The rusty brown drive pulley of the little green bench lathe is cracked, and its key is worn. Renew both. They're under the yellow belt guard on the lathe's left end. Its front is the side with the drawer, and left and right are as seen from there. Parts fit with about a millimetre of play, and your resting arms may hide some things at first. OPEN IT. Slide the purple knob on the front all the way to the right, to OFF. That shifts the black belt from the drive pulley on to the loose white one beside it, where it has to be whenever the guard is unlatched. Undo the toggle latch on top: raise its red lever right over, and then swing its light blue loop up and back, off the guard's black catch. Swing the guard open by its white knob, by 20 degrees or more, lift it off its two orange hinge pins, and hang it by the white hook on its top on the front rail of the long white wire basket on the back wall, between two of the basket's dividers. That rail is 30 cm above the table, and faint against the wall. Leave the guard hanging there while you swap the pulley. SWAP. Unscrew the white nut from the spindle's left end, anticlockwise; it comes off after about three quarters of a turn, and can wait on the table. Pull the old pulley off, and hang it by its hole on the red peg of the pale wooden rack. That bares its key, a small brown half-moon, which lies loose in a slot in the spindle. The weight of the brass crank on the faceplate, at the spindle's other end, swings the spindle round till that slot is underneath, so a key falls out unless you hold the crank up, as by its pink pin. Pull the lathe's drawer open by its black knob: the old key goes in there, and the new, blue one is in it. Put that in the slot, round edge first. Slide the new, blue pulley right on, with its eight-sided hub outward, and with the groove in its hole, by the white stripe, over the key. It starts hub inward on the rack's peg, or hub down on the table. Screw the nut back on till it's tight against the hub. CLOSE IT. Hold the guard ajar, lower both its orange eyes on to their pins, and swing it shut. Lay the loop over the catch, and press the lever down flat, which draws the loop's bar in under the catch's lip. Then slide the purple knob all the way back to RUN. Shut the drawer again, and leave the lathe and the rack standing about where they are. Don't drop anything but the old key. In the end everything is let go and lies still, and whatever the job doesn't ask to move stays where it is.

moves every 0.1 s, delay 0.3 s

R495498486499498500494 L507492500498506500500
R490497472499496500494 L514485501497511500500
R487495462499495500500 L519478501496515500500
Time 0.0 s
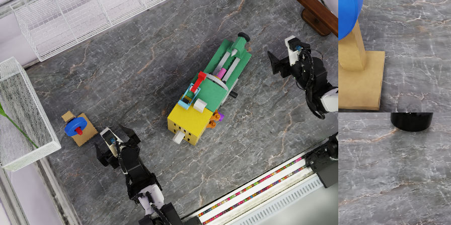C578 R596839383462539584590495543090 L451838308442543569577502563091

R488493460499496500493 L521474502496518500491
R491494461498497500493 L522476502494520499491
R494497464498499499500 L523481501492520499495
R495498464498499499493 L525481500492521499495
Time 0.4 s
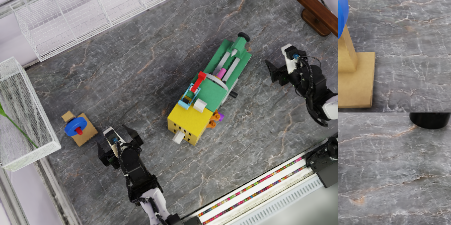C578 R592838374456539581586495550083 L454833308449544573583502556089

R495499464498500498494 L527481499492522499495
R496499466498500498500 L526482499492521499500
R496497467498501499493 L526479499493521499495
R496497467498501499493 L526478499493521499495
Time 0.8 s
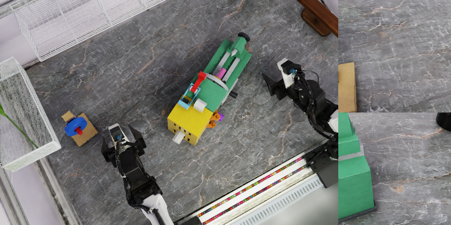C578 R586834360449538577582495557074 L460825309462548579591504541080

R497497468499502499500 L525478498494520500500
R496495469499502500494 L526477498495521500495
R495494471500502501494 L527477497495521500495
R494490471500501502500 L526476497495521499500
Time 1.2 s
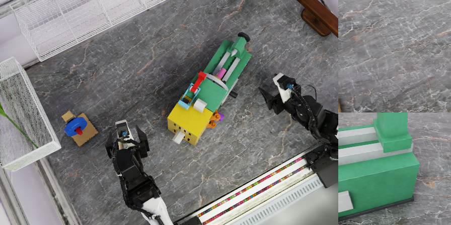C578 R581830349443536574578496562066 L466819309476552582597505525074

R491485471501501503493 L528474497496521499494
R489480471501501505493 L529475497496521499494
R487478471501501506500 L531477496495521498500
R493483484501503505500 L525486496496516498500
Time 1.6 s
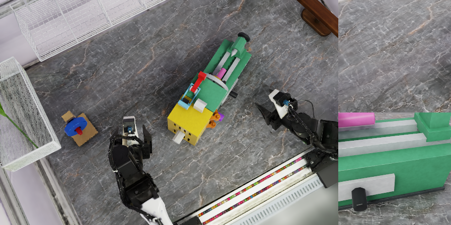C578 R576830334437537569573496568059 L472811310493556582600506504068

R493485484500503504494 L522491496496513498492
R491485479500501503494 L522496496496512497492
R485482468500498504500 L522491498497513497495
R490485479500500504500 L517490499499510498500
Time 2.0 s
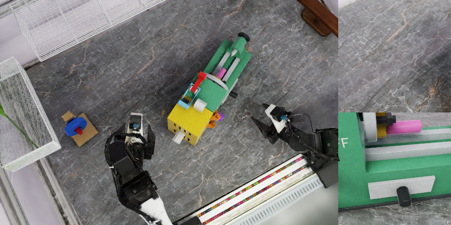C578 R571825324432534565568498573052 L478804310505558581599506489062

R491487480500500503493 L517489499499510498500
R490487477500499502493 L519489498499511498500
R485485467500496502500 L521486499499512498500
R488486477500498503500 L517488499499510498500
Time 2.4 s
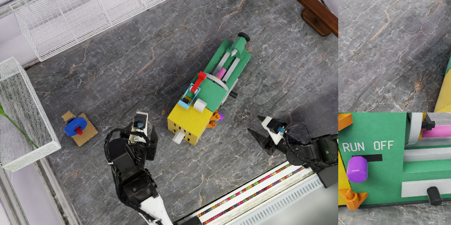C578 R566823314427533560563499577046 L482802309513561578598504481056

R495490492500502503500 L525483501500513497489
R500493502501504502500 L531478503500516496489
R501492504501504502500 L536474504501519496494
R500493504501504502500 L527480502501514497500
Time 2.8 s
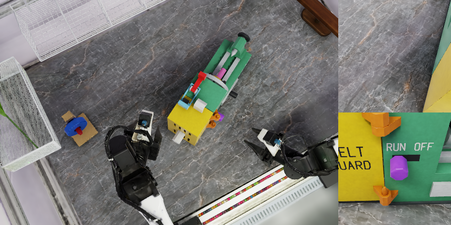C578 R562821304423533554557499582041 L485799309519562576596503474054

R500493503500504502500 L524485500501512497488
R500493503500504502500 L521487500500511497488
R500494502500503502500 L521485502501511498494
R500496501 L519484502502510498500
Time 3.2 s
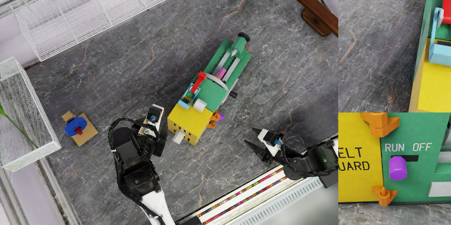C578 R562820304423532556559499581041 L493793312530560574592502461043

L518487500502509498500
L515489500501508498500
L514490501501508498500
L513489501501508498500
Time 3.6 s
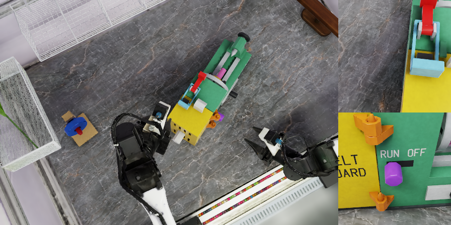C578 R562819305424531558561500579041 L497789313536559572589501454035

L514489500502507498500
L513490499502507498500
L511492498501506498500
L508492498501505499500
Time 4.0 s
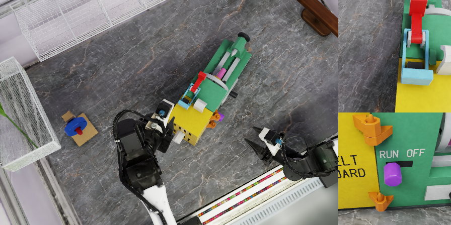C578 R562819305425531558561500579041 L499787314540559570587501450035

L507494498501504499500
L507495498501504499500
L507496498501503498500
L507496498501503498500
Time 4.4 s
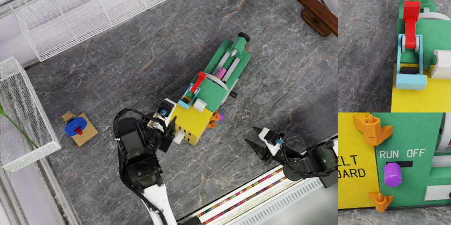C578 R562819305425531558561500579041 L500786314542558570586501448035

L506496498501503499500
L504496498
L502497499
L501498500
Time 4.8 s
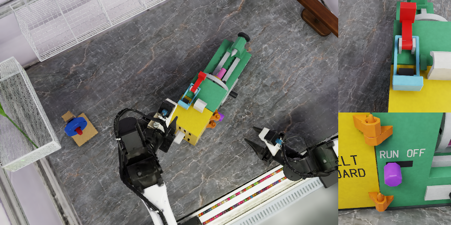C578 R562819305425531558561500579041 L501786314543558569585501447035

hold
hold
hold
hold
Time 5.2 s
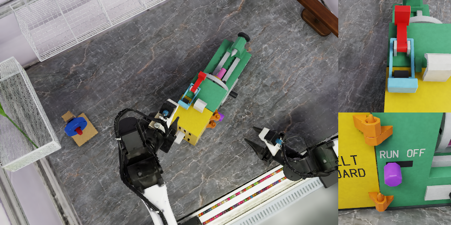C578 R562819305425531558561500579041 L502785314545557569584501445035

R487506505496498496500
R474512510493496492500
R468514511491495490500
R467515513491495490500
R468516515492496490500
R472515518494498491500
R477514515496498492500
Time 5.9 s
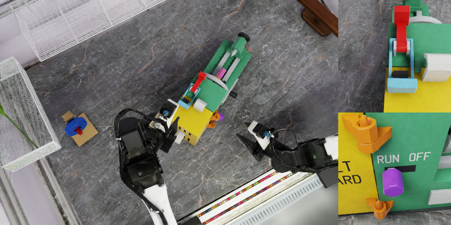C578 R555821309427539557562501578041 L502785314545557569584501445035

R482513513498498494500
R484512511499498496500
R485512511499498498500
R484509510
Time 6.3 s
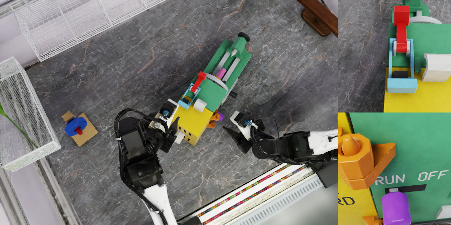C578 R547825315432548555563501577041 L502785314545557569584501445035

R482506510500498502500
R487502511500498503500
R493498511500498503500
R499496512500498504500
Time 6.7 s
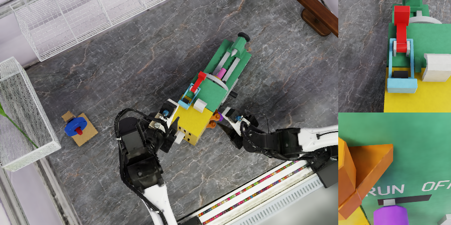C578 R544830319435552555563498577041 L502785314545557569584501445035

R502497511500498503500
R505498511500498502500
R509499512
R511498514
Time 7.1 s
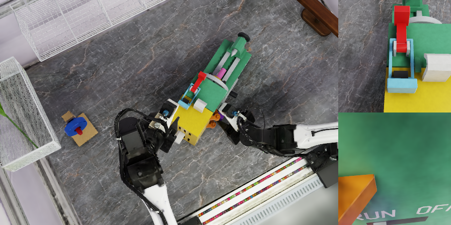C578 R541831323434552555563499577041 L502785314545557569584501445035

R512498516
R512498516
R513498516502502501500
R513498517502502501500
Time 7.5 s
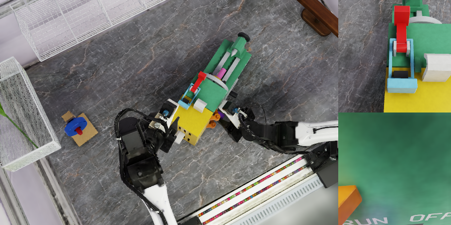C578 R541831324432552551560501580041 L502785314545557569584501445035

R513498517502503501500
R511498514502503501500
R510498511503503501500
R509498511503503501500
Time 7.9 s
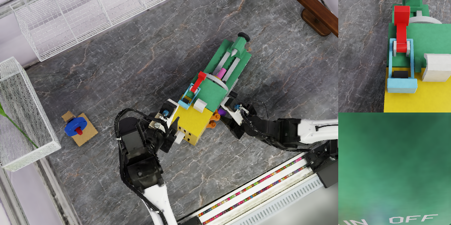C578 R543831326431552550560501580041 L502785314545557569584501445035

R509498511502503501500
R509498510502503501500
R509498510502504501500
R508498508502503501500
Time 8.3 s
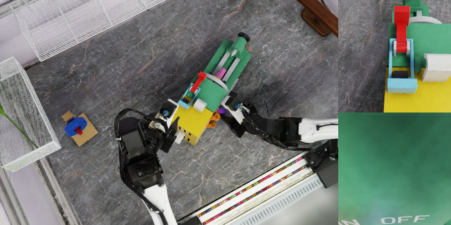C578 R543831327431552550559501581041 L502785314545557569584501445035

R506498507502503500500
R505499507502503500500
R505499507502504500500
R505500507502504500500
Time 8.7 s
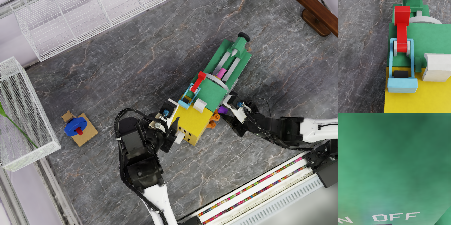C578 R544831328430551550559502581041 L502785314544557569584501445035

R505500507501504500500
R501499502501504499500 L508502512498499501500
R498499496501504499500 L515505525495498503500
R498499496501504499500 L513505525495498502500
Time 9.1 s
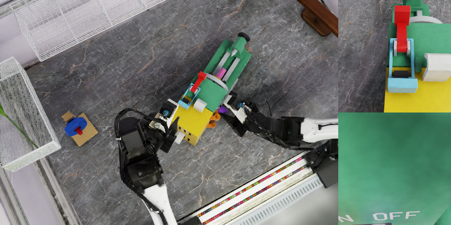C578 R544830327430551550559502581041 L502785314544557569584501445035

R504496490501504499500 L511509530494496502500
R510492484500502498500 L512511531494496502500
R510492484 L511508527495496502500
R519492485499500499500 L515508529495498502500
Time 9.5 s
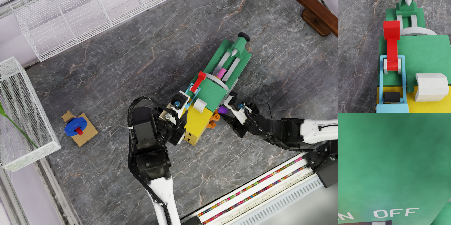C578 R545830327431550552560500580041 L508785319545560566582502443035

R526498483498497499500 L515508531494497502500
R524503484498497498500 L513507527495497501500
R526507485498494499500 L507510516495497500500
R527511487498492498500 L498511505496496500500
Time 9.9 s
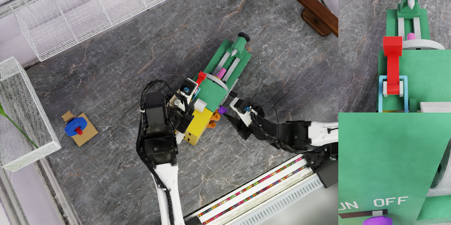C578 R548825326432548556563499578041 L513786326543563564582502443035

R531515488498490497500 L496507503497497500500
R519510487498490498500 L496507503498498500500
R512510487497489498500 L496507503498498499500
R509512486497489497500 L496507503498498499500
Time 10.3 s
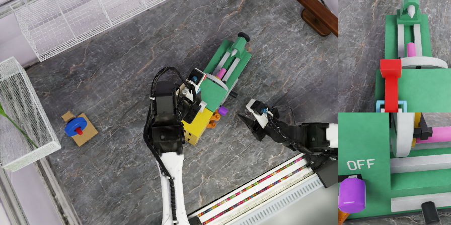C578 R561825325432545557564499577041 L518786332542566563582502443035

R509512487497490497500 L497507502
R507510486497490497500 L499506502
R504510486497490497500 L499505501
R503511486497490496500 L499503501
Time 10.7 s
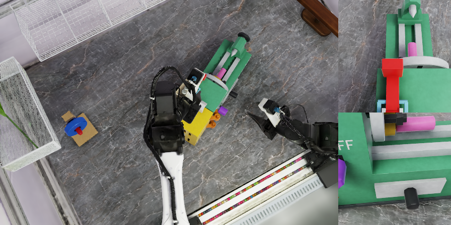C578 R568825326430543557563499578041 L518787332541566563583501444035

R502511486497490496500 L499502500
R502511486497490497500 L499503500
R502511486497490497500 L499503500
R500510486497491497500 L499503500
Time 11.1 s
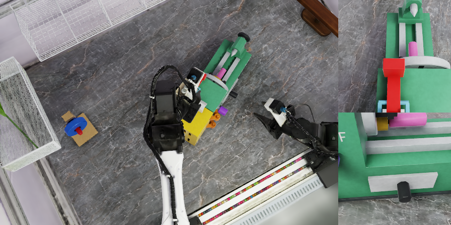C578 R572825326429543556562499579041 L517787333541566563583501444035

R496509486497491497500 L500502500
R494508486496491497500 L500501500
R494509486496491497500
R493508486496492497500
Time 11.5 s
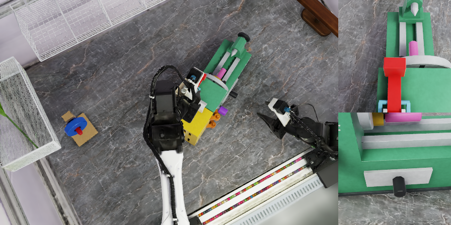C578 R575826326428542556561499579041 L517788333541566563583500445035

R493507485496492497500
R494506487497493498500
R495502490498494499500
R496500494498497500500
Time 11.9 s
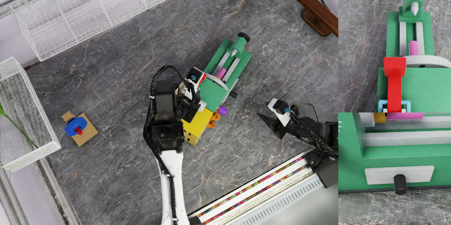C578 R575827325428543554560499580041 L517788333541566562583500445035

R498499497
R498498499
R499496501
R498495501
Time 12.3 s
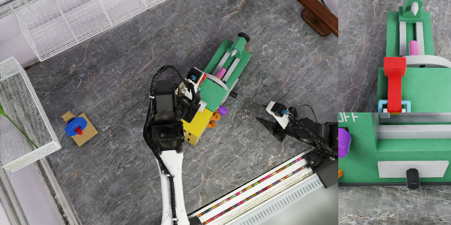C578 R574828323426546549555500583041 L517788333541566562583500445035

R499495501
R499495501
R499497501
hold
hold
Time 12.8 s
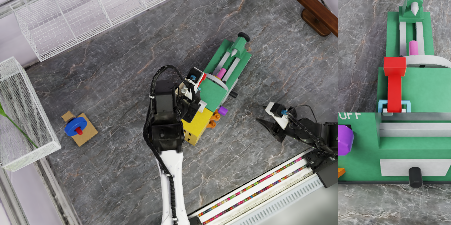C578 R573828322426546549555500584041 L517788333541566562583500445035

hold
L506505509497500502500
L512511519494500504500
L516514527492499506500
L519512525491500506500
L512506515494499504500
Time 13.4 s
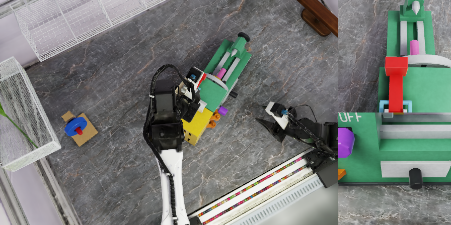C578 R573828322426546549555501584041 L517789334541568562583500445035

L507505510495498503500
L506506506496498503500
L507504506497499502500
L508506505
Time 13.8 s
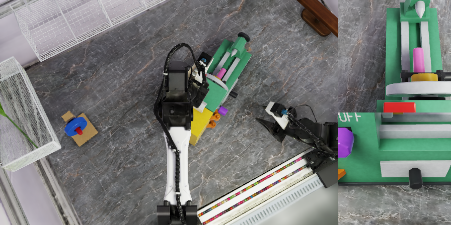C578 R573828323426546549555500583041 L523795343538574556583500444035

L505505504
L505504504
L505502504
L505504504
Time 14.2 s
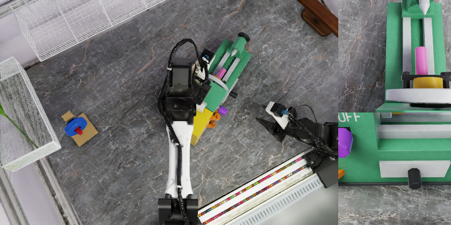C578 R573828323426546549555500583041 L524798345536576554583500445035

L505506504
L505509504
L506510504
L505507503
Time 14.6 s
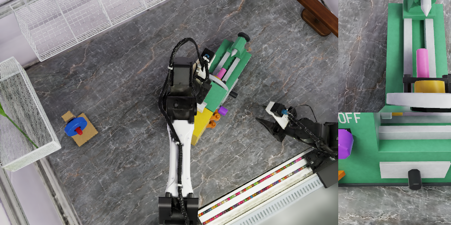C578 R573828323426545549555501583041 L524799346536576554583500445035

L505504503
L504501502
L504501502
L504501501
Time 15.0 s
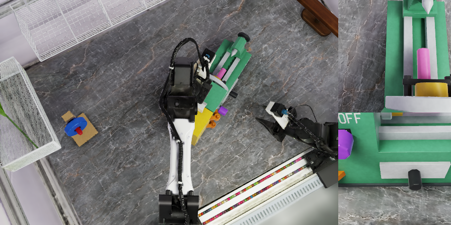C578 R573828323426545549555501583041 L525801346536577554583500445035

L504501501
L503501500
hold
hold
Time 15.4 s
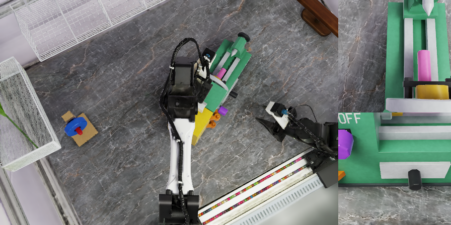C578 R573828323426545549555501583041 L525802347536576554583500445035

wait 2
L500500500500500500495
L500500500500500500495
L500500500500500500495
L500499500500500500495
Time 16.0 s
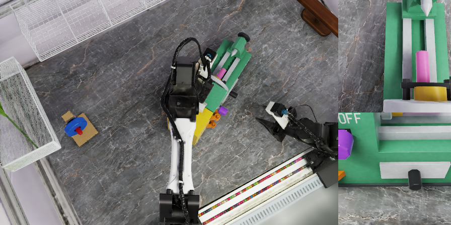C578 R573828323426545549555501583041 L526802347535576554583500445035

L500499500500500500495
L500500500500500500495
L500499500500500500495
L500500500500500500495
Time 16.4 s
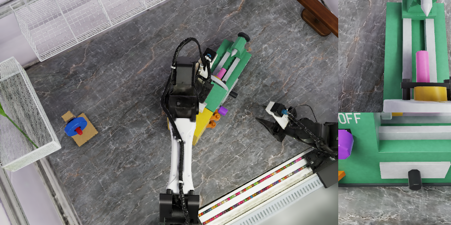C578 R573828323426545549555501583041 L526802347535576554584500445026

L499499500500500501495
L499499500500500500495
L499499500500500500495
L499495500502500499508
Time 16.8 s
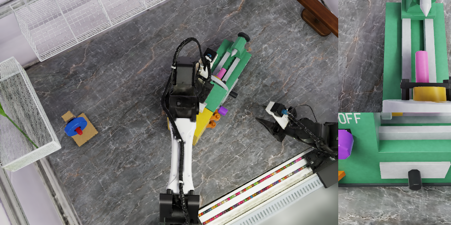C578 R573828323426545549555501583041 L526802347536576554583500445022

L498491499503500498500
L497487498505500497500
L498483496507500496500
L498480494508500495500
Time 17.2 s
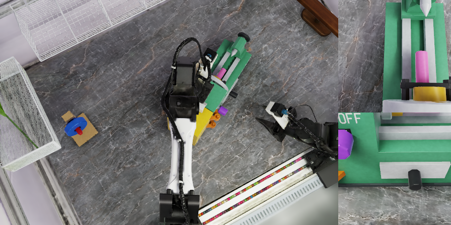C578 R573828323426545549555501583041 L526802347536576554583500445022

L497476493509500495500
L496474491509501495500
L495472488509501495500
L493470486510501495500
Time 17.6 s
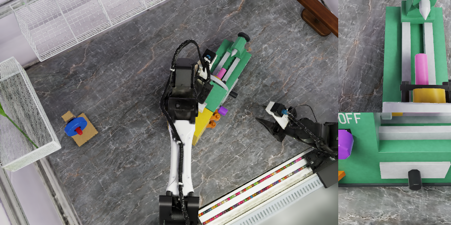C578 R573828323426545549555501583041 L526801347537574556583500445022

L492468483510500494500
L490466481510500494500
L489466479510500495500
L488468478509500495500
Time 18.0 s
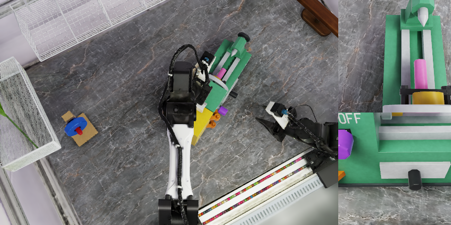C578 R573828323426545549555501583041 L526800347540569560583500445022

L488473478509500495500
L488476478508501495500
L488479478508500496500
L489481478508500496500
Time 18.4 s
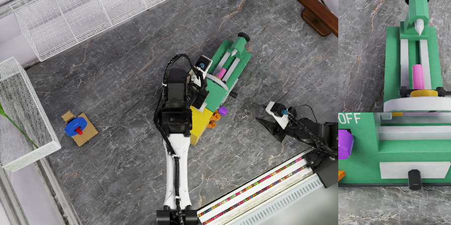C578 R573828323426545549555501583041 L524796344543563565583500445022

L489484479508500496500
L489487480508500496500
L489489480507501496500
L489491480506501497500
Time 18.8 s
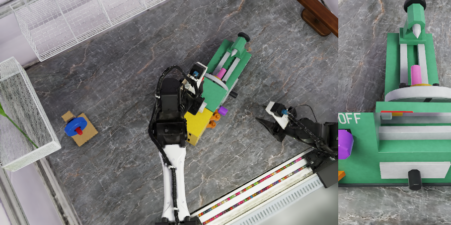C578 R573828323426545549555501583041 L521793340546556569583500445022

L489493480506501497500
L489494480505500497500
L489495480505500497500
L489496480505500497500
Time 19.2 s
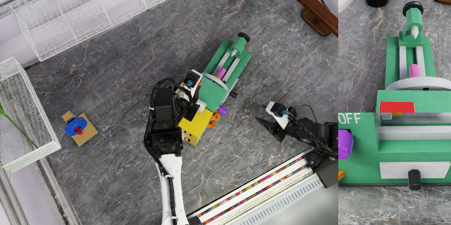C578 R573828323426545549555501583041 L519792336548550572583500445022

L489496480506500497500
L489496480505500497500
L490495481506500497500
L493492485505500498500
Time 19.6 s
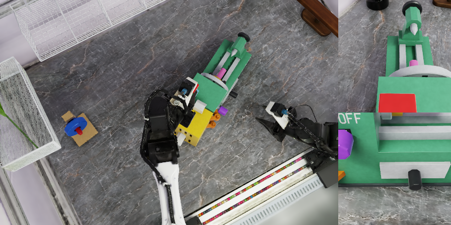C578 R573828323426545549555501583041 L516793332549546574583500445022

L495490489504500499500
L496488491503500499525
L496488491503500499525
L498489491503501499515
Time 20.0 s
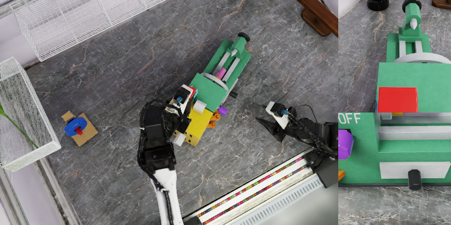C578 R573828323426545549555501583041 L514795329550543575583500445022

L502491492502502499500
L502494493
L502498496
L498508490494501502500
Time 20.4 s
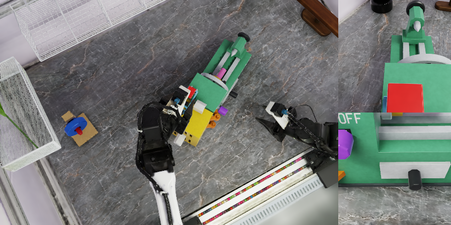C578 R573828323426545549555501583041 L513793328549542576584501446046

L494514484490501504500
L492515481488501506500
L494508485491501505500
L495504492494501507500
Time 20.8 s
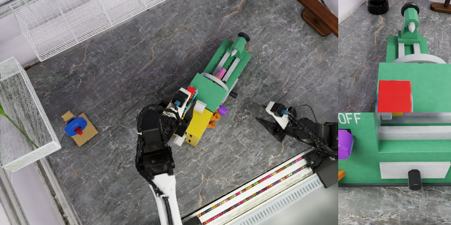C578 R573828323426545549555501583041 L513793326550543575583499445047

L493504498496500509500
L493505499496499508500
L494508501496499507500
L495510503496499506500
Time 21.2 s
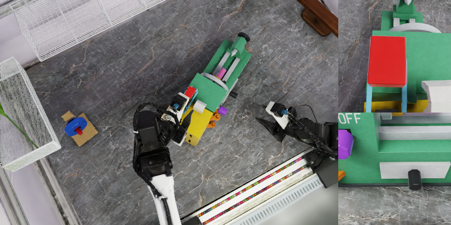C578 R573828323426545549555501583041 L512797322550552570583496444047

L496510505496499506500
L496511506496499506500
L496510507496499506500
L498506507497499505500
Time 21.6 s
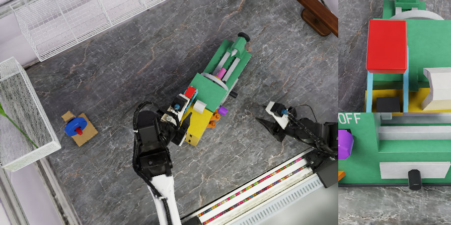C578 R573828323426545549555501583041 L510799320547556568583498444047

L498502507499500504500
L498500507500500504500
L498500507500500504500
L498500507500500503500
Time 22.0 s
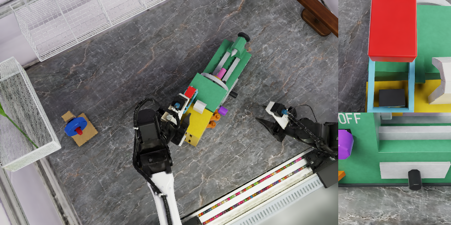C578 R573828323426545549555501583041 L510802320545560566584498445047

L498500507500500503500
L499500505
L499500503
hold
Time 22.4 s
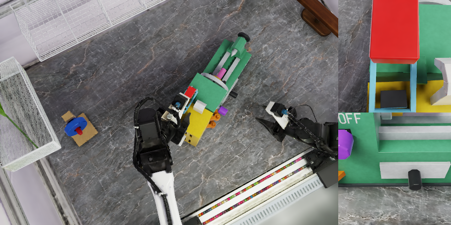C578 R573828323426545549555501583041 L510802321544561566584499445047

hold
hold
hold
hold
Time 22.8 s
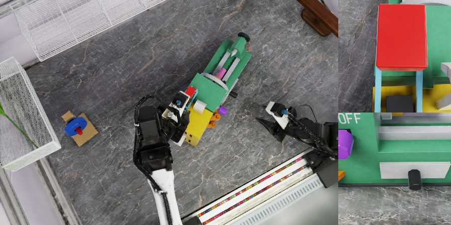C578 R573828323426545549555501583041 L509802322543562566584500445047

L500500500500500500495
L500500500500500500495
L500500500500500500495
L500500500500500500495
L500500500500500500495
L500500500500500500495
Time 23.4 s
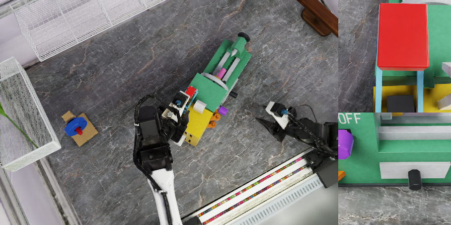C578 R573828323426545549555501583041 L509802322543562566584500445042

L500500500500500500495
L500500500500500500495
L500499500500500500495
L499499500501499500495
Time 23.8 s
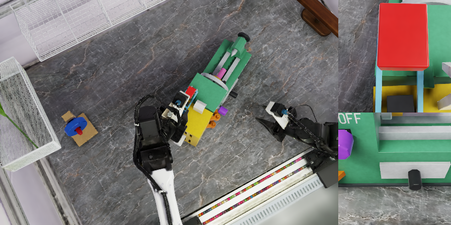C578 R573828323426545549555501583041 L509802322543562566584500445036

L499499500501499500495
L499499500501499500495
L499492500500499500509
L500484500
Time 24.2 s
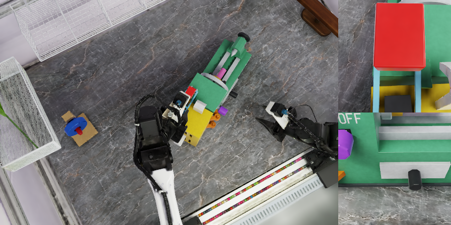C578 R573828323426545549555501583041 L510803322543562565583500445033

L500477502
L501472503
L503473506
L505475508
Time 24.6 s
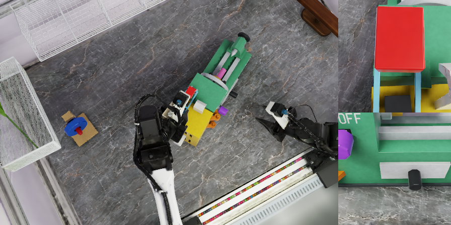C578 R573828323426545549555501583041 L510801322543563565584500445033

L506476511
L507476513
L509478515
L510480516
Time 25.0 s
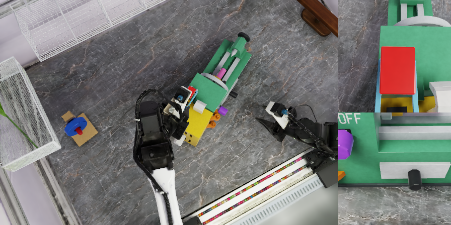C578 R573828323426545549555501583041 L510793323543563565583500445033

L511483518
L511485519500499500500
L512489519498499501500
L512492519496499502500
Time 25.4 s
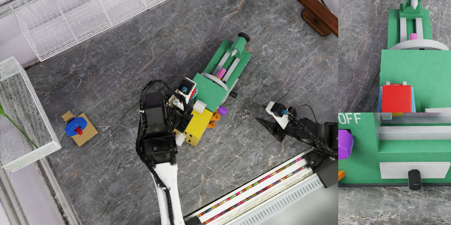C578 R573828323426545549555501583041 L513787327543563565583500445033

L512496519495499503500
L512499519494499503500
L511503519494499504500
L511505519494499504500
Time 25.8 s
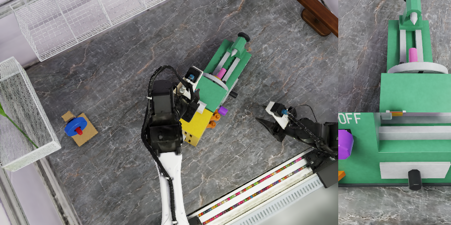C578 R573828323426545549555501583041 L517783333542565564583500444033

L511508519494499504500
L511511518494498504500
L510514518493498505500
L509517517493498505500
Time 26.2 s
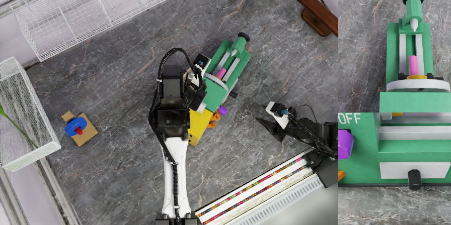C578 R573828323426545549555501583041 L521783340540569560583500444033

L506514511495499504500
L502510505497499502500
L499506500
L499505499
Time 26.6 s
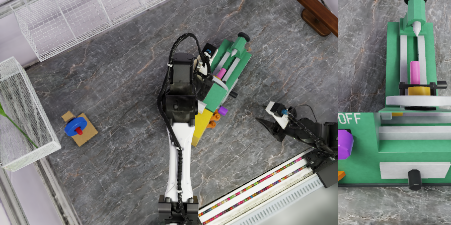C578 R573828323426545549555501583041 L525785346537574556583500445033

L498505499498499501514
L498505500498499501514
L499505499498499501509
L500504499
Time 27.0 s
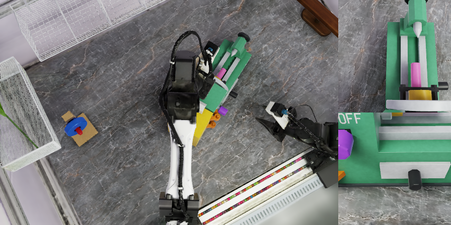C578 R573828323426545549555501583041 L526786346536575556583501445036

L501503500
L502503500
L496492491501501498500
L490480482504501496500
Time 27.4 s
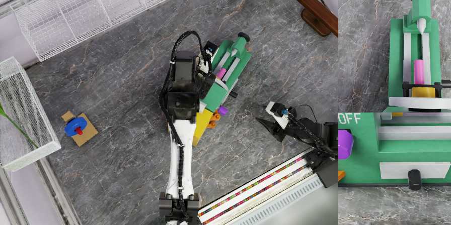C578 R573828323426545549555501583041 L525787346535576556584501446047

L485472471507501494500
L481463462511502493500
L481466458514503493500
L483475460516505494500
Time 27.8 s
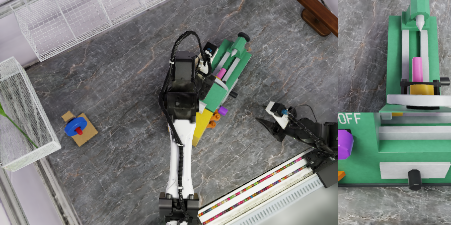C578 R573828323426545549555501583041 L524788344536576554584499446047

L485489461514506494500
L492492476512505496500
L492494478512505496500
L491495474512506496500
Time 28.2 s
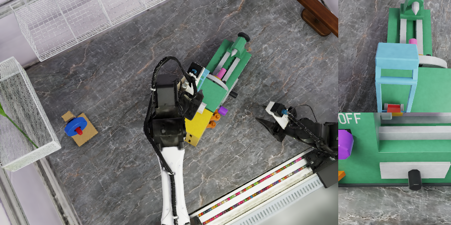C578 R573828323426545549555501583041 L516783331539570559585498447047

L488499465512506496500
L489494470511505497500
L493496471512506497500
L492501471513506497500
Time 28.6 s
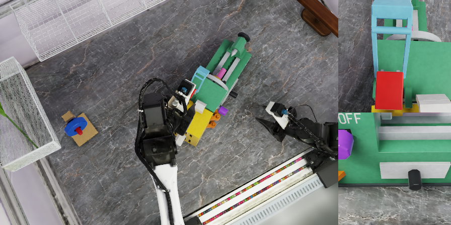C578 R573828323426545549555501583041 L512786323542567561584497446047

L488509465512505497500
L492503474511505498500
L496506479512505499500
L497514481511504499500
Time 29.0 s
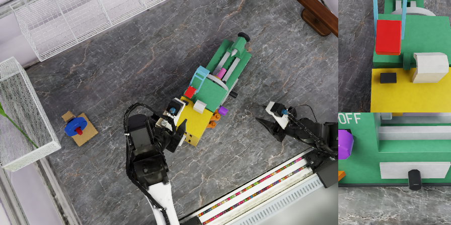C578 R573828323426545549555501583041 L505790312544562565584497446047

L495525478510502498500
L495516484510502499500
L500516488510503500500
L503519490511504500500
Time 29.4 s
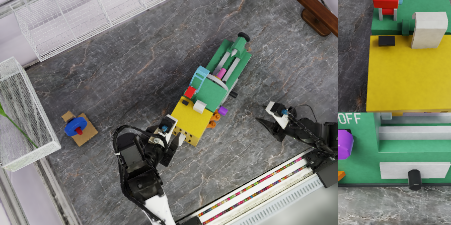C578 R573828323426545549555501583041 L501797304545558568584497446047

L504528488509503499500
L503522491509503499500
L503516494509503500505
L502511496510503501505
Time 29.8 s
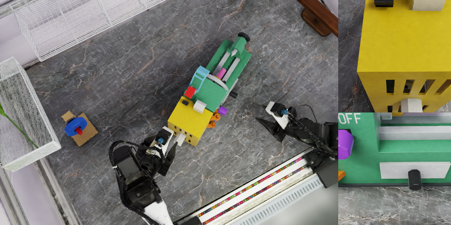C578 R573828323426545549555501583041 L500807299546555570585497447047

L503510495510503501500
L503508495509503500500
L503505496508503500500
L503503497508503500500
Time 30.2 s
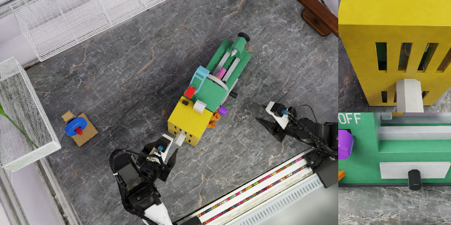C578 R573828323426545549555501583041 L500816296546554571585497447051

L503502497507503500500
L503502497506503500500
L503502497506502500500
L503504496506502499500
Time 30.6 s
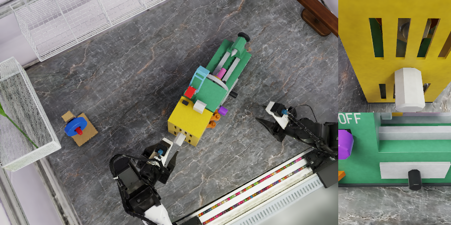C578 R573828323426545549555501583041 L500820295547552572584498447051

L504503496505502499500
L503499498505502499500
L503496499505502500500
L504496499505502499500
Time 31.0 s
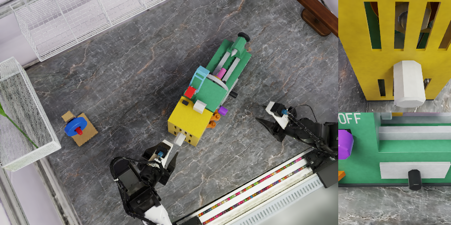C578 R573828323426545549555501583041 L500823294547551572584498446051

L504496498504502499500
L504497498504502499500
L503496498504502499500
L502497498503502500500
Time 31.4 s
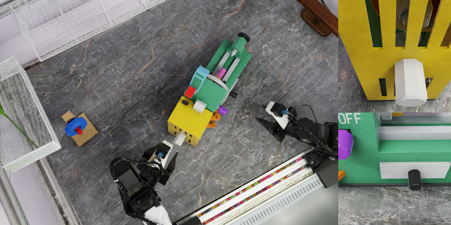C578 R573828323426545549555501583041 L500823294547550573584499446051

L501497499
hold
hold
hold
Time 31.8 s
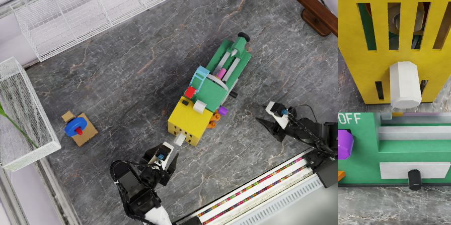C578 R573828323426545549555501583041 L501822294548548573583500445051

hold
L504502511501495499500
L508503521503491499500
L506503521503490500500
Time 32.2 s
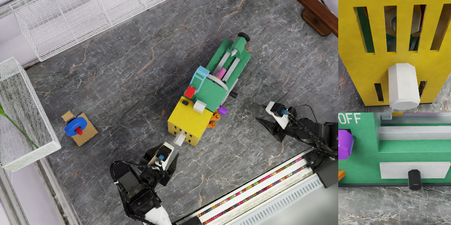C578 R573828323426545549555501583041 L501822294549547573583501444051

L503504521502491501500
L500504519502493502500
L502507515501495502500
L503510513499496501500
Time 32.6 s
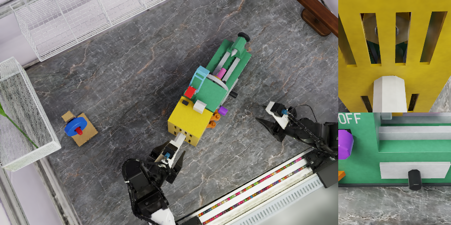C578 R573828323426545549555501583041 L506824297548545575584500446051

L500509513499495501500
L499509512499496501500
L497507510499496501500
L498507509499496501500
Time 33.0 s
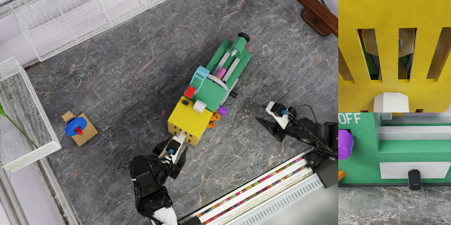C578 R573828323426545549555501583041 L508825300547545576585501447051

L499507509499496501500
L501508510498496501500
L500509510498496501500
L498507508499496501500
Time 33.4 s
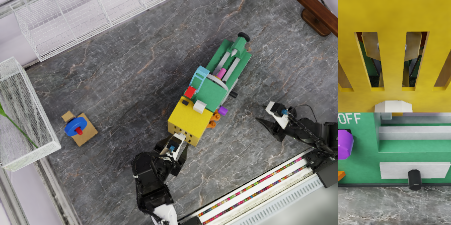C578 R573828323426545549555501583041 L509827302547545576585501447051

L496505506500496501500
L496504505500496501500
L496503504499497501500
L496504504499497501500
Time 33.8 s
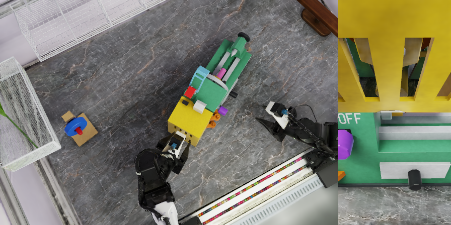C578 R573828323426545549555501583041 L510828303547546576585500447051

L497504504499497501500
L497503504
L498501503
hold
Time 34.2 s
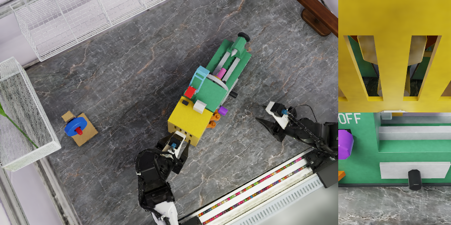C578 R573828323426545549555501583041 L510829304546546576586500448051

hold
hold
hold
hold
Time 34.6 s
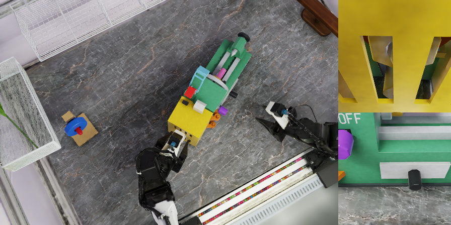C578 R573828323426545549555501583041 L509829305544546577587501450051

L501501499500500500460
L501500499500500500460
L501500499500500500467
L499500500500500500475
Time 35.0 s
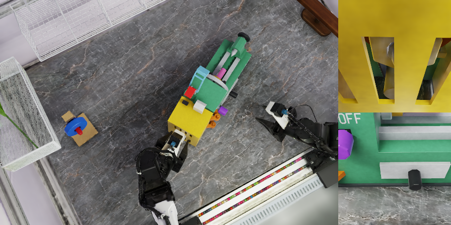C578 R573828323426545549555501583041 L509829305544546577587501450042

L499500500500500500475
L499500500500500500475
L500501495499492500490
L502503490498485500490
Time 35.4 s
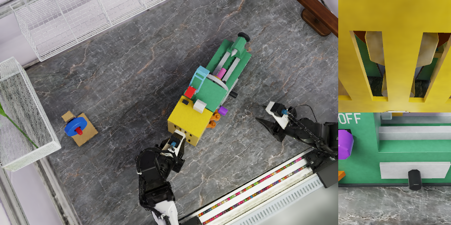C578 R573828323426545549555501583041 L509829304544546577587500450026

L501503486498477500490
L498504486498473500490
L496504487498471499490
L493504488498469499490
L503504488498475499490
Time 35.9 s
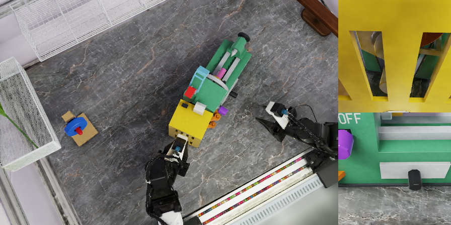C578 R573828323426545549555501583041 L511829301534546582592501461026

L511502488498482499490
L508502492499488499490
L503502496499493498490
L501502498499497498490
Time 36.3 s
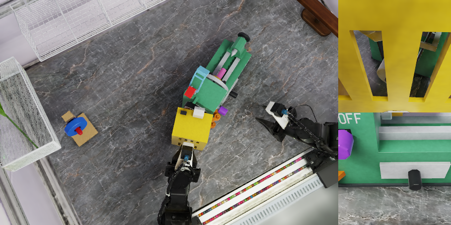C578 R573828323426545549555501583041 L515829296516546587598501481026

L500502499
L500502499
L500497499
L501492499
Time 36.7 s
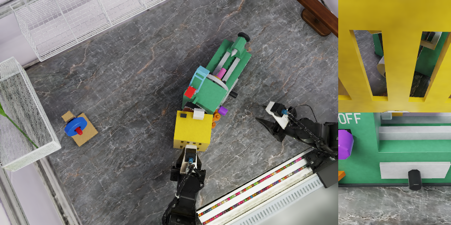C578 R573828323426545549555501583041 L516829295510546588599501488026

L501487499
L500482500
L500478500
L500475501
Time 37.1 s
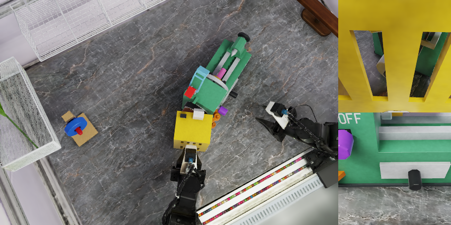C578 R573828323426545549555501583041 L517829294510547588599500489026

L500472501
L499469501
L499467502503500500490
L499465502504500500490
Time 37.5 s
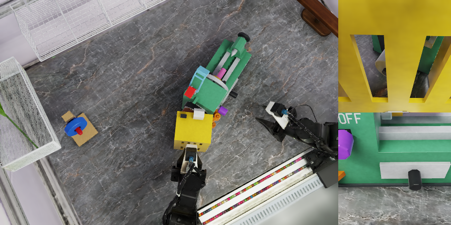C578 R573828323426545549555501583041 L517828294510550586599500489026

L499469502504500500490
L500500500500500500490
L500500500
L500503500
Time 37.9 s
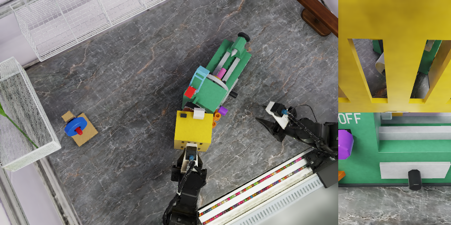C578 R573828323426545549555501583041 L517826294510551585599499489026

hold
L500498500
L500498500
L500497500503500499490
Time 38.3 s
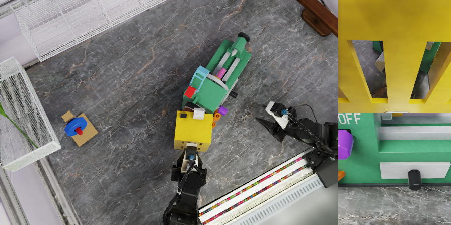C578 R573828323426545549555501583041 L517826294510552585599499489026

L500496500504500498490
L500495500503500498490
L500492501
L500489501
L500487501
L500485501
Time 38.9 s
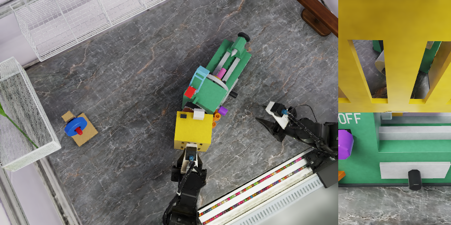C578 R573828323426545549555501583041 L517827294510551586599499489026

L500483501
L500480501
L500500500500500500490
L500500500
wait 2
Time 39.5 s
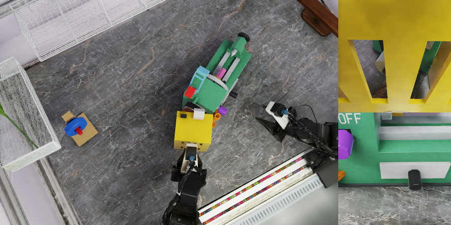C578 R573828323426545549555501583041 L517826294510551585599499489026

hold
L500497501501500500490
L500494503502500499490
L501491504503500499490
L501489505504500498490
L502486506506500498490
L502483507507500498490
L503481508508500497490
L502478510508499497490
L502477510508499497490
L502475510508499497490
L502471510509499497490
L502470509509499497490
L502468509509500497490
L503468509508500497490
L502466509508500497490
L502465509508499497490
L502465508508499497490
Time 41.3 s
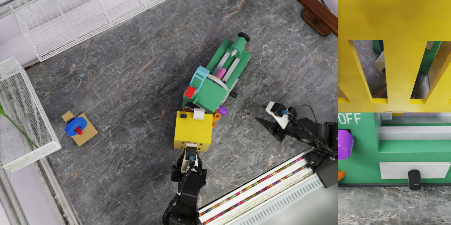C578 R573828323426545549555501583041 L517826294510551585599499489026

L501466507507500498490
L501467505506500499490
L501468504505500499490
L500470503505500499490
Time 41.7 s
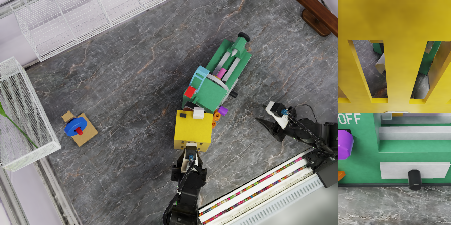C578 R573828323426545549555501583041 L517824294510552585599499489026

L500472503504500500490
L501474503505500500490
L501476504505500499490
L501477505506500499490
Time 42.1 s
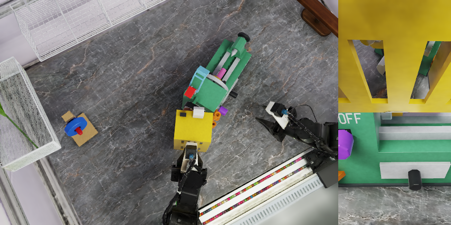C578 R573828323426545549555501583041 L517822293510553584599499489026

L501478506506500499490
L501478506506500499490
L501478506506500499490
L501479506507500499490
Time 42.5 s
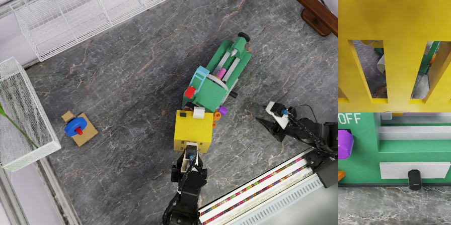C578 R573828323426545549555501583041 L517821293510554584599499489026

L501482506506500499490
L501488504505500499490
L501492504504500500490
L501494503503500500490
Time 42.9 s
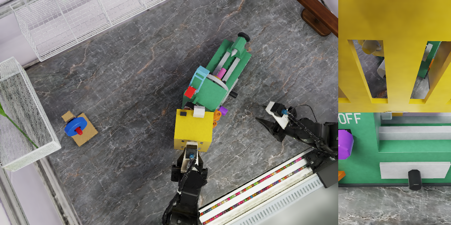C578 R573828323426545549555501583041 L517818293510553584599499489026

L501495503
L500497502
L499498501
hold
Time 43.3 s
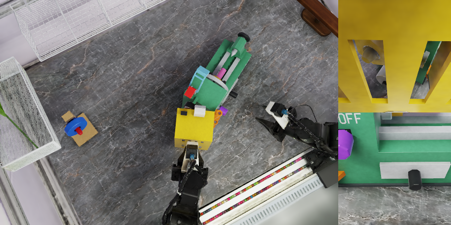C578 R573828323426545549555501583041 L517816294511550586599498489026

hold
hold
L496504492498502500490
L494509483495503500490
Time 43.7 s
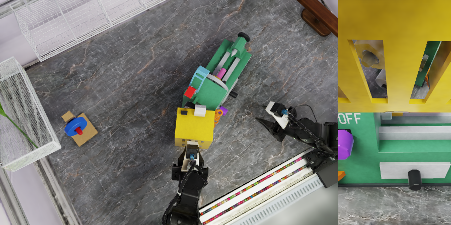C578 R573828323426545549555501583041 L517816294511549586599498489026

L495512473494509500490
L498518465491514501490
L496519460491517501490
L495519457492520501490
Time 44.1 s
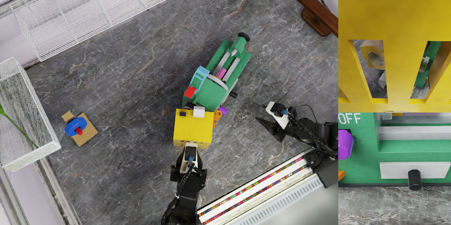C578 R573828323426545549555501583041 L516814294511548587599498489026

L487515464493515501490
L486510472495512500490
L503506481497513498490
L502506490496511495490
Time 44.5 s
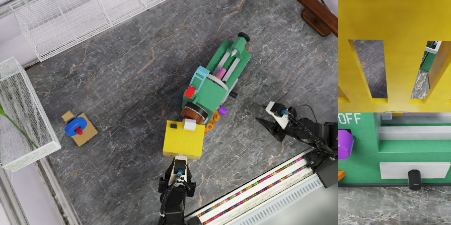C578 R573828323426545549555501583041 L508812285512546588599502485026

L496508496495506493490
L479508500493498492490
L484507500495498493490
L487503508497498494490
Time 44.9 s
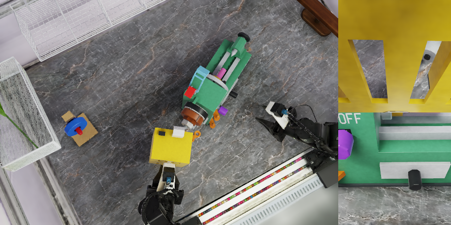C578 R573828323426545549555501583041 L499812280508549587599508486026

L486498516499496495490
L478495523500492496490
L479497520500492496490
L480496524501489496490
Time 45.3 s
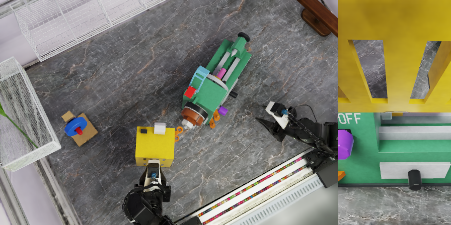C578 R573828323426545549555501583041 L488814281502554584600505495026

L482495530502487496490
L482493537503485496490
L482493529504487497490
L479492530505484497490
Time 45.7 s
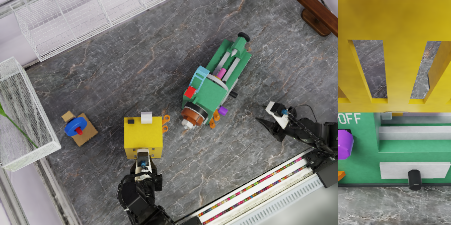C578 R573828323426545549555501583041 L481813289495555583600505503026

L480490533506483498490
L480490541506482498490
L483491532506485498490
L480491531506483498490
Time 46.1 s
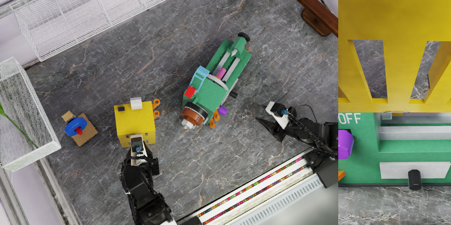C578 R573828323426545549555501583041 L477812299486554583599504514026

L479490533506482498490
L479491541506481498490
L484494529505485498490
L485496528504487498490
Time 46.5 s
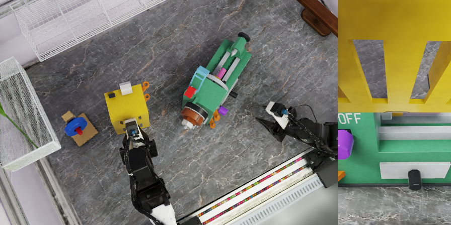C578 R573828323426545549555501583041 L473810310475551582596503527026

L487496531503489498490
L488497541503491498490
L492500529502493498490
L490502523502495498490
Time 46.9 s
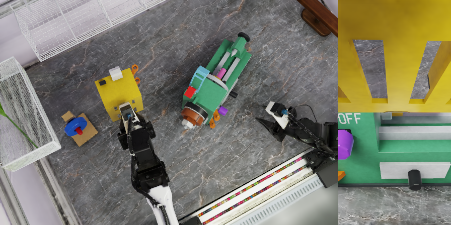C578 R573828323426545549555501583041 L469808321465549580592502539026

L487502519501496498490
L486502522501497498490
L490504516500497498490
L492505512500498498490
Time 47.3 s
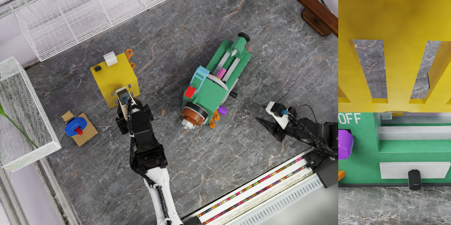C578 R573828323426545549555501583041 L467807332461547579590501543026

L492506510
L491506511
L491506509
L491506508
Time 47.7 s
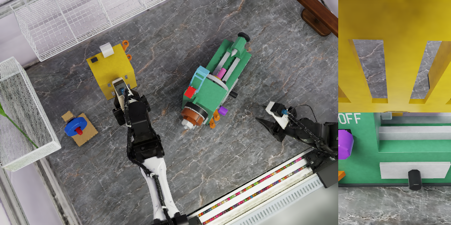C578 R573827323426545549555501583041 L465807338461547579590501544026

L491506507
L492506507
L493507507
L494507504
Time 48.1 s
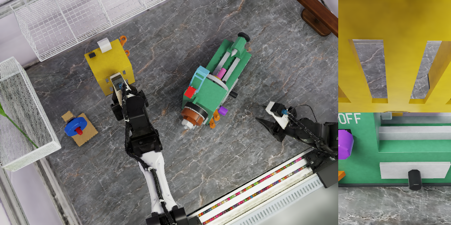C578 R573827323426545549555501583041 L463807342460546579590501545026

L495507502
L496507500
L497507500
L497507500
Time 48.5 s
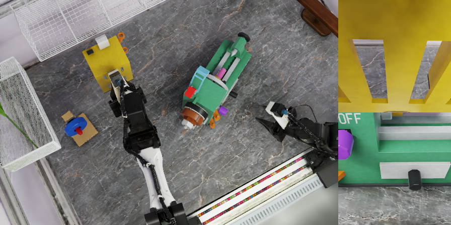C578 R573827323426545549555501583041 L462807344460546579589501545026

L497507500
L498506500
L499504500
hold
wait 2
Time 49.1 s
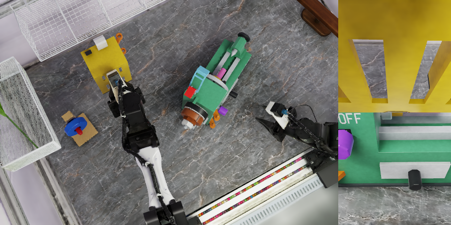C578 R573828323426545549555501583041 L461808344460547578589500546026

hold
hold
L498502504
L495503508
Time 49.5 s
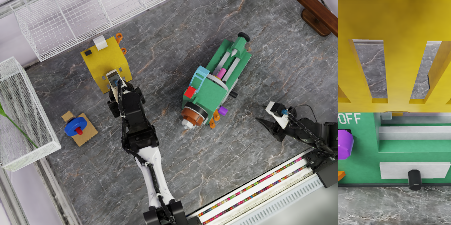C578 R573828323426545549555501583041 L461808344460547579589499546026

L493504512
L493505512
L494504510
L496504508
L497504507
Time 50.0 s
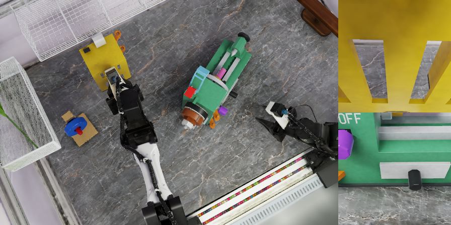C578 R573828323426545549555501583041 L459809346460548578589499546026

L497504506
L498505505
L498505504
L499506503
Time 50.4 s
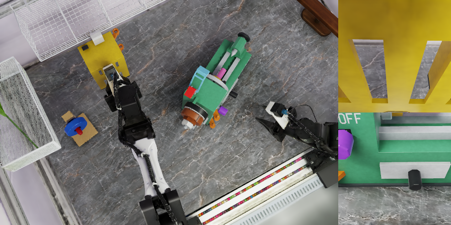C578 R573828323426545549555501583041 L458812349460549578589499546026

L499508502
L499510502
L499512501501500501490
L499512501502500501490
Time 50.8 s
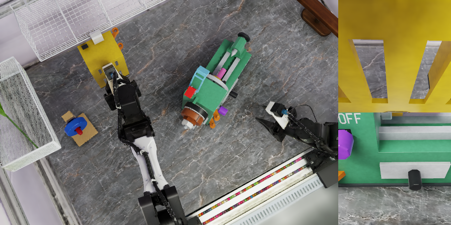C578 R573828323426545549555501583041 L457813350460548578589499546026

L498512501502500502490
L498513501502500502490
L498513501503500502490
L498512501503500502490
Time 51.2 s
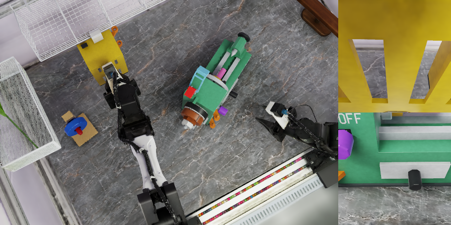C578 R573828323426545549555501583041 L457814352460546579589498546026

L498512501503500503490
L498511502503500503490
L499510502503500503490
L499510501503501503490
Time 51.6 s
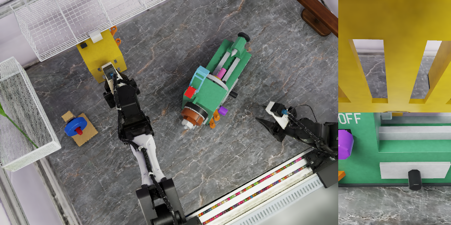C578 R573828323426545549555501583041 L456815353459542581589498546026

L499510501503501503490
L499511501503501504490
L498511501503500504490
L500510499501500503490
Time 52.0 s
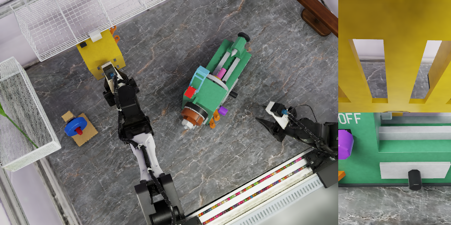C578 R573828323426545549555501583041 L455816355458537583589497546026

L501509497
L501507496
L502508496
L502509496
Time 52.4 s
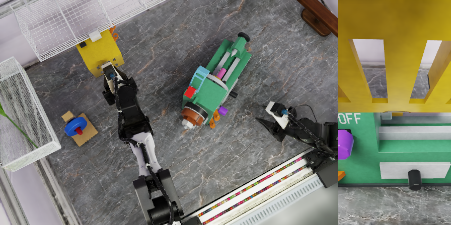C578 R573828323426545549555501583041 L454817356458534584589497546026

L502510495
L502509496
L501506497
L501506498
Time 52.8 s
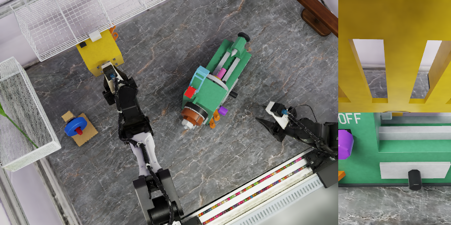C578 R573828323426545549555501583041 L454817356457533584589497546026

L501506498
L501505498
L501505498
L501505498
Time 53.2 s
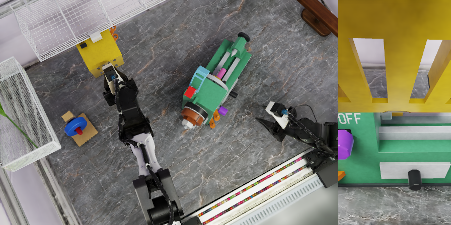C578 R573828323426545549555501583041 L454818356457532584589498546026

L501505498
L501505498
L500505498
L500505498
L500505498
L501505498
L501505498
L501505498
L500505498
L500505498
R491503508499499500500 L500505498498500499527
R481507515498498501500 L501505499498500499527
R477514523498498499495 L501504499498500499524
R474513523498497499495 L500495502
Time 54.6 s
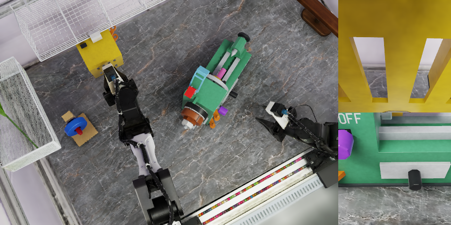C578 R573828323426545549555501583041 L454818356457532585589498546027

R472508523499496501500 L498491504503500501500
R469502525499496503500 L498490504503500501500
R469503523500496503500 L503487496503500501500
R471506521500496502500 L508484488503500501500
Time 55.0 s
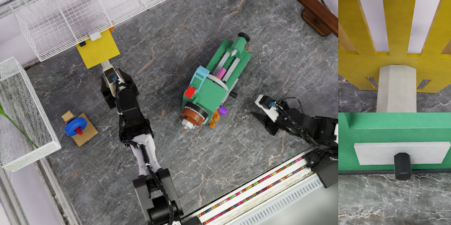C578 R570839330433557548558498582037 L455821354457536583589499546052

R474504515500496502500 L510483479503500501500
R477501513501496503500 L511482474503500501500
R479498510502497504500 L509483468505499502505
R481499509502498504500 L506487462507499502505
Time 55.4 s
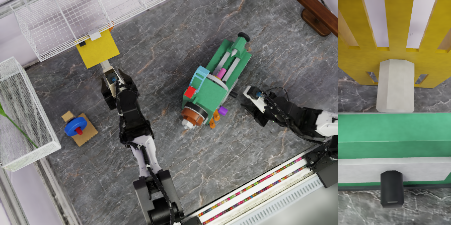C578 R564845338436561546558499582037 L455820352457536583589499546052

R484498507501498504500 L503489467507498502500
R485498508501498504500 L499488468508498503507
R486498508501498504500 L494486466510497504507
R486500508502499503500 L492489458510497504500
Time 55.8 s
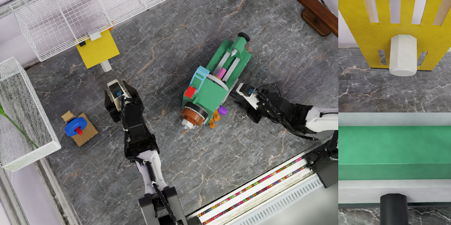C578 R560848340435561545556499583037 L459818341457535583588499547056

R488499506501499503500 L495488471509499504500
R491496505501499503500 L495486473510500505508
R493494504501499503500 L495486472510501505508
R495495503501499502500 L494490462510500506500
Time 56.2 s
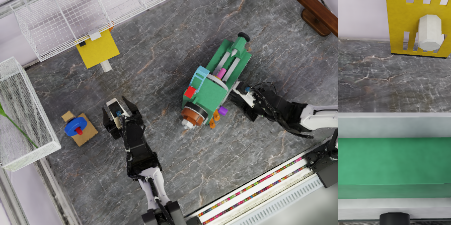C578 R557849342434560545556499583037 L457819328452531582586498551063

R495496502 L488492463509499506510
R496496502 L485494466509499507510
R496497502 L483496469508500507506
R498499501 L488495478507501507500
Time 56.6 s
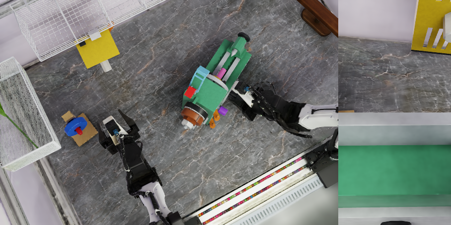C578 R556849342434560545556500583037 L453819317448525582584497554072

L489494485506502507511
L490495490505502507511
L489501489504501505506
L491503490503501504500
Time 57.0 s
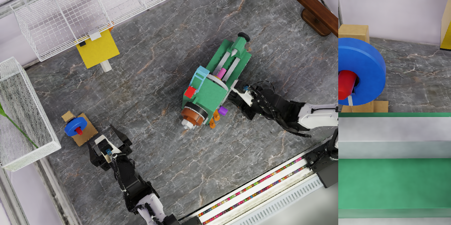C578 R555848343433558545555500583037 L447821306443519580581497559082

L494501493503502504500
L495499495502502504500
L497500496502502504500
L497501496501502503500
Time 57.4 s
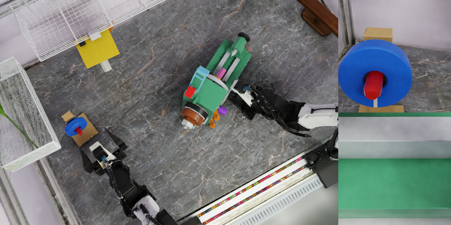C578 R555848343432558545555500583037 L442821302440515579579498561090

L498503495501502503500
L497502495501502503500
L499502496501502502500
L501501498501502502500
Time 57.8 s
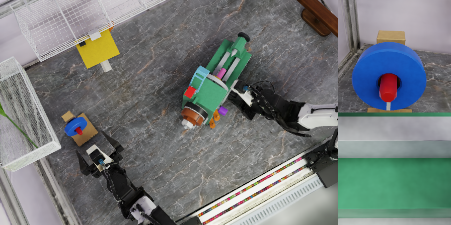C578 R555848343432558545555500583037 L439822301439513578579498561090

L503500500500503502500
L504502500500503502500
L504503500
L503503500
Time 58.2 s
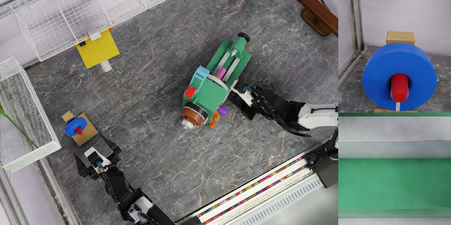C578 R555848343432558545555500583037 L438822299439511578579499562090

L503502500
hold
hold
hold
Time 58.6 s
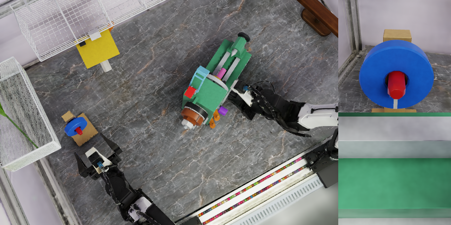C578 R555848343432558545555500583037 L438822299440511579580499561090

hold
R500500500500500500495
R500500500500500500495
R500500500500500500494
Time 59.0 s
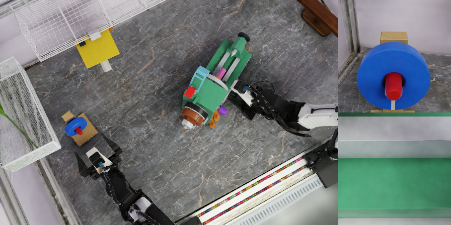C578 R555848343432558545555500583037 L439822299441510580580500560090

R500500500500500500494
R500500500500500500494
R500500500500500500494
R500500500500500500494
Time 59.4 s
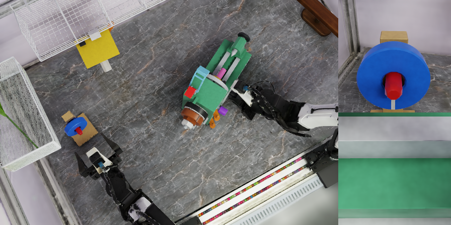C578 R555848343432558545555500583029 L439822299441510580580500560090

R500500500500500500494
R500500500500500500494
R500500500500500500494
R500500499500500500494
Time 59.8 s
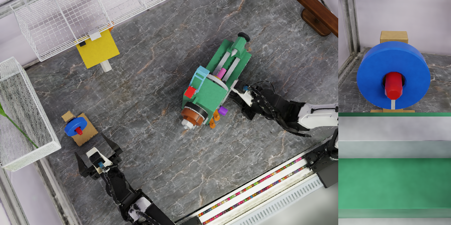C578 R555848343432558545555500583020 L439822299441510580580500560090

R500500499500500500495
R500500499500500500495
R506500495500500500507
R513500491
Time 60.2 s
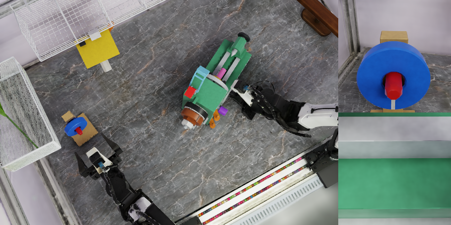C578 R555848343433558545556500583018 L439822299441510580580500560090

R520500487
R525501484
R525501484
R524501484
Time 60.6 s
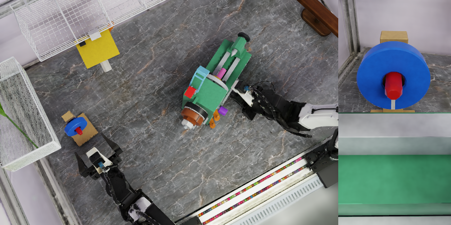C578 R555848343433558545555500583018 L439822299441510580580500560090

R524501484
R524501484
R524501485
R524501485
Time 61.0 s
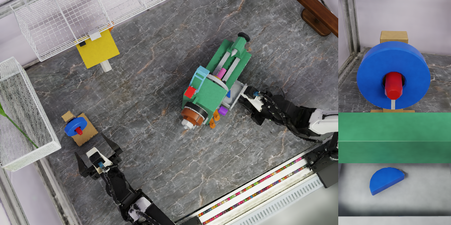C578 R563848338432558545555500584018 L439822299441510580580500560090

R524501485
R524501485
R516501489
R509501494
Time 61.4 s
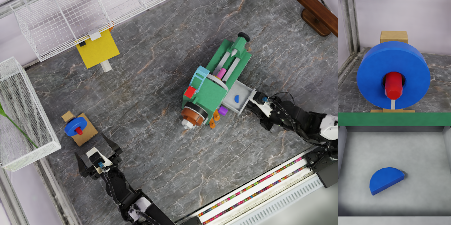C578 R570848333432558545555500584018 L439822299441510580580500560090

R504501497
R504501498
R504501498500500500514
R504501498500500500514
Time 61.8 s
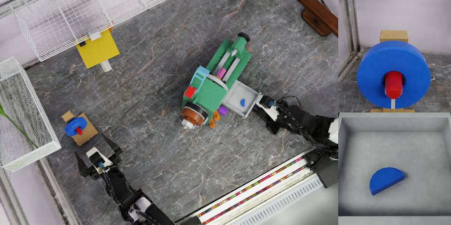C578 R574848331432558545555500583018 L439822299441510580580500560090

R504501497500500500509
R505504497
R505505498
R504505500
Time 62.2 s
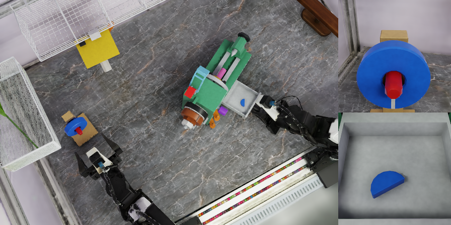C578 R574847331431557545555500584031 L439822299441510580580500560090

R511500497498501494500
R519497493497501490500
R518485493496501492500
R513477494496502493500
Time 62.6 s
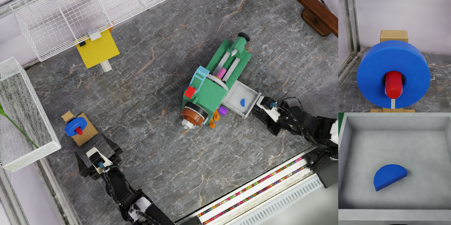C578 R575848330432558544554500584031 L439822299441510580580500560090

R507477497492508491500
R503480499487513488500
R499485503485516485500
R499491505484518484500
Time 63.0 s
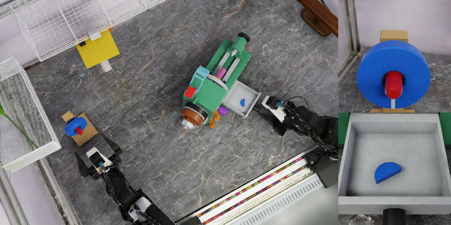C578 R578841328433560544555500583031 L439822299441510580580500560090

R500495505484519483500
R502496503485519483500
R500492504485519484500
R501493503485518483500
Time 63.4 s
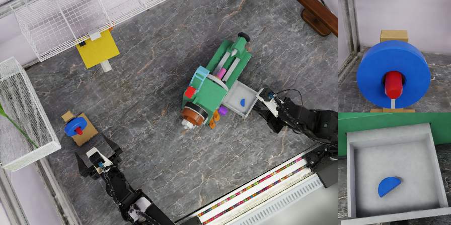C578 R575834329447573543566504575031 L439822299441510580580500560090

R502493502485518483500
R503493501485518482500
R503495501487515486500
R504497501490512489500
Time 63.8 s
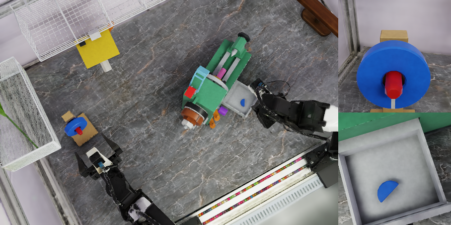C578 R571831330465586538578504563031 L439822299441510580580500560090

R505499500492508492500
R502499499493506494500
R499497500493505496500
R497497501494505497500
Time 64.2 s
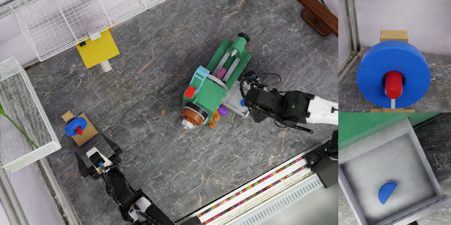C578 R569828331480592533586500552031 L439822299441510580580500560090

R496497501494505497500
R498498500495504497500
R500500500496503497500
R502500499497502498500
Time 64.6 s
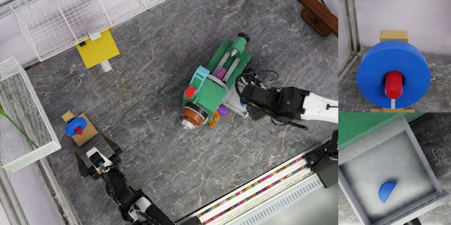C578 R568827332483594530588500548031 L439822299441510580580500560090

R502501500497501498500
R501500500497501498500
R501500500498501498500
hold
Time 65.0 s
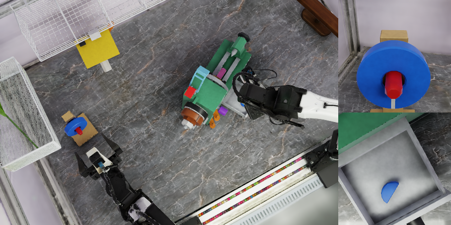C578 R567827332485595529589500546031 L439822299441510580580500560090

hold
hold
hold
hold
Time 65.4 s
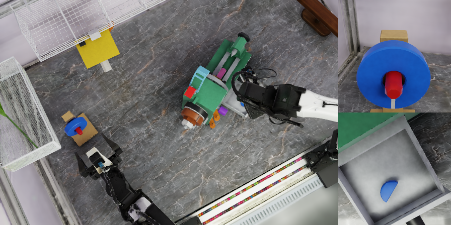C578 R567827332486595528589500545031 L439822299441510580580500560090

hold
R498503502501508501500
R495506504503516501500
R493508505504522501500
R493508507506525502500
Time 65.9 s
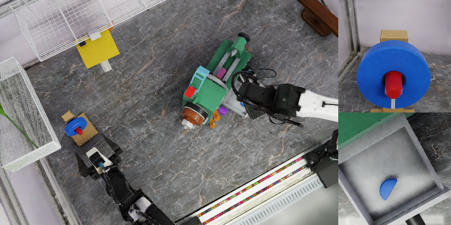C578 R567827332487595527590499544031 L439822299441510580580500560090

R496504506506519502500
R497502506507519502500
R496502507507519502500
R495502507507519501500
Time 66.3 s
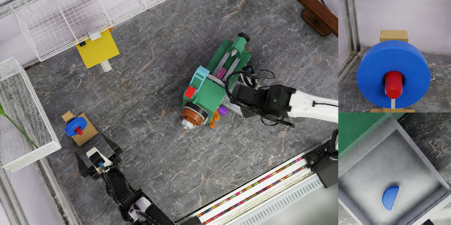C578 R565830332492595529596499527031 L439822299441510580580500560090

R497504506507518500495
R498504506507516499495
R499504506507514498500
R501502505506510498500
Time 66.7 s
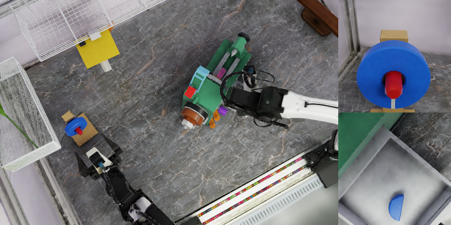C578 R563831334496594534600501509030 L439822299441510580580500560090

R503500504505506498500
R505498502504503498500
R505497502504501498500
R504498502504500498500
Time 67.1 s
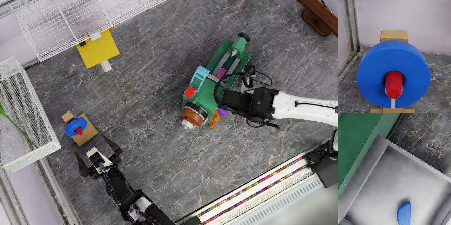C578 R561833335500593537600501496027 L439822299441510580580500560090

R504498502504500498500
R503498501503499498500
R503499501
R503499501
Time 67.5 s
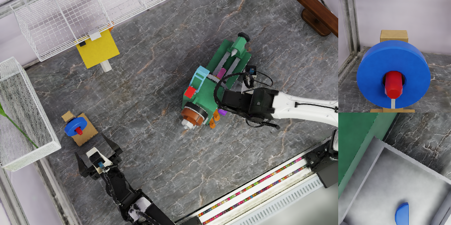C578 R562833335501593538600501494027 L439822299441510580580500560090

hold
hold
hold
hold
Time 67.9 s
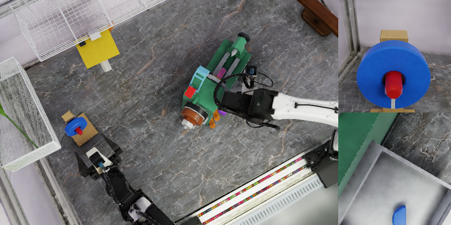C578 R562833335502592540600500494027 L439822299441510580580500560090

R500509499
R499518498500498501500
R499524498
R497524498500498501500
R493514500500498502500
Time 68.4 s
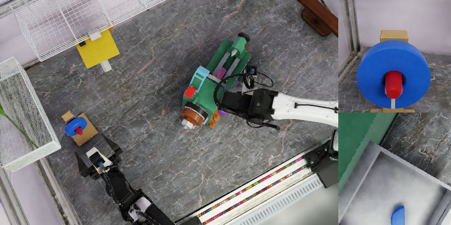C578 R563834335503592540600499494027 L439822299441510580580500560090

R492513500500498503500
R493515500
R496518500
R495517500
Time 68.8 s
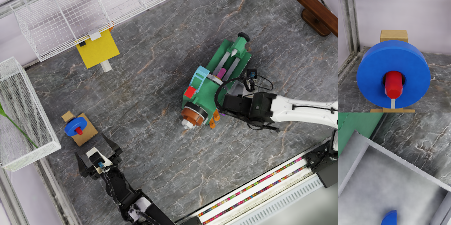C578 R564839335503592540600499495027 L439822299441510580580500560090

R494516500
R495516500
R495516500
R496518499
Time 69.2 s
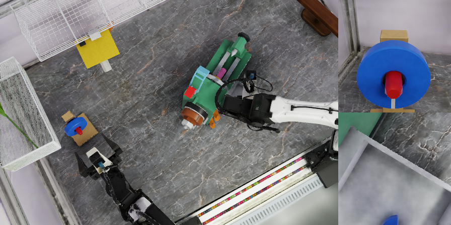C578 R564842335502592540600499496027 L439822299441510580580500560090

R497517499
R498516499
R498514500
R499514500
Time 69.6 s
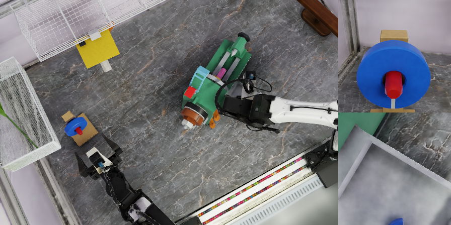C578 R563843335501591541600501496027 L439822299441510580580500560090

R499514499
R499513499
R501512499499500497500
R503511499498500496500
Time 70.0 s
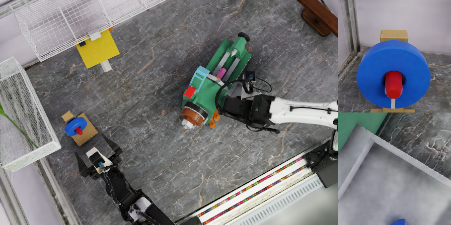C578 R563844335500591541600502496027 L439822299441510580580500560090

R503510498498500496500
R503510498498500496500
R502507498499500497495
R502507499499500497495
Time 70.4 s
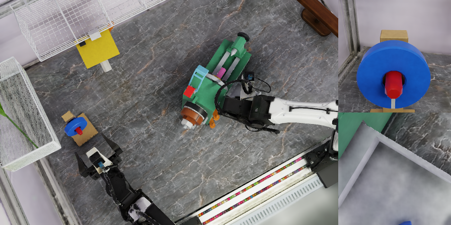C578 R562844335499591541600503497027 L439822299441510580580500560090

R502507499499500497494
R505506498499500497500
R505507498499500497500
R505505498
R505506498499500497500
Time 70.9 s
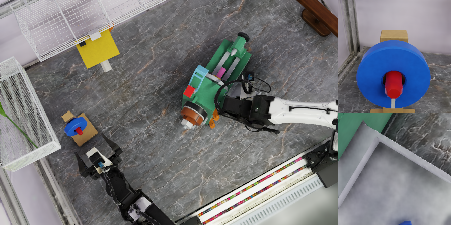C578 R562844335499591541600503497020 L439822299441510580580500560090

R504504498498501498500
R504504497497501498500
R504504497497501498500
R504504497497501498500
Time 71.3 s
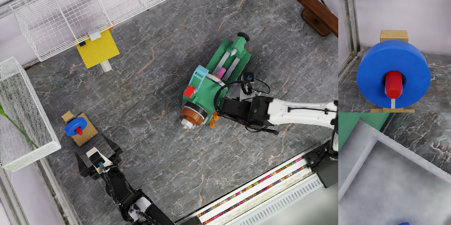C578 R562845335500591542600501497018 L439822299441510580580500560090

R504504497497501498500
R504504497
R503504497
R503504497
R503504498
R503504498
R503504497
R503504497498501499495
R503504498498501499495
R505503497497501499493
R504502497497501499494
R505501496496501500495
R505500496496501500495
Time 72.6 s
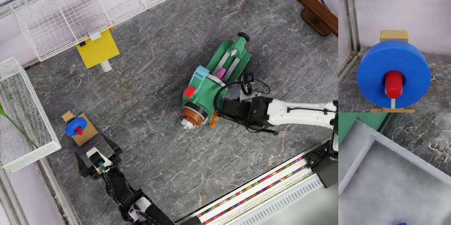C578 R563845335501590543600500498013 L439822299441510580580500560090

R505500496496501500506
R505500496496501500500
R504500496496501500500
R504500496496501500500
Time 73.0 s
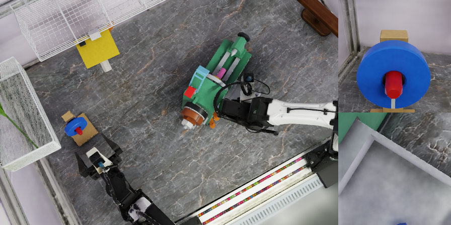C578 R563846335501590543600500498012 L439822299441510580580500560090

R504500496496501500500
R503500497496501501500
R503500497496501501500
R503500497496501501500
R504500496496501500500
R504498497496495499500
R503495498496489498500
R501495500496481498500
R500495501496477500500
R501495502496475501500
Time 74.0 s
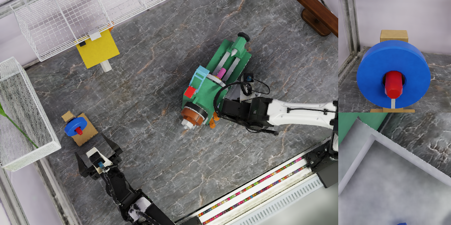C578 R563846335501590543600499500012 L439822299441510580580500560090

R502495501496475501500
R503496500496474499500
R504496499496474499500
R505496499496473499500
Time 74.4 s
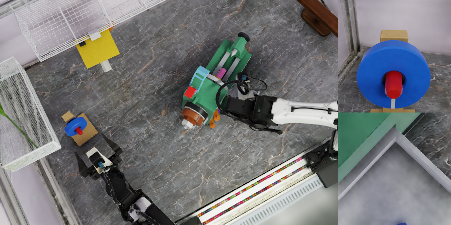C578 R562846336495590543598497518012 L439822299441510580580500560090

R506496498496473498500
R506496498496474498500
R507496498496475498500
R508498497496480499500
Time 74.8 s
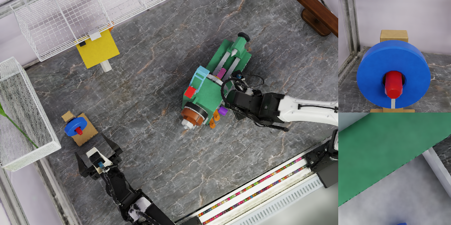C578 R560846338483590540590498544013 L439822299441510580580500560090

R510500495496485499500
R511500494496491499500
R513500493496495498500
R514499492496497497500
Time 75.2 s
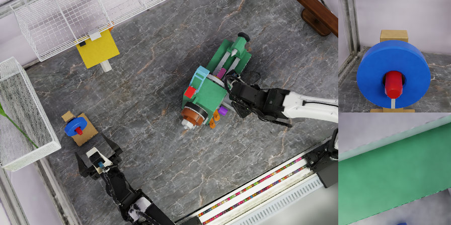C578 R559846340474590535579499562013 L439822299441510580580500560090

R515499491496498497500
R516499492496499497514
R516499492496499497508
R514498492496499498500
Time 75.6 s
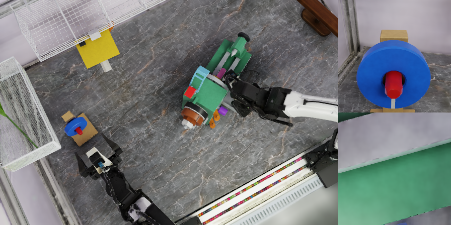C578 R558846340471590534575499566013 L439822299441510580580500560090

R512497492496499498500
R513497492496499497500
R513497493497499497500
R513497493497500497500
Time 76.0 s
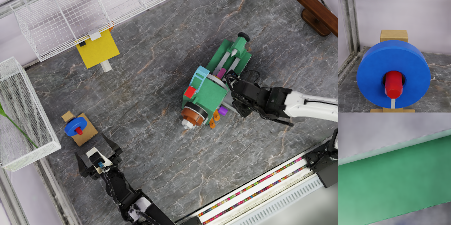C578 R559846340471590533575500566021 L439822299441510580580500560090

R514488492497500496500
R516479491496500495500
R516474491493508496500
R512469493490516499500
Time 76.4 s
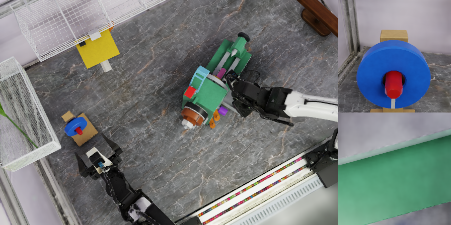C578 R559846340471590533575500566021 L439822299441510580580500560090

R505468497490523504500
R500470500490527506500
R497474501490528507500
R495476502490528507500
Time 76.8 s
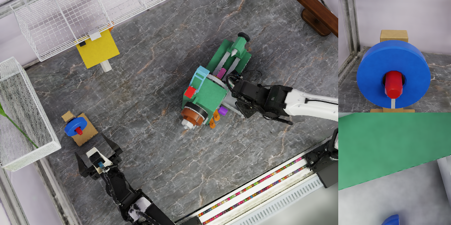C578 R563845338480594528577498563021 L439822299441510580580500560090

R494475502490528508505
R493474502491529508505
R493474501491529509505
R493474501491528508500
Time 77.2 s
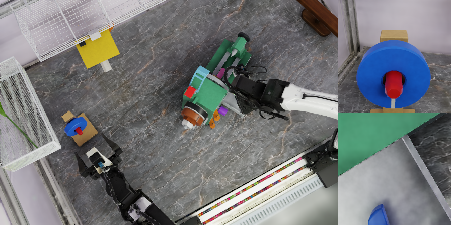C578 R565843338488597521592502540021 L439822299441510580580500560090

R494475501491528508500
R493475502491528507500
R494475501491529507500
R494474501491529507500
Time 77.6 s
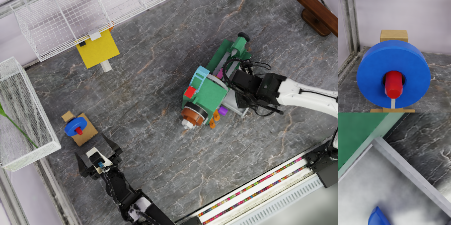C578 R564842338491598516598506517027 L439822299441510580580500560090

R495474500491528507505
R495474500491528507505
R495475500491528506500
R495475500490528506500
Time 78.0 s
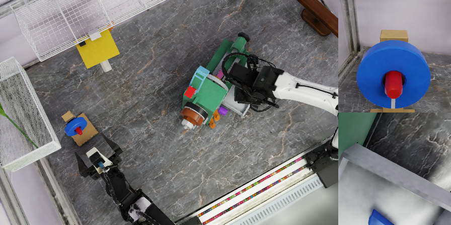C578 R564841339494600507599507488028 L439822299441510580580500560090

R494475500490528506500
R495475499490528506500
R495475499491528506500
R495475499491528506500
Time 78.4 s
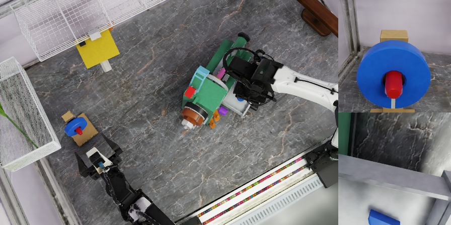C578 R564839339494600498592505462031 L439822299441510580580500560090

R495475499491527505506
R494474500491525506506
R494475499494518505500
R495477499497512505500
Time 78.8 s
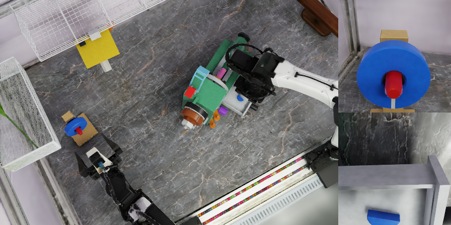C578 R564838339492599490580500440033 L439822299441510580580500560090

R495478499499507505500
R495478500500504505500
R495479501501503505500
R496479501501503505500
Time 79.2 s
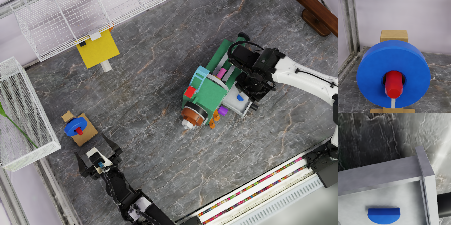C578 R564837339490598485569496428037 L439822299441510580580500560090

R496481501502502504500
R498484501502501504500
R499487500502501503500
R499491500
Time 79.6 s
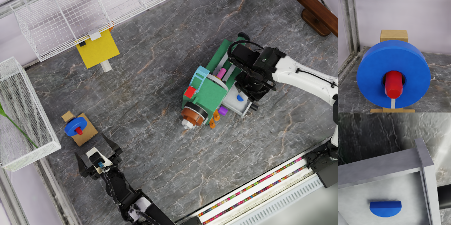C578 R563836339488598484567496426037 L439822299441510580580500560090

R499496500
hold
hold
hold
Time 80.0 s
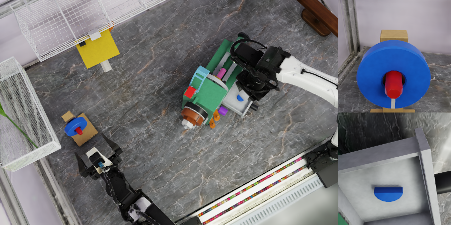C578 R563832339485598486566499425037 L439822299441510580580500560090

R498510500
R497518500501501501500
R498525499
R499529498500501499500
R498521500
R496518501
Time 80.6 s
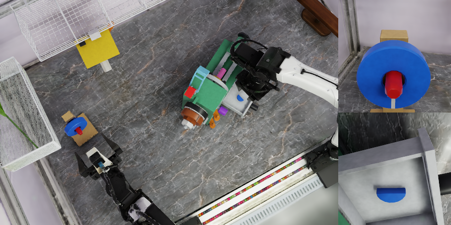C578 R563834339485598486566499425037 L439822299441510580580500560090

R497521499
R499523498
R499523498
R499522499
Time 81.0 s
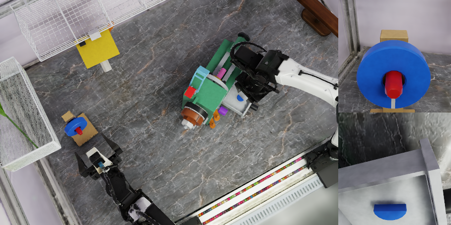C578 R563838339484598487565500424037 L439822299441510580580500560090

R499522498
R500523498
R501523498
R501521498
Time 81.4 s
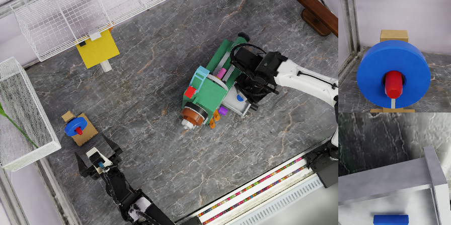C578 R562840339483598487565501424037 L439822299441510580580500560090

R501518497
R501515498
R501514497
R502514497
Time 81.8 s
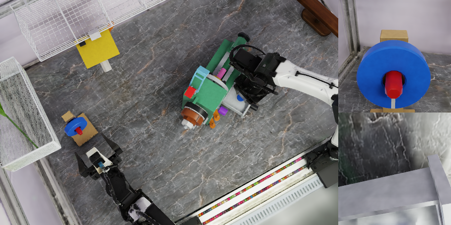C578 R562843339483598487565501424037 L439822299441510580580500560090

R502514497
R502512497
R501508498
R501503499
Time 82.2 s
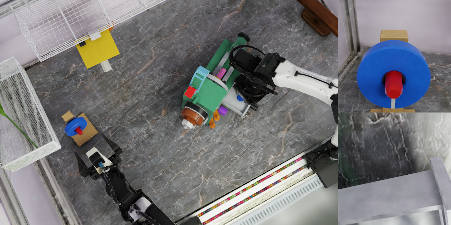C578 R562844339483598487565501424037 L439822299441510580580500560090

R501502498
R502501498
R502501499
R502501499
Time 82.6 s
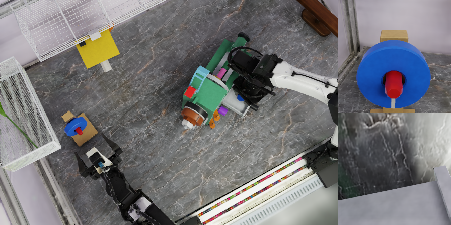C578 R562846339484598487565500424037 L439822299441510580580500560090

R502501499
R502501499
R502501499
R502501499
R502500499
R502500499
R502500499
R502500499
R502500499
R502500499
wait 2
R501500499499501500495
R501500499499501500495
R501500499500500500492
R501500499500500500492
R501500500500500500492
R501500499500500500492
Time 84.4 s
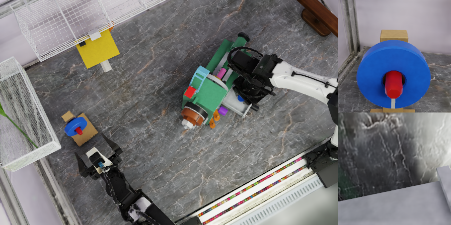C578 R562846339484598486565500424032 L439822299441510580580500560090

R501500499500500500492
R501500500500500500495
R501500500500500500506
hold
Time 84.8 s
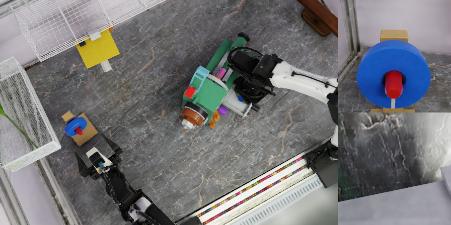C578 R562846339484598486565500424026 L439822299441510580580500560090

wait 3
R501489499
R502478499
R500467498504496500500
R495457500509491504500
R488452502516485508500
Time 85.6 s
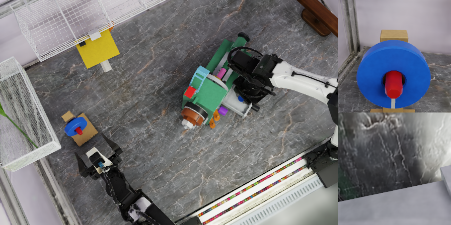C578 R563846339485598486565499424026 L439822299441510580580500560090

R486453504521481510500
R485459505523479510500
R485463507524479510500
R485467508524479510500
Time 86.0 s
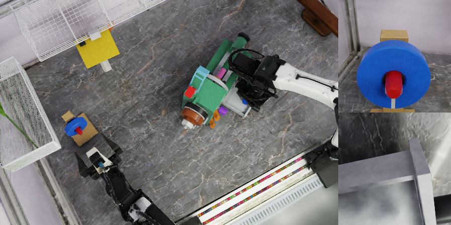C578 R564841335489598485569497428026 L439822299441510580580500560090

R485468508524479510500
R483468508525478511500
R482467509525478511500
R481466509526478512500
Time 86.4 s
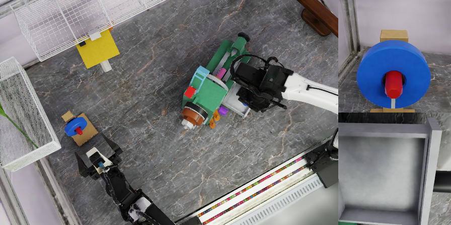C578 R563832332486599500584512447026 L439822299441510580580500560090

R479464509526478513500
R479464509526478513500
R478462509525478514500
R478461509525479514500
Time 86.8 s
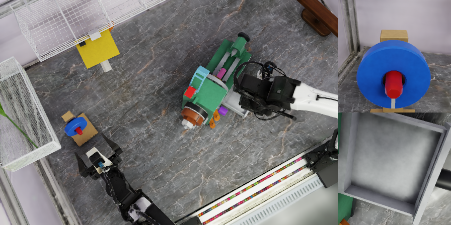C578 R563827329482598512593521470026 L439822299441510580580500560090

R477460508526479514500
R476459507526479514500
R475458507526479515500
R475457507526479515500
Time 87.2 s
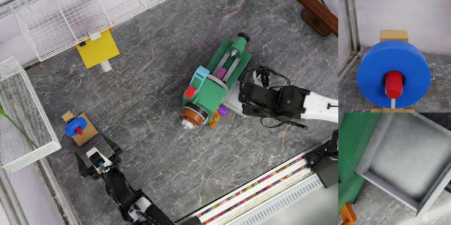C578 R562823328474594523596527496026 L439822299441510580580500560090

R474456507526480516500
R473454506526480516500
R473453506527480517500
R472451505527481517500
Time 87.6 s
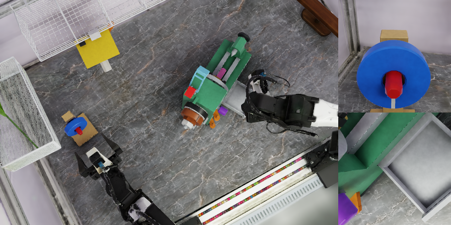C578 R561818326465588532593529523026 L439822299441510580580500560090

R472450505527481517500
R471448505528482518500
R471447504528483519500
R470446504529484519500
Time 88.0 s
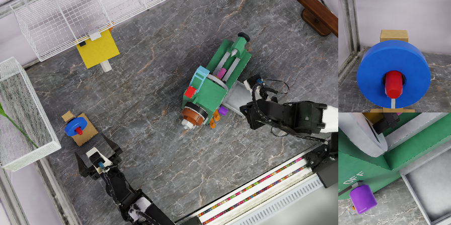C578 R558814324453580538584526548026 L439822299441510580580500560090

R469444504529485520500
R469443504529486520500
R469442504530487521500
R472445503528489520500
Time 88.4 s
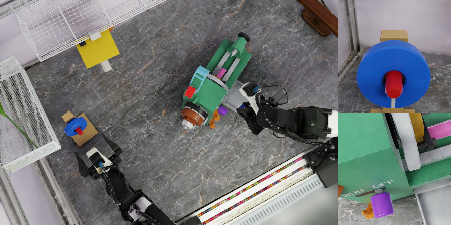C578 R554810323442570543571517568026 L439822299441510580580500560090

R475448503526491519500
R480450504519495519500
R483451505512498519500
R486452505508500518500
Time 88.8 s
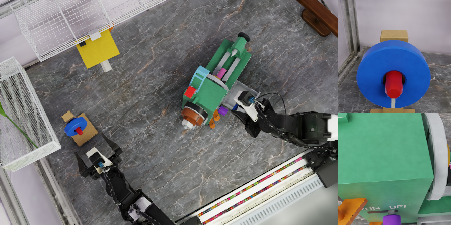C578 R550807322434559546560504580026 L439822299441510580580500560090

R488454504506501518500
R489456504504501517500
R490457504504501517500
R490461503503501516500
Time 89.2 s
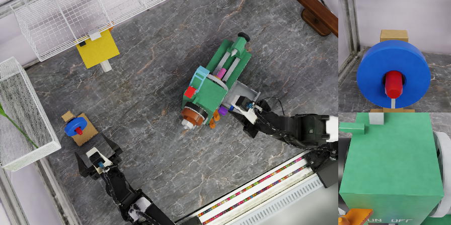C578 R548806322430552548554495584026 L439822299441510580580500560090

R490467503502501513500
R491476502501501510500
R493482501500500507500
R496490500500500505500
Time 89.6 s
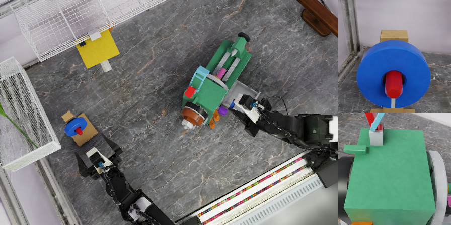C578 R547800323426545550555496584026 L439822299441510580580500560090

R498497499
hold
R500502499
R501503499
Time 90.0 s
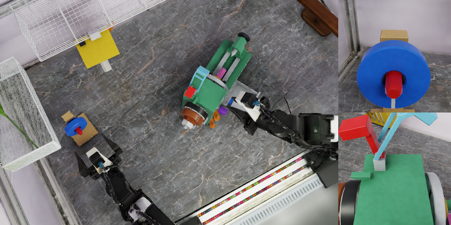C578 R545795324423539551555500583026 L439822299441510580580500560090

R501503499
R501503499
R501503500
R501503500
R501503500
R501503500
R501503500
R501503500
R501503500
R501503500
R494505504
R488507509
R481509512
R478508512
R480500508
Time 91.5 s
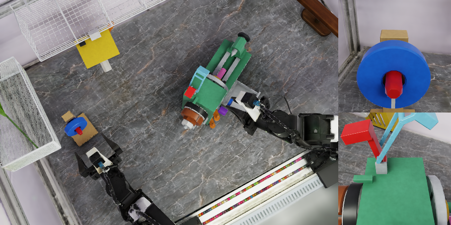C578 R544795324423539551555500583026 L439822299441510580580500560090

R482494506501498504500
R484492505501498505500
R485495505501498504500
R487495503501498504500
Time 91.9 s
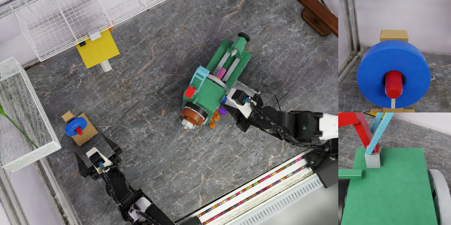C578 R541801327426543551556498583026 L439822299441510580580500560090

R489497502501498503500
R491499502501498503500
R492504502
R493505502
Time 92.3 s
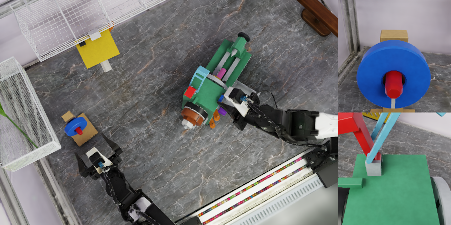C578 R539801328425541551556499583026 L439822299441510580580500560090

R494507501
R495506501
R496505501
R496505501
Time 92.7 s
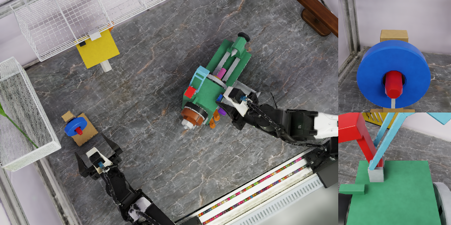C578 R538801328424539551555499583026 L439822299441510580580500560090

R496505501
R496504501
R498502500
hold
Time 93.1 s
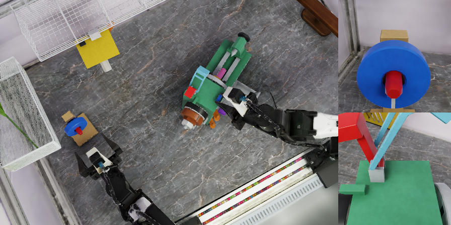C578 R538801328423539551555499583026 L439822299441510580580500560090

hold
hold
R500503500500501500490
R500506500
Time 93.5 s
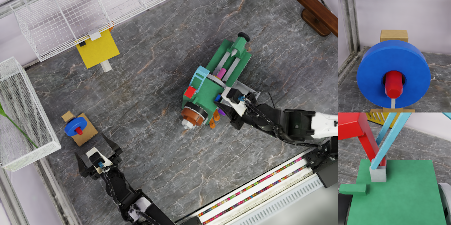C578 R537802328423539550554499584026 L439822299441510580580500560090

R500505501
R500505500
R501505500
R501505500
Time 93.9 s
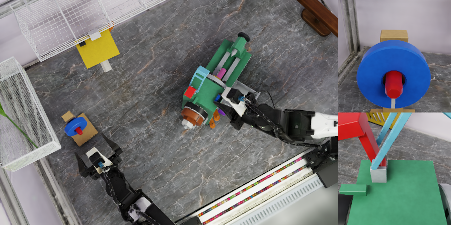C578 R537802328422538550554500584026 L439822299441510580580500560090

R501505500499501499516
R501505500499501499516
R501504500499501499512
R501502500
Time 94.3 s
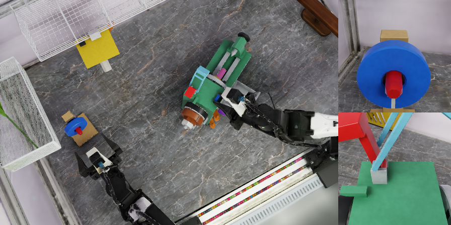C578 R536802328422538550554500584027 L439822299441510580580500560090

R501501500
R501501501
R506498498
R511495495
R515493492
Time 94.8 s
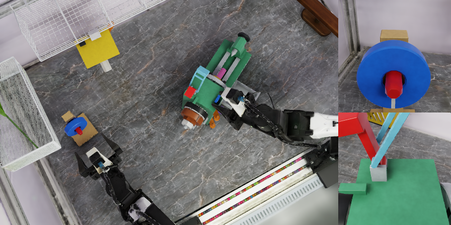C578 R536803329422538550554500584041 L439822299441510580580500560090

R519491490500500498500
R524486488500500497500
R527484487500500496500
R522487491500500496500
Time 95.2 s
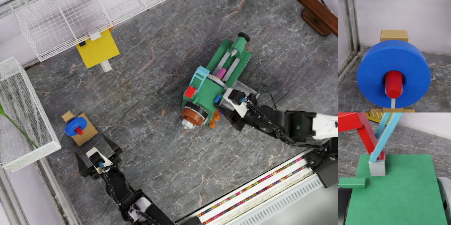C578 R539803327423539551555500584041 L439822299441510580580500560090

R523473489500501500500
R524458486500501503500
R519458487500501505500
R513466495500501505500
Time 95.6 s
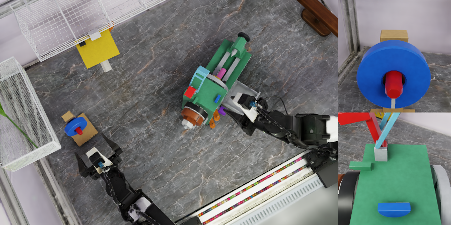C578 R545799324424542550554498584041 L439822299441510580580500560090

R508485501
R504496501
R503494501
R502492501
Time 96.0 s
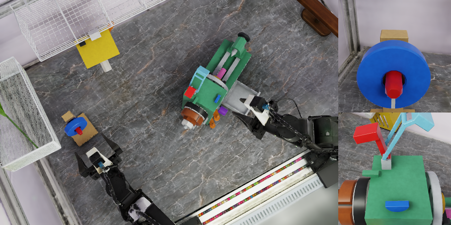C578 R549790320422539550554500584041 L439822299441510580580500560090

R501491501
R500490500
R500492500
R501495500
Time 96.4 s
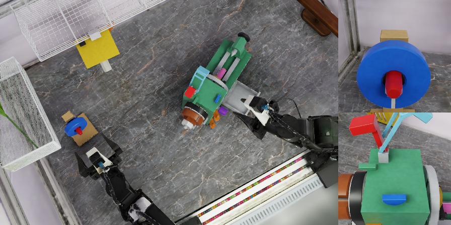C578 R550791320424541550554499584041 L439822299441510580580500560090

R501498500
hold
hold
hold
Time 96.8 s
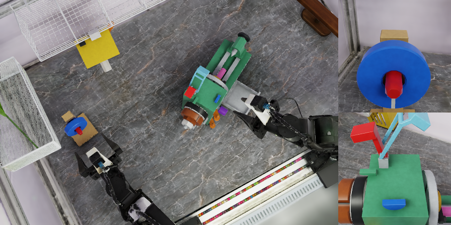C578 R550789320423539550555500584041 L439822299441510580580500560090

hold
R504503497501493503500 L492501509499499500500
R509506493501485506500 L483502519
R512509489501477508505 L480502524
R510509485501472509505 L481502522498499500500
R505507480502469510506 L487503518
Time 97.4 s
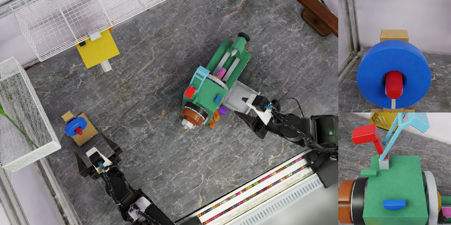C578 R551789320422538549553501585041 L438822300440510580580500560090

R504507476502467510500 L489504516
R504507473503465511500 L490506515
R506505472503465512500 L490506515
R505503472503467511505 L490504515
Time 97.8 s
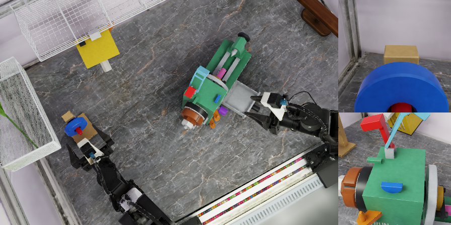C578 R558792321413532537540505591047 L432822306440510579580500561090

R503501472503470510505 L490504515
R503499473503473509500 L494504511
R505501475503476508500 L497504507
R509504477503474509500 L500503504
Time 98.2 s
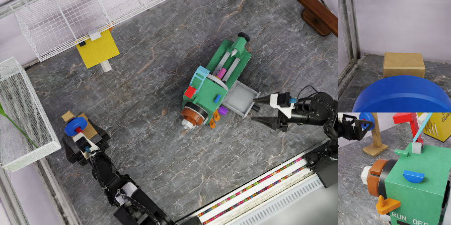C578 R561795318403523512514508599052 L428823311440511579579500561090

R512507479503472510500 L500502504
R514508478504471510506 L500502504
R513505475504471510506 L500502504
R512504475504472510500 L500501503
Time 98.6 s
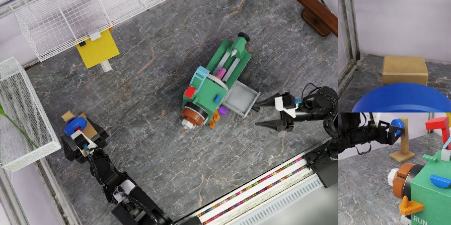C578 R563795315401517496498508600053 L427824312439511579579500561090

R510502479504478508500 L499502502
R510504482503481507500
R510506484503483506500
R512508486502483505500
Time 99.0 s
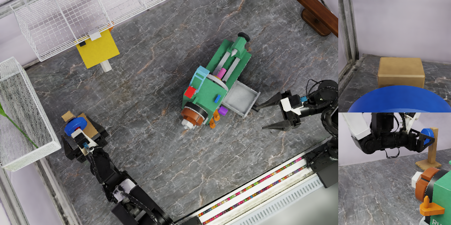C578 R566796312403507475475505597059 L427824313440512579579501561090

R512510487501483504500
R510508488500486503500
R508507488500489502500
R506505490500492501500
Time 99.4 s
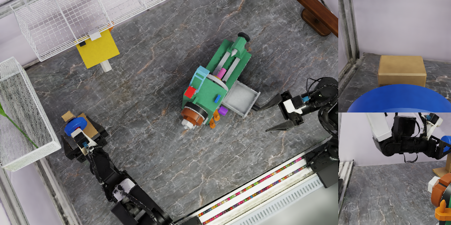C578 R568797310407503463463502593059 L427824313439512579579501561090

R505506492499495500500
R504508494498496499500
R504509495498497498500
R503508496498497498500
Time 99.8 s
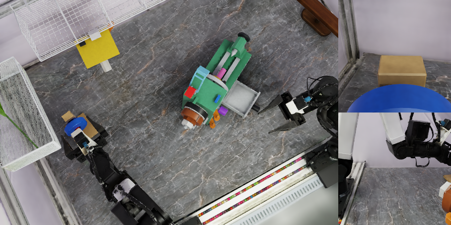C578 R569797308410501456456499590059 L427824313439512579579501561090

R502505498
R501504499
R500503500
hold
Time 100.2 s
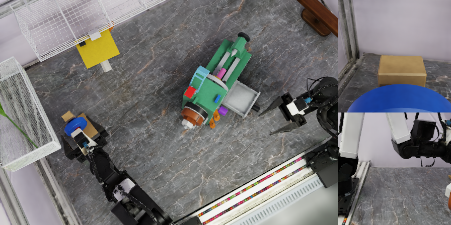C578 R570798307411501454454500589059 L427824313439512579579501561090

hold
hold
L500499500500500500464
L500499500500500500464
L500499500500500500480
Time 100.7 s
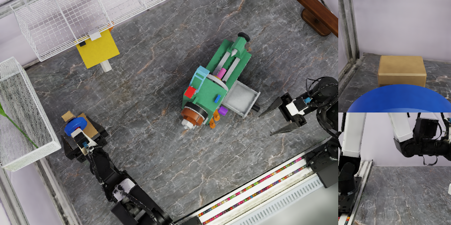C578 R570798307412501453453501588059 L427824313439512579579501561090

L500499499500500500483
L500499499500500500483
L500499499500500500483
hold
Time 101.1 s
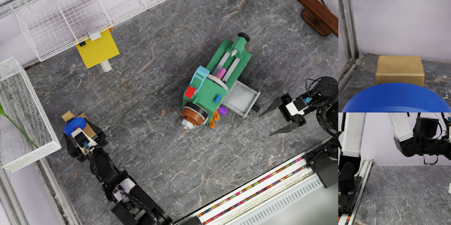C578 R570799307412501453453501588059 L427824313440512579580501561072

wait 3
L500498500
L501496500
L504495495
L507494491
L510494487
L513493485
L512492484
L512492484
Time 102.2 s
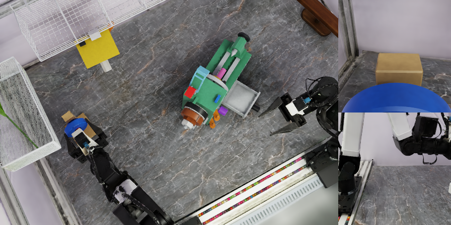C578 R570799307412501453453501588059 L428824312440514579580501561072

L511492484
L512492484
L512492484502500502490
L512492485502501502490
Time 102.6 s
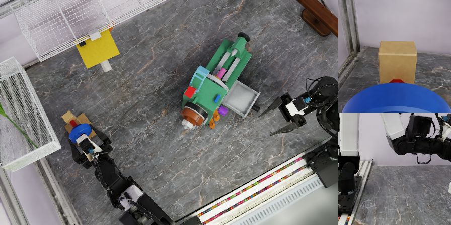C578 R570799307412501453453501588059 L432823307440515578579501561072

L516490486502504504490
L521489488501506507490
L530486492501512512490
L537482496500517517490
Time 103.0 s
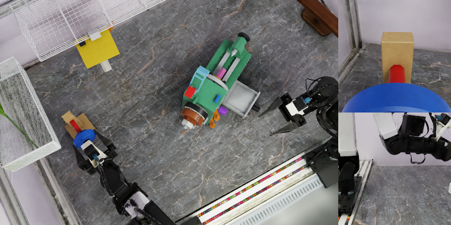C578 R570799307412501453453501588059 L435823303440515578579501561072

L542478498501521520490
L543473499502522523490
L544472500502523524490
L545473500502523524490
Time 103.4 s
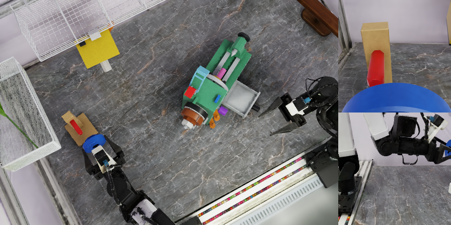C578 R570799307412501453453501588059 L442823300445514583584506554072

L547476499501524523490
L548481498499524523490
L549489497497525521490
L550497496494525519490
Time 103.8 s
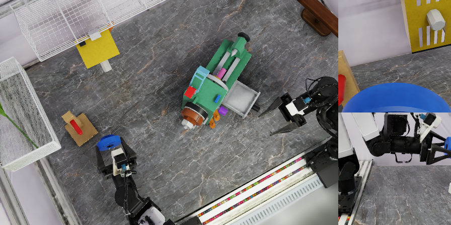C578 R570799307412501453453501588059 L456816299464505593591525533072

L549501496494524517490
L548501496494523517490
L547500497496522517490
L547499497497522518490
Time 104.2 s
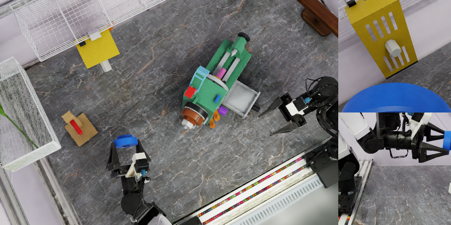C578 R570799307412501453453501588059 L469809298486500599588545513072

L548496498500522518490
L548493498502521518490
L548492499504522517490
L547492500505521517490
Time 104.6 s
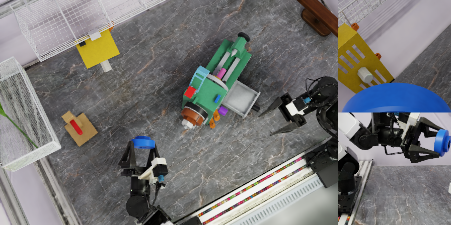C578 R570799307412501453453501588059 L483807297506501600578562495072

L546492500508520517490
L546490500511520517490
L545487500514519518490
L545486500516519518490
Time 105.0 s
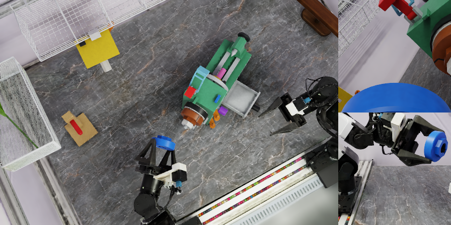C578 R570799307412501453453501588059 L498805297528500596564574481072

L544489500516518518490
L543490500516518518490
L543488500518518518490
L543485501519518518490
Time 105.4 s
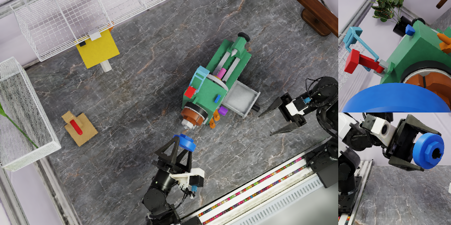C578 R570799307412501453453501588059 L513803297549497587547585477072

L543482501520518517490
L542482501521517517490
L539485501519516516490
L534489501517514514490
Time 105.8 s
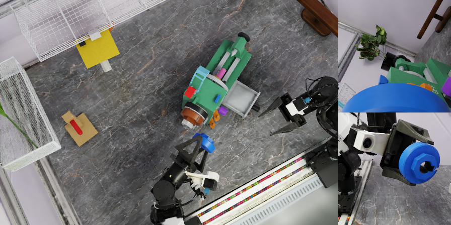C578 R570799307412501453453501588059 L528803297567497574528593478072

L528492501514512512490
L518497501509508508490
L515498500505507506490
L514498500504506504490
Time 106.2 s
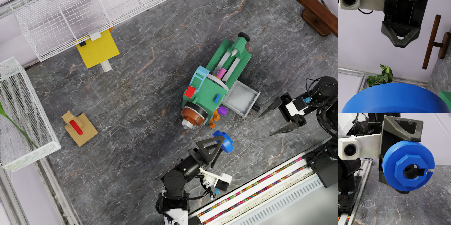C578 R570799307412501453453501588059 L540799297579496561511599491072

L515497500503507504490
L513498501502506503490
L511498501502505503490
L511498500501505502490
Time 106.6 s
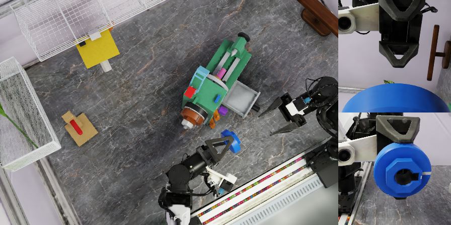C578 R570799307412501453453501588059 L545799297584498555504600497072

L511498500501505502490
L511498500501505502490
L508498501501504501490
L505499501501503501490
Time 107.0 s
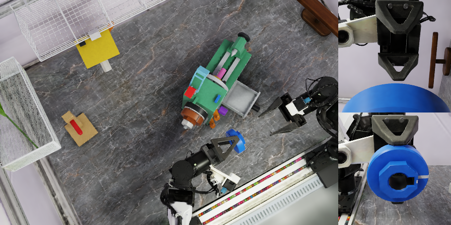C578 R570799307412501453453501588059 L548798297586499551501600499072

L503499500
L503498500
L503497500
L503497500
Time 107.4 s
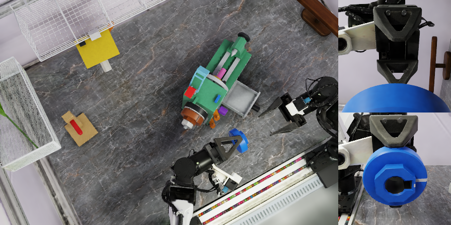C578 R570799307412501453453501588059 L550798297587500549499600500072

L502498500
hold
hold
hold
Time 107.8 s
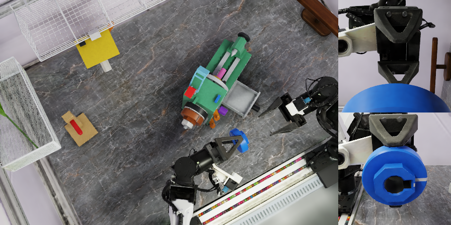C578 R570799307412501453453501588059 L551798298588500548499600501072

hold
R488500497501502501500
R475501493502504501500
R469500488502503501500
R470497490503504502500
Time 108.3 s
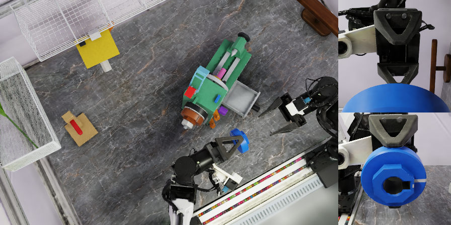C578 R570799307412501453453501588059 L551798297588501547499600500072

R474493495504504504500
R483490501505504505500
R486490501504503505500
R488489498504502505500
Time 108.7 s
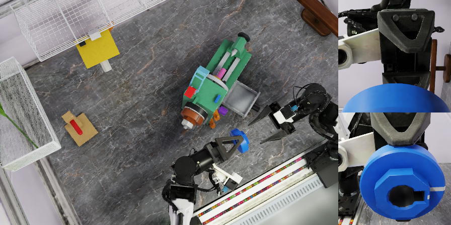C578 R562802301413503451451503587059 L551798297588501547499600500072

R490490497503501504500
R490491498503501504500
R490491499503502504500
R489491499503501504500
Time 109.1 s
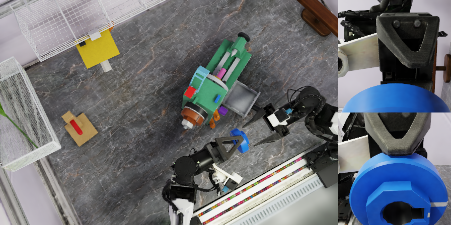C578 R558802300413503452452501588059 L551798297588500547499600500072

R489491499502501504500
R489490499502502504500
R490490498502502504500
R492490500502502504500
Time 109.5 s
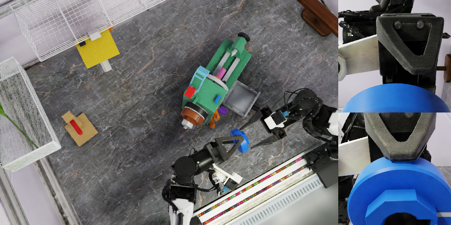C578 R556802298413503451451501587059 L551798297588500547499600501072

R494490502502502503500
R495491503502501503500
R497491501502501503500
R497493501501501503500
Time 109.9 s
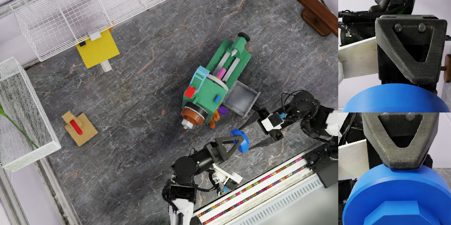C578 R554802297412503452452500588059 L551798297588500547499600501072

R497494501
R498494501
R498495501
R499496500
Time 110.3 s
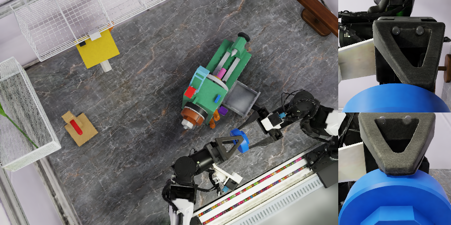C578 R554801298412503453453499588059 L551798297588500547499600501072

R499496500
R499497500
R499497500
R500498500
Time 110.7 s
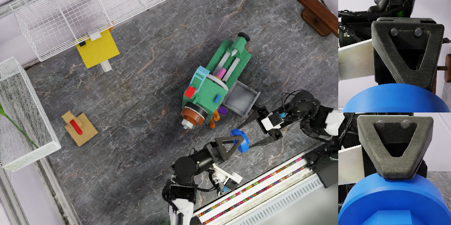C578 R553800298412502453453498588059 L551798297588500548499600501072

R500498500501500500464
R500498500501500500464
R500499500500500500481
R500499500500500500483
R500499500500500500483
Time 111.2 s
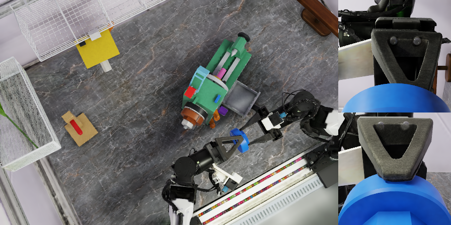C578 R553800298412502453453498588042 L551798298588500548500600501072

R500499500500500500483
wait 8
L501501499499500500520
L501501499499500500520
L501501499499500500516
R501502500 L500502500
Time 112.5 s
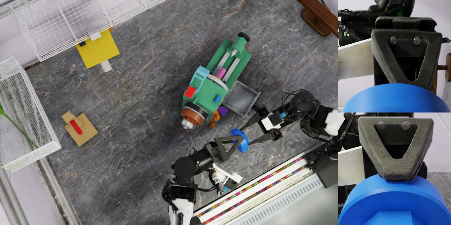C578 R553800298412502453453498588042 L551797298588500548500600501072

R501503500 L499502500
R501503500
R501503500 L493502495499501500500
R501503500 L488502491
R501503500 L486502488499502500500
R501503500 L490505488
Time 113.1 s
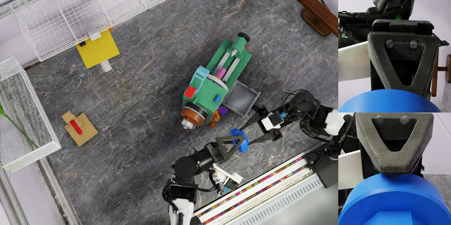C578 R553799298412501453453497588042 L551797297588500547500600501090

R501503500 L492509489497503500500
R501503499 L492511491496502500500
R501502499 L490510492497501500500
R501502499 L491508492
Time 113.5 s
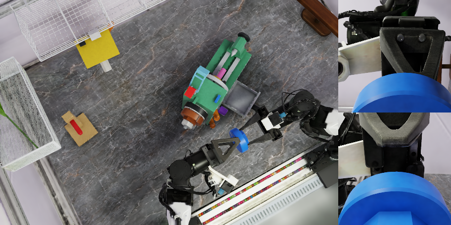C578 R553799298412501453453497588042 L548795296588499547500600503090

R501502500 L491508492497500500500
R501502500 L491508492497500500500
L493509493497500500500
L496510494497501500500
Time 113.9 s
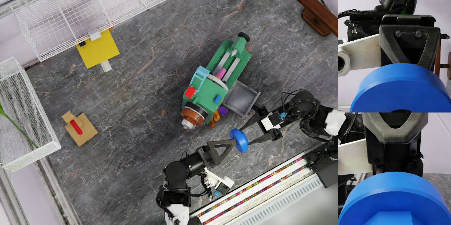C578 R553799298412501453453498588042 L545796294588499547500600503090

L498510496496501500500
L498510496496501500500
L498509497497500500500
L498508497
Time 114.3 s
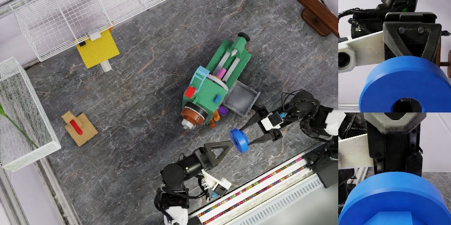C578 R553800298412502453453498588042 L543795293588499547500600503090

L499507497
L499504498
hold
hold
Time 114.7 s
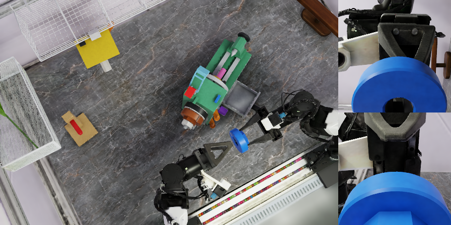C578 R553800298412502453453498588042 L543797293588500547500600501090

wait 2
R501507499501503493490 L494501502493497496500
R502514498501506485490 L488501503486495492500
R503520498501510478490 L484502504481493489494
R501524499502511474490 L483501503478492487494
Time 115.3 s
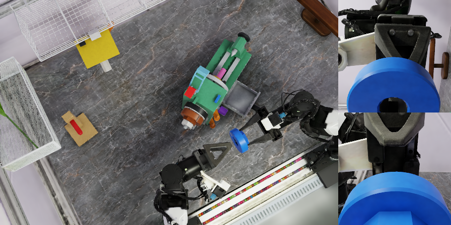C578 R553800298412502453453498588042 L542798292588500547500600500090

R500528502502513472490 L483502503476492486492
R501532504502514470490 L483503503475492485500
R503533504502514470490 L483505504474492485494
R504529504503514471490 L483507505473492484500
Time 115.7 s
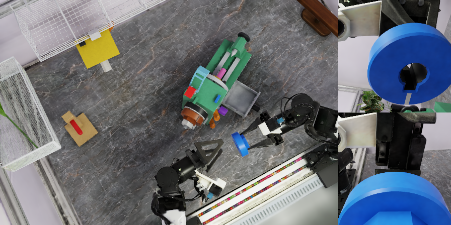C578 R554803296410517459459505591042 L537798294584500554509598485084

R505525504503514472490 L482507504473492484495
R505524504503514472490 L482507505474492483500
R504522505502513475490 L482507504475492483494
R505520505501512479490 L483507504476492483495
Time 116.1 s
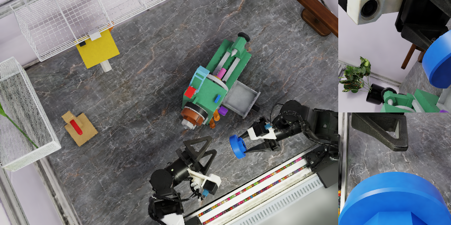C578 R555812295415543469473513595042 L531799295579502561525590464077

R505516505501511482490 L483507504477492483494
R503512504501510485490 L483508504478492482500
R501509503501509486490 L483508504479492482495
R501507502501508487490 L483510504480492482500
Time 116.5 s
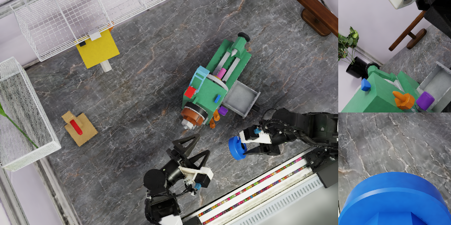C578 R557818294424561478484516597042 L525802296574506567540576449071

R501507502500508486490 L483513504479491481494
R502508501500508486490 L483516504479491481495
R502508501500508486490 L483516504480491481494
R504509500500508486490 L482517504480490481500
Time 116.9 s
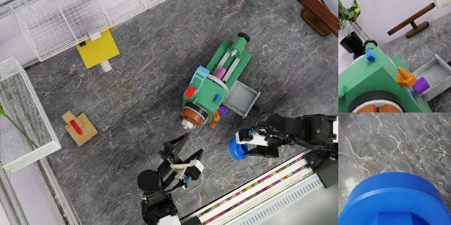C578 R558822294433572484494516598042 L519804297568508573556558441065

R504508500501508486490 L482517505481490481495
R504508500501508486490 L482517505481490482500
R503508500501507486490 L481517506482490483494
R504509501501507486490 L480516505482489484500
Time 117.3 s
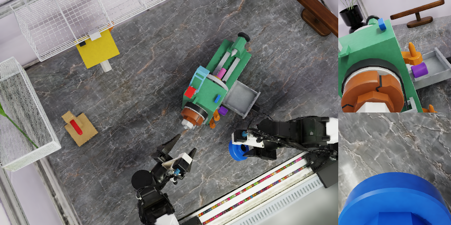C578 R559826294442581488503517599042 L514809298563511577571534438058

R505509500501507486490 L486511504487492488500
R505509500501508485490 L492505504493495493500
R506511499501509482490 L496501504497498497500
R506514499502511478490 L497499504
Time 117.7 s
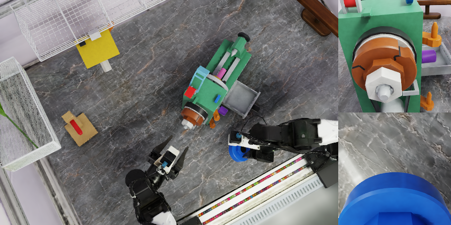C578 R560829293453588491511516598042 L508814299557516581580509441051

R508517498502512475490 L497499504
R510519499503512474490 L497498504
R510522499503512474490 L497497503
R510523499503511475490 L498496503
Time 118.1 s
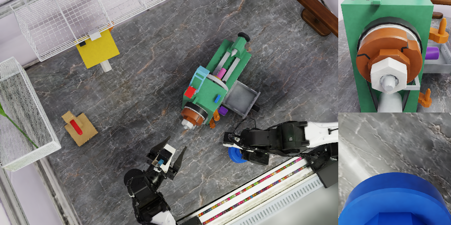C578 R560833292469595495521512597042 L507816299556518581583499444051

R510524500502509480490 L498495503
R511523501502507485490 L499496502
R511515502502504490490 L500498501
R509514501502503493490
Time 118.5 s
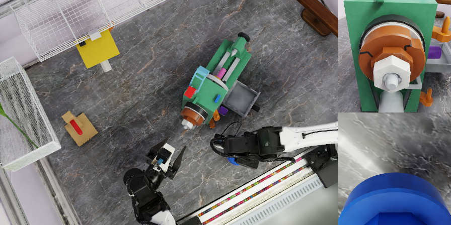C578 R559840291490599497533506594042 L506816299555518582583499444051

R508515501502501494490
R509517502502501494490
R509518502502500494490
R508517502502500495490
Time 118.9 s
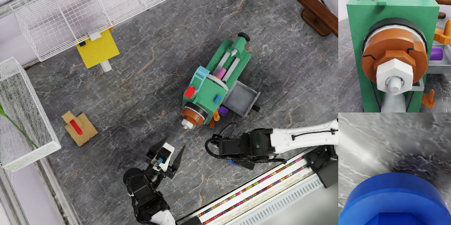C578 R560844291496600498537504593042 L506816300555518582583499445051

R507514502502500495490
R507514502502500495490
R507514502502500495490
R509514502502500495490
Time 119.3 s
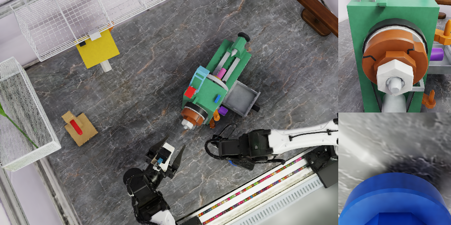C578 R561847291497600498537503593042 L506815300555518582583500445051

R509512502502500494490
R509509502502500494490
R508507502502500495490
R508506502502500495490
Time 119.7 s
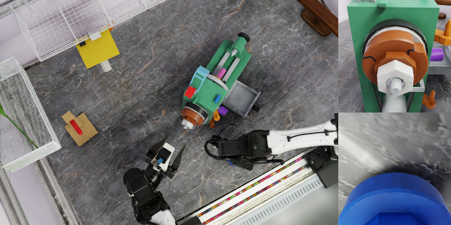C578 R560849291497600498537503593042 L506815300555518582583500445051

R508506502502500495490
R509506502502500494490
R508505501502500495490
R506504501501500496490
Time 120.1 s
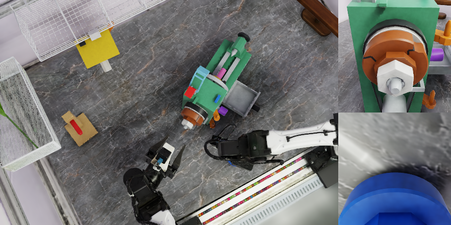C578 R560850291497600498537503593042 L506815300555518582583500445051

R505501500
R503500500
R502500500
hold
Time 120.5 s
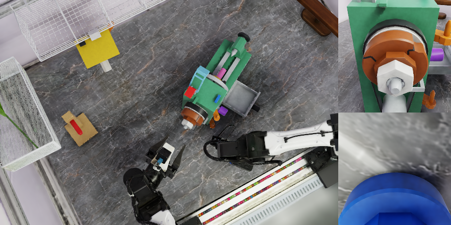C578 R561852291499600499537501593042 L506815300555518582583500445051

hold
hold
R498501500
R498503500
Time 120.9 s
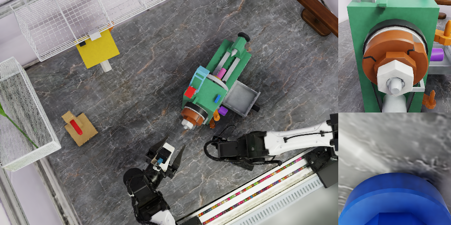C578 R562852291501600499537500593042 L506815300555518582583500445051

R498503500
R498503500
R498503500500500501520
R498503500500500501520
R498503500500500501516
R499502499
R500502499
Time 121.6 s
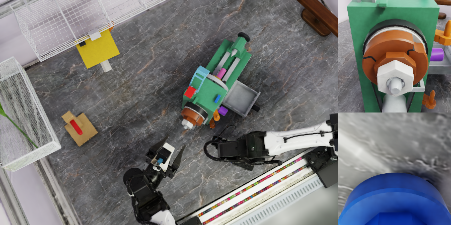C578 R562852291501600500537500593052 L506815300555518582583500445051

R500502499
R500502499
R500502499
R500502499
R500502499
R500502499
R500502499
R500502499
R500502499
R501488500499501501500
R501474500499502501500
R505467501499509505500
R507460503499516510500
R511461505499521515496
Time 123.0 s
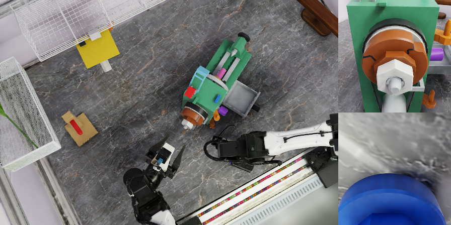C578 R562852291501600500538500593061 L506815300555518582583500445051

R515469506499524515500
R515478507499525514495
R511482508499526515500
R507482509499526517500
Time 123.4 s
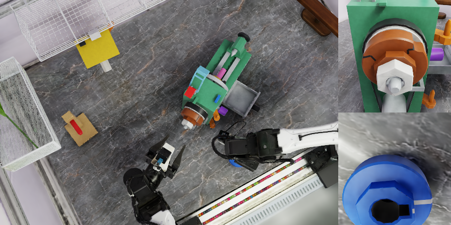C578 R565844291492600499549505587058 L506815300555518582583500445051

R505481510499527518500
R503480510500526518495
R503480511500526519495
R502480513500525519495
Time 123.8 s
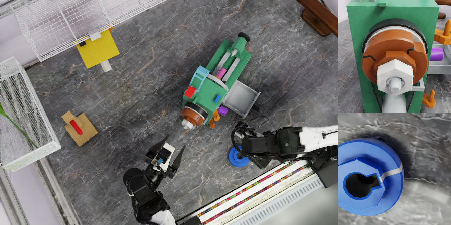C578 R571841293481598501568512572055 L506815300555518582583500445051

R502480515500525519500
R498480518500525519500
R496480521500524519500
R493480525500523520494
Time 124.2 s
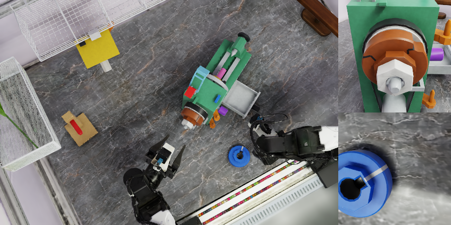C578 R574838295468594507581524554049 L506815300555518582583500445051

R490478528500523521494
R485477534500523522495
R481476538499523523500
R476475542499522524500
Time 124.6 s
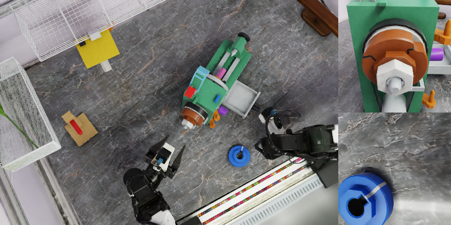C578 R575836300456589514586536536044 L506815300555518582583500445051

R473473543499520524500
R476474533500514521500
R475474533500513521495
R475476534500513521495
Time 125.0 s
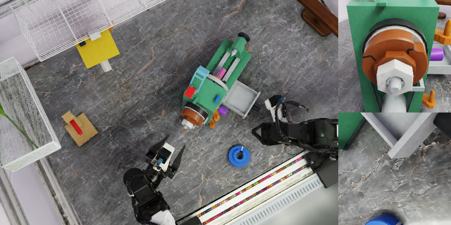C578 R571833311447581524585551514041 L506815300555518582583500445051

R478479529500511518500
R477476531499512520500
R476474534498513521500
R480477529499511518500
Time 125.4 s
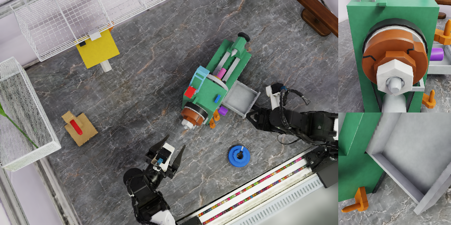C578 R566830322440573533577563501036 L506815300555518582583500445051

R479476531499512520495
R476472534499513522495
R481474530499512519500
R479473532500512519500
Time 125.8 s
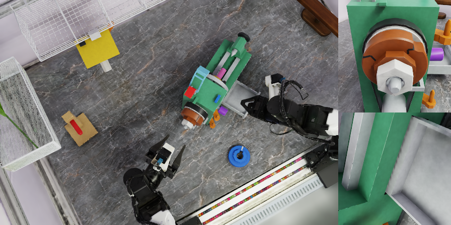C578 R561829331437566540569572489035 L506815300555518582583500445051

R476469536500513521500
R480470532501511518500
R477472531502509517495
R475474530503508516495
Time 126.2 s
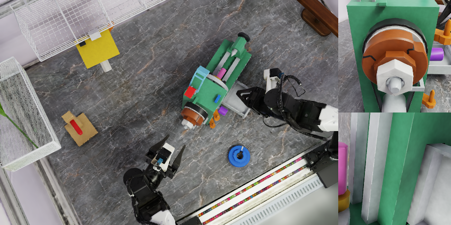C578 R558829339435561546558578478032 L506815300555518582583500445051

R478476525503506513500
R479479522503504510500
R479479520504502509500
R481479518504502508500
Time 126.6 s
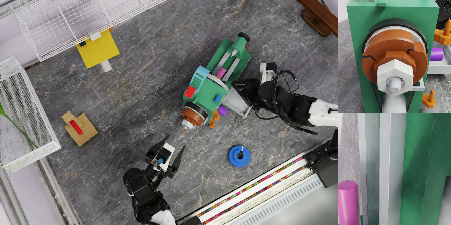C578 R553831347436557551550582471027 L506815300555518582583500445051

R483482516504501508500
R484480514504501508500
R485479513504500508500
R486481512504500507500
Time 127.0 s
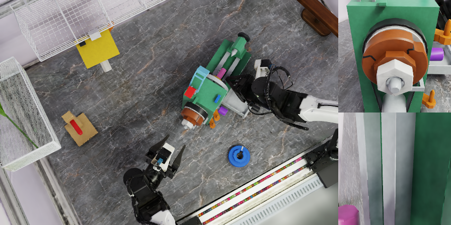C578 R550832351436557552548582469027 L506815300555518582583500445051

R487482512504500506500
R486483512503500506500
R484484514503500506500
R482486515504500506500
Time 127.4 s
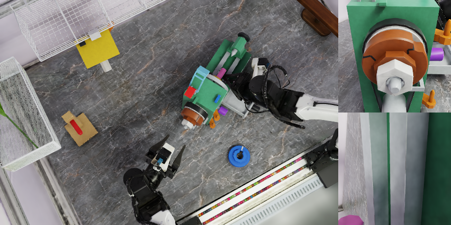C578 R548833352435555553546583469027 L506815300555518582583500445051

R480487517504500506500
R480486517504500506500
R480483517504500507500
R480483517505500508500
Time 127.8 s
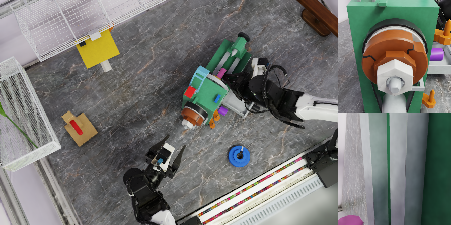C578 R548833352436556553547583469027 L506815300555518582583500445051

R480483517505500508500
R480483517505500509500
R480483517505500509500
R480483517505500509500
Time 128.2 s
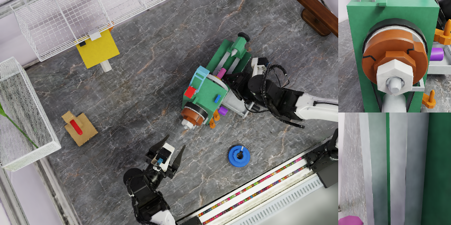C578 R548833353436557552547582469027 L506815300555518582583500445051

R480483517505500508500
R480483517505500508500
R491483510505500508500
R500483504505500509500
R507485500505500508500
R511483496504500506500
R515479492502500502500
R511470492502500502500
R506463494502500503500
R503470497502500503500
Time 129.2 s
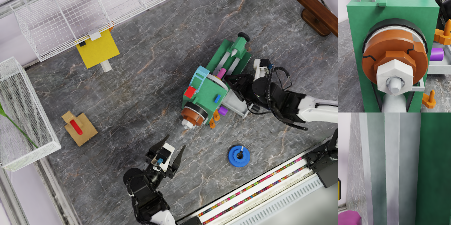C578 R550832351434553553544585470027 L506815300555518582583500445051

R501476500502501503500
R498479503503501503500
R497478504503501504500
R496477504504501504500
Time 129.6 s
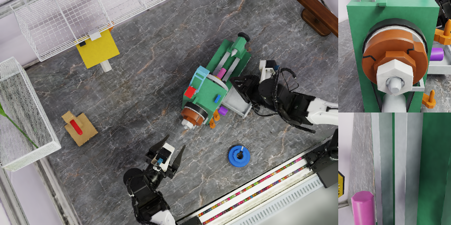C578 R553828349434554553545584470027 L506815300555518582583500445051

R496476505504501505500
R496478504504501505500
R498485503503501503500
R499493502
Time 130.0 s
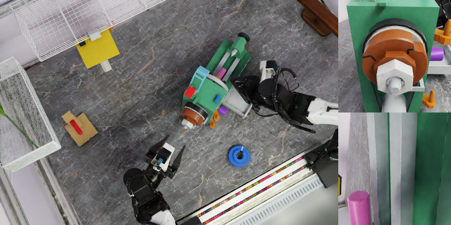C578 R553828349434554553545584470027 L506815300555518582583500445051

hold
hold
hold
hold
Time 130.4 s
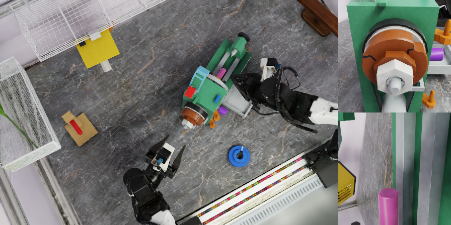C578 R552823350433550555542586472027 L506815300555518582583500445051

R495504504
R490507508
R486510511
R484512512
R486509511
R487506511
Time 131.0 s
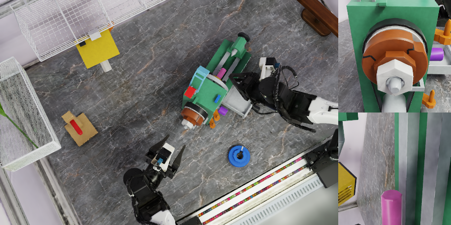C578 R551823350433550555542586472027 L506815300555518582583500445051

R488504511
R489505509
R490505508
R491506507
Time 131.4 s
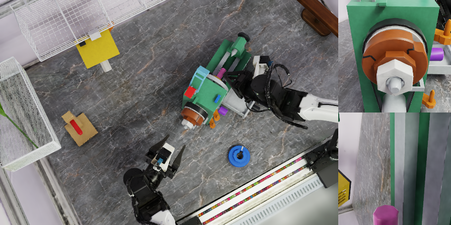C578 R547827353434552555543585471027 L506815300555518582583500445051

R491506507
R491507507
R492506505
R494504503499497501500
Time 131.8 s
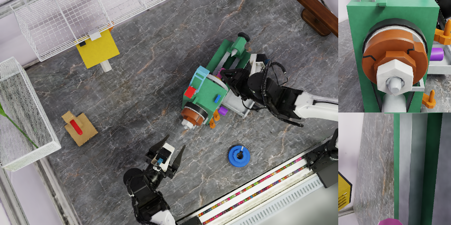C578 R545828355434551556543586472027 L506815300555518582583500445051

R496504502
R497504502
R498504501
R498505501
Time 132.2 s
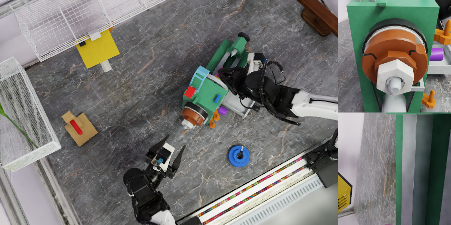C578 R543828356434551555542586472027 L506815300555518582583500445051

R498504501
R499504501
R500502500
hold
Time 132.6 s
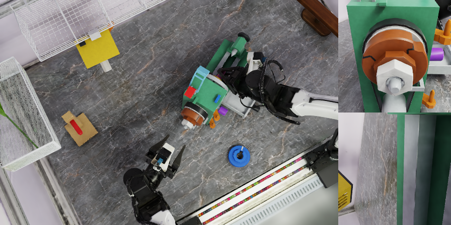C578 R543828357433551554542586472027 L506815300555518582583500445051

hold
hold
R500501500500501500495
R500501500500501500495
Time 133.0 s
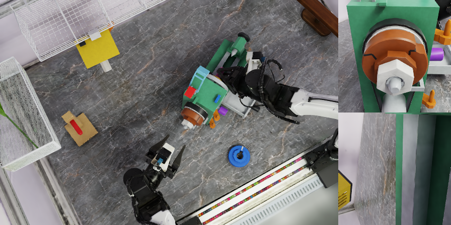C578 R542829357432551554542586472027 L506815300555518582583500445051

R501502499500500500492
R502503499500501499492
R502504499500501499492
R503504498499500498492
R503504499499501498495
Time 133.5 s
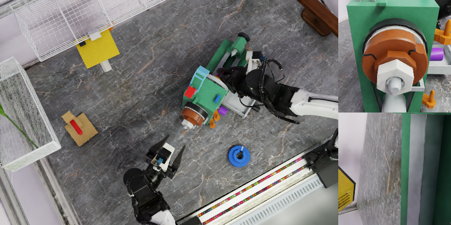C578 R542828357432549554541587473019 L506815300555518582583500445051

R503504499499501498495
R506505497499501497506
R509506496498501496500
R512506495497501495500
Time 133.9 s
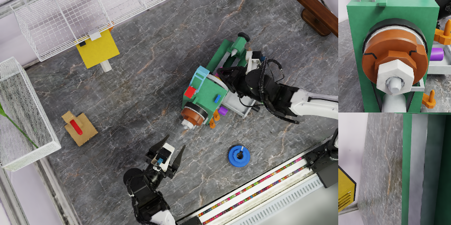C578 R542828357432549554541587473018 L506815300555518582583500445051

R515506493496501494500
R518505491496501492500
R520504489495501491500
R521503489495501491500
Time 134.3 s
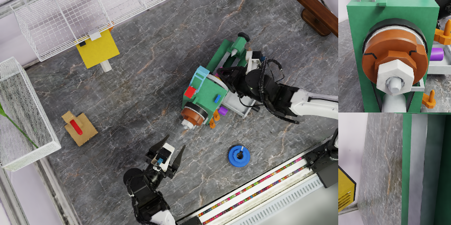C578 R542828357432549554541587473018 L506815300555518582583500445051

R521501488495500491500
R521499488496499491500
R519496487496498490500
R518494488497498490500
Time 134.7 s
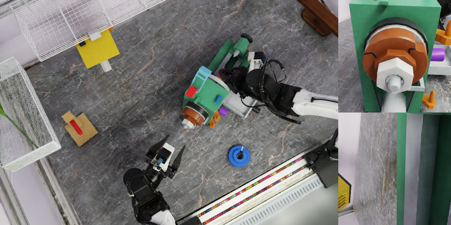C578 R544828356434553553543585469018 L506815300555518582583500445051

R515491489498498491500
R510490494499498492500
R508489495500498493500
R507487496500498494500
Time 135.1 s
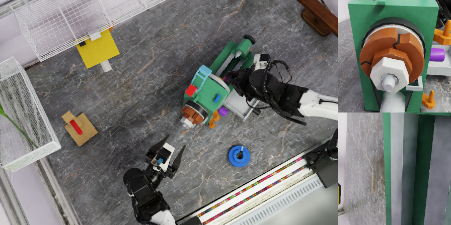C578 R549827353438560551548580464018 L506815300555518582583500445051

R506485497501498494500
R504483498501497494500
R503481499501497495500
R502479500502497495500
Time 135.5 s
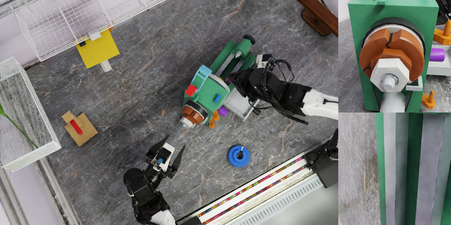C578 R550826352441565549551576461018 L506815300555518582583500445051

R501477500502497496500
R499475501502497497500
R497474503503497498500
R494473505503497498500
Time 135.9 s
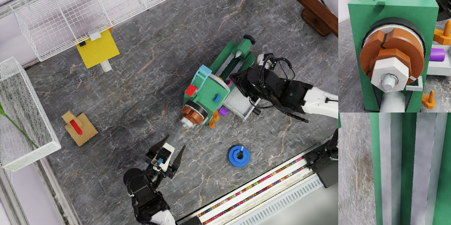C578 R552824351446571545556571457018 L506815300555518582583500445051

R491472506504497499500
R489472508504497499500
R486472509505496500500
R484472511505496501500
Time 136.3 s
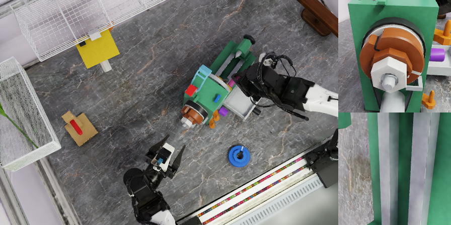C578 R553822350450576542560565454018 L506815300555518582583500445051

R481470512506496503500
R479469514506496504500
R476467515507496505500
R474466517507496505500
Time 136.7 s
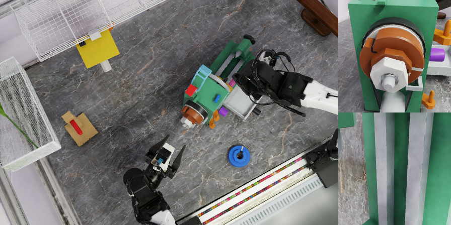C578 R554820350455580539564559452018 L506815300555518582583500445051

R471465518508496507500
R471465518510496509500
R469464520511496511500
R467462522511496511500
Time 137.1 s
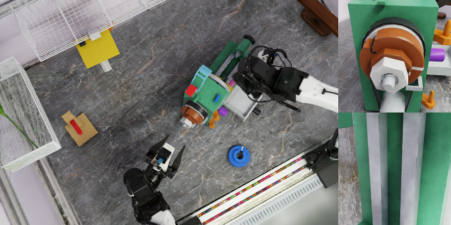C578 R554820350463586534569551448018 L506815300555518582583500445051

R466462522511496512500
R463462523512496513500
R461461525512496514500
R460461525513495514500
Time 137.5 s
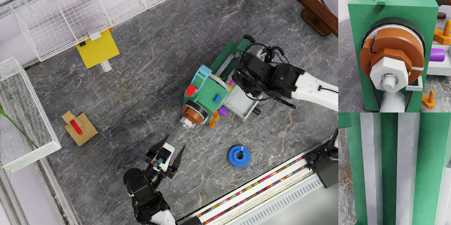C578 R554820350468589531572545447018 L506815300555518582583500445051

R461460525514495516500
R461459525515495518500
R461458525516495519500
R461458525516495519500
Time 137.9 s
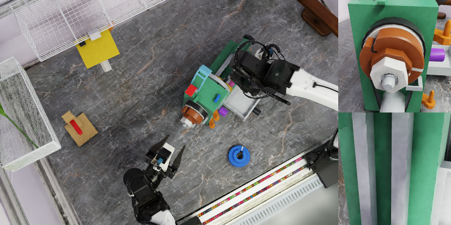C578 R554821350473592528574539445018 L506815300555518582583500445051

R461458525516495519500
R461458525515495519500
R461458525516495519500
R461458525516495519500
R461458525516495519500
R461458525516495519500
R459461524514499520500
R458463523513504521500
R459462523514504521500
R462460523514504522500
R463457523515503522500
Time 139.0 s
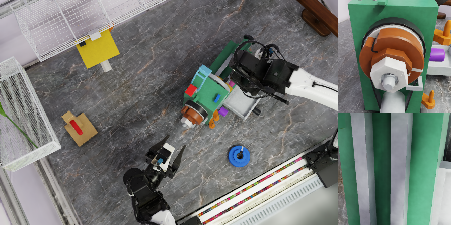C578 R554821350473592528574538445018 L506815300555518582583500445051

R464456522515502523500
R465455522515502523500
R465454521516502523500
R466454521516502524500
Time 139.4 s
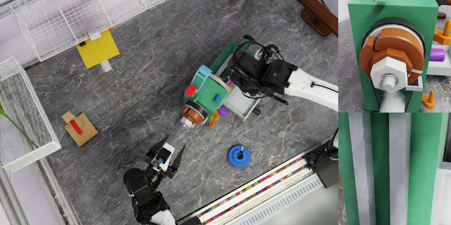C578 R554821350474592528574538444018 L506815300555518582583500445051

R467452521516502524500
R466451521516502524500
R467451521516502524500
R466451522517502524500
R466451522517502525500
R466452523517502524500
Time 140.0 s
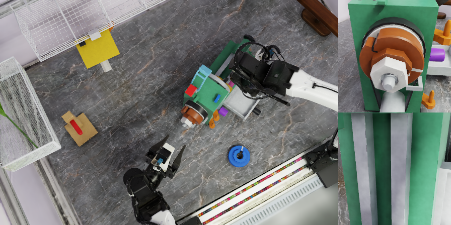C578 R554821350473591530573540444018 L506815300555518582583500445051

R465453523517502524500
R465454524516502523500
R465454524516502522500
R465454525515502522500
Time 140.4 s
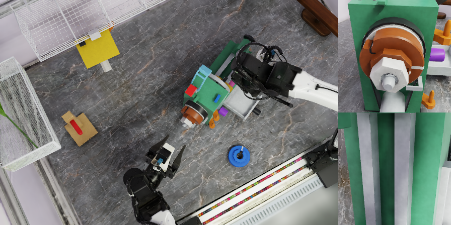C578 R554819350471590531572542445018 L506815300555518582583500445051

R464454525515502521500
R465455525515502521500
R465455525515501520500
R466456525514501520500
R466457525514501519500
R467458525514501518500
R467460524513501517500
R468462525513501517500
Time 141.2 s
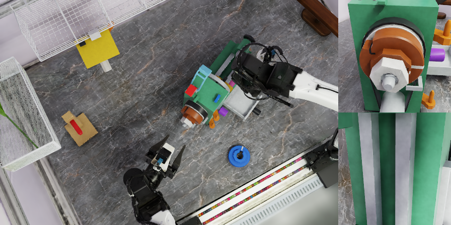C578 R554819349470590531572543445018 L506815300555518582583500445051

R468465524513501516500
R468469524512501515500
R469470524512501514500
R469470524512501514500
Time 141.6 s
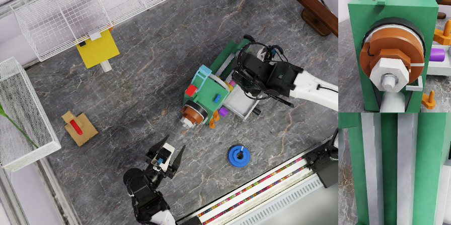C578 R554818349470590531572543445018 L506815300555518582583500445051

R469470524512501515500
R468469524513501516500
R468468524513501516500
R468468524513501516500
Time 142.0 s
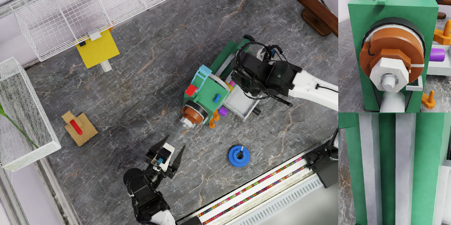C578 R554819349472591531572541445018 L506815300555518582583500445051

R469468524513501516500
R469468524513501516500
R469468524513501516500
R469467524513501516500
R470466523513501516500
R471465522513501516500
R471464522513501516500
R472463522513501516500
R473462522513501516500
R473461521513501516500
R474460520513501516500
R475460520513501516500
R476460520513501516500
R476459519513501516500
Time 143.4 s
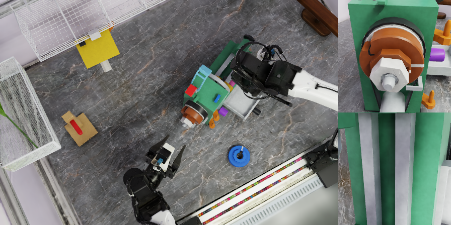C578 R554818349472591531572541445018 L506815300555518582583500445051

R477458519513501516500
R477458519513501516500
R477458520513501516500
R477459519513501516500
R477460519513501515500
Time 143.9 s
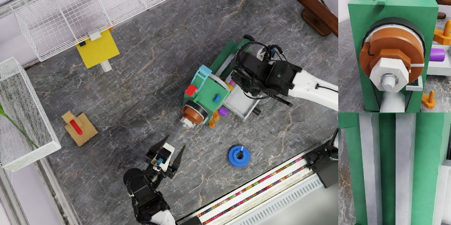C578 R554818349472591531572541445018 L506815300555518582583500445051

R477461519513501515500
R478461520512501515500
R478464519512501515500
R479470518511501513500
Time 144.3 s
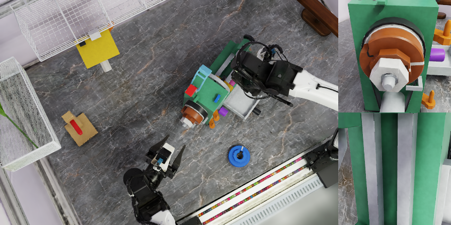C578 R554817350471591531572542445018 L506815300555518582583500445051

R481477515509501511500
R486485512507501508500
R494494506503501504500
R499497501
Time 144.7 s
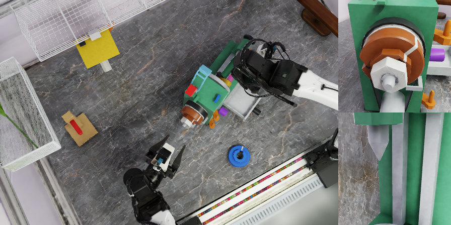C578 R551810352464586537568551448018 L506815300555518582583500445051

R500497500
R500497500
R499498502
R498499503
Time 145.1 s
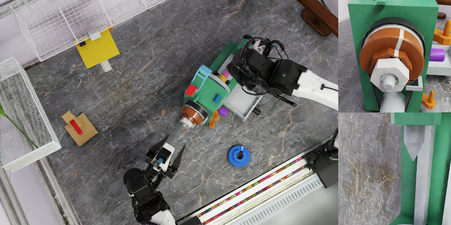C578 R548809354461583540566556450018 L506815300555518582583500445051

R496500503
R495500504
R494501504
R494502505
R495502504
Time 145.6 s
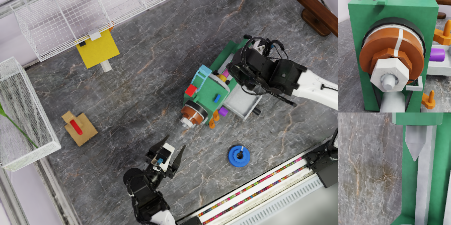C578 R548809354460582540566556450018 L506815300555518582583500445051

R496503503
R498503501499500499514
R498503501
R499505500498500498496
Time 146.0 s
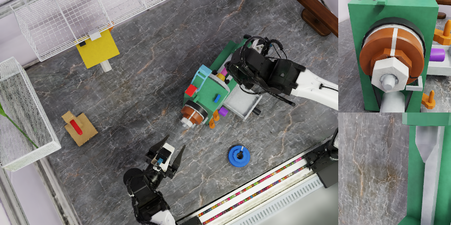C578 R546808355459581541565558450018 L506815300555518582583500445051

R502511496496499496492
R504515494495499495495
R505517494495499495500
R505516494495499495500
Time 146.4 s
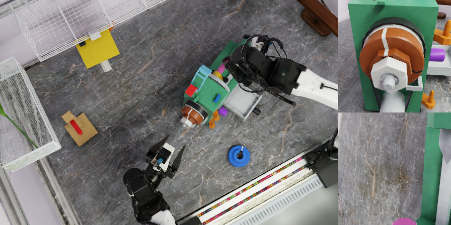C578 R545805357457578545562562452023 L506815300555518582583500445051

R505513494496499496500
R504511495496499497500
R502509497497499498500
R501508498
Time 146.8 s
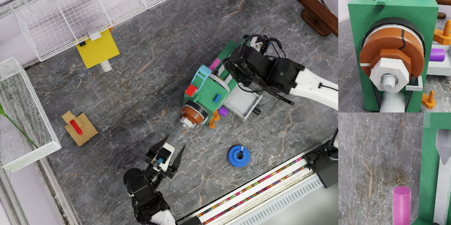C578 R545807357459580544563560451021 L506815300555518582583500445051

R500507500
R500505500
R500504500
R500503500500500500495
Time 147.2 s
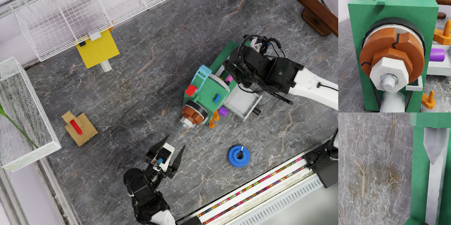C578 R545808356460582541565557450021 L506815300555518582583500445051

R500503500500500500495
R500502500500500500492
R500502500500500500492
R499501500501500500494
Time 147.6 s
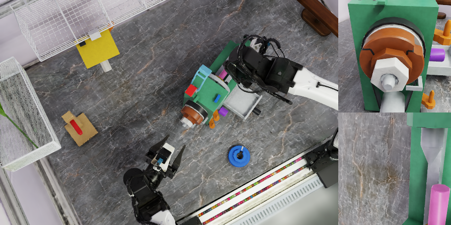C578 R545809356460582541565557450018 L506815300555518582583500445051

hold
hold
R498498501
R498498501
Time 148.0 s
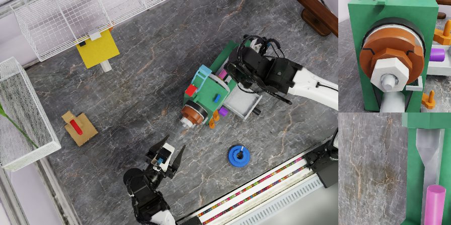C578 R546810356461583541566556449008 L506815300555518582583500445051

R499498501
hold
hold
hold
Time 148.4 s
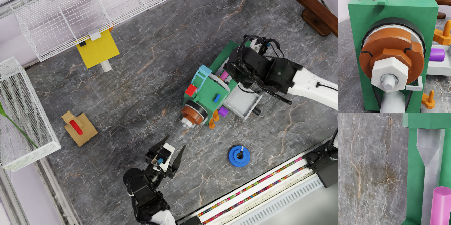C578 R546810356460582541565556450007 L506815300555518582583500445051

hold
hold
hold
R502504498504500506500
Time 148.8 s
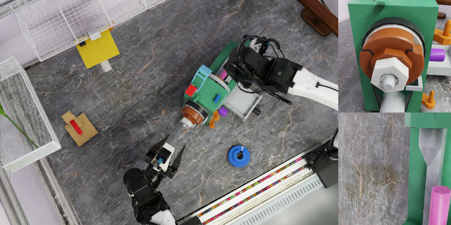C578 R545810356460582541565557450007 L506815300555518582583500445051

R503509495509500513500
R505508493513500519508
R498492495517500526508
R490477500520500532511
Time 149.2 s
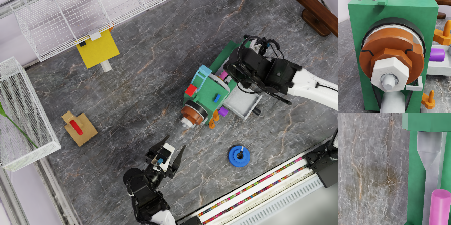C578 R547813356460582542565557450007 L506815300555518582583500445051

R488474501521501534507
R491479501516501527509
R492482500512500520506
R493481501509500515500
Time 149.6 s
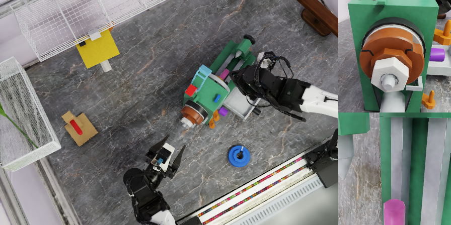C578 R551822352451572549558569456018 L506815300555518582583500445051

R496484499507500511500
R499487498505500508500
R500489498504500507500
R500491497503499506500
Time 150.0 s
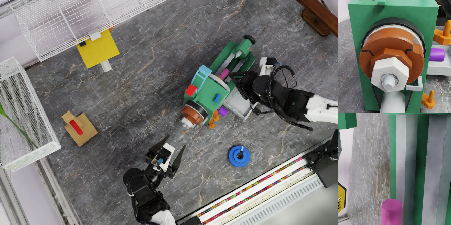C578 R552824351441558557546582464027 L506815300555518582583500445051

R500492496503499505500
R500493496503499505500
R500492497503499505500
R499490498503499505500
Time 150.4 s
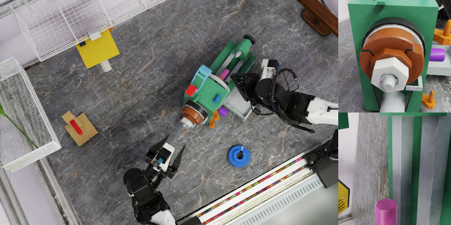C578 R553824351440554558543584466027 L506815300555518582583500445051

R497487499502499505500
R497486499502499505500
R497486499502499504500
R497487499502499504500
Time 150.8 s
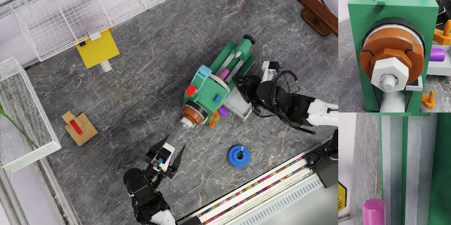C578 R554826350439554559543584467027 L506815300555518582583500445051

R497489499501499503500
R497493499
R498497499
R498498499
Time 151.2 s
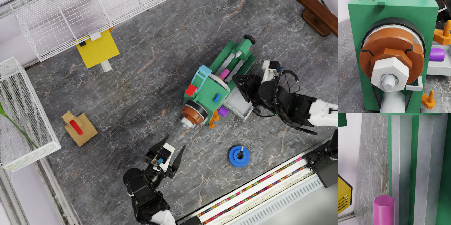C578 R553824350438552559541586468027 L506815300555518582583500445051

R498498500
R499498500
R499498500
R499498500
R499498500
R499498500
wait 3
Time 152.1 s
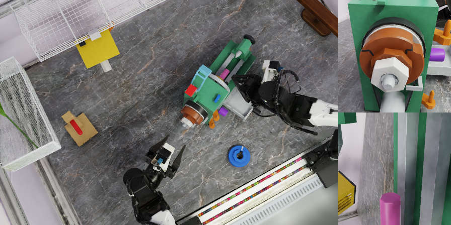C578 R553823350437551559540586469027 L506815300555518582583500445051

hold
R497503503
R494506506
R491509508
R489513510
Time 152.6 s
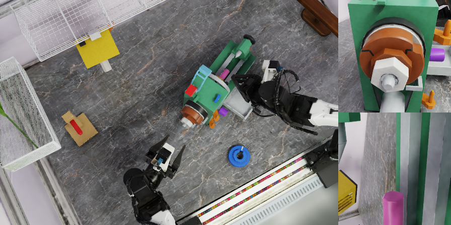C578 R553823350437550559540586469027 L506815300555518582583500445051

R489513511
R489510512
R489508512
R490507511
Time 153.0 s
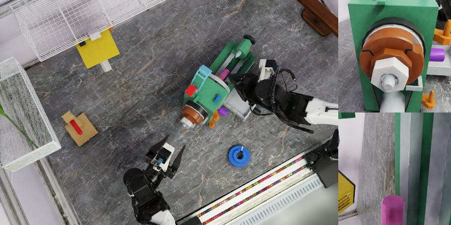C578 R550825351437551558541586468027 L506815300555518582583500445051

R491507510
R492507509
R492508509
R492508509
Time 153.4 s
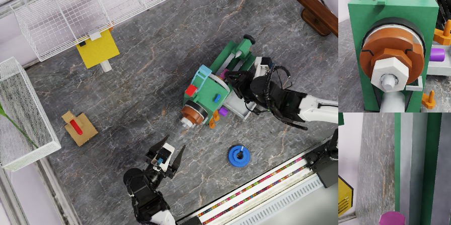C578 R548827354437551558541586468027 L506815300555518582583500445051

R494507507
R496506506
R498505505
R499505504
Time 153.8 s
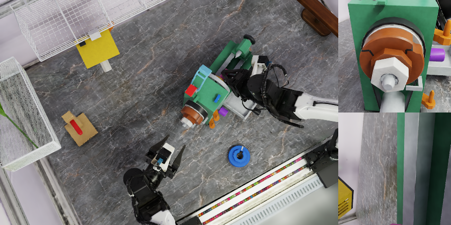C578 R546828355437551558541586469027 L506815300555518582583500445051

R499506504
R499506504
R499505503
R499503502
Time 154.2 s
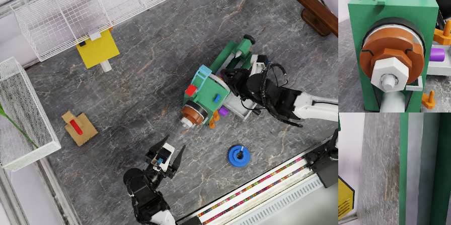C578 R545828356436551558540586469027 L506815300555518582583500445051

hold
hold
hold
hold
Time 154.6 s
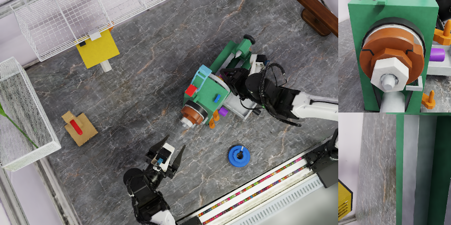C578 R545829356437551558540586469027 L506815300555518582583500445051

R501500500501500500495
R501500500500500500495
R501501499500500500490
R502503499500500499490
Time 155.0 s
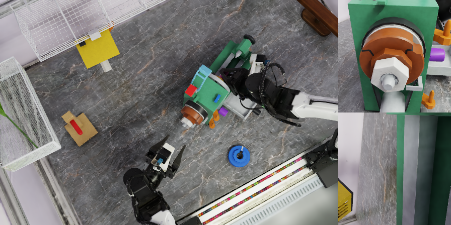C578 R545829357437550559540586469026 L506815300555518582583500445051

R502502499500500499490
R503502498500500499491
R503502498500500499495
R503503498500500499495
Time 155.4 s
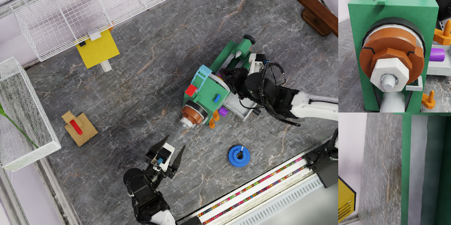C578 R544828357436549559539587470018 L506815300555518582583500445051

R504500496499500499495
R506499495499500498505
R507496495
R508494494
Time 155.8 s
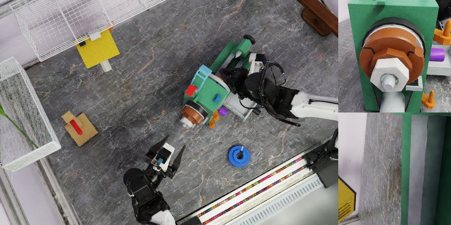C578 R544828357436549559539587470018 L506815300555518582583500445051

R509491494498501498500
R509489494498501498500
R509486493
R508482493
R507479493499500499500
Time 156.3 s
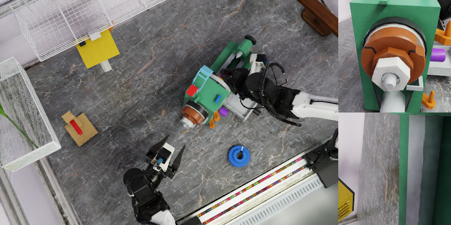C578 R545828357437551558540586468018 L506815300555518582583500445051

R505475493
R503471494501498499500
R502468494
R500464495503497501500
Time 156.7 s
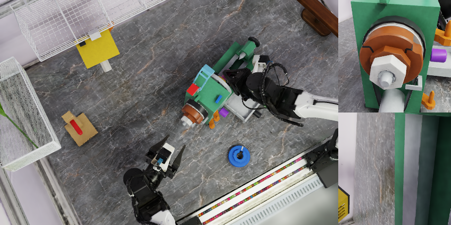C578 R547829356440555557542583464018 L506815300555518582583500445051

R499460495504497502500
R496456496505497502500
R495451497506496503500
R492447499507496504500
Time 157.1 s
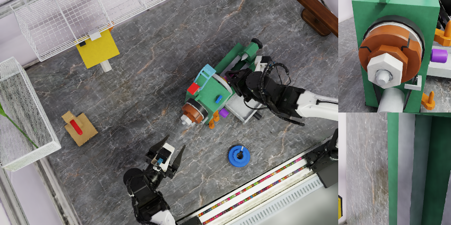C578 R549829355443561555544580459018 L506815300555518582583500445051

R488444502509496506500
R482441507510496508500
R479438510511496509500
R477436511512496510500
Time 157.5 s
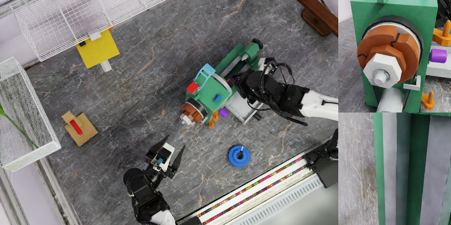C578 R552828352447568551549574454018 L506815300555518582583500445051

R476434513513496511500
R473432515514496512500
R472433516515496514500
R470435517516496516500
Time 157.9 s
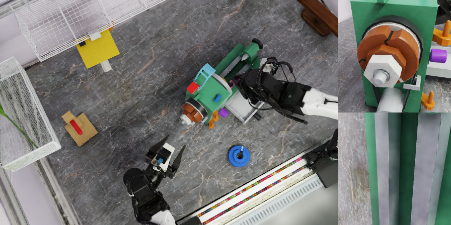C578 R554826350451573547554568450018 L506815300555518582583500445051

R469437518517496517500
R468437519518496518500
R468437519518496518500
R468437519518496518500
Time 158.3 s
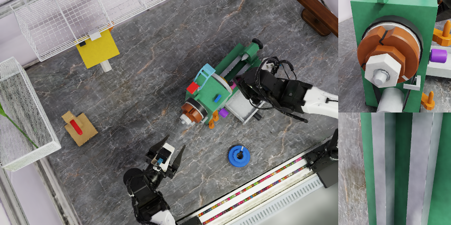C578 R555825349454577545556564448018 L506815300555518582583500445051

R468437519518496518500
R468438519518496518500
R468437519518496518500
R468437519518496518500
R468437519518496518500
R468437519518496518500
R468437519518496518500
R500500500500500500500
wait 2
R499498500
R499498500501500501514
R499498500501500501509
R499498501500500501505
hold
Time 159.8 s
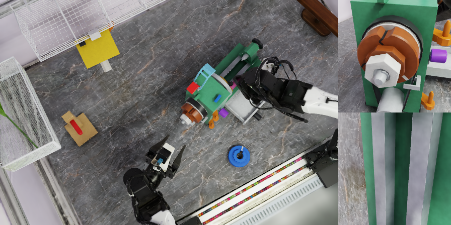C578 R555825349454577545556564448020 L506815300555518582583500445051

hold
hold
hold
R503494497
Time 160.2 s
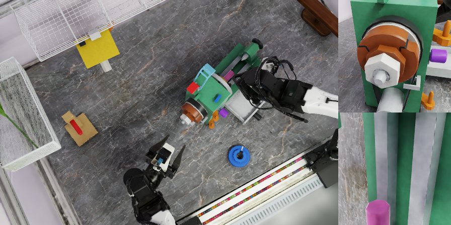C578 R555825349454576545556565449028 L506815300555518582583500445051

R506488493
R509484491
R512485489
R521491493502501504500
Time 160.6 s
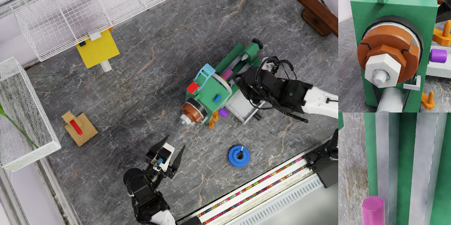C578 R555824349453576545556565449028 L506815300555518582583500445051

R528496499506501509500
R537506504509501513491
R536510510512500516491
R524507511511498516495
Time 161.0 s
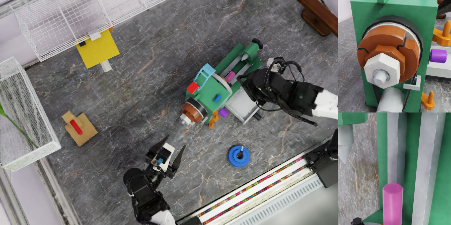C578 R559819346449573547553569451028 L506815300555518582583500445051

R517505516514497518494
R513503521518497521495
R507499516515497517500
R500500516514496514495
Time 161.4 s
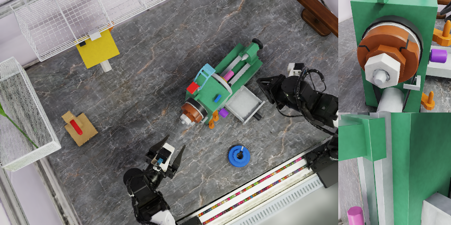C578 R574825348443562554543578455018 L506815300555518582583500445051

R494496519515496513495
R495507520514497511500
R496514518512498508500
R491499513511497509500
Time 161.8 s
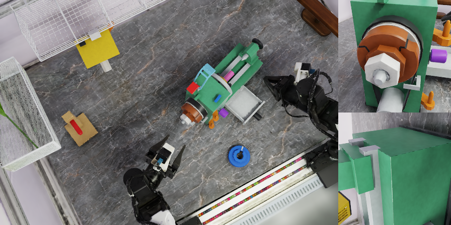C578 R579831352437549560533587464011 L506815300555518582583500445051

R491492511510497508500
R493492508508498506500
R497502505504499503500
R500510502501499500500
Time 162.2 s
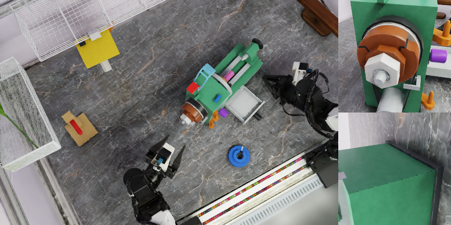C578 R580840356436544563531590469009 L506815300555518582583500445051

R501509502
R500508502500499500500
R500508501
R500508501500499499500
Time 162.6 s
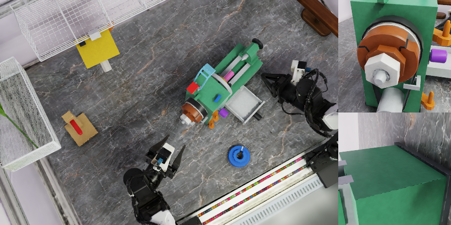C578 R580841358434540564529591472009 L506815300555518582583500445051

R501509501
R501508501499499499500
R501506500
R500503500
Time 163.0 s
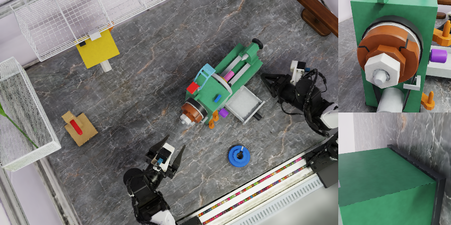C578 R580843358435541564530591471009 L506815300555518582583500445051

R499503500
R500503500
R500503500
R500502500
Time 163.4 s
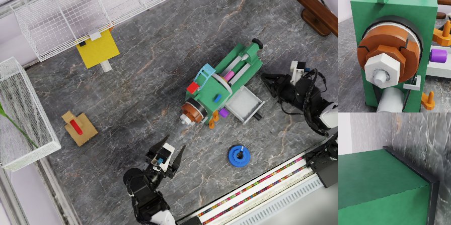C578 R580845358435542563530591471009 L506815300555518582583500445051

hold
hold
R496501503
R493502506
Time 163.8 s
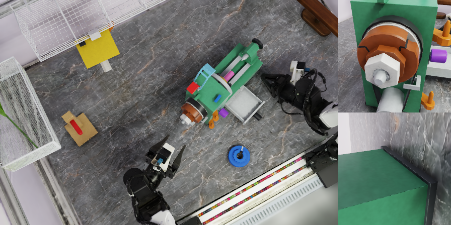C578 R580845358435542563530591471009 L506815300555518582583500445051

R490502509
R486497513
R486493513502498502500
R488493512502497502500
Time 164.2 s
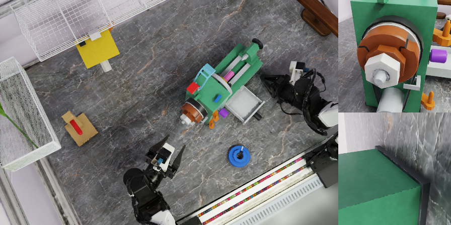C578 R580847358435544562532590469009 L506815300555518582583500445051

R489494510502496502500
R490495509501496501500
R490495509501495501500
R488493511502495501500
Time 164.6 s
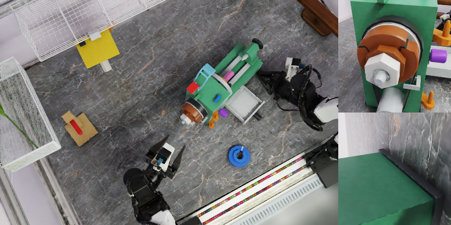C578 R577847362434543561532590470009 L506815300555518582583500445051

R486492513502494502500
R484490515502494502500
R482486517503494503500
R480483518505494504500
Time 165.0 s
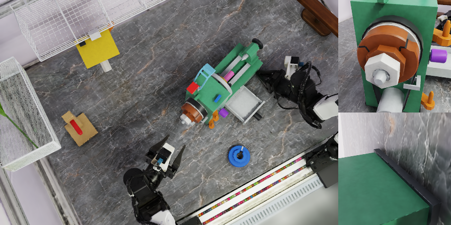C578 R577849362432545558534589470009 L506815300555518582583500445051

R478480520506495504500
R500500500500500500500
R500500500
R504498497
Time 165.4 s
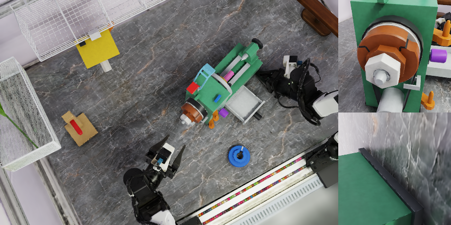C578 R577852362431549553537587468009 L506815300555518582583500445051

R503497497
R502497498
R500494500
R499493502
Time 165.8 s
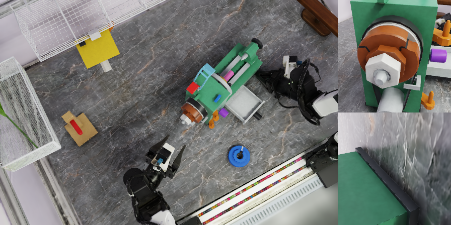C578 R578853362431550553538587467008 L506815300555518582583500445051

R499494502
R499494501
R499495501
R499497500
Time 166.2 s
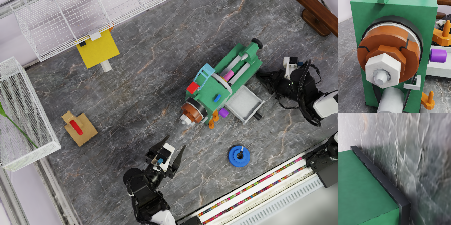C578 R578853361431550552538586467008 L506815300555518582583500445051

hold
hold
hold
R504498498
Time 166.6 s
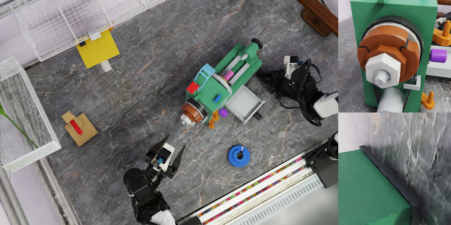C578 R578851362431549553537587468008 L506815300555518582583500445051

R508496495
R508489496503502503500
R505486497505502505500
R503485501506503507500
R500479504509504508500
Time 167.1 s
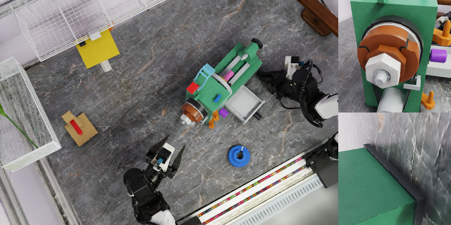C578 R578849361430547554536588469008 L506815300555518582583500445051

R499474506511505510500
R499474506511506510500
R499477505509505509500
R500482504508505508500
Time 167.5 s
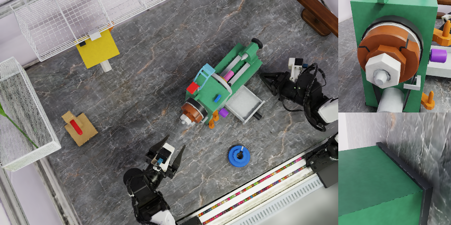C578 R580846360430541558530591473008 L506815300555518582583500445051

R501489503505504505500
R501495502503503503500
R500497502
hold
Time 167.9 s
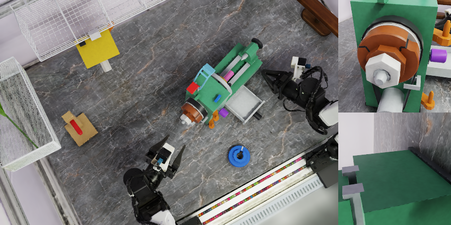C578 R580840361429530564522595480008 L506815300555518582583500445051

R500502501
R500503500
R500503500
hold
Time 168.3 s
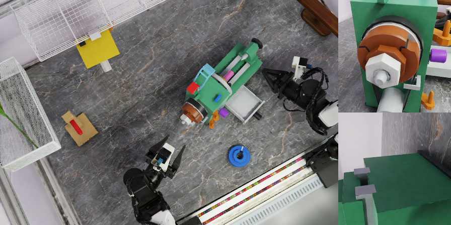C578 R580838361430526566519596482008 L506815300555518582583500445051

hold
hold
R497501502
R495502504499499500500
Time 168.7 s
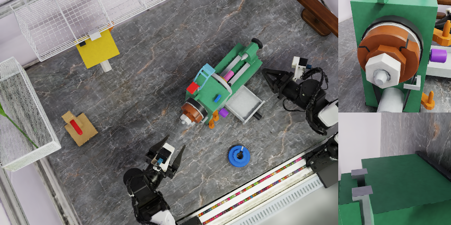C578 R580839361430527567519596481008 L506815300555518582583500445051

R493502507
R491499510500498500500
R490498510
R490498509500497500500
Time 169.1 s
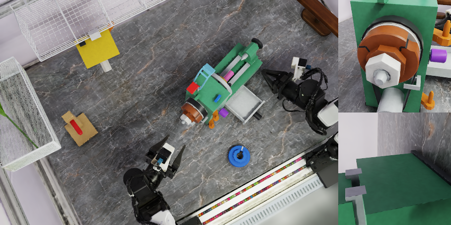C578 R580840361430528566520596480008 L506815300555518582583500445051

R492498507501497500500
R493496506501496501500
R492492507503496502500
R491488508504496503500
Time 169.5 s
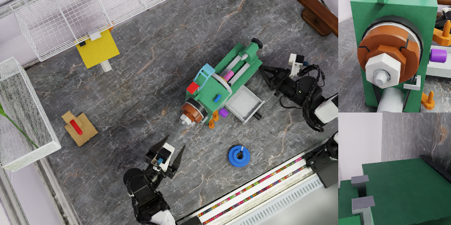C578 R578839364430526566519596482008 L506815300555518582583500445051

R490484510506497503500
R489480511507497504500
R488477513508497505500
R487473514509496505500
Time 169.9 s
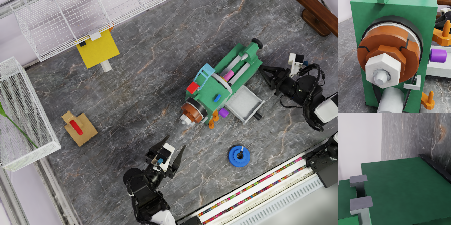C578 R578839364429526565519596481008 L506815300555518582583500445051

R486470515511496506500
R485467517512496507500
R483466519512496507500
R481465520512495507500
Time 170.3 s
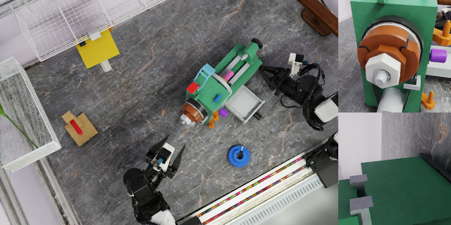C578 R578839364428526565519596481008 L506815300555518582583500445051

R480465522512495507500
R478465524512495507500
R477465524513494506500
R500500500500500500500
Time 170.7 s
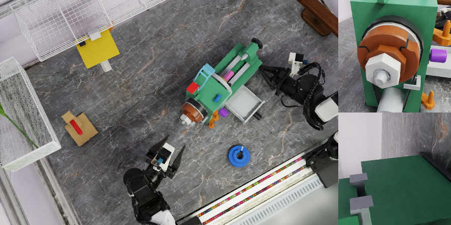C578 R578839364427526563519597482008 L506815300555518582583500445051

R500500500
hold
hold
R500498501
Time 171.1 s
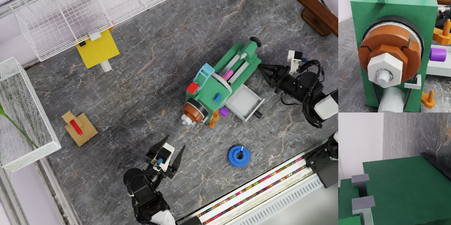C578 R577839366426525562518597482008 L506815300555518582583500445051

R500498501
R499499503
R498500506500499499500
R497499508501498499500
R495499510501498498500
R494492510504498500500
R493485512506498502500
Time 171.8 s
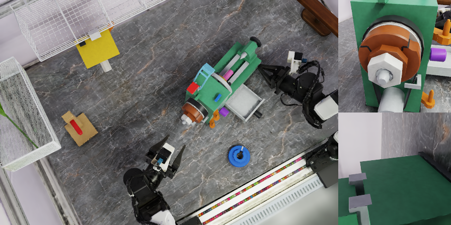C578 R577840365427526563519597482008 L506815300555518582583500445051

R492477513509498503500
R490471515511498505500
R489464517513498507500
R488457518516498508500
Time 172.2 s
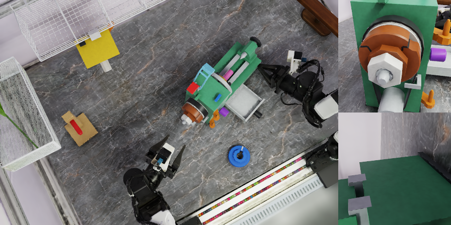C578 R577840365426526562519596482008 L506815300555518582583500445051

R487451520518498510500
R486444522520499511500
R485437523523499513500
R484431525525499515500
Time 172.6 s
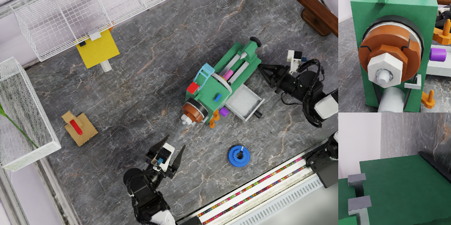C578 R577840365425527561519596482008 L506815300555518582583500445051

R484431525525499515500
R484431525525499515500
R484431525525499514500
R484431525525499514500
R484431525525499514500
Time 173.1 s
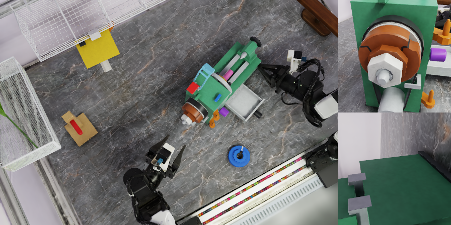C578 R577840366425526561519596482008 L506815300555518582583500445051

R484431525525499514500
R484431525525499515500
R484431525525499515500
R484431525525499514500
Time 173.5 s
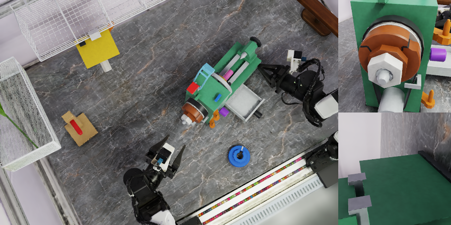C578 R577840365425526560519596482008 L506815300555518582583500445051

R484431525525499514500
R484431525525500514500
R484431525525500514500
R484431525525500515500
R500500500500500500500
hold
R501498500
R501498501
R499498503502502501500
R497498505503504502500
R495494507505505503500
R493490509506505504500
R492483511507503505500
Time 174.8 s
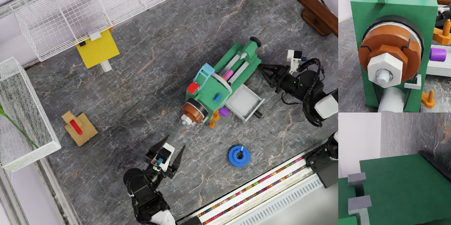C578 R577840365425526561519596482008 L506815300555518582583500445051

R490477512509502506500
R489471514511501508500
R488465516513501509500
R486458517515501511500
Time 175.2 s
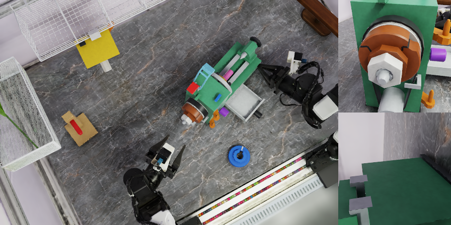C578 R577840366427524564518597483008 L506815300555518582583500445051

R485452519517501512500
R483448521518501513500
R482443522519500514500
R481444523519500514500
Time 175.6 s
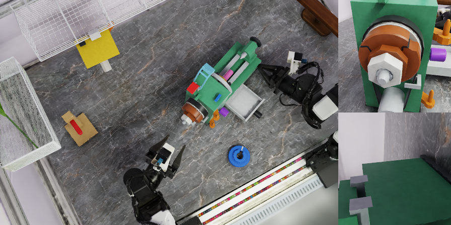C578 R577840366427524564517597483008 L506815300555518582583500445051

R479443524519500515500
R478443525519500515500
R478444525519500514500
R478445523518500514500
R478446522518500514500
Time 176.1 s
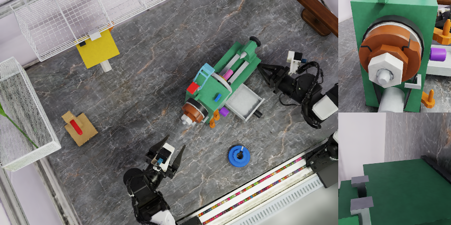C578 R577840366428524565517597484008 L506815300555518582583500445051

R500500500500500500500
R500500500500500500500
hold
hold
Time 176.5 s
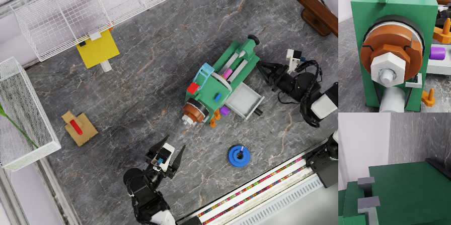C578 R576839368428522566516598485008 L506815300555518582583500445051

hold
R501503500500497500500
R501506500499494499500
R499507501499494499500
R496507502499494498500
R492503503501495499500
R491499505502496499500
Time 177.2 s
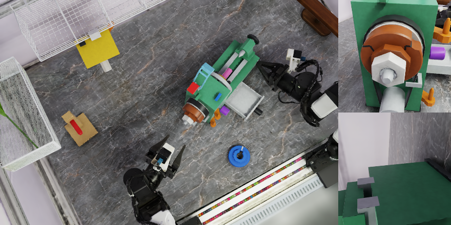C578 R576839368427522565516598485008 L506815300555518582583500445051

R492494506504497501500
R491487507506497502500
R490481509508497504500
R489474511510497505500
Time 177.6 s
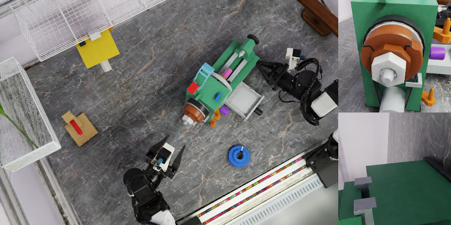C578 R576839368426522563516597484008 L506815300555518582583500445051

R488468512512497506500
R486462513514497508500
R485456515516498509500
R485449517518498511500
R484447518519498511500
R483444519520498512500
R482444520520498512500
R481444521520498512500
R480444521520498512500
R480444522520498512500
R480445521519498512500
R480446521519498512500
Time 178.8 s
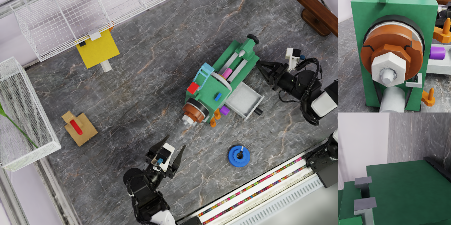C578 R576839368426522563516598485008 L506815300555518582583500445051

R480447520519498512500
R500500500500500500500
hold
R500499500
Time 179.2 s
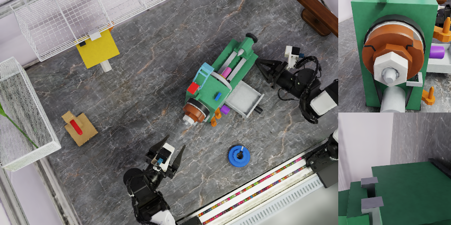C578 R575838370425521563515598486008 L506815300555518582583500445051

hold
R508503492498500499500 L501493507507501501500
R515506485495500497500 L502487513513502501500
R516506479491500493500 L504490516514503500500
R512505478487499491500 L507492515513504499500
R506501480485499489500 L508491513513504498500
R503507480483500487500 L508490513513504498500
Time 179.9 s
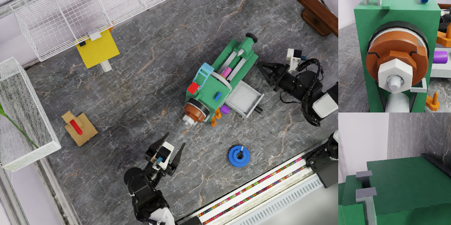C578 R577838366426523563517597484008 L506815302555514582583502444051

R500509481481501484506 L508499513509503495500
R499507484481502483506 L508506513504503493500
R497501486482503481507 L505504508499501490500
R497498486482504479500 L502496504496500488500
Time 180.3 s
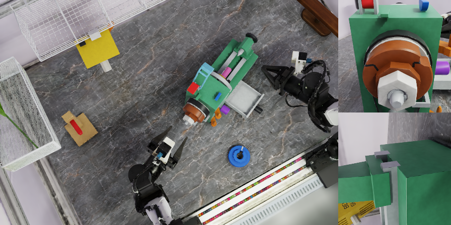C578 R578831361426529560521596479009 L508816307560506580580502440051

R493494486482504476506 L500490502494499486500
R493489487483504474500 L500494501491499484500
R500497490486504478500 L500497501492499488500
R500500491487504477500 L500499501492499488500
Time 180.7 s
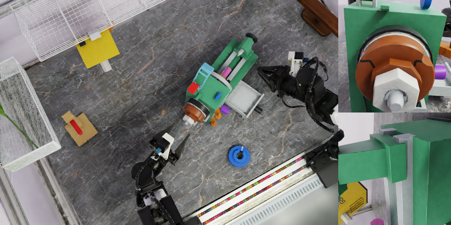C578 R573824357430545556532589468018 L510819309562502578578492438051

R499502489486504475500 L500500501491499487500
R494496489488502477500 L500500501491499488500
R491484491490502480506 L500501501488499484500
R493485493491503480506 L500501501485499481500
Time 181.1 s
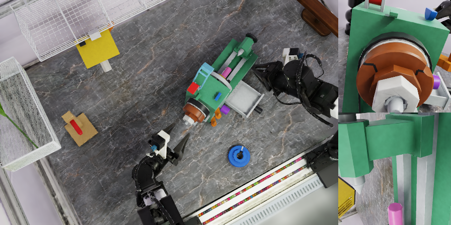C578 R567816355439561551545579460021 L510818309562500578576477439051

R494488493491503480500 L500501501484499480500
R492486495493502483500 L501501501484499479500
R492486497494503486500 L500501501484499479500
R491486499496503488500 L500501501485499480500
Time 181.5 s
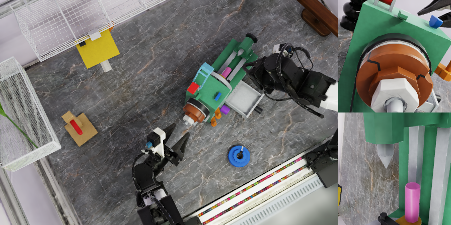C578 R559807353448572545556569455027 L510818309562500578572460443051

R492489500496502490500 L500501501487499483500
R500498499497502491500 L500501501480499474500
R506505499497502492500 L500501501473499465500
R509509498498502492500 L503502504479499474500
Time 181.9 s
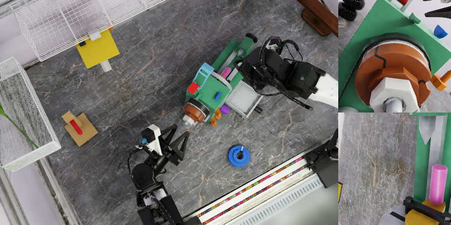C578 R551799353453577543561563452027 L510818309562500578562439451051

R507507499498502494500 L505501508489499486500
R505505500499502495500 L507501511496499495500
R505504501499501496500 L505501514499498498500
R504503501500501496500 L504501515
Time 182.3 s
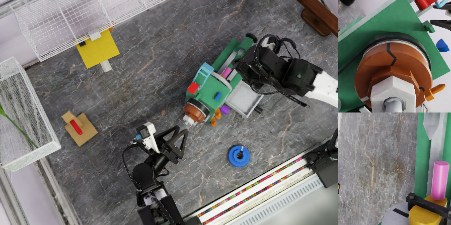C578 R551798353456579542563560451027 L511818309563500578544417465051

R503502501 L503501514500497499500
L502499512
L501498512501497500500
L501497512501497501500
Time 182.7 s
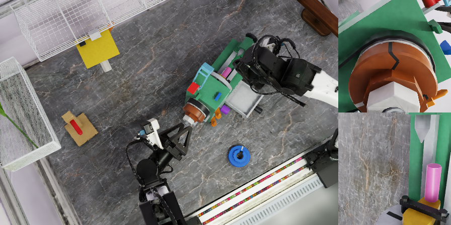C578 R552799353459581542564558450027 L514818312564500577541415467051

L502498512
L501500509
L499501506
L498501505
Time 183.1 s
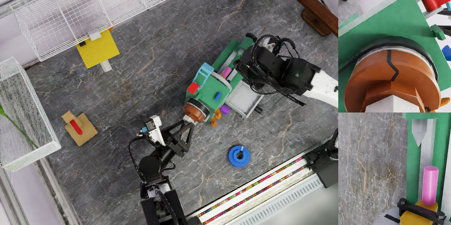C578 R552799353461582542565557450027 L516818314563500577541415467051

L498501505
L498501504
L498500504
L499501503
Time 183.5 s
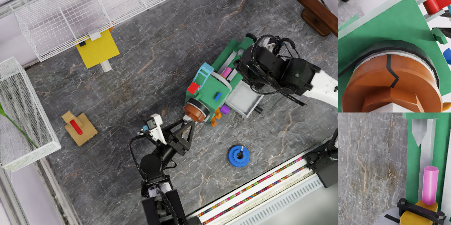C578 R552799353461582542565557450027 L516818315563500578541415467051

L499501502
L500502501
hold
hold
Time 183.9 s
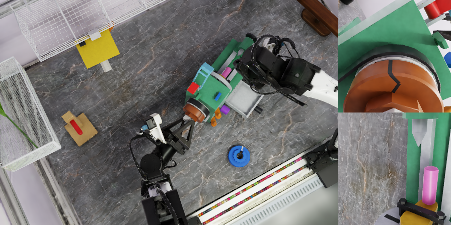C578 R552799353461582542565557450027 L516818316562500579542415468051

hold
L500499500501501500470
L500499500501500500470
L500499500501501500483
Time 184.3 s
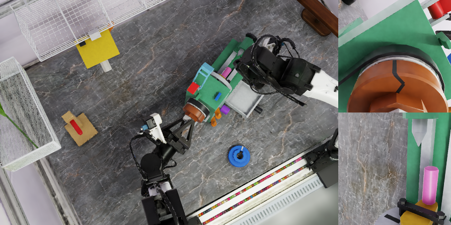C578 R552799353461582542565557450027 L516818316561501579542415468051

L500500500500500499487
L500500500500500499487
L500499500500500499487
L500499500514500518490
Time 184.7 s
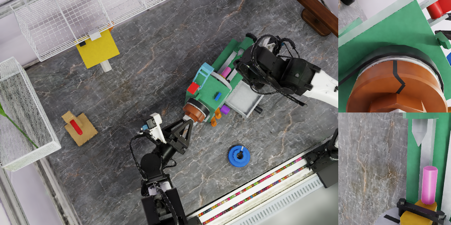C578 R552799353461582542565557450027 L516818316562500579542415467034

L500499500528500536490
L500499500539500551490
L500499500545500558490
L500500500548500562490
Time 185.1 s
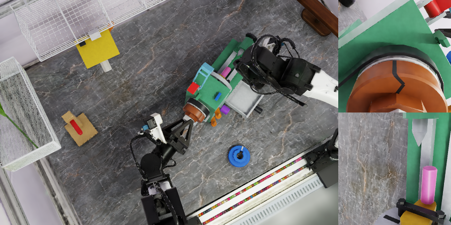C578 R552799353461582542565557450027 L516818316562500579548421462034

L500499500550500564490
L500499500551500566490
L500499500552500567490
L500499500552500567490
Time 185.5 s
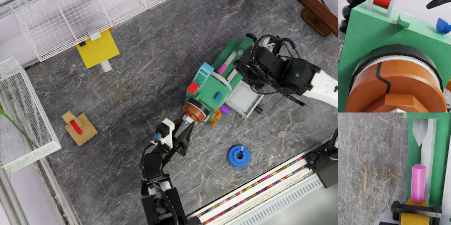C578 R552799353461582542565557450027 L516818316562500579577477440034

L500499500552500567490
L500499500551500566490
L501499499550500565490
L501499499549500564490
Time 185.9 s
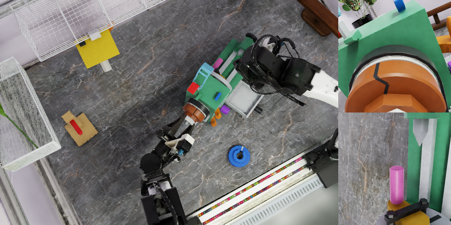C578 R552799353461582542565557450027 L516818316562500579566554448034

L501500499548500563490
L501500499544500558490
L501500499540500553490
L501500499527500536490
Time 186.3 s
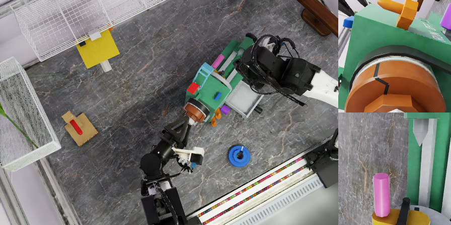C578 R552799353461582542565557450027 L516818316561500579516598488034

L501500499516500521490
L501500499507500510490
L501500499503500504490
hold
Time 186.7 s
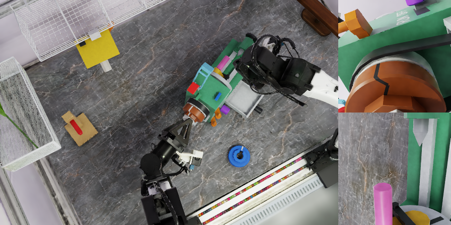C578 R552799353461582542565557450027 L516818316561500579472593522034

hold
hold
R496505503494500494500
R492509507489500487500
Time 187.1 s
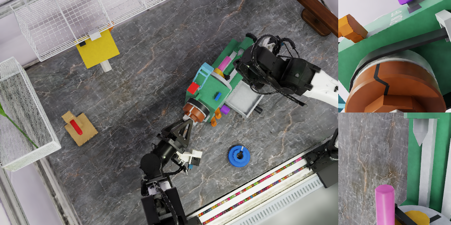C578 R552799353461582542565557450027 L516818316561500579463589529034

R492514508485500481505
R500522504481500476505
R508524500482500477500
R510521499483500480500
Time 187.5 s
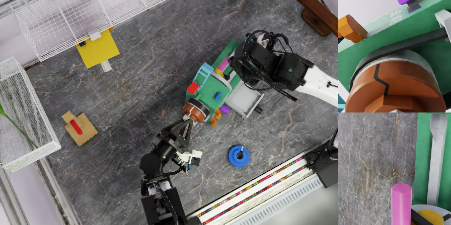C578 R547798356463584540567554448028 L516818316561500579463588529034

R515517494487499484500
R516515493490500489500
R516516492492500491500
R512516495494500494500
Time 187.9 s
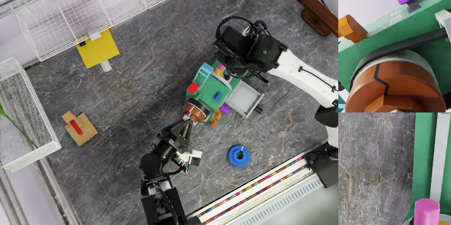C578 R541802360476593530574537443031 L516818316561500579463588529034

R510518497495500495500
R509518498495501495500
R507514499496501497500
R505510500497501499500
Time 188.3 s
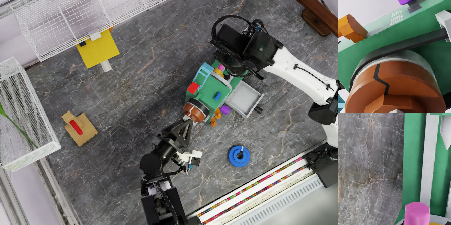C578 R543804359481595526576531442031 L516818316561500579464589528034

R505511500497501498500
R505511500497501499500
R505510501
R506510500
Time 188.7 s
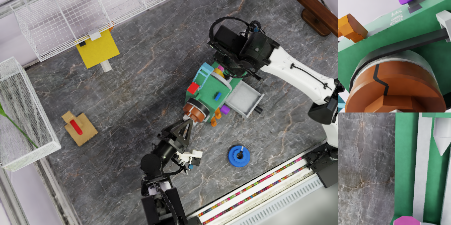C578 R543807359483596524577528442031 L516818316561500579464589528034

R506505500
R506502499
R507501498
R507501498
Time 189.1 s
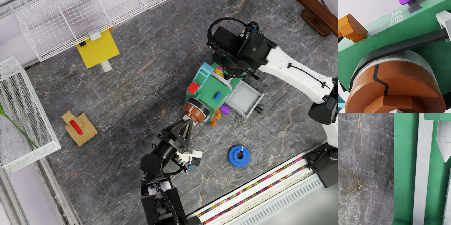C578 R543810360484596524577527442031 L516818316561500579464589528034

R507501498
R507500498
R506499497
R504497497
R503496497
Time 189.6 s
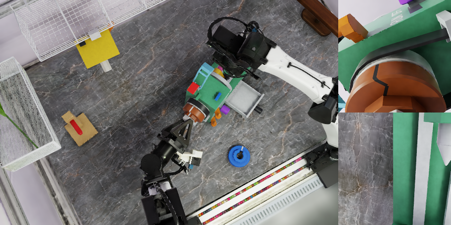C578 R543811360484596523576527441031 L516818316561500579464589528034

R503496498
R503498499
R502500499
hold
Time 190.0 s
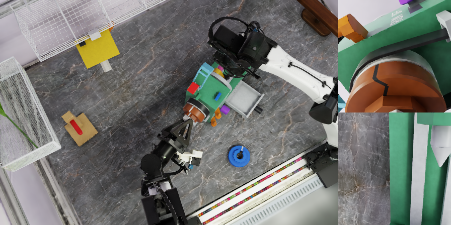C578 R544811360484596522576526441031 L516818316561500579464589528034

hold
hold
hold
R499501500500500499495
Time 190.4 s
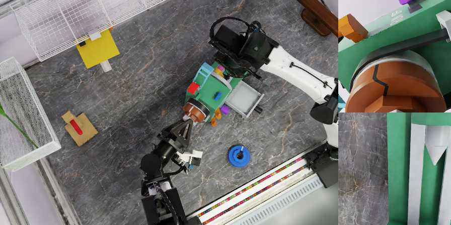C578 R544811360484596522576526441031 L516818316561500579464589528034

R499501500500500499495
R499501501500500500492
R498500501501500500492
R498500501501500500492
R498501501501500500492
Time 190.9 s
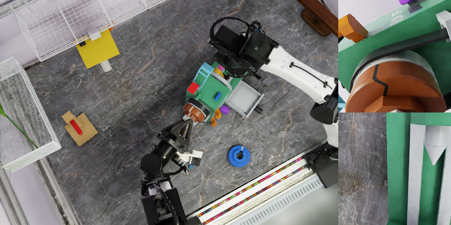C578 R544811359484596522576526441026 L516818316561500579464589528034

R499501501501500500492
R499501501500500500492
R500501501500500500495
R500501501500500499495
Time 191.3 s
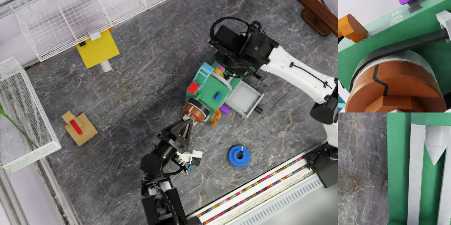C578 R544810360484596522576526441017 L516818316561500579464589528034

R496499502504500505506
R493497505508500510500
R496497504510500512500
R498495503510501512500
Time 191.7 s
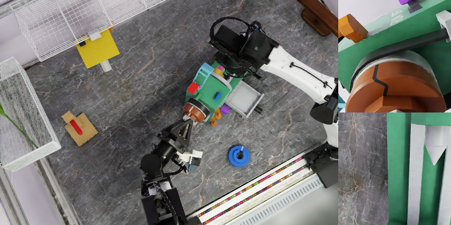C578 R544811360484596522576526441017 L516818316561500579464589528034

R498495503510501512500
R500494502509501512500
R501494501509501512500
R502494500509501511500
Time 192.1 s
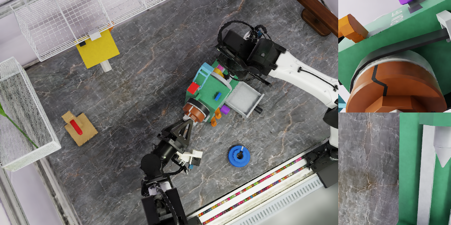C578 R544811360474592529573538443017 L516818316561500579464589528034

R504496499508501509500
R505499498506501507500
R506501498505501505500
R506501499504501504500
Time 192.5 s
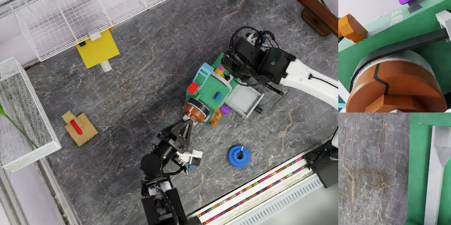C578 R545810359465586536568550447017 L516818316561500579464589528034

R505502500503501502500
R503502500
R503502501
R503502501
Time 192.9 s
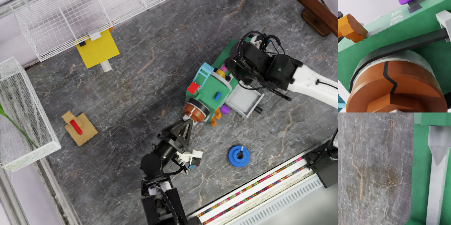C578 R546809358460582540565556449017 L516818316561500579464589528034

R503502501
R503502500
R504502500
R504502500
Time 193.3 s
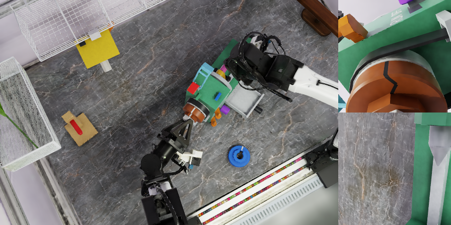C578 R546809358459582541565557450017 L516818316561500579464589528034

R503502500
R503502501
R503502501
R503502501
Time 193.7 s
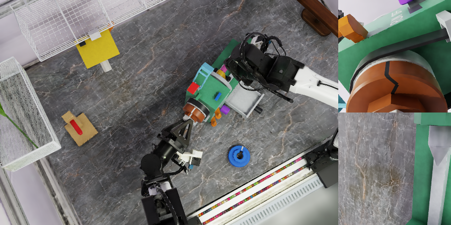C578 R546809358459581541564558450017 L516818316561500579464589528034

R502502500
R502502500
R502502499
R502502500
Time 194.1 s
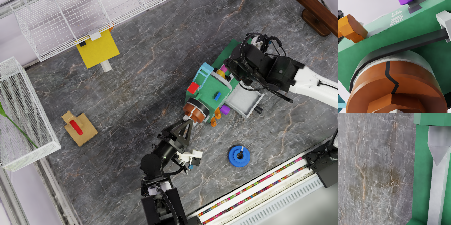C578 R546809358459581542564558450017 L516818316561500579464589528034

R501502499
R501502499
R501502499
R501502500
hold
L500500500486500482490
L500500500472500465490
L499500500470500461490
L499500499472500464490
L499500499468500459490
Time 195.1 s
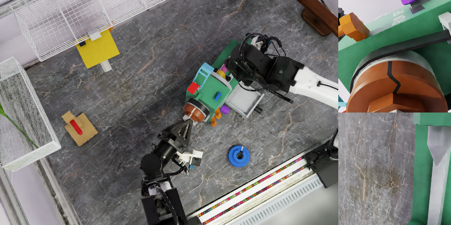C578 R546809358459581542564558450017 L516818316561500579466590526034

L500500499462500451490
L500500500458501446490
L500500500457501444490
L500500499464501454490
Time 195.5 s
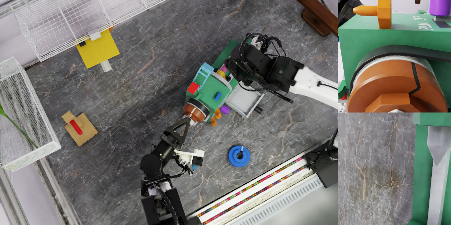C578 R546809358459581542564558450017 L516818316561500579507600495034

L499500499472500463490
L500500499469500460490
L500500499464500454490
L500500500460501448490
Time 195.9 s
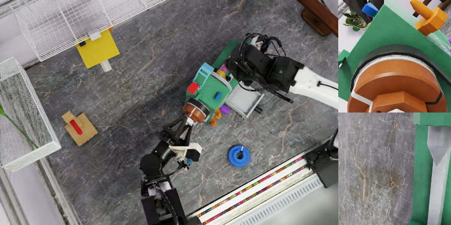C578 R546809358459581542564558450017 L515818316561500579550577461034

L500500500459501446490
L500499500465500455490
L499499499473500465490
L499499499470500461490
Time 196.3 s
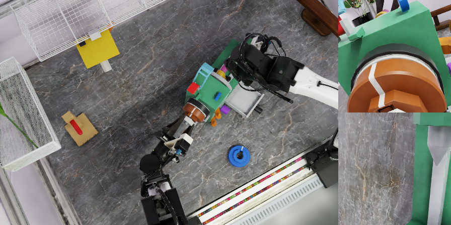C578 R546809358459581542564558450017 L515818316561500579575533442034

L499499500465500454490
L499499500461500449490
L499499500459500447490
L499499500466500456490
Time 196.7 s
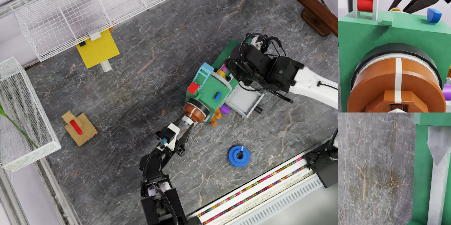C578 R546809358459581542564558450017 L515818316562500579578483439034

L499499500473500465490
L499500500470499462490
L499500500465499455490
L499500500461499449490
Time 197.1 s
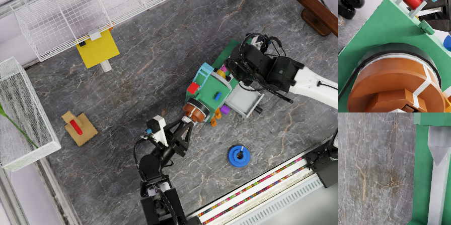C578 R546809358459581542564558450017 L515818315562500578557431455034

L499500500459500447490
L499500500466500456490
L499500500473500465490
L499500500474500467490
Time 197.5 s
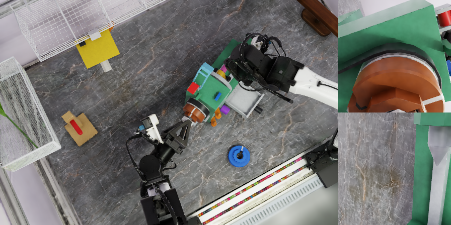C578 R546809358459581542564558450017 L515818315562500579521404483034

L499500500472500465490
L499500500479499473490
L499500500487499483490
L499500500493499491490
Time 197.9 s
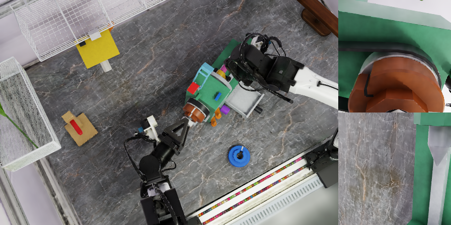C578 R546809358459581542564558450017 L515818315562500579484402513034

L499500500497499496490
hold
L500500500499499499518
L500500500500499500518
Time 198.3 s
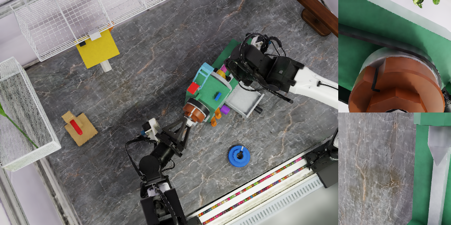C578 R546809358459581542564558450017 L515818315562500579467409526034

L500500500500499500513
hold
L499498501
L499498501
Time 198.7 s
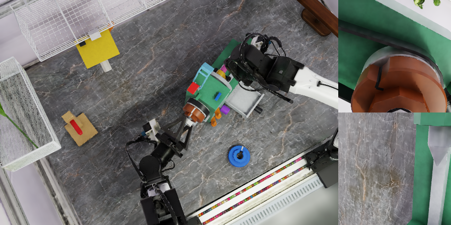C578 R546809358459581542564558450017 L515818315562500579465410528050

L499498501
hold
L500499501515500520500
L500499501530500539500
L500499501541500553500
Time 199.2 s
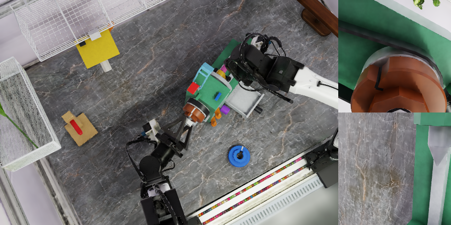C578 R546809358459581542564558450017 L515818315561500579465410527050

L500499501546500560500
L500499501547500561500
L499499501547500561500
L499499501547500560500
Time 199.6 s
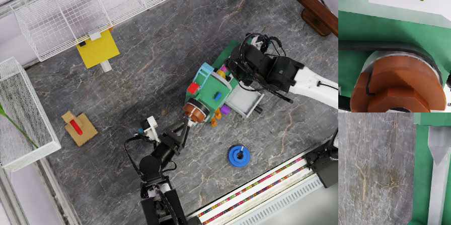C578 R546809358459581542564558450017 L515818315561500579496400504050

L499498501547500560500
L499498501547500560500
L499498501547500560500
L499498501543500555500
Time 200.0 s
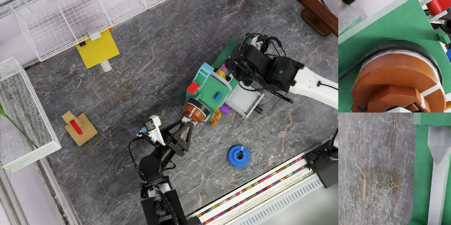C578 R546809358459581542564558450017 L515818315562501579548420463050

L499498501539500550500
L499498501528500535500
L499498501518500522500
L499498501510500512500
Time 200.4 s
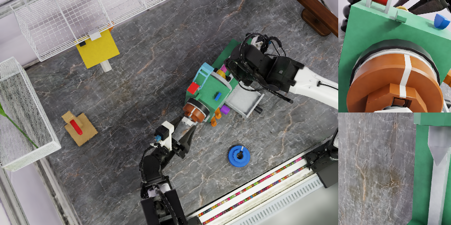C578 R546809358459581542564558450017 L515818315562501579577476440050

L499498501506500507500
L499498501504500504500
L499498501503500503500
L499498501
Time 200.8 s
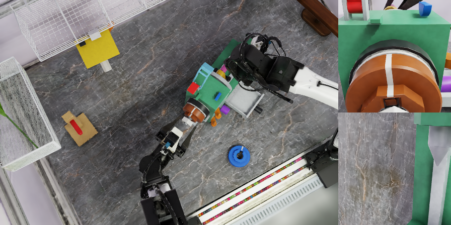C578 R546809358459581542564558450017 L515818315562501579579503439050

L499498501
L499498501
L499498501
L500498501
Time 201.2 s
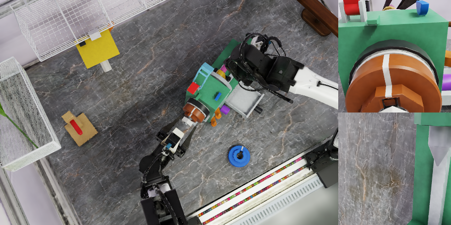C578 R546809358459581542564558450017 L515818315562501579579507439050

L500498501
hold
hold
hold
hold
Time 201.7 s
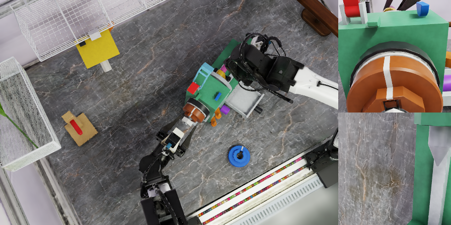C578 R546809358459581542564558450017 L515818315561500579579508439050

L500500500499500499470
L500500500500500499470
L500500500500500499484
L500500500500501499487
L500500500500501500487
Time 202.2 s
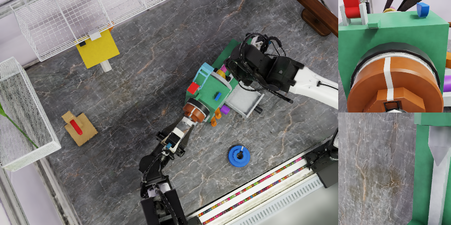C578 R546809358459581542564558450017 L515818315561500579579508439035

L501500500500501500487
L501500500488501484490
L501500500476501469490
L500500499475501468490
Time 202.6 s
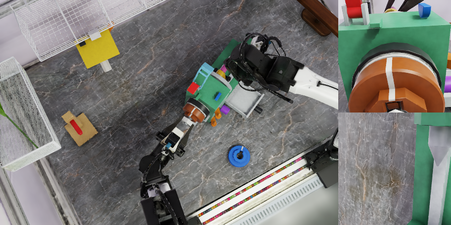C578 R546809358459581542564558450017 L515818315561500579579507439034

L500500499479501472490
L500500499476500468490
L500500500470500461490
L500500500468500459490
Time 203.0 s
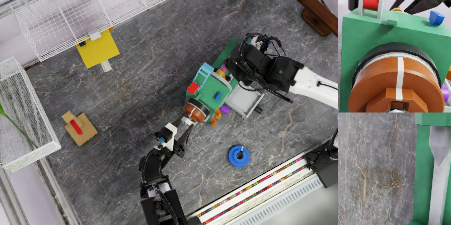C578 R546809358459581542564558450017 L515818315561500579577479440034

L499500500468500459490
L499500499474500466490
L499500499479500473490
L499500499479499473490
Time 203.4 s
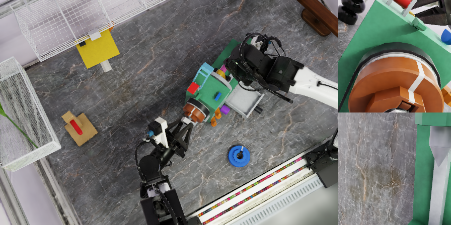C578 R546809358459581542564558450017 L515818315562500579563439451034

L499500500478500471490
L499500500483499478490
L499500500490499487490
L499501500495499494490
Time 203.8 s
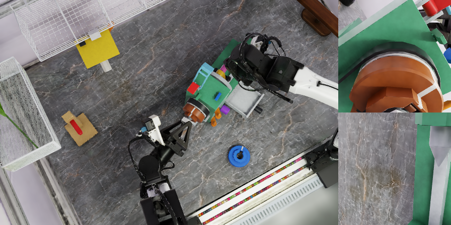C578 R546809358459581542564558450017 L515818315562500578541415468034

L500501500498499497490
L498501498
L497501496
L496501495
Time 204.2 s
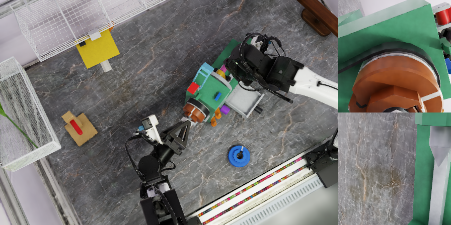C578 R546809358459581542564558450017 L515818315562500578528407478034

L496501493
L497501494
L498501495
L499501496
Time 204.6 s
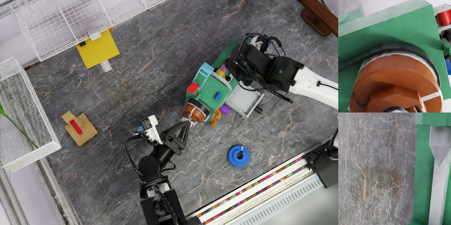C578 R546809358459581542564558450017 L514818314562500578526406479034

L499501497
L499501497
L499501497
L500501498
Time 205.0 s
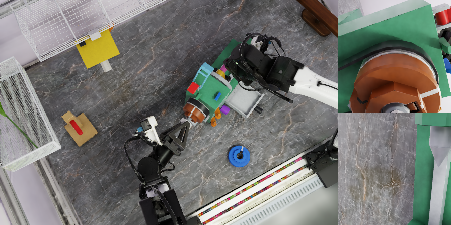C578 R546809358459581542564558450017 L514818314562500578526406478034

hold
hold
hold
hold
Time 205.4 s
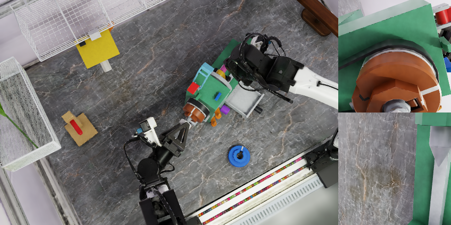C578 R546809358459581542564558450017 L513818313561499579527406479034

hold
hold
L494506492496501499490
L489512484493501499490
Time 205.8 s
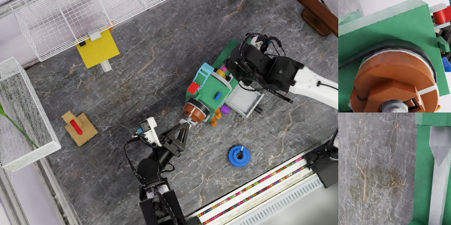C578 R546809358459581542564558450017 L513818313561499579527406478034

L488516482491502504490
L494519484490504508490
L500519486488507513490
L500522488486508514490
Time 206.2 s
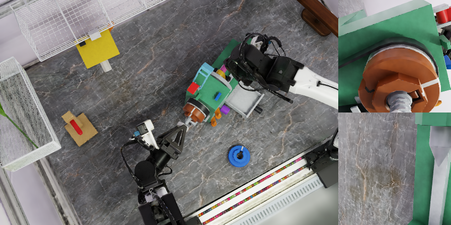C578 R546809358459581542564558450017 L511819311561501580528406480034

L499522488483508514490
L500526485479508512490
L500530482476507511490
L499530481475505512490
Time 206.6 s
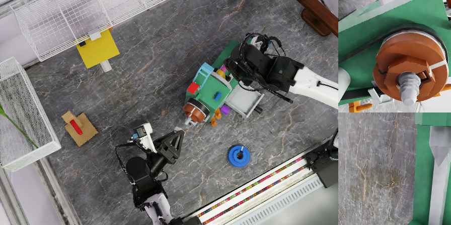C578 R546809358459581542564558450017 L509820307562515577542411483034

L496529481475504515490
L493526482475504518490
L491524484476504520490
L489524486476504521490
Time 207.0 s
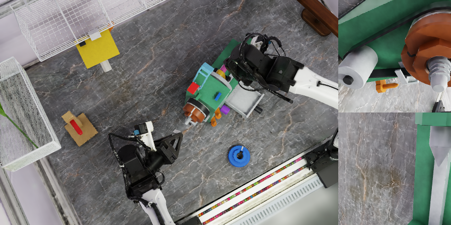C578 R546809358459581542564558450017 L507825305563536569553416495034

L490526485476504521490
L489525485476504521490
L489524485477504521490
L488523485477504522490
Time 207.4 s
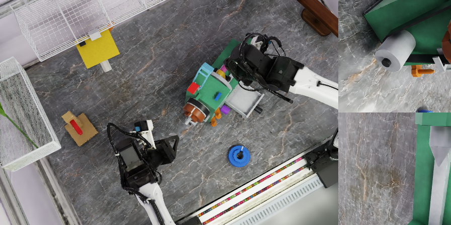C578 R546809358459581542564558450017 L503829303554559559570429507034

L488522485477505522490
L486521485477504522490
L486520485477504522490
L486519484477504523490
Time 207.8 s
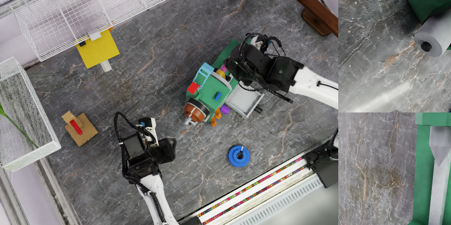C578 R546809358459581542564558450017 L501834301542579545584447514034

L486519484477504523490
L485518483477504523490
L486520483478503521490
L488521483478503520490
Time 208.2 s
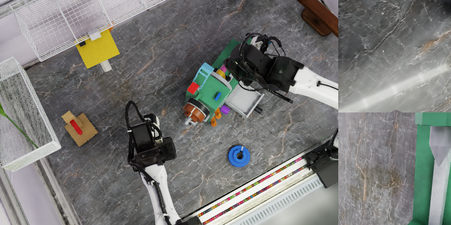C578 R546809358459581542564558450017 L498838299525593528594470516034

L491523485482502515490
L493523488486500511490
L493517491490498507490
L495517493493497505490
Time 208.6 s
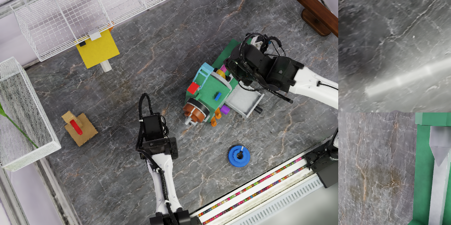C578 R546809358459581542564558450017 L496844296508599511599490513034

L497518493494498503490
L499519493494498503490
L499518493494498502490
L499517493495498502490
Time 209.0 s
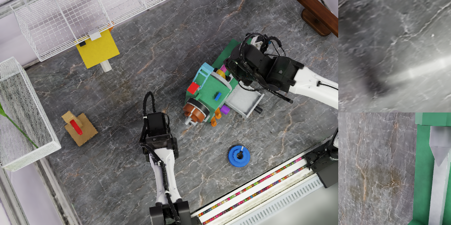C578 R546809358459581542564558450017 L495848295503600505599497512034

L499514493495498502490
L499514493495498502490
L499514493495498501490
L500514492494498501490
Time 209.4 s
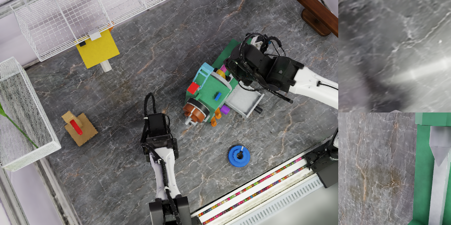C578 R546809358459581542564558450017 L495852295502600505599498512034

L500512492494498501490
L500509492494498501490
L500508492494498501490
L500508491494498501490
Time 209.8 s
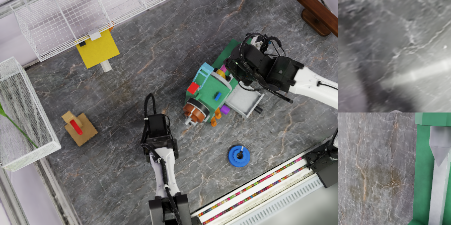C578 R546809358459581542564558450017 L495854295501600505599498512034

L500507491494498501490
L500506491495498501490
L500503494496498501490
L500502495
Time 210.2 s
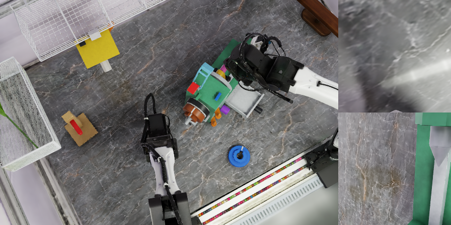C578 R546809358459581542564558450017 L495855295501600504599498512034

L500501496
L500500498
hold
hold
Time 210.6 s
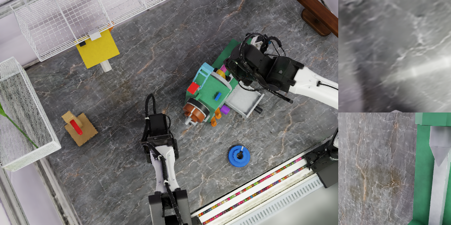C578 R546809358459581542564558450017 L495856294500600501599500514034

hold
hold
L500501501
L500503501
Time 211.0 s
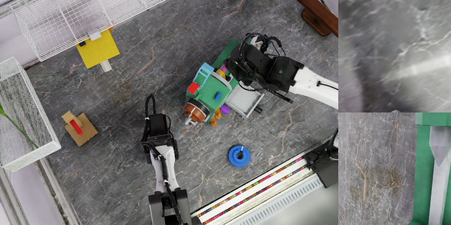C578 R546809358459581542564558450017 L495856293500600500599500514034

L500503501
L500503502
L500502502501501500521
L500502502501501500521
L500502502501501500516
L500502502
L500502502
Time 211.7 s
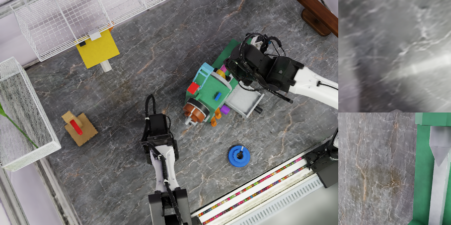C578 R546809358459581542564558450017 L495857293500600500599500514045

hold
hold
hold
hold
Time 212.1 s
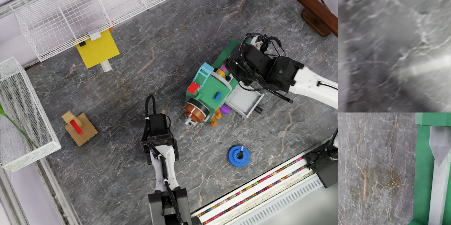C578 R546809358459581542564558450017 L495857294500600500599500514054

hold
L501485499501500500500
L501471500
L503461503509502497500
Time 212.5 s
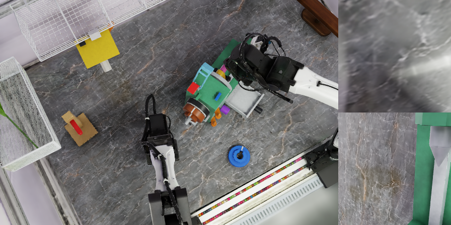C578 R546809358459581542564558450017 L495857294500600501599500514054

L505453510518503494500
L507457512524504492500
L509466510525505490500
L509475510525506489500
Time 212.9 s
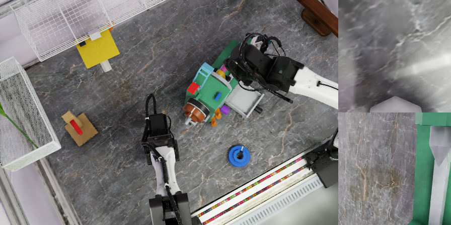C578 R546809358459581542564558450017 L495852294500600504599499512054

L510475514527506489500
L510472519529507490500
L510470521530507490500
L509469521531507490500
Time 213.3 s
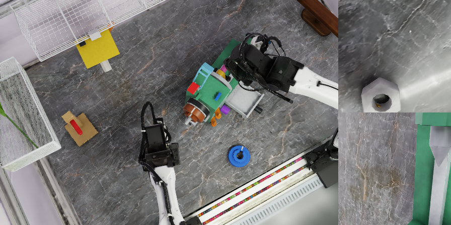C578 R546809358459581542564558450017 L497843294509597524599489507054

L509469521531507490500
L510467521532508491500
L510465522533509491500
L510464521534509492500
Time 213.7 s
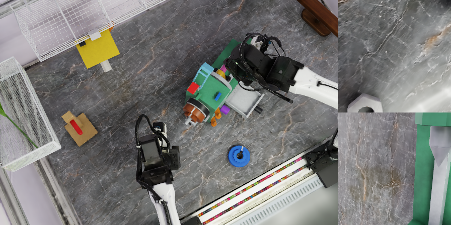C578 R546809358459581542564558450017 L499838296519587545598479499054

L509462521534509492500
L510461520535510493500
L509458521536511494500
L509457520537511496505
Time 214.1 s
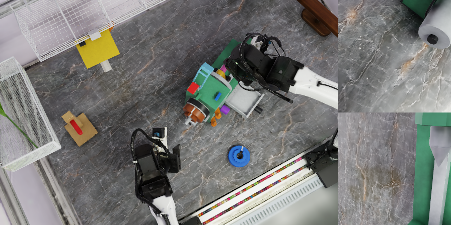C578 R546809358459581542564558450017 L502834299529572563595471489054

L509455519537511497505
L509456517537512498500
L508457516537512499500
L507461514535513501500
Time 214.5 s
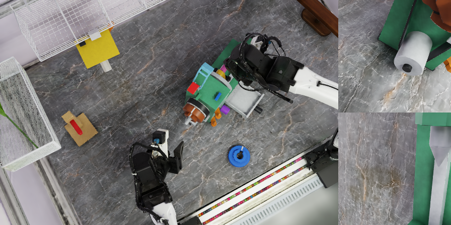C578 R546809358459581542564558450017 L504830302539552576592470474057

L508463512535513503500
L507461511536514506500
L507460509537514508500
L506464507533512508500
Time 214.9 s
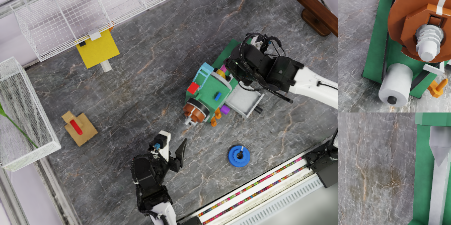C578 R546809358459581542564558450017 L507827305548530583587474459058

L506469504528511507500
L506474501523510506500
L504477499517507505500
L503479498513505504500
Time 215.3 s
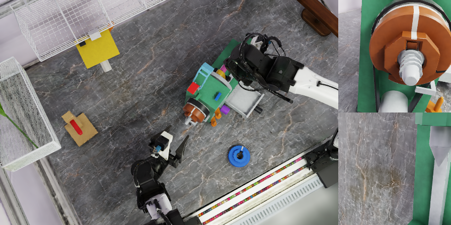C578 R546809358459581542564558450017 L509824309556512582583487445058

L501480499511503503500
L500485499508502502500
L500488499506502501500
L500490499505502501500
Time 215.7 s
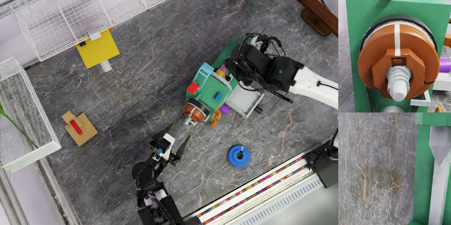C578 R546809358459581542564558450017 L510821309560504580580496440058

L500492499504501501500
L499494500
L499497501
L499499501
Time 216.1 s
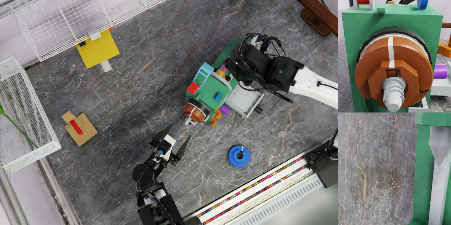C578 R546809358459581542564558450017 L510819309562501579579499438058

hold
hold
hold
hold
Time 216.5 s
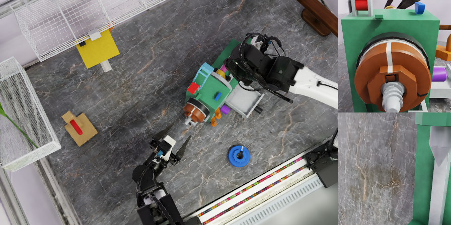C578 R546809358459581542564558450017 L510818308562500578578501438058

hold
R500499499501500502500 L504500509
R500498500503500504500 L509500516
R499497500504500506500 L511501519499498500500
R502497498504500506500 L512503517
R503497497504500505500 L508504514498497499500
R503497497503500505500 L506505512498498499500
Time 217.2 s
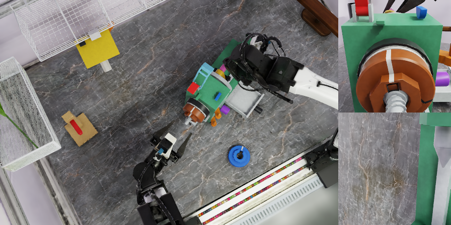C578 R545809359457579544563561451017 L512817311563499578578502437058

R503497497503500503500 L504504510
R503498497502500503500 L505503509
R504498497502500503500 L506502508
R505499496503501503500 L506503509
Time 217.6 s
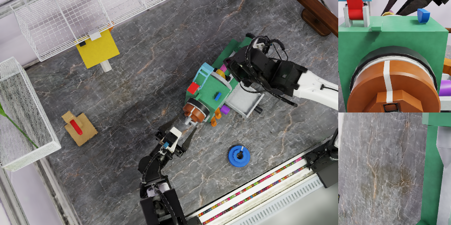C578 R545809359453575546560566454017 L515817315563499578578502437058

R506500495503501502500 L506503509
R505500496 L504503507
R504500497 L502504504
R503500498 L501504503
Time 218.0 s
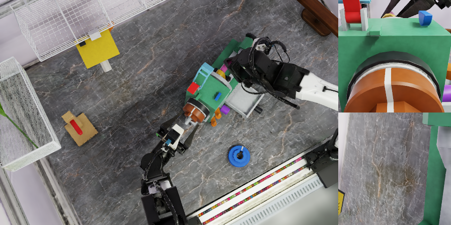C578 R546809358450573548557569455017 L517817317563499578578502437058

R503500498 L501505502
R503500498 L501504502
R503500498 L501504502
R503500498 L502504501
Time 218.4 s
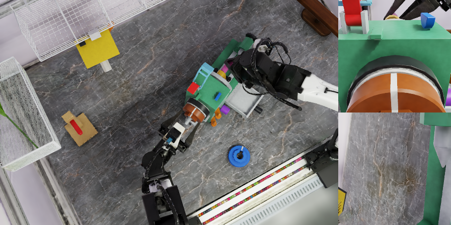C578 R546809358450572548557570456017 L517817318562498578578502438058

R503500498 L501503501
R503500498
R503500498
R504500498
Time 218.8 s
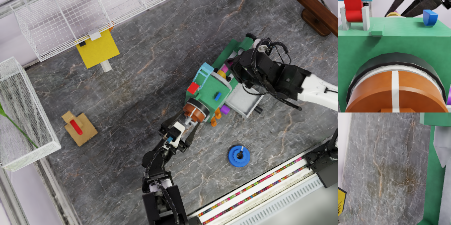C578 R546809358450572548557570456017 L517818318562499579579501438058

R503500498
R503500498 L500499500500500500467
R503500498 L500499500500500500467
R503500498 L500499500500500500482
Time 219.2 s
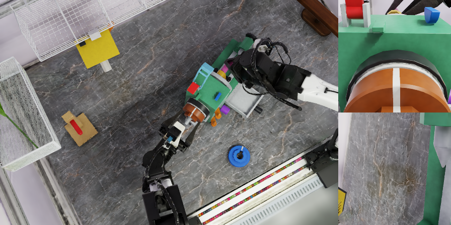C578 R546809358450572548557570456017 L517818319562500579579500438058

R503500498 L500499500500500500484
R503500498 L500499500500500500484
R504500498 L500499500500500500484
R503500498 L497499496
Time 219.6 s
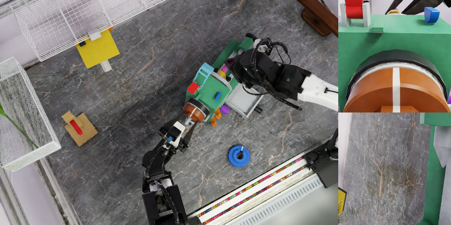C578 R546809358449572548557570456017 L517818318562500579579500438042

R503500498 L494499492
R504500498 L492499488
R504500498 L490500485
R503500498 L490500483
R503500498 L490500482
R503500498 L489500481
R503500498 L489500481
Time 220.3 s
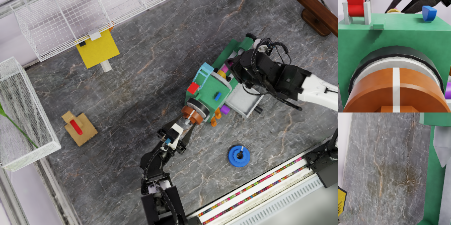C578 R546809358449571548557570456017 L516818316562500578578500438042

R503500498 L491500482
R503500498 L493499484
R503500498 L494498486
R503500498 L494498487
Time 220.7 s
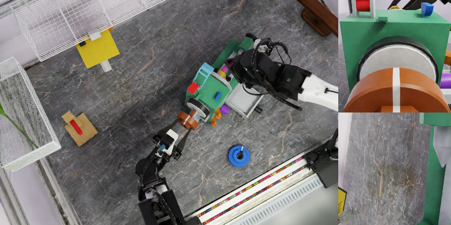C578 R546809358449571548557570456017 L512818312562500579579500438042

R503500498 L495498488
R503500498 L495497488
R503500498 L497497489
R503500498 L499496491
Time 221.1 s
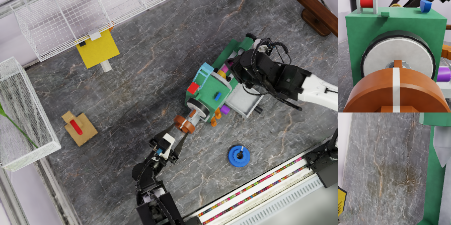C578 R546809358449571548557570456017 L510819310561500579579499439042

R503500498 L502496492
R503500498 L503496493
R503500498 L502496493
R503500498 L502496493
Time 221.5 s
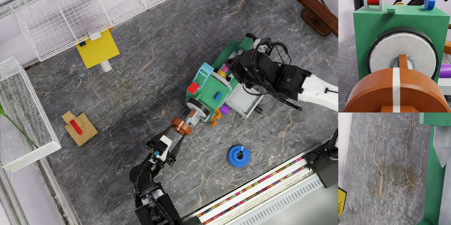C578 R546809358449571548557570456017 L508819308561501580580499439042

R503500498 L502496495
R503500498 L501497497
R503500498 L501498499
R503500498 L500498499
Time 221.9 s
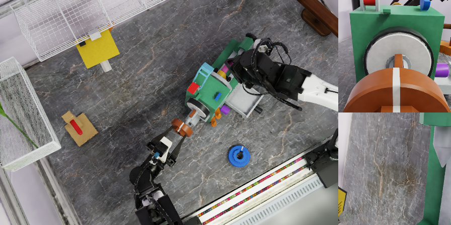C578 R546809358449571548557570456017 L508819307561500579579499439042

R503500498
R504500498
R504500498
R503500498
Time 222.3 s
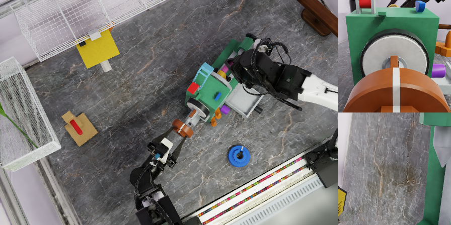C578 R546809358449571548557570456017 L508818307562500579579500438042

R503500498
R503500498
R503500499 L484501497499493500490
R503500498 L470501494499487500490
R503500498 L465502493498485500490
R503500498 L464504493497483499490
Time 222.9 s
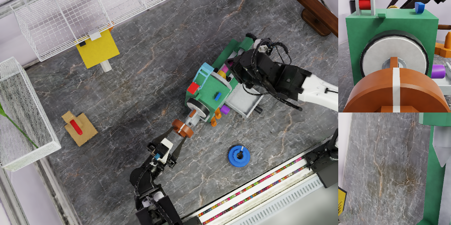C578 R546809358449571548557570456017 L508818306561500579579500439042

R503500499 L462506492496482499490
R503500498 L465507494497483499490
R503500498 L462507495497481499490
R503500498 L459508496496479498490
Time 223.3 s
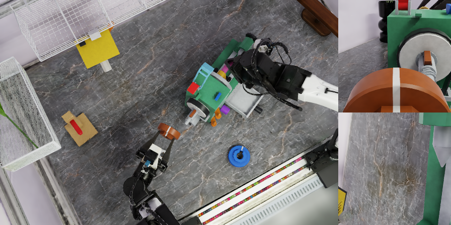C578 R546809358449571548557570456017 L498817304550499587587501450042

R503500498 L466506497497482499490
R503500498 L464505498497480499490
R503500498 L461507498496478499490
R503500498 L453508497496473499490
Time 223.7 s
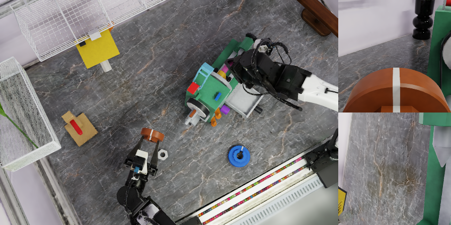C578 R546809358449571548557570456017 L487817301532501595595499468042

R503500498 L451507497496471499490
R503500498 L451508497496470499490
R503500498 L450507497495470499490
R503500498 L449507496495469500490
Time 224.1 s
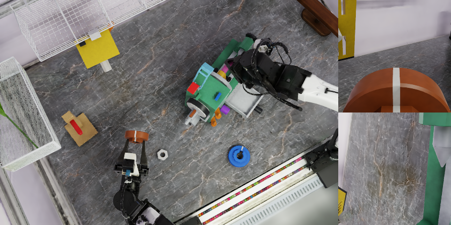C578 R546809358449571548557570456017 L474817300509502600600499491042

R503500498 L447505496496469500490
R503500498 L449503497496470501490
R503500498 L453500498497473502490
R503500498 L459502498497477501490
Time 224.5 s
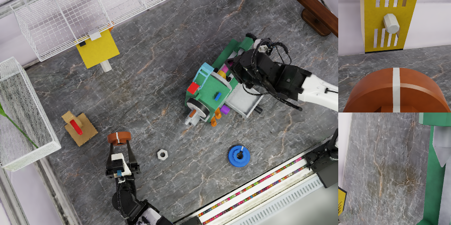C578 R546809358449571548557570456017 L461819299481506598598497519042

R503500499 L471503499497484500490
R503500499 L476503500498486500490
R503500498 L480502502498489501490
R503500498 L481501503498490501490
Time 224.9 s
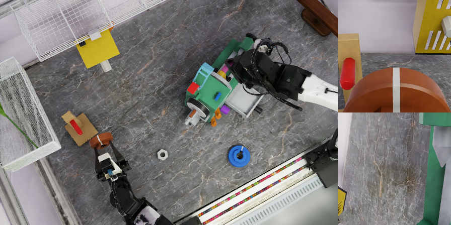C578 R546809358449571548557570456017 L449819297458508590590498543042

R503500498 L482499503499491501490
R503500498 L483498503499491501490
R503500498 L484500503499492501490
R503500498 L485500503499492501490
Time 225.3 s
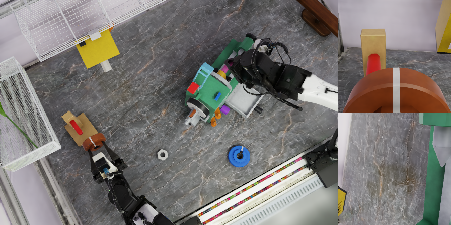C578 R546809358449571548557570456017 L444820297449509585586499552042

R503500498 L487500503499493501490
R503500498 L490498504499495501490
R503500498 L493498504500497501490
R503500499 L494499504
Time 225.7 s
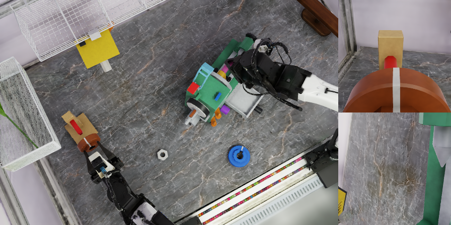C578 R546809358449571548557570456017 L441821296443510581582499558042

R503500499 L495499505
R503500498 L496498505
R503500498 L497497504
R503500498 L498498502
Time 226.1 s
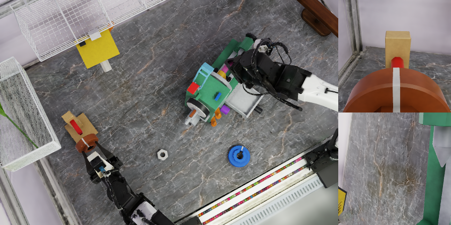C578 R546809358449571548557570456017 L440821296440510580580500560042

R503500498
R503500498
R503500498 L500498501
R503500498 L500497501
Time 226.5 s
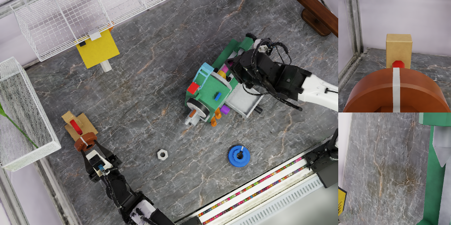C578 R546809358449571548557570456017 L439821297440510579580500561042

R503500498 L500497500
R503500498 L500498500
R503500498
R503500498
R503500498
R503500498
R503500498 L497499505
R503500499 L494500509
R503500499 L491502514
R503500498 L490504515
R503500498 L490504514
R503500498 L490503513
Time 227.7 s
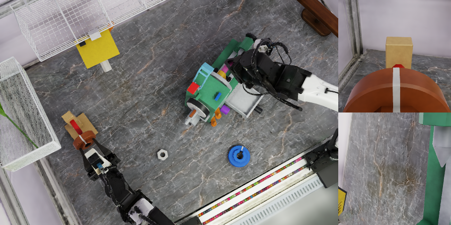C578 R546809358449571548557570456017 L437820299440509579580500560042

R503500498 L489503513
R503500498 L489501514
R503500498 L492501509
R503500498 L494501507
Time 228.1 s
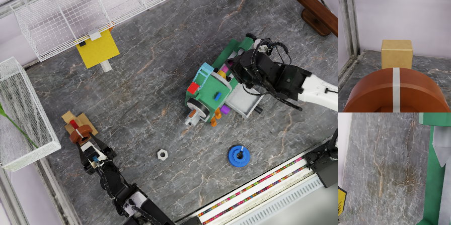C578 R546809358449571548557570456017 L434822304440510580580500560042

R503500498 L495501507
R503500498 L494501508
R503500498 L494501507
R503500498 L495502507
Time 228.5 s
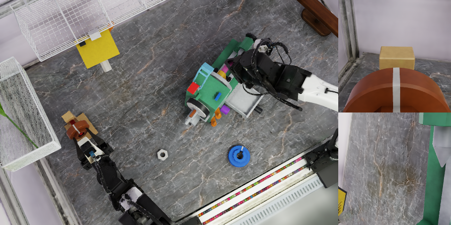C578 R546809358449571548557570456017 L432822307440510580580500560042

R503500498 L495503507
R503500498 L495504506
R503500498 L497504503
R503500499 L499503501
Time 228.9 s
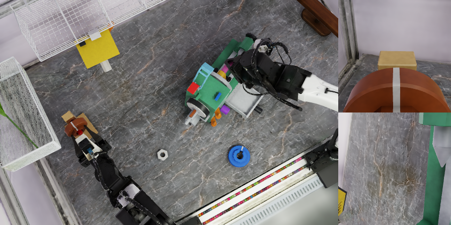C578 R546809358449571548557570456017 L430822309440510579580500560042

R503500499 L500503500
R503500498 L500503501
R503500498 L500503500
R503500498 L500503500
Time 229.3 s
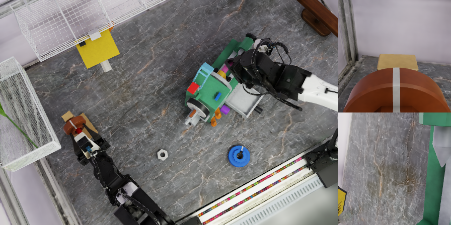C578 R546809358449571548557570456017 L429823310440509579580500560042

R503500498 L500502500
R503500498
R503500498
R503500498
R503500498 L500501500500500500519
R503500498 L500501500500500500519
R503500499 L500501500500500500515
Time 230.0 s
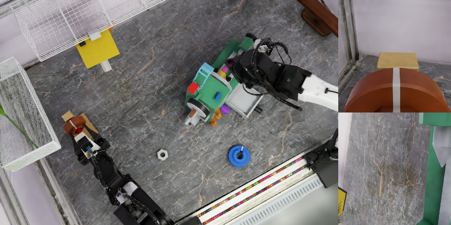C578 R546809358449571548557570456017 L429823310440510579580500561042

R503500499 L501504500
R503500498 L501506500
R503500498 L501506500
R503500498 L507504490
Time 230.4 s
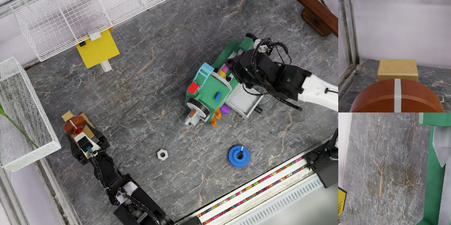C578 R546809358449571548557570456017 L429822311440508579580501561060

R503500498 L514502482
R503500498 L521501475498501498500
R503500498 L525494473499503499500
R503500498 L533493480497510499500
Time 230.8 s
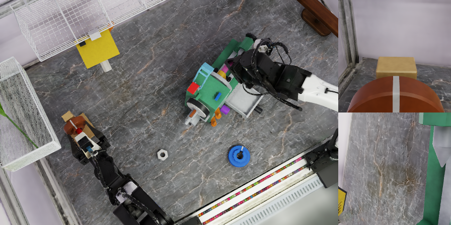C578 R546809358449571548557570456017 L430823310440509579580500561060

R503500498 L541500486493516496500
R503500498 L536506493492516495500
R503500498 L540509498490519495493
R503500498 L544512499489522495493
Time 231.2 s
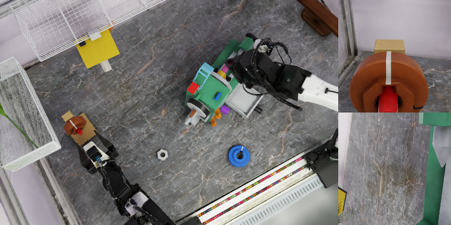C578 R546809358449571548557570456017 L438821303442510581582500558060

R503500498 L550511499488525495492
R503500498 L554507500488527496500
R503500498 L555507500488528496494
R503500498 L555506500488528496495
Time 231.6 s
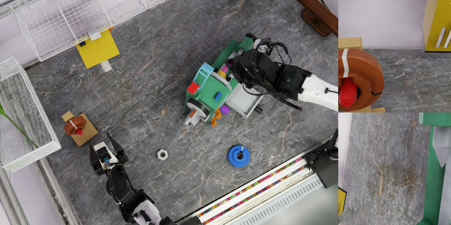C578 R546809358449571548557570456017 L448818303457515589590502543053

R503500498 L555502502489528497493
R503500498 L555498502489529498495
R503500498 L554497501490528498494
R503500498 L553497500490528498500
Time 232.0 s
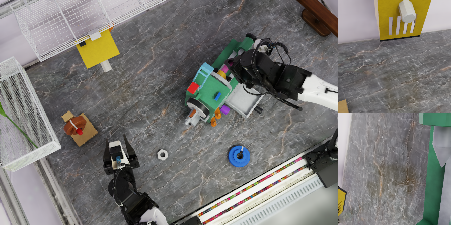C578 R546809358449571548557570456017 L462816303479523595598504521045

R503500498 L554498498490528498494
R503500498 L554497498490528499495
R503500498 L554495496491528499493
R503500498 L554493495491528499495
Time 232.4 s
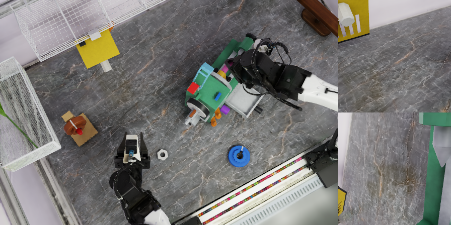C578 R546809358449571548557570456017 L476813306504530595600505495038

R503500498 L551494494492527498494
R503500498 L546495494492524498500
R503500498 L539499493492521497500
R503500498 L527501491494514497500
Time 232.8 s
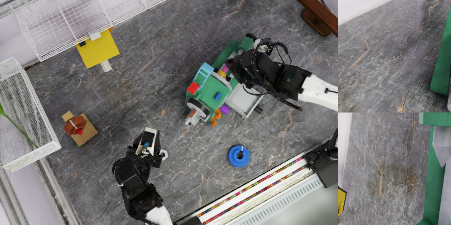C578 R546809358449571548557570456017 L490809307527537589595505469029

R503500498 L523499492496512497495
R503500498 L521498493497511498495
R503500498 L521494496499511498500
R503500498 L518493496499510498500
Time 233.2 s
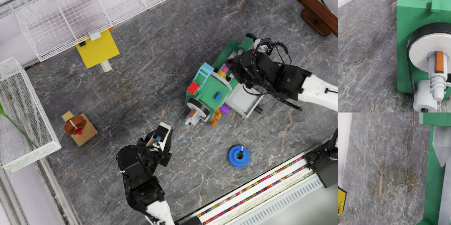C578 R546809358449571548557570456017 L499808308542542581588503453026

R503500498 L516494496499509498500
R503500498 L516494496499509498500
R503500498 L516494496499509498500
R503500498 L516494495499508498500
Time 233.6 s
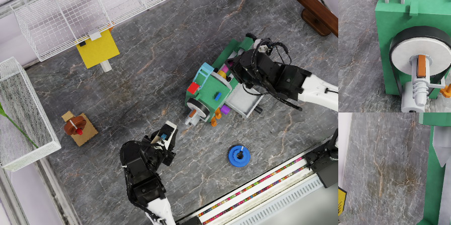C578 R546809358449571548557570456017 L503807308547543577584502446023

R503500498 L513495494499507498500
R503500498 L510496494499505497500
R503500499 L507497494499504497500
R503500498 L507498494500504497500
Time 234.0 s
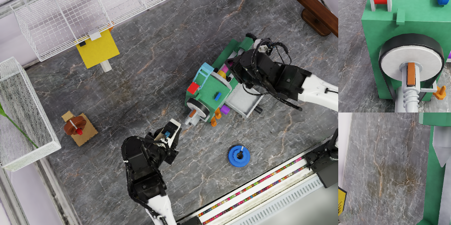C578 R546809358449571548557570456017 L506806309551544574582503442023

R503500498 L507497494500504497500
R503500498 L507497494500504497500
R503500498 L505498495500503498500
R503500498 L503498496
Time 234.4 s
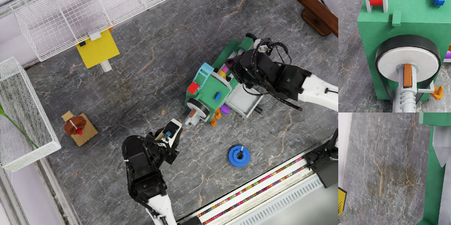C578 R546809358449571548557570456017 L507806309552544573581502441023

R503500498 L502498498
R503500498 L501497499
R503500498 L500497499
R503500498 L499497500
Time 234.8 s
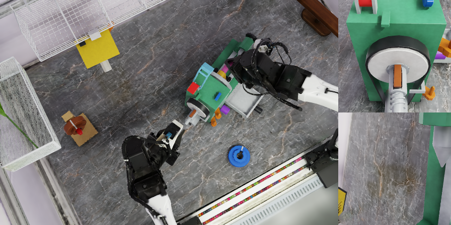C578 R546809358449571548557570456017 L508806308555543572579500439023

R503500498 L499498500
R503500498
R503500498
R503500499
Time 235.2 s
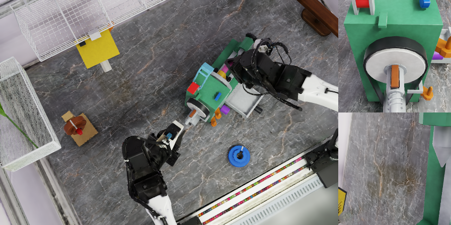C578 R546809358449571548557570456017 L509805307556543571579500438023

R503500499 L504504506493499505500
R503500498 L507508512487499510500
R503500498 L509513516481497514500
R503500498 L505523516476495516500
R503500498 L503528514474494517500
R503500498 L503527514474494517500
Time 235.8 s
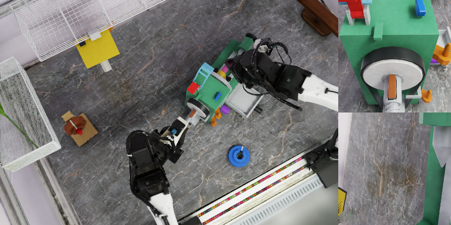C578 R546809358449571548557570456017 L512803310555547569577502437023

R503500498 L503525512478494514500
R503500498 L502524508482495511500
R503500498 L500522505486495508500
R503500498 L498519503489495506500
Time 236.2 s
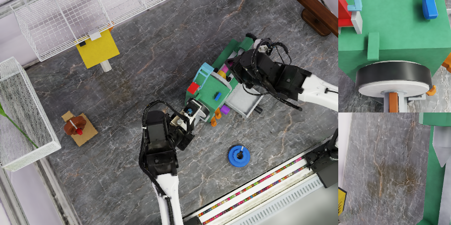C578 R546809358449571548557570456017 L516805317547567558576503435023

R503500498 L498517503492495504500
R503500498 L498517503494496503500
R503500498 L499517504494496503500
R503500498 L500518505495497502500
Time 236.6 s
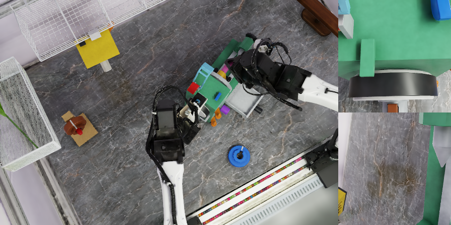C578 R546809358449571548557570456017 L518808319542575552577502436023

R503500498 L500518506496497502500
R503500498 L499517507497497502500
R503500498 L499515506497497502500
R503500498 L498515505497497501500
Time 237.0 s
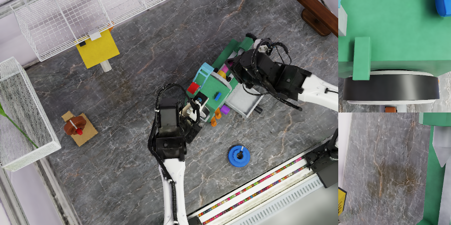C578 R546809358449571548557570456017 L519810319540577550577501436023

R503500498 L498514503497497501500
R503500498 L497513503497497501500
R503500498 L497513502497497501500
R503500498 L497513502497497501500
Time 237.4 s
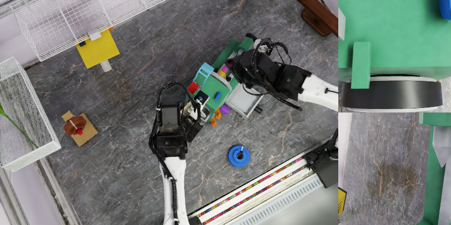C578 R546809358449571548557570456017 L519811320540577550577501437023

R503500498 L498512501497498501500
R503500498 L499510500
R503500498 L500506500
R503500498 L500502500
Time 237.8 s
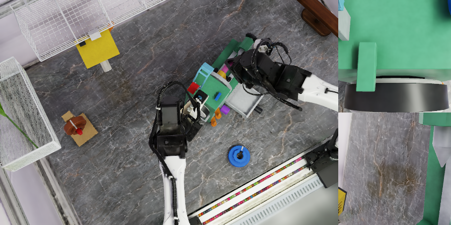C578 R546809358449571548557570456017 L519812321539578550578501438023

R503500498
R503500498 L500500500500500500478
R503500498 L500500500500500500478
R503500498 L500500500500500500493
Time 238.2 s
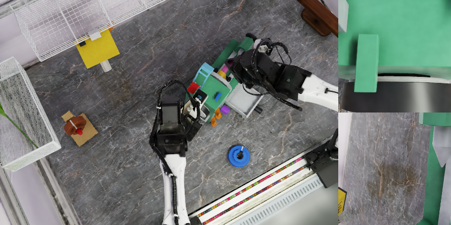C578 R546809358449571548557570456017 L519814321538579549579500439023

R503500498 L500500500500500500494
R503500498 L500500500500500500494
R503500498 L500500500500500500494
R503500498
R503500498
R503500498
R503500498
R503500498
R503500498
R503500498
R503500498
R503500498 L500495500
R503500498 L500490500
R503500498 L496483495502500499494
R503500498 L492476490504500498494
R503500498 L495476484510505501494
R503500498 L498476479517509504494
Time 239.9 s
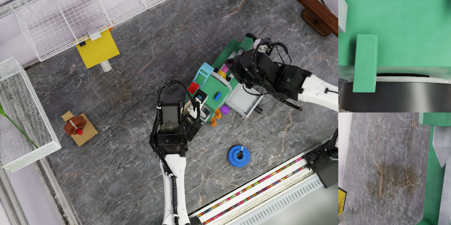C578 R546809358449571548557570456017 L519814321538579548579500439007

R503500498 L506485478520514508494
R503500498 L511491484522517510494
R503500498 L514494491523518512494
R503500498 L516495494524518513494
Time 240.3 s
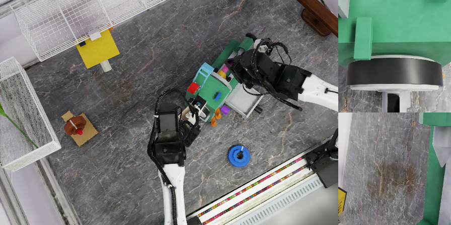C578 R546809358449571548557570456017 L517811316537576553577506437007

R503500498 L517494495525518515494
R503500498 L514493497526517516494
R503500498 L513493498527516516494
R503500498 L512493498527516516494
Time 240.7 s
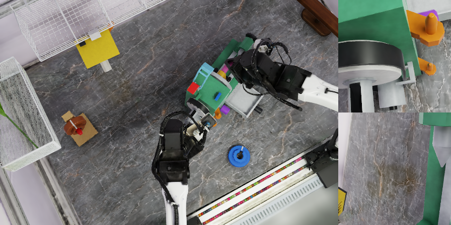C578 R546809358449571548557570456017 L521814310539571559565524428007

R503500498 L513493497526516516494
R503500498 L513492498526516516494
R503500498 L511490500524514514494
R503500498 L509489502521511511494
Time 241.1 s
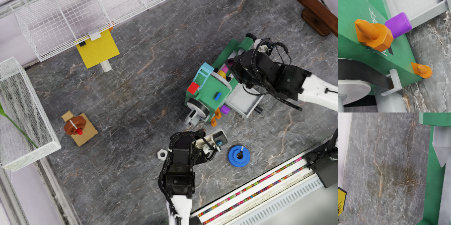C578 R546809358449571548557570456017 L526817306540564565547547425007

R503500498 L508488503519509510494
R503500498 L508488503518509509494
R503500498 L512491502521510511494
R503500498 L516493502523512513494
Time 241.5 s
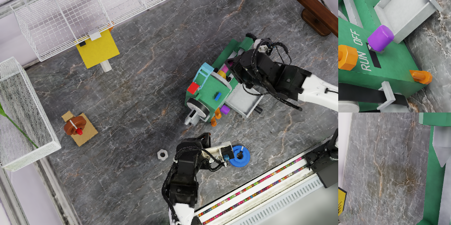C578 R546809358449571548557570456017 L530819304542559569532562428007

R503500498 L522494506525513515494
R503500498 L525492513527512517494
R503500498 L528490525526508516494
R503500498 L529490532524504514494
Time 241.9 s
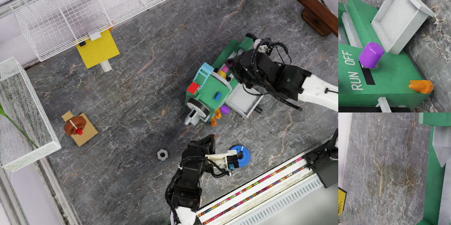C578 R546809358449571548557570456017 L535822303544553572515575436007

R503500498 L524487534522500511494
R503500498 L524486535520500509494
R503500498 L526485536518500508494
R503500498 L528486535515501507494
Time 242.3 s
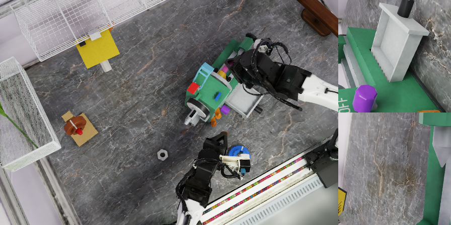C578 R546809358449571548557570456017 L545827306545549575494585448007

R503500498 L526489535513500505494
R503500498 L524493536510498504494
R503500498 L520495538508496501494
R503500498 L518494539508495499494
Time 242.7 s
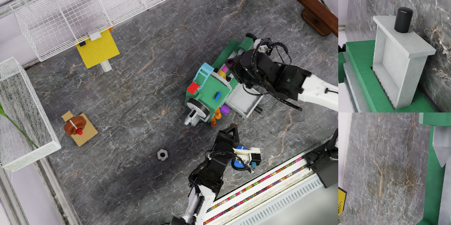C578 R546809358449571548557570456017 L554832314543548577483588455007

R503500498 L515492537508494497494
R503500498 L513490534507494496494
R503500498 L512489529506495496494
R503500498 L508486521505496496494
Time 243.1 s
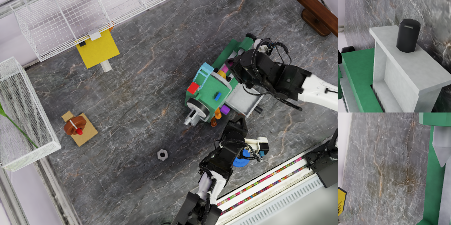C578 R546809358449571548557570456017 L559836322539548578480588456007

R503500498 L508487518505496496494
R503500498 L508489516504497496494
R503500498 L508491517504497496494
R503500498 L507491516504497496494
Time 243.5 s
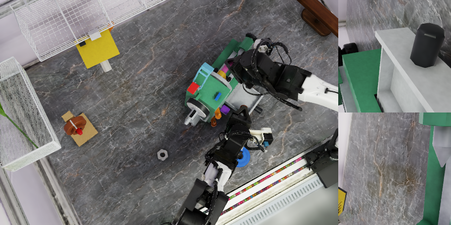C578 R546809358449571548557570456017 L562838329536546581482589457007

R503500498 L507490516504497496494
R503500498 L507490516504497496494
R503500498 L508489516504498496494
R503500498 L507489513504498497494
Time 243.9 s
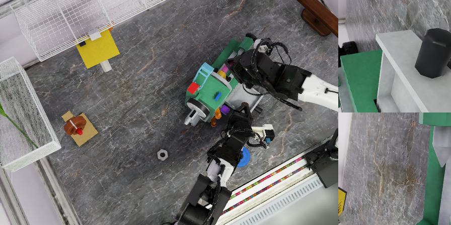C578 R546809358449571548557570456017 L564839332534546582483589457007

R503500498 L506488510504499497494
R503500498 L504487508504499497494
R503500498 L504487508504499497494
R503500498 L504487508504499497494
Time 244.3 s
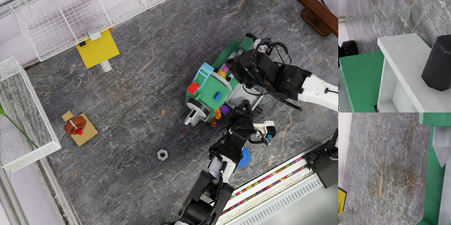C578 R546809358449571548557570456017 L565840335533546582484589457007

R503500498 L504487508504499497494
R503500498 L504489506503499497494
R503500498 L502493504502499498494
R503500498 L501498501
R503500498
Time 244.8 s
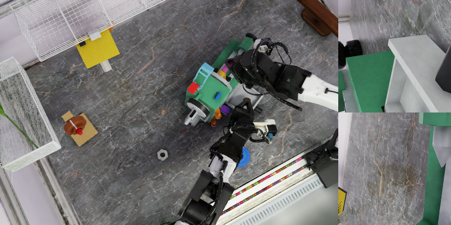C578 R546809358449571548557570456017 L565838336533544584486590459007

R503500498
R503500498
R503500498 L500501500500500500516
R503500498 L500500500500501500516
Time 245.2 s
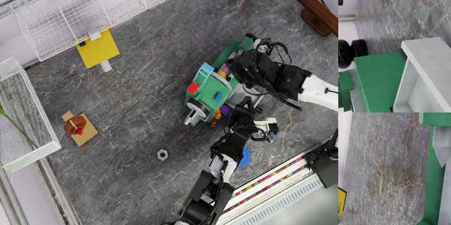C578 R546809358449571548557570456017 L566837337533542584488591460007

R503500498 L500500500500501500513
R503500498
R503500498
R503500498
R503500498 L493495487500502501500
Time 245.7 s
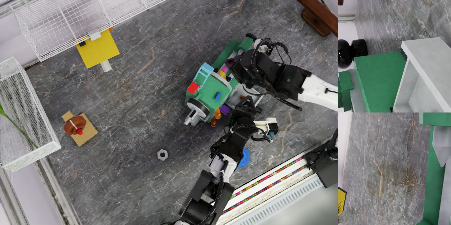C578 R546809358449571548557570456017 L566837337533542584488591460022

R503500498 L488489475500504502500
R503500498 L485486467500506502500
R503500498 L484480463500508502500
R503500498 L484483460499509502500
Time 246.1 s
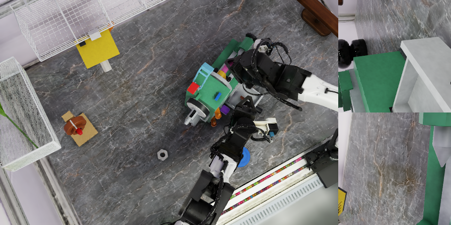C578 R546809358449571548557570456017 L566837336533542584488591460022

R503500498 L482492460496509504500
R503500498 L479497459493507502500
R503500498 L476499459490506500500
R503500498 L473500456488505498500
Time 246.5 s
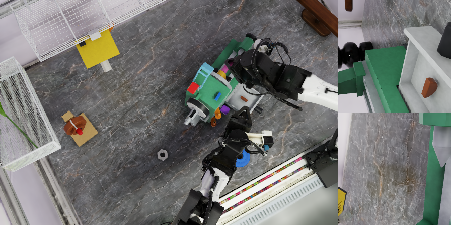C578 R546809358449571548557570456017 L561830325539540583485591462022

R503500498 L481505466489504498500
R503500498 L481504468488502495500
R503500498 L477503468486500493500
R503500498 L469497464485498490500
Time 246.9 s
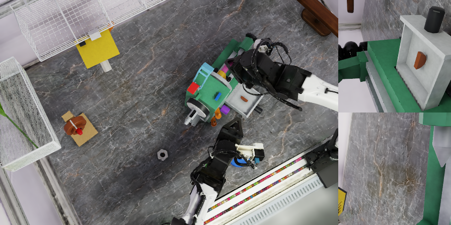C578 R546809358449571548557570456017 L553824315543542580485591460022

R503500498 L477497469488499491500
R503500498 L479497473486497488500
R503500498 L477498476482495485500
R503500498 L477493483481492482500
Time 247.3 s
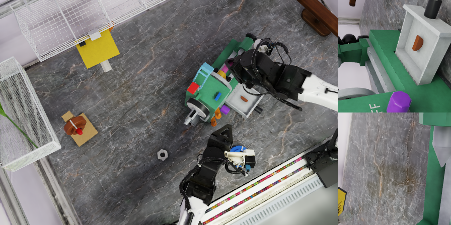C578 R546809358449571548557570456017 L545818309544542579494589456022

R503500498 L484485490482491480500
R503500498 L493483496481491479500
R503500498 L494486499480491479500
R503500498 L495490500478490479500
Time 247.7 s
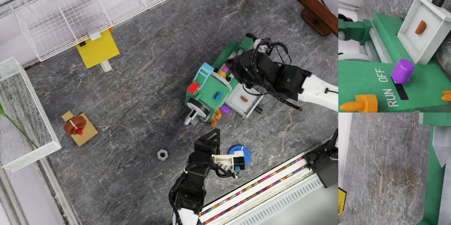C578 R546809358449571548557570456017 L537813306544544578511584447022

R503500498 L495494501477490479500
R503500498 L496494501477489479500
R503500498 L495493501478489479500
R503500498 L495491501478489479500
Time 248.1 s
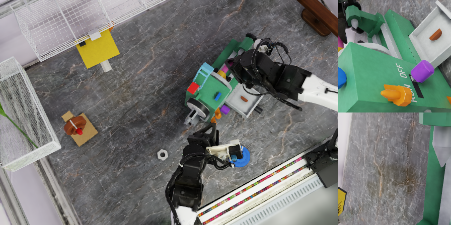C578 R546809358449571548557570456017 L534806309544546577532572438022

R503500498 L495491501478489479500
R503500498 L496491500478489479500
R503500498 L496491500478489479500
R503500498 L496491499478489479500
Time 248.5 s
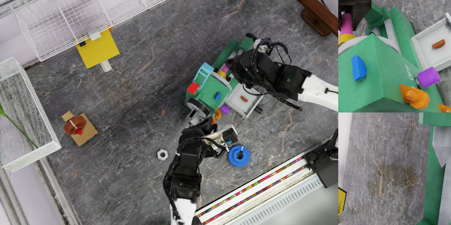C578 R546809358449571548557570456017 L532801312544551574552552433022

R503500498 L495491500478488479500
R503500498 L496490499478489479500
R503500498 L496490500478489479500
R503500498 L498495496483493484500
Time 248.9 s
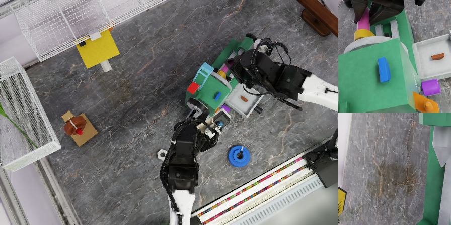C578 R546809358449571548557570456017 L530796316545554571567532433022

R503500498 L501501492488496490500
R503500498 L503506488491499494500
R503500498 L502505490494501497500
R503500498 L502503491496501498500
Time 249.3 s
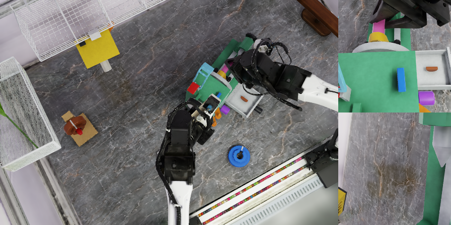C578 R546809358449571548557570456017 L528791319547557568579508439022

R503500498 L502502492497501498500
R503500498 L501501494
R503500498 L501500495
R503500498 L500499497
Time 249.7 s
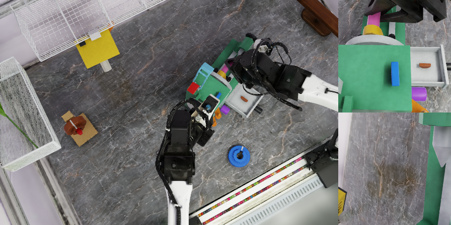C578 R546809358449571548557570456017 L528792318548558565580502439022

R503500498 L500499498
R503500498 L499498499
R503500498
R503500498
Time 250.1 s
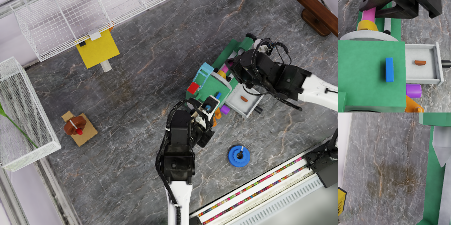C578 R546809358449571548557570456017 L529793317549559564579500439022

R503500498
R503500498
R503500498
R503500498 L505507509493499505500
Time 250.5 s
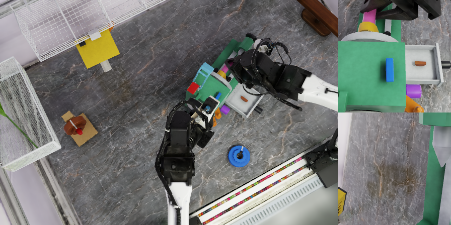C578 R546809358449571548557570456017 L529792317549559564579500439022

R503501498 L511512519486497510500
R503500498 L514514528483495513500
R503500498 L514517527483495513500
R503500498 L507519518484493512500
R503500498 L503518514488494509500
R503500498 L502516511491495507500
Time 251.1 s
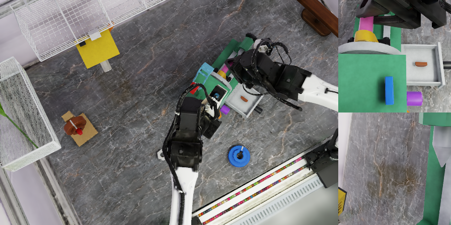C578 R546809358449571548557570456017 L533793323545567559579500439022

R503500498 L501514508494496505500
R503500498 L501513507496497504500
R503500498 L502512507497498503500
R503500498 L502512507498499503500
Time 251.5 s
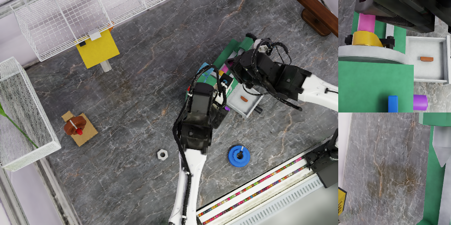C578 R546809358449571548557570456017 L535796328538576553581499442022

R503500498 L503513508498499503500
R503500498 L504513509
R503500498 L504514509
R503500498 L503512509
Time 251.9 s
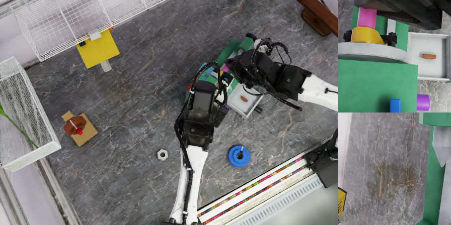C578 R546809358449571548557570456017 L536798328537578551582499443022

R503500498 L502510508
R503500498 L502511506
R503500498 L502511506
R503500498 L502511505
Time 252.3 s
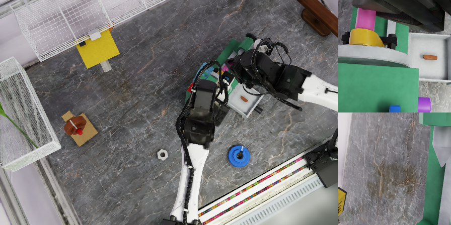C578 R546809358449571548557570456017 L536799329536578551582499443022

R503500498 L502511505
R503500498 L501510504
R503500498 L500506502
R503500498 L499502501
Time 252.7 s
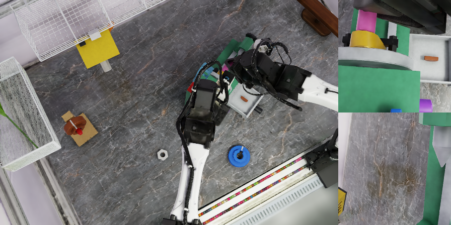C578 R546809358449571548557570456017 L537800330536578551582500443022

R503500498
R503500498 L500499500501500500478
R503500498 L500500500500500500478
R503500498 L501500500500500500493
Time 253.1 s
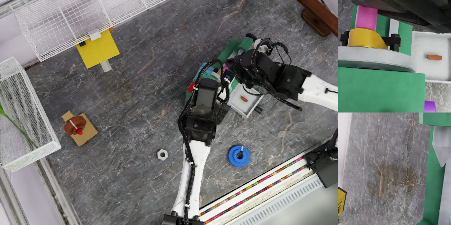C578 R546809358449571548557570456017 L537802331534579551583500444022

R503500498 L500500499500500500494
R503500498 L500500499500500500494
R503500498 L500500499500500500494
R503500498
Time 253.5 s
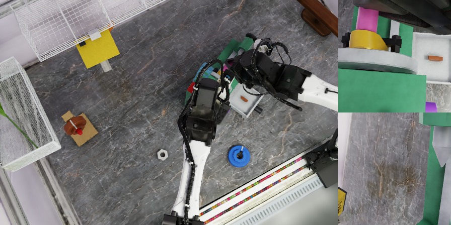C578 R546809358449571548557570456017 L537802331534579551583501444007

R503500498
R503500498
R503500498
R503500498
R503500498
R503500498
R503500498
R503500498
R503500498
R503500498
R503500498
R503500498
R503500498
R503500498 L497493497
R503500498 L495487495
R503500498 L483488489500503500494
R503500498 L472490483501505501494
R503500498 L464491480502506500494
R503500498 L463494478502506500494
R503500498 L471499481503507499494
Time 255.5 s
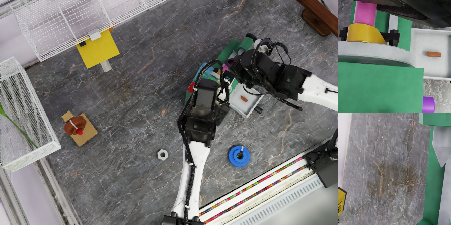C578 R546809358449571548557570456017 L535802329534580550582500443007

R503500498 L478504484503507498494
R503500498 L486503489503507498494
R503500498 L495504497504506498494
R503500498 L500503503505505498494
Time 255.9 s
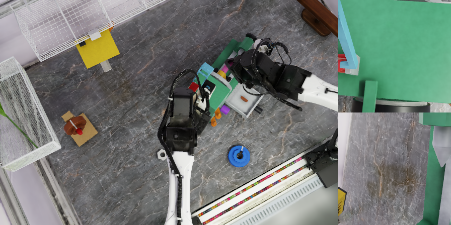C578 R546809358449571548557570456017 L522803322533581548582501443007

R503500498 L502504505506504498494
R503500498 L501500508507503498494
R503500498 L501496510508503498494
R503500498 L500493510508503498494
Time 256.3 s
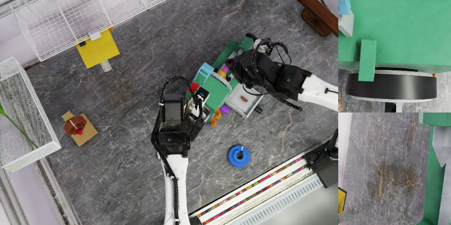C578 R546809358449571548557570456017 L519809319535582545580498441007

R503500498 L500494509507502498494
R503500498 L500496508506502498494
R503500498 L500496507506502498494
R503500498 L500495507505502498494
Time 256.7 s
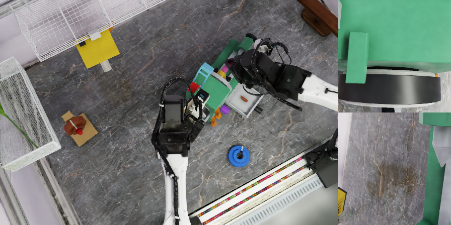C578 R546809358449571548557570456017 L519812319536582545580498440007

R503500498 L499495506505502499494
R503500498 L499495505504502499494
R503500498 L499495505504501499494
R503500498 L499495505503501499494
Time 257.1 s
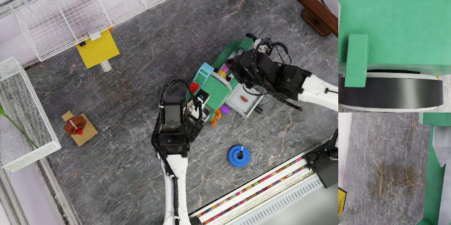C578 R546809358449571548557570456017 L520813319536581546580499439007

R503500498 L499495505503501499494
R503500498 L499495504503501499494
R503500498 L500495504503501499494
R503500498 L501495504
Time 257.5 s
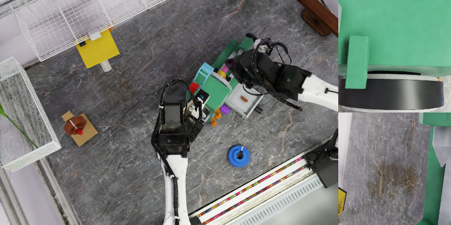C578 R546809358449571548557570456017 L520813320536580547579499439007

R503500498 L501496503
R503500498 L501497502
R503500498 L500498501
R503500498 L500498501
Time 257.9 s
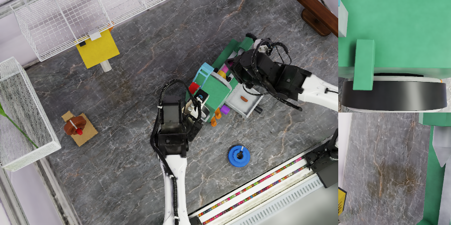C578 R546809358449571548557570456017 L519812320537579548579500439007

R503500498
R503500498
R503500498
R503500498
R503500498
R503500498
R503500498
R503500498
R503500498
R503500498
R503500498
R503500498
R503500498 L499500500
R503500498 L498501501
R503500498 L498501501
R503500498 L497502502
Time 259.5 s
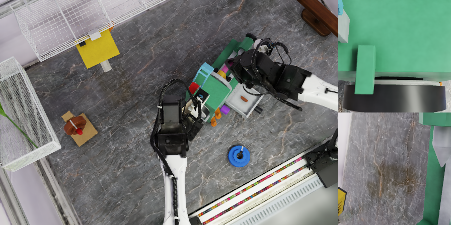C578 R546809358449571548557570456017 L519811321538579549579500438007

R503500498 L497504502
R503500498 L498506501
R503500498 L499508501
R503500498 L500511501
R503500498 L500513500
R503500498 L500516499
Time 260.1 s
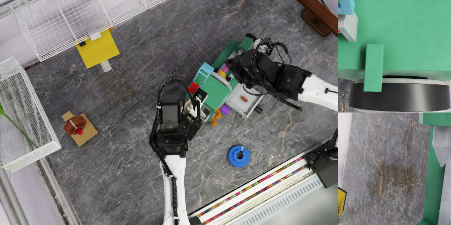C578 R546809358449571548557570456017 L519811321537579549579501439007

R503500498 L500517498
R503500498 L500515498
R503500498 L500513498
R503500498 L500513498
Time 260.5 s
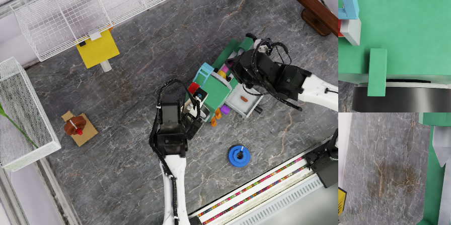C578 R546809358449571548557570456017 L519811322537578550579502439007

R503500498 L500513498
R503500498 L500511498
R503500498 L500508498
R503500498 L500508498
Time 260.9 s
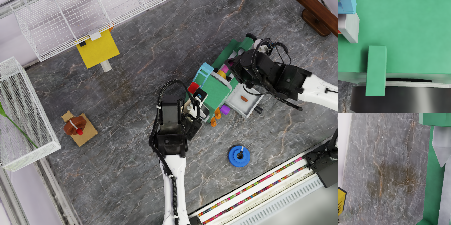C578 R546809358449571548557570456017 L519812322537578550579502439007

R503500498 L500508498
R503500498 L500508498
R503500498 L500508498
R503500498 L499506498
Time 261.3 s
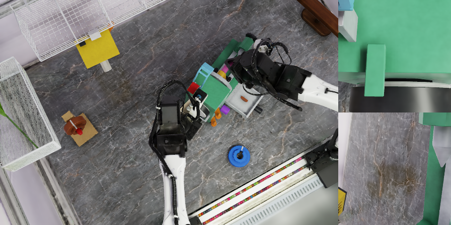C578 R546809358449571548557570456017 L519813322538578551579502439007

R503500498 L498505499
R503500498 L498504500
R503500498 L497503500
R503500498 L497503500497500501494
R503500498 L497503500497500501494
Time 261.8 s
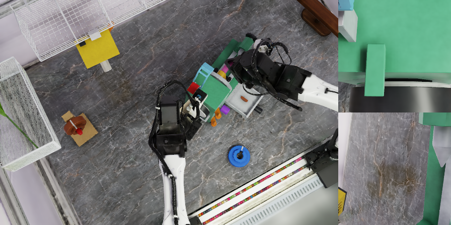C578 R546809358449571548557570456017 L519813322538577551579501438007

R503500498 L498503499497499502494
R503500498 L499503498498499502494
R503500498 L500504498498499502494
R503500498 L500504497498498502494
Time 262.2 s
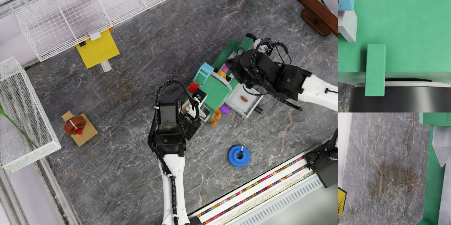C578 R546809358449571548557570456017 L519813322540577550578500438007

R503500498 L500504496498498502494
R503500498 L501504496498498502494
R503500498 L501504496497498502494
R503500498 L501504496497498502494
R503500498 L500505496497498502494
R503500498 L499505497497498502494
R503500498 L499506498497498502494
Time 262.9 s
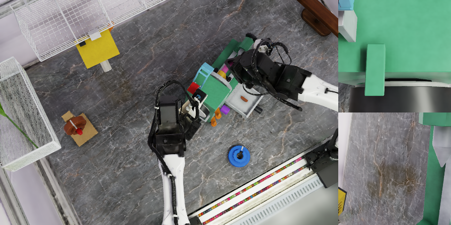C578 R546809358449571548557570456017 L519813322539577550578501438007

R503500498 L498507498497498502494
R503500498 L498507498497498502494
R503500498 L498507498497498502494
R503500498 L498507498497498502494
R503500498 L498508498497498502494
R503500498 L498507498497498502494
R503500498 L498507498497498502494
R503500498 L498507498497498502494
R503500498 L498507498497498502494
R503500498 L499507497497498502494
R503500498 L500506497497498502494
R503500498 L500505496497498502494
R503500498 L501505496497498502494
R503500498 L502504495497498502494
R503500498 L502503494497498502494
R503500498 L502504495497498502494
R503500498 L502504495497499501494
R503500498 L501504495497499501494
R503500498 L500504496497499501494
R503500498 L499504497497499501494
R503500498 L498504498497499501494
R503500498 L497504499497499501494
R503500498 L496503500497499501494
R503500498 L496503501497499501494
R503500498 L495503501497499501494
R503500498 L496503501
R503500498 L496503501498499502494
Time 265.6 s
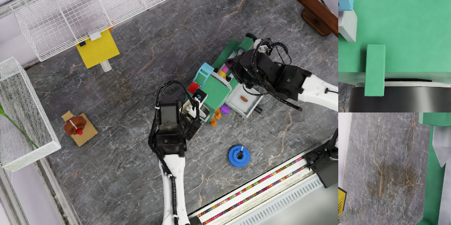C578 R546809358449571548557570456017 L519813322539577550578501438007

R503500498 L496504501498499502494
R503500498 L497505500498499502494
R503500498 L498505499498499502494
R503500498 L499506499498499502494
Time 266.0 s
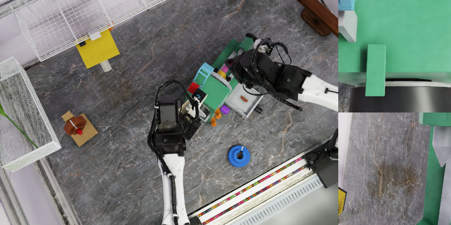C578 R546809358449571548557570456017 L519813322540577550578500437007

R503500498 L500507498498499502494
R503500498 L500507498498498502494
R503500498 L498507498498498502494
R503500498 L498507498498498502494
R503500498 L498508498497498502494
R503500498 L498507498497498502494
R503500498 L498507498497498502494
R503500498 L498507498497498502494
R503500498 L498507498497498502494
R503500498 L498507498497498502494
R503500498 L498505498497498502494
R503500498 L498503498497498502494
R503500498 L498500497497498502494
R503500498 L498498497497498502494
R503500498 L499498497497498502494
R503500498 L499497496497498502494
R503500498 L500497496497498502494
R503500498 L500496496497498502494
R503500498 L500496496497498502494
R503500498 L500496496497498502494
R503500498 L500497496497498501494
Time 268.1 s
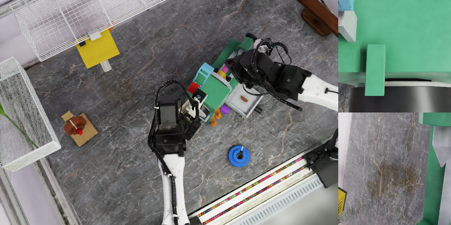C578 R546809358449571548557570456017 L519813322540577550578501437007

R503500498 L500498496498498501494
R503500498 L500500496498498501494
R503500498 L500501496
R503500498 L500502496
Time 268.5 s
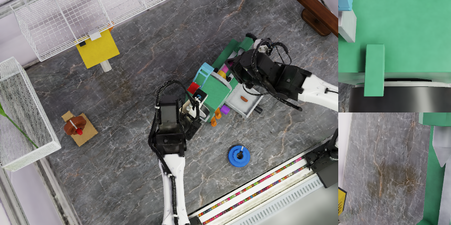C578 R546809358449571548557570456017 L519813322539577550578501438007

R503500498 L500503496
R503500498 L500504496
R503500498 L500505496
R503500498 L500507496
R503500498 L500508496
R503500498 L500507496
R503500498 L500507496497499501494
R503500498 L500507496497499501494
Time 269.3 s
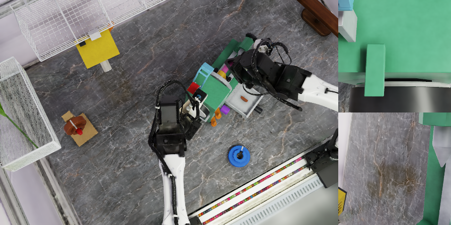C578 R546809358449571548557570456017 L519813322539577550578501438007

R503500498 L500507496497499501494
R503500498 L500507496497499501494
R503500498 L500507496497499501494
R503500498 L500507496497499501494
R503500498 L501507496497499501494
R503500498 L501504496
R503500498 L500500496
R503500498 L500497497
R503500498 L500494497
R503500498 L500493496
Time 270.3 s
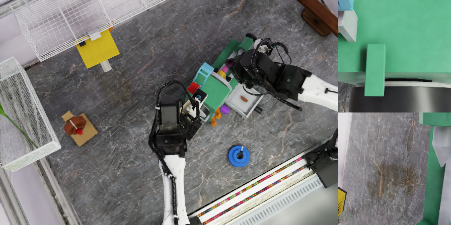C578 R546809358449571548557570456017 L519813322538577551579501438007

R503500498 L500492496
R503500498 L500492497
R503500498 L500492498
R503500498 L500492499
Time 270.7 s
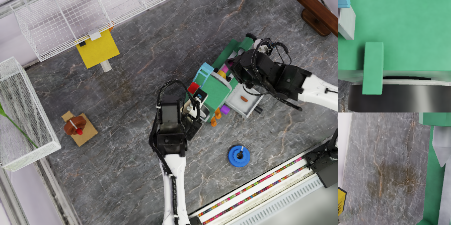C578 R546809358449571548557570456017 L519813321537579549579501438007

R503500498 L500491501
R503500498 L501490503
R503500498 L501491504
R503500498 L501492504503500499494
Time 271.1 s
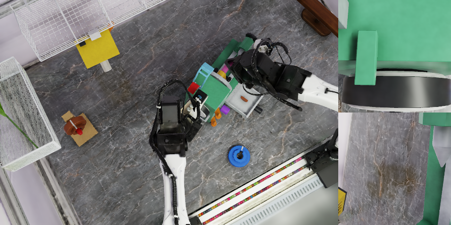C578 R546809358449571548557570456017 L518813320537580547579500439007

R503500498 L501494503
R503500498 L501496502
R503500498 L501496502
R503500498 L501496502
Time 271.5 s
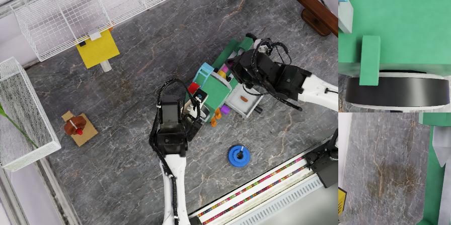C578 R546809358449571548557570456017 L518812320537580547579500439007

R503500498 L501496502
R503500498 L501497502
R503500498 L501497501
R503500498 L501498501
R503500498
R503500498
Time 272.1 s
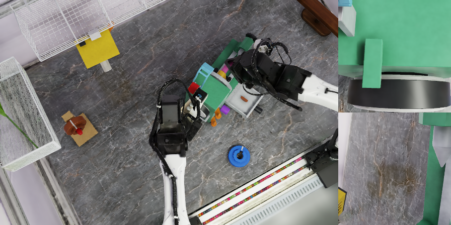C578 R546809358449571548557570456017 L518812321537580548579500439007

R503500498
R503500498
R503500498 L500501499
R503500498 L499502499
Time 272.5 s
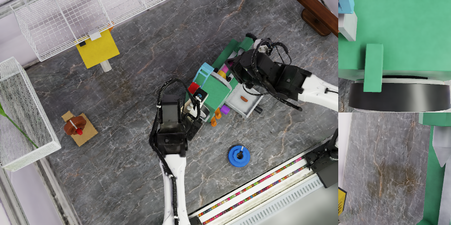C578 R546809358449571548557570456017 L519811321537579549579500439007

R503500498 L500504499
R503500498 L500506499
R503500498 L499508498
R503500498 L499510497
R503500498 L499511497
R503500498 L500510497
R503500498 L499510498
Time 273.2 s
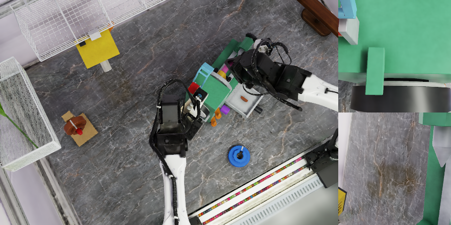C578 R546809358449571548557570456017 L519811321537578550579501439007

R503500498 L499509498
R503501498 L499508498
R503500498 L499507498
R503500498 L499507498
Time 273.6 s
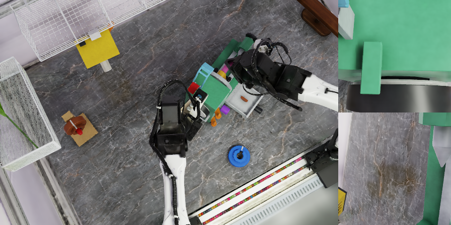C578 R546809358449571548557570456017 L519813321538578550579501439007

R503500498 L498507497
R503500498 L498507498
R503500498 L498505498
R503500498 L498504499
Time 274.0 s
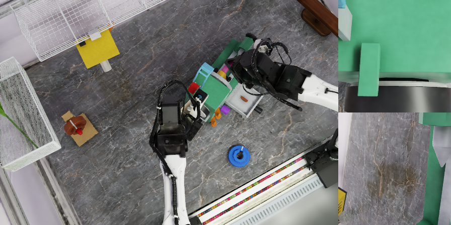C578 R546809358449571548557570456017 L519813321538578550579500438007

R503500498 L498504499
R503500498 L498504499
R503500498 L499504499
R503500498 L499504499
R503500498 L499504499
R503500498 L499504499
R503500498 L499504499
R503500498 L499504499
R503500498 L499504499499500501514
R503500498 L499503499499500501514
R503500498 L500500500500500500511
R503500498 L501497502
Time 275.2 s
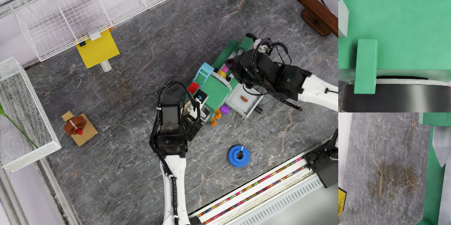C578 R546809358449571548557570456017 L519814321538578549579500439008

R503500498 L502497502
R503500498 L502497502
R503500498 L501491500
R503500498 L500485499
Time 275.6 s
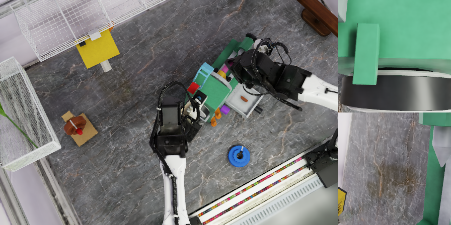C578 R546809358449571548557570456017 L518815320536579549580501439020

R503500498 L499479496503501497500
R503500498 L498474494505502496500
R503500498 L492475487512502492500
R503500498 L488474481518502488500
R503500498 L493479483517503490500
R503500498 L497480488519504489500
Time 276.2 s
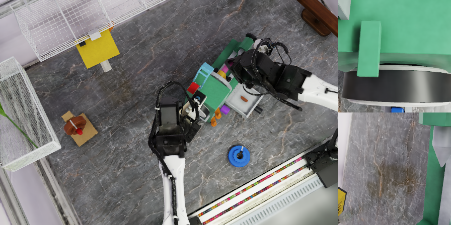C578 R546809358449571548557570456017 L517814319538579549580499440020

R503500498 L498480493520505489500
R503500498 L498483490520505488500
R503500498 L496480492519504490500
R503500498 L500479495518505492500
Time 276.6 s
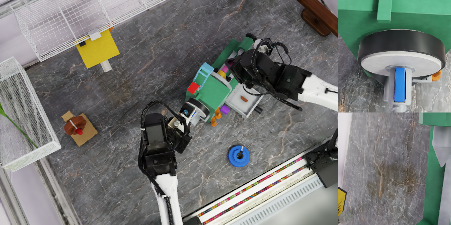C578 R546809358449571548557570456017 L513811313544568558581498441020

R503500498 L501481496516505494500
R503500498 L500483495514504495500
R503500498 L499485494513504496500
R503500498 L499485494512503496500
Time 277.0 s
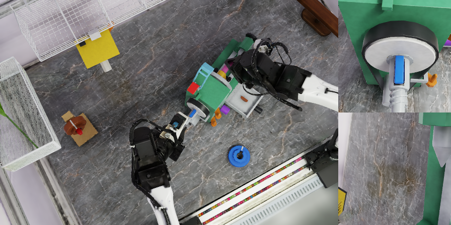C578 R546809358449571548557570456017 L510810310550557565581497441020

R503500498 L500486494511503497500
R503500498 L502487496509504498500
R503500498 L503488498508503499500
R503500498 L503489499507503499500
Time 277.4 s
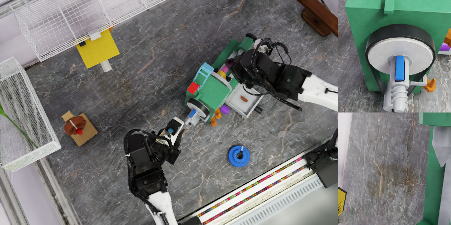C578 R546809358449571548557570456017 L508808308553549569580497441020

R503500498 L503491499506502500500
R503500498 L503491499505502500500
R503500498 L502491499505502500500
R503500498 L502492499504502500500
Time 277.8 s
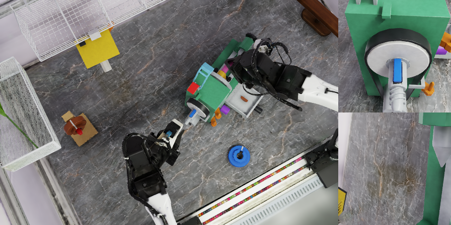C578 R546809358449571548557570456017 L508807308554546570580498440020

R503500498 L501496499
R503500498
R503500498
R503500498
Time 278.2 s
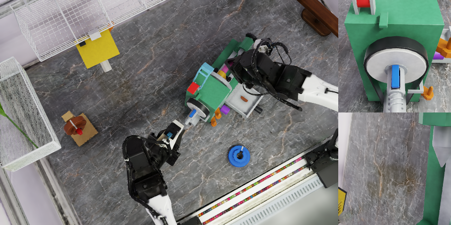C578 R546809358449571548557570456017 L509805307556543571579500438020

R503500498
R503500498 L508506489491499500507
R503500498 L518513478483499499507
R503500498 L516513480483498499500
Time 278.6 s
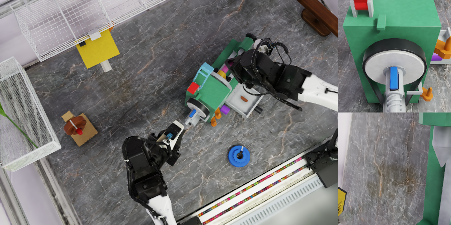C578 R546809358449571548557570456017 L509805307556542571578501438020

R503500498 L518516476479497499507
R503500498 L517520474474495499507
R503500498 L523523473471493502510
R503500498 L525523475469491504507
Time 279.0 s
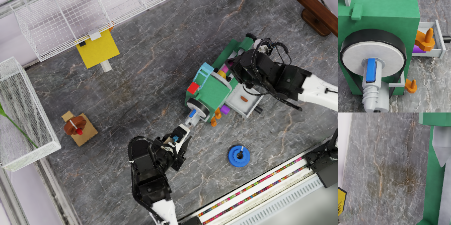C578 R546809358449571548557570456017 L513807303557548567578495437028

R503500498 L524523481470488509509
R503500498 L521523486471485512506
R503500498 L521524492473484516507
R503500498 L520525498475484519500
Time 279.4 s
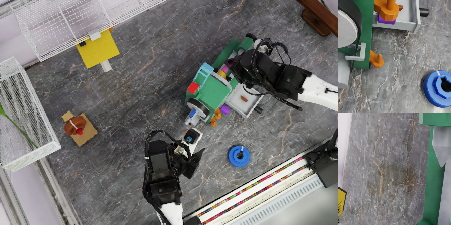C578 R546809358449571548557570456017 L523813295557563553577481440040

R503500498 L521525501477485521506
R503500498 L522523503479486522500
R503500498 L510515503486487517500
R503500498 L510514501486489517500
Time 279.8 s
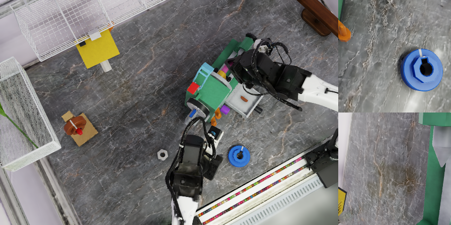C578 R546809358449571548557570456017 L536820291545581536582478447048

R503500498 L513516498484490519500
R503500498 L522518498482492521508
R503500498 L521519495482493521508
R503500498 L510515494485493519500
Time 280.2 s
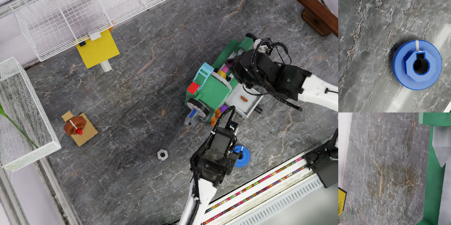C578 R546809358449571548557570456017 L544825291531592524588482455051

R503500498 L504510496489493517500
R503500498 L502508498492494515500
R503500498 L502507498494496513500
R503500498 L501507499495497512500
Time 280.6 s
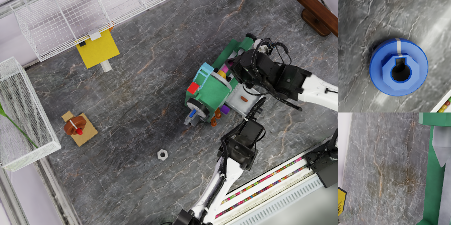C578 R546809358449571548557570456017 L555830291517598509590488458058

R503500498 L499506499496497511500
R503500498 L499505500496497511500
R503500498 L499506499496498510500
R503500498 L500506499496498510500
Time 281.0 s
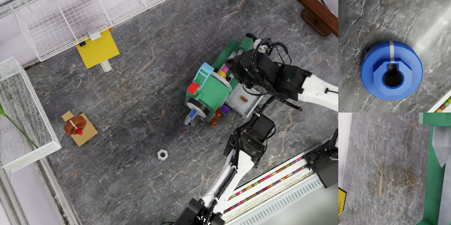C578 R546809358449571548557570456017 L558832292511599505591491460058

R503500498 L498505498497498510500
R503500498 L496504498498498509500
R503500498 L494503498498498508500
R503500498 L492503498498498508500
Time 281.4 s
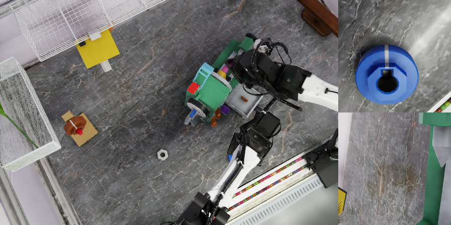C578 R546809358449571548557570456017 L561833293508600502592493461058

R503500498 L493503498499499508500
R503500498 L493503498499499508500
R503500498 L493503498499499507500
R503500498 L494503498499499506500
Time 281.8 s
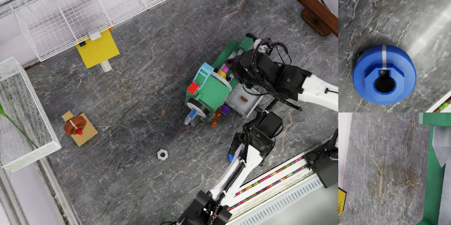C578 R546809358449571548557570456017 L561833293507600501592494462058

R503500498 L495501499499499504500
R503500498 L497500499
R503500498
R503500498
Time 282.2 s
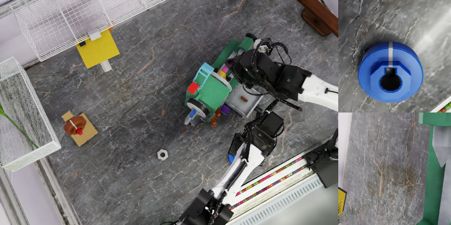C578 R546809358449571548557570456017 L560834292502600501593498462058

R503500498
R503500498
R503500498 L500513500
R503500498 L500525499501500498500
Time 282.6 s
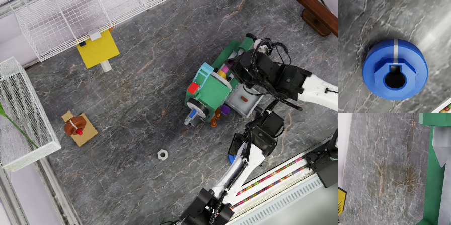C578 R546809358449571548557570456017 L559834292500600500593500463058

R503501498 L498533496500500499500
R503500498 L497533495
R503500498 L500520500
R503500498 L502517503
R503500498 L503516504
R503500498 L501514502
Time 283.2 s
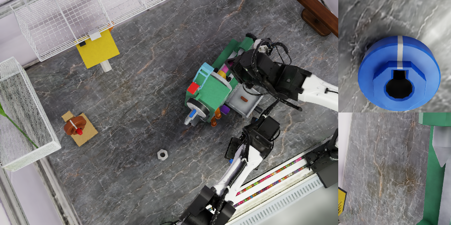C578 R546809358449571548557570456017 L558842290499600499593500463058

R503500498 L500515501
R503500498 L500515501
R503500498 L500516500
R503500498 L499513500
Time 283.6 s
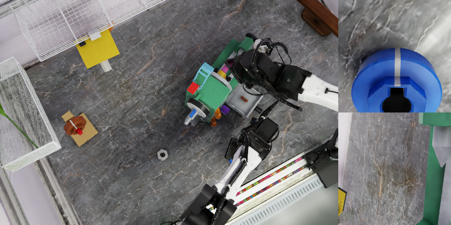C578 R546809358449571548557570456017 L558846291501600500593500463058

R503500498 L499512500
R503500498 L499512500
R503500498 L499514499
R503500498 L498514499
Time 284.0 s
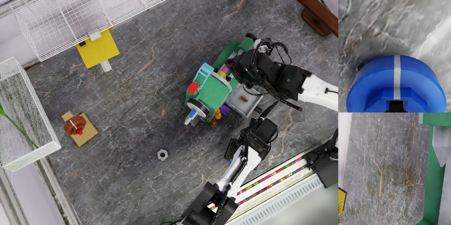C578 R546809358449571548557570456017 L558848291501600501593500463058

R503500498 L499511500
R503500498 L499508500
R503500498 L499506500
R503500498 L498506499
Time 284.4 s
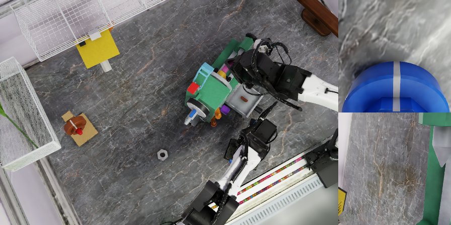C578 R546809358449571548557570456017 L559851291501600501593500463058

R503500498 L498506498
R503500498 L498505498
R503500498 L499503499
R503500498
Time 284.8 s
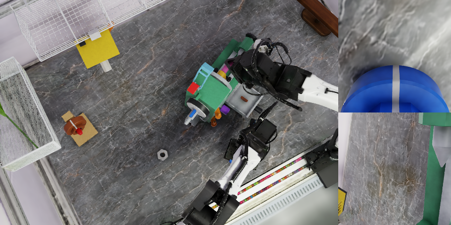C578 R546809358449571548557570456017 L559852291501600501593499463058

R503500498
R503500498
R503500498
R503500498 L500500499499500501466
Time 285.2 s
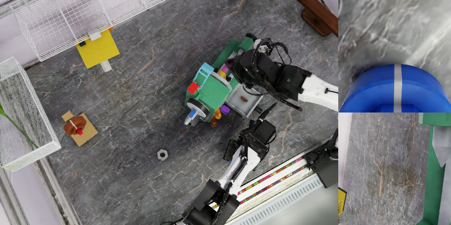C578 R546809358449571548557570456017 L558853290501600501593500463058

R503500498 L500500499499500501466
R503500498 L500499499499500501481
R503500498 L500499500499500500483
R503500498 L500499500499500500483
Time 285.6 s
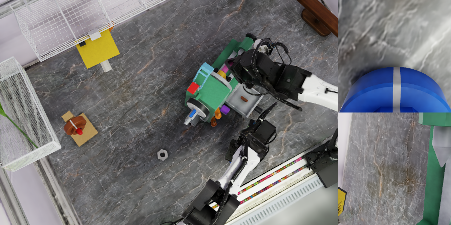C578 R546809358449571548557570456017 L559853291501600501593499463044

R503500498 L500499500499500501483
R503500498
R503500498
R503500498
R503500498
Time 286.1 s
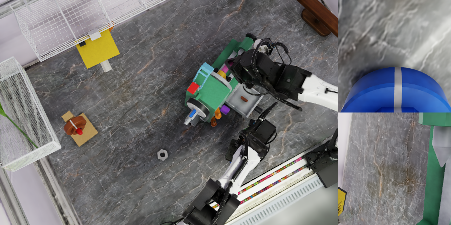C578 R546809358449571548557570456017 L559853291501600500593500463042

R503500498
R503500498
R503500498
R503500498
R503500498 L500485499
R503500498 L499470499
R503500498 L494460500506499494490
R503500498 L489454502512499488490
R503500498 L480459498518499483490
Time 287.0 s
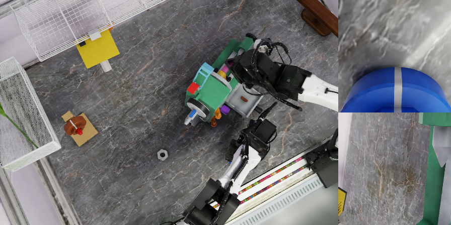C578 R546809358449571548557570456017 L558852290499600499593500463042

R503500498 L475467499521498481490
R503500498 L475477501522499479490
R503500498 L480481505524500478490
R503500498 L483480508526500476490
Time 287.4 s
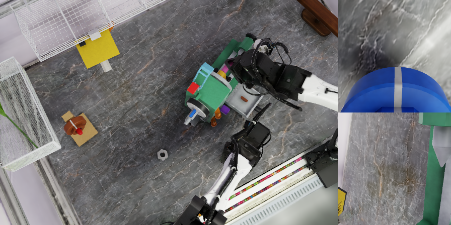C578 R546809358449571548557570456017 L552841287507600506593496465042

R503500498 L486478509528501476490
R503500498 L487475510529502475490
R503500498 L487474510529503475490
R503500498 L487473510529504476490
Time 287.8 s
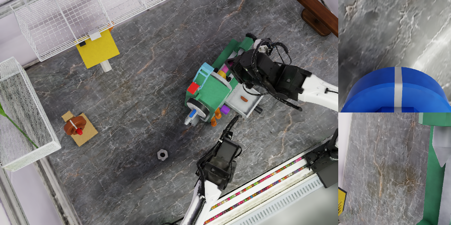C578 R546809358449571548557570456017 L540839283523595522594485468042

R503500498 L488471508530506476490
R503500498 L488470507531507477490
R503500498 L487469506532508478490
R503500498 L486469508534508481490
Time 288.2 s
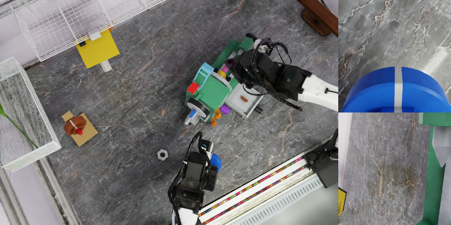C578 R546809358449571548557570456017 L530836282540582542591471470042

R503500498 L484469509535508483490
R503500498 L484467513538509487490
R503501498 L484465516541510490490
R503500498 L486462521543511497490
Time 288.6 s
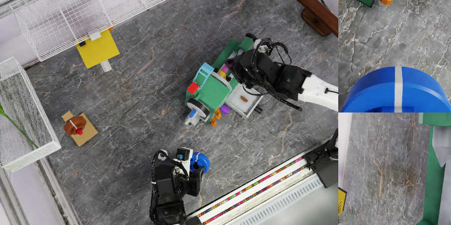C578 R546809358449571548557570456017 L521833282551562559586459469042

R503500498 L486462524543511502490
R503500498 L489458527544510508490
R503500498 L490456527544509512490
R503500498 L492457525540507513490
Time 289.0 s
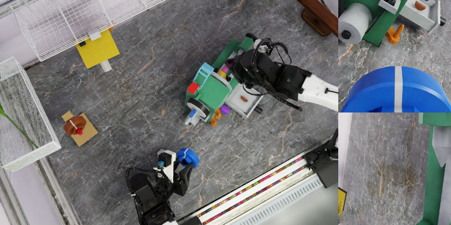C578 R546809358449571548557570456017 L513829286557539572580456460042

R503500498 L493459523537506513490
R503500498 L494462520534505513490
R503500498 L496465518532504513490
R503500498 L499468517529504513490
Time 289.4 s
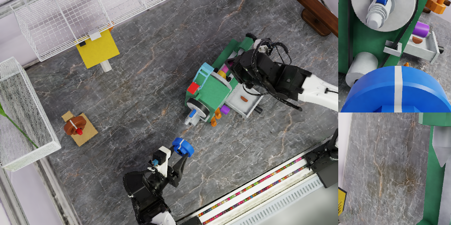C578 R546809358449571548557570456017 L509825295559520578579471447042

R503500498 L501470515527504512490
R503500498 L501472511523503510490
R503500498 L501474509519502508490
R503500498 L502476508515501507490
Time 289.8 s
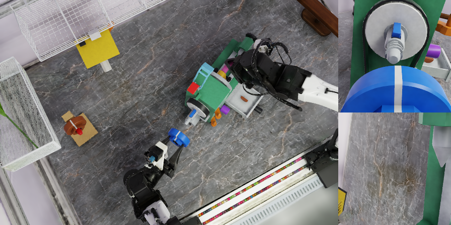C578 R546809358449571548557570456017 L506823301560510580580482442042

R503500498 L503481507512501506490
R503500498 L502484506509500505490
R503500498 L502486506509500504490
R503500498 L504485507509500504490
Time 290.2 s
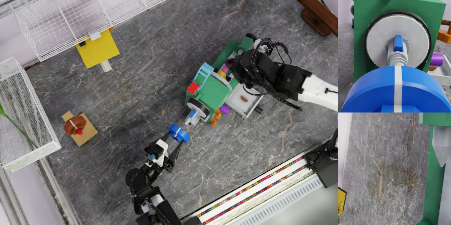C578 R546809358449571548557570456017 L507822304561504579579489439042

R503500498 L504485508509500504490
R503500498 L503483506509499505490
R503500498 L500483504509499505490
R503500498 L499484502509499505490
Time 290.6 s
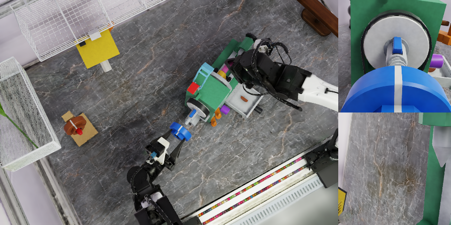C578 R546809358449571548557570456017 L508822306562504578578489438042

R503500498 L500484501509499505490
R503500498 L500484501509499505490
R503500498 L500484501509499505490
R503500498 L500484501509500504490
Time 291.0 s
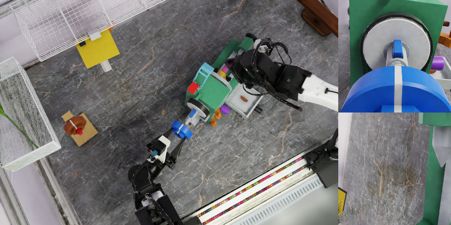C578 R546809358449571548557570456017 L508822306562504578578489438042

R503500498 L501486500508500504490
R503500498 L501491500505500503490
R503500498 L501495500503500501490
R503500498 L500498500
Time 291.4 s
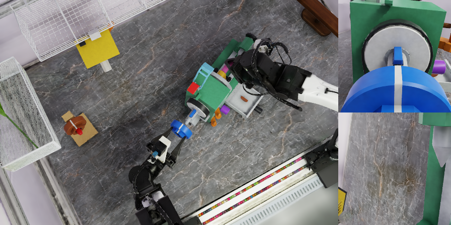C578 R546809358449571548557570456017 L508820307562502579579494439042

R503500498
R503500498 L499504500
R503500498 L499505500497500499490
R503500498 L499505500497500499490
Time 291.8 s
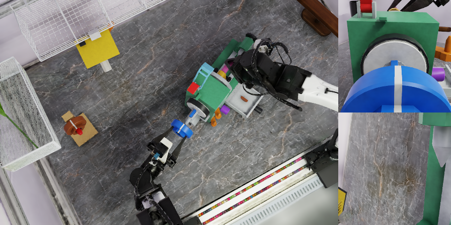C578 R546809358449571548557570456017 L508817307562499579579499438042

R503500498 L499504500
R503500498 L499503500
R503500498 L500502500
R503500498
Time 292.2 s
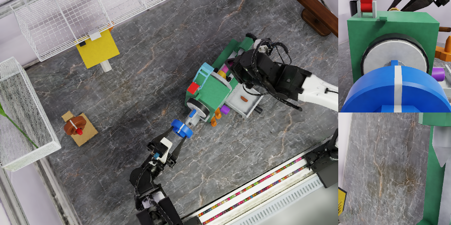C578 R546809358449571548557570456017 L508817307562499579579498438042

R503500498
R503500498
R503500498
R503500498
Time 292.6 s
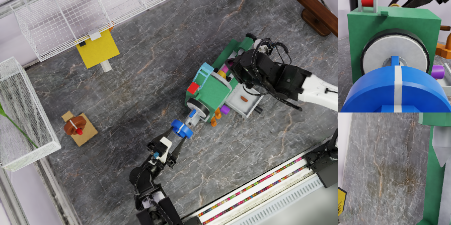C578 R546809358449571548557570456017 L508818307562501579578496438042

R503500498
R503500498 L502498503
R503500498 L503498505
R503500498 L504498506502500501490
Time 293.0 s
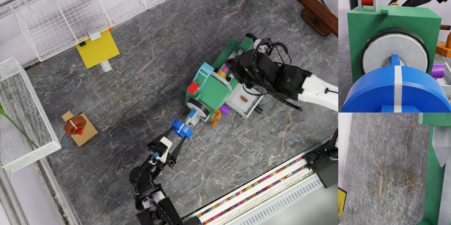C578 R546809358449571548557570456017 L508818307562501578578496438042

R503500498 L505500507
R503500498 L505501507
R503500498 L504501507
R503500498 L504501508
R503500498 L504501509
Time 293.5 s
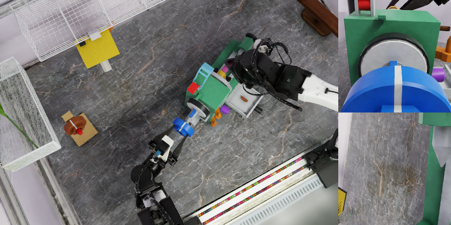C578 R546809358449571548557570456017 L510818308563500578578498437042

R503500498 L504501508
R503500498 L504501508
R503500498 L506501508
R503500498 L506500508
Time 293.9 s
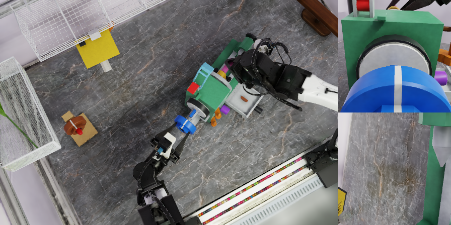C578 R546809358449571548557570456017 L511818310562500578578498438042

R503500498 L505499509
R503500498 L505499508
R503500498 L505499508
R503500498 L506499508
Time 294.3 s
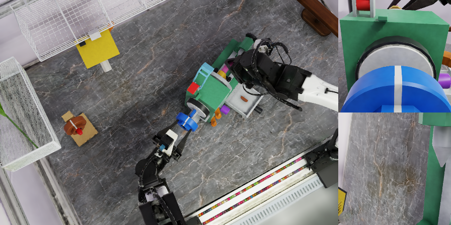C578 R546809358449571548557570456017 L513818312562501579579497438042

R503500498 L506499508
R503500498 L506498508
R503500498 L506497509
R503500498 L506497509
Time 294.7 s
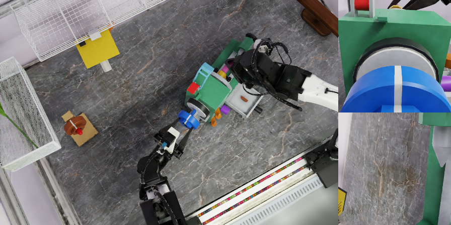C578 R546809358449571548557570456017 L514818314562501579579497438042

R503500498 L506497508
R503500498 L505497508
R503500498 L505497509
R503500498 L506497508
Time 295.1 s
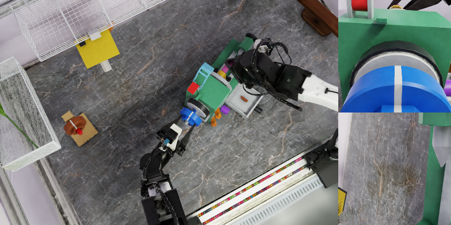C578 R546809358449571548557570456017 L516819316562502579579496439042

R503500498 L504497506
R503500498 L502497504
R503500498 L501497503
R503500498 L502497502
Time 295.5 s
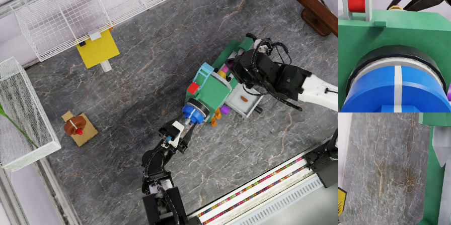C578 R546809358449571548557570456017 L517819318562502579579496438042

R503500498 L502497502
R503500498 L502497502
R503500498 L501497502
R503500498 L500497501
R503500498 L500497500
R503500498 L500497500
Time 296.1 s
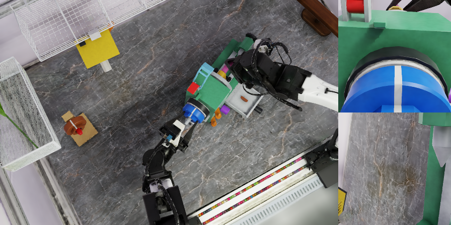C578 R546809358449571548557570456017 L518819319562502579579497438042

R503500498 L500497500
R503500498 L500497500
R503500498 L500497500
R503500498 L500497500
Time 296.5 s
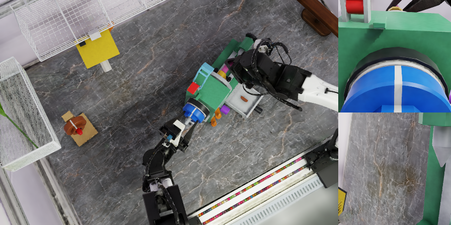C578 R546809358449571548557570456017 L518819319562501578578497438042

R503500498 L500497500
R503500498 L500497500
R503500498 L500497500
R503500498 L500497500
R503500498 L500497500
R503500498 L500498500
R503500498 L500498500
R503500498 L500498500
R503500498 L500498500501500500521
R503500498 L500498500501500500521
R503500498 L500499500500500500517
R503500498 L500510499494500498500
R503500498 L500514499492500498500
R503500498 L500514499492500498500
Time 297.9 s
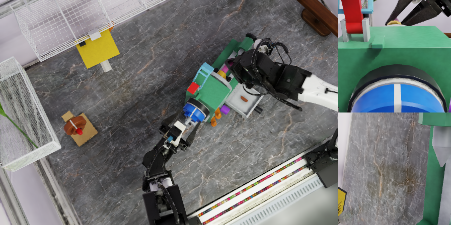C578 R546809358449571548557570456017 L518815319562497578578503438061

R503500498 L493516489490500497500
R503500498 L486517480489500496500
R503500498 L483524472483498495500
R503500498 L483528470477498495500
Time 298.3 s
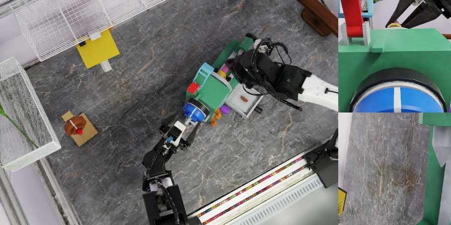C578 R546809358449571548557570456017 L518815319562497578578503438062

R503500498 L490527473475498496500
R503500498 L493527477474497497500
R503500498 L496533479471495498500
R503500498 L495536481469492498500
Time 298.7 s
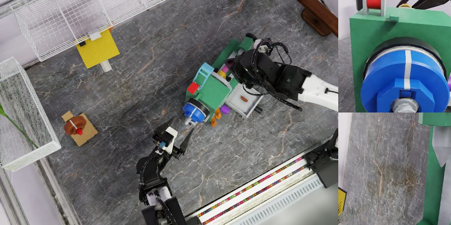C578 R546809358449571548557570456017 L511818313558505582582494443062

R503500498 L492535483467490499500
R503500498 L489533485467489500500
R503500498 L489530485468488502500
R503500498 L490529484469489502500
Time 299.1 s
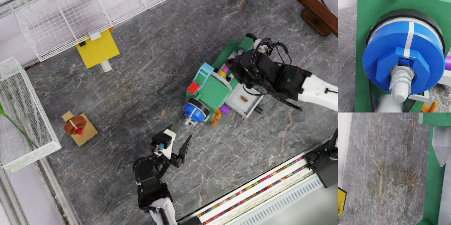C578 R546809358449571548557570456017 L510821308553521582585483450062

R503500498 L490527483469489503500
R503500498 L490525484470489503500
R503500498 L491523483470489503500
R503500498 L491522482470489504500
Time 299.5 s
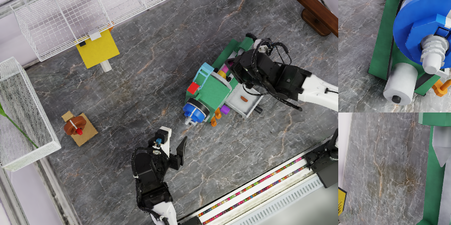C578 R546809358449571548557570456017 L506825306543540581590475464062

R503500498 L491521482470489503500
R503500498 L490522481470489503500
R503500498 L490524480468490503496
R503500498 L491524479468490504500
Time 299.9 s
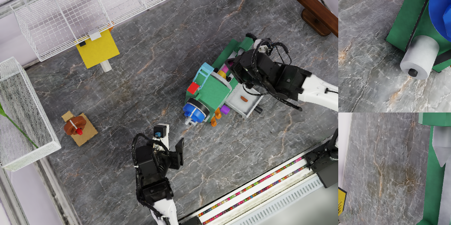C578 R546809358449571548557570456017 L503828303531563571595473482062

R503500498 L491522479468491505500
R503500498 L491520477468491506500
R503500498 L490520476468492507500
R503500498 L490519476469494507500
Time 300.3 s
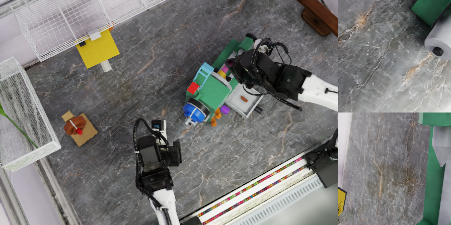C578 R546809358449571548557570456017 L500832302523578557597474496059

R503500498 L493516478476496505500
R503500498 L494514478477497506500
R503500498 L495512479478498506500
R503500498 L495510482478499506500
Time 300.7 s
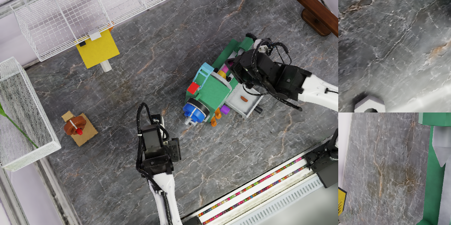C578 R546809358449571548557570456017 L497836299513593535598483509059

R503500498 L494511484477499507500
R503500498 L494512484476499507500
R503500498 L496510485480499506500
R503500498 L497508484485499504500
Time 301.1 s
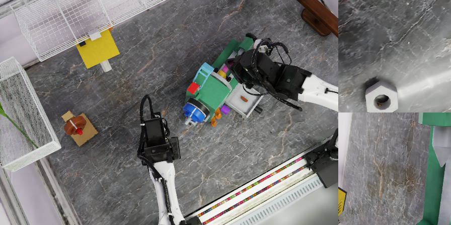C578 R546809358449571548557570456017 L496838297506598519599491512059

R503500498 L498504483489499502500
R503500498 L499503485491499500500
R502500498 L500503488492499500500
R503500498 L500503489493499500500
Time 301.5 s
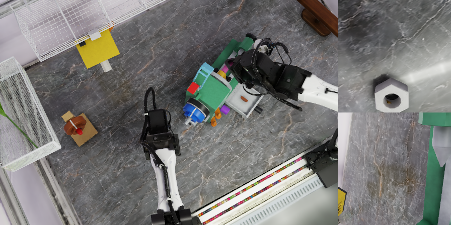C578 R546809358449571548557570456017 L495840297500600508599499513059

R503500498 L500504490494499500500
R503500498 L500503492496500499500
R503500498 L501502496
R503500498 L500501498
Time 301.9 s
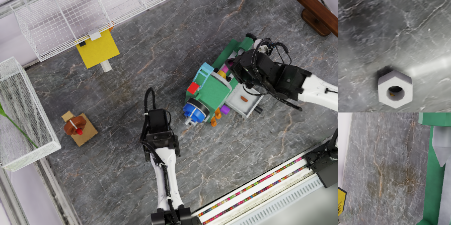C578 R546809358449571548557570456017 L495841295500600504599500514059

R503500498
R503500498
R503500498
R503500498 L500512503501499500500
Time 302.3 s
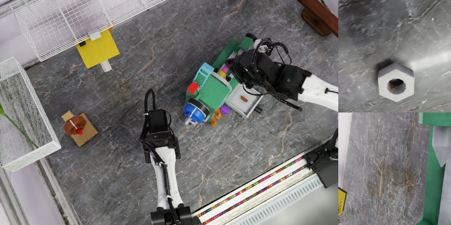C578 R546809358449571548557570456017 L495841294500600501599500514059

R503500498 L500523504502497500500
R503500498 L500524503502497500500
R503500498 L500525501501496500500
R503500498 L500521501502497500500
R503500498 L500520500501497500500
R503500498 L500515500
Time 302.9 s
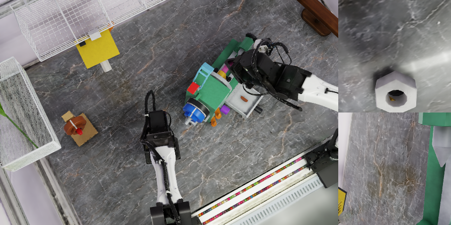C578 R546809358449571548557570456017 L495846293500600500599500515059

R503500498 L500513501
R503500498 L500512500
R503500498 L500513499
R503500498 L500514498
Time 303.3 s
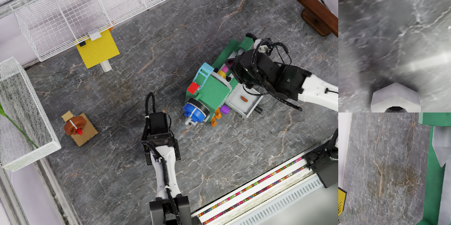C578 R546809358449571548557570456017 L495851293500600499599500516059

R503500498 L500514499
R503500498 L500514499
R503500498 L500511500
R503500498 L500508500
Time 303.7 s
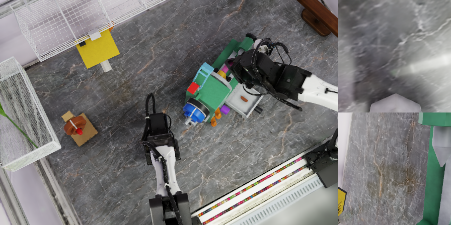C578 R546809358449571548557570456017 L495854293500600500599500517059

R503500498 L500505499
R503500498 L500505498
R503500498 L500504497
R503500498 L500503498
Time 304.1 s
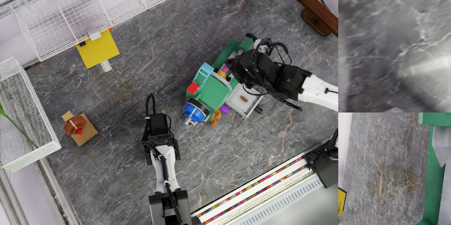C578 R546809358449571548557570456017 L495856294500600501599500517059

R503500498
R503500498
R503500498
R503500498
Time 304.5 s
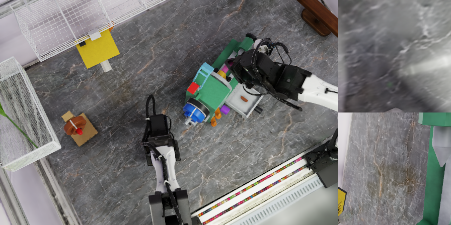C578 R546809358449571548557570456017 L495857293500600500599500517059

R503500498 L500500499500499500460
R503500498 L500500499500499500460
R503500498 L500500499500500500476
R503500498 L500500500500500500484
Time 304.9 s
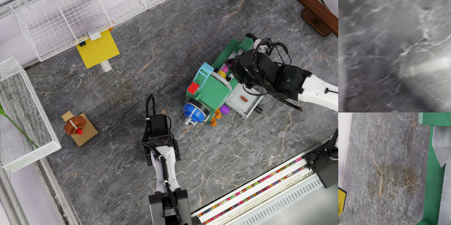C578 R546809358449571548557570456017 L495857293500600501598500518050

R503500498 L500500500500500500484
R503500498 L500500500500500500484
R503500498
R503500498
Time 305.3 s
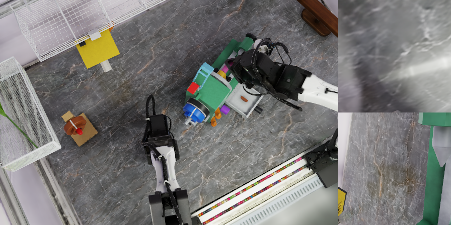C578 R546809358449571548557570456017 L495857293500600501598500518033

R503500498
R503500498
R503500498
R503500498
R503500498
R503500498
R502500498 L500486500
R503500498 L500471500
R503500498 L503460503507502497490
R503500498 L505453508515504494490
R503500498 L507457509521506491490
R503500498 L509466510522508490490
R503500498 L512476509522509489490
R503500498 L513479512524510489490
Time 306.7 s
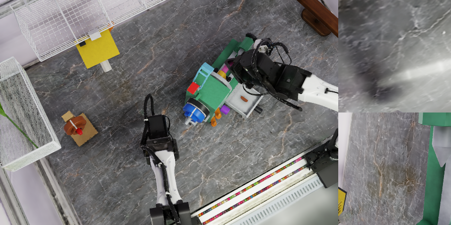C578 R546809358449571548557570456017 L495847294502600508598496518033

R503500498 L513478516527511489490
R503500498 L513476519530511489490
R503500498 L513474521531512490490
R503500498 L512473522531512490490
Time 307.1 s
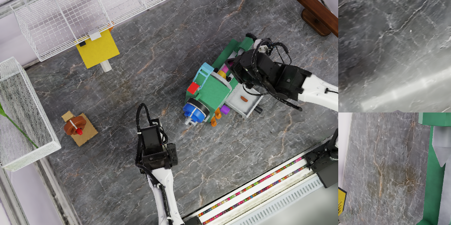C578 R546809358449571548557570456017 L497842294513596526598484512033

R503500498 L512471522532512491490
R503500498 L512470522532512491490
R503500498 L513468522533513491490
R503500498 L512466523534513491490
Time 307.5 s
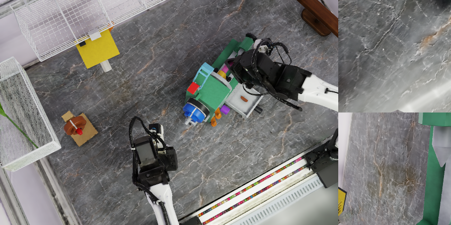C578 R546809358449571548557570456017 L499838296525585546596471502033

R503500498 L512465521535513492490
R503500498 L512464520536512493490
R503500498 L512462518536512493490
R503500498 L511461518536512493490
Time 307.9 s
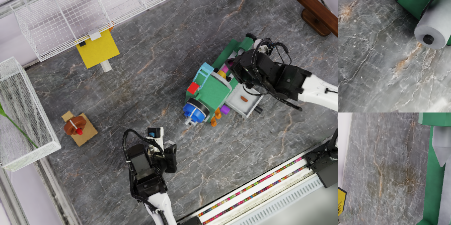C578 R546809358449571548557570456017 L501835299537569562592462488033

R503500498 L509457518536511493490
R503500498 L509455518537511494490
R503500498 L508455516536510496490
R503500498 L507453515535510497490
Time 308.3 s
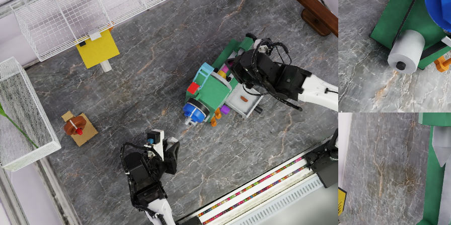C578 R546809358449571548557570456017 L504831301547548575587458472033

R503500498 L507454512533509499490
R503500498 L507457508530508499490
R503500498 L509464505527508500490
R503500498 L510468504524508500490
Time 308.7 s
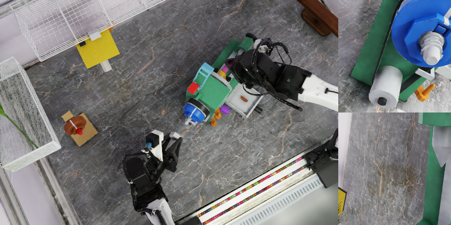C578 R546809358449571548557570456017 L506825305554524581581459458033

R503500498 L510475505519507501490
R503500498 L510479504514505502490
R503500498 L511483503511504502490
R503500498 L509487502508504501490
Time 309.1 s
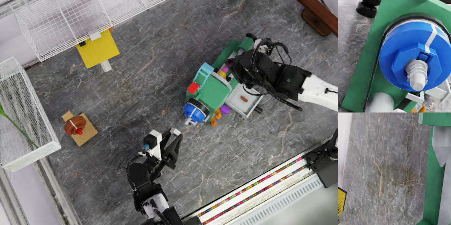C578 R546809358449571548557570456017 L506822307558508581577461449033

R503500498 L508491504506503501490
R503500498 L507491506505502502490
R503500498 L507490507506501503490
R503500498 L504490506506501503490
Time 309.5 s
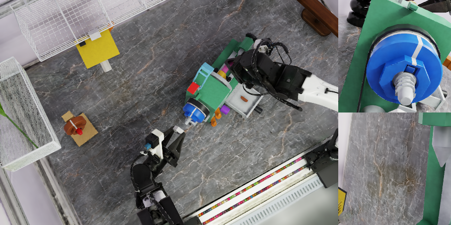C578 R546809358449571548557570456017 L509820308560503580574462445033

R502500498 L501490506506500503490
R503500498 L500489505506500503490
R503500498 L500489505506500503490
R503500498 L501489505506500503490
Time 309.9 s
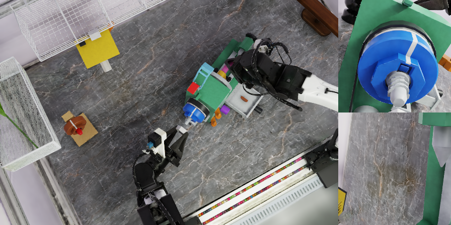C578 R546809358449571548557570456017 L511821309562503579573461444033

R503500498 L501489505506500503490
R503500498 L500490504506500503490
R503500498 L500492502504500502490
R503500498 L500495501
R503500498 L500498500
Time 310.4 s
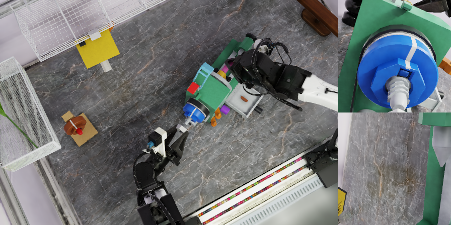C578 R546809358449571548557570456017 L511819310562502579574463443033

R503500498
R503500498
R503500498
R503500498 L501499501
R503500498 L502499503
R503500498 L503499504
R503500498 L503499505
R502500498 L504501506
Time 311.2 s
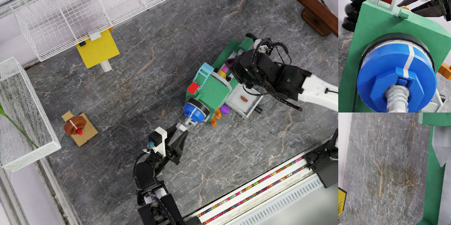C578 R546809358449571548557570456017 L511818310562500579574466442033

R503500498 L504502507
R503500498 L502503505
R503500498 L500503503
R503500498 L500503503
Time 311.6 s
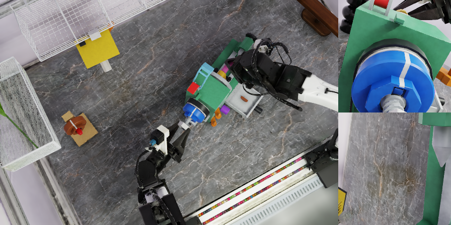C578 R546809358449571548557570456017 L512817312562500578574467441033

R503500498 L500503502
R503500498 L500503502
R503500498 L500503502
R503500498 L500502502
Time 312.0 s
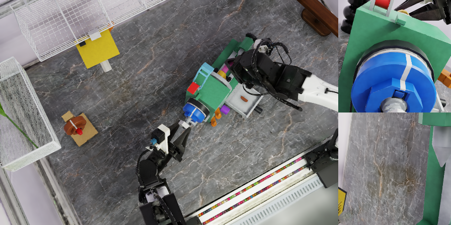C578 R546809358449571548557570456017 L513817312562500579574467442033

R503500498 L500502501
R503500498
R503500498
R503500498
R503500498
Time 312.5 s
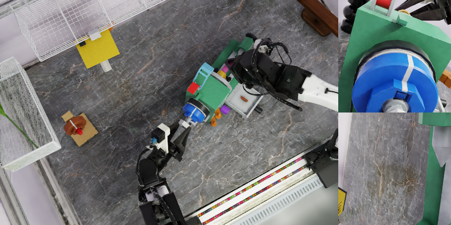C578 R546809358449571548557570456017 L513817313562500579574466442034

R503500498
R503500498
R503500498
R502500498
R503500498
R503500498
R503500498 L501501500495500493490
R502500498 L501501501490500487490
R502500498 L502500501486500481490
R503500498 L502498501484500478490
R503500499 L501498501483500477490
R503500498 L501498501483500476490
R502500498 L501498501482500476490
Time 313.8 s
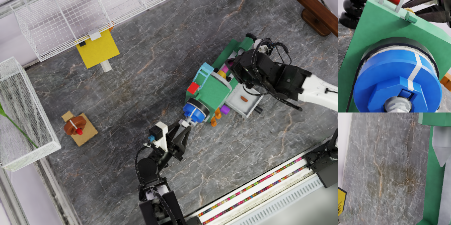C578 R546809358449571548557570456017 L513818313562501579570453446034

R503500498 L501498501482500476490
R503500498 L501496501483500476490
R503500498 L501497501483500476490
R503500498 L501497501483500475490
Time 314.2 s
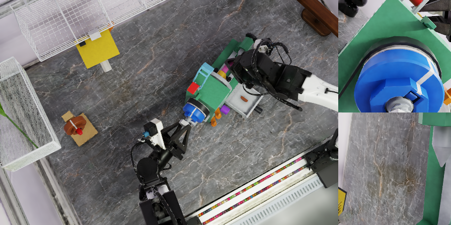C578 R546809358449571548557570456017 L513819313562501579558431456034

R503500498 L501496501482500475490
R503500498 L501496501485500478490
R503500498 L501497501487500481490
R503500498 L500497501489500484490
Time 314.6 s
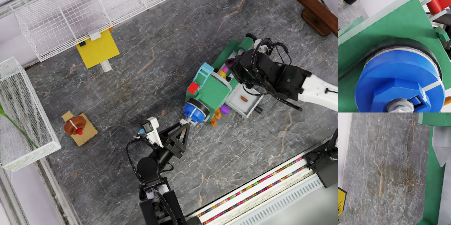C578 R546809358449571548557570456017 L513819313562501579540414469034

R503500498 L500497501490500485490
R503500498 L501497502488500482490
R502500498 L501497502485500479490
R503500498 L501497502484500477490
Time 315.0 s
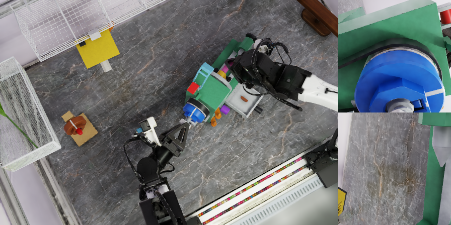C578 R546809358449571548557570456017 L514819313562501579524405482034

R503500498 L500497502483499477490
R503500498 L501497503483499476490
R503500498 L501497503482499476490
R503500498 L501497504482499476490
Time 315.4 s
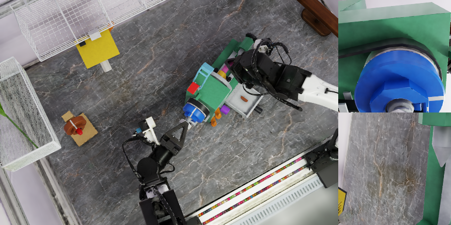C578 R546809358449571548557570456017 L514819313562500578506400495034

R503500498 L501498504482499476490
R503500498 L502498505483499477490
R503500498 L502498505484499479490
R503500498 L501499503488500485490
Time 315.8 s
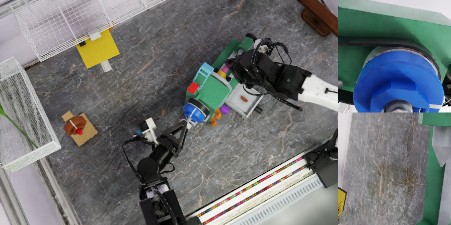C578 R546809358449571548557570456017 L514818313562500578485402511034

R503500498 L500500501492500490490
R503500498 L500500501495500494490
R502500498 L500500501497500496490
R503500498 L500500501498500497490
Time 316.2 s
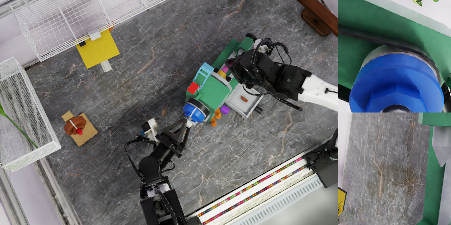C578 R546809358449571548557570456017 L515818314562499579469408523034

R503500498 L500500501498500498490
R503500498
R503500498
R502500498 L500500502501500501490
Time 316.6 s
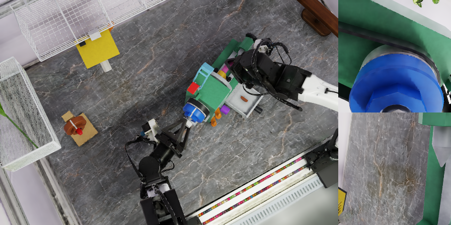C578 R546809358449571548557570456017 L515818314562499579467409525034

R503500498 L501500502503499504490
R503500498 L501500502517499523490
R503500498 L501500502531499540490
R503500498 L501500503532499541490
R503500498 L501499503527499536490
R503500498 L501499503531499541490
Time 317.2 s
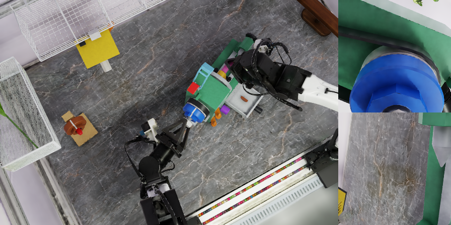C578 R546809358449571548557570456017 L514818314562500579476405518034

R503500498 L501499503537499548490
R502500498 L501499503542499555490
R502500498 L501499502545499558490
R503500498 L501499503538499550490
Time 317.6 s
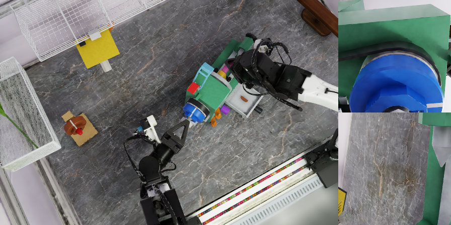C578 R546809358449571548557570456017 L515818315562500579514402489034

R503500498 L502499503531500540490
R502500498 L502499503533500543490
R502500498 L501498502538500549490
R503500498 L501498502543500555490
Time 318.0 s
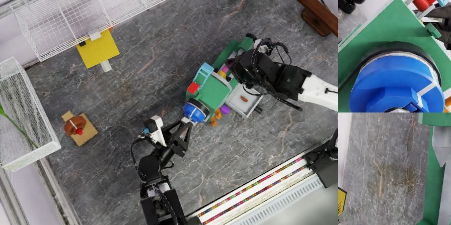C578 R546809358449571548557570456017 L515818315562500579556430456034

R503500498 L501498502546500559490
R502500498 L502498502539500549490
R503500498 L502498502531500539490
R503500498 L502499502533500542490
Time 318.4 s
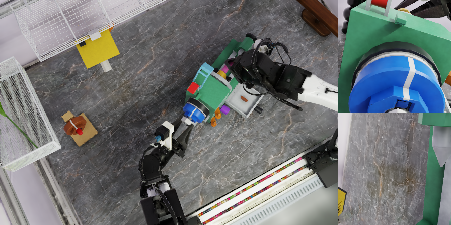C578 R546809358449571548557570456017 L515818315562500579577480440034

R503500498 L502498502538500549490
R502500498 L502498502540500552490
R503500498 L502498501539500550490
R502500498 L502499501532500540490
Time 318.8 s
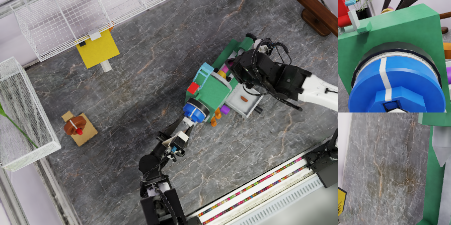C578 R546809358449571548557570456017 L515818315562500579574534442034

R502500498 L502499501525500531490
R502500498 L502498501527500535490
R503500498 L502499501532500542490
R503500499 L502499501535500546490
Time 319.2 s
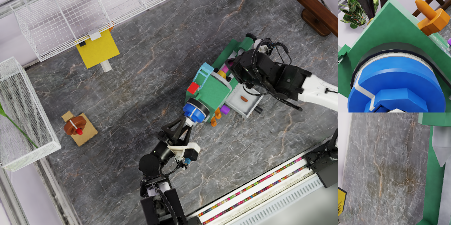C578 R546809358449571548557570456017 L515818316561500579551576460034

R503500498 L502499501536500546490
R502500498 L502499500529500538490
R502500498 L502499501523500530490
R503500498 L502499500523499529490
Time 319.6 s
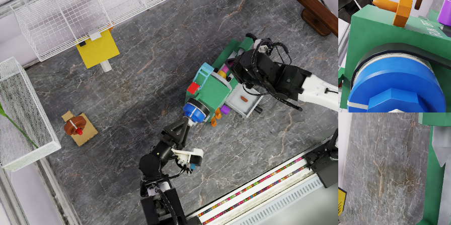C578 R546809358449571548557570456017 L515818316561500579513599490034

R503500499 L502499500524499531490
R503500498 L502499500518500524490
R502500498 L502500500512500515490
R503500498 L502500500506500508490
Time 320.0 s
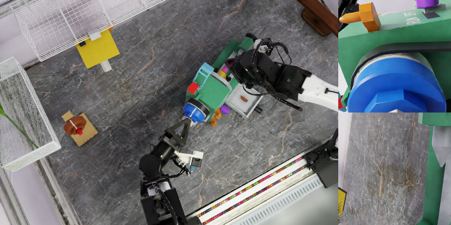C578 R546809358449571548557570456017 L515818316561500579481597515034

R503500498 L502500500503500504490
R503500498
R502500498
R502500498
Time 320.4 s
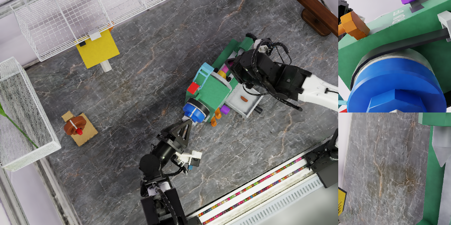C578 R546809358449571548557570456017 L515818316561500579466590527034

R502500498
R503500499
R503500499
R503500499 L501500500499500499517
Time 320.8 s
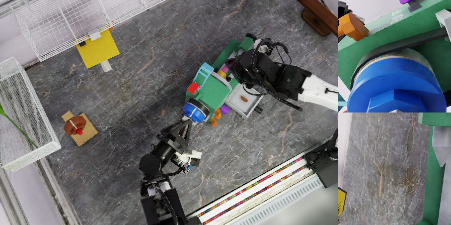C578 R546809358449571548557570456017 L515818316561500579464589528034

R503500499 L501500500499500499517
R503500500 L501500500499500499514
R503500499
R503500499
R503500499
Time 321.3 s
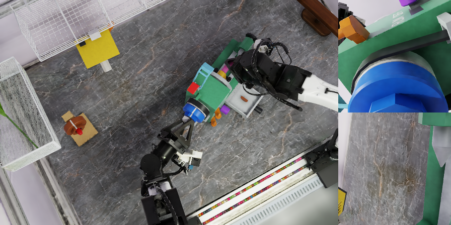C578 R546809358449571548557570456017 L516818316562500579464589528049

R503500500 L498499498498500497500
R503500499 L498499497496500495500
R503500499 L499499497483500478500
R503500499 L499499497471500462500
R503500500 L499499498461500449500
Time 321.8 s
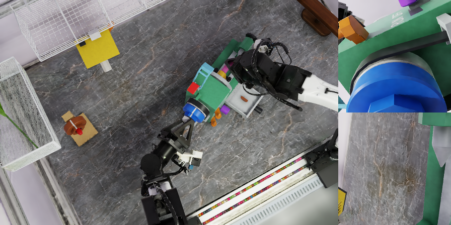C578 R546809358449571548557570456017 L516818316562500579465590527049

R503500499 L500499498456501442500
R503500499 L500499498453501438500
R503500499 L499499498452501436500
R503500500 L499499498451501436500
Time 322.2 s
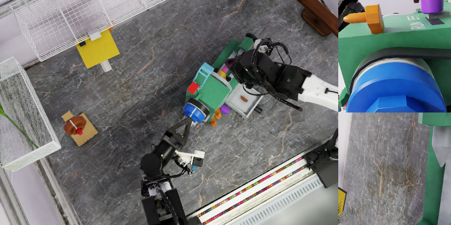C578 R546809358449571548557570456017 L516818316562500579498600501049

R503500499 L499499498451500436500
R503500499 L499499498451500436500
R503500499 L499499498451500435500
R503500499 L499499498450501435500
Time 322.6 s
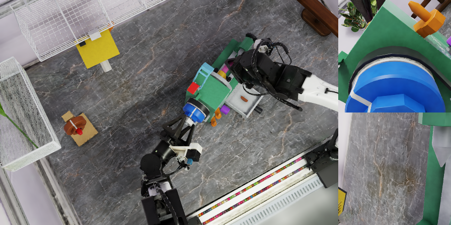C578 R546809358449571548557570456017 L516818316562500579547580463049

R503500499 L500499498450501434500
R503500499 L500499498457501443500
R503500499 L499499498464500451500
R503500499 L499499498469500459500
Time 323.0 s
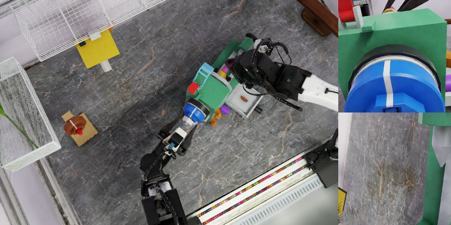C578 R546809358449571548557570456017 L516818316562501579579504438049

R503500500 L499499498472500463500
R503500500 L500499498470501460500
R503500499 L500499498468501456500
R503500499 L500498498476500467500
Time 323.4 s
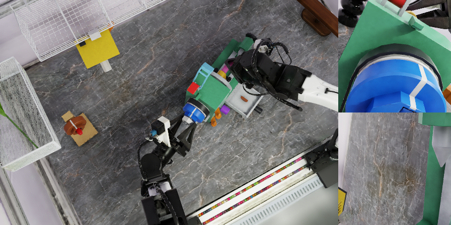C578 R546809358449571548557570456017 L516818316562501579566445449049

R503500499 L500498498486500480500
R503500499 L500499498494500491500
R503500499 L500499498498500497500
R503500499 L500499498
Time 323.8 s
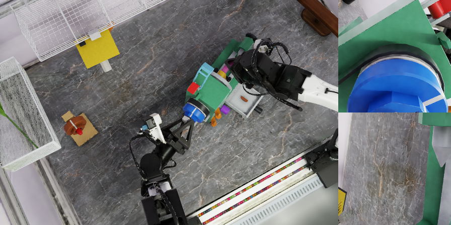C578 R546809358449571548557570456017 L516818316562501579539413470049

R503500500 L500499498
R503500499 L500498498
R503500499 L500498498
R503500499 L500498498
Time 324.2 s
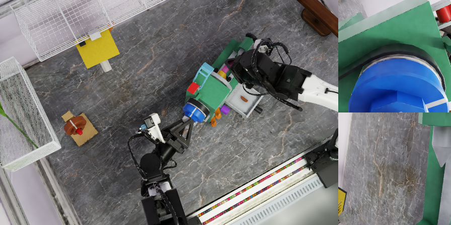C578 R546809358449571548557570456017 L516818316562501579534410474049

R503500500 L500498498
R503500500
R503500499
R503500499
R503500499
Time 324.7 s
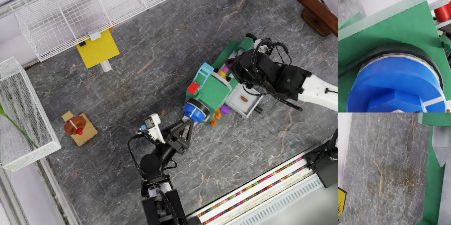C578 R546809358449571548557570456017 L516818316562501579534410474049

R503500499 L500500500501500500471
R503500499 L500500500501501500471
R503500499 L500500500501500500484
R503500499 L500499501501501500487
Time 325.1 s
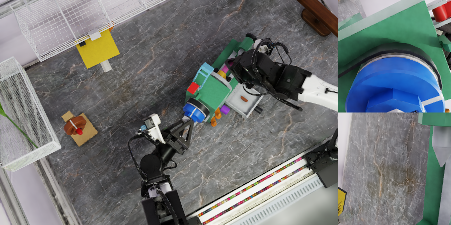C578 R546809358449571548557570456017 L516818315562501579535410473043

R503501499 L500499501501501500487
R503500499 L500499501501501500487
R503500500 L500499501514501517490
R503500500 L500499501526500533490
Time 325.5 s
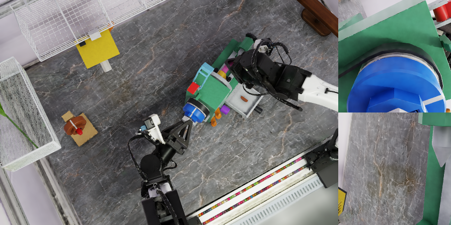C578 R546809358449571548557570456017 L515818315561501579535410474034

R503500499 L500499501527500535490
R503500499 L501499501524500531490
R503500499 L501499501527500535490
R503500500 L500499501533500542490
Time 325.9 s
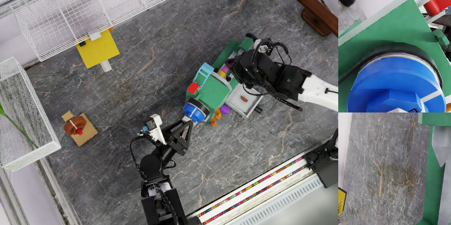C578 R546809358449571548557570456017 L515818316562500579544417466034

R503500499 L500499501535500546490
R502500499 L501499500536500546490
R502500499 L501498500530500538490
R502500500 L501498500524500531490
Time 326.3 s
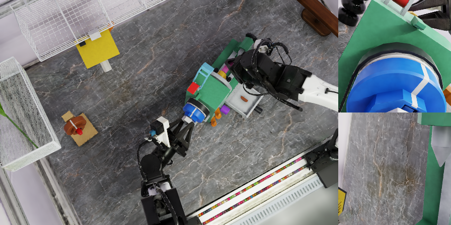C578 R547809358450572548557570456017 L515818316561500579570453446034

R502500500 L501498500527500535490
R502500499 L501498500532500542490
R502500499 L501498500535501546490
R502500500 L501498499535501546490
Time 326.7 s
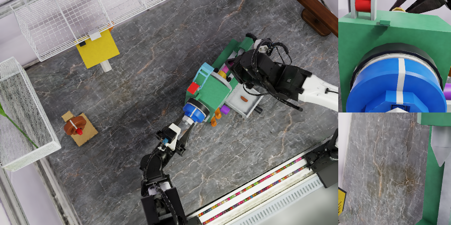C578 R547809358450572548557570456017 L515818316561500579579497439034

R503500500 L502498499529501538490
R502500500 L502498499523501530490
R502500500 L502498499523501530490
R502500500 L502498499524501532490
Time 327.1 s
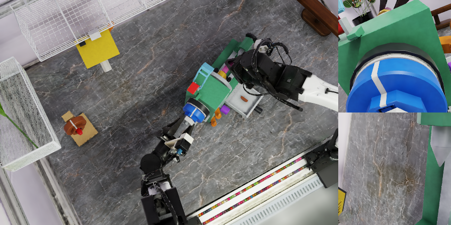C578 R547809358450572548557570456017 L515818316561500579570547446034

R502500500 L502498499518501524490
L502499498512501515490
L502499498506501507490
R502500499 L502499498503501504490
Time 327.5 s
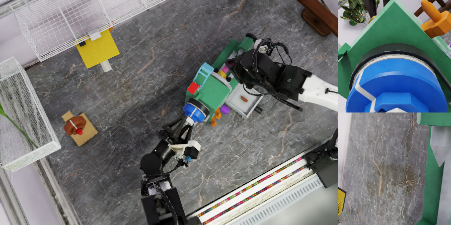C578 R547809358450572548557570456017 L515818316561500579552576460034

L502499498
R502500500 L502499498
R502500500 L502499498
L502499498
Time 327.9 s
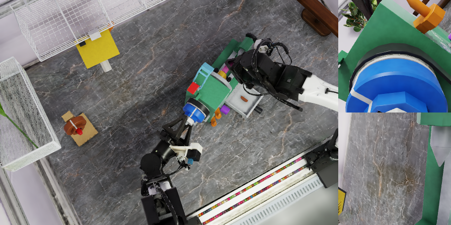C578 R547809358450572548557570456017 L515818317561500579544583466034

L502499498504501505490
L502499498508501511490
L502499498511501515490
L502499498512501516490
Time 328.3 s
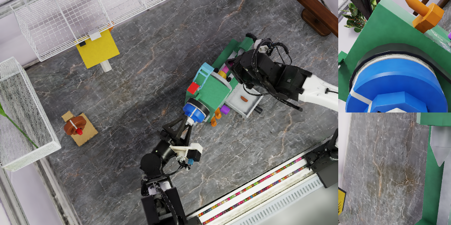C578 R547809358450572548557570456017 L515818317561500579543584467034

L502499498512501516490
L502499498512501516490
L502499498512501516490
L502499498512501517490
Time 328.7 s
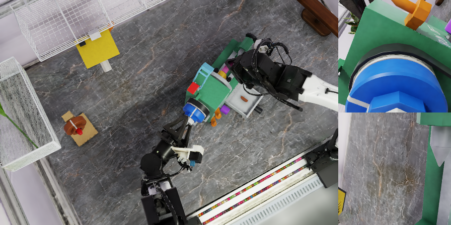C578 R547809358450572548557570456017 L515818317561500579532592475034

R502500500 L502499498513501517490
L502499498512501517490
L502499498512501516490
L502499498512501516490
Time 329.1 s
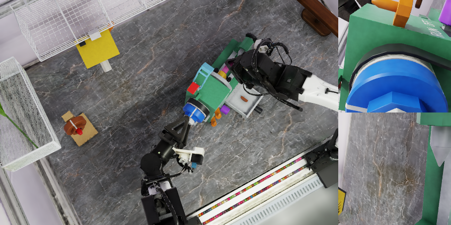C578 R547809358450572548557570456017 L515818317561500580517598487034

L502499498512501517490
R498500502 L502500498513501517490
R497501503 L502500498513501517490
R495500504 L502500498512501517490
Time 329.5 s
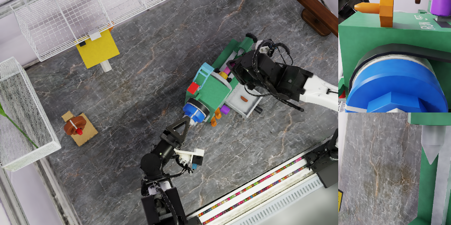C578 R548809357451573547558568455017 L515818317561500580501600499034

R494500505502501502500 L502500498512501517490
R492499506503501503500 L502500498512501517490
R491498507503501503500 L502500498511501516490
R489497508504501504500 L502500498511501515490
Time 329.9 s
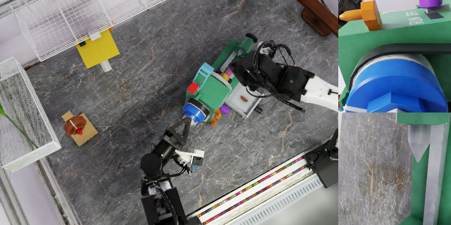C578 R550810355452575546559566454017 L515818317561500579485598511034

R488496509504501505500 L502500498507501510490
R487495510505500505500 L502500498504501506490
R486495511505500506500 L502500498502501503490
R485494512505501506500 L502500498
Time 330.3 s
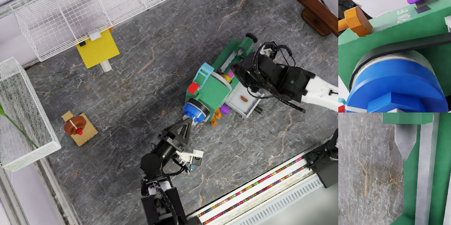C578 R551811354454576545561564453017 L516818317561500579472594522034

R485494512505500506500 L502500498
R485494512505500506500 L502500498
R485494512505500506500 L502500498
R485494512505500506500 L502501498
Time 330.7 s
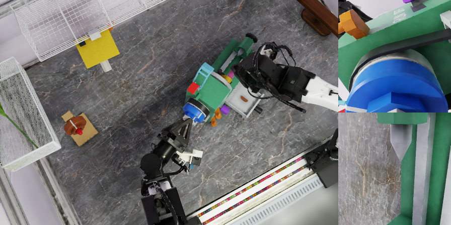C578 R551811354454577545561564453017 L516818317561500579467591526034

R488495509504500504500 L502500498499501500519
R491497507502500502500 L502500498499501500519
R494498505501500501500 L502501498499501499515
R496498503500500499500 L501502498
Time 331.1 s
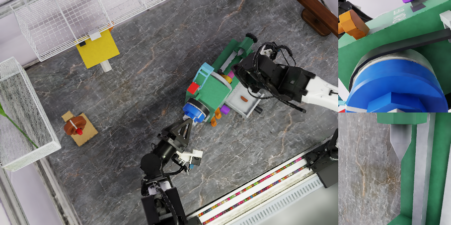C578 R551811354455577545561564453017 L516818317561500579467591526035

R493496505 L501502499
R488489509504500504500 L501503499497500498500
R483477513507500509500 L493503490497500498500
R482468514509500512500 L486503481497500498500
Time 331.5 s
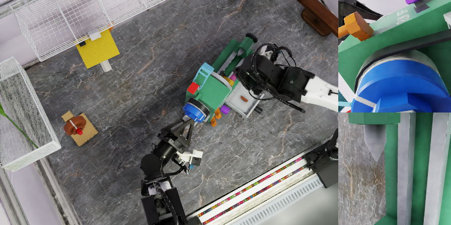C578 R554815352460582541565557450017 L516817316562499579466590528052

R484468512511500514500 L477501480493497493500
R486470511511500515500 L475498484491495487500
R488473509512500516500 L477497495488494481500
R490473508512500516500 L478498502486492477500
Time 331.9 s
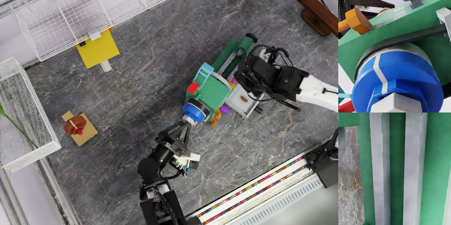C578 R555819351464585538568551448017 L512817313560499580467591526052

R491475507512501515500 L478495509487490477500
R493477506511501514500 L476494512487488477500
R494481505511501513500 L473493516488486477500
R495483504510501512500 L471493518489485476500
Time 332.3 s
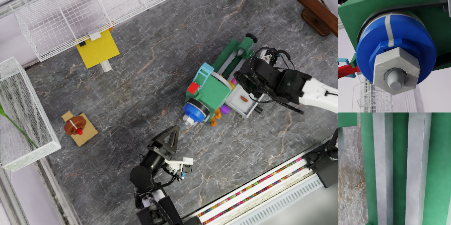C578 R555820351459582541565557450017 L505817310554499584480597514052

R496485504509501511500 L470496519490484475500
R497486504509501511500 L470497519491484474500
R498489503508501510500 L470499520492484473500
R498492502507501509500 L470499520494484473500
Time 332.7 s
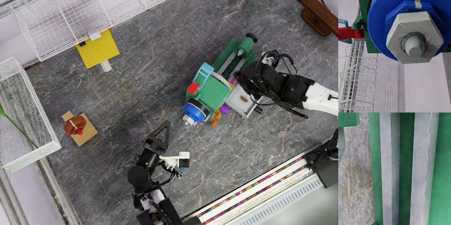C578 R555821351454576545560564453017 L499814314544498590500600503052

R498490502506501507500 L470498520496484473500
R498489502504501505500 L471496520497484473500
R499487501504501504500 L472495520499484473500
R500487501503501503500 L474495520500484474500
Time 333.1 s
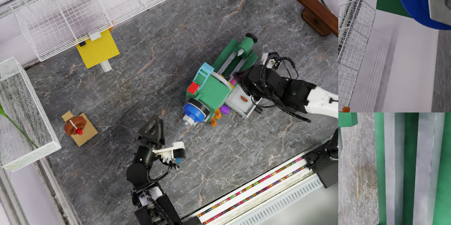C578 R554822352449571549556570456017 L492815318531497595525597495052

R500488501503501503500 L475497520501484473500
R501488501503501503500 L474497520501484473500
R500489501503501503500 L474497520502483473500
R500491502502501502500 L474497519503483473500
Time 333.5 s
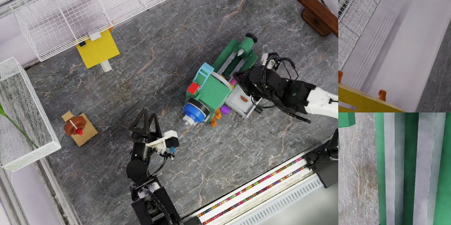C578 R554822352449570549556571457017 L485815323516495599549587496052

R500495503 L475499519503483473500
R499496503 L474500518503483473500
R499496502 L474499518503483474500
R499497502 L474502518502484473500
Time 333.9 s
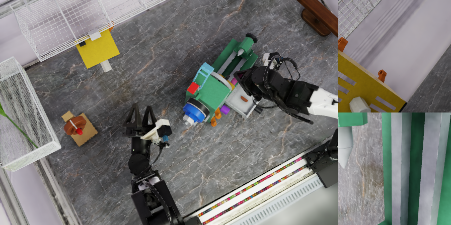C578 R555820352447569550555572458017 L479815328501494600569572504052

R499497502 L475506518500484472500
R499497502 L476510518499484472500
R499497502 L476512518499484471500
R499497502 L476513518499484471500
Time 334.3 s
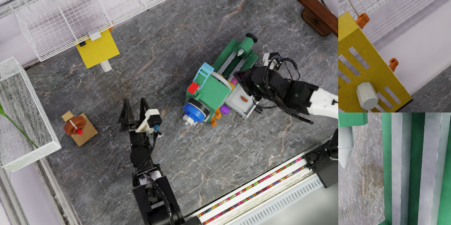C578 R555820352447569550555572458017 L473813333485492599583553517052

R499497501 L478514515498485475500
R499497501 L482516512497487478500
R499497501 L485516510497489481500
R499497501 L487515510498490483500
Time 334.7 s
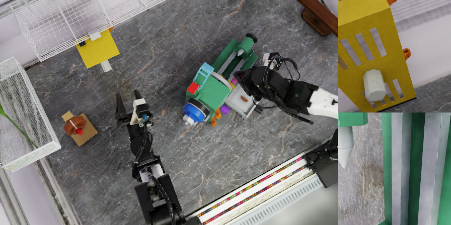C578 R555820352448569550554572458017 L467814338471497596591530529052

R499497501 L490510508499493488500
R499497501 L492508508499494490500
R499497501 L493506509499494492500
R499498501 L492503511500493492500
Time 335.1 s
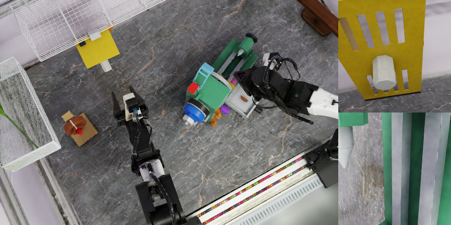C578 R555820352448569550554572458017 L463816340462504592592514537052

R499498501 L492502511500493492500
R499498501 L492503510500494492500
R499498501 L494505508499495494500
R499498501 L496505506499497496500
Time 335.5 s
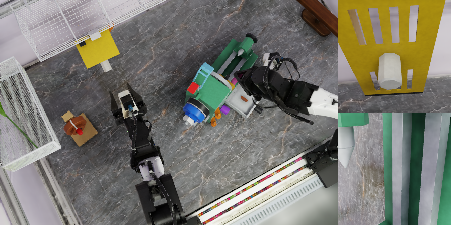C578 R555820352448569550555572458017 L462816342458508591591506541052

R499498501 L498505505499498498500
R499498501 L499504505
R499498501 L498502505
R499498501 L498502505
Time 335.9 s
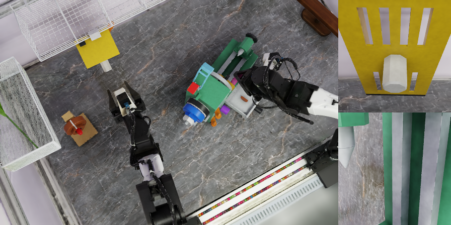C578 R555820352448569550555572458017 L460817343456510589590500544052

R499498501 L499502505
R499498501 L500502503
R499498501
R499498501
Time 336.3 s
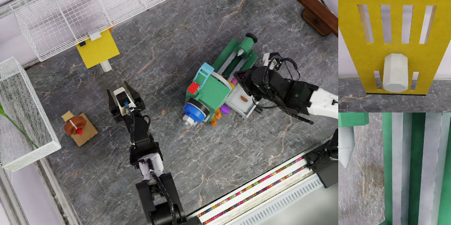C578 R555820352448569550555572458017 L460817343455511589589500545052

R499498501
R499498501
R499498501
R499498501
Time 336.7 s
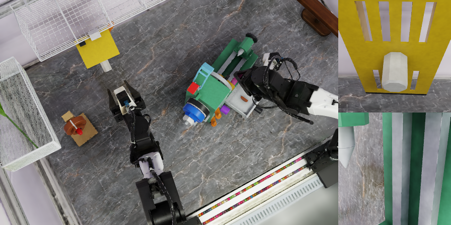C578 R555820352448569550555572458017 L460818344455511588589500546052

R499499501
R499499501
R499499501
R499499501
R499499501
hold
hold
R499499501
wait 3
R499499501501500501514
R499499501501500501513
R498500499499500502508
R497502495497499502500
R497502495497499502500
R497502495497499502500
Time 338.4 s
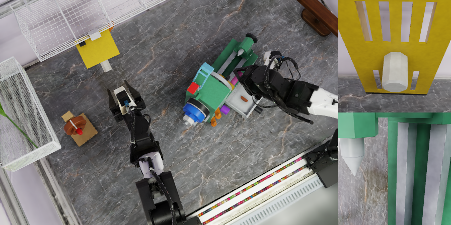C578 R555819353449568553555573459030 L460818344455511588589500546052

R501496491497499502500
R505491487497499502500
R511489482499497500500
R517491479500495498500
R525506473504490492500
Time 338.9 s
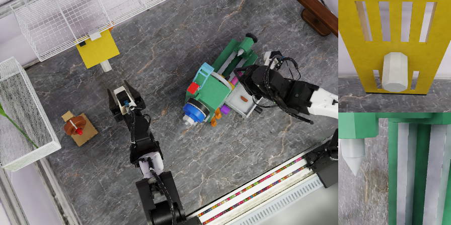C578 R555818353449567554554574459030 L460818344455511588589500546052

R534523469507485485500
R538536467510482480500
R537537469512480479500
R532534472513480479500
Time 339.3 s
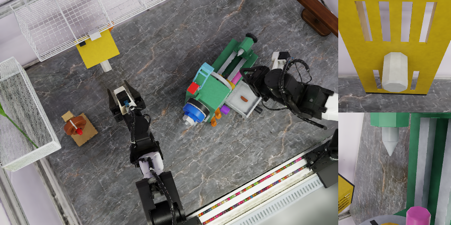C578 R559810349443561555551579466030 L460818344455511588589500546052

R528532475514480479500
R523532478515480479500
R520534479515480479500
R518533481516480479500
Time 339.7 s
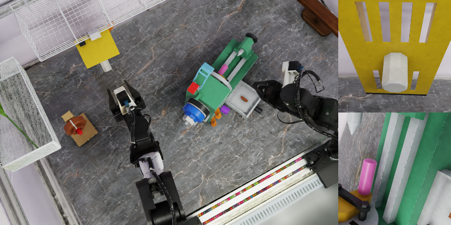C578 R570816341442560554564575486030 L460818344455511588589500546052

R515531483516480480500
R513529484516480480500
R512529485517480480500
R510527487515482482500
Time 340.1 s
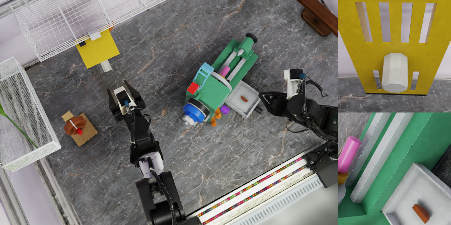C578 R575821335441560554575565510030 L460817344455511588589500546052

R509525489512485484500
R507522491510487486500
R506522491509487486500
R508525489512485484505
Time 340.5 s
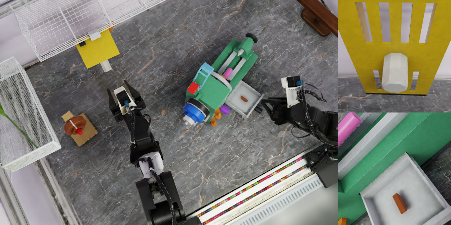C578 R578826332439558554579552533030 L460817344455511588589500546052

R509528487514482483505
R509530486516481482500
R509530487516481481500
R506524489512485485500
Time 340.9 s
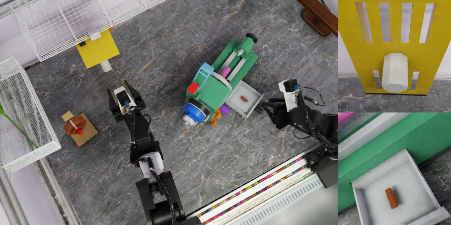C578 R579829331438557554578540547033 L460817344455511588589500546052

R506522490511486486500
R507522491510487487500
R507524490509487486500
R507522491506490488500
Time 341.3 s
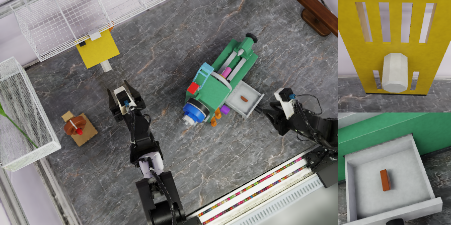C578 R580833328437556553574523564034 L460817344455511588589500546052

R506521491505491489500
R506521491505491490500
R507523490505491490500
R508523490505491490500
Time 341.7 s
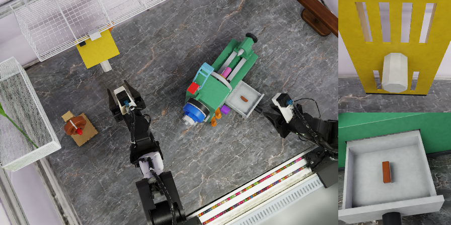C578 R581835327436556553569512571034 L460817344455511588589500546052

R507520491503493491500
R506517493501495492500
R505516494500496493500
R505516494499497493500
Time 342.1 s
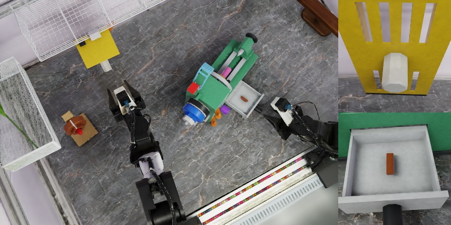C578 R582837326435555552565505576034 L460817344455511588589500546052

R505516494499497494500
R505516494498498494500
R505515495498498494500
R504511497499499495500
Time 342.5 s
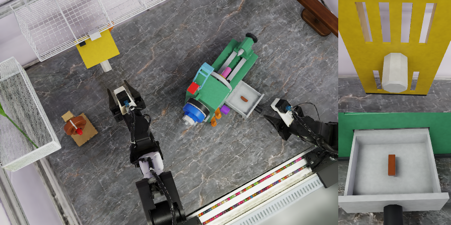C578 R582837325434554552563502578034 L460817344455511588589500546052

R503508497499499497500
R503506498
R502504499
hold
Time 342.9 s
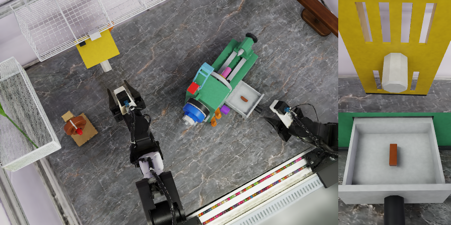C578 R582840325435556551562500579034 L460817344455511588589500546052

hold
hold
R486496506501500505500
R473493512502499511500
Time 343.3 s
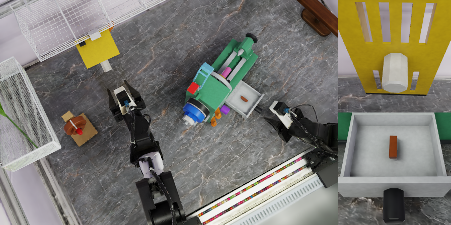C578 R583841324436558551562500579034 L460817344455511588589500546052

R470501516502499509500
R470505517501499508500
R470499516501498507500
R471495515501498506500
R468485516502498508500
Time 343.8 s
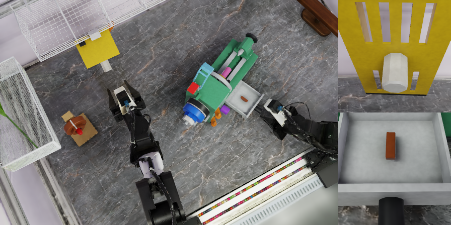C578 R580847327439561550562498578034 L460817344455511588589500546052

R465481518503498509500
R465480519503499509500
R466482519503499508500
R465481520503499508500
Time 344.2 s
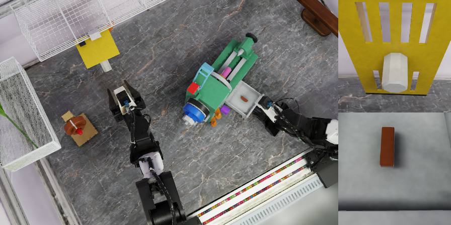C578 R576852331440564549562498579034 L460817344455511588589500546052

R463478521503499509500
R470478516504499510500
R471478515504499510500
R472478515504499510500
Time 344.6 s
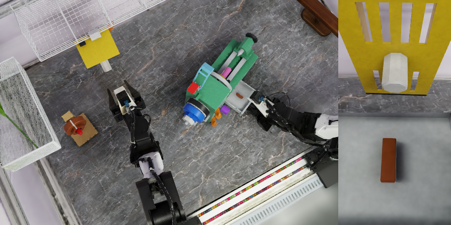C578 R570853335441565548562498579034 L460817344455511588589500546052

R470478517504500509500
R473478515504500509500
R475478513504499509500
R477479513504499509500
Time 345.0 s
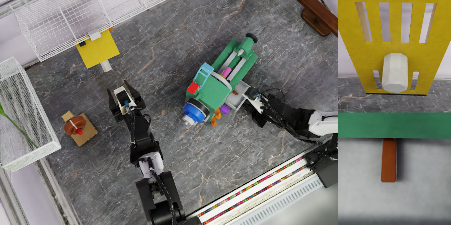C578 R566853338441565548562498579034 L460817344455511588589500546052

R476479514504500509500
R476479514504500509500
R476479514504500509500
R477479513504500509500
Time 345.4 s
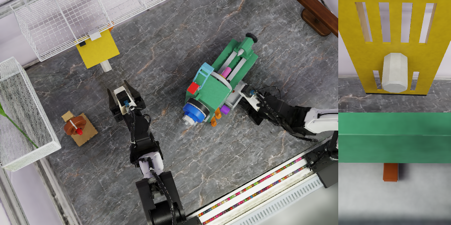C578 R563853340441565548561498579034 L460817344455511588589500546052

R479479512504500509500
R481479510504500509500
R482479509504499509500
R482479509504499509500
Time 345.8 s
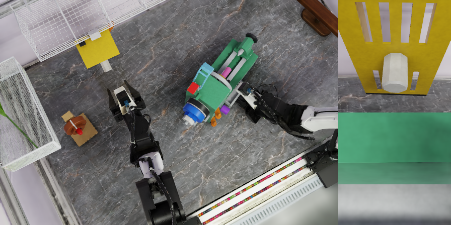C578 R562853341441565548562498579034 L460817344455511588589500546052

R482479509504500509500
R484480509504500509500
R488484507503500507500
R495494503501500503500
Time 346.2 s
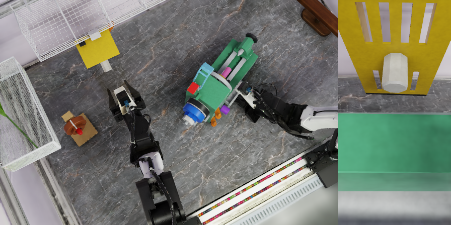C578 R560852342440564548561498579034 L460817344455511588589500546052

hold
hold
R511494493500501500500 L496501507
R523489485500501498500 L492502515
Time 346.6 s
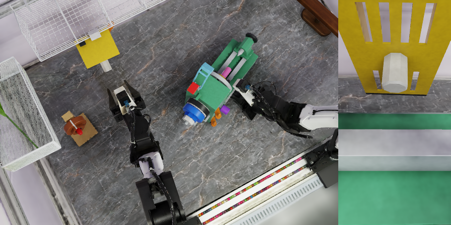C578 R557848344437559550561500579034 L460817344455511588589500546052

R534485478500502497500 L488503520501501500500
R535497479498502493500 L492504515
R536507476499504492500 L492506514499502500500
R536510473500506493500 L489505516499502500500
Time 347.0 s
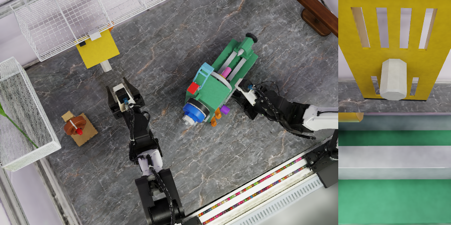C578 R558842343433554551561501579034 L459817347455510589589500546052

R538504469502508496500 L486505521500503500500
R535496471505509500500 L488507517
R533496474506511501500 L492509513497502500500
R533500476506511500500 L495509510497502500500
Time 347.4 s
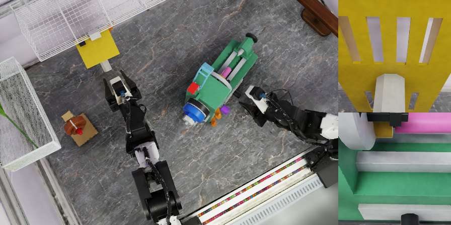C578 R562833334429548552560500580034 L456817353456508589590499544052

R532501477506510500505 L495508510497501500500
R530500477506509500505 L495509509497501500500
R528500477507508501500 L494509508496501499500
R526507488506509498500 L495509506496501499500
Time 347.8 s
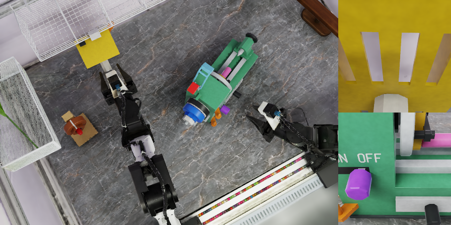C578 R565824323425537555559502580034 L454817357457507590590499543052

R524506489507509498500 L495508506497500500500
R523504485507507499500 L494510506497500500500
R520499477508504500500 L494510507496500499500
R518498485508505500500 L495509505496500499500
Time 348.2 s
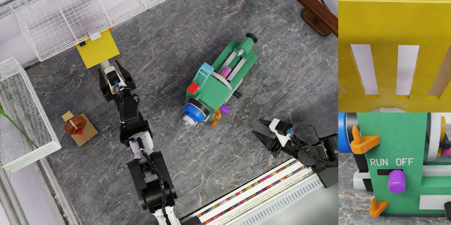C578 R568817310421526555558505581039 L452817361457506590590499543052

R516496491508507501500 L496507503497500500500
R515496493508506501500 L497508501497500500500
R514498493508505500500 L497510500497500500500
R512499495508505499500 L497508499497500500500
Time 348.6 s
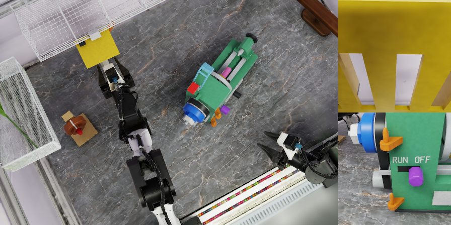C578 R571814300418520553555506583039 L452818363457507590590499543052

R511500498507505498500 L497507499
R510501500507504498500 L497505499
R510502501507504498500 L498504500
R510504501508504498500 L500503500
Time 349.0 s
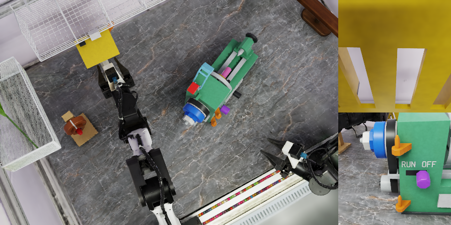C578 R572811294417515554555505583039 L451819363457507590590499543052

R509503500507503498500 L501502500
R509502500507503498500
R508502502506503498500
R508504505507503497500
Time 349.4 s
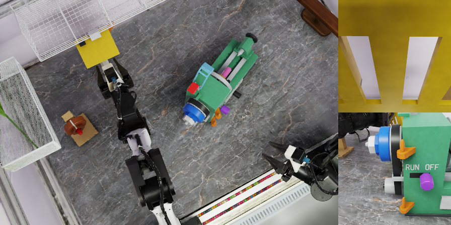C578 R572810292417513554555505583039 L451820363457509590590500543052

R508507507507504496500
R508507507507503496500
R507507507507503496500
R507507507507503496500
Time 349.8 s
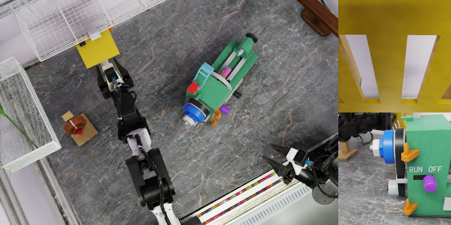C578 R573808290417512554555506583039 L451820363457509590590500543052

R507507507506503496500
R506507505505502496500
R504506504504501497500
R502504502503500498500
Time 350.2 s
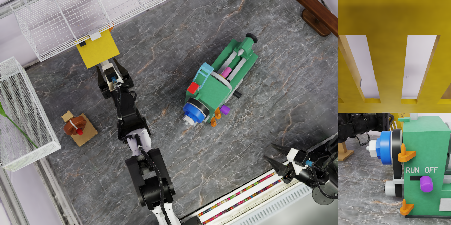C578 R573808291418511556556504583039 L451820363457509590590500543052

R501502501
R500502501
hold
hold
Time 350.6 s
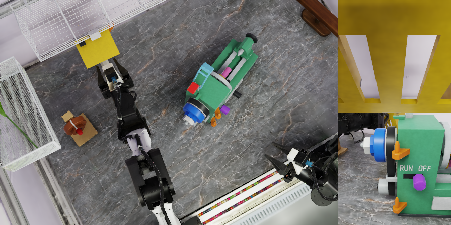C578 R574810292419511557557500582039 L451820363457509590590500543052

hold
hold
hold
hold
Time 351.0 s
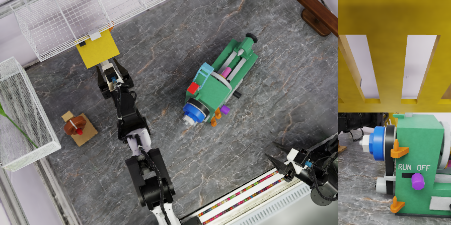C578 R575810292419511557557498582039 L451820363457509590590500543052

hold
hold
L500501500500500499460
L500500500500500500460
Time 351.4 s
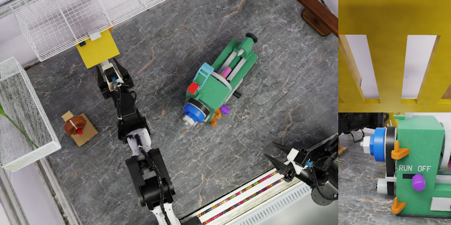C578 R575810292418511557557499582039 L451820363457509590590500543052

L500500500500500500467
L500500500500500500475
L500500500500500500475
L500500500500500500475
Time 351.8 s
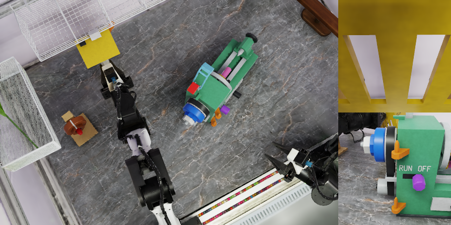C578 R575810292418511557557499582039 L450820363457509590590500543026

L502503496495500497490
L505505492490499495490
L507504488487499494490
L507503485485498493490
L508503484485498492490
L509503483485497492490
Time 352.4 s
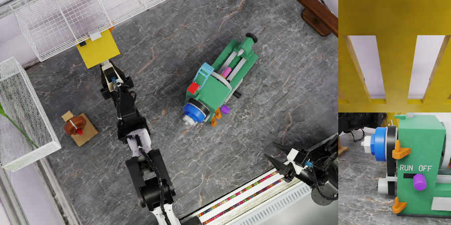C578 R574810292418511556557499582039 L451820363457510590590500543026

L509503483485497492490
L509503482484497492490
L509502482484498492490
L509501482484498492490
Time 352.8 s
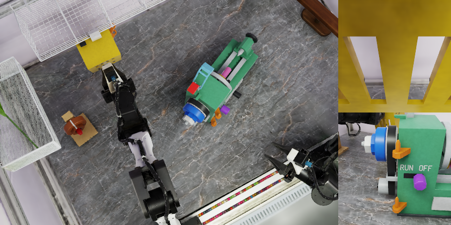C578 R574810292418511556557499582039 L452818359457523587590500544026

L509500482484498492490
L509499482484498492490
L509497483485498492490
L508495483486498493490
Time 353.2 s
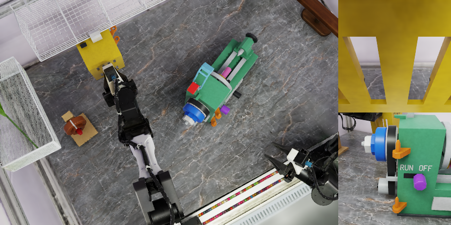C578 R574810292418511556557499582039 L455817355458535584590500544026

L507491485489499494490
L506487488491499495490
L506485490494499496490
L505483491496499497490
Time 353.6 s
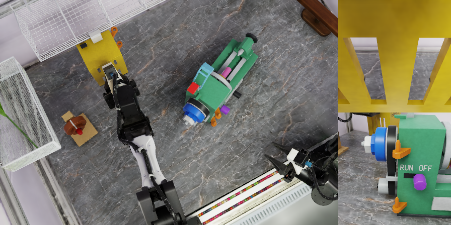C578 R574810292418511556557499582039 L456814352460545580589500545026

L505481491497499498490
L506479491
L506477490
L507475490
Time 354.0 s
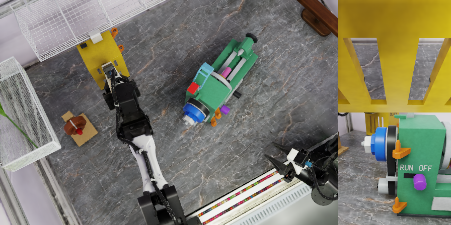C578 R574810292418511556557499582039 L457813350461551576589501545026

L508474487
L509474485
L510475484
L510479485
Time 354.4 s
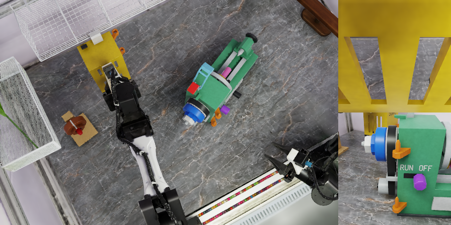C578 R574810292418511556557499582039 L458812348461554575589501545026

L510482485
L509484485
L510485484
L510486482
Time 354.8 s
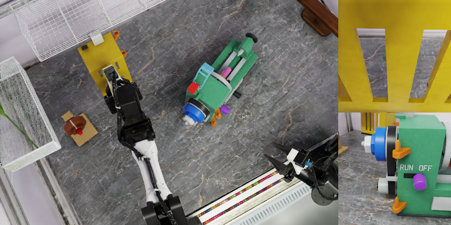C578 R574810292418511556557499582039 L459808346461553575589500546026

L510488484
L509491486
L508494487
L507494488
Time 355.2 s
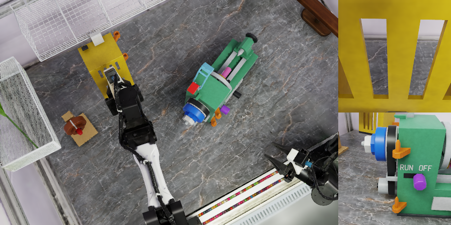C578 R574810292418511556557499582039 L460806344461552576589499546026

L507494488
L507494488
L507494488
L507494488
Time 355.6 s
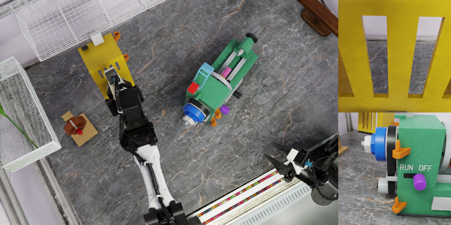C578 R574810292418511556557499582039 L460806344461551577589499546026

L507494488
L506496491
L504498493
L503500496499500500490
L502501498
L502502499
L501503501
L499505503
L499505504
L500504502
L500501500
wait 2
L500502500500500500507
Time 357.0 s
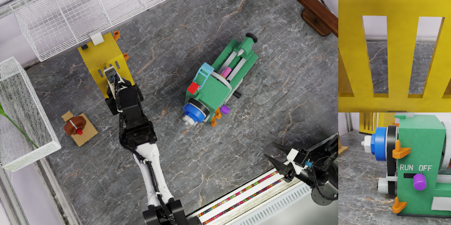C578 R574810292418511556557499582039 L460807345461551577589499546026

L499504501
L499506503
L498507503
L498508503
L498508503
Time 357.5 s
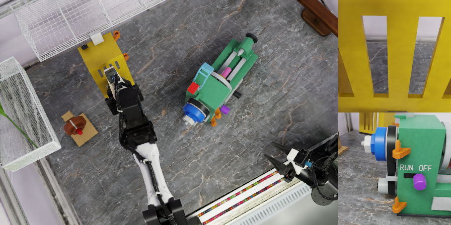C578 R574810292418511556557499582039 L460807345461551577589499546026

L498508503
L498508503
L497509503
L497510504
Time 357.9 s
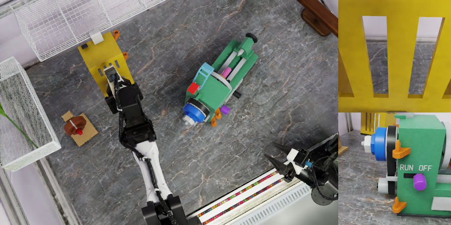C578 R574810292418511556557499582039 L459809346461550577589499546026

L497509504
L498509504
L498509504
L498509505
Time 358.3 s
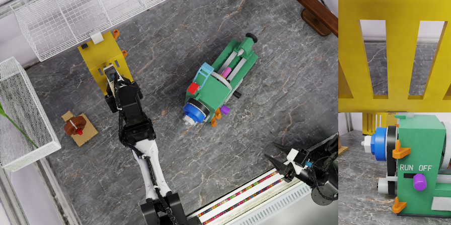C578 R574810292418511556557499582039 L459810348461550577589499546026

L498510505
L498509505
L498508504
L499507502
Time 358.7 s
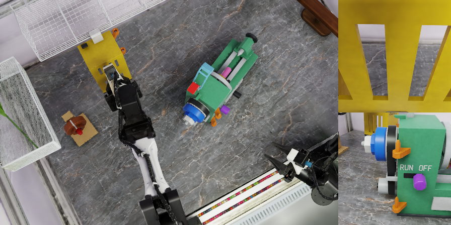C578 R574810292418511556557499582039 L458811349460550577589499546026

L499505501
L500505500
L500505500
L500505500
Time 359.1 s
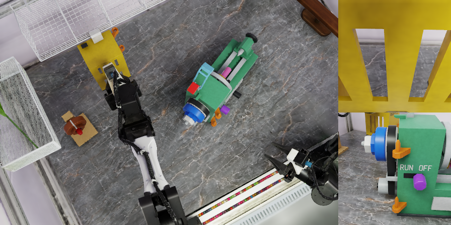C578 R574810292418511556557499582039 L458813350460549578589499546026

L500505500
L500504500
L500503499
L501503499
L501503499
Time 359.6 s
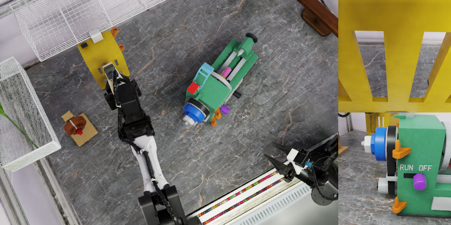C578 R574810292418511556557499582039 L457813350460549577589499546026

L501503499
L501503499
L501503499
L501503499
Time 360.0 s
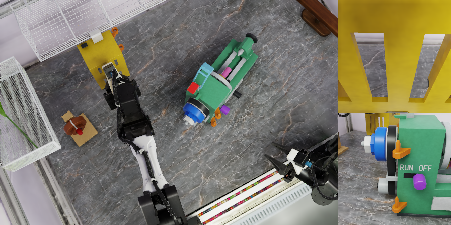C578 R574810292418511556557499582039 L457813350461550577589499546026

L501503499
L501502499
L501502499
L501503499
L501502499
L501502499
L501502499
L501502499
L500502499
L500502499
L500502499499500500490
L501502499
L501502499
L500502499
L500502499
L500499498
L501496496
L502493495498500500490
L502491494
L502488493
L502487493499500500490
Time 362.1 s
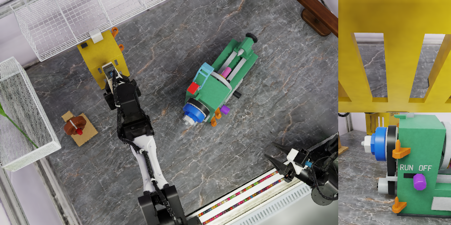C578 R574810292418511556557499582039 L457813350461550577589499546026

L502485492
L502483493500500500490
L502481494
L501479495
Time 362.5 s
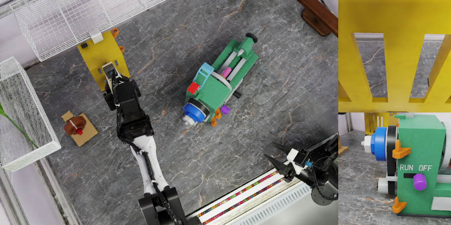C578 R574810292418511556557499582039 L458812349461552576589500546026

L501478495
L502477495
L501478495503499501490
L501479496503499501490
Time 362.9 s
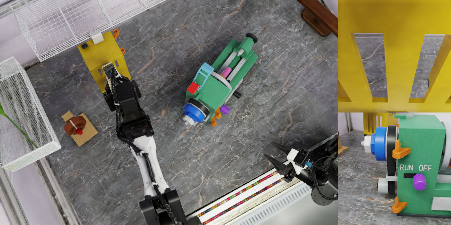C578 R574810292418511556557499582039 L458812348462555574589501545026

L500479496504499501490
L500479496504499501490
L500480496504499501490
L500479497505499502490
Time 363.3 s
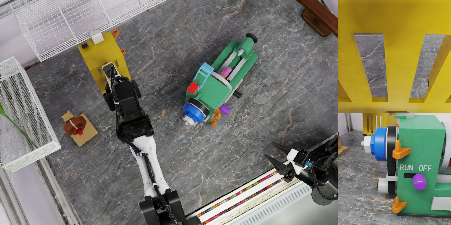C578 R574810292418511556557499582039 L458811348462556574589501545026

L500479497505499502490
L500479497505499502490
L500480496504499501490
L499477497505499502490
L499474497506499502490
L499472497507499502490
L500470497507499502490
L501469496507499502490
L501467494508499503490
L501467494508499503490
L500468495508499503490
L500470496508499503490
L499471497508499503490
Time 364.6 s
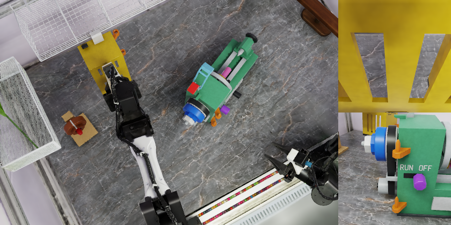C578 R574810292418511556557499582039 L458811347462556573589501545026

L499471497508499503490
L499471497508499503490
L500471498508499503490
L500471498508499503490
L498472500509499503490
L497472503510498503490
L497472505510498503490
L496472507512498503490
L494473510513498503490
L494473512513498503490
L494473512513498503490
L495472512513498503490
L494472511513498503490
L494472510513498504490
L494472510513498504490
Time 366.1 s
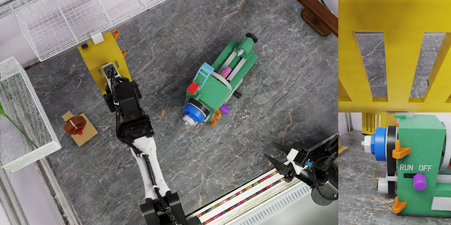C578 R574810292418511556557499582039 L458810347462557573589501545026

L495472511513498504490
L494472510513498503490
L494472510512498503490
L495472510512498503490
L496472510512499504490
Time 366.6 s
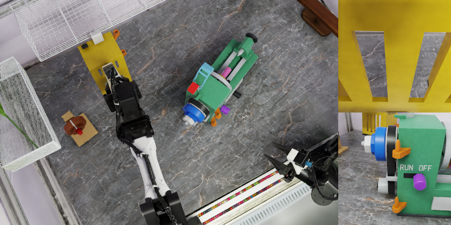C578 R574810292418511556557499582039 L458810347462556574589500545026

L495473510511499504490
L495475508510499504490
L496479506508499503490
L497483504506499502490
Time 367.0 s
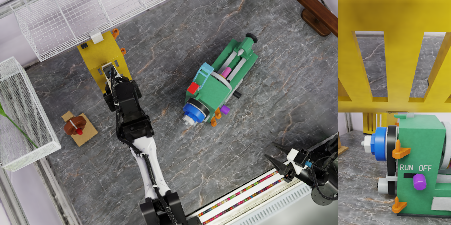C578 R574810292418511556557499582039 L458809348462554575589499545026

L498487502504499502490
L498489501503499501490
L498489501503499501490
L498489501503499501490
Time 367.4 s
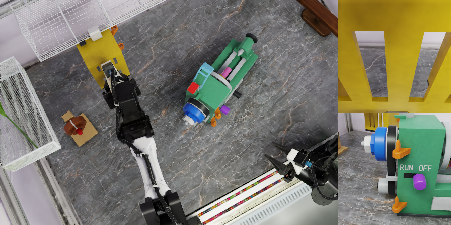C578 R574810292418511556557499582039 L458807349461550577589498546026

L499489501503500501490
L498489501503499501490
L499489501503499501490
L499490501503500501490
L499490501503500501490
L501491498
L504492495
L506493490
L507495487502500500490
L508498486
L510508486497501499490
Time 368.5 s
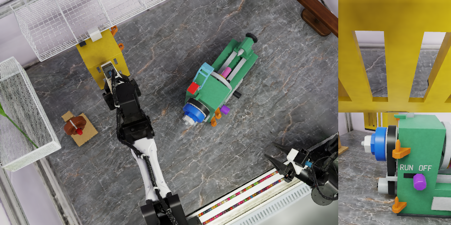C578 R574810292418511556557499582039 L458805348461549577589499546026

L510515488496501498490
L510522491494502498490
L511533490490503497490
L511541490487503496490
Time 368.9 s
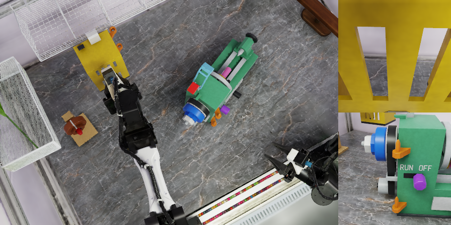C578 R574810292418511556557499582039 L459797344458542580588497548026

L512542488487503496490
L512540487487503496490
L512539487487503496490
L510539490487503496490
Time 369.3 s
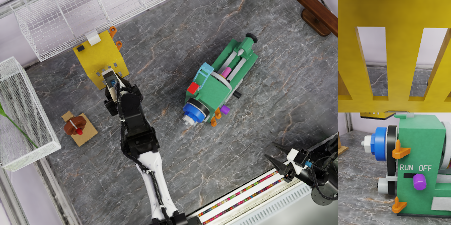C578 R574810292418511556557499582039 L459794343457538582588496548026

L509541492487503496490
L508543494486503496490
L508544494486503496490
L508542495486503496490
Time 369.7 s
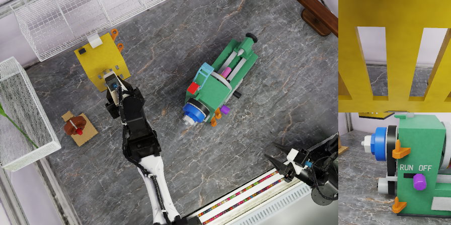C578 R574810292418511556557499582039 L460793341457538582588496548026

L508542495486503496490
L508539495487503496490
L506534496489502496490
L504526498492502497490
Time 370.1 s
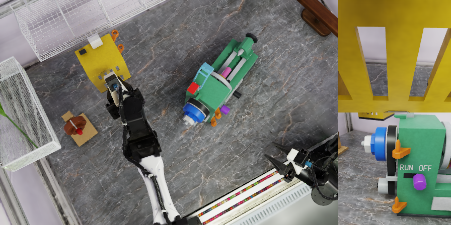C578 R574810292418511556557499582039 L461794340457539582588496548026

L502517500495502498490
L501508501497501499490
hold
L499497501
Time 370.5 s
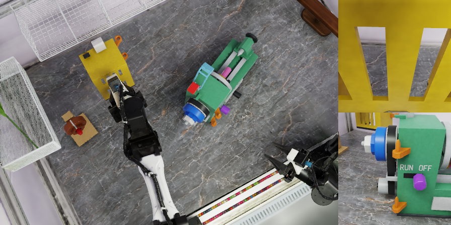C578 R574810292418511556557499582039 L462802339459548578588498547026

L499495502
L499495502
L499495502
L499495502
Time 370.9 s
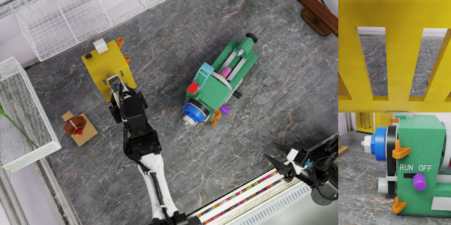C578 R574810292418511556557499582039 L463805339461550577589498546026

L499495502
L499495502
L499495502
L499495501
L499497501
L500498500
L500498500
hold
L506501487503501502490
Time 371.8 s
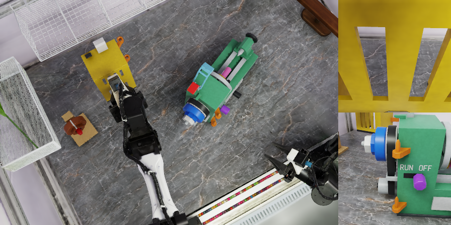C578 R574810292418511556557499582039 L463804339461550577589498546026

L513504474505502503490
L519508462506503504490
L516501469506503504490
L514495471506507503490
L514495469505511503490
L518503460502515502490
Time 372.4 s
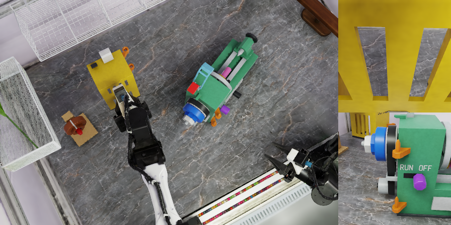C578 R574810292418511556557499582039 L466808331461549578590499544026

L514505468500513501490
L514508468498514500490
L516514464496516499490
L519521454494518498490
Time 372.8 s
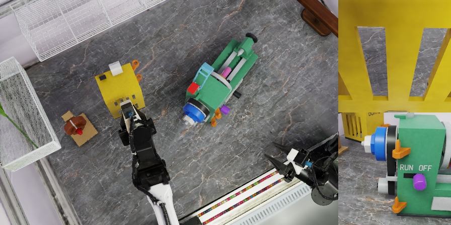C578 R574810292418511556557499582039 L470806321467544584593500537026

L518520465494515498490
L521520466494517498490
L523522463493519497490
L525525455492521497490
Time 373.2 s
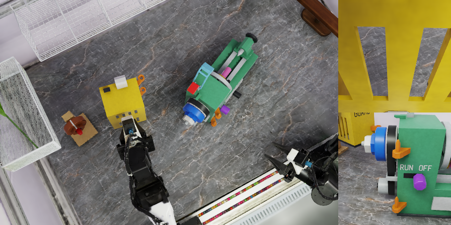C578 R574810292418511556557499582039 L471806312474542587596502528026

L532525454493522496490
L541527457494525495490
L548531457494527493490
L540528469495522492490
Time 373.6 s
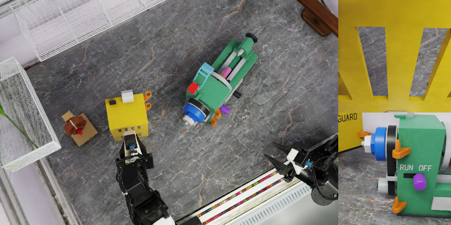C578 R574810292418511556557499582039 L473807300484544588599506515026

L546526475497521491490
L553525477499521490490
L559525474501521489490
L557523482501513488490
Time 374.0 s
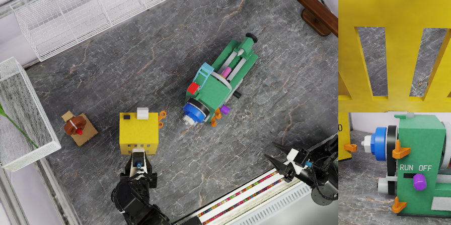C578 R574810292418511556557499582039 L479810290497547588600508499026

L553524491500504487490
L547520502500499488490
L533515510500492491490
L509512511498488492490
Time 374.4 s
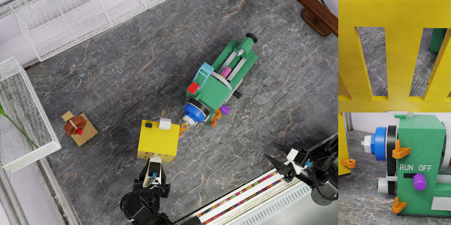C578 R574810292418511556557499582039 L492813284511543589598508484026

L501511511498488494490
L498509510499489496490
L506511510499494497490
L509511508499497497490
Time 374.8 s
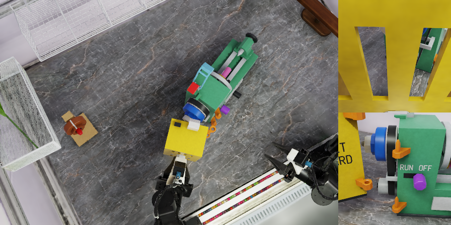C578 R574810292418511556557499582039 L508814286518541589598504478026

L504511506498496497490
L502510505498497498490
L504511505498498498490
L506510504498500497490
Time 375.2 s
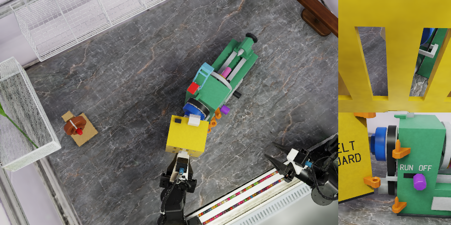C578 R574810292418511556557499582039 L510815289516541590598503481026

L507509504499500497490
L507509503499500497490
L505509502
L502509501
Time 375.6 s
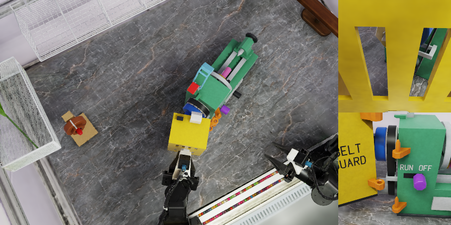C578 R574810292418511556557499582039 L512816290516542589598502481026

L499510500
L500510500
L500511499
L500511499
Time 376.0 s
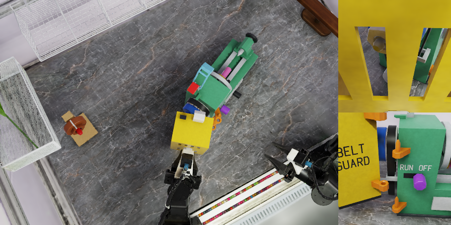C578 R574810292418511556557499582039 L514815291517541589598502480026

L500510499
L500505500
hold
hold
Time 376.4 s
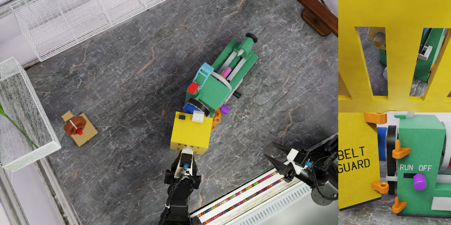C578 R574810292418511556557499582039 L514817291517542589598501481026

hold
hold
hold
hold
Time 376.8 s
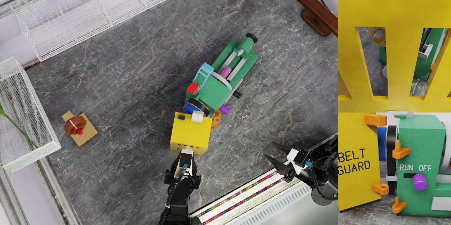C578 R574810292418511556557499582039 L514818291517542589598500481026

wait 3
L503499503
L507499506
L508498509
L506495510501500500490
L502491509
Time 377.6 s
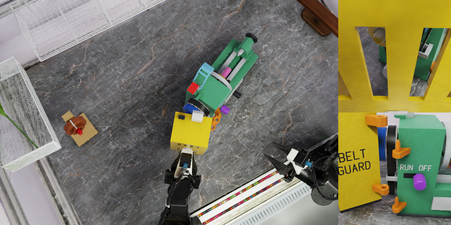C578 R574810292418511556557499582039 L514818291517542589598500481026

L500489510503498499490
L501488510504499499490
L500488511504499499490
L500487512505499500490
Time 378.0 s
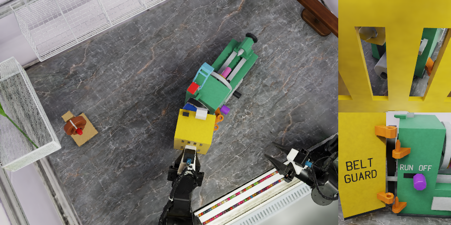C578 R574810292418511556557499582039 L516821293518546587598499480026

L500485510505499500490
L500485507505499500490
L498485506505499500490
L497486505504498500490
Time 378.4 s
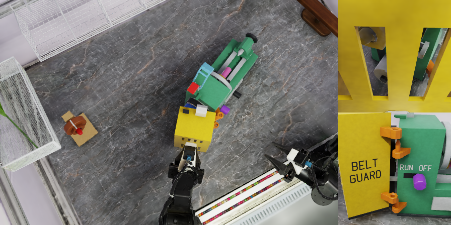C578 R574810292418511556557499582039 L517822295519546587598498480026

L497486505504498500490
L499486504504499500490
L498486504504499500490
L498487504504499500490
L499491503
L500498500
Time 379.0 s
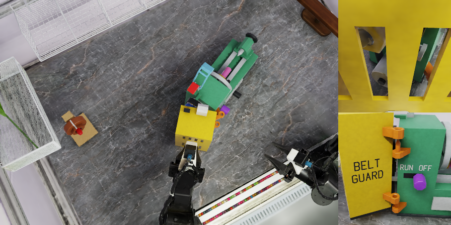C578 R574810292418511556557499582039 L517821296519546587598498480026

L501502499
L501503498
L501503498
L500503498
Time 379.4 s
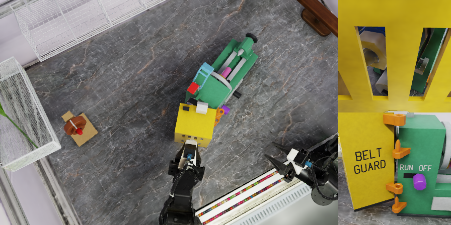C578 R574810292418511556557499582039 L517818297518542589598499480026

L500503499
L500504499
L501504499
L501504499
L501504499
L501504499
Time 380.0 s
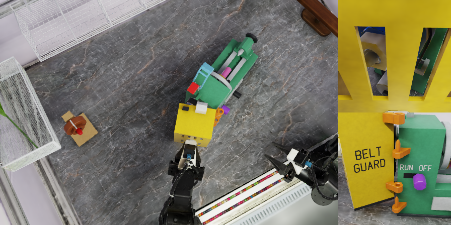C578 R574810292418511556557499582039 L517817297518542589598499481026

L501504499
L501504499
L500504499
L500503499
L500503499
L500503499
L500502499
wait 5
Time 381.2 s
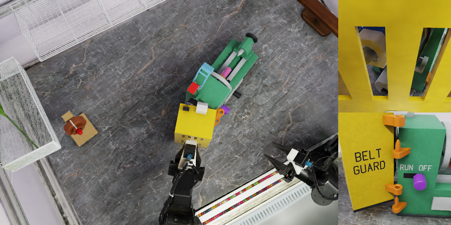C578 R574810292418511556557499582039 L517818297518543589598499480026

L499503500
L499505500500499501490
L499506501
L499505502
L498501503
L498497504503499501490
L498496503503499501490
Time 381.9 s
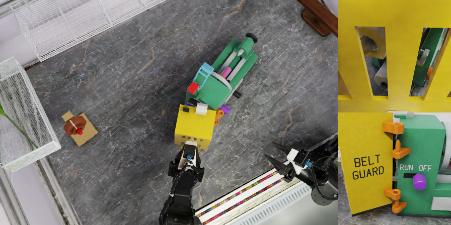C578 R574810292418511556557499582039 L517821296518545588598498480026

L498496503
L498496503
L499496503
L499496503
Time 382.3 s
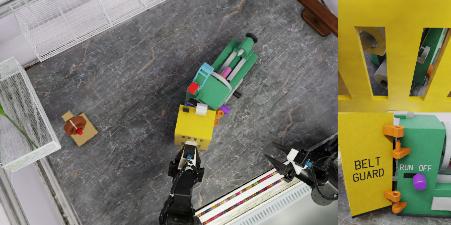C578 R574810292418511556557499582039 L517821297518545588598498480026

L499496502
L499497502
hold
hold
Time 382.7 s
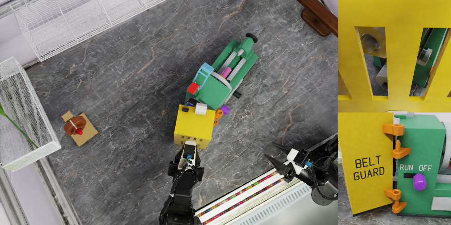C578 R574810292418511556557499582039 L516821297517544588598499481026

hold
hold
L501501499
L501502499
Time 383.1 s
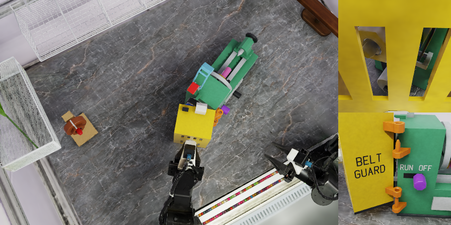C578 R574810292418511556557499582039 L516820297517543589598500481026

L500504499
L500504499499500500490
L500504500
L500503500
L500504500499500500490
L500505500
L500506500498500501490
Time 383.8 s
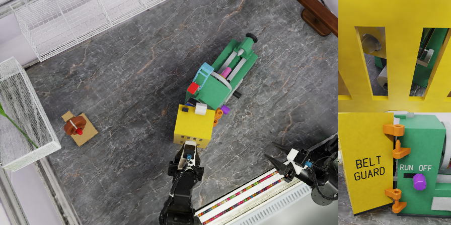C578 R574810292418511556557499582039 L516822297517543589598500481026

L501506501
L500506501
L501508500498500502490
L501509500
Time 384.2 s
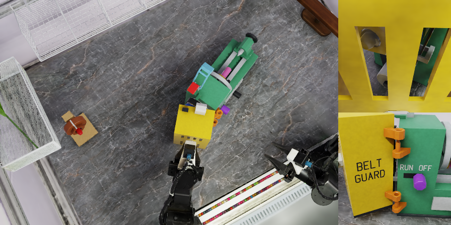C578 R574810292418511556557499582039 L516823297517544588598500481026

L500510500
L500511499
L500513499
L500515500
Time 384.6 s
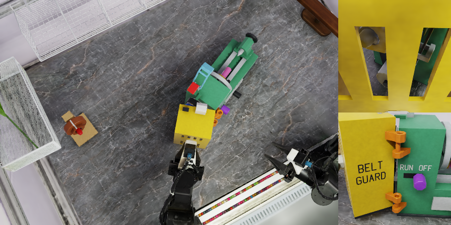C578 R574810292418511556557499582039 L516824298517545588598500481026

L500517500
L500516500497499501490
L500500500500500500490
L500500500
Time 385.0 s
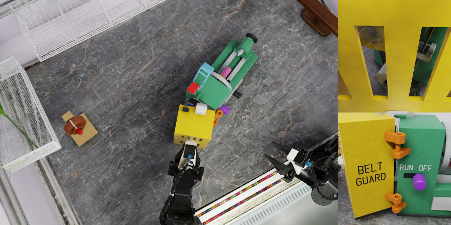C578 R574810292418511556557499582039 L516824298517543589598501481026

L501497500
L501497500
L500499499
L500500499
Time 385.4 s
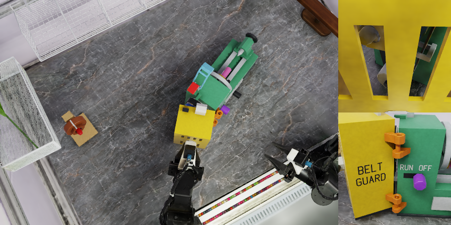C578 R574810292418511556557499582039 L516825298517543589598501481026

L500501498
L500502498
L500505498
L500506498
L500508498
L500509498
L500510498
L500511499
L500511499
L500508499
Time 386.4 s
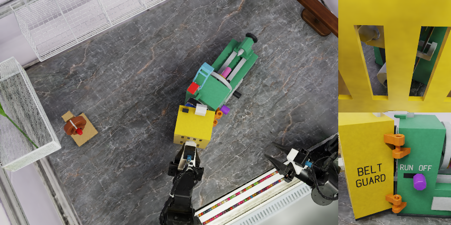C578 R574810292418511556557499582039 L516825298517542589598501481026

L500505499
L500505499
L500503499
L500502499
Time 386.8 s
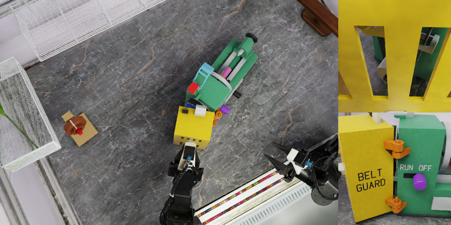C578 R574810292418511556557499582039 L516828297516543589598501481026

L500502499
L500503499
L500502499
L501502499
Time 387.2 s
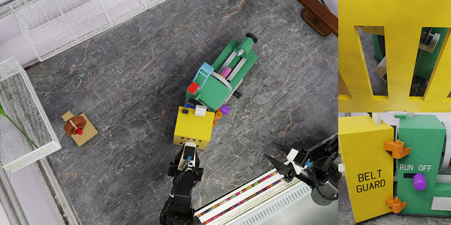C578 R574810292418511556557499582039 L516829297516542589598501481026

L501502499
L500502499
L500502499
L500502499
L500502499
L500502499
L500502499
L500502499
L500502499
L500502499
L500502499
L500502499
L500502499
L500502499
hold
L500502499
hold
L502499502499507499490
L503497504500515499490
L502495508501520499490
L501493510502522500490
L501493511502521501490
L500493511502520501490
L499495511502520501490
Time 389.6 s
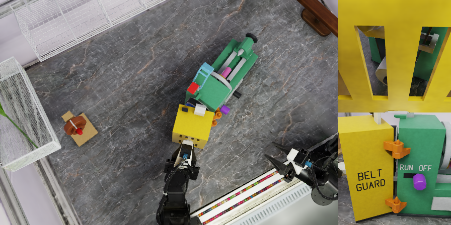C578 R574810292418511556557499582039 L515829299523542588597500475026

L498495512502519502490
L501496508502515501490
L501496507501512501490
L500497506501510501490
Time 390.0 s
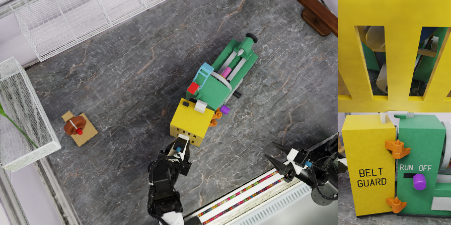C578 R574810292418511556557499582039 L512829303536543583592500460026

L499497507500510501490
L499498507500509501490
L499498507500508500490
L498499507499507500490
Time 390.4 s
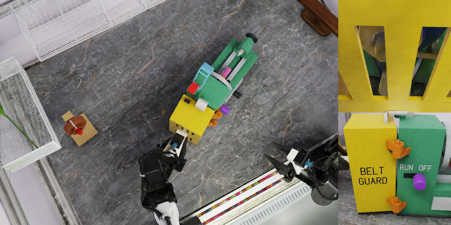C578 R574810292418511556557499582039 L511829306545542578586501450026

L498498507499507500490
L498498507499507500490
L499498505499506500490
L500499504500504500490
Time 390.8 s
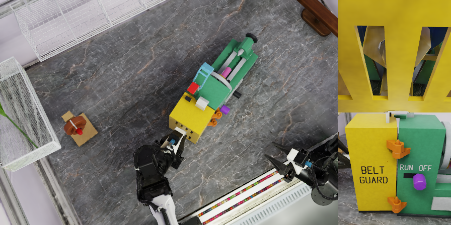C578 R574810292418511556557499582039 L510829307550542576583501445026

L500499502
L500499502
L501499502
L501499502
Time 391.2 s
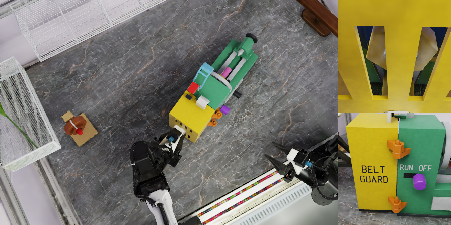C578 R574810292418511556557499582039 L509828308553543573581501441026

L500499502
hold
hold
hold
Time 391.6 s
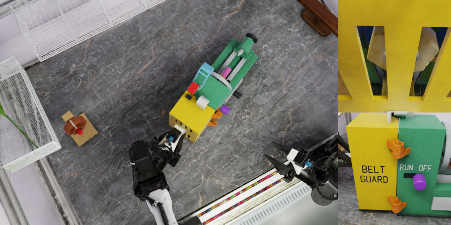C578 R574810292418511556557499582039 L509828309554543573580501440026

hold
hold
L500499500500500500521
L500499500500500500521
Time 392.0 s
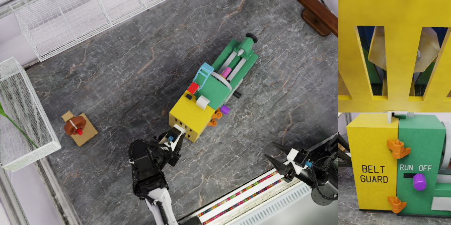C578 R574810292418511556557499582039 L509828309554543572580501440026

L500499500499500500515
L501502498
L501503498
L501503497
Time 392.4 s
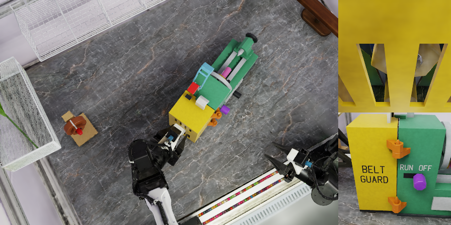C578 R574810292418511556557499582039 L509828310554542573579502439045

L497502486495500498500
L492501474493500497500
L490489471492500497500
L492478472493501496500
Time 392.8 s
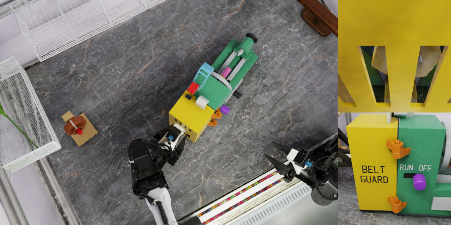C578 R574810292418511556557499582039 L509828309554543572579501439046

L498459486493503497500
L502449496492504498500
L504441504492504499500
L504441506491503500500
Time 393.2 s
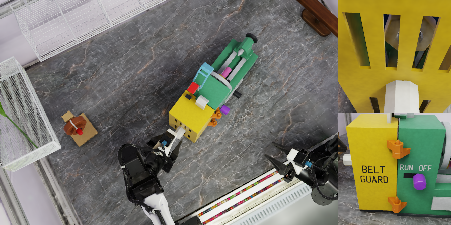C578 R574810292418511556557499582039 L504823303552547571581498442046

L505449511489502502500
L504455517487500504500
L511465527486498505500
L518472534485496505500
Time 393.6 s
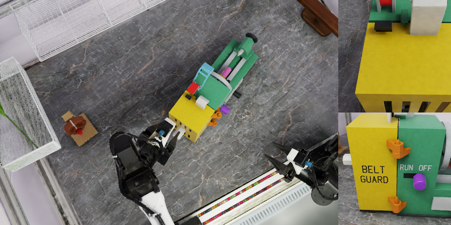C578 R574810292418511556557499582039 L502799308553548570580501439046

L522485533484495504500
L520493531485494504500
L516498525486494503500
L509503515488494502500
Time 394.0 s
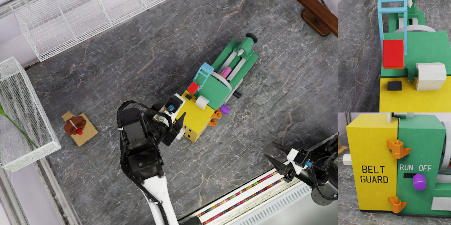C578 R574810292418511556557499582039 L507782319551556566577504436046

L506502512491495502500
L506501511493496501500
L508498513495498501500
L508499513496498501500
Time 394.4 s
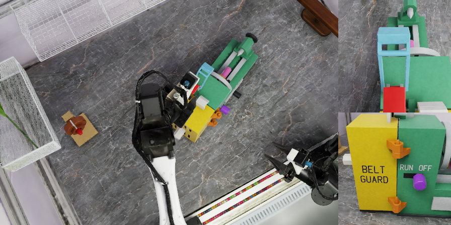C578 R574810292418511556557499582039 L514778328548563561578501437046

L506501510496498501500
L504501508496498500500
L504501508496498500500
L504501508496498500500
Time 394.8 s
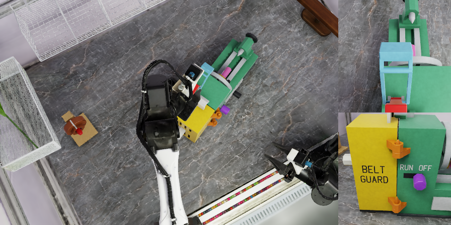C578 R574810292418511556557499582039 L516776332547565560578501438046

L505502507496499500500
L505503507497499500500
L503504505497499500500
L502505503497498500500
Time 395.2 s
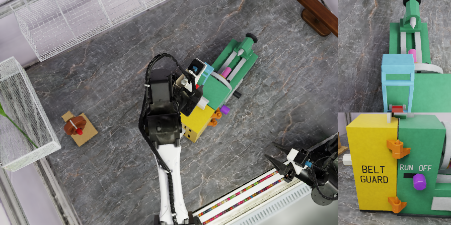C578 R574810292418511556557499582039 L518774334546566559578501438046

L501506502497498500500
L500506502497498500500
L500505502
L500505502
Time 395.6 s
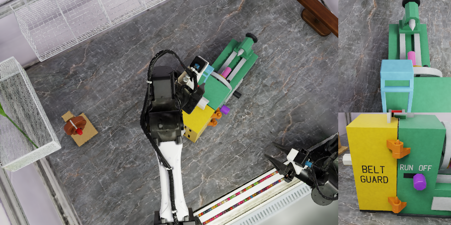C578 R574810292418511556557499582039 L519774335546566559578501438046

L501504502
L501503502
hold
hold
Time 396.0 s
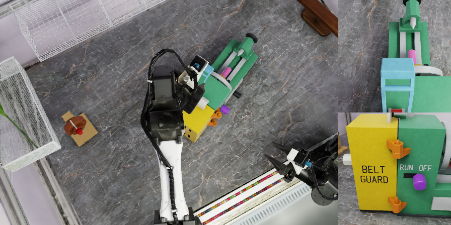C578 R574810292418511556557499582039 L519775336545567558579500438046

hold
hold
hold
L506507509498500503500
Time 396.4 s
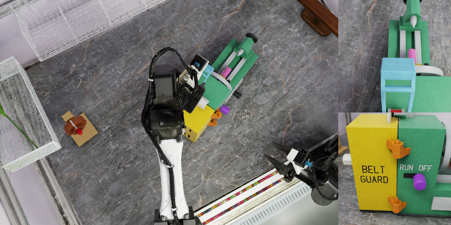C578 R574810292418511556557499582039 L519775336545568558579499439046

L513514518494500505500
L519519524493500506500
L517522522492499506500
L511521515492498505500
L506515510495498504500
L503513507497498502500
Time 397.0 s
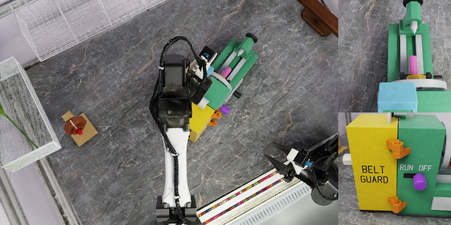C578 R574810292418511556557499582039 L524778342543572555578501437046

L503512505498499501500
L502509504
L502511506
L502513507
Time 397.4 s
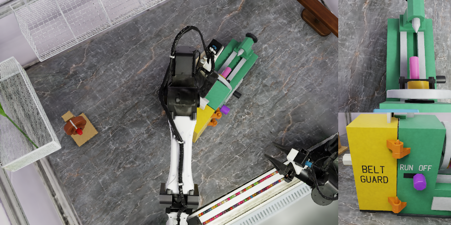C578 R574810292418511556557499582039 L527783346540575552579501438046

L503514508
L504514508
L504513509
L503510508
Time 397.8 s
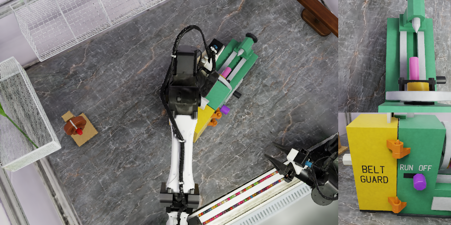C578 R574810292418511556557499582039 L528784347540576551579500438046

L501509506
L500507504
L500507504
L500506503
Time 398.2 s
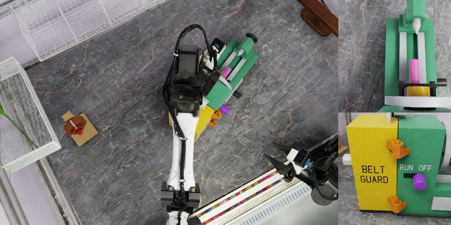C578 R574810292418511556557499582039 L529786348540576551579500438046

L500506503
L500505502
L500503502
hold
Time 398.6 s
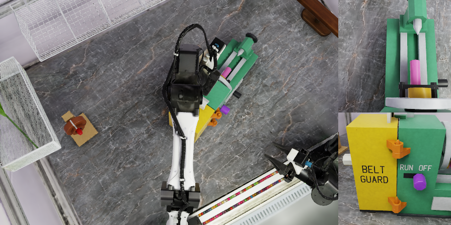C578 R574810292418511556557499582039 L529787348540576551579500438046

hold
hold
hold
hold
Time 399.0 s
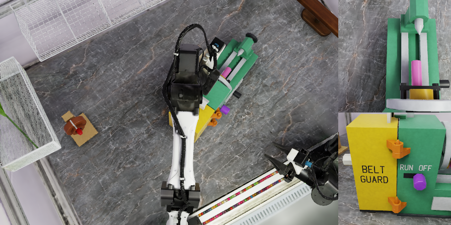C578 R574810292418511556557499582039 L529788349540576551579500438046

L500501499499500500495
L500500499499500500495
L500500499499500500495
L500499499499500500495
L500498499500500500495
L500496498500500500495
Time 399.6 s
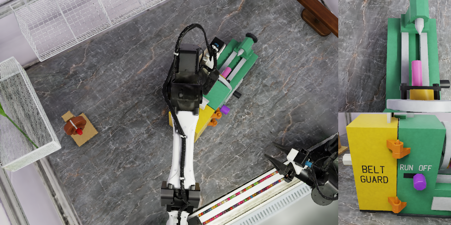C578 R574810292418511556557499582039 L529788349540576551579500438041

L500496499501500500495
L500496499501500500495
L499497500501499500495
L499497500501499500495
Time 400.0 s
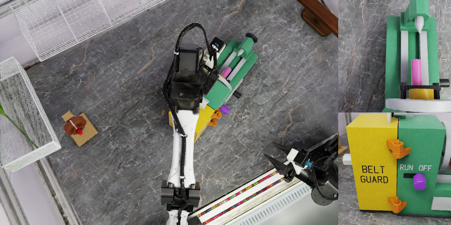C578 R574810292418511556557499582039 L529789349540577550579500438034

L499497500501499500495
L495493495502499499509
L492488490503499499500
L488485485504500498500
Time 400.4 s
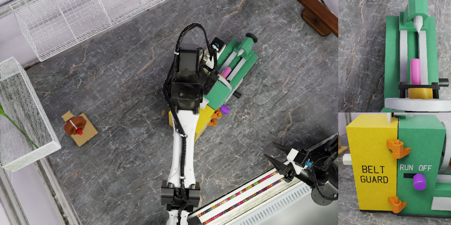C578 R574810292418511556557499582039 L529789349540577550579499438033

L487483479505500497500
L484484476505501496500
L484486476505501497500
L485491477505502497500
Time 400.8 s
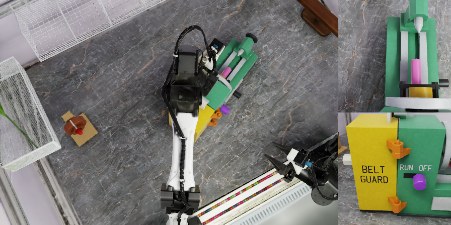C578 R574810292418511556557499582039 L528787348540575552579500439033

L486494478505502497500
L485497477505502497500
L485499477505502497500
L485501478506502497500
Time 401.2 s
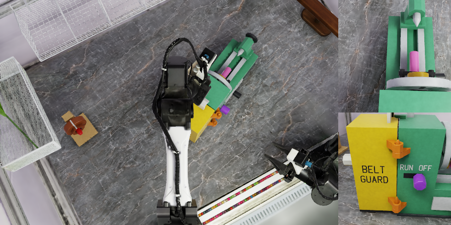C578 R574810292418511556557499582039 L524784341543571555580499440033

L485502479506502497500
L486505481506502498500
L487507482507501498500
L488509484507501498500
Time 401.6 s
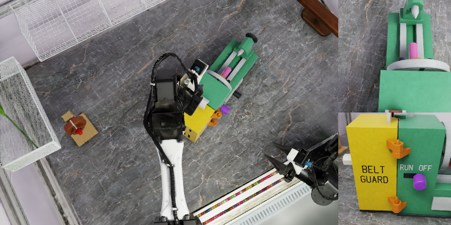C578 R574810292418511556557499582039 L519785335545567558579499439033

L488511485507501497500
L490513487507502497500
L490515488507501498500
L492517491507501498500
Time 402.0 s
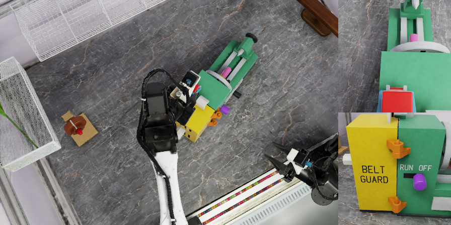C578 R574810292418511556557499582039 L515788330547563561579499439033

L493517493507501498500
L495521493505501498500
L496523493504501497500
L497516494503501498500
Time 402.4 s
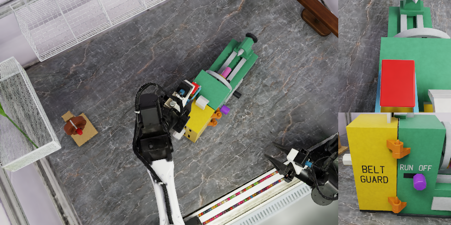C578 R574810292418511556557499582039 L513794327550558564579500439033

L498508495
L498501495502500500514
L498500495501500500513
L498500495502500500508
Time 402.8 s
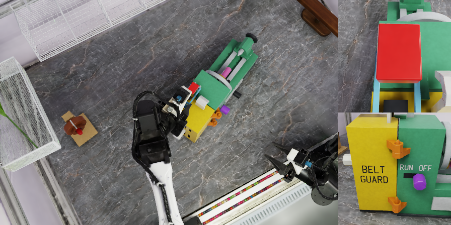C578 R574810292418511556557499582039 L512801326552555566579500438033

L499499496
L500499497
L501497499
L504495504
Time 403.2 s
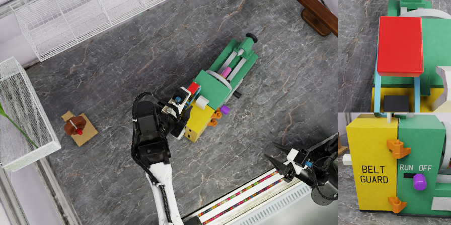C578 R574810292418511556557499582039 L512801326551555566579499439046

L506493507
L509491510501501499500
L509488513
L510488516501501498500
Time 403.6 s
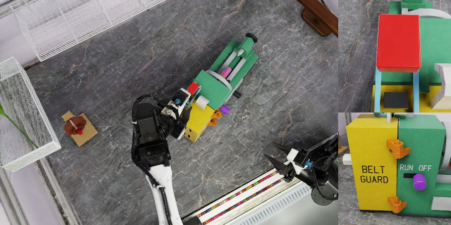C578 R574810292418511556557499582039 L511801325551554567579500439046

L509490517
L509493517500499499500
L510493517
L509492517500499499495
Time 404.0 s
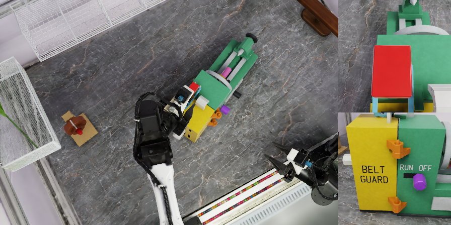C578 R574810292418511556557499582039 L514797327552552567579501438046

L508491518500499499495
L509492519
L510494518500499499500
L506497514
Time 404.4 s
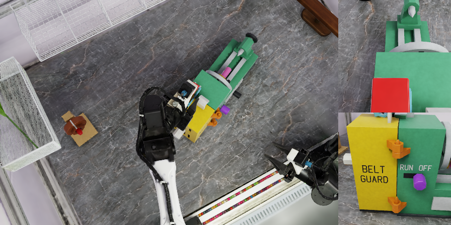C578 R574810292418511556557499582039 L516794331553551568578501438043

L503499511
L500500509
L501500509
L501500508
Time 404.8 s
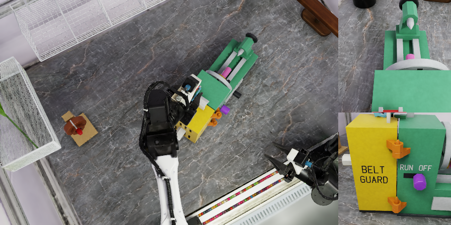C578 R574810292418511556557499582039 L519792333554550568578500437042

L501500508
L501501506
L500501504
hold
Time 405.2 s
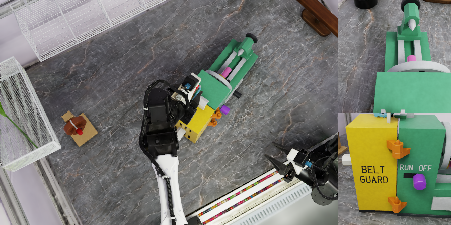C578 R574810292418511556557499582039 L519792334554550568578500438042

hold
hold
hold
hold
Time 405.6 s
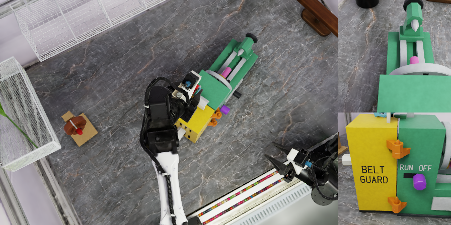C578 R574810292418511556557499582039 L519792336553550568579500439042

L500500500500500500495
L501500500500500500495
L500500500500500500494
L500500499500500500494
L500500500500500500494
L500500500500500500494
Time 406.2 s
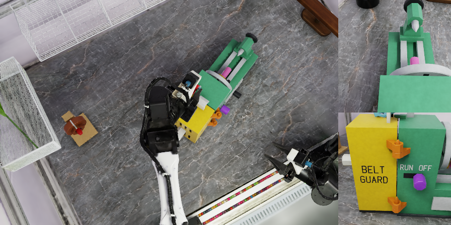C578 R574810292418511556557499582039 L519792336553550568579500439037

L500500500500500500494
L500500500500500500494
L500500500500500500494
L500500500500500500494
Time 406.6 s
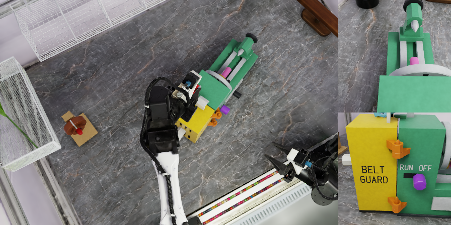C578 R574810292418511556557499582039 L519792336553550568579500439028

L499500500500500500494
L499500500500500500494
L499500500500500500495
L499500500500500500507
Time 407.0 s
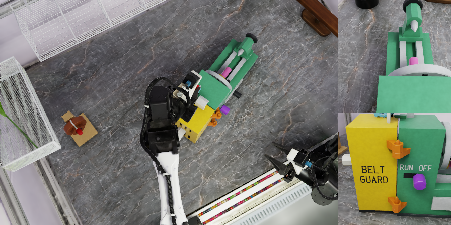C578 R574810292418511556557499582039 L519792336553550568579500438022

L502499503499500501500
L504499506498500502500
L506499508497500503500
L508499511497500503500
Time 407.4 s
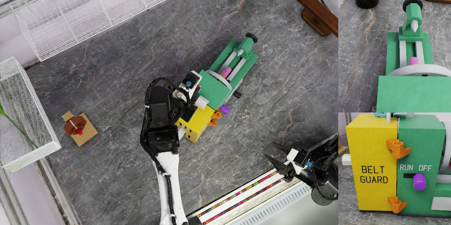C578 R574810292418511556557499582039 L519792336553550568579500438022

L509499513498500503500
L511499515498500503500
L511501516498500503500
L512502517498500503500
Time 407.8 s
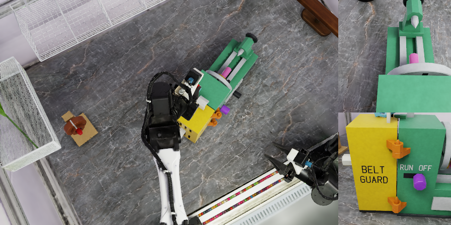C578 R574810292418511556557499582039 L520792337551555566579500439022

L511504516497500503500
L511506515497500503500
L511507515497500503500
L510509514497500503500
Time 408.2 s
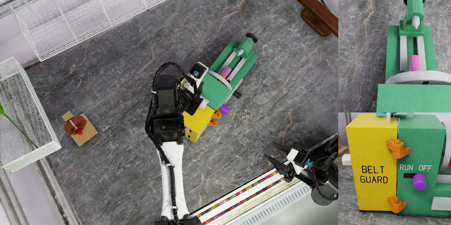C578 R574810292418511556557499582039 L522791339549560563579500439022

L510511514496500504500
L510512514496500504500
L509514513496500504500
L508515512496500504500
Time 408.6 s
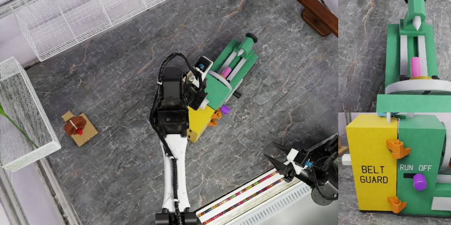C578 R574810292418511556557499582039 L524792342547564561579500439022

L508517511495500504500
L507518511495500504500
L507520510495500504500
L506521509495500505500
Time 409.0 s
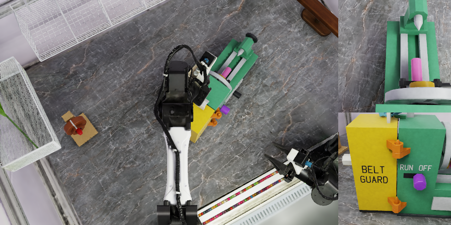C578 R574810292418511556557499582039 L526793345545567558579500439022

L505519507496500504500
L503517506496500503500
L502515504497500502516
L502514504497500502516
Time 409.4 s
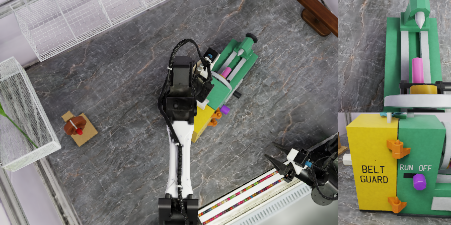C578 R574810292418511556557499582039 L528795347543571556579500439022

L502512502498500502511
L502506500
L502503499
L501503498
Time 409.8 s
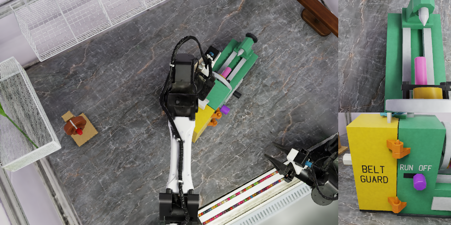C578 R574810292418511556557499582039 L528798348542573554579500439037

L498496495500500499500
L496489492501500498500
L494482490502500498500
L494475487503500497500
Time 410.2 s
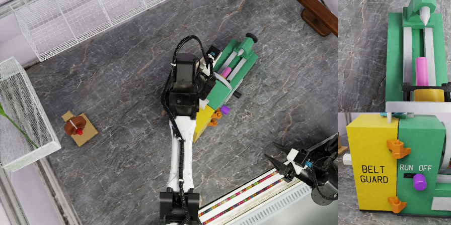C578 R574810292418511556557499582039 L529798349541573555579501439038

L493469484504501496500
L492464482505501495500
L495470485504501496500
L498478488502502497500
L501485490501502498500
L500487491
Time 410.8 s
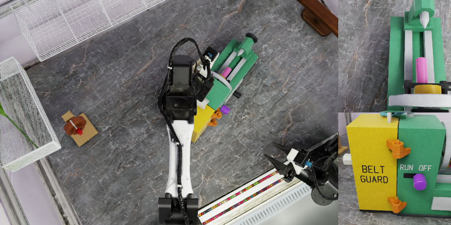C578 R574810292418511556557499582039 L527793347542571557580501440038

L500488492
L500488492
L500487494
L499488495
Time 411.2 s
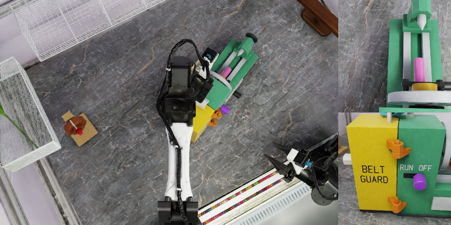C578 R574810292418511556557499582039 L527792346543570557580500439038

L500491497
L500497499
hold
L500503501
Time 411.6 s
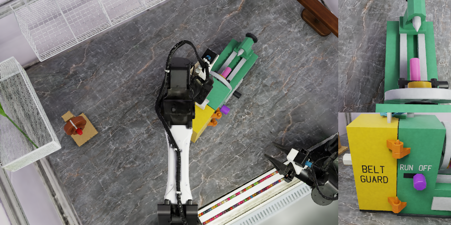C578 R574810292418511556557499582039 L527789344544569557579500439038

L499503501
L499503501
L500503501
L500503501
L500503501
L500503501
L500503501
L500503501
L500503501
L500503501
L500503501
L500503501
L500503501
L500502501499500500469
L500503501499500500469
L500502501499500500485
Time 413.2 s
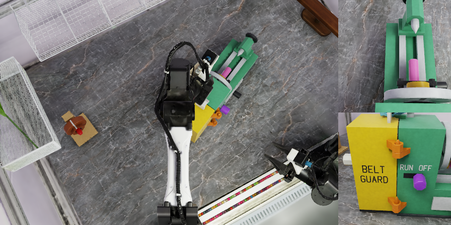C578 R574810292418511556557499582039 L527788344545568558579500438038

L501503500
L501503500
L501503500
L500505500
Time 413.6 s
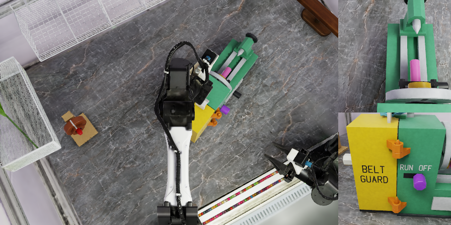C578 R574810292418511556557499582039 L526788344544568558579501439005

L500508500
L500510501
L501513501
L501515501498500501500
L501517501497499502500
L500518502495499503500
L500520503494498504500
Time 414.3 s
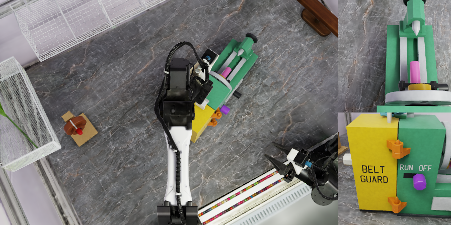C578 R574810292418511556557499582039 L527788345545567558578501438005

L501521503493498504500
L500521502492498505500
L498520500492498505500
L497520498492498505500
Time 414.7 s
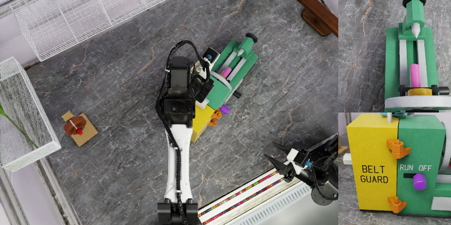C578 R574810292418511556557499582039 L528789346546567558578501437005

L496522496493497505500
L496523495494498504500
L497523495494498504500
L497524495495498503500
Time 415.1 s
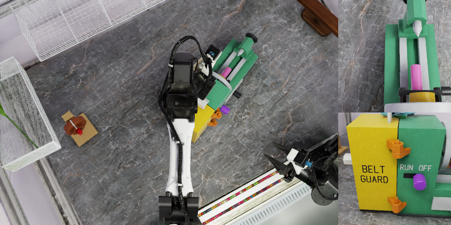C578 R574810292418511556557499582039 L529793348545570556578500437005

L497523495495498503500
L497525494495498503500
L497528493494498503500
L497531492493498503500
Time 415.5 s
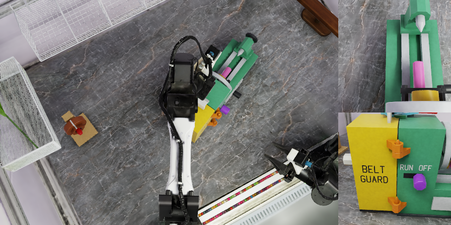C578 R574810292418511556557499582039 L529795349544570556578501438005

L497531492491498503500
L497530491490498503500
L496530490490498503500
L496531490490498503500
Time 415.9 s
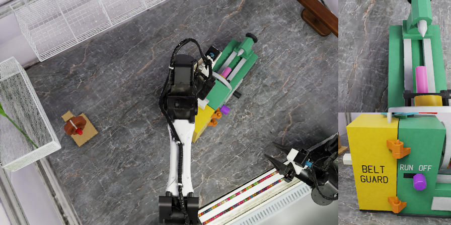C578 R574810292418511556557499582039 L529795349544568559578503438005

L496531490489498504500
L496531490489498504500
L496529490489498504500
L496529491490498504500
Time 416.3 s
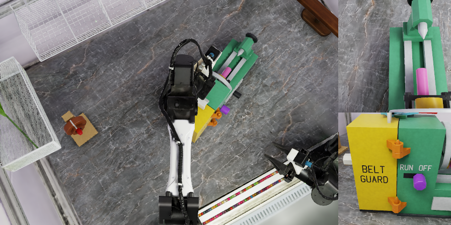C578 R574810292418511556557499582039 L529795350545567559578503437005

R489508506495499495500 L494519486488498504500
R478516513490498490500 L493509481486498504500
R476518512489496489500 L492505479486498504500
R474517512488496489500 L490493479489498503500
R472517514488496488500 L489481481494499502500
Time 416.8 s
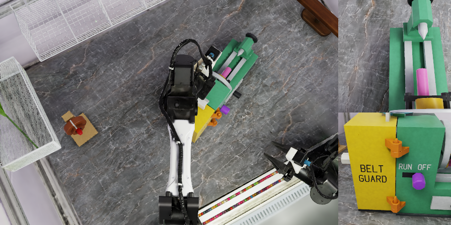C578 R574810293419512557557499582039 L529795350545567559578503437005

R475513514490498490500 L491472489
R476512513491497490500 L486463485506501499513
R476512512491497490500 L480464478507502496513
R476512516491499490500 L478462471508503495507
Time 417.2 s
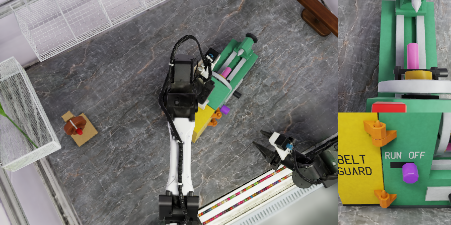C578 R568816302424527559561501579039 L527796344542576549579497439005

R476510518492500491500 L478460463512503494513
R478509520493501491500 L481463460516504493513
R479509521494502491500 L482469460517505493507
R484506514495500493500 L488470476517505495500
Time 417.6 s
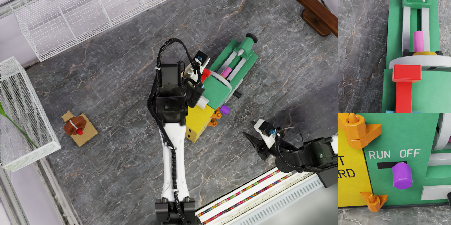C578 R561820310430539560565502576039 L520792340541577549580495440017

R490504504497498496500 L491473483517504496511
R494501497498497498500 L494477485516504497511
R496500496499497499500 L494481483515503497506
R496499497 L493477486515503498500
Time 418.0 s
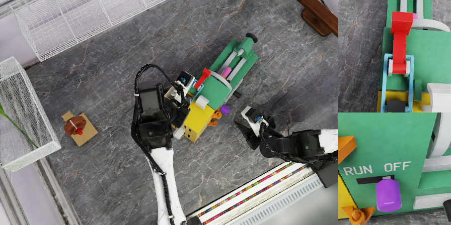C578 R556823318438549561570500572039 L511788327545571554580494441032

R496499497 L495476489515503498500
R496498498 L497476491514503499500
R496498498 L499479491513503499500
R497498499 L499478492512503500500
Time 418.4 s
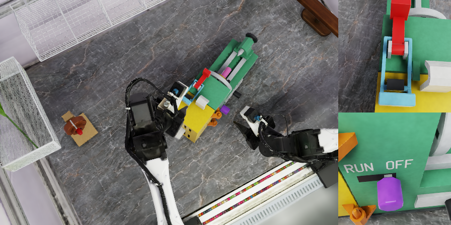C578 R555823318437550560569500572039 L508790322548567557580494441040

L499479492512503500500
L498479493512503500500
L500480493511503500500
L502479495511502500500
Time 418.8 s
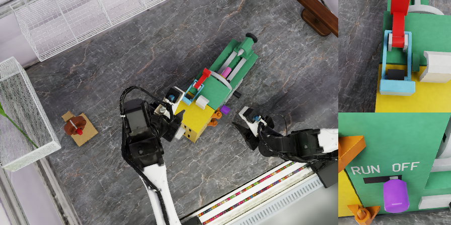C578 R554823317436550558568500574039 L506790320548564559580494440040

L503478497510503500500
L503478498510502500500
L503478499510502500500
L503479499510502501500
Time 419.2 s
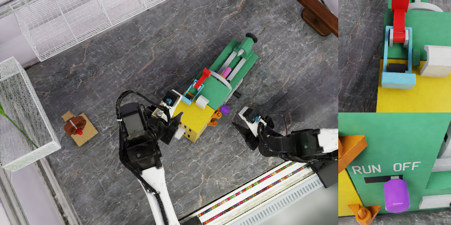C578 R554823317436551558568500574039 L505790318549563560580495440040

L503481499508502501500
L502488499505501500500
L500495501
L499498501
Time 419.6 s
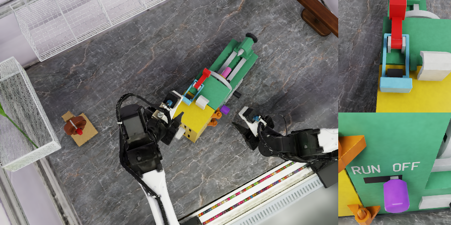C578 R554823318436551558568500574039 L505787318550561562579497439040

hold
hold
hold
R490505508
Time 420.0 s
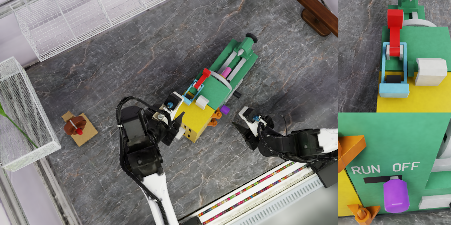C578 R554823318436551558568500574039 L506784318550558564579500438040

R480510516500500502500
R478512517500500502500
R479509511500498503500
R480502506500497504500
R480500507500497505500
R480499505500498505500
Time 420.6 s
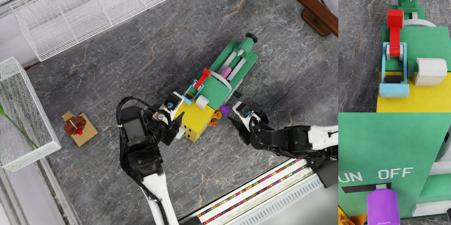C578 R552829323440553560570497572039 L506784318550558564579500438040

R481499503500498505500
R483496496500498505500
R485494492500498505500
R487494489500498504500
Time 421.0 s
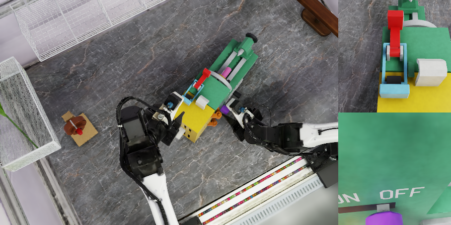C578 R548831326440553560569497572039 L506784318550558564579500438040

R487494488500499504500
R488495488500500503500
R488495486499500504500
R487495484498499504500
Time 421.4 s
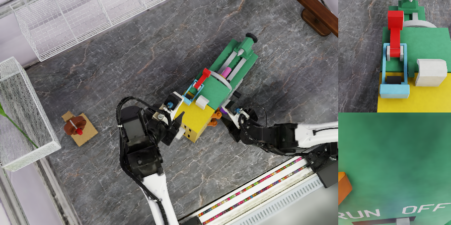C578 R544831325439553559568498573039 L506784318550558564579500438040

R486495483498498505500
R487495484498498505500
R487495484498498505500
R487495484497497504500
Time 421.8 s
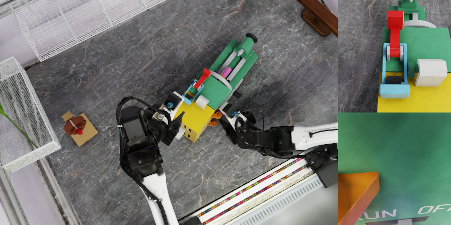C578 R543832323440552561570496572039 L506784318550558564579500438040

R487495484497497504500
R489495486497497504500
R490495488498497505500
R491495489498498505500
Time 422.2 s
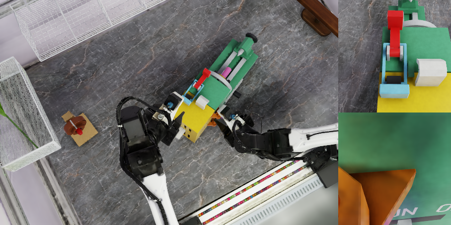C578 R541832321441552561570496572039 L506784318550558564579500438040

R491495489498498505500
R491495490498498505500
R491495489498497505500
R492495490498497505500
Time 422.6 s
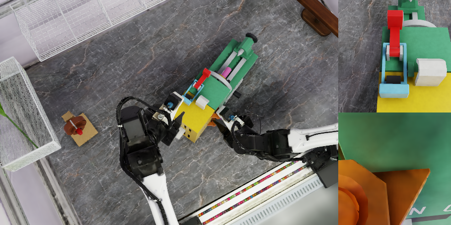C578 R541832321441552561570496571039 L506784318550558564579500438040

R492495491498497504500
R492495492498497504500
R497495497498497504500
R501495502498497504500
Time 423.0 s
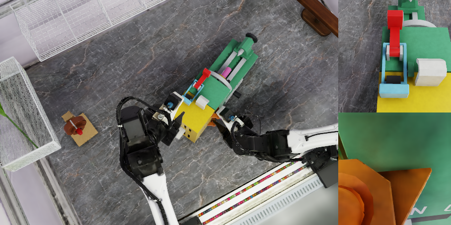C578 R541831321441552562571496571039 L506784318550558564579500438040

R509491499498497503500
R517488495498497503500
R525483491499497502500
R532484488501498501500
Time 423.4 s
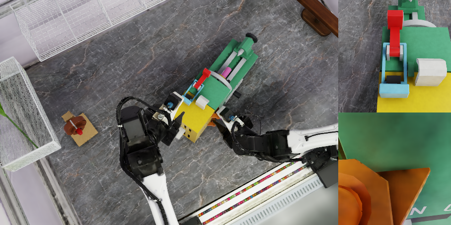C578 R541831321440551562570497571039 L506784318550558564579500438040

R541489489502499500500
R548497495504501499500
R553506506506504496500
R542510512507506494500
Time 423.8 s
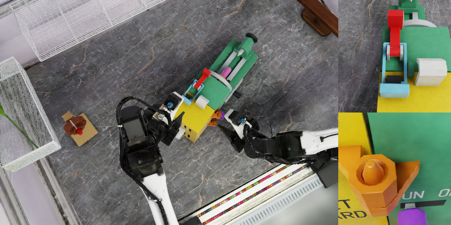C578 R544824314432548556565505576040 L506784318550558564579500438040

R537510513507506494500
R534510513506506494500
R535511512506505495500
R532510513506506495500
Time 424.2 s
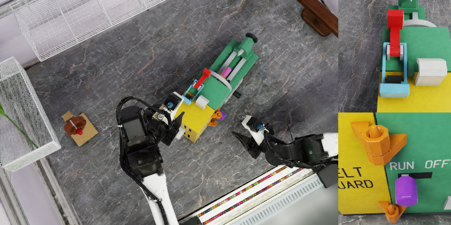C578 R553820310427544553562507578040 L506784318550558564579500438040

R529511514506506494500
R527512514506506494500
R526512515506506494500
R526512514506506494500
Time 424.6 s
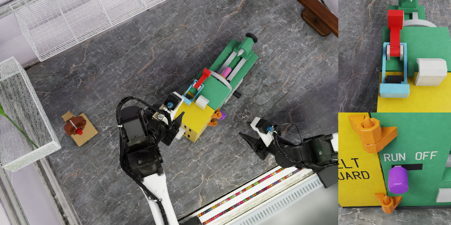C578 R559819309426542552560507579040 L506784318550558564579500438040

R525512514506506494500
R523513514506506494500
R520514515506507493500
R518514516506507493500
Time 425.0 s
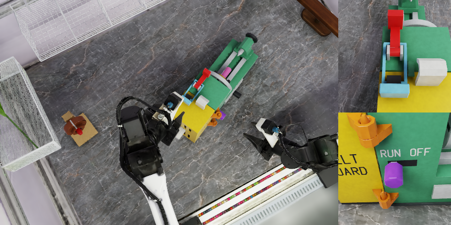C578 R562818308425540552560507580040 L506784318550558564579500438040

R516514516505507493500
R516514516505506493500
R515514515505506493500
R513511513504505494500
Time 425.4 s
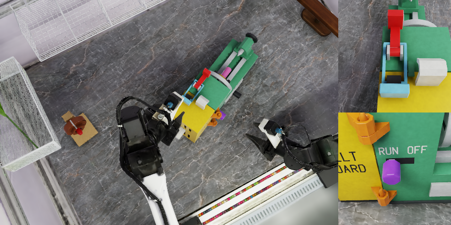C578 R563818308425540553560507580040 L506784318550558564579500438040

R509506510503504496500
R505502506502503498500
R502501503
hold
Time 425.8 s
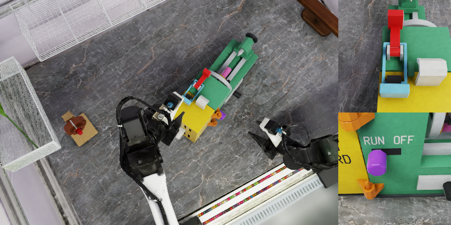C578 R566821310429542556563502578040 L506784318550558564579500438040

hold
hold
hold
hold
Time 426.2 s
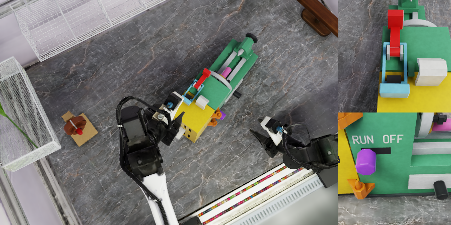C578 R567822312430542559564500577040 L506784318550558564579500438040

hold
hold
hold
hold
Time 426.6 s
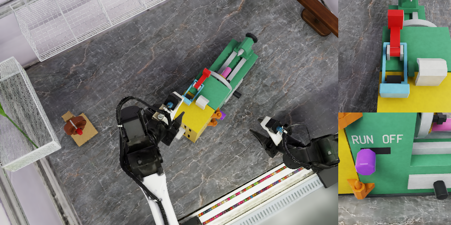C578 R567822312430542559564500577040 L506784318550558564579500438040

hold
hold
hold
hold
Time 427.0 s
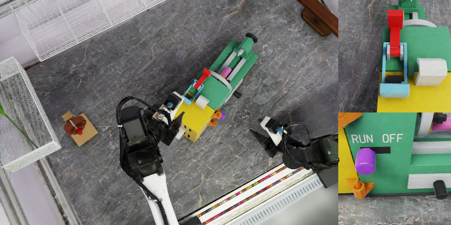C578 R567822312431542559564499577040 L506784318550558564579500438040

hold
hold
hold
hold
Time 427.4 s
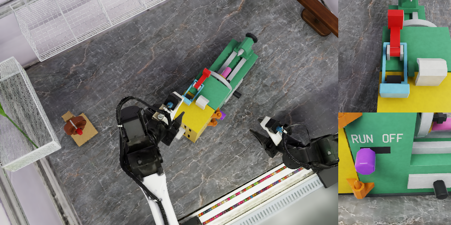C578 R567822312431542559564499577040 L506784318550558564579500438040

done
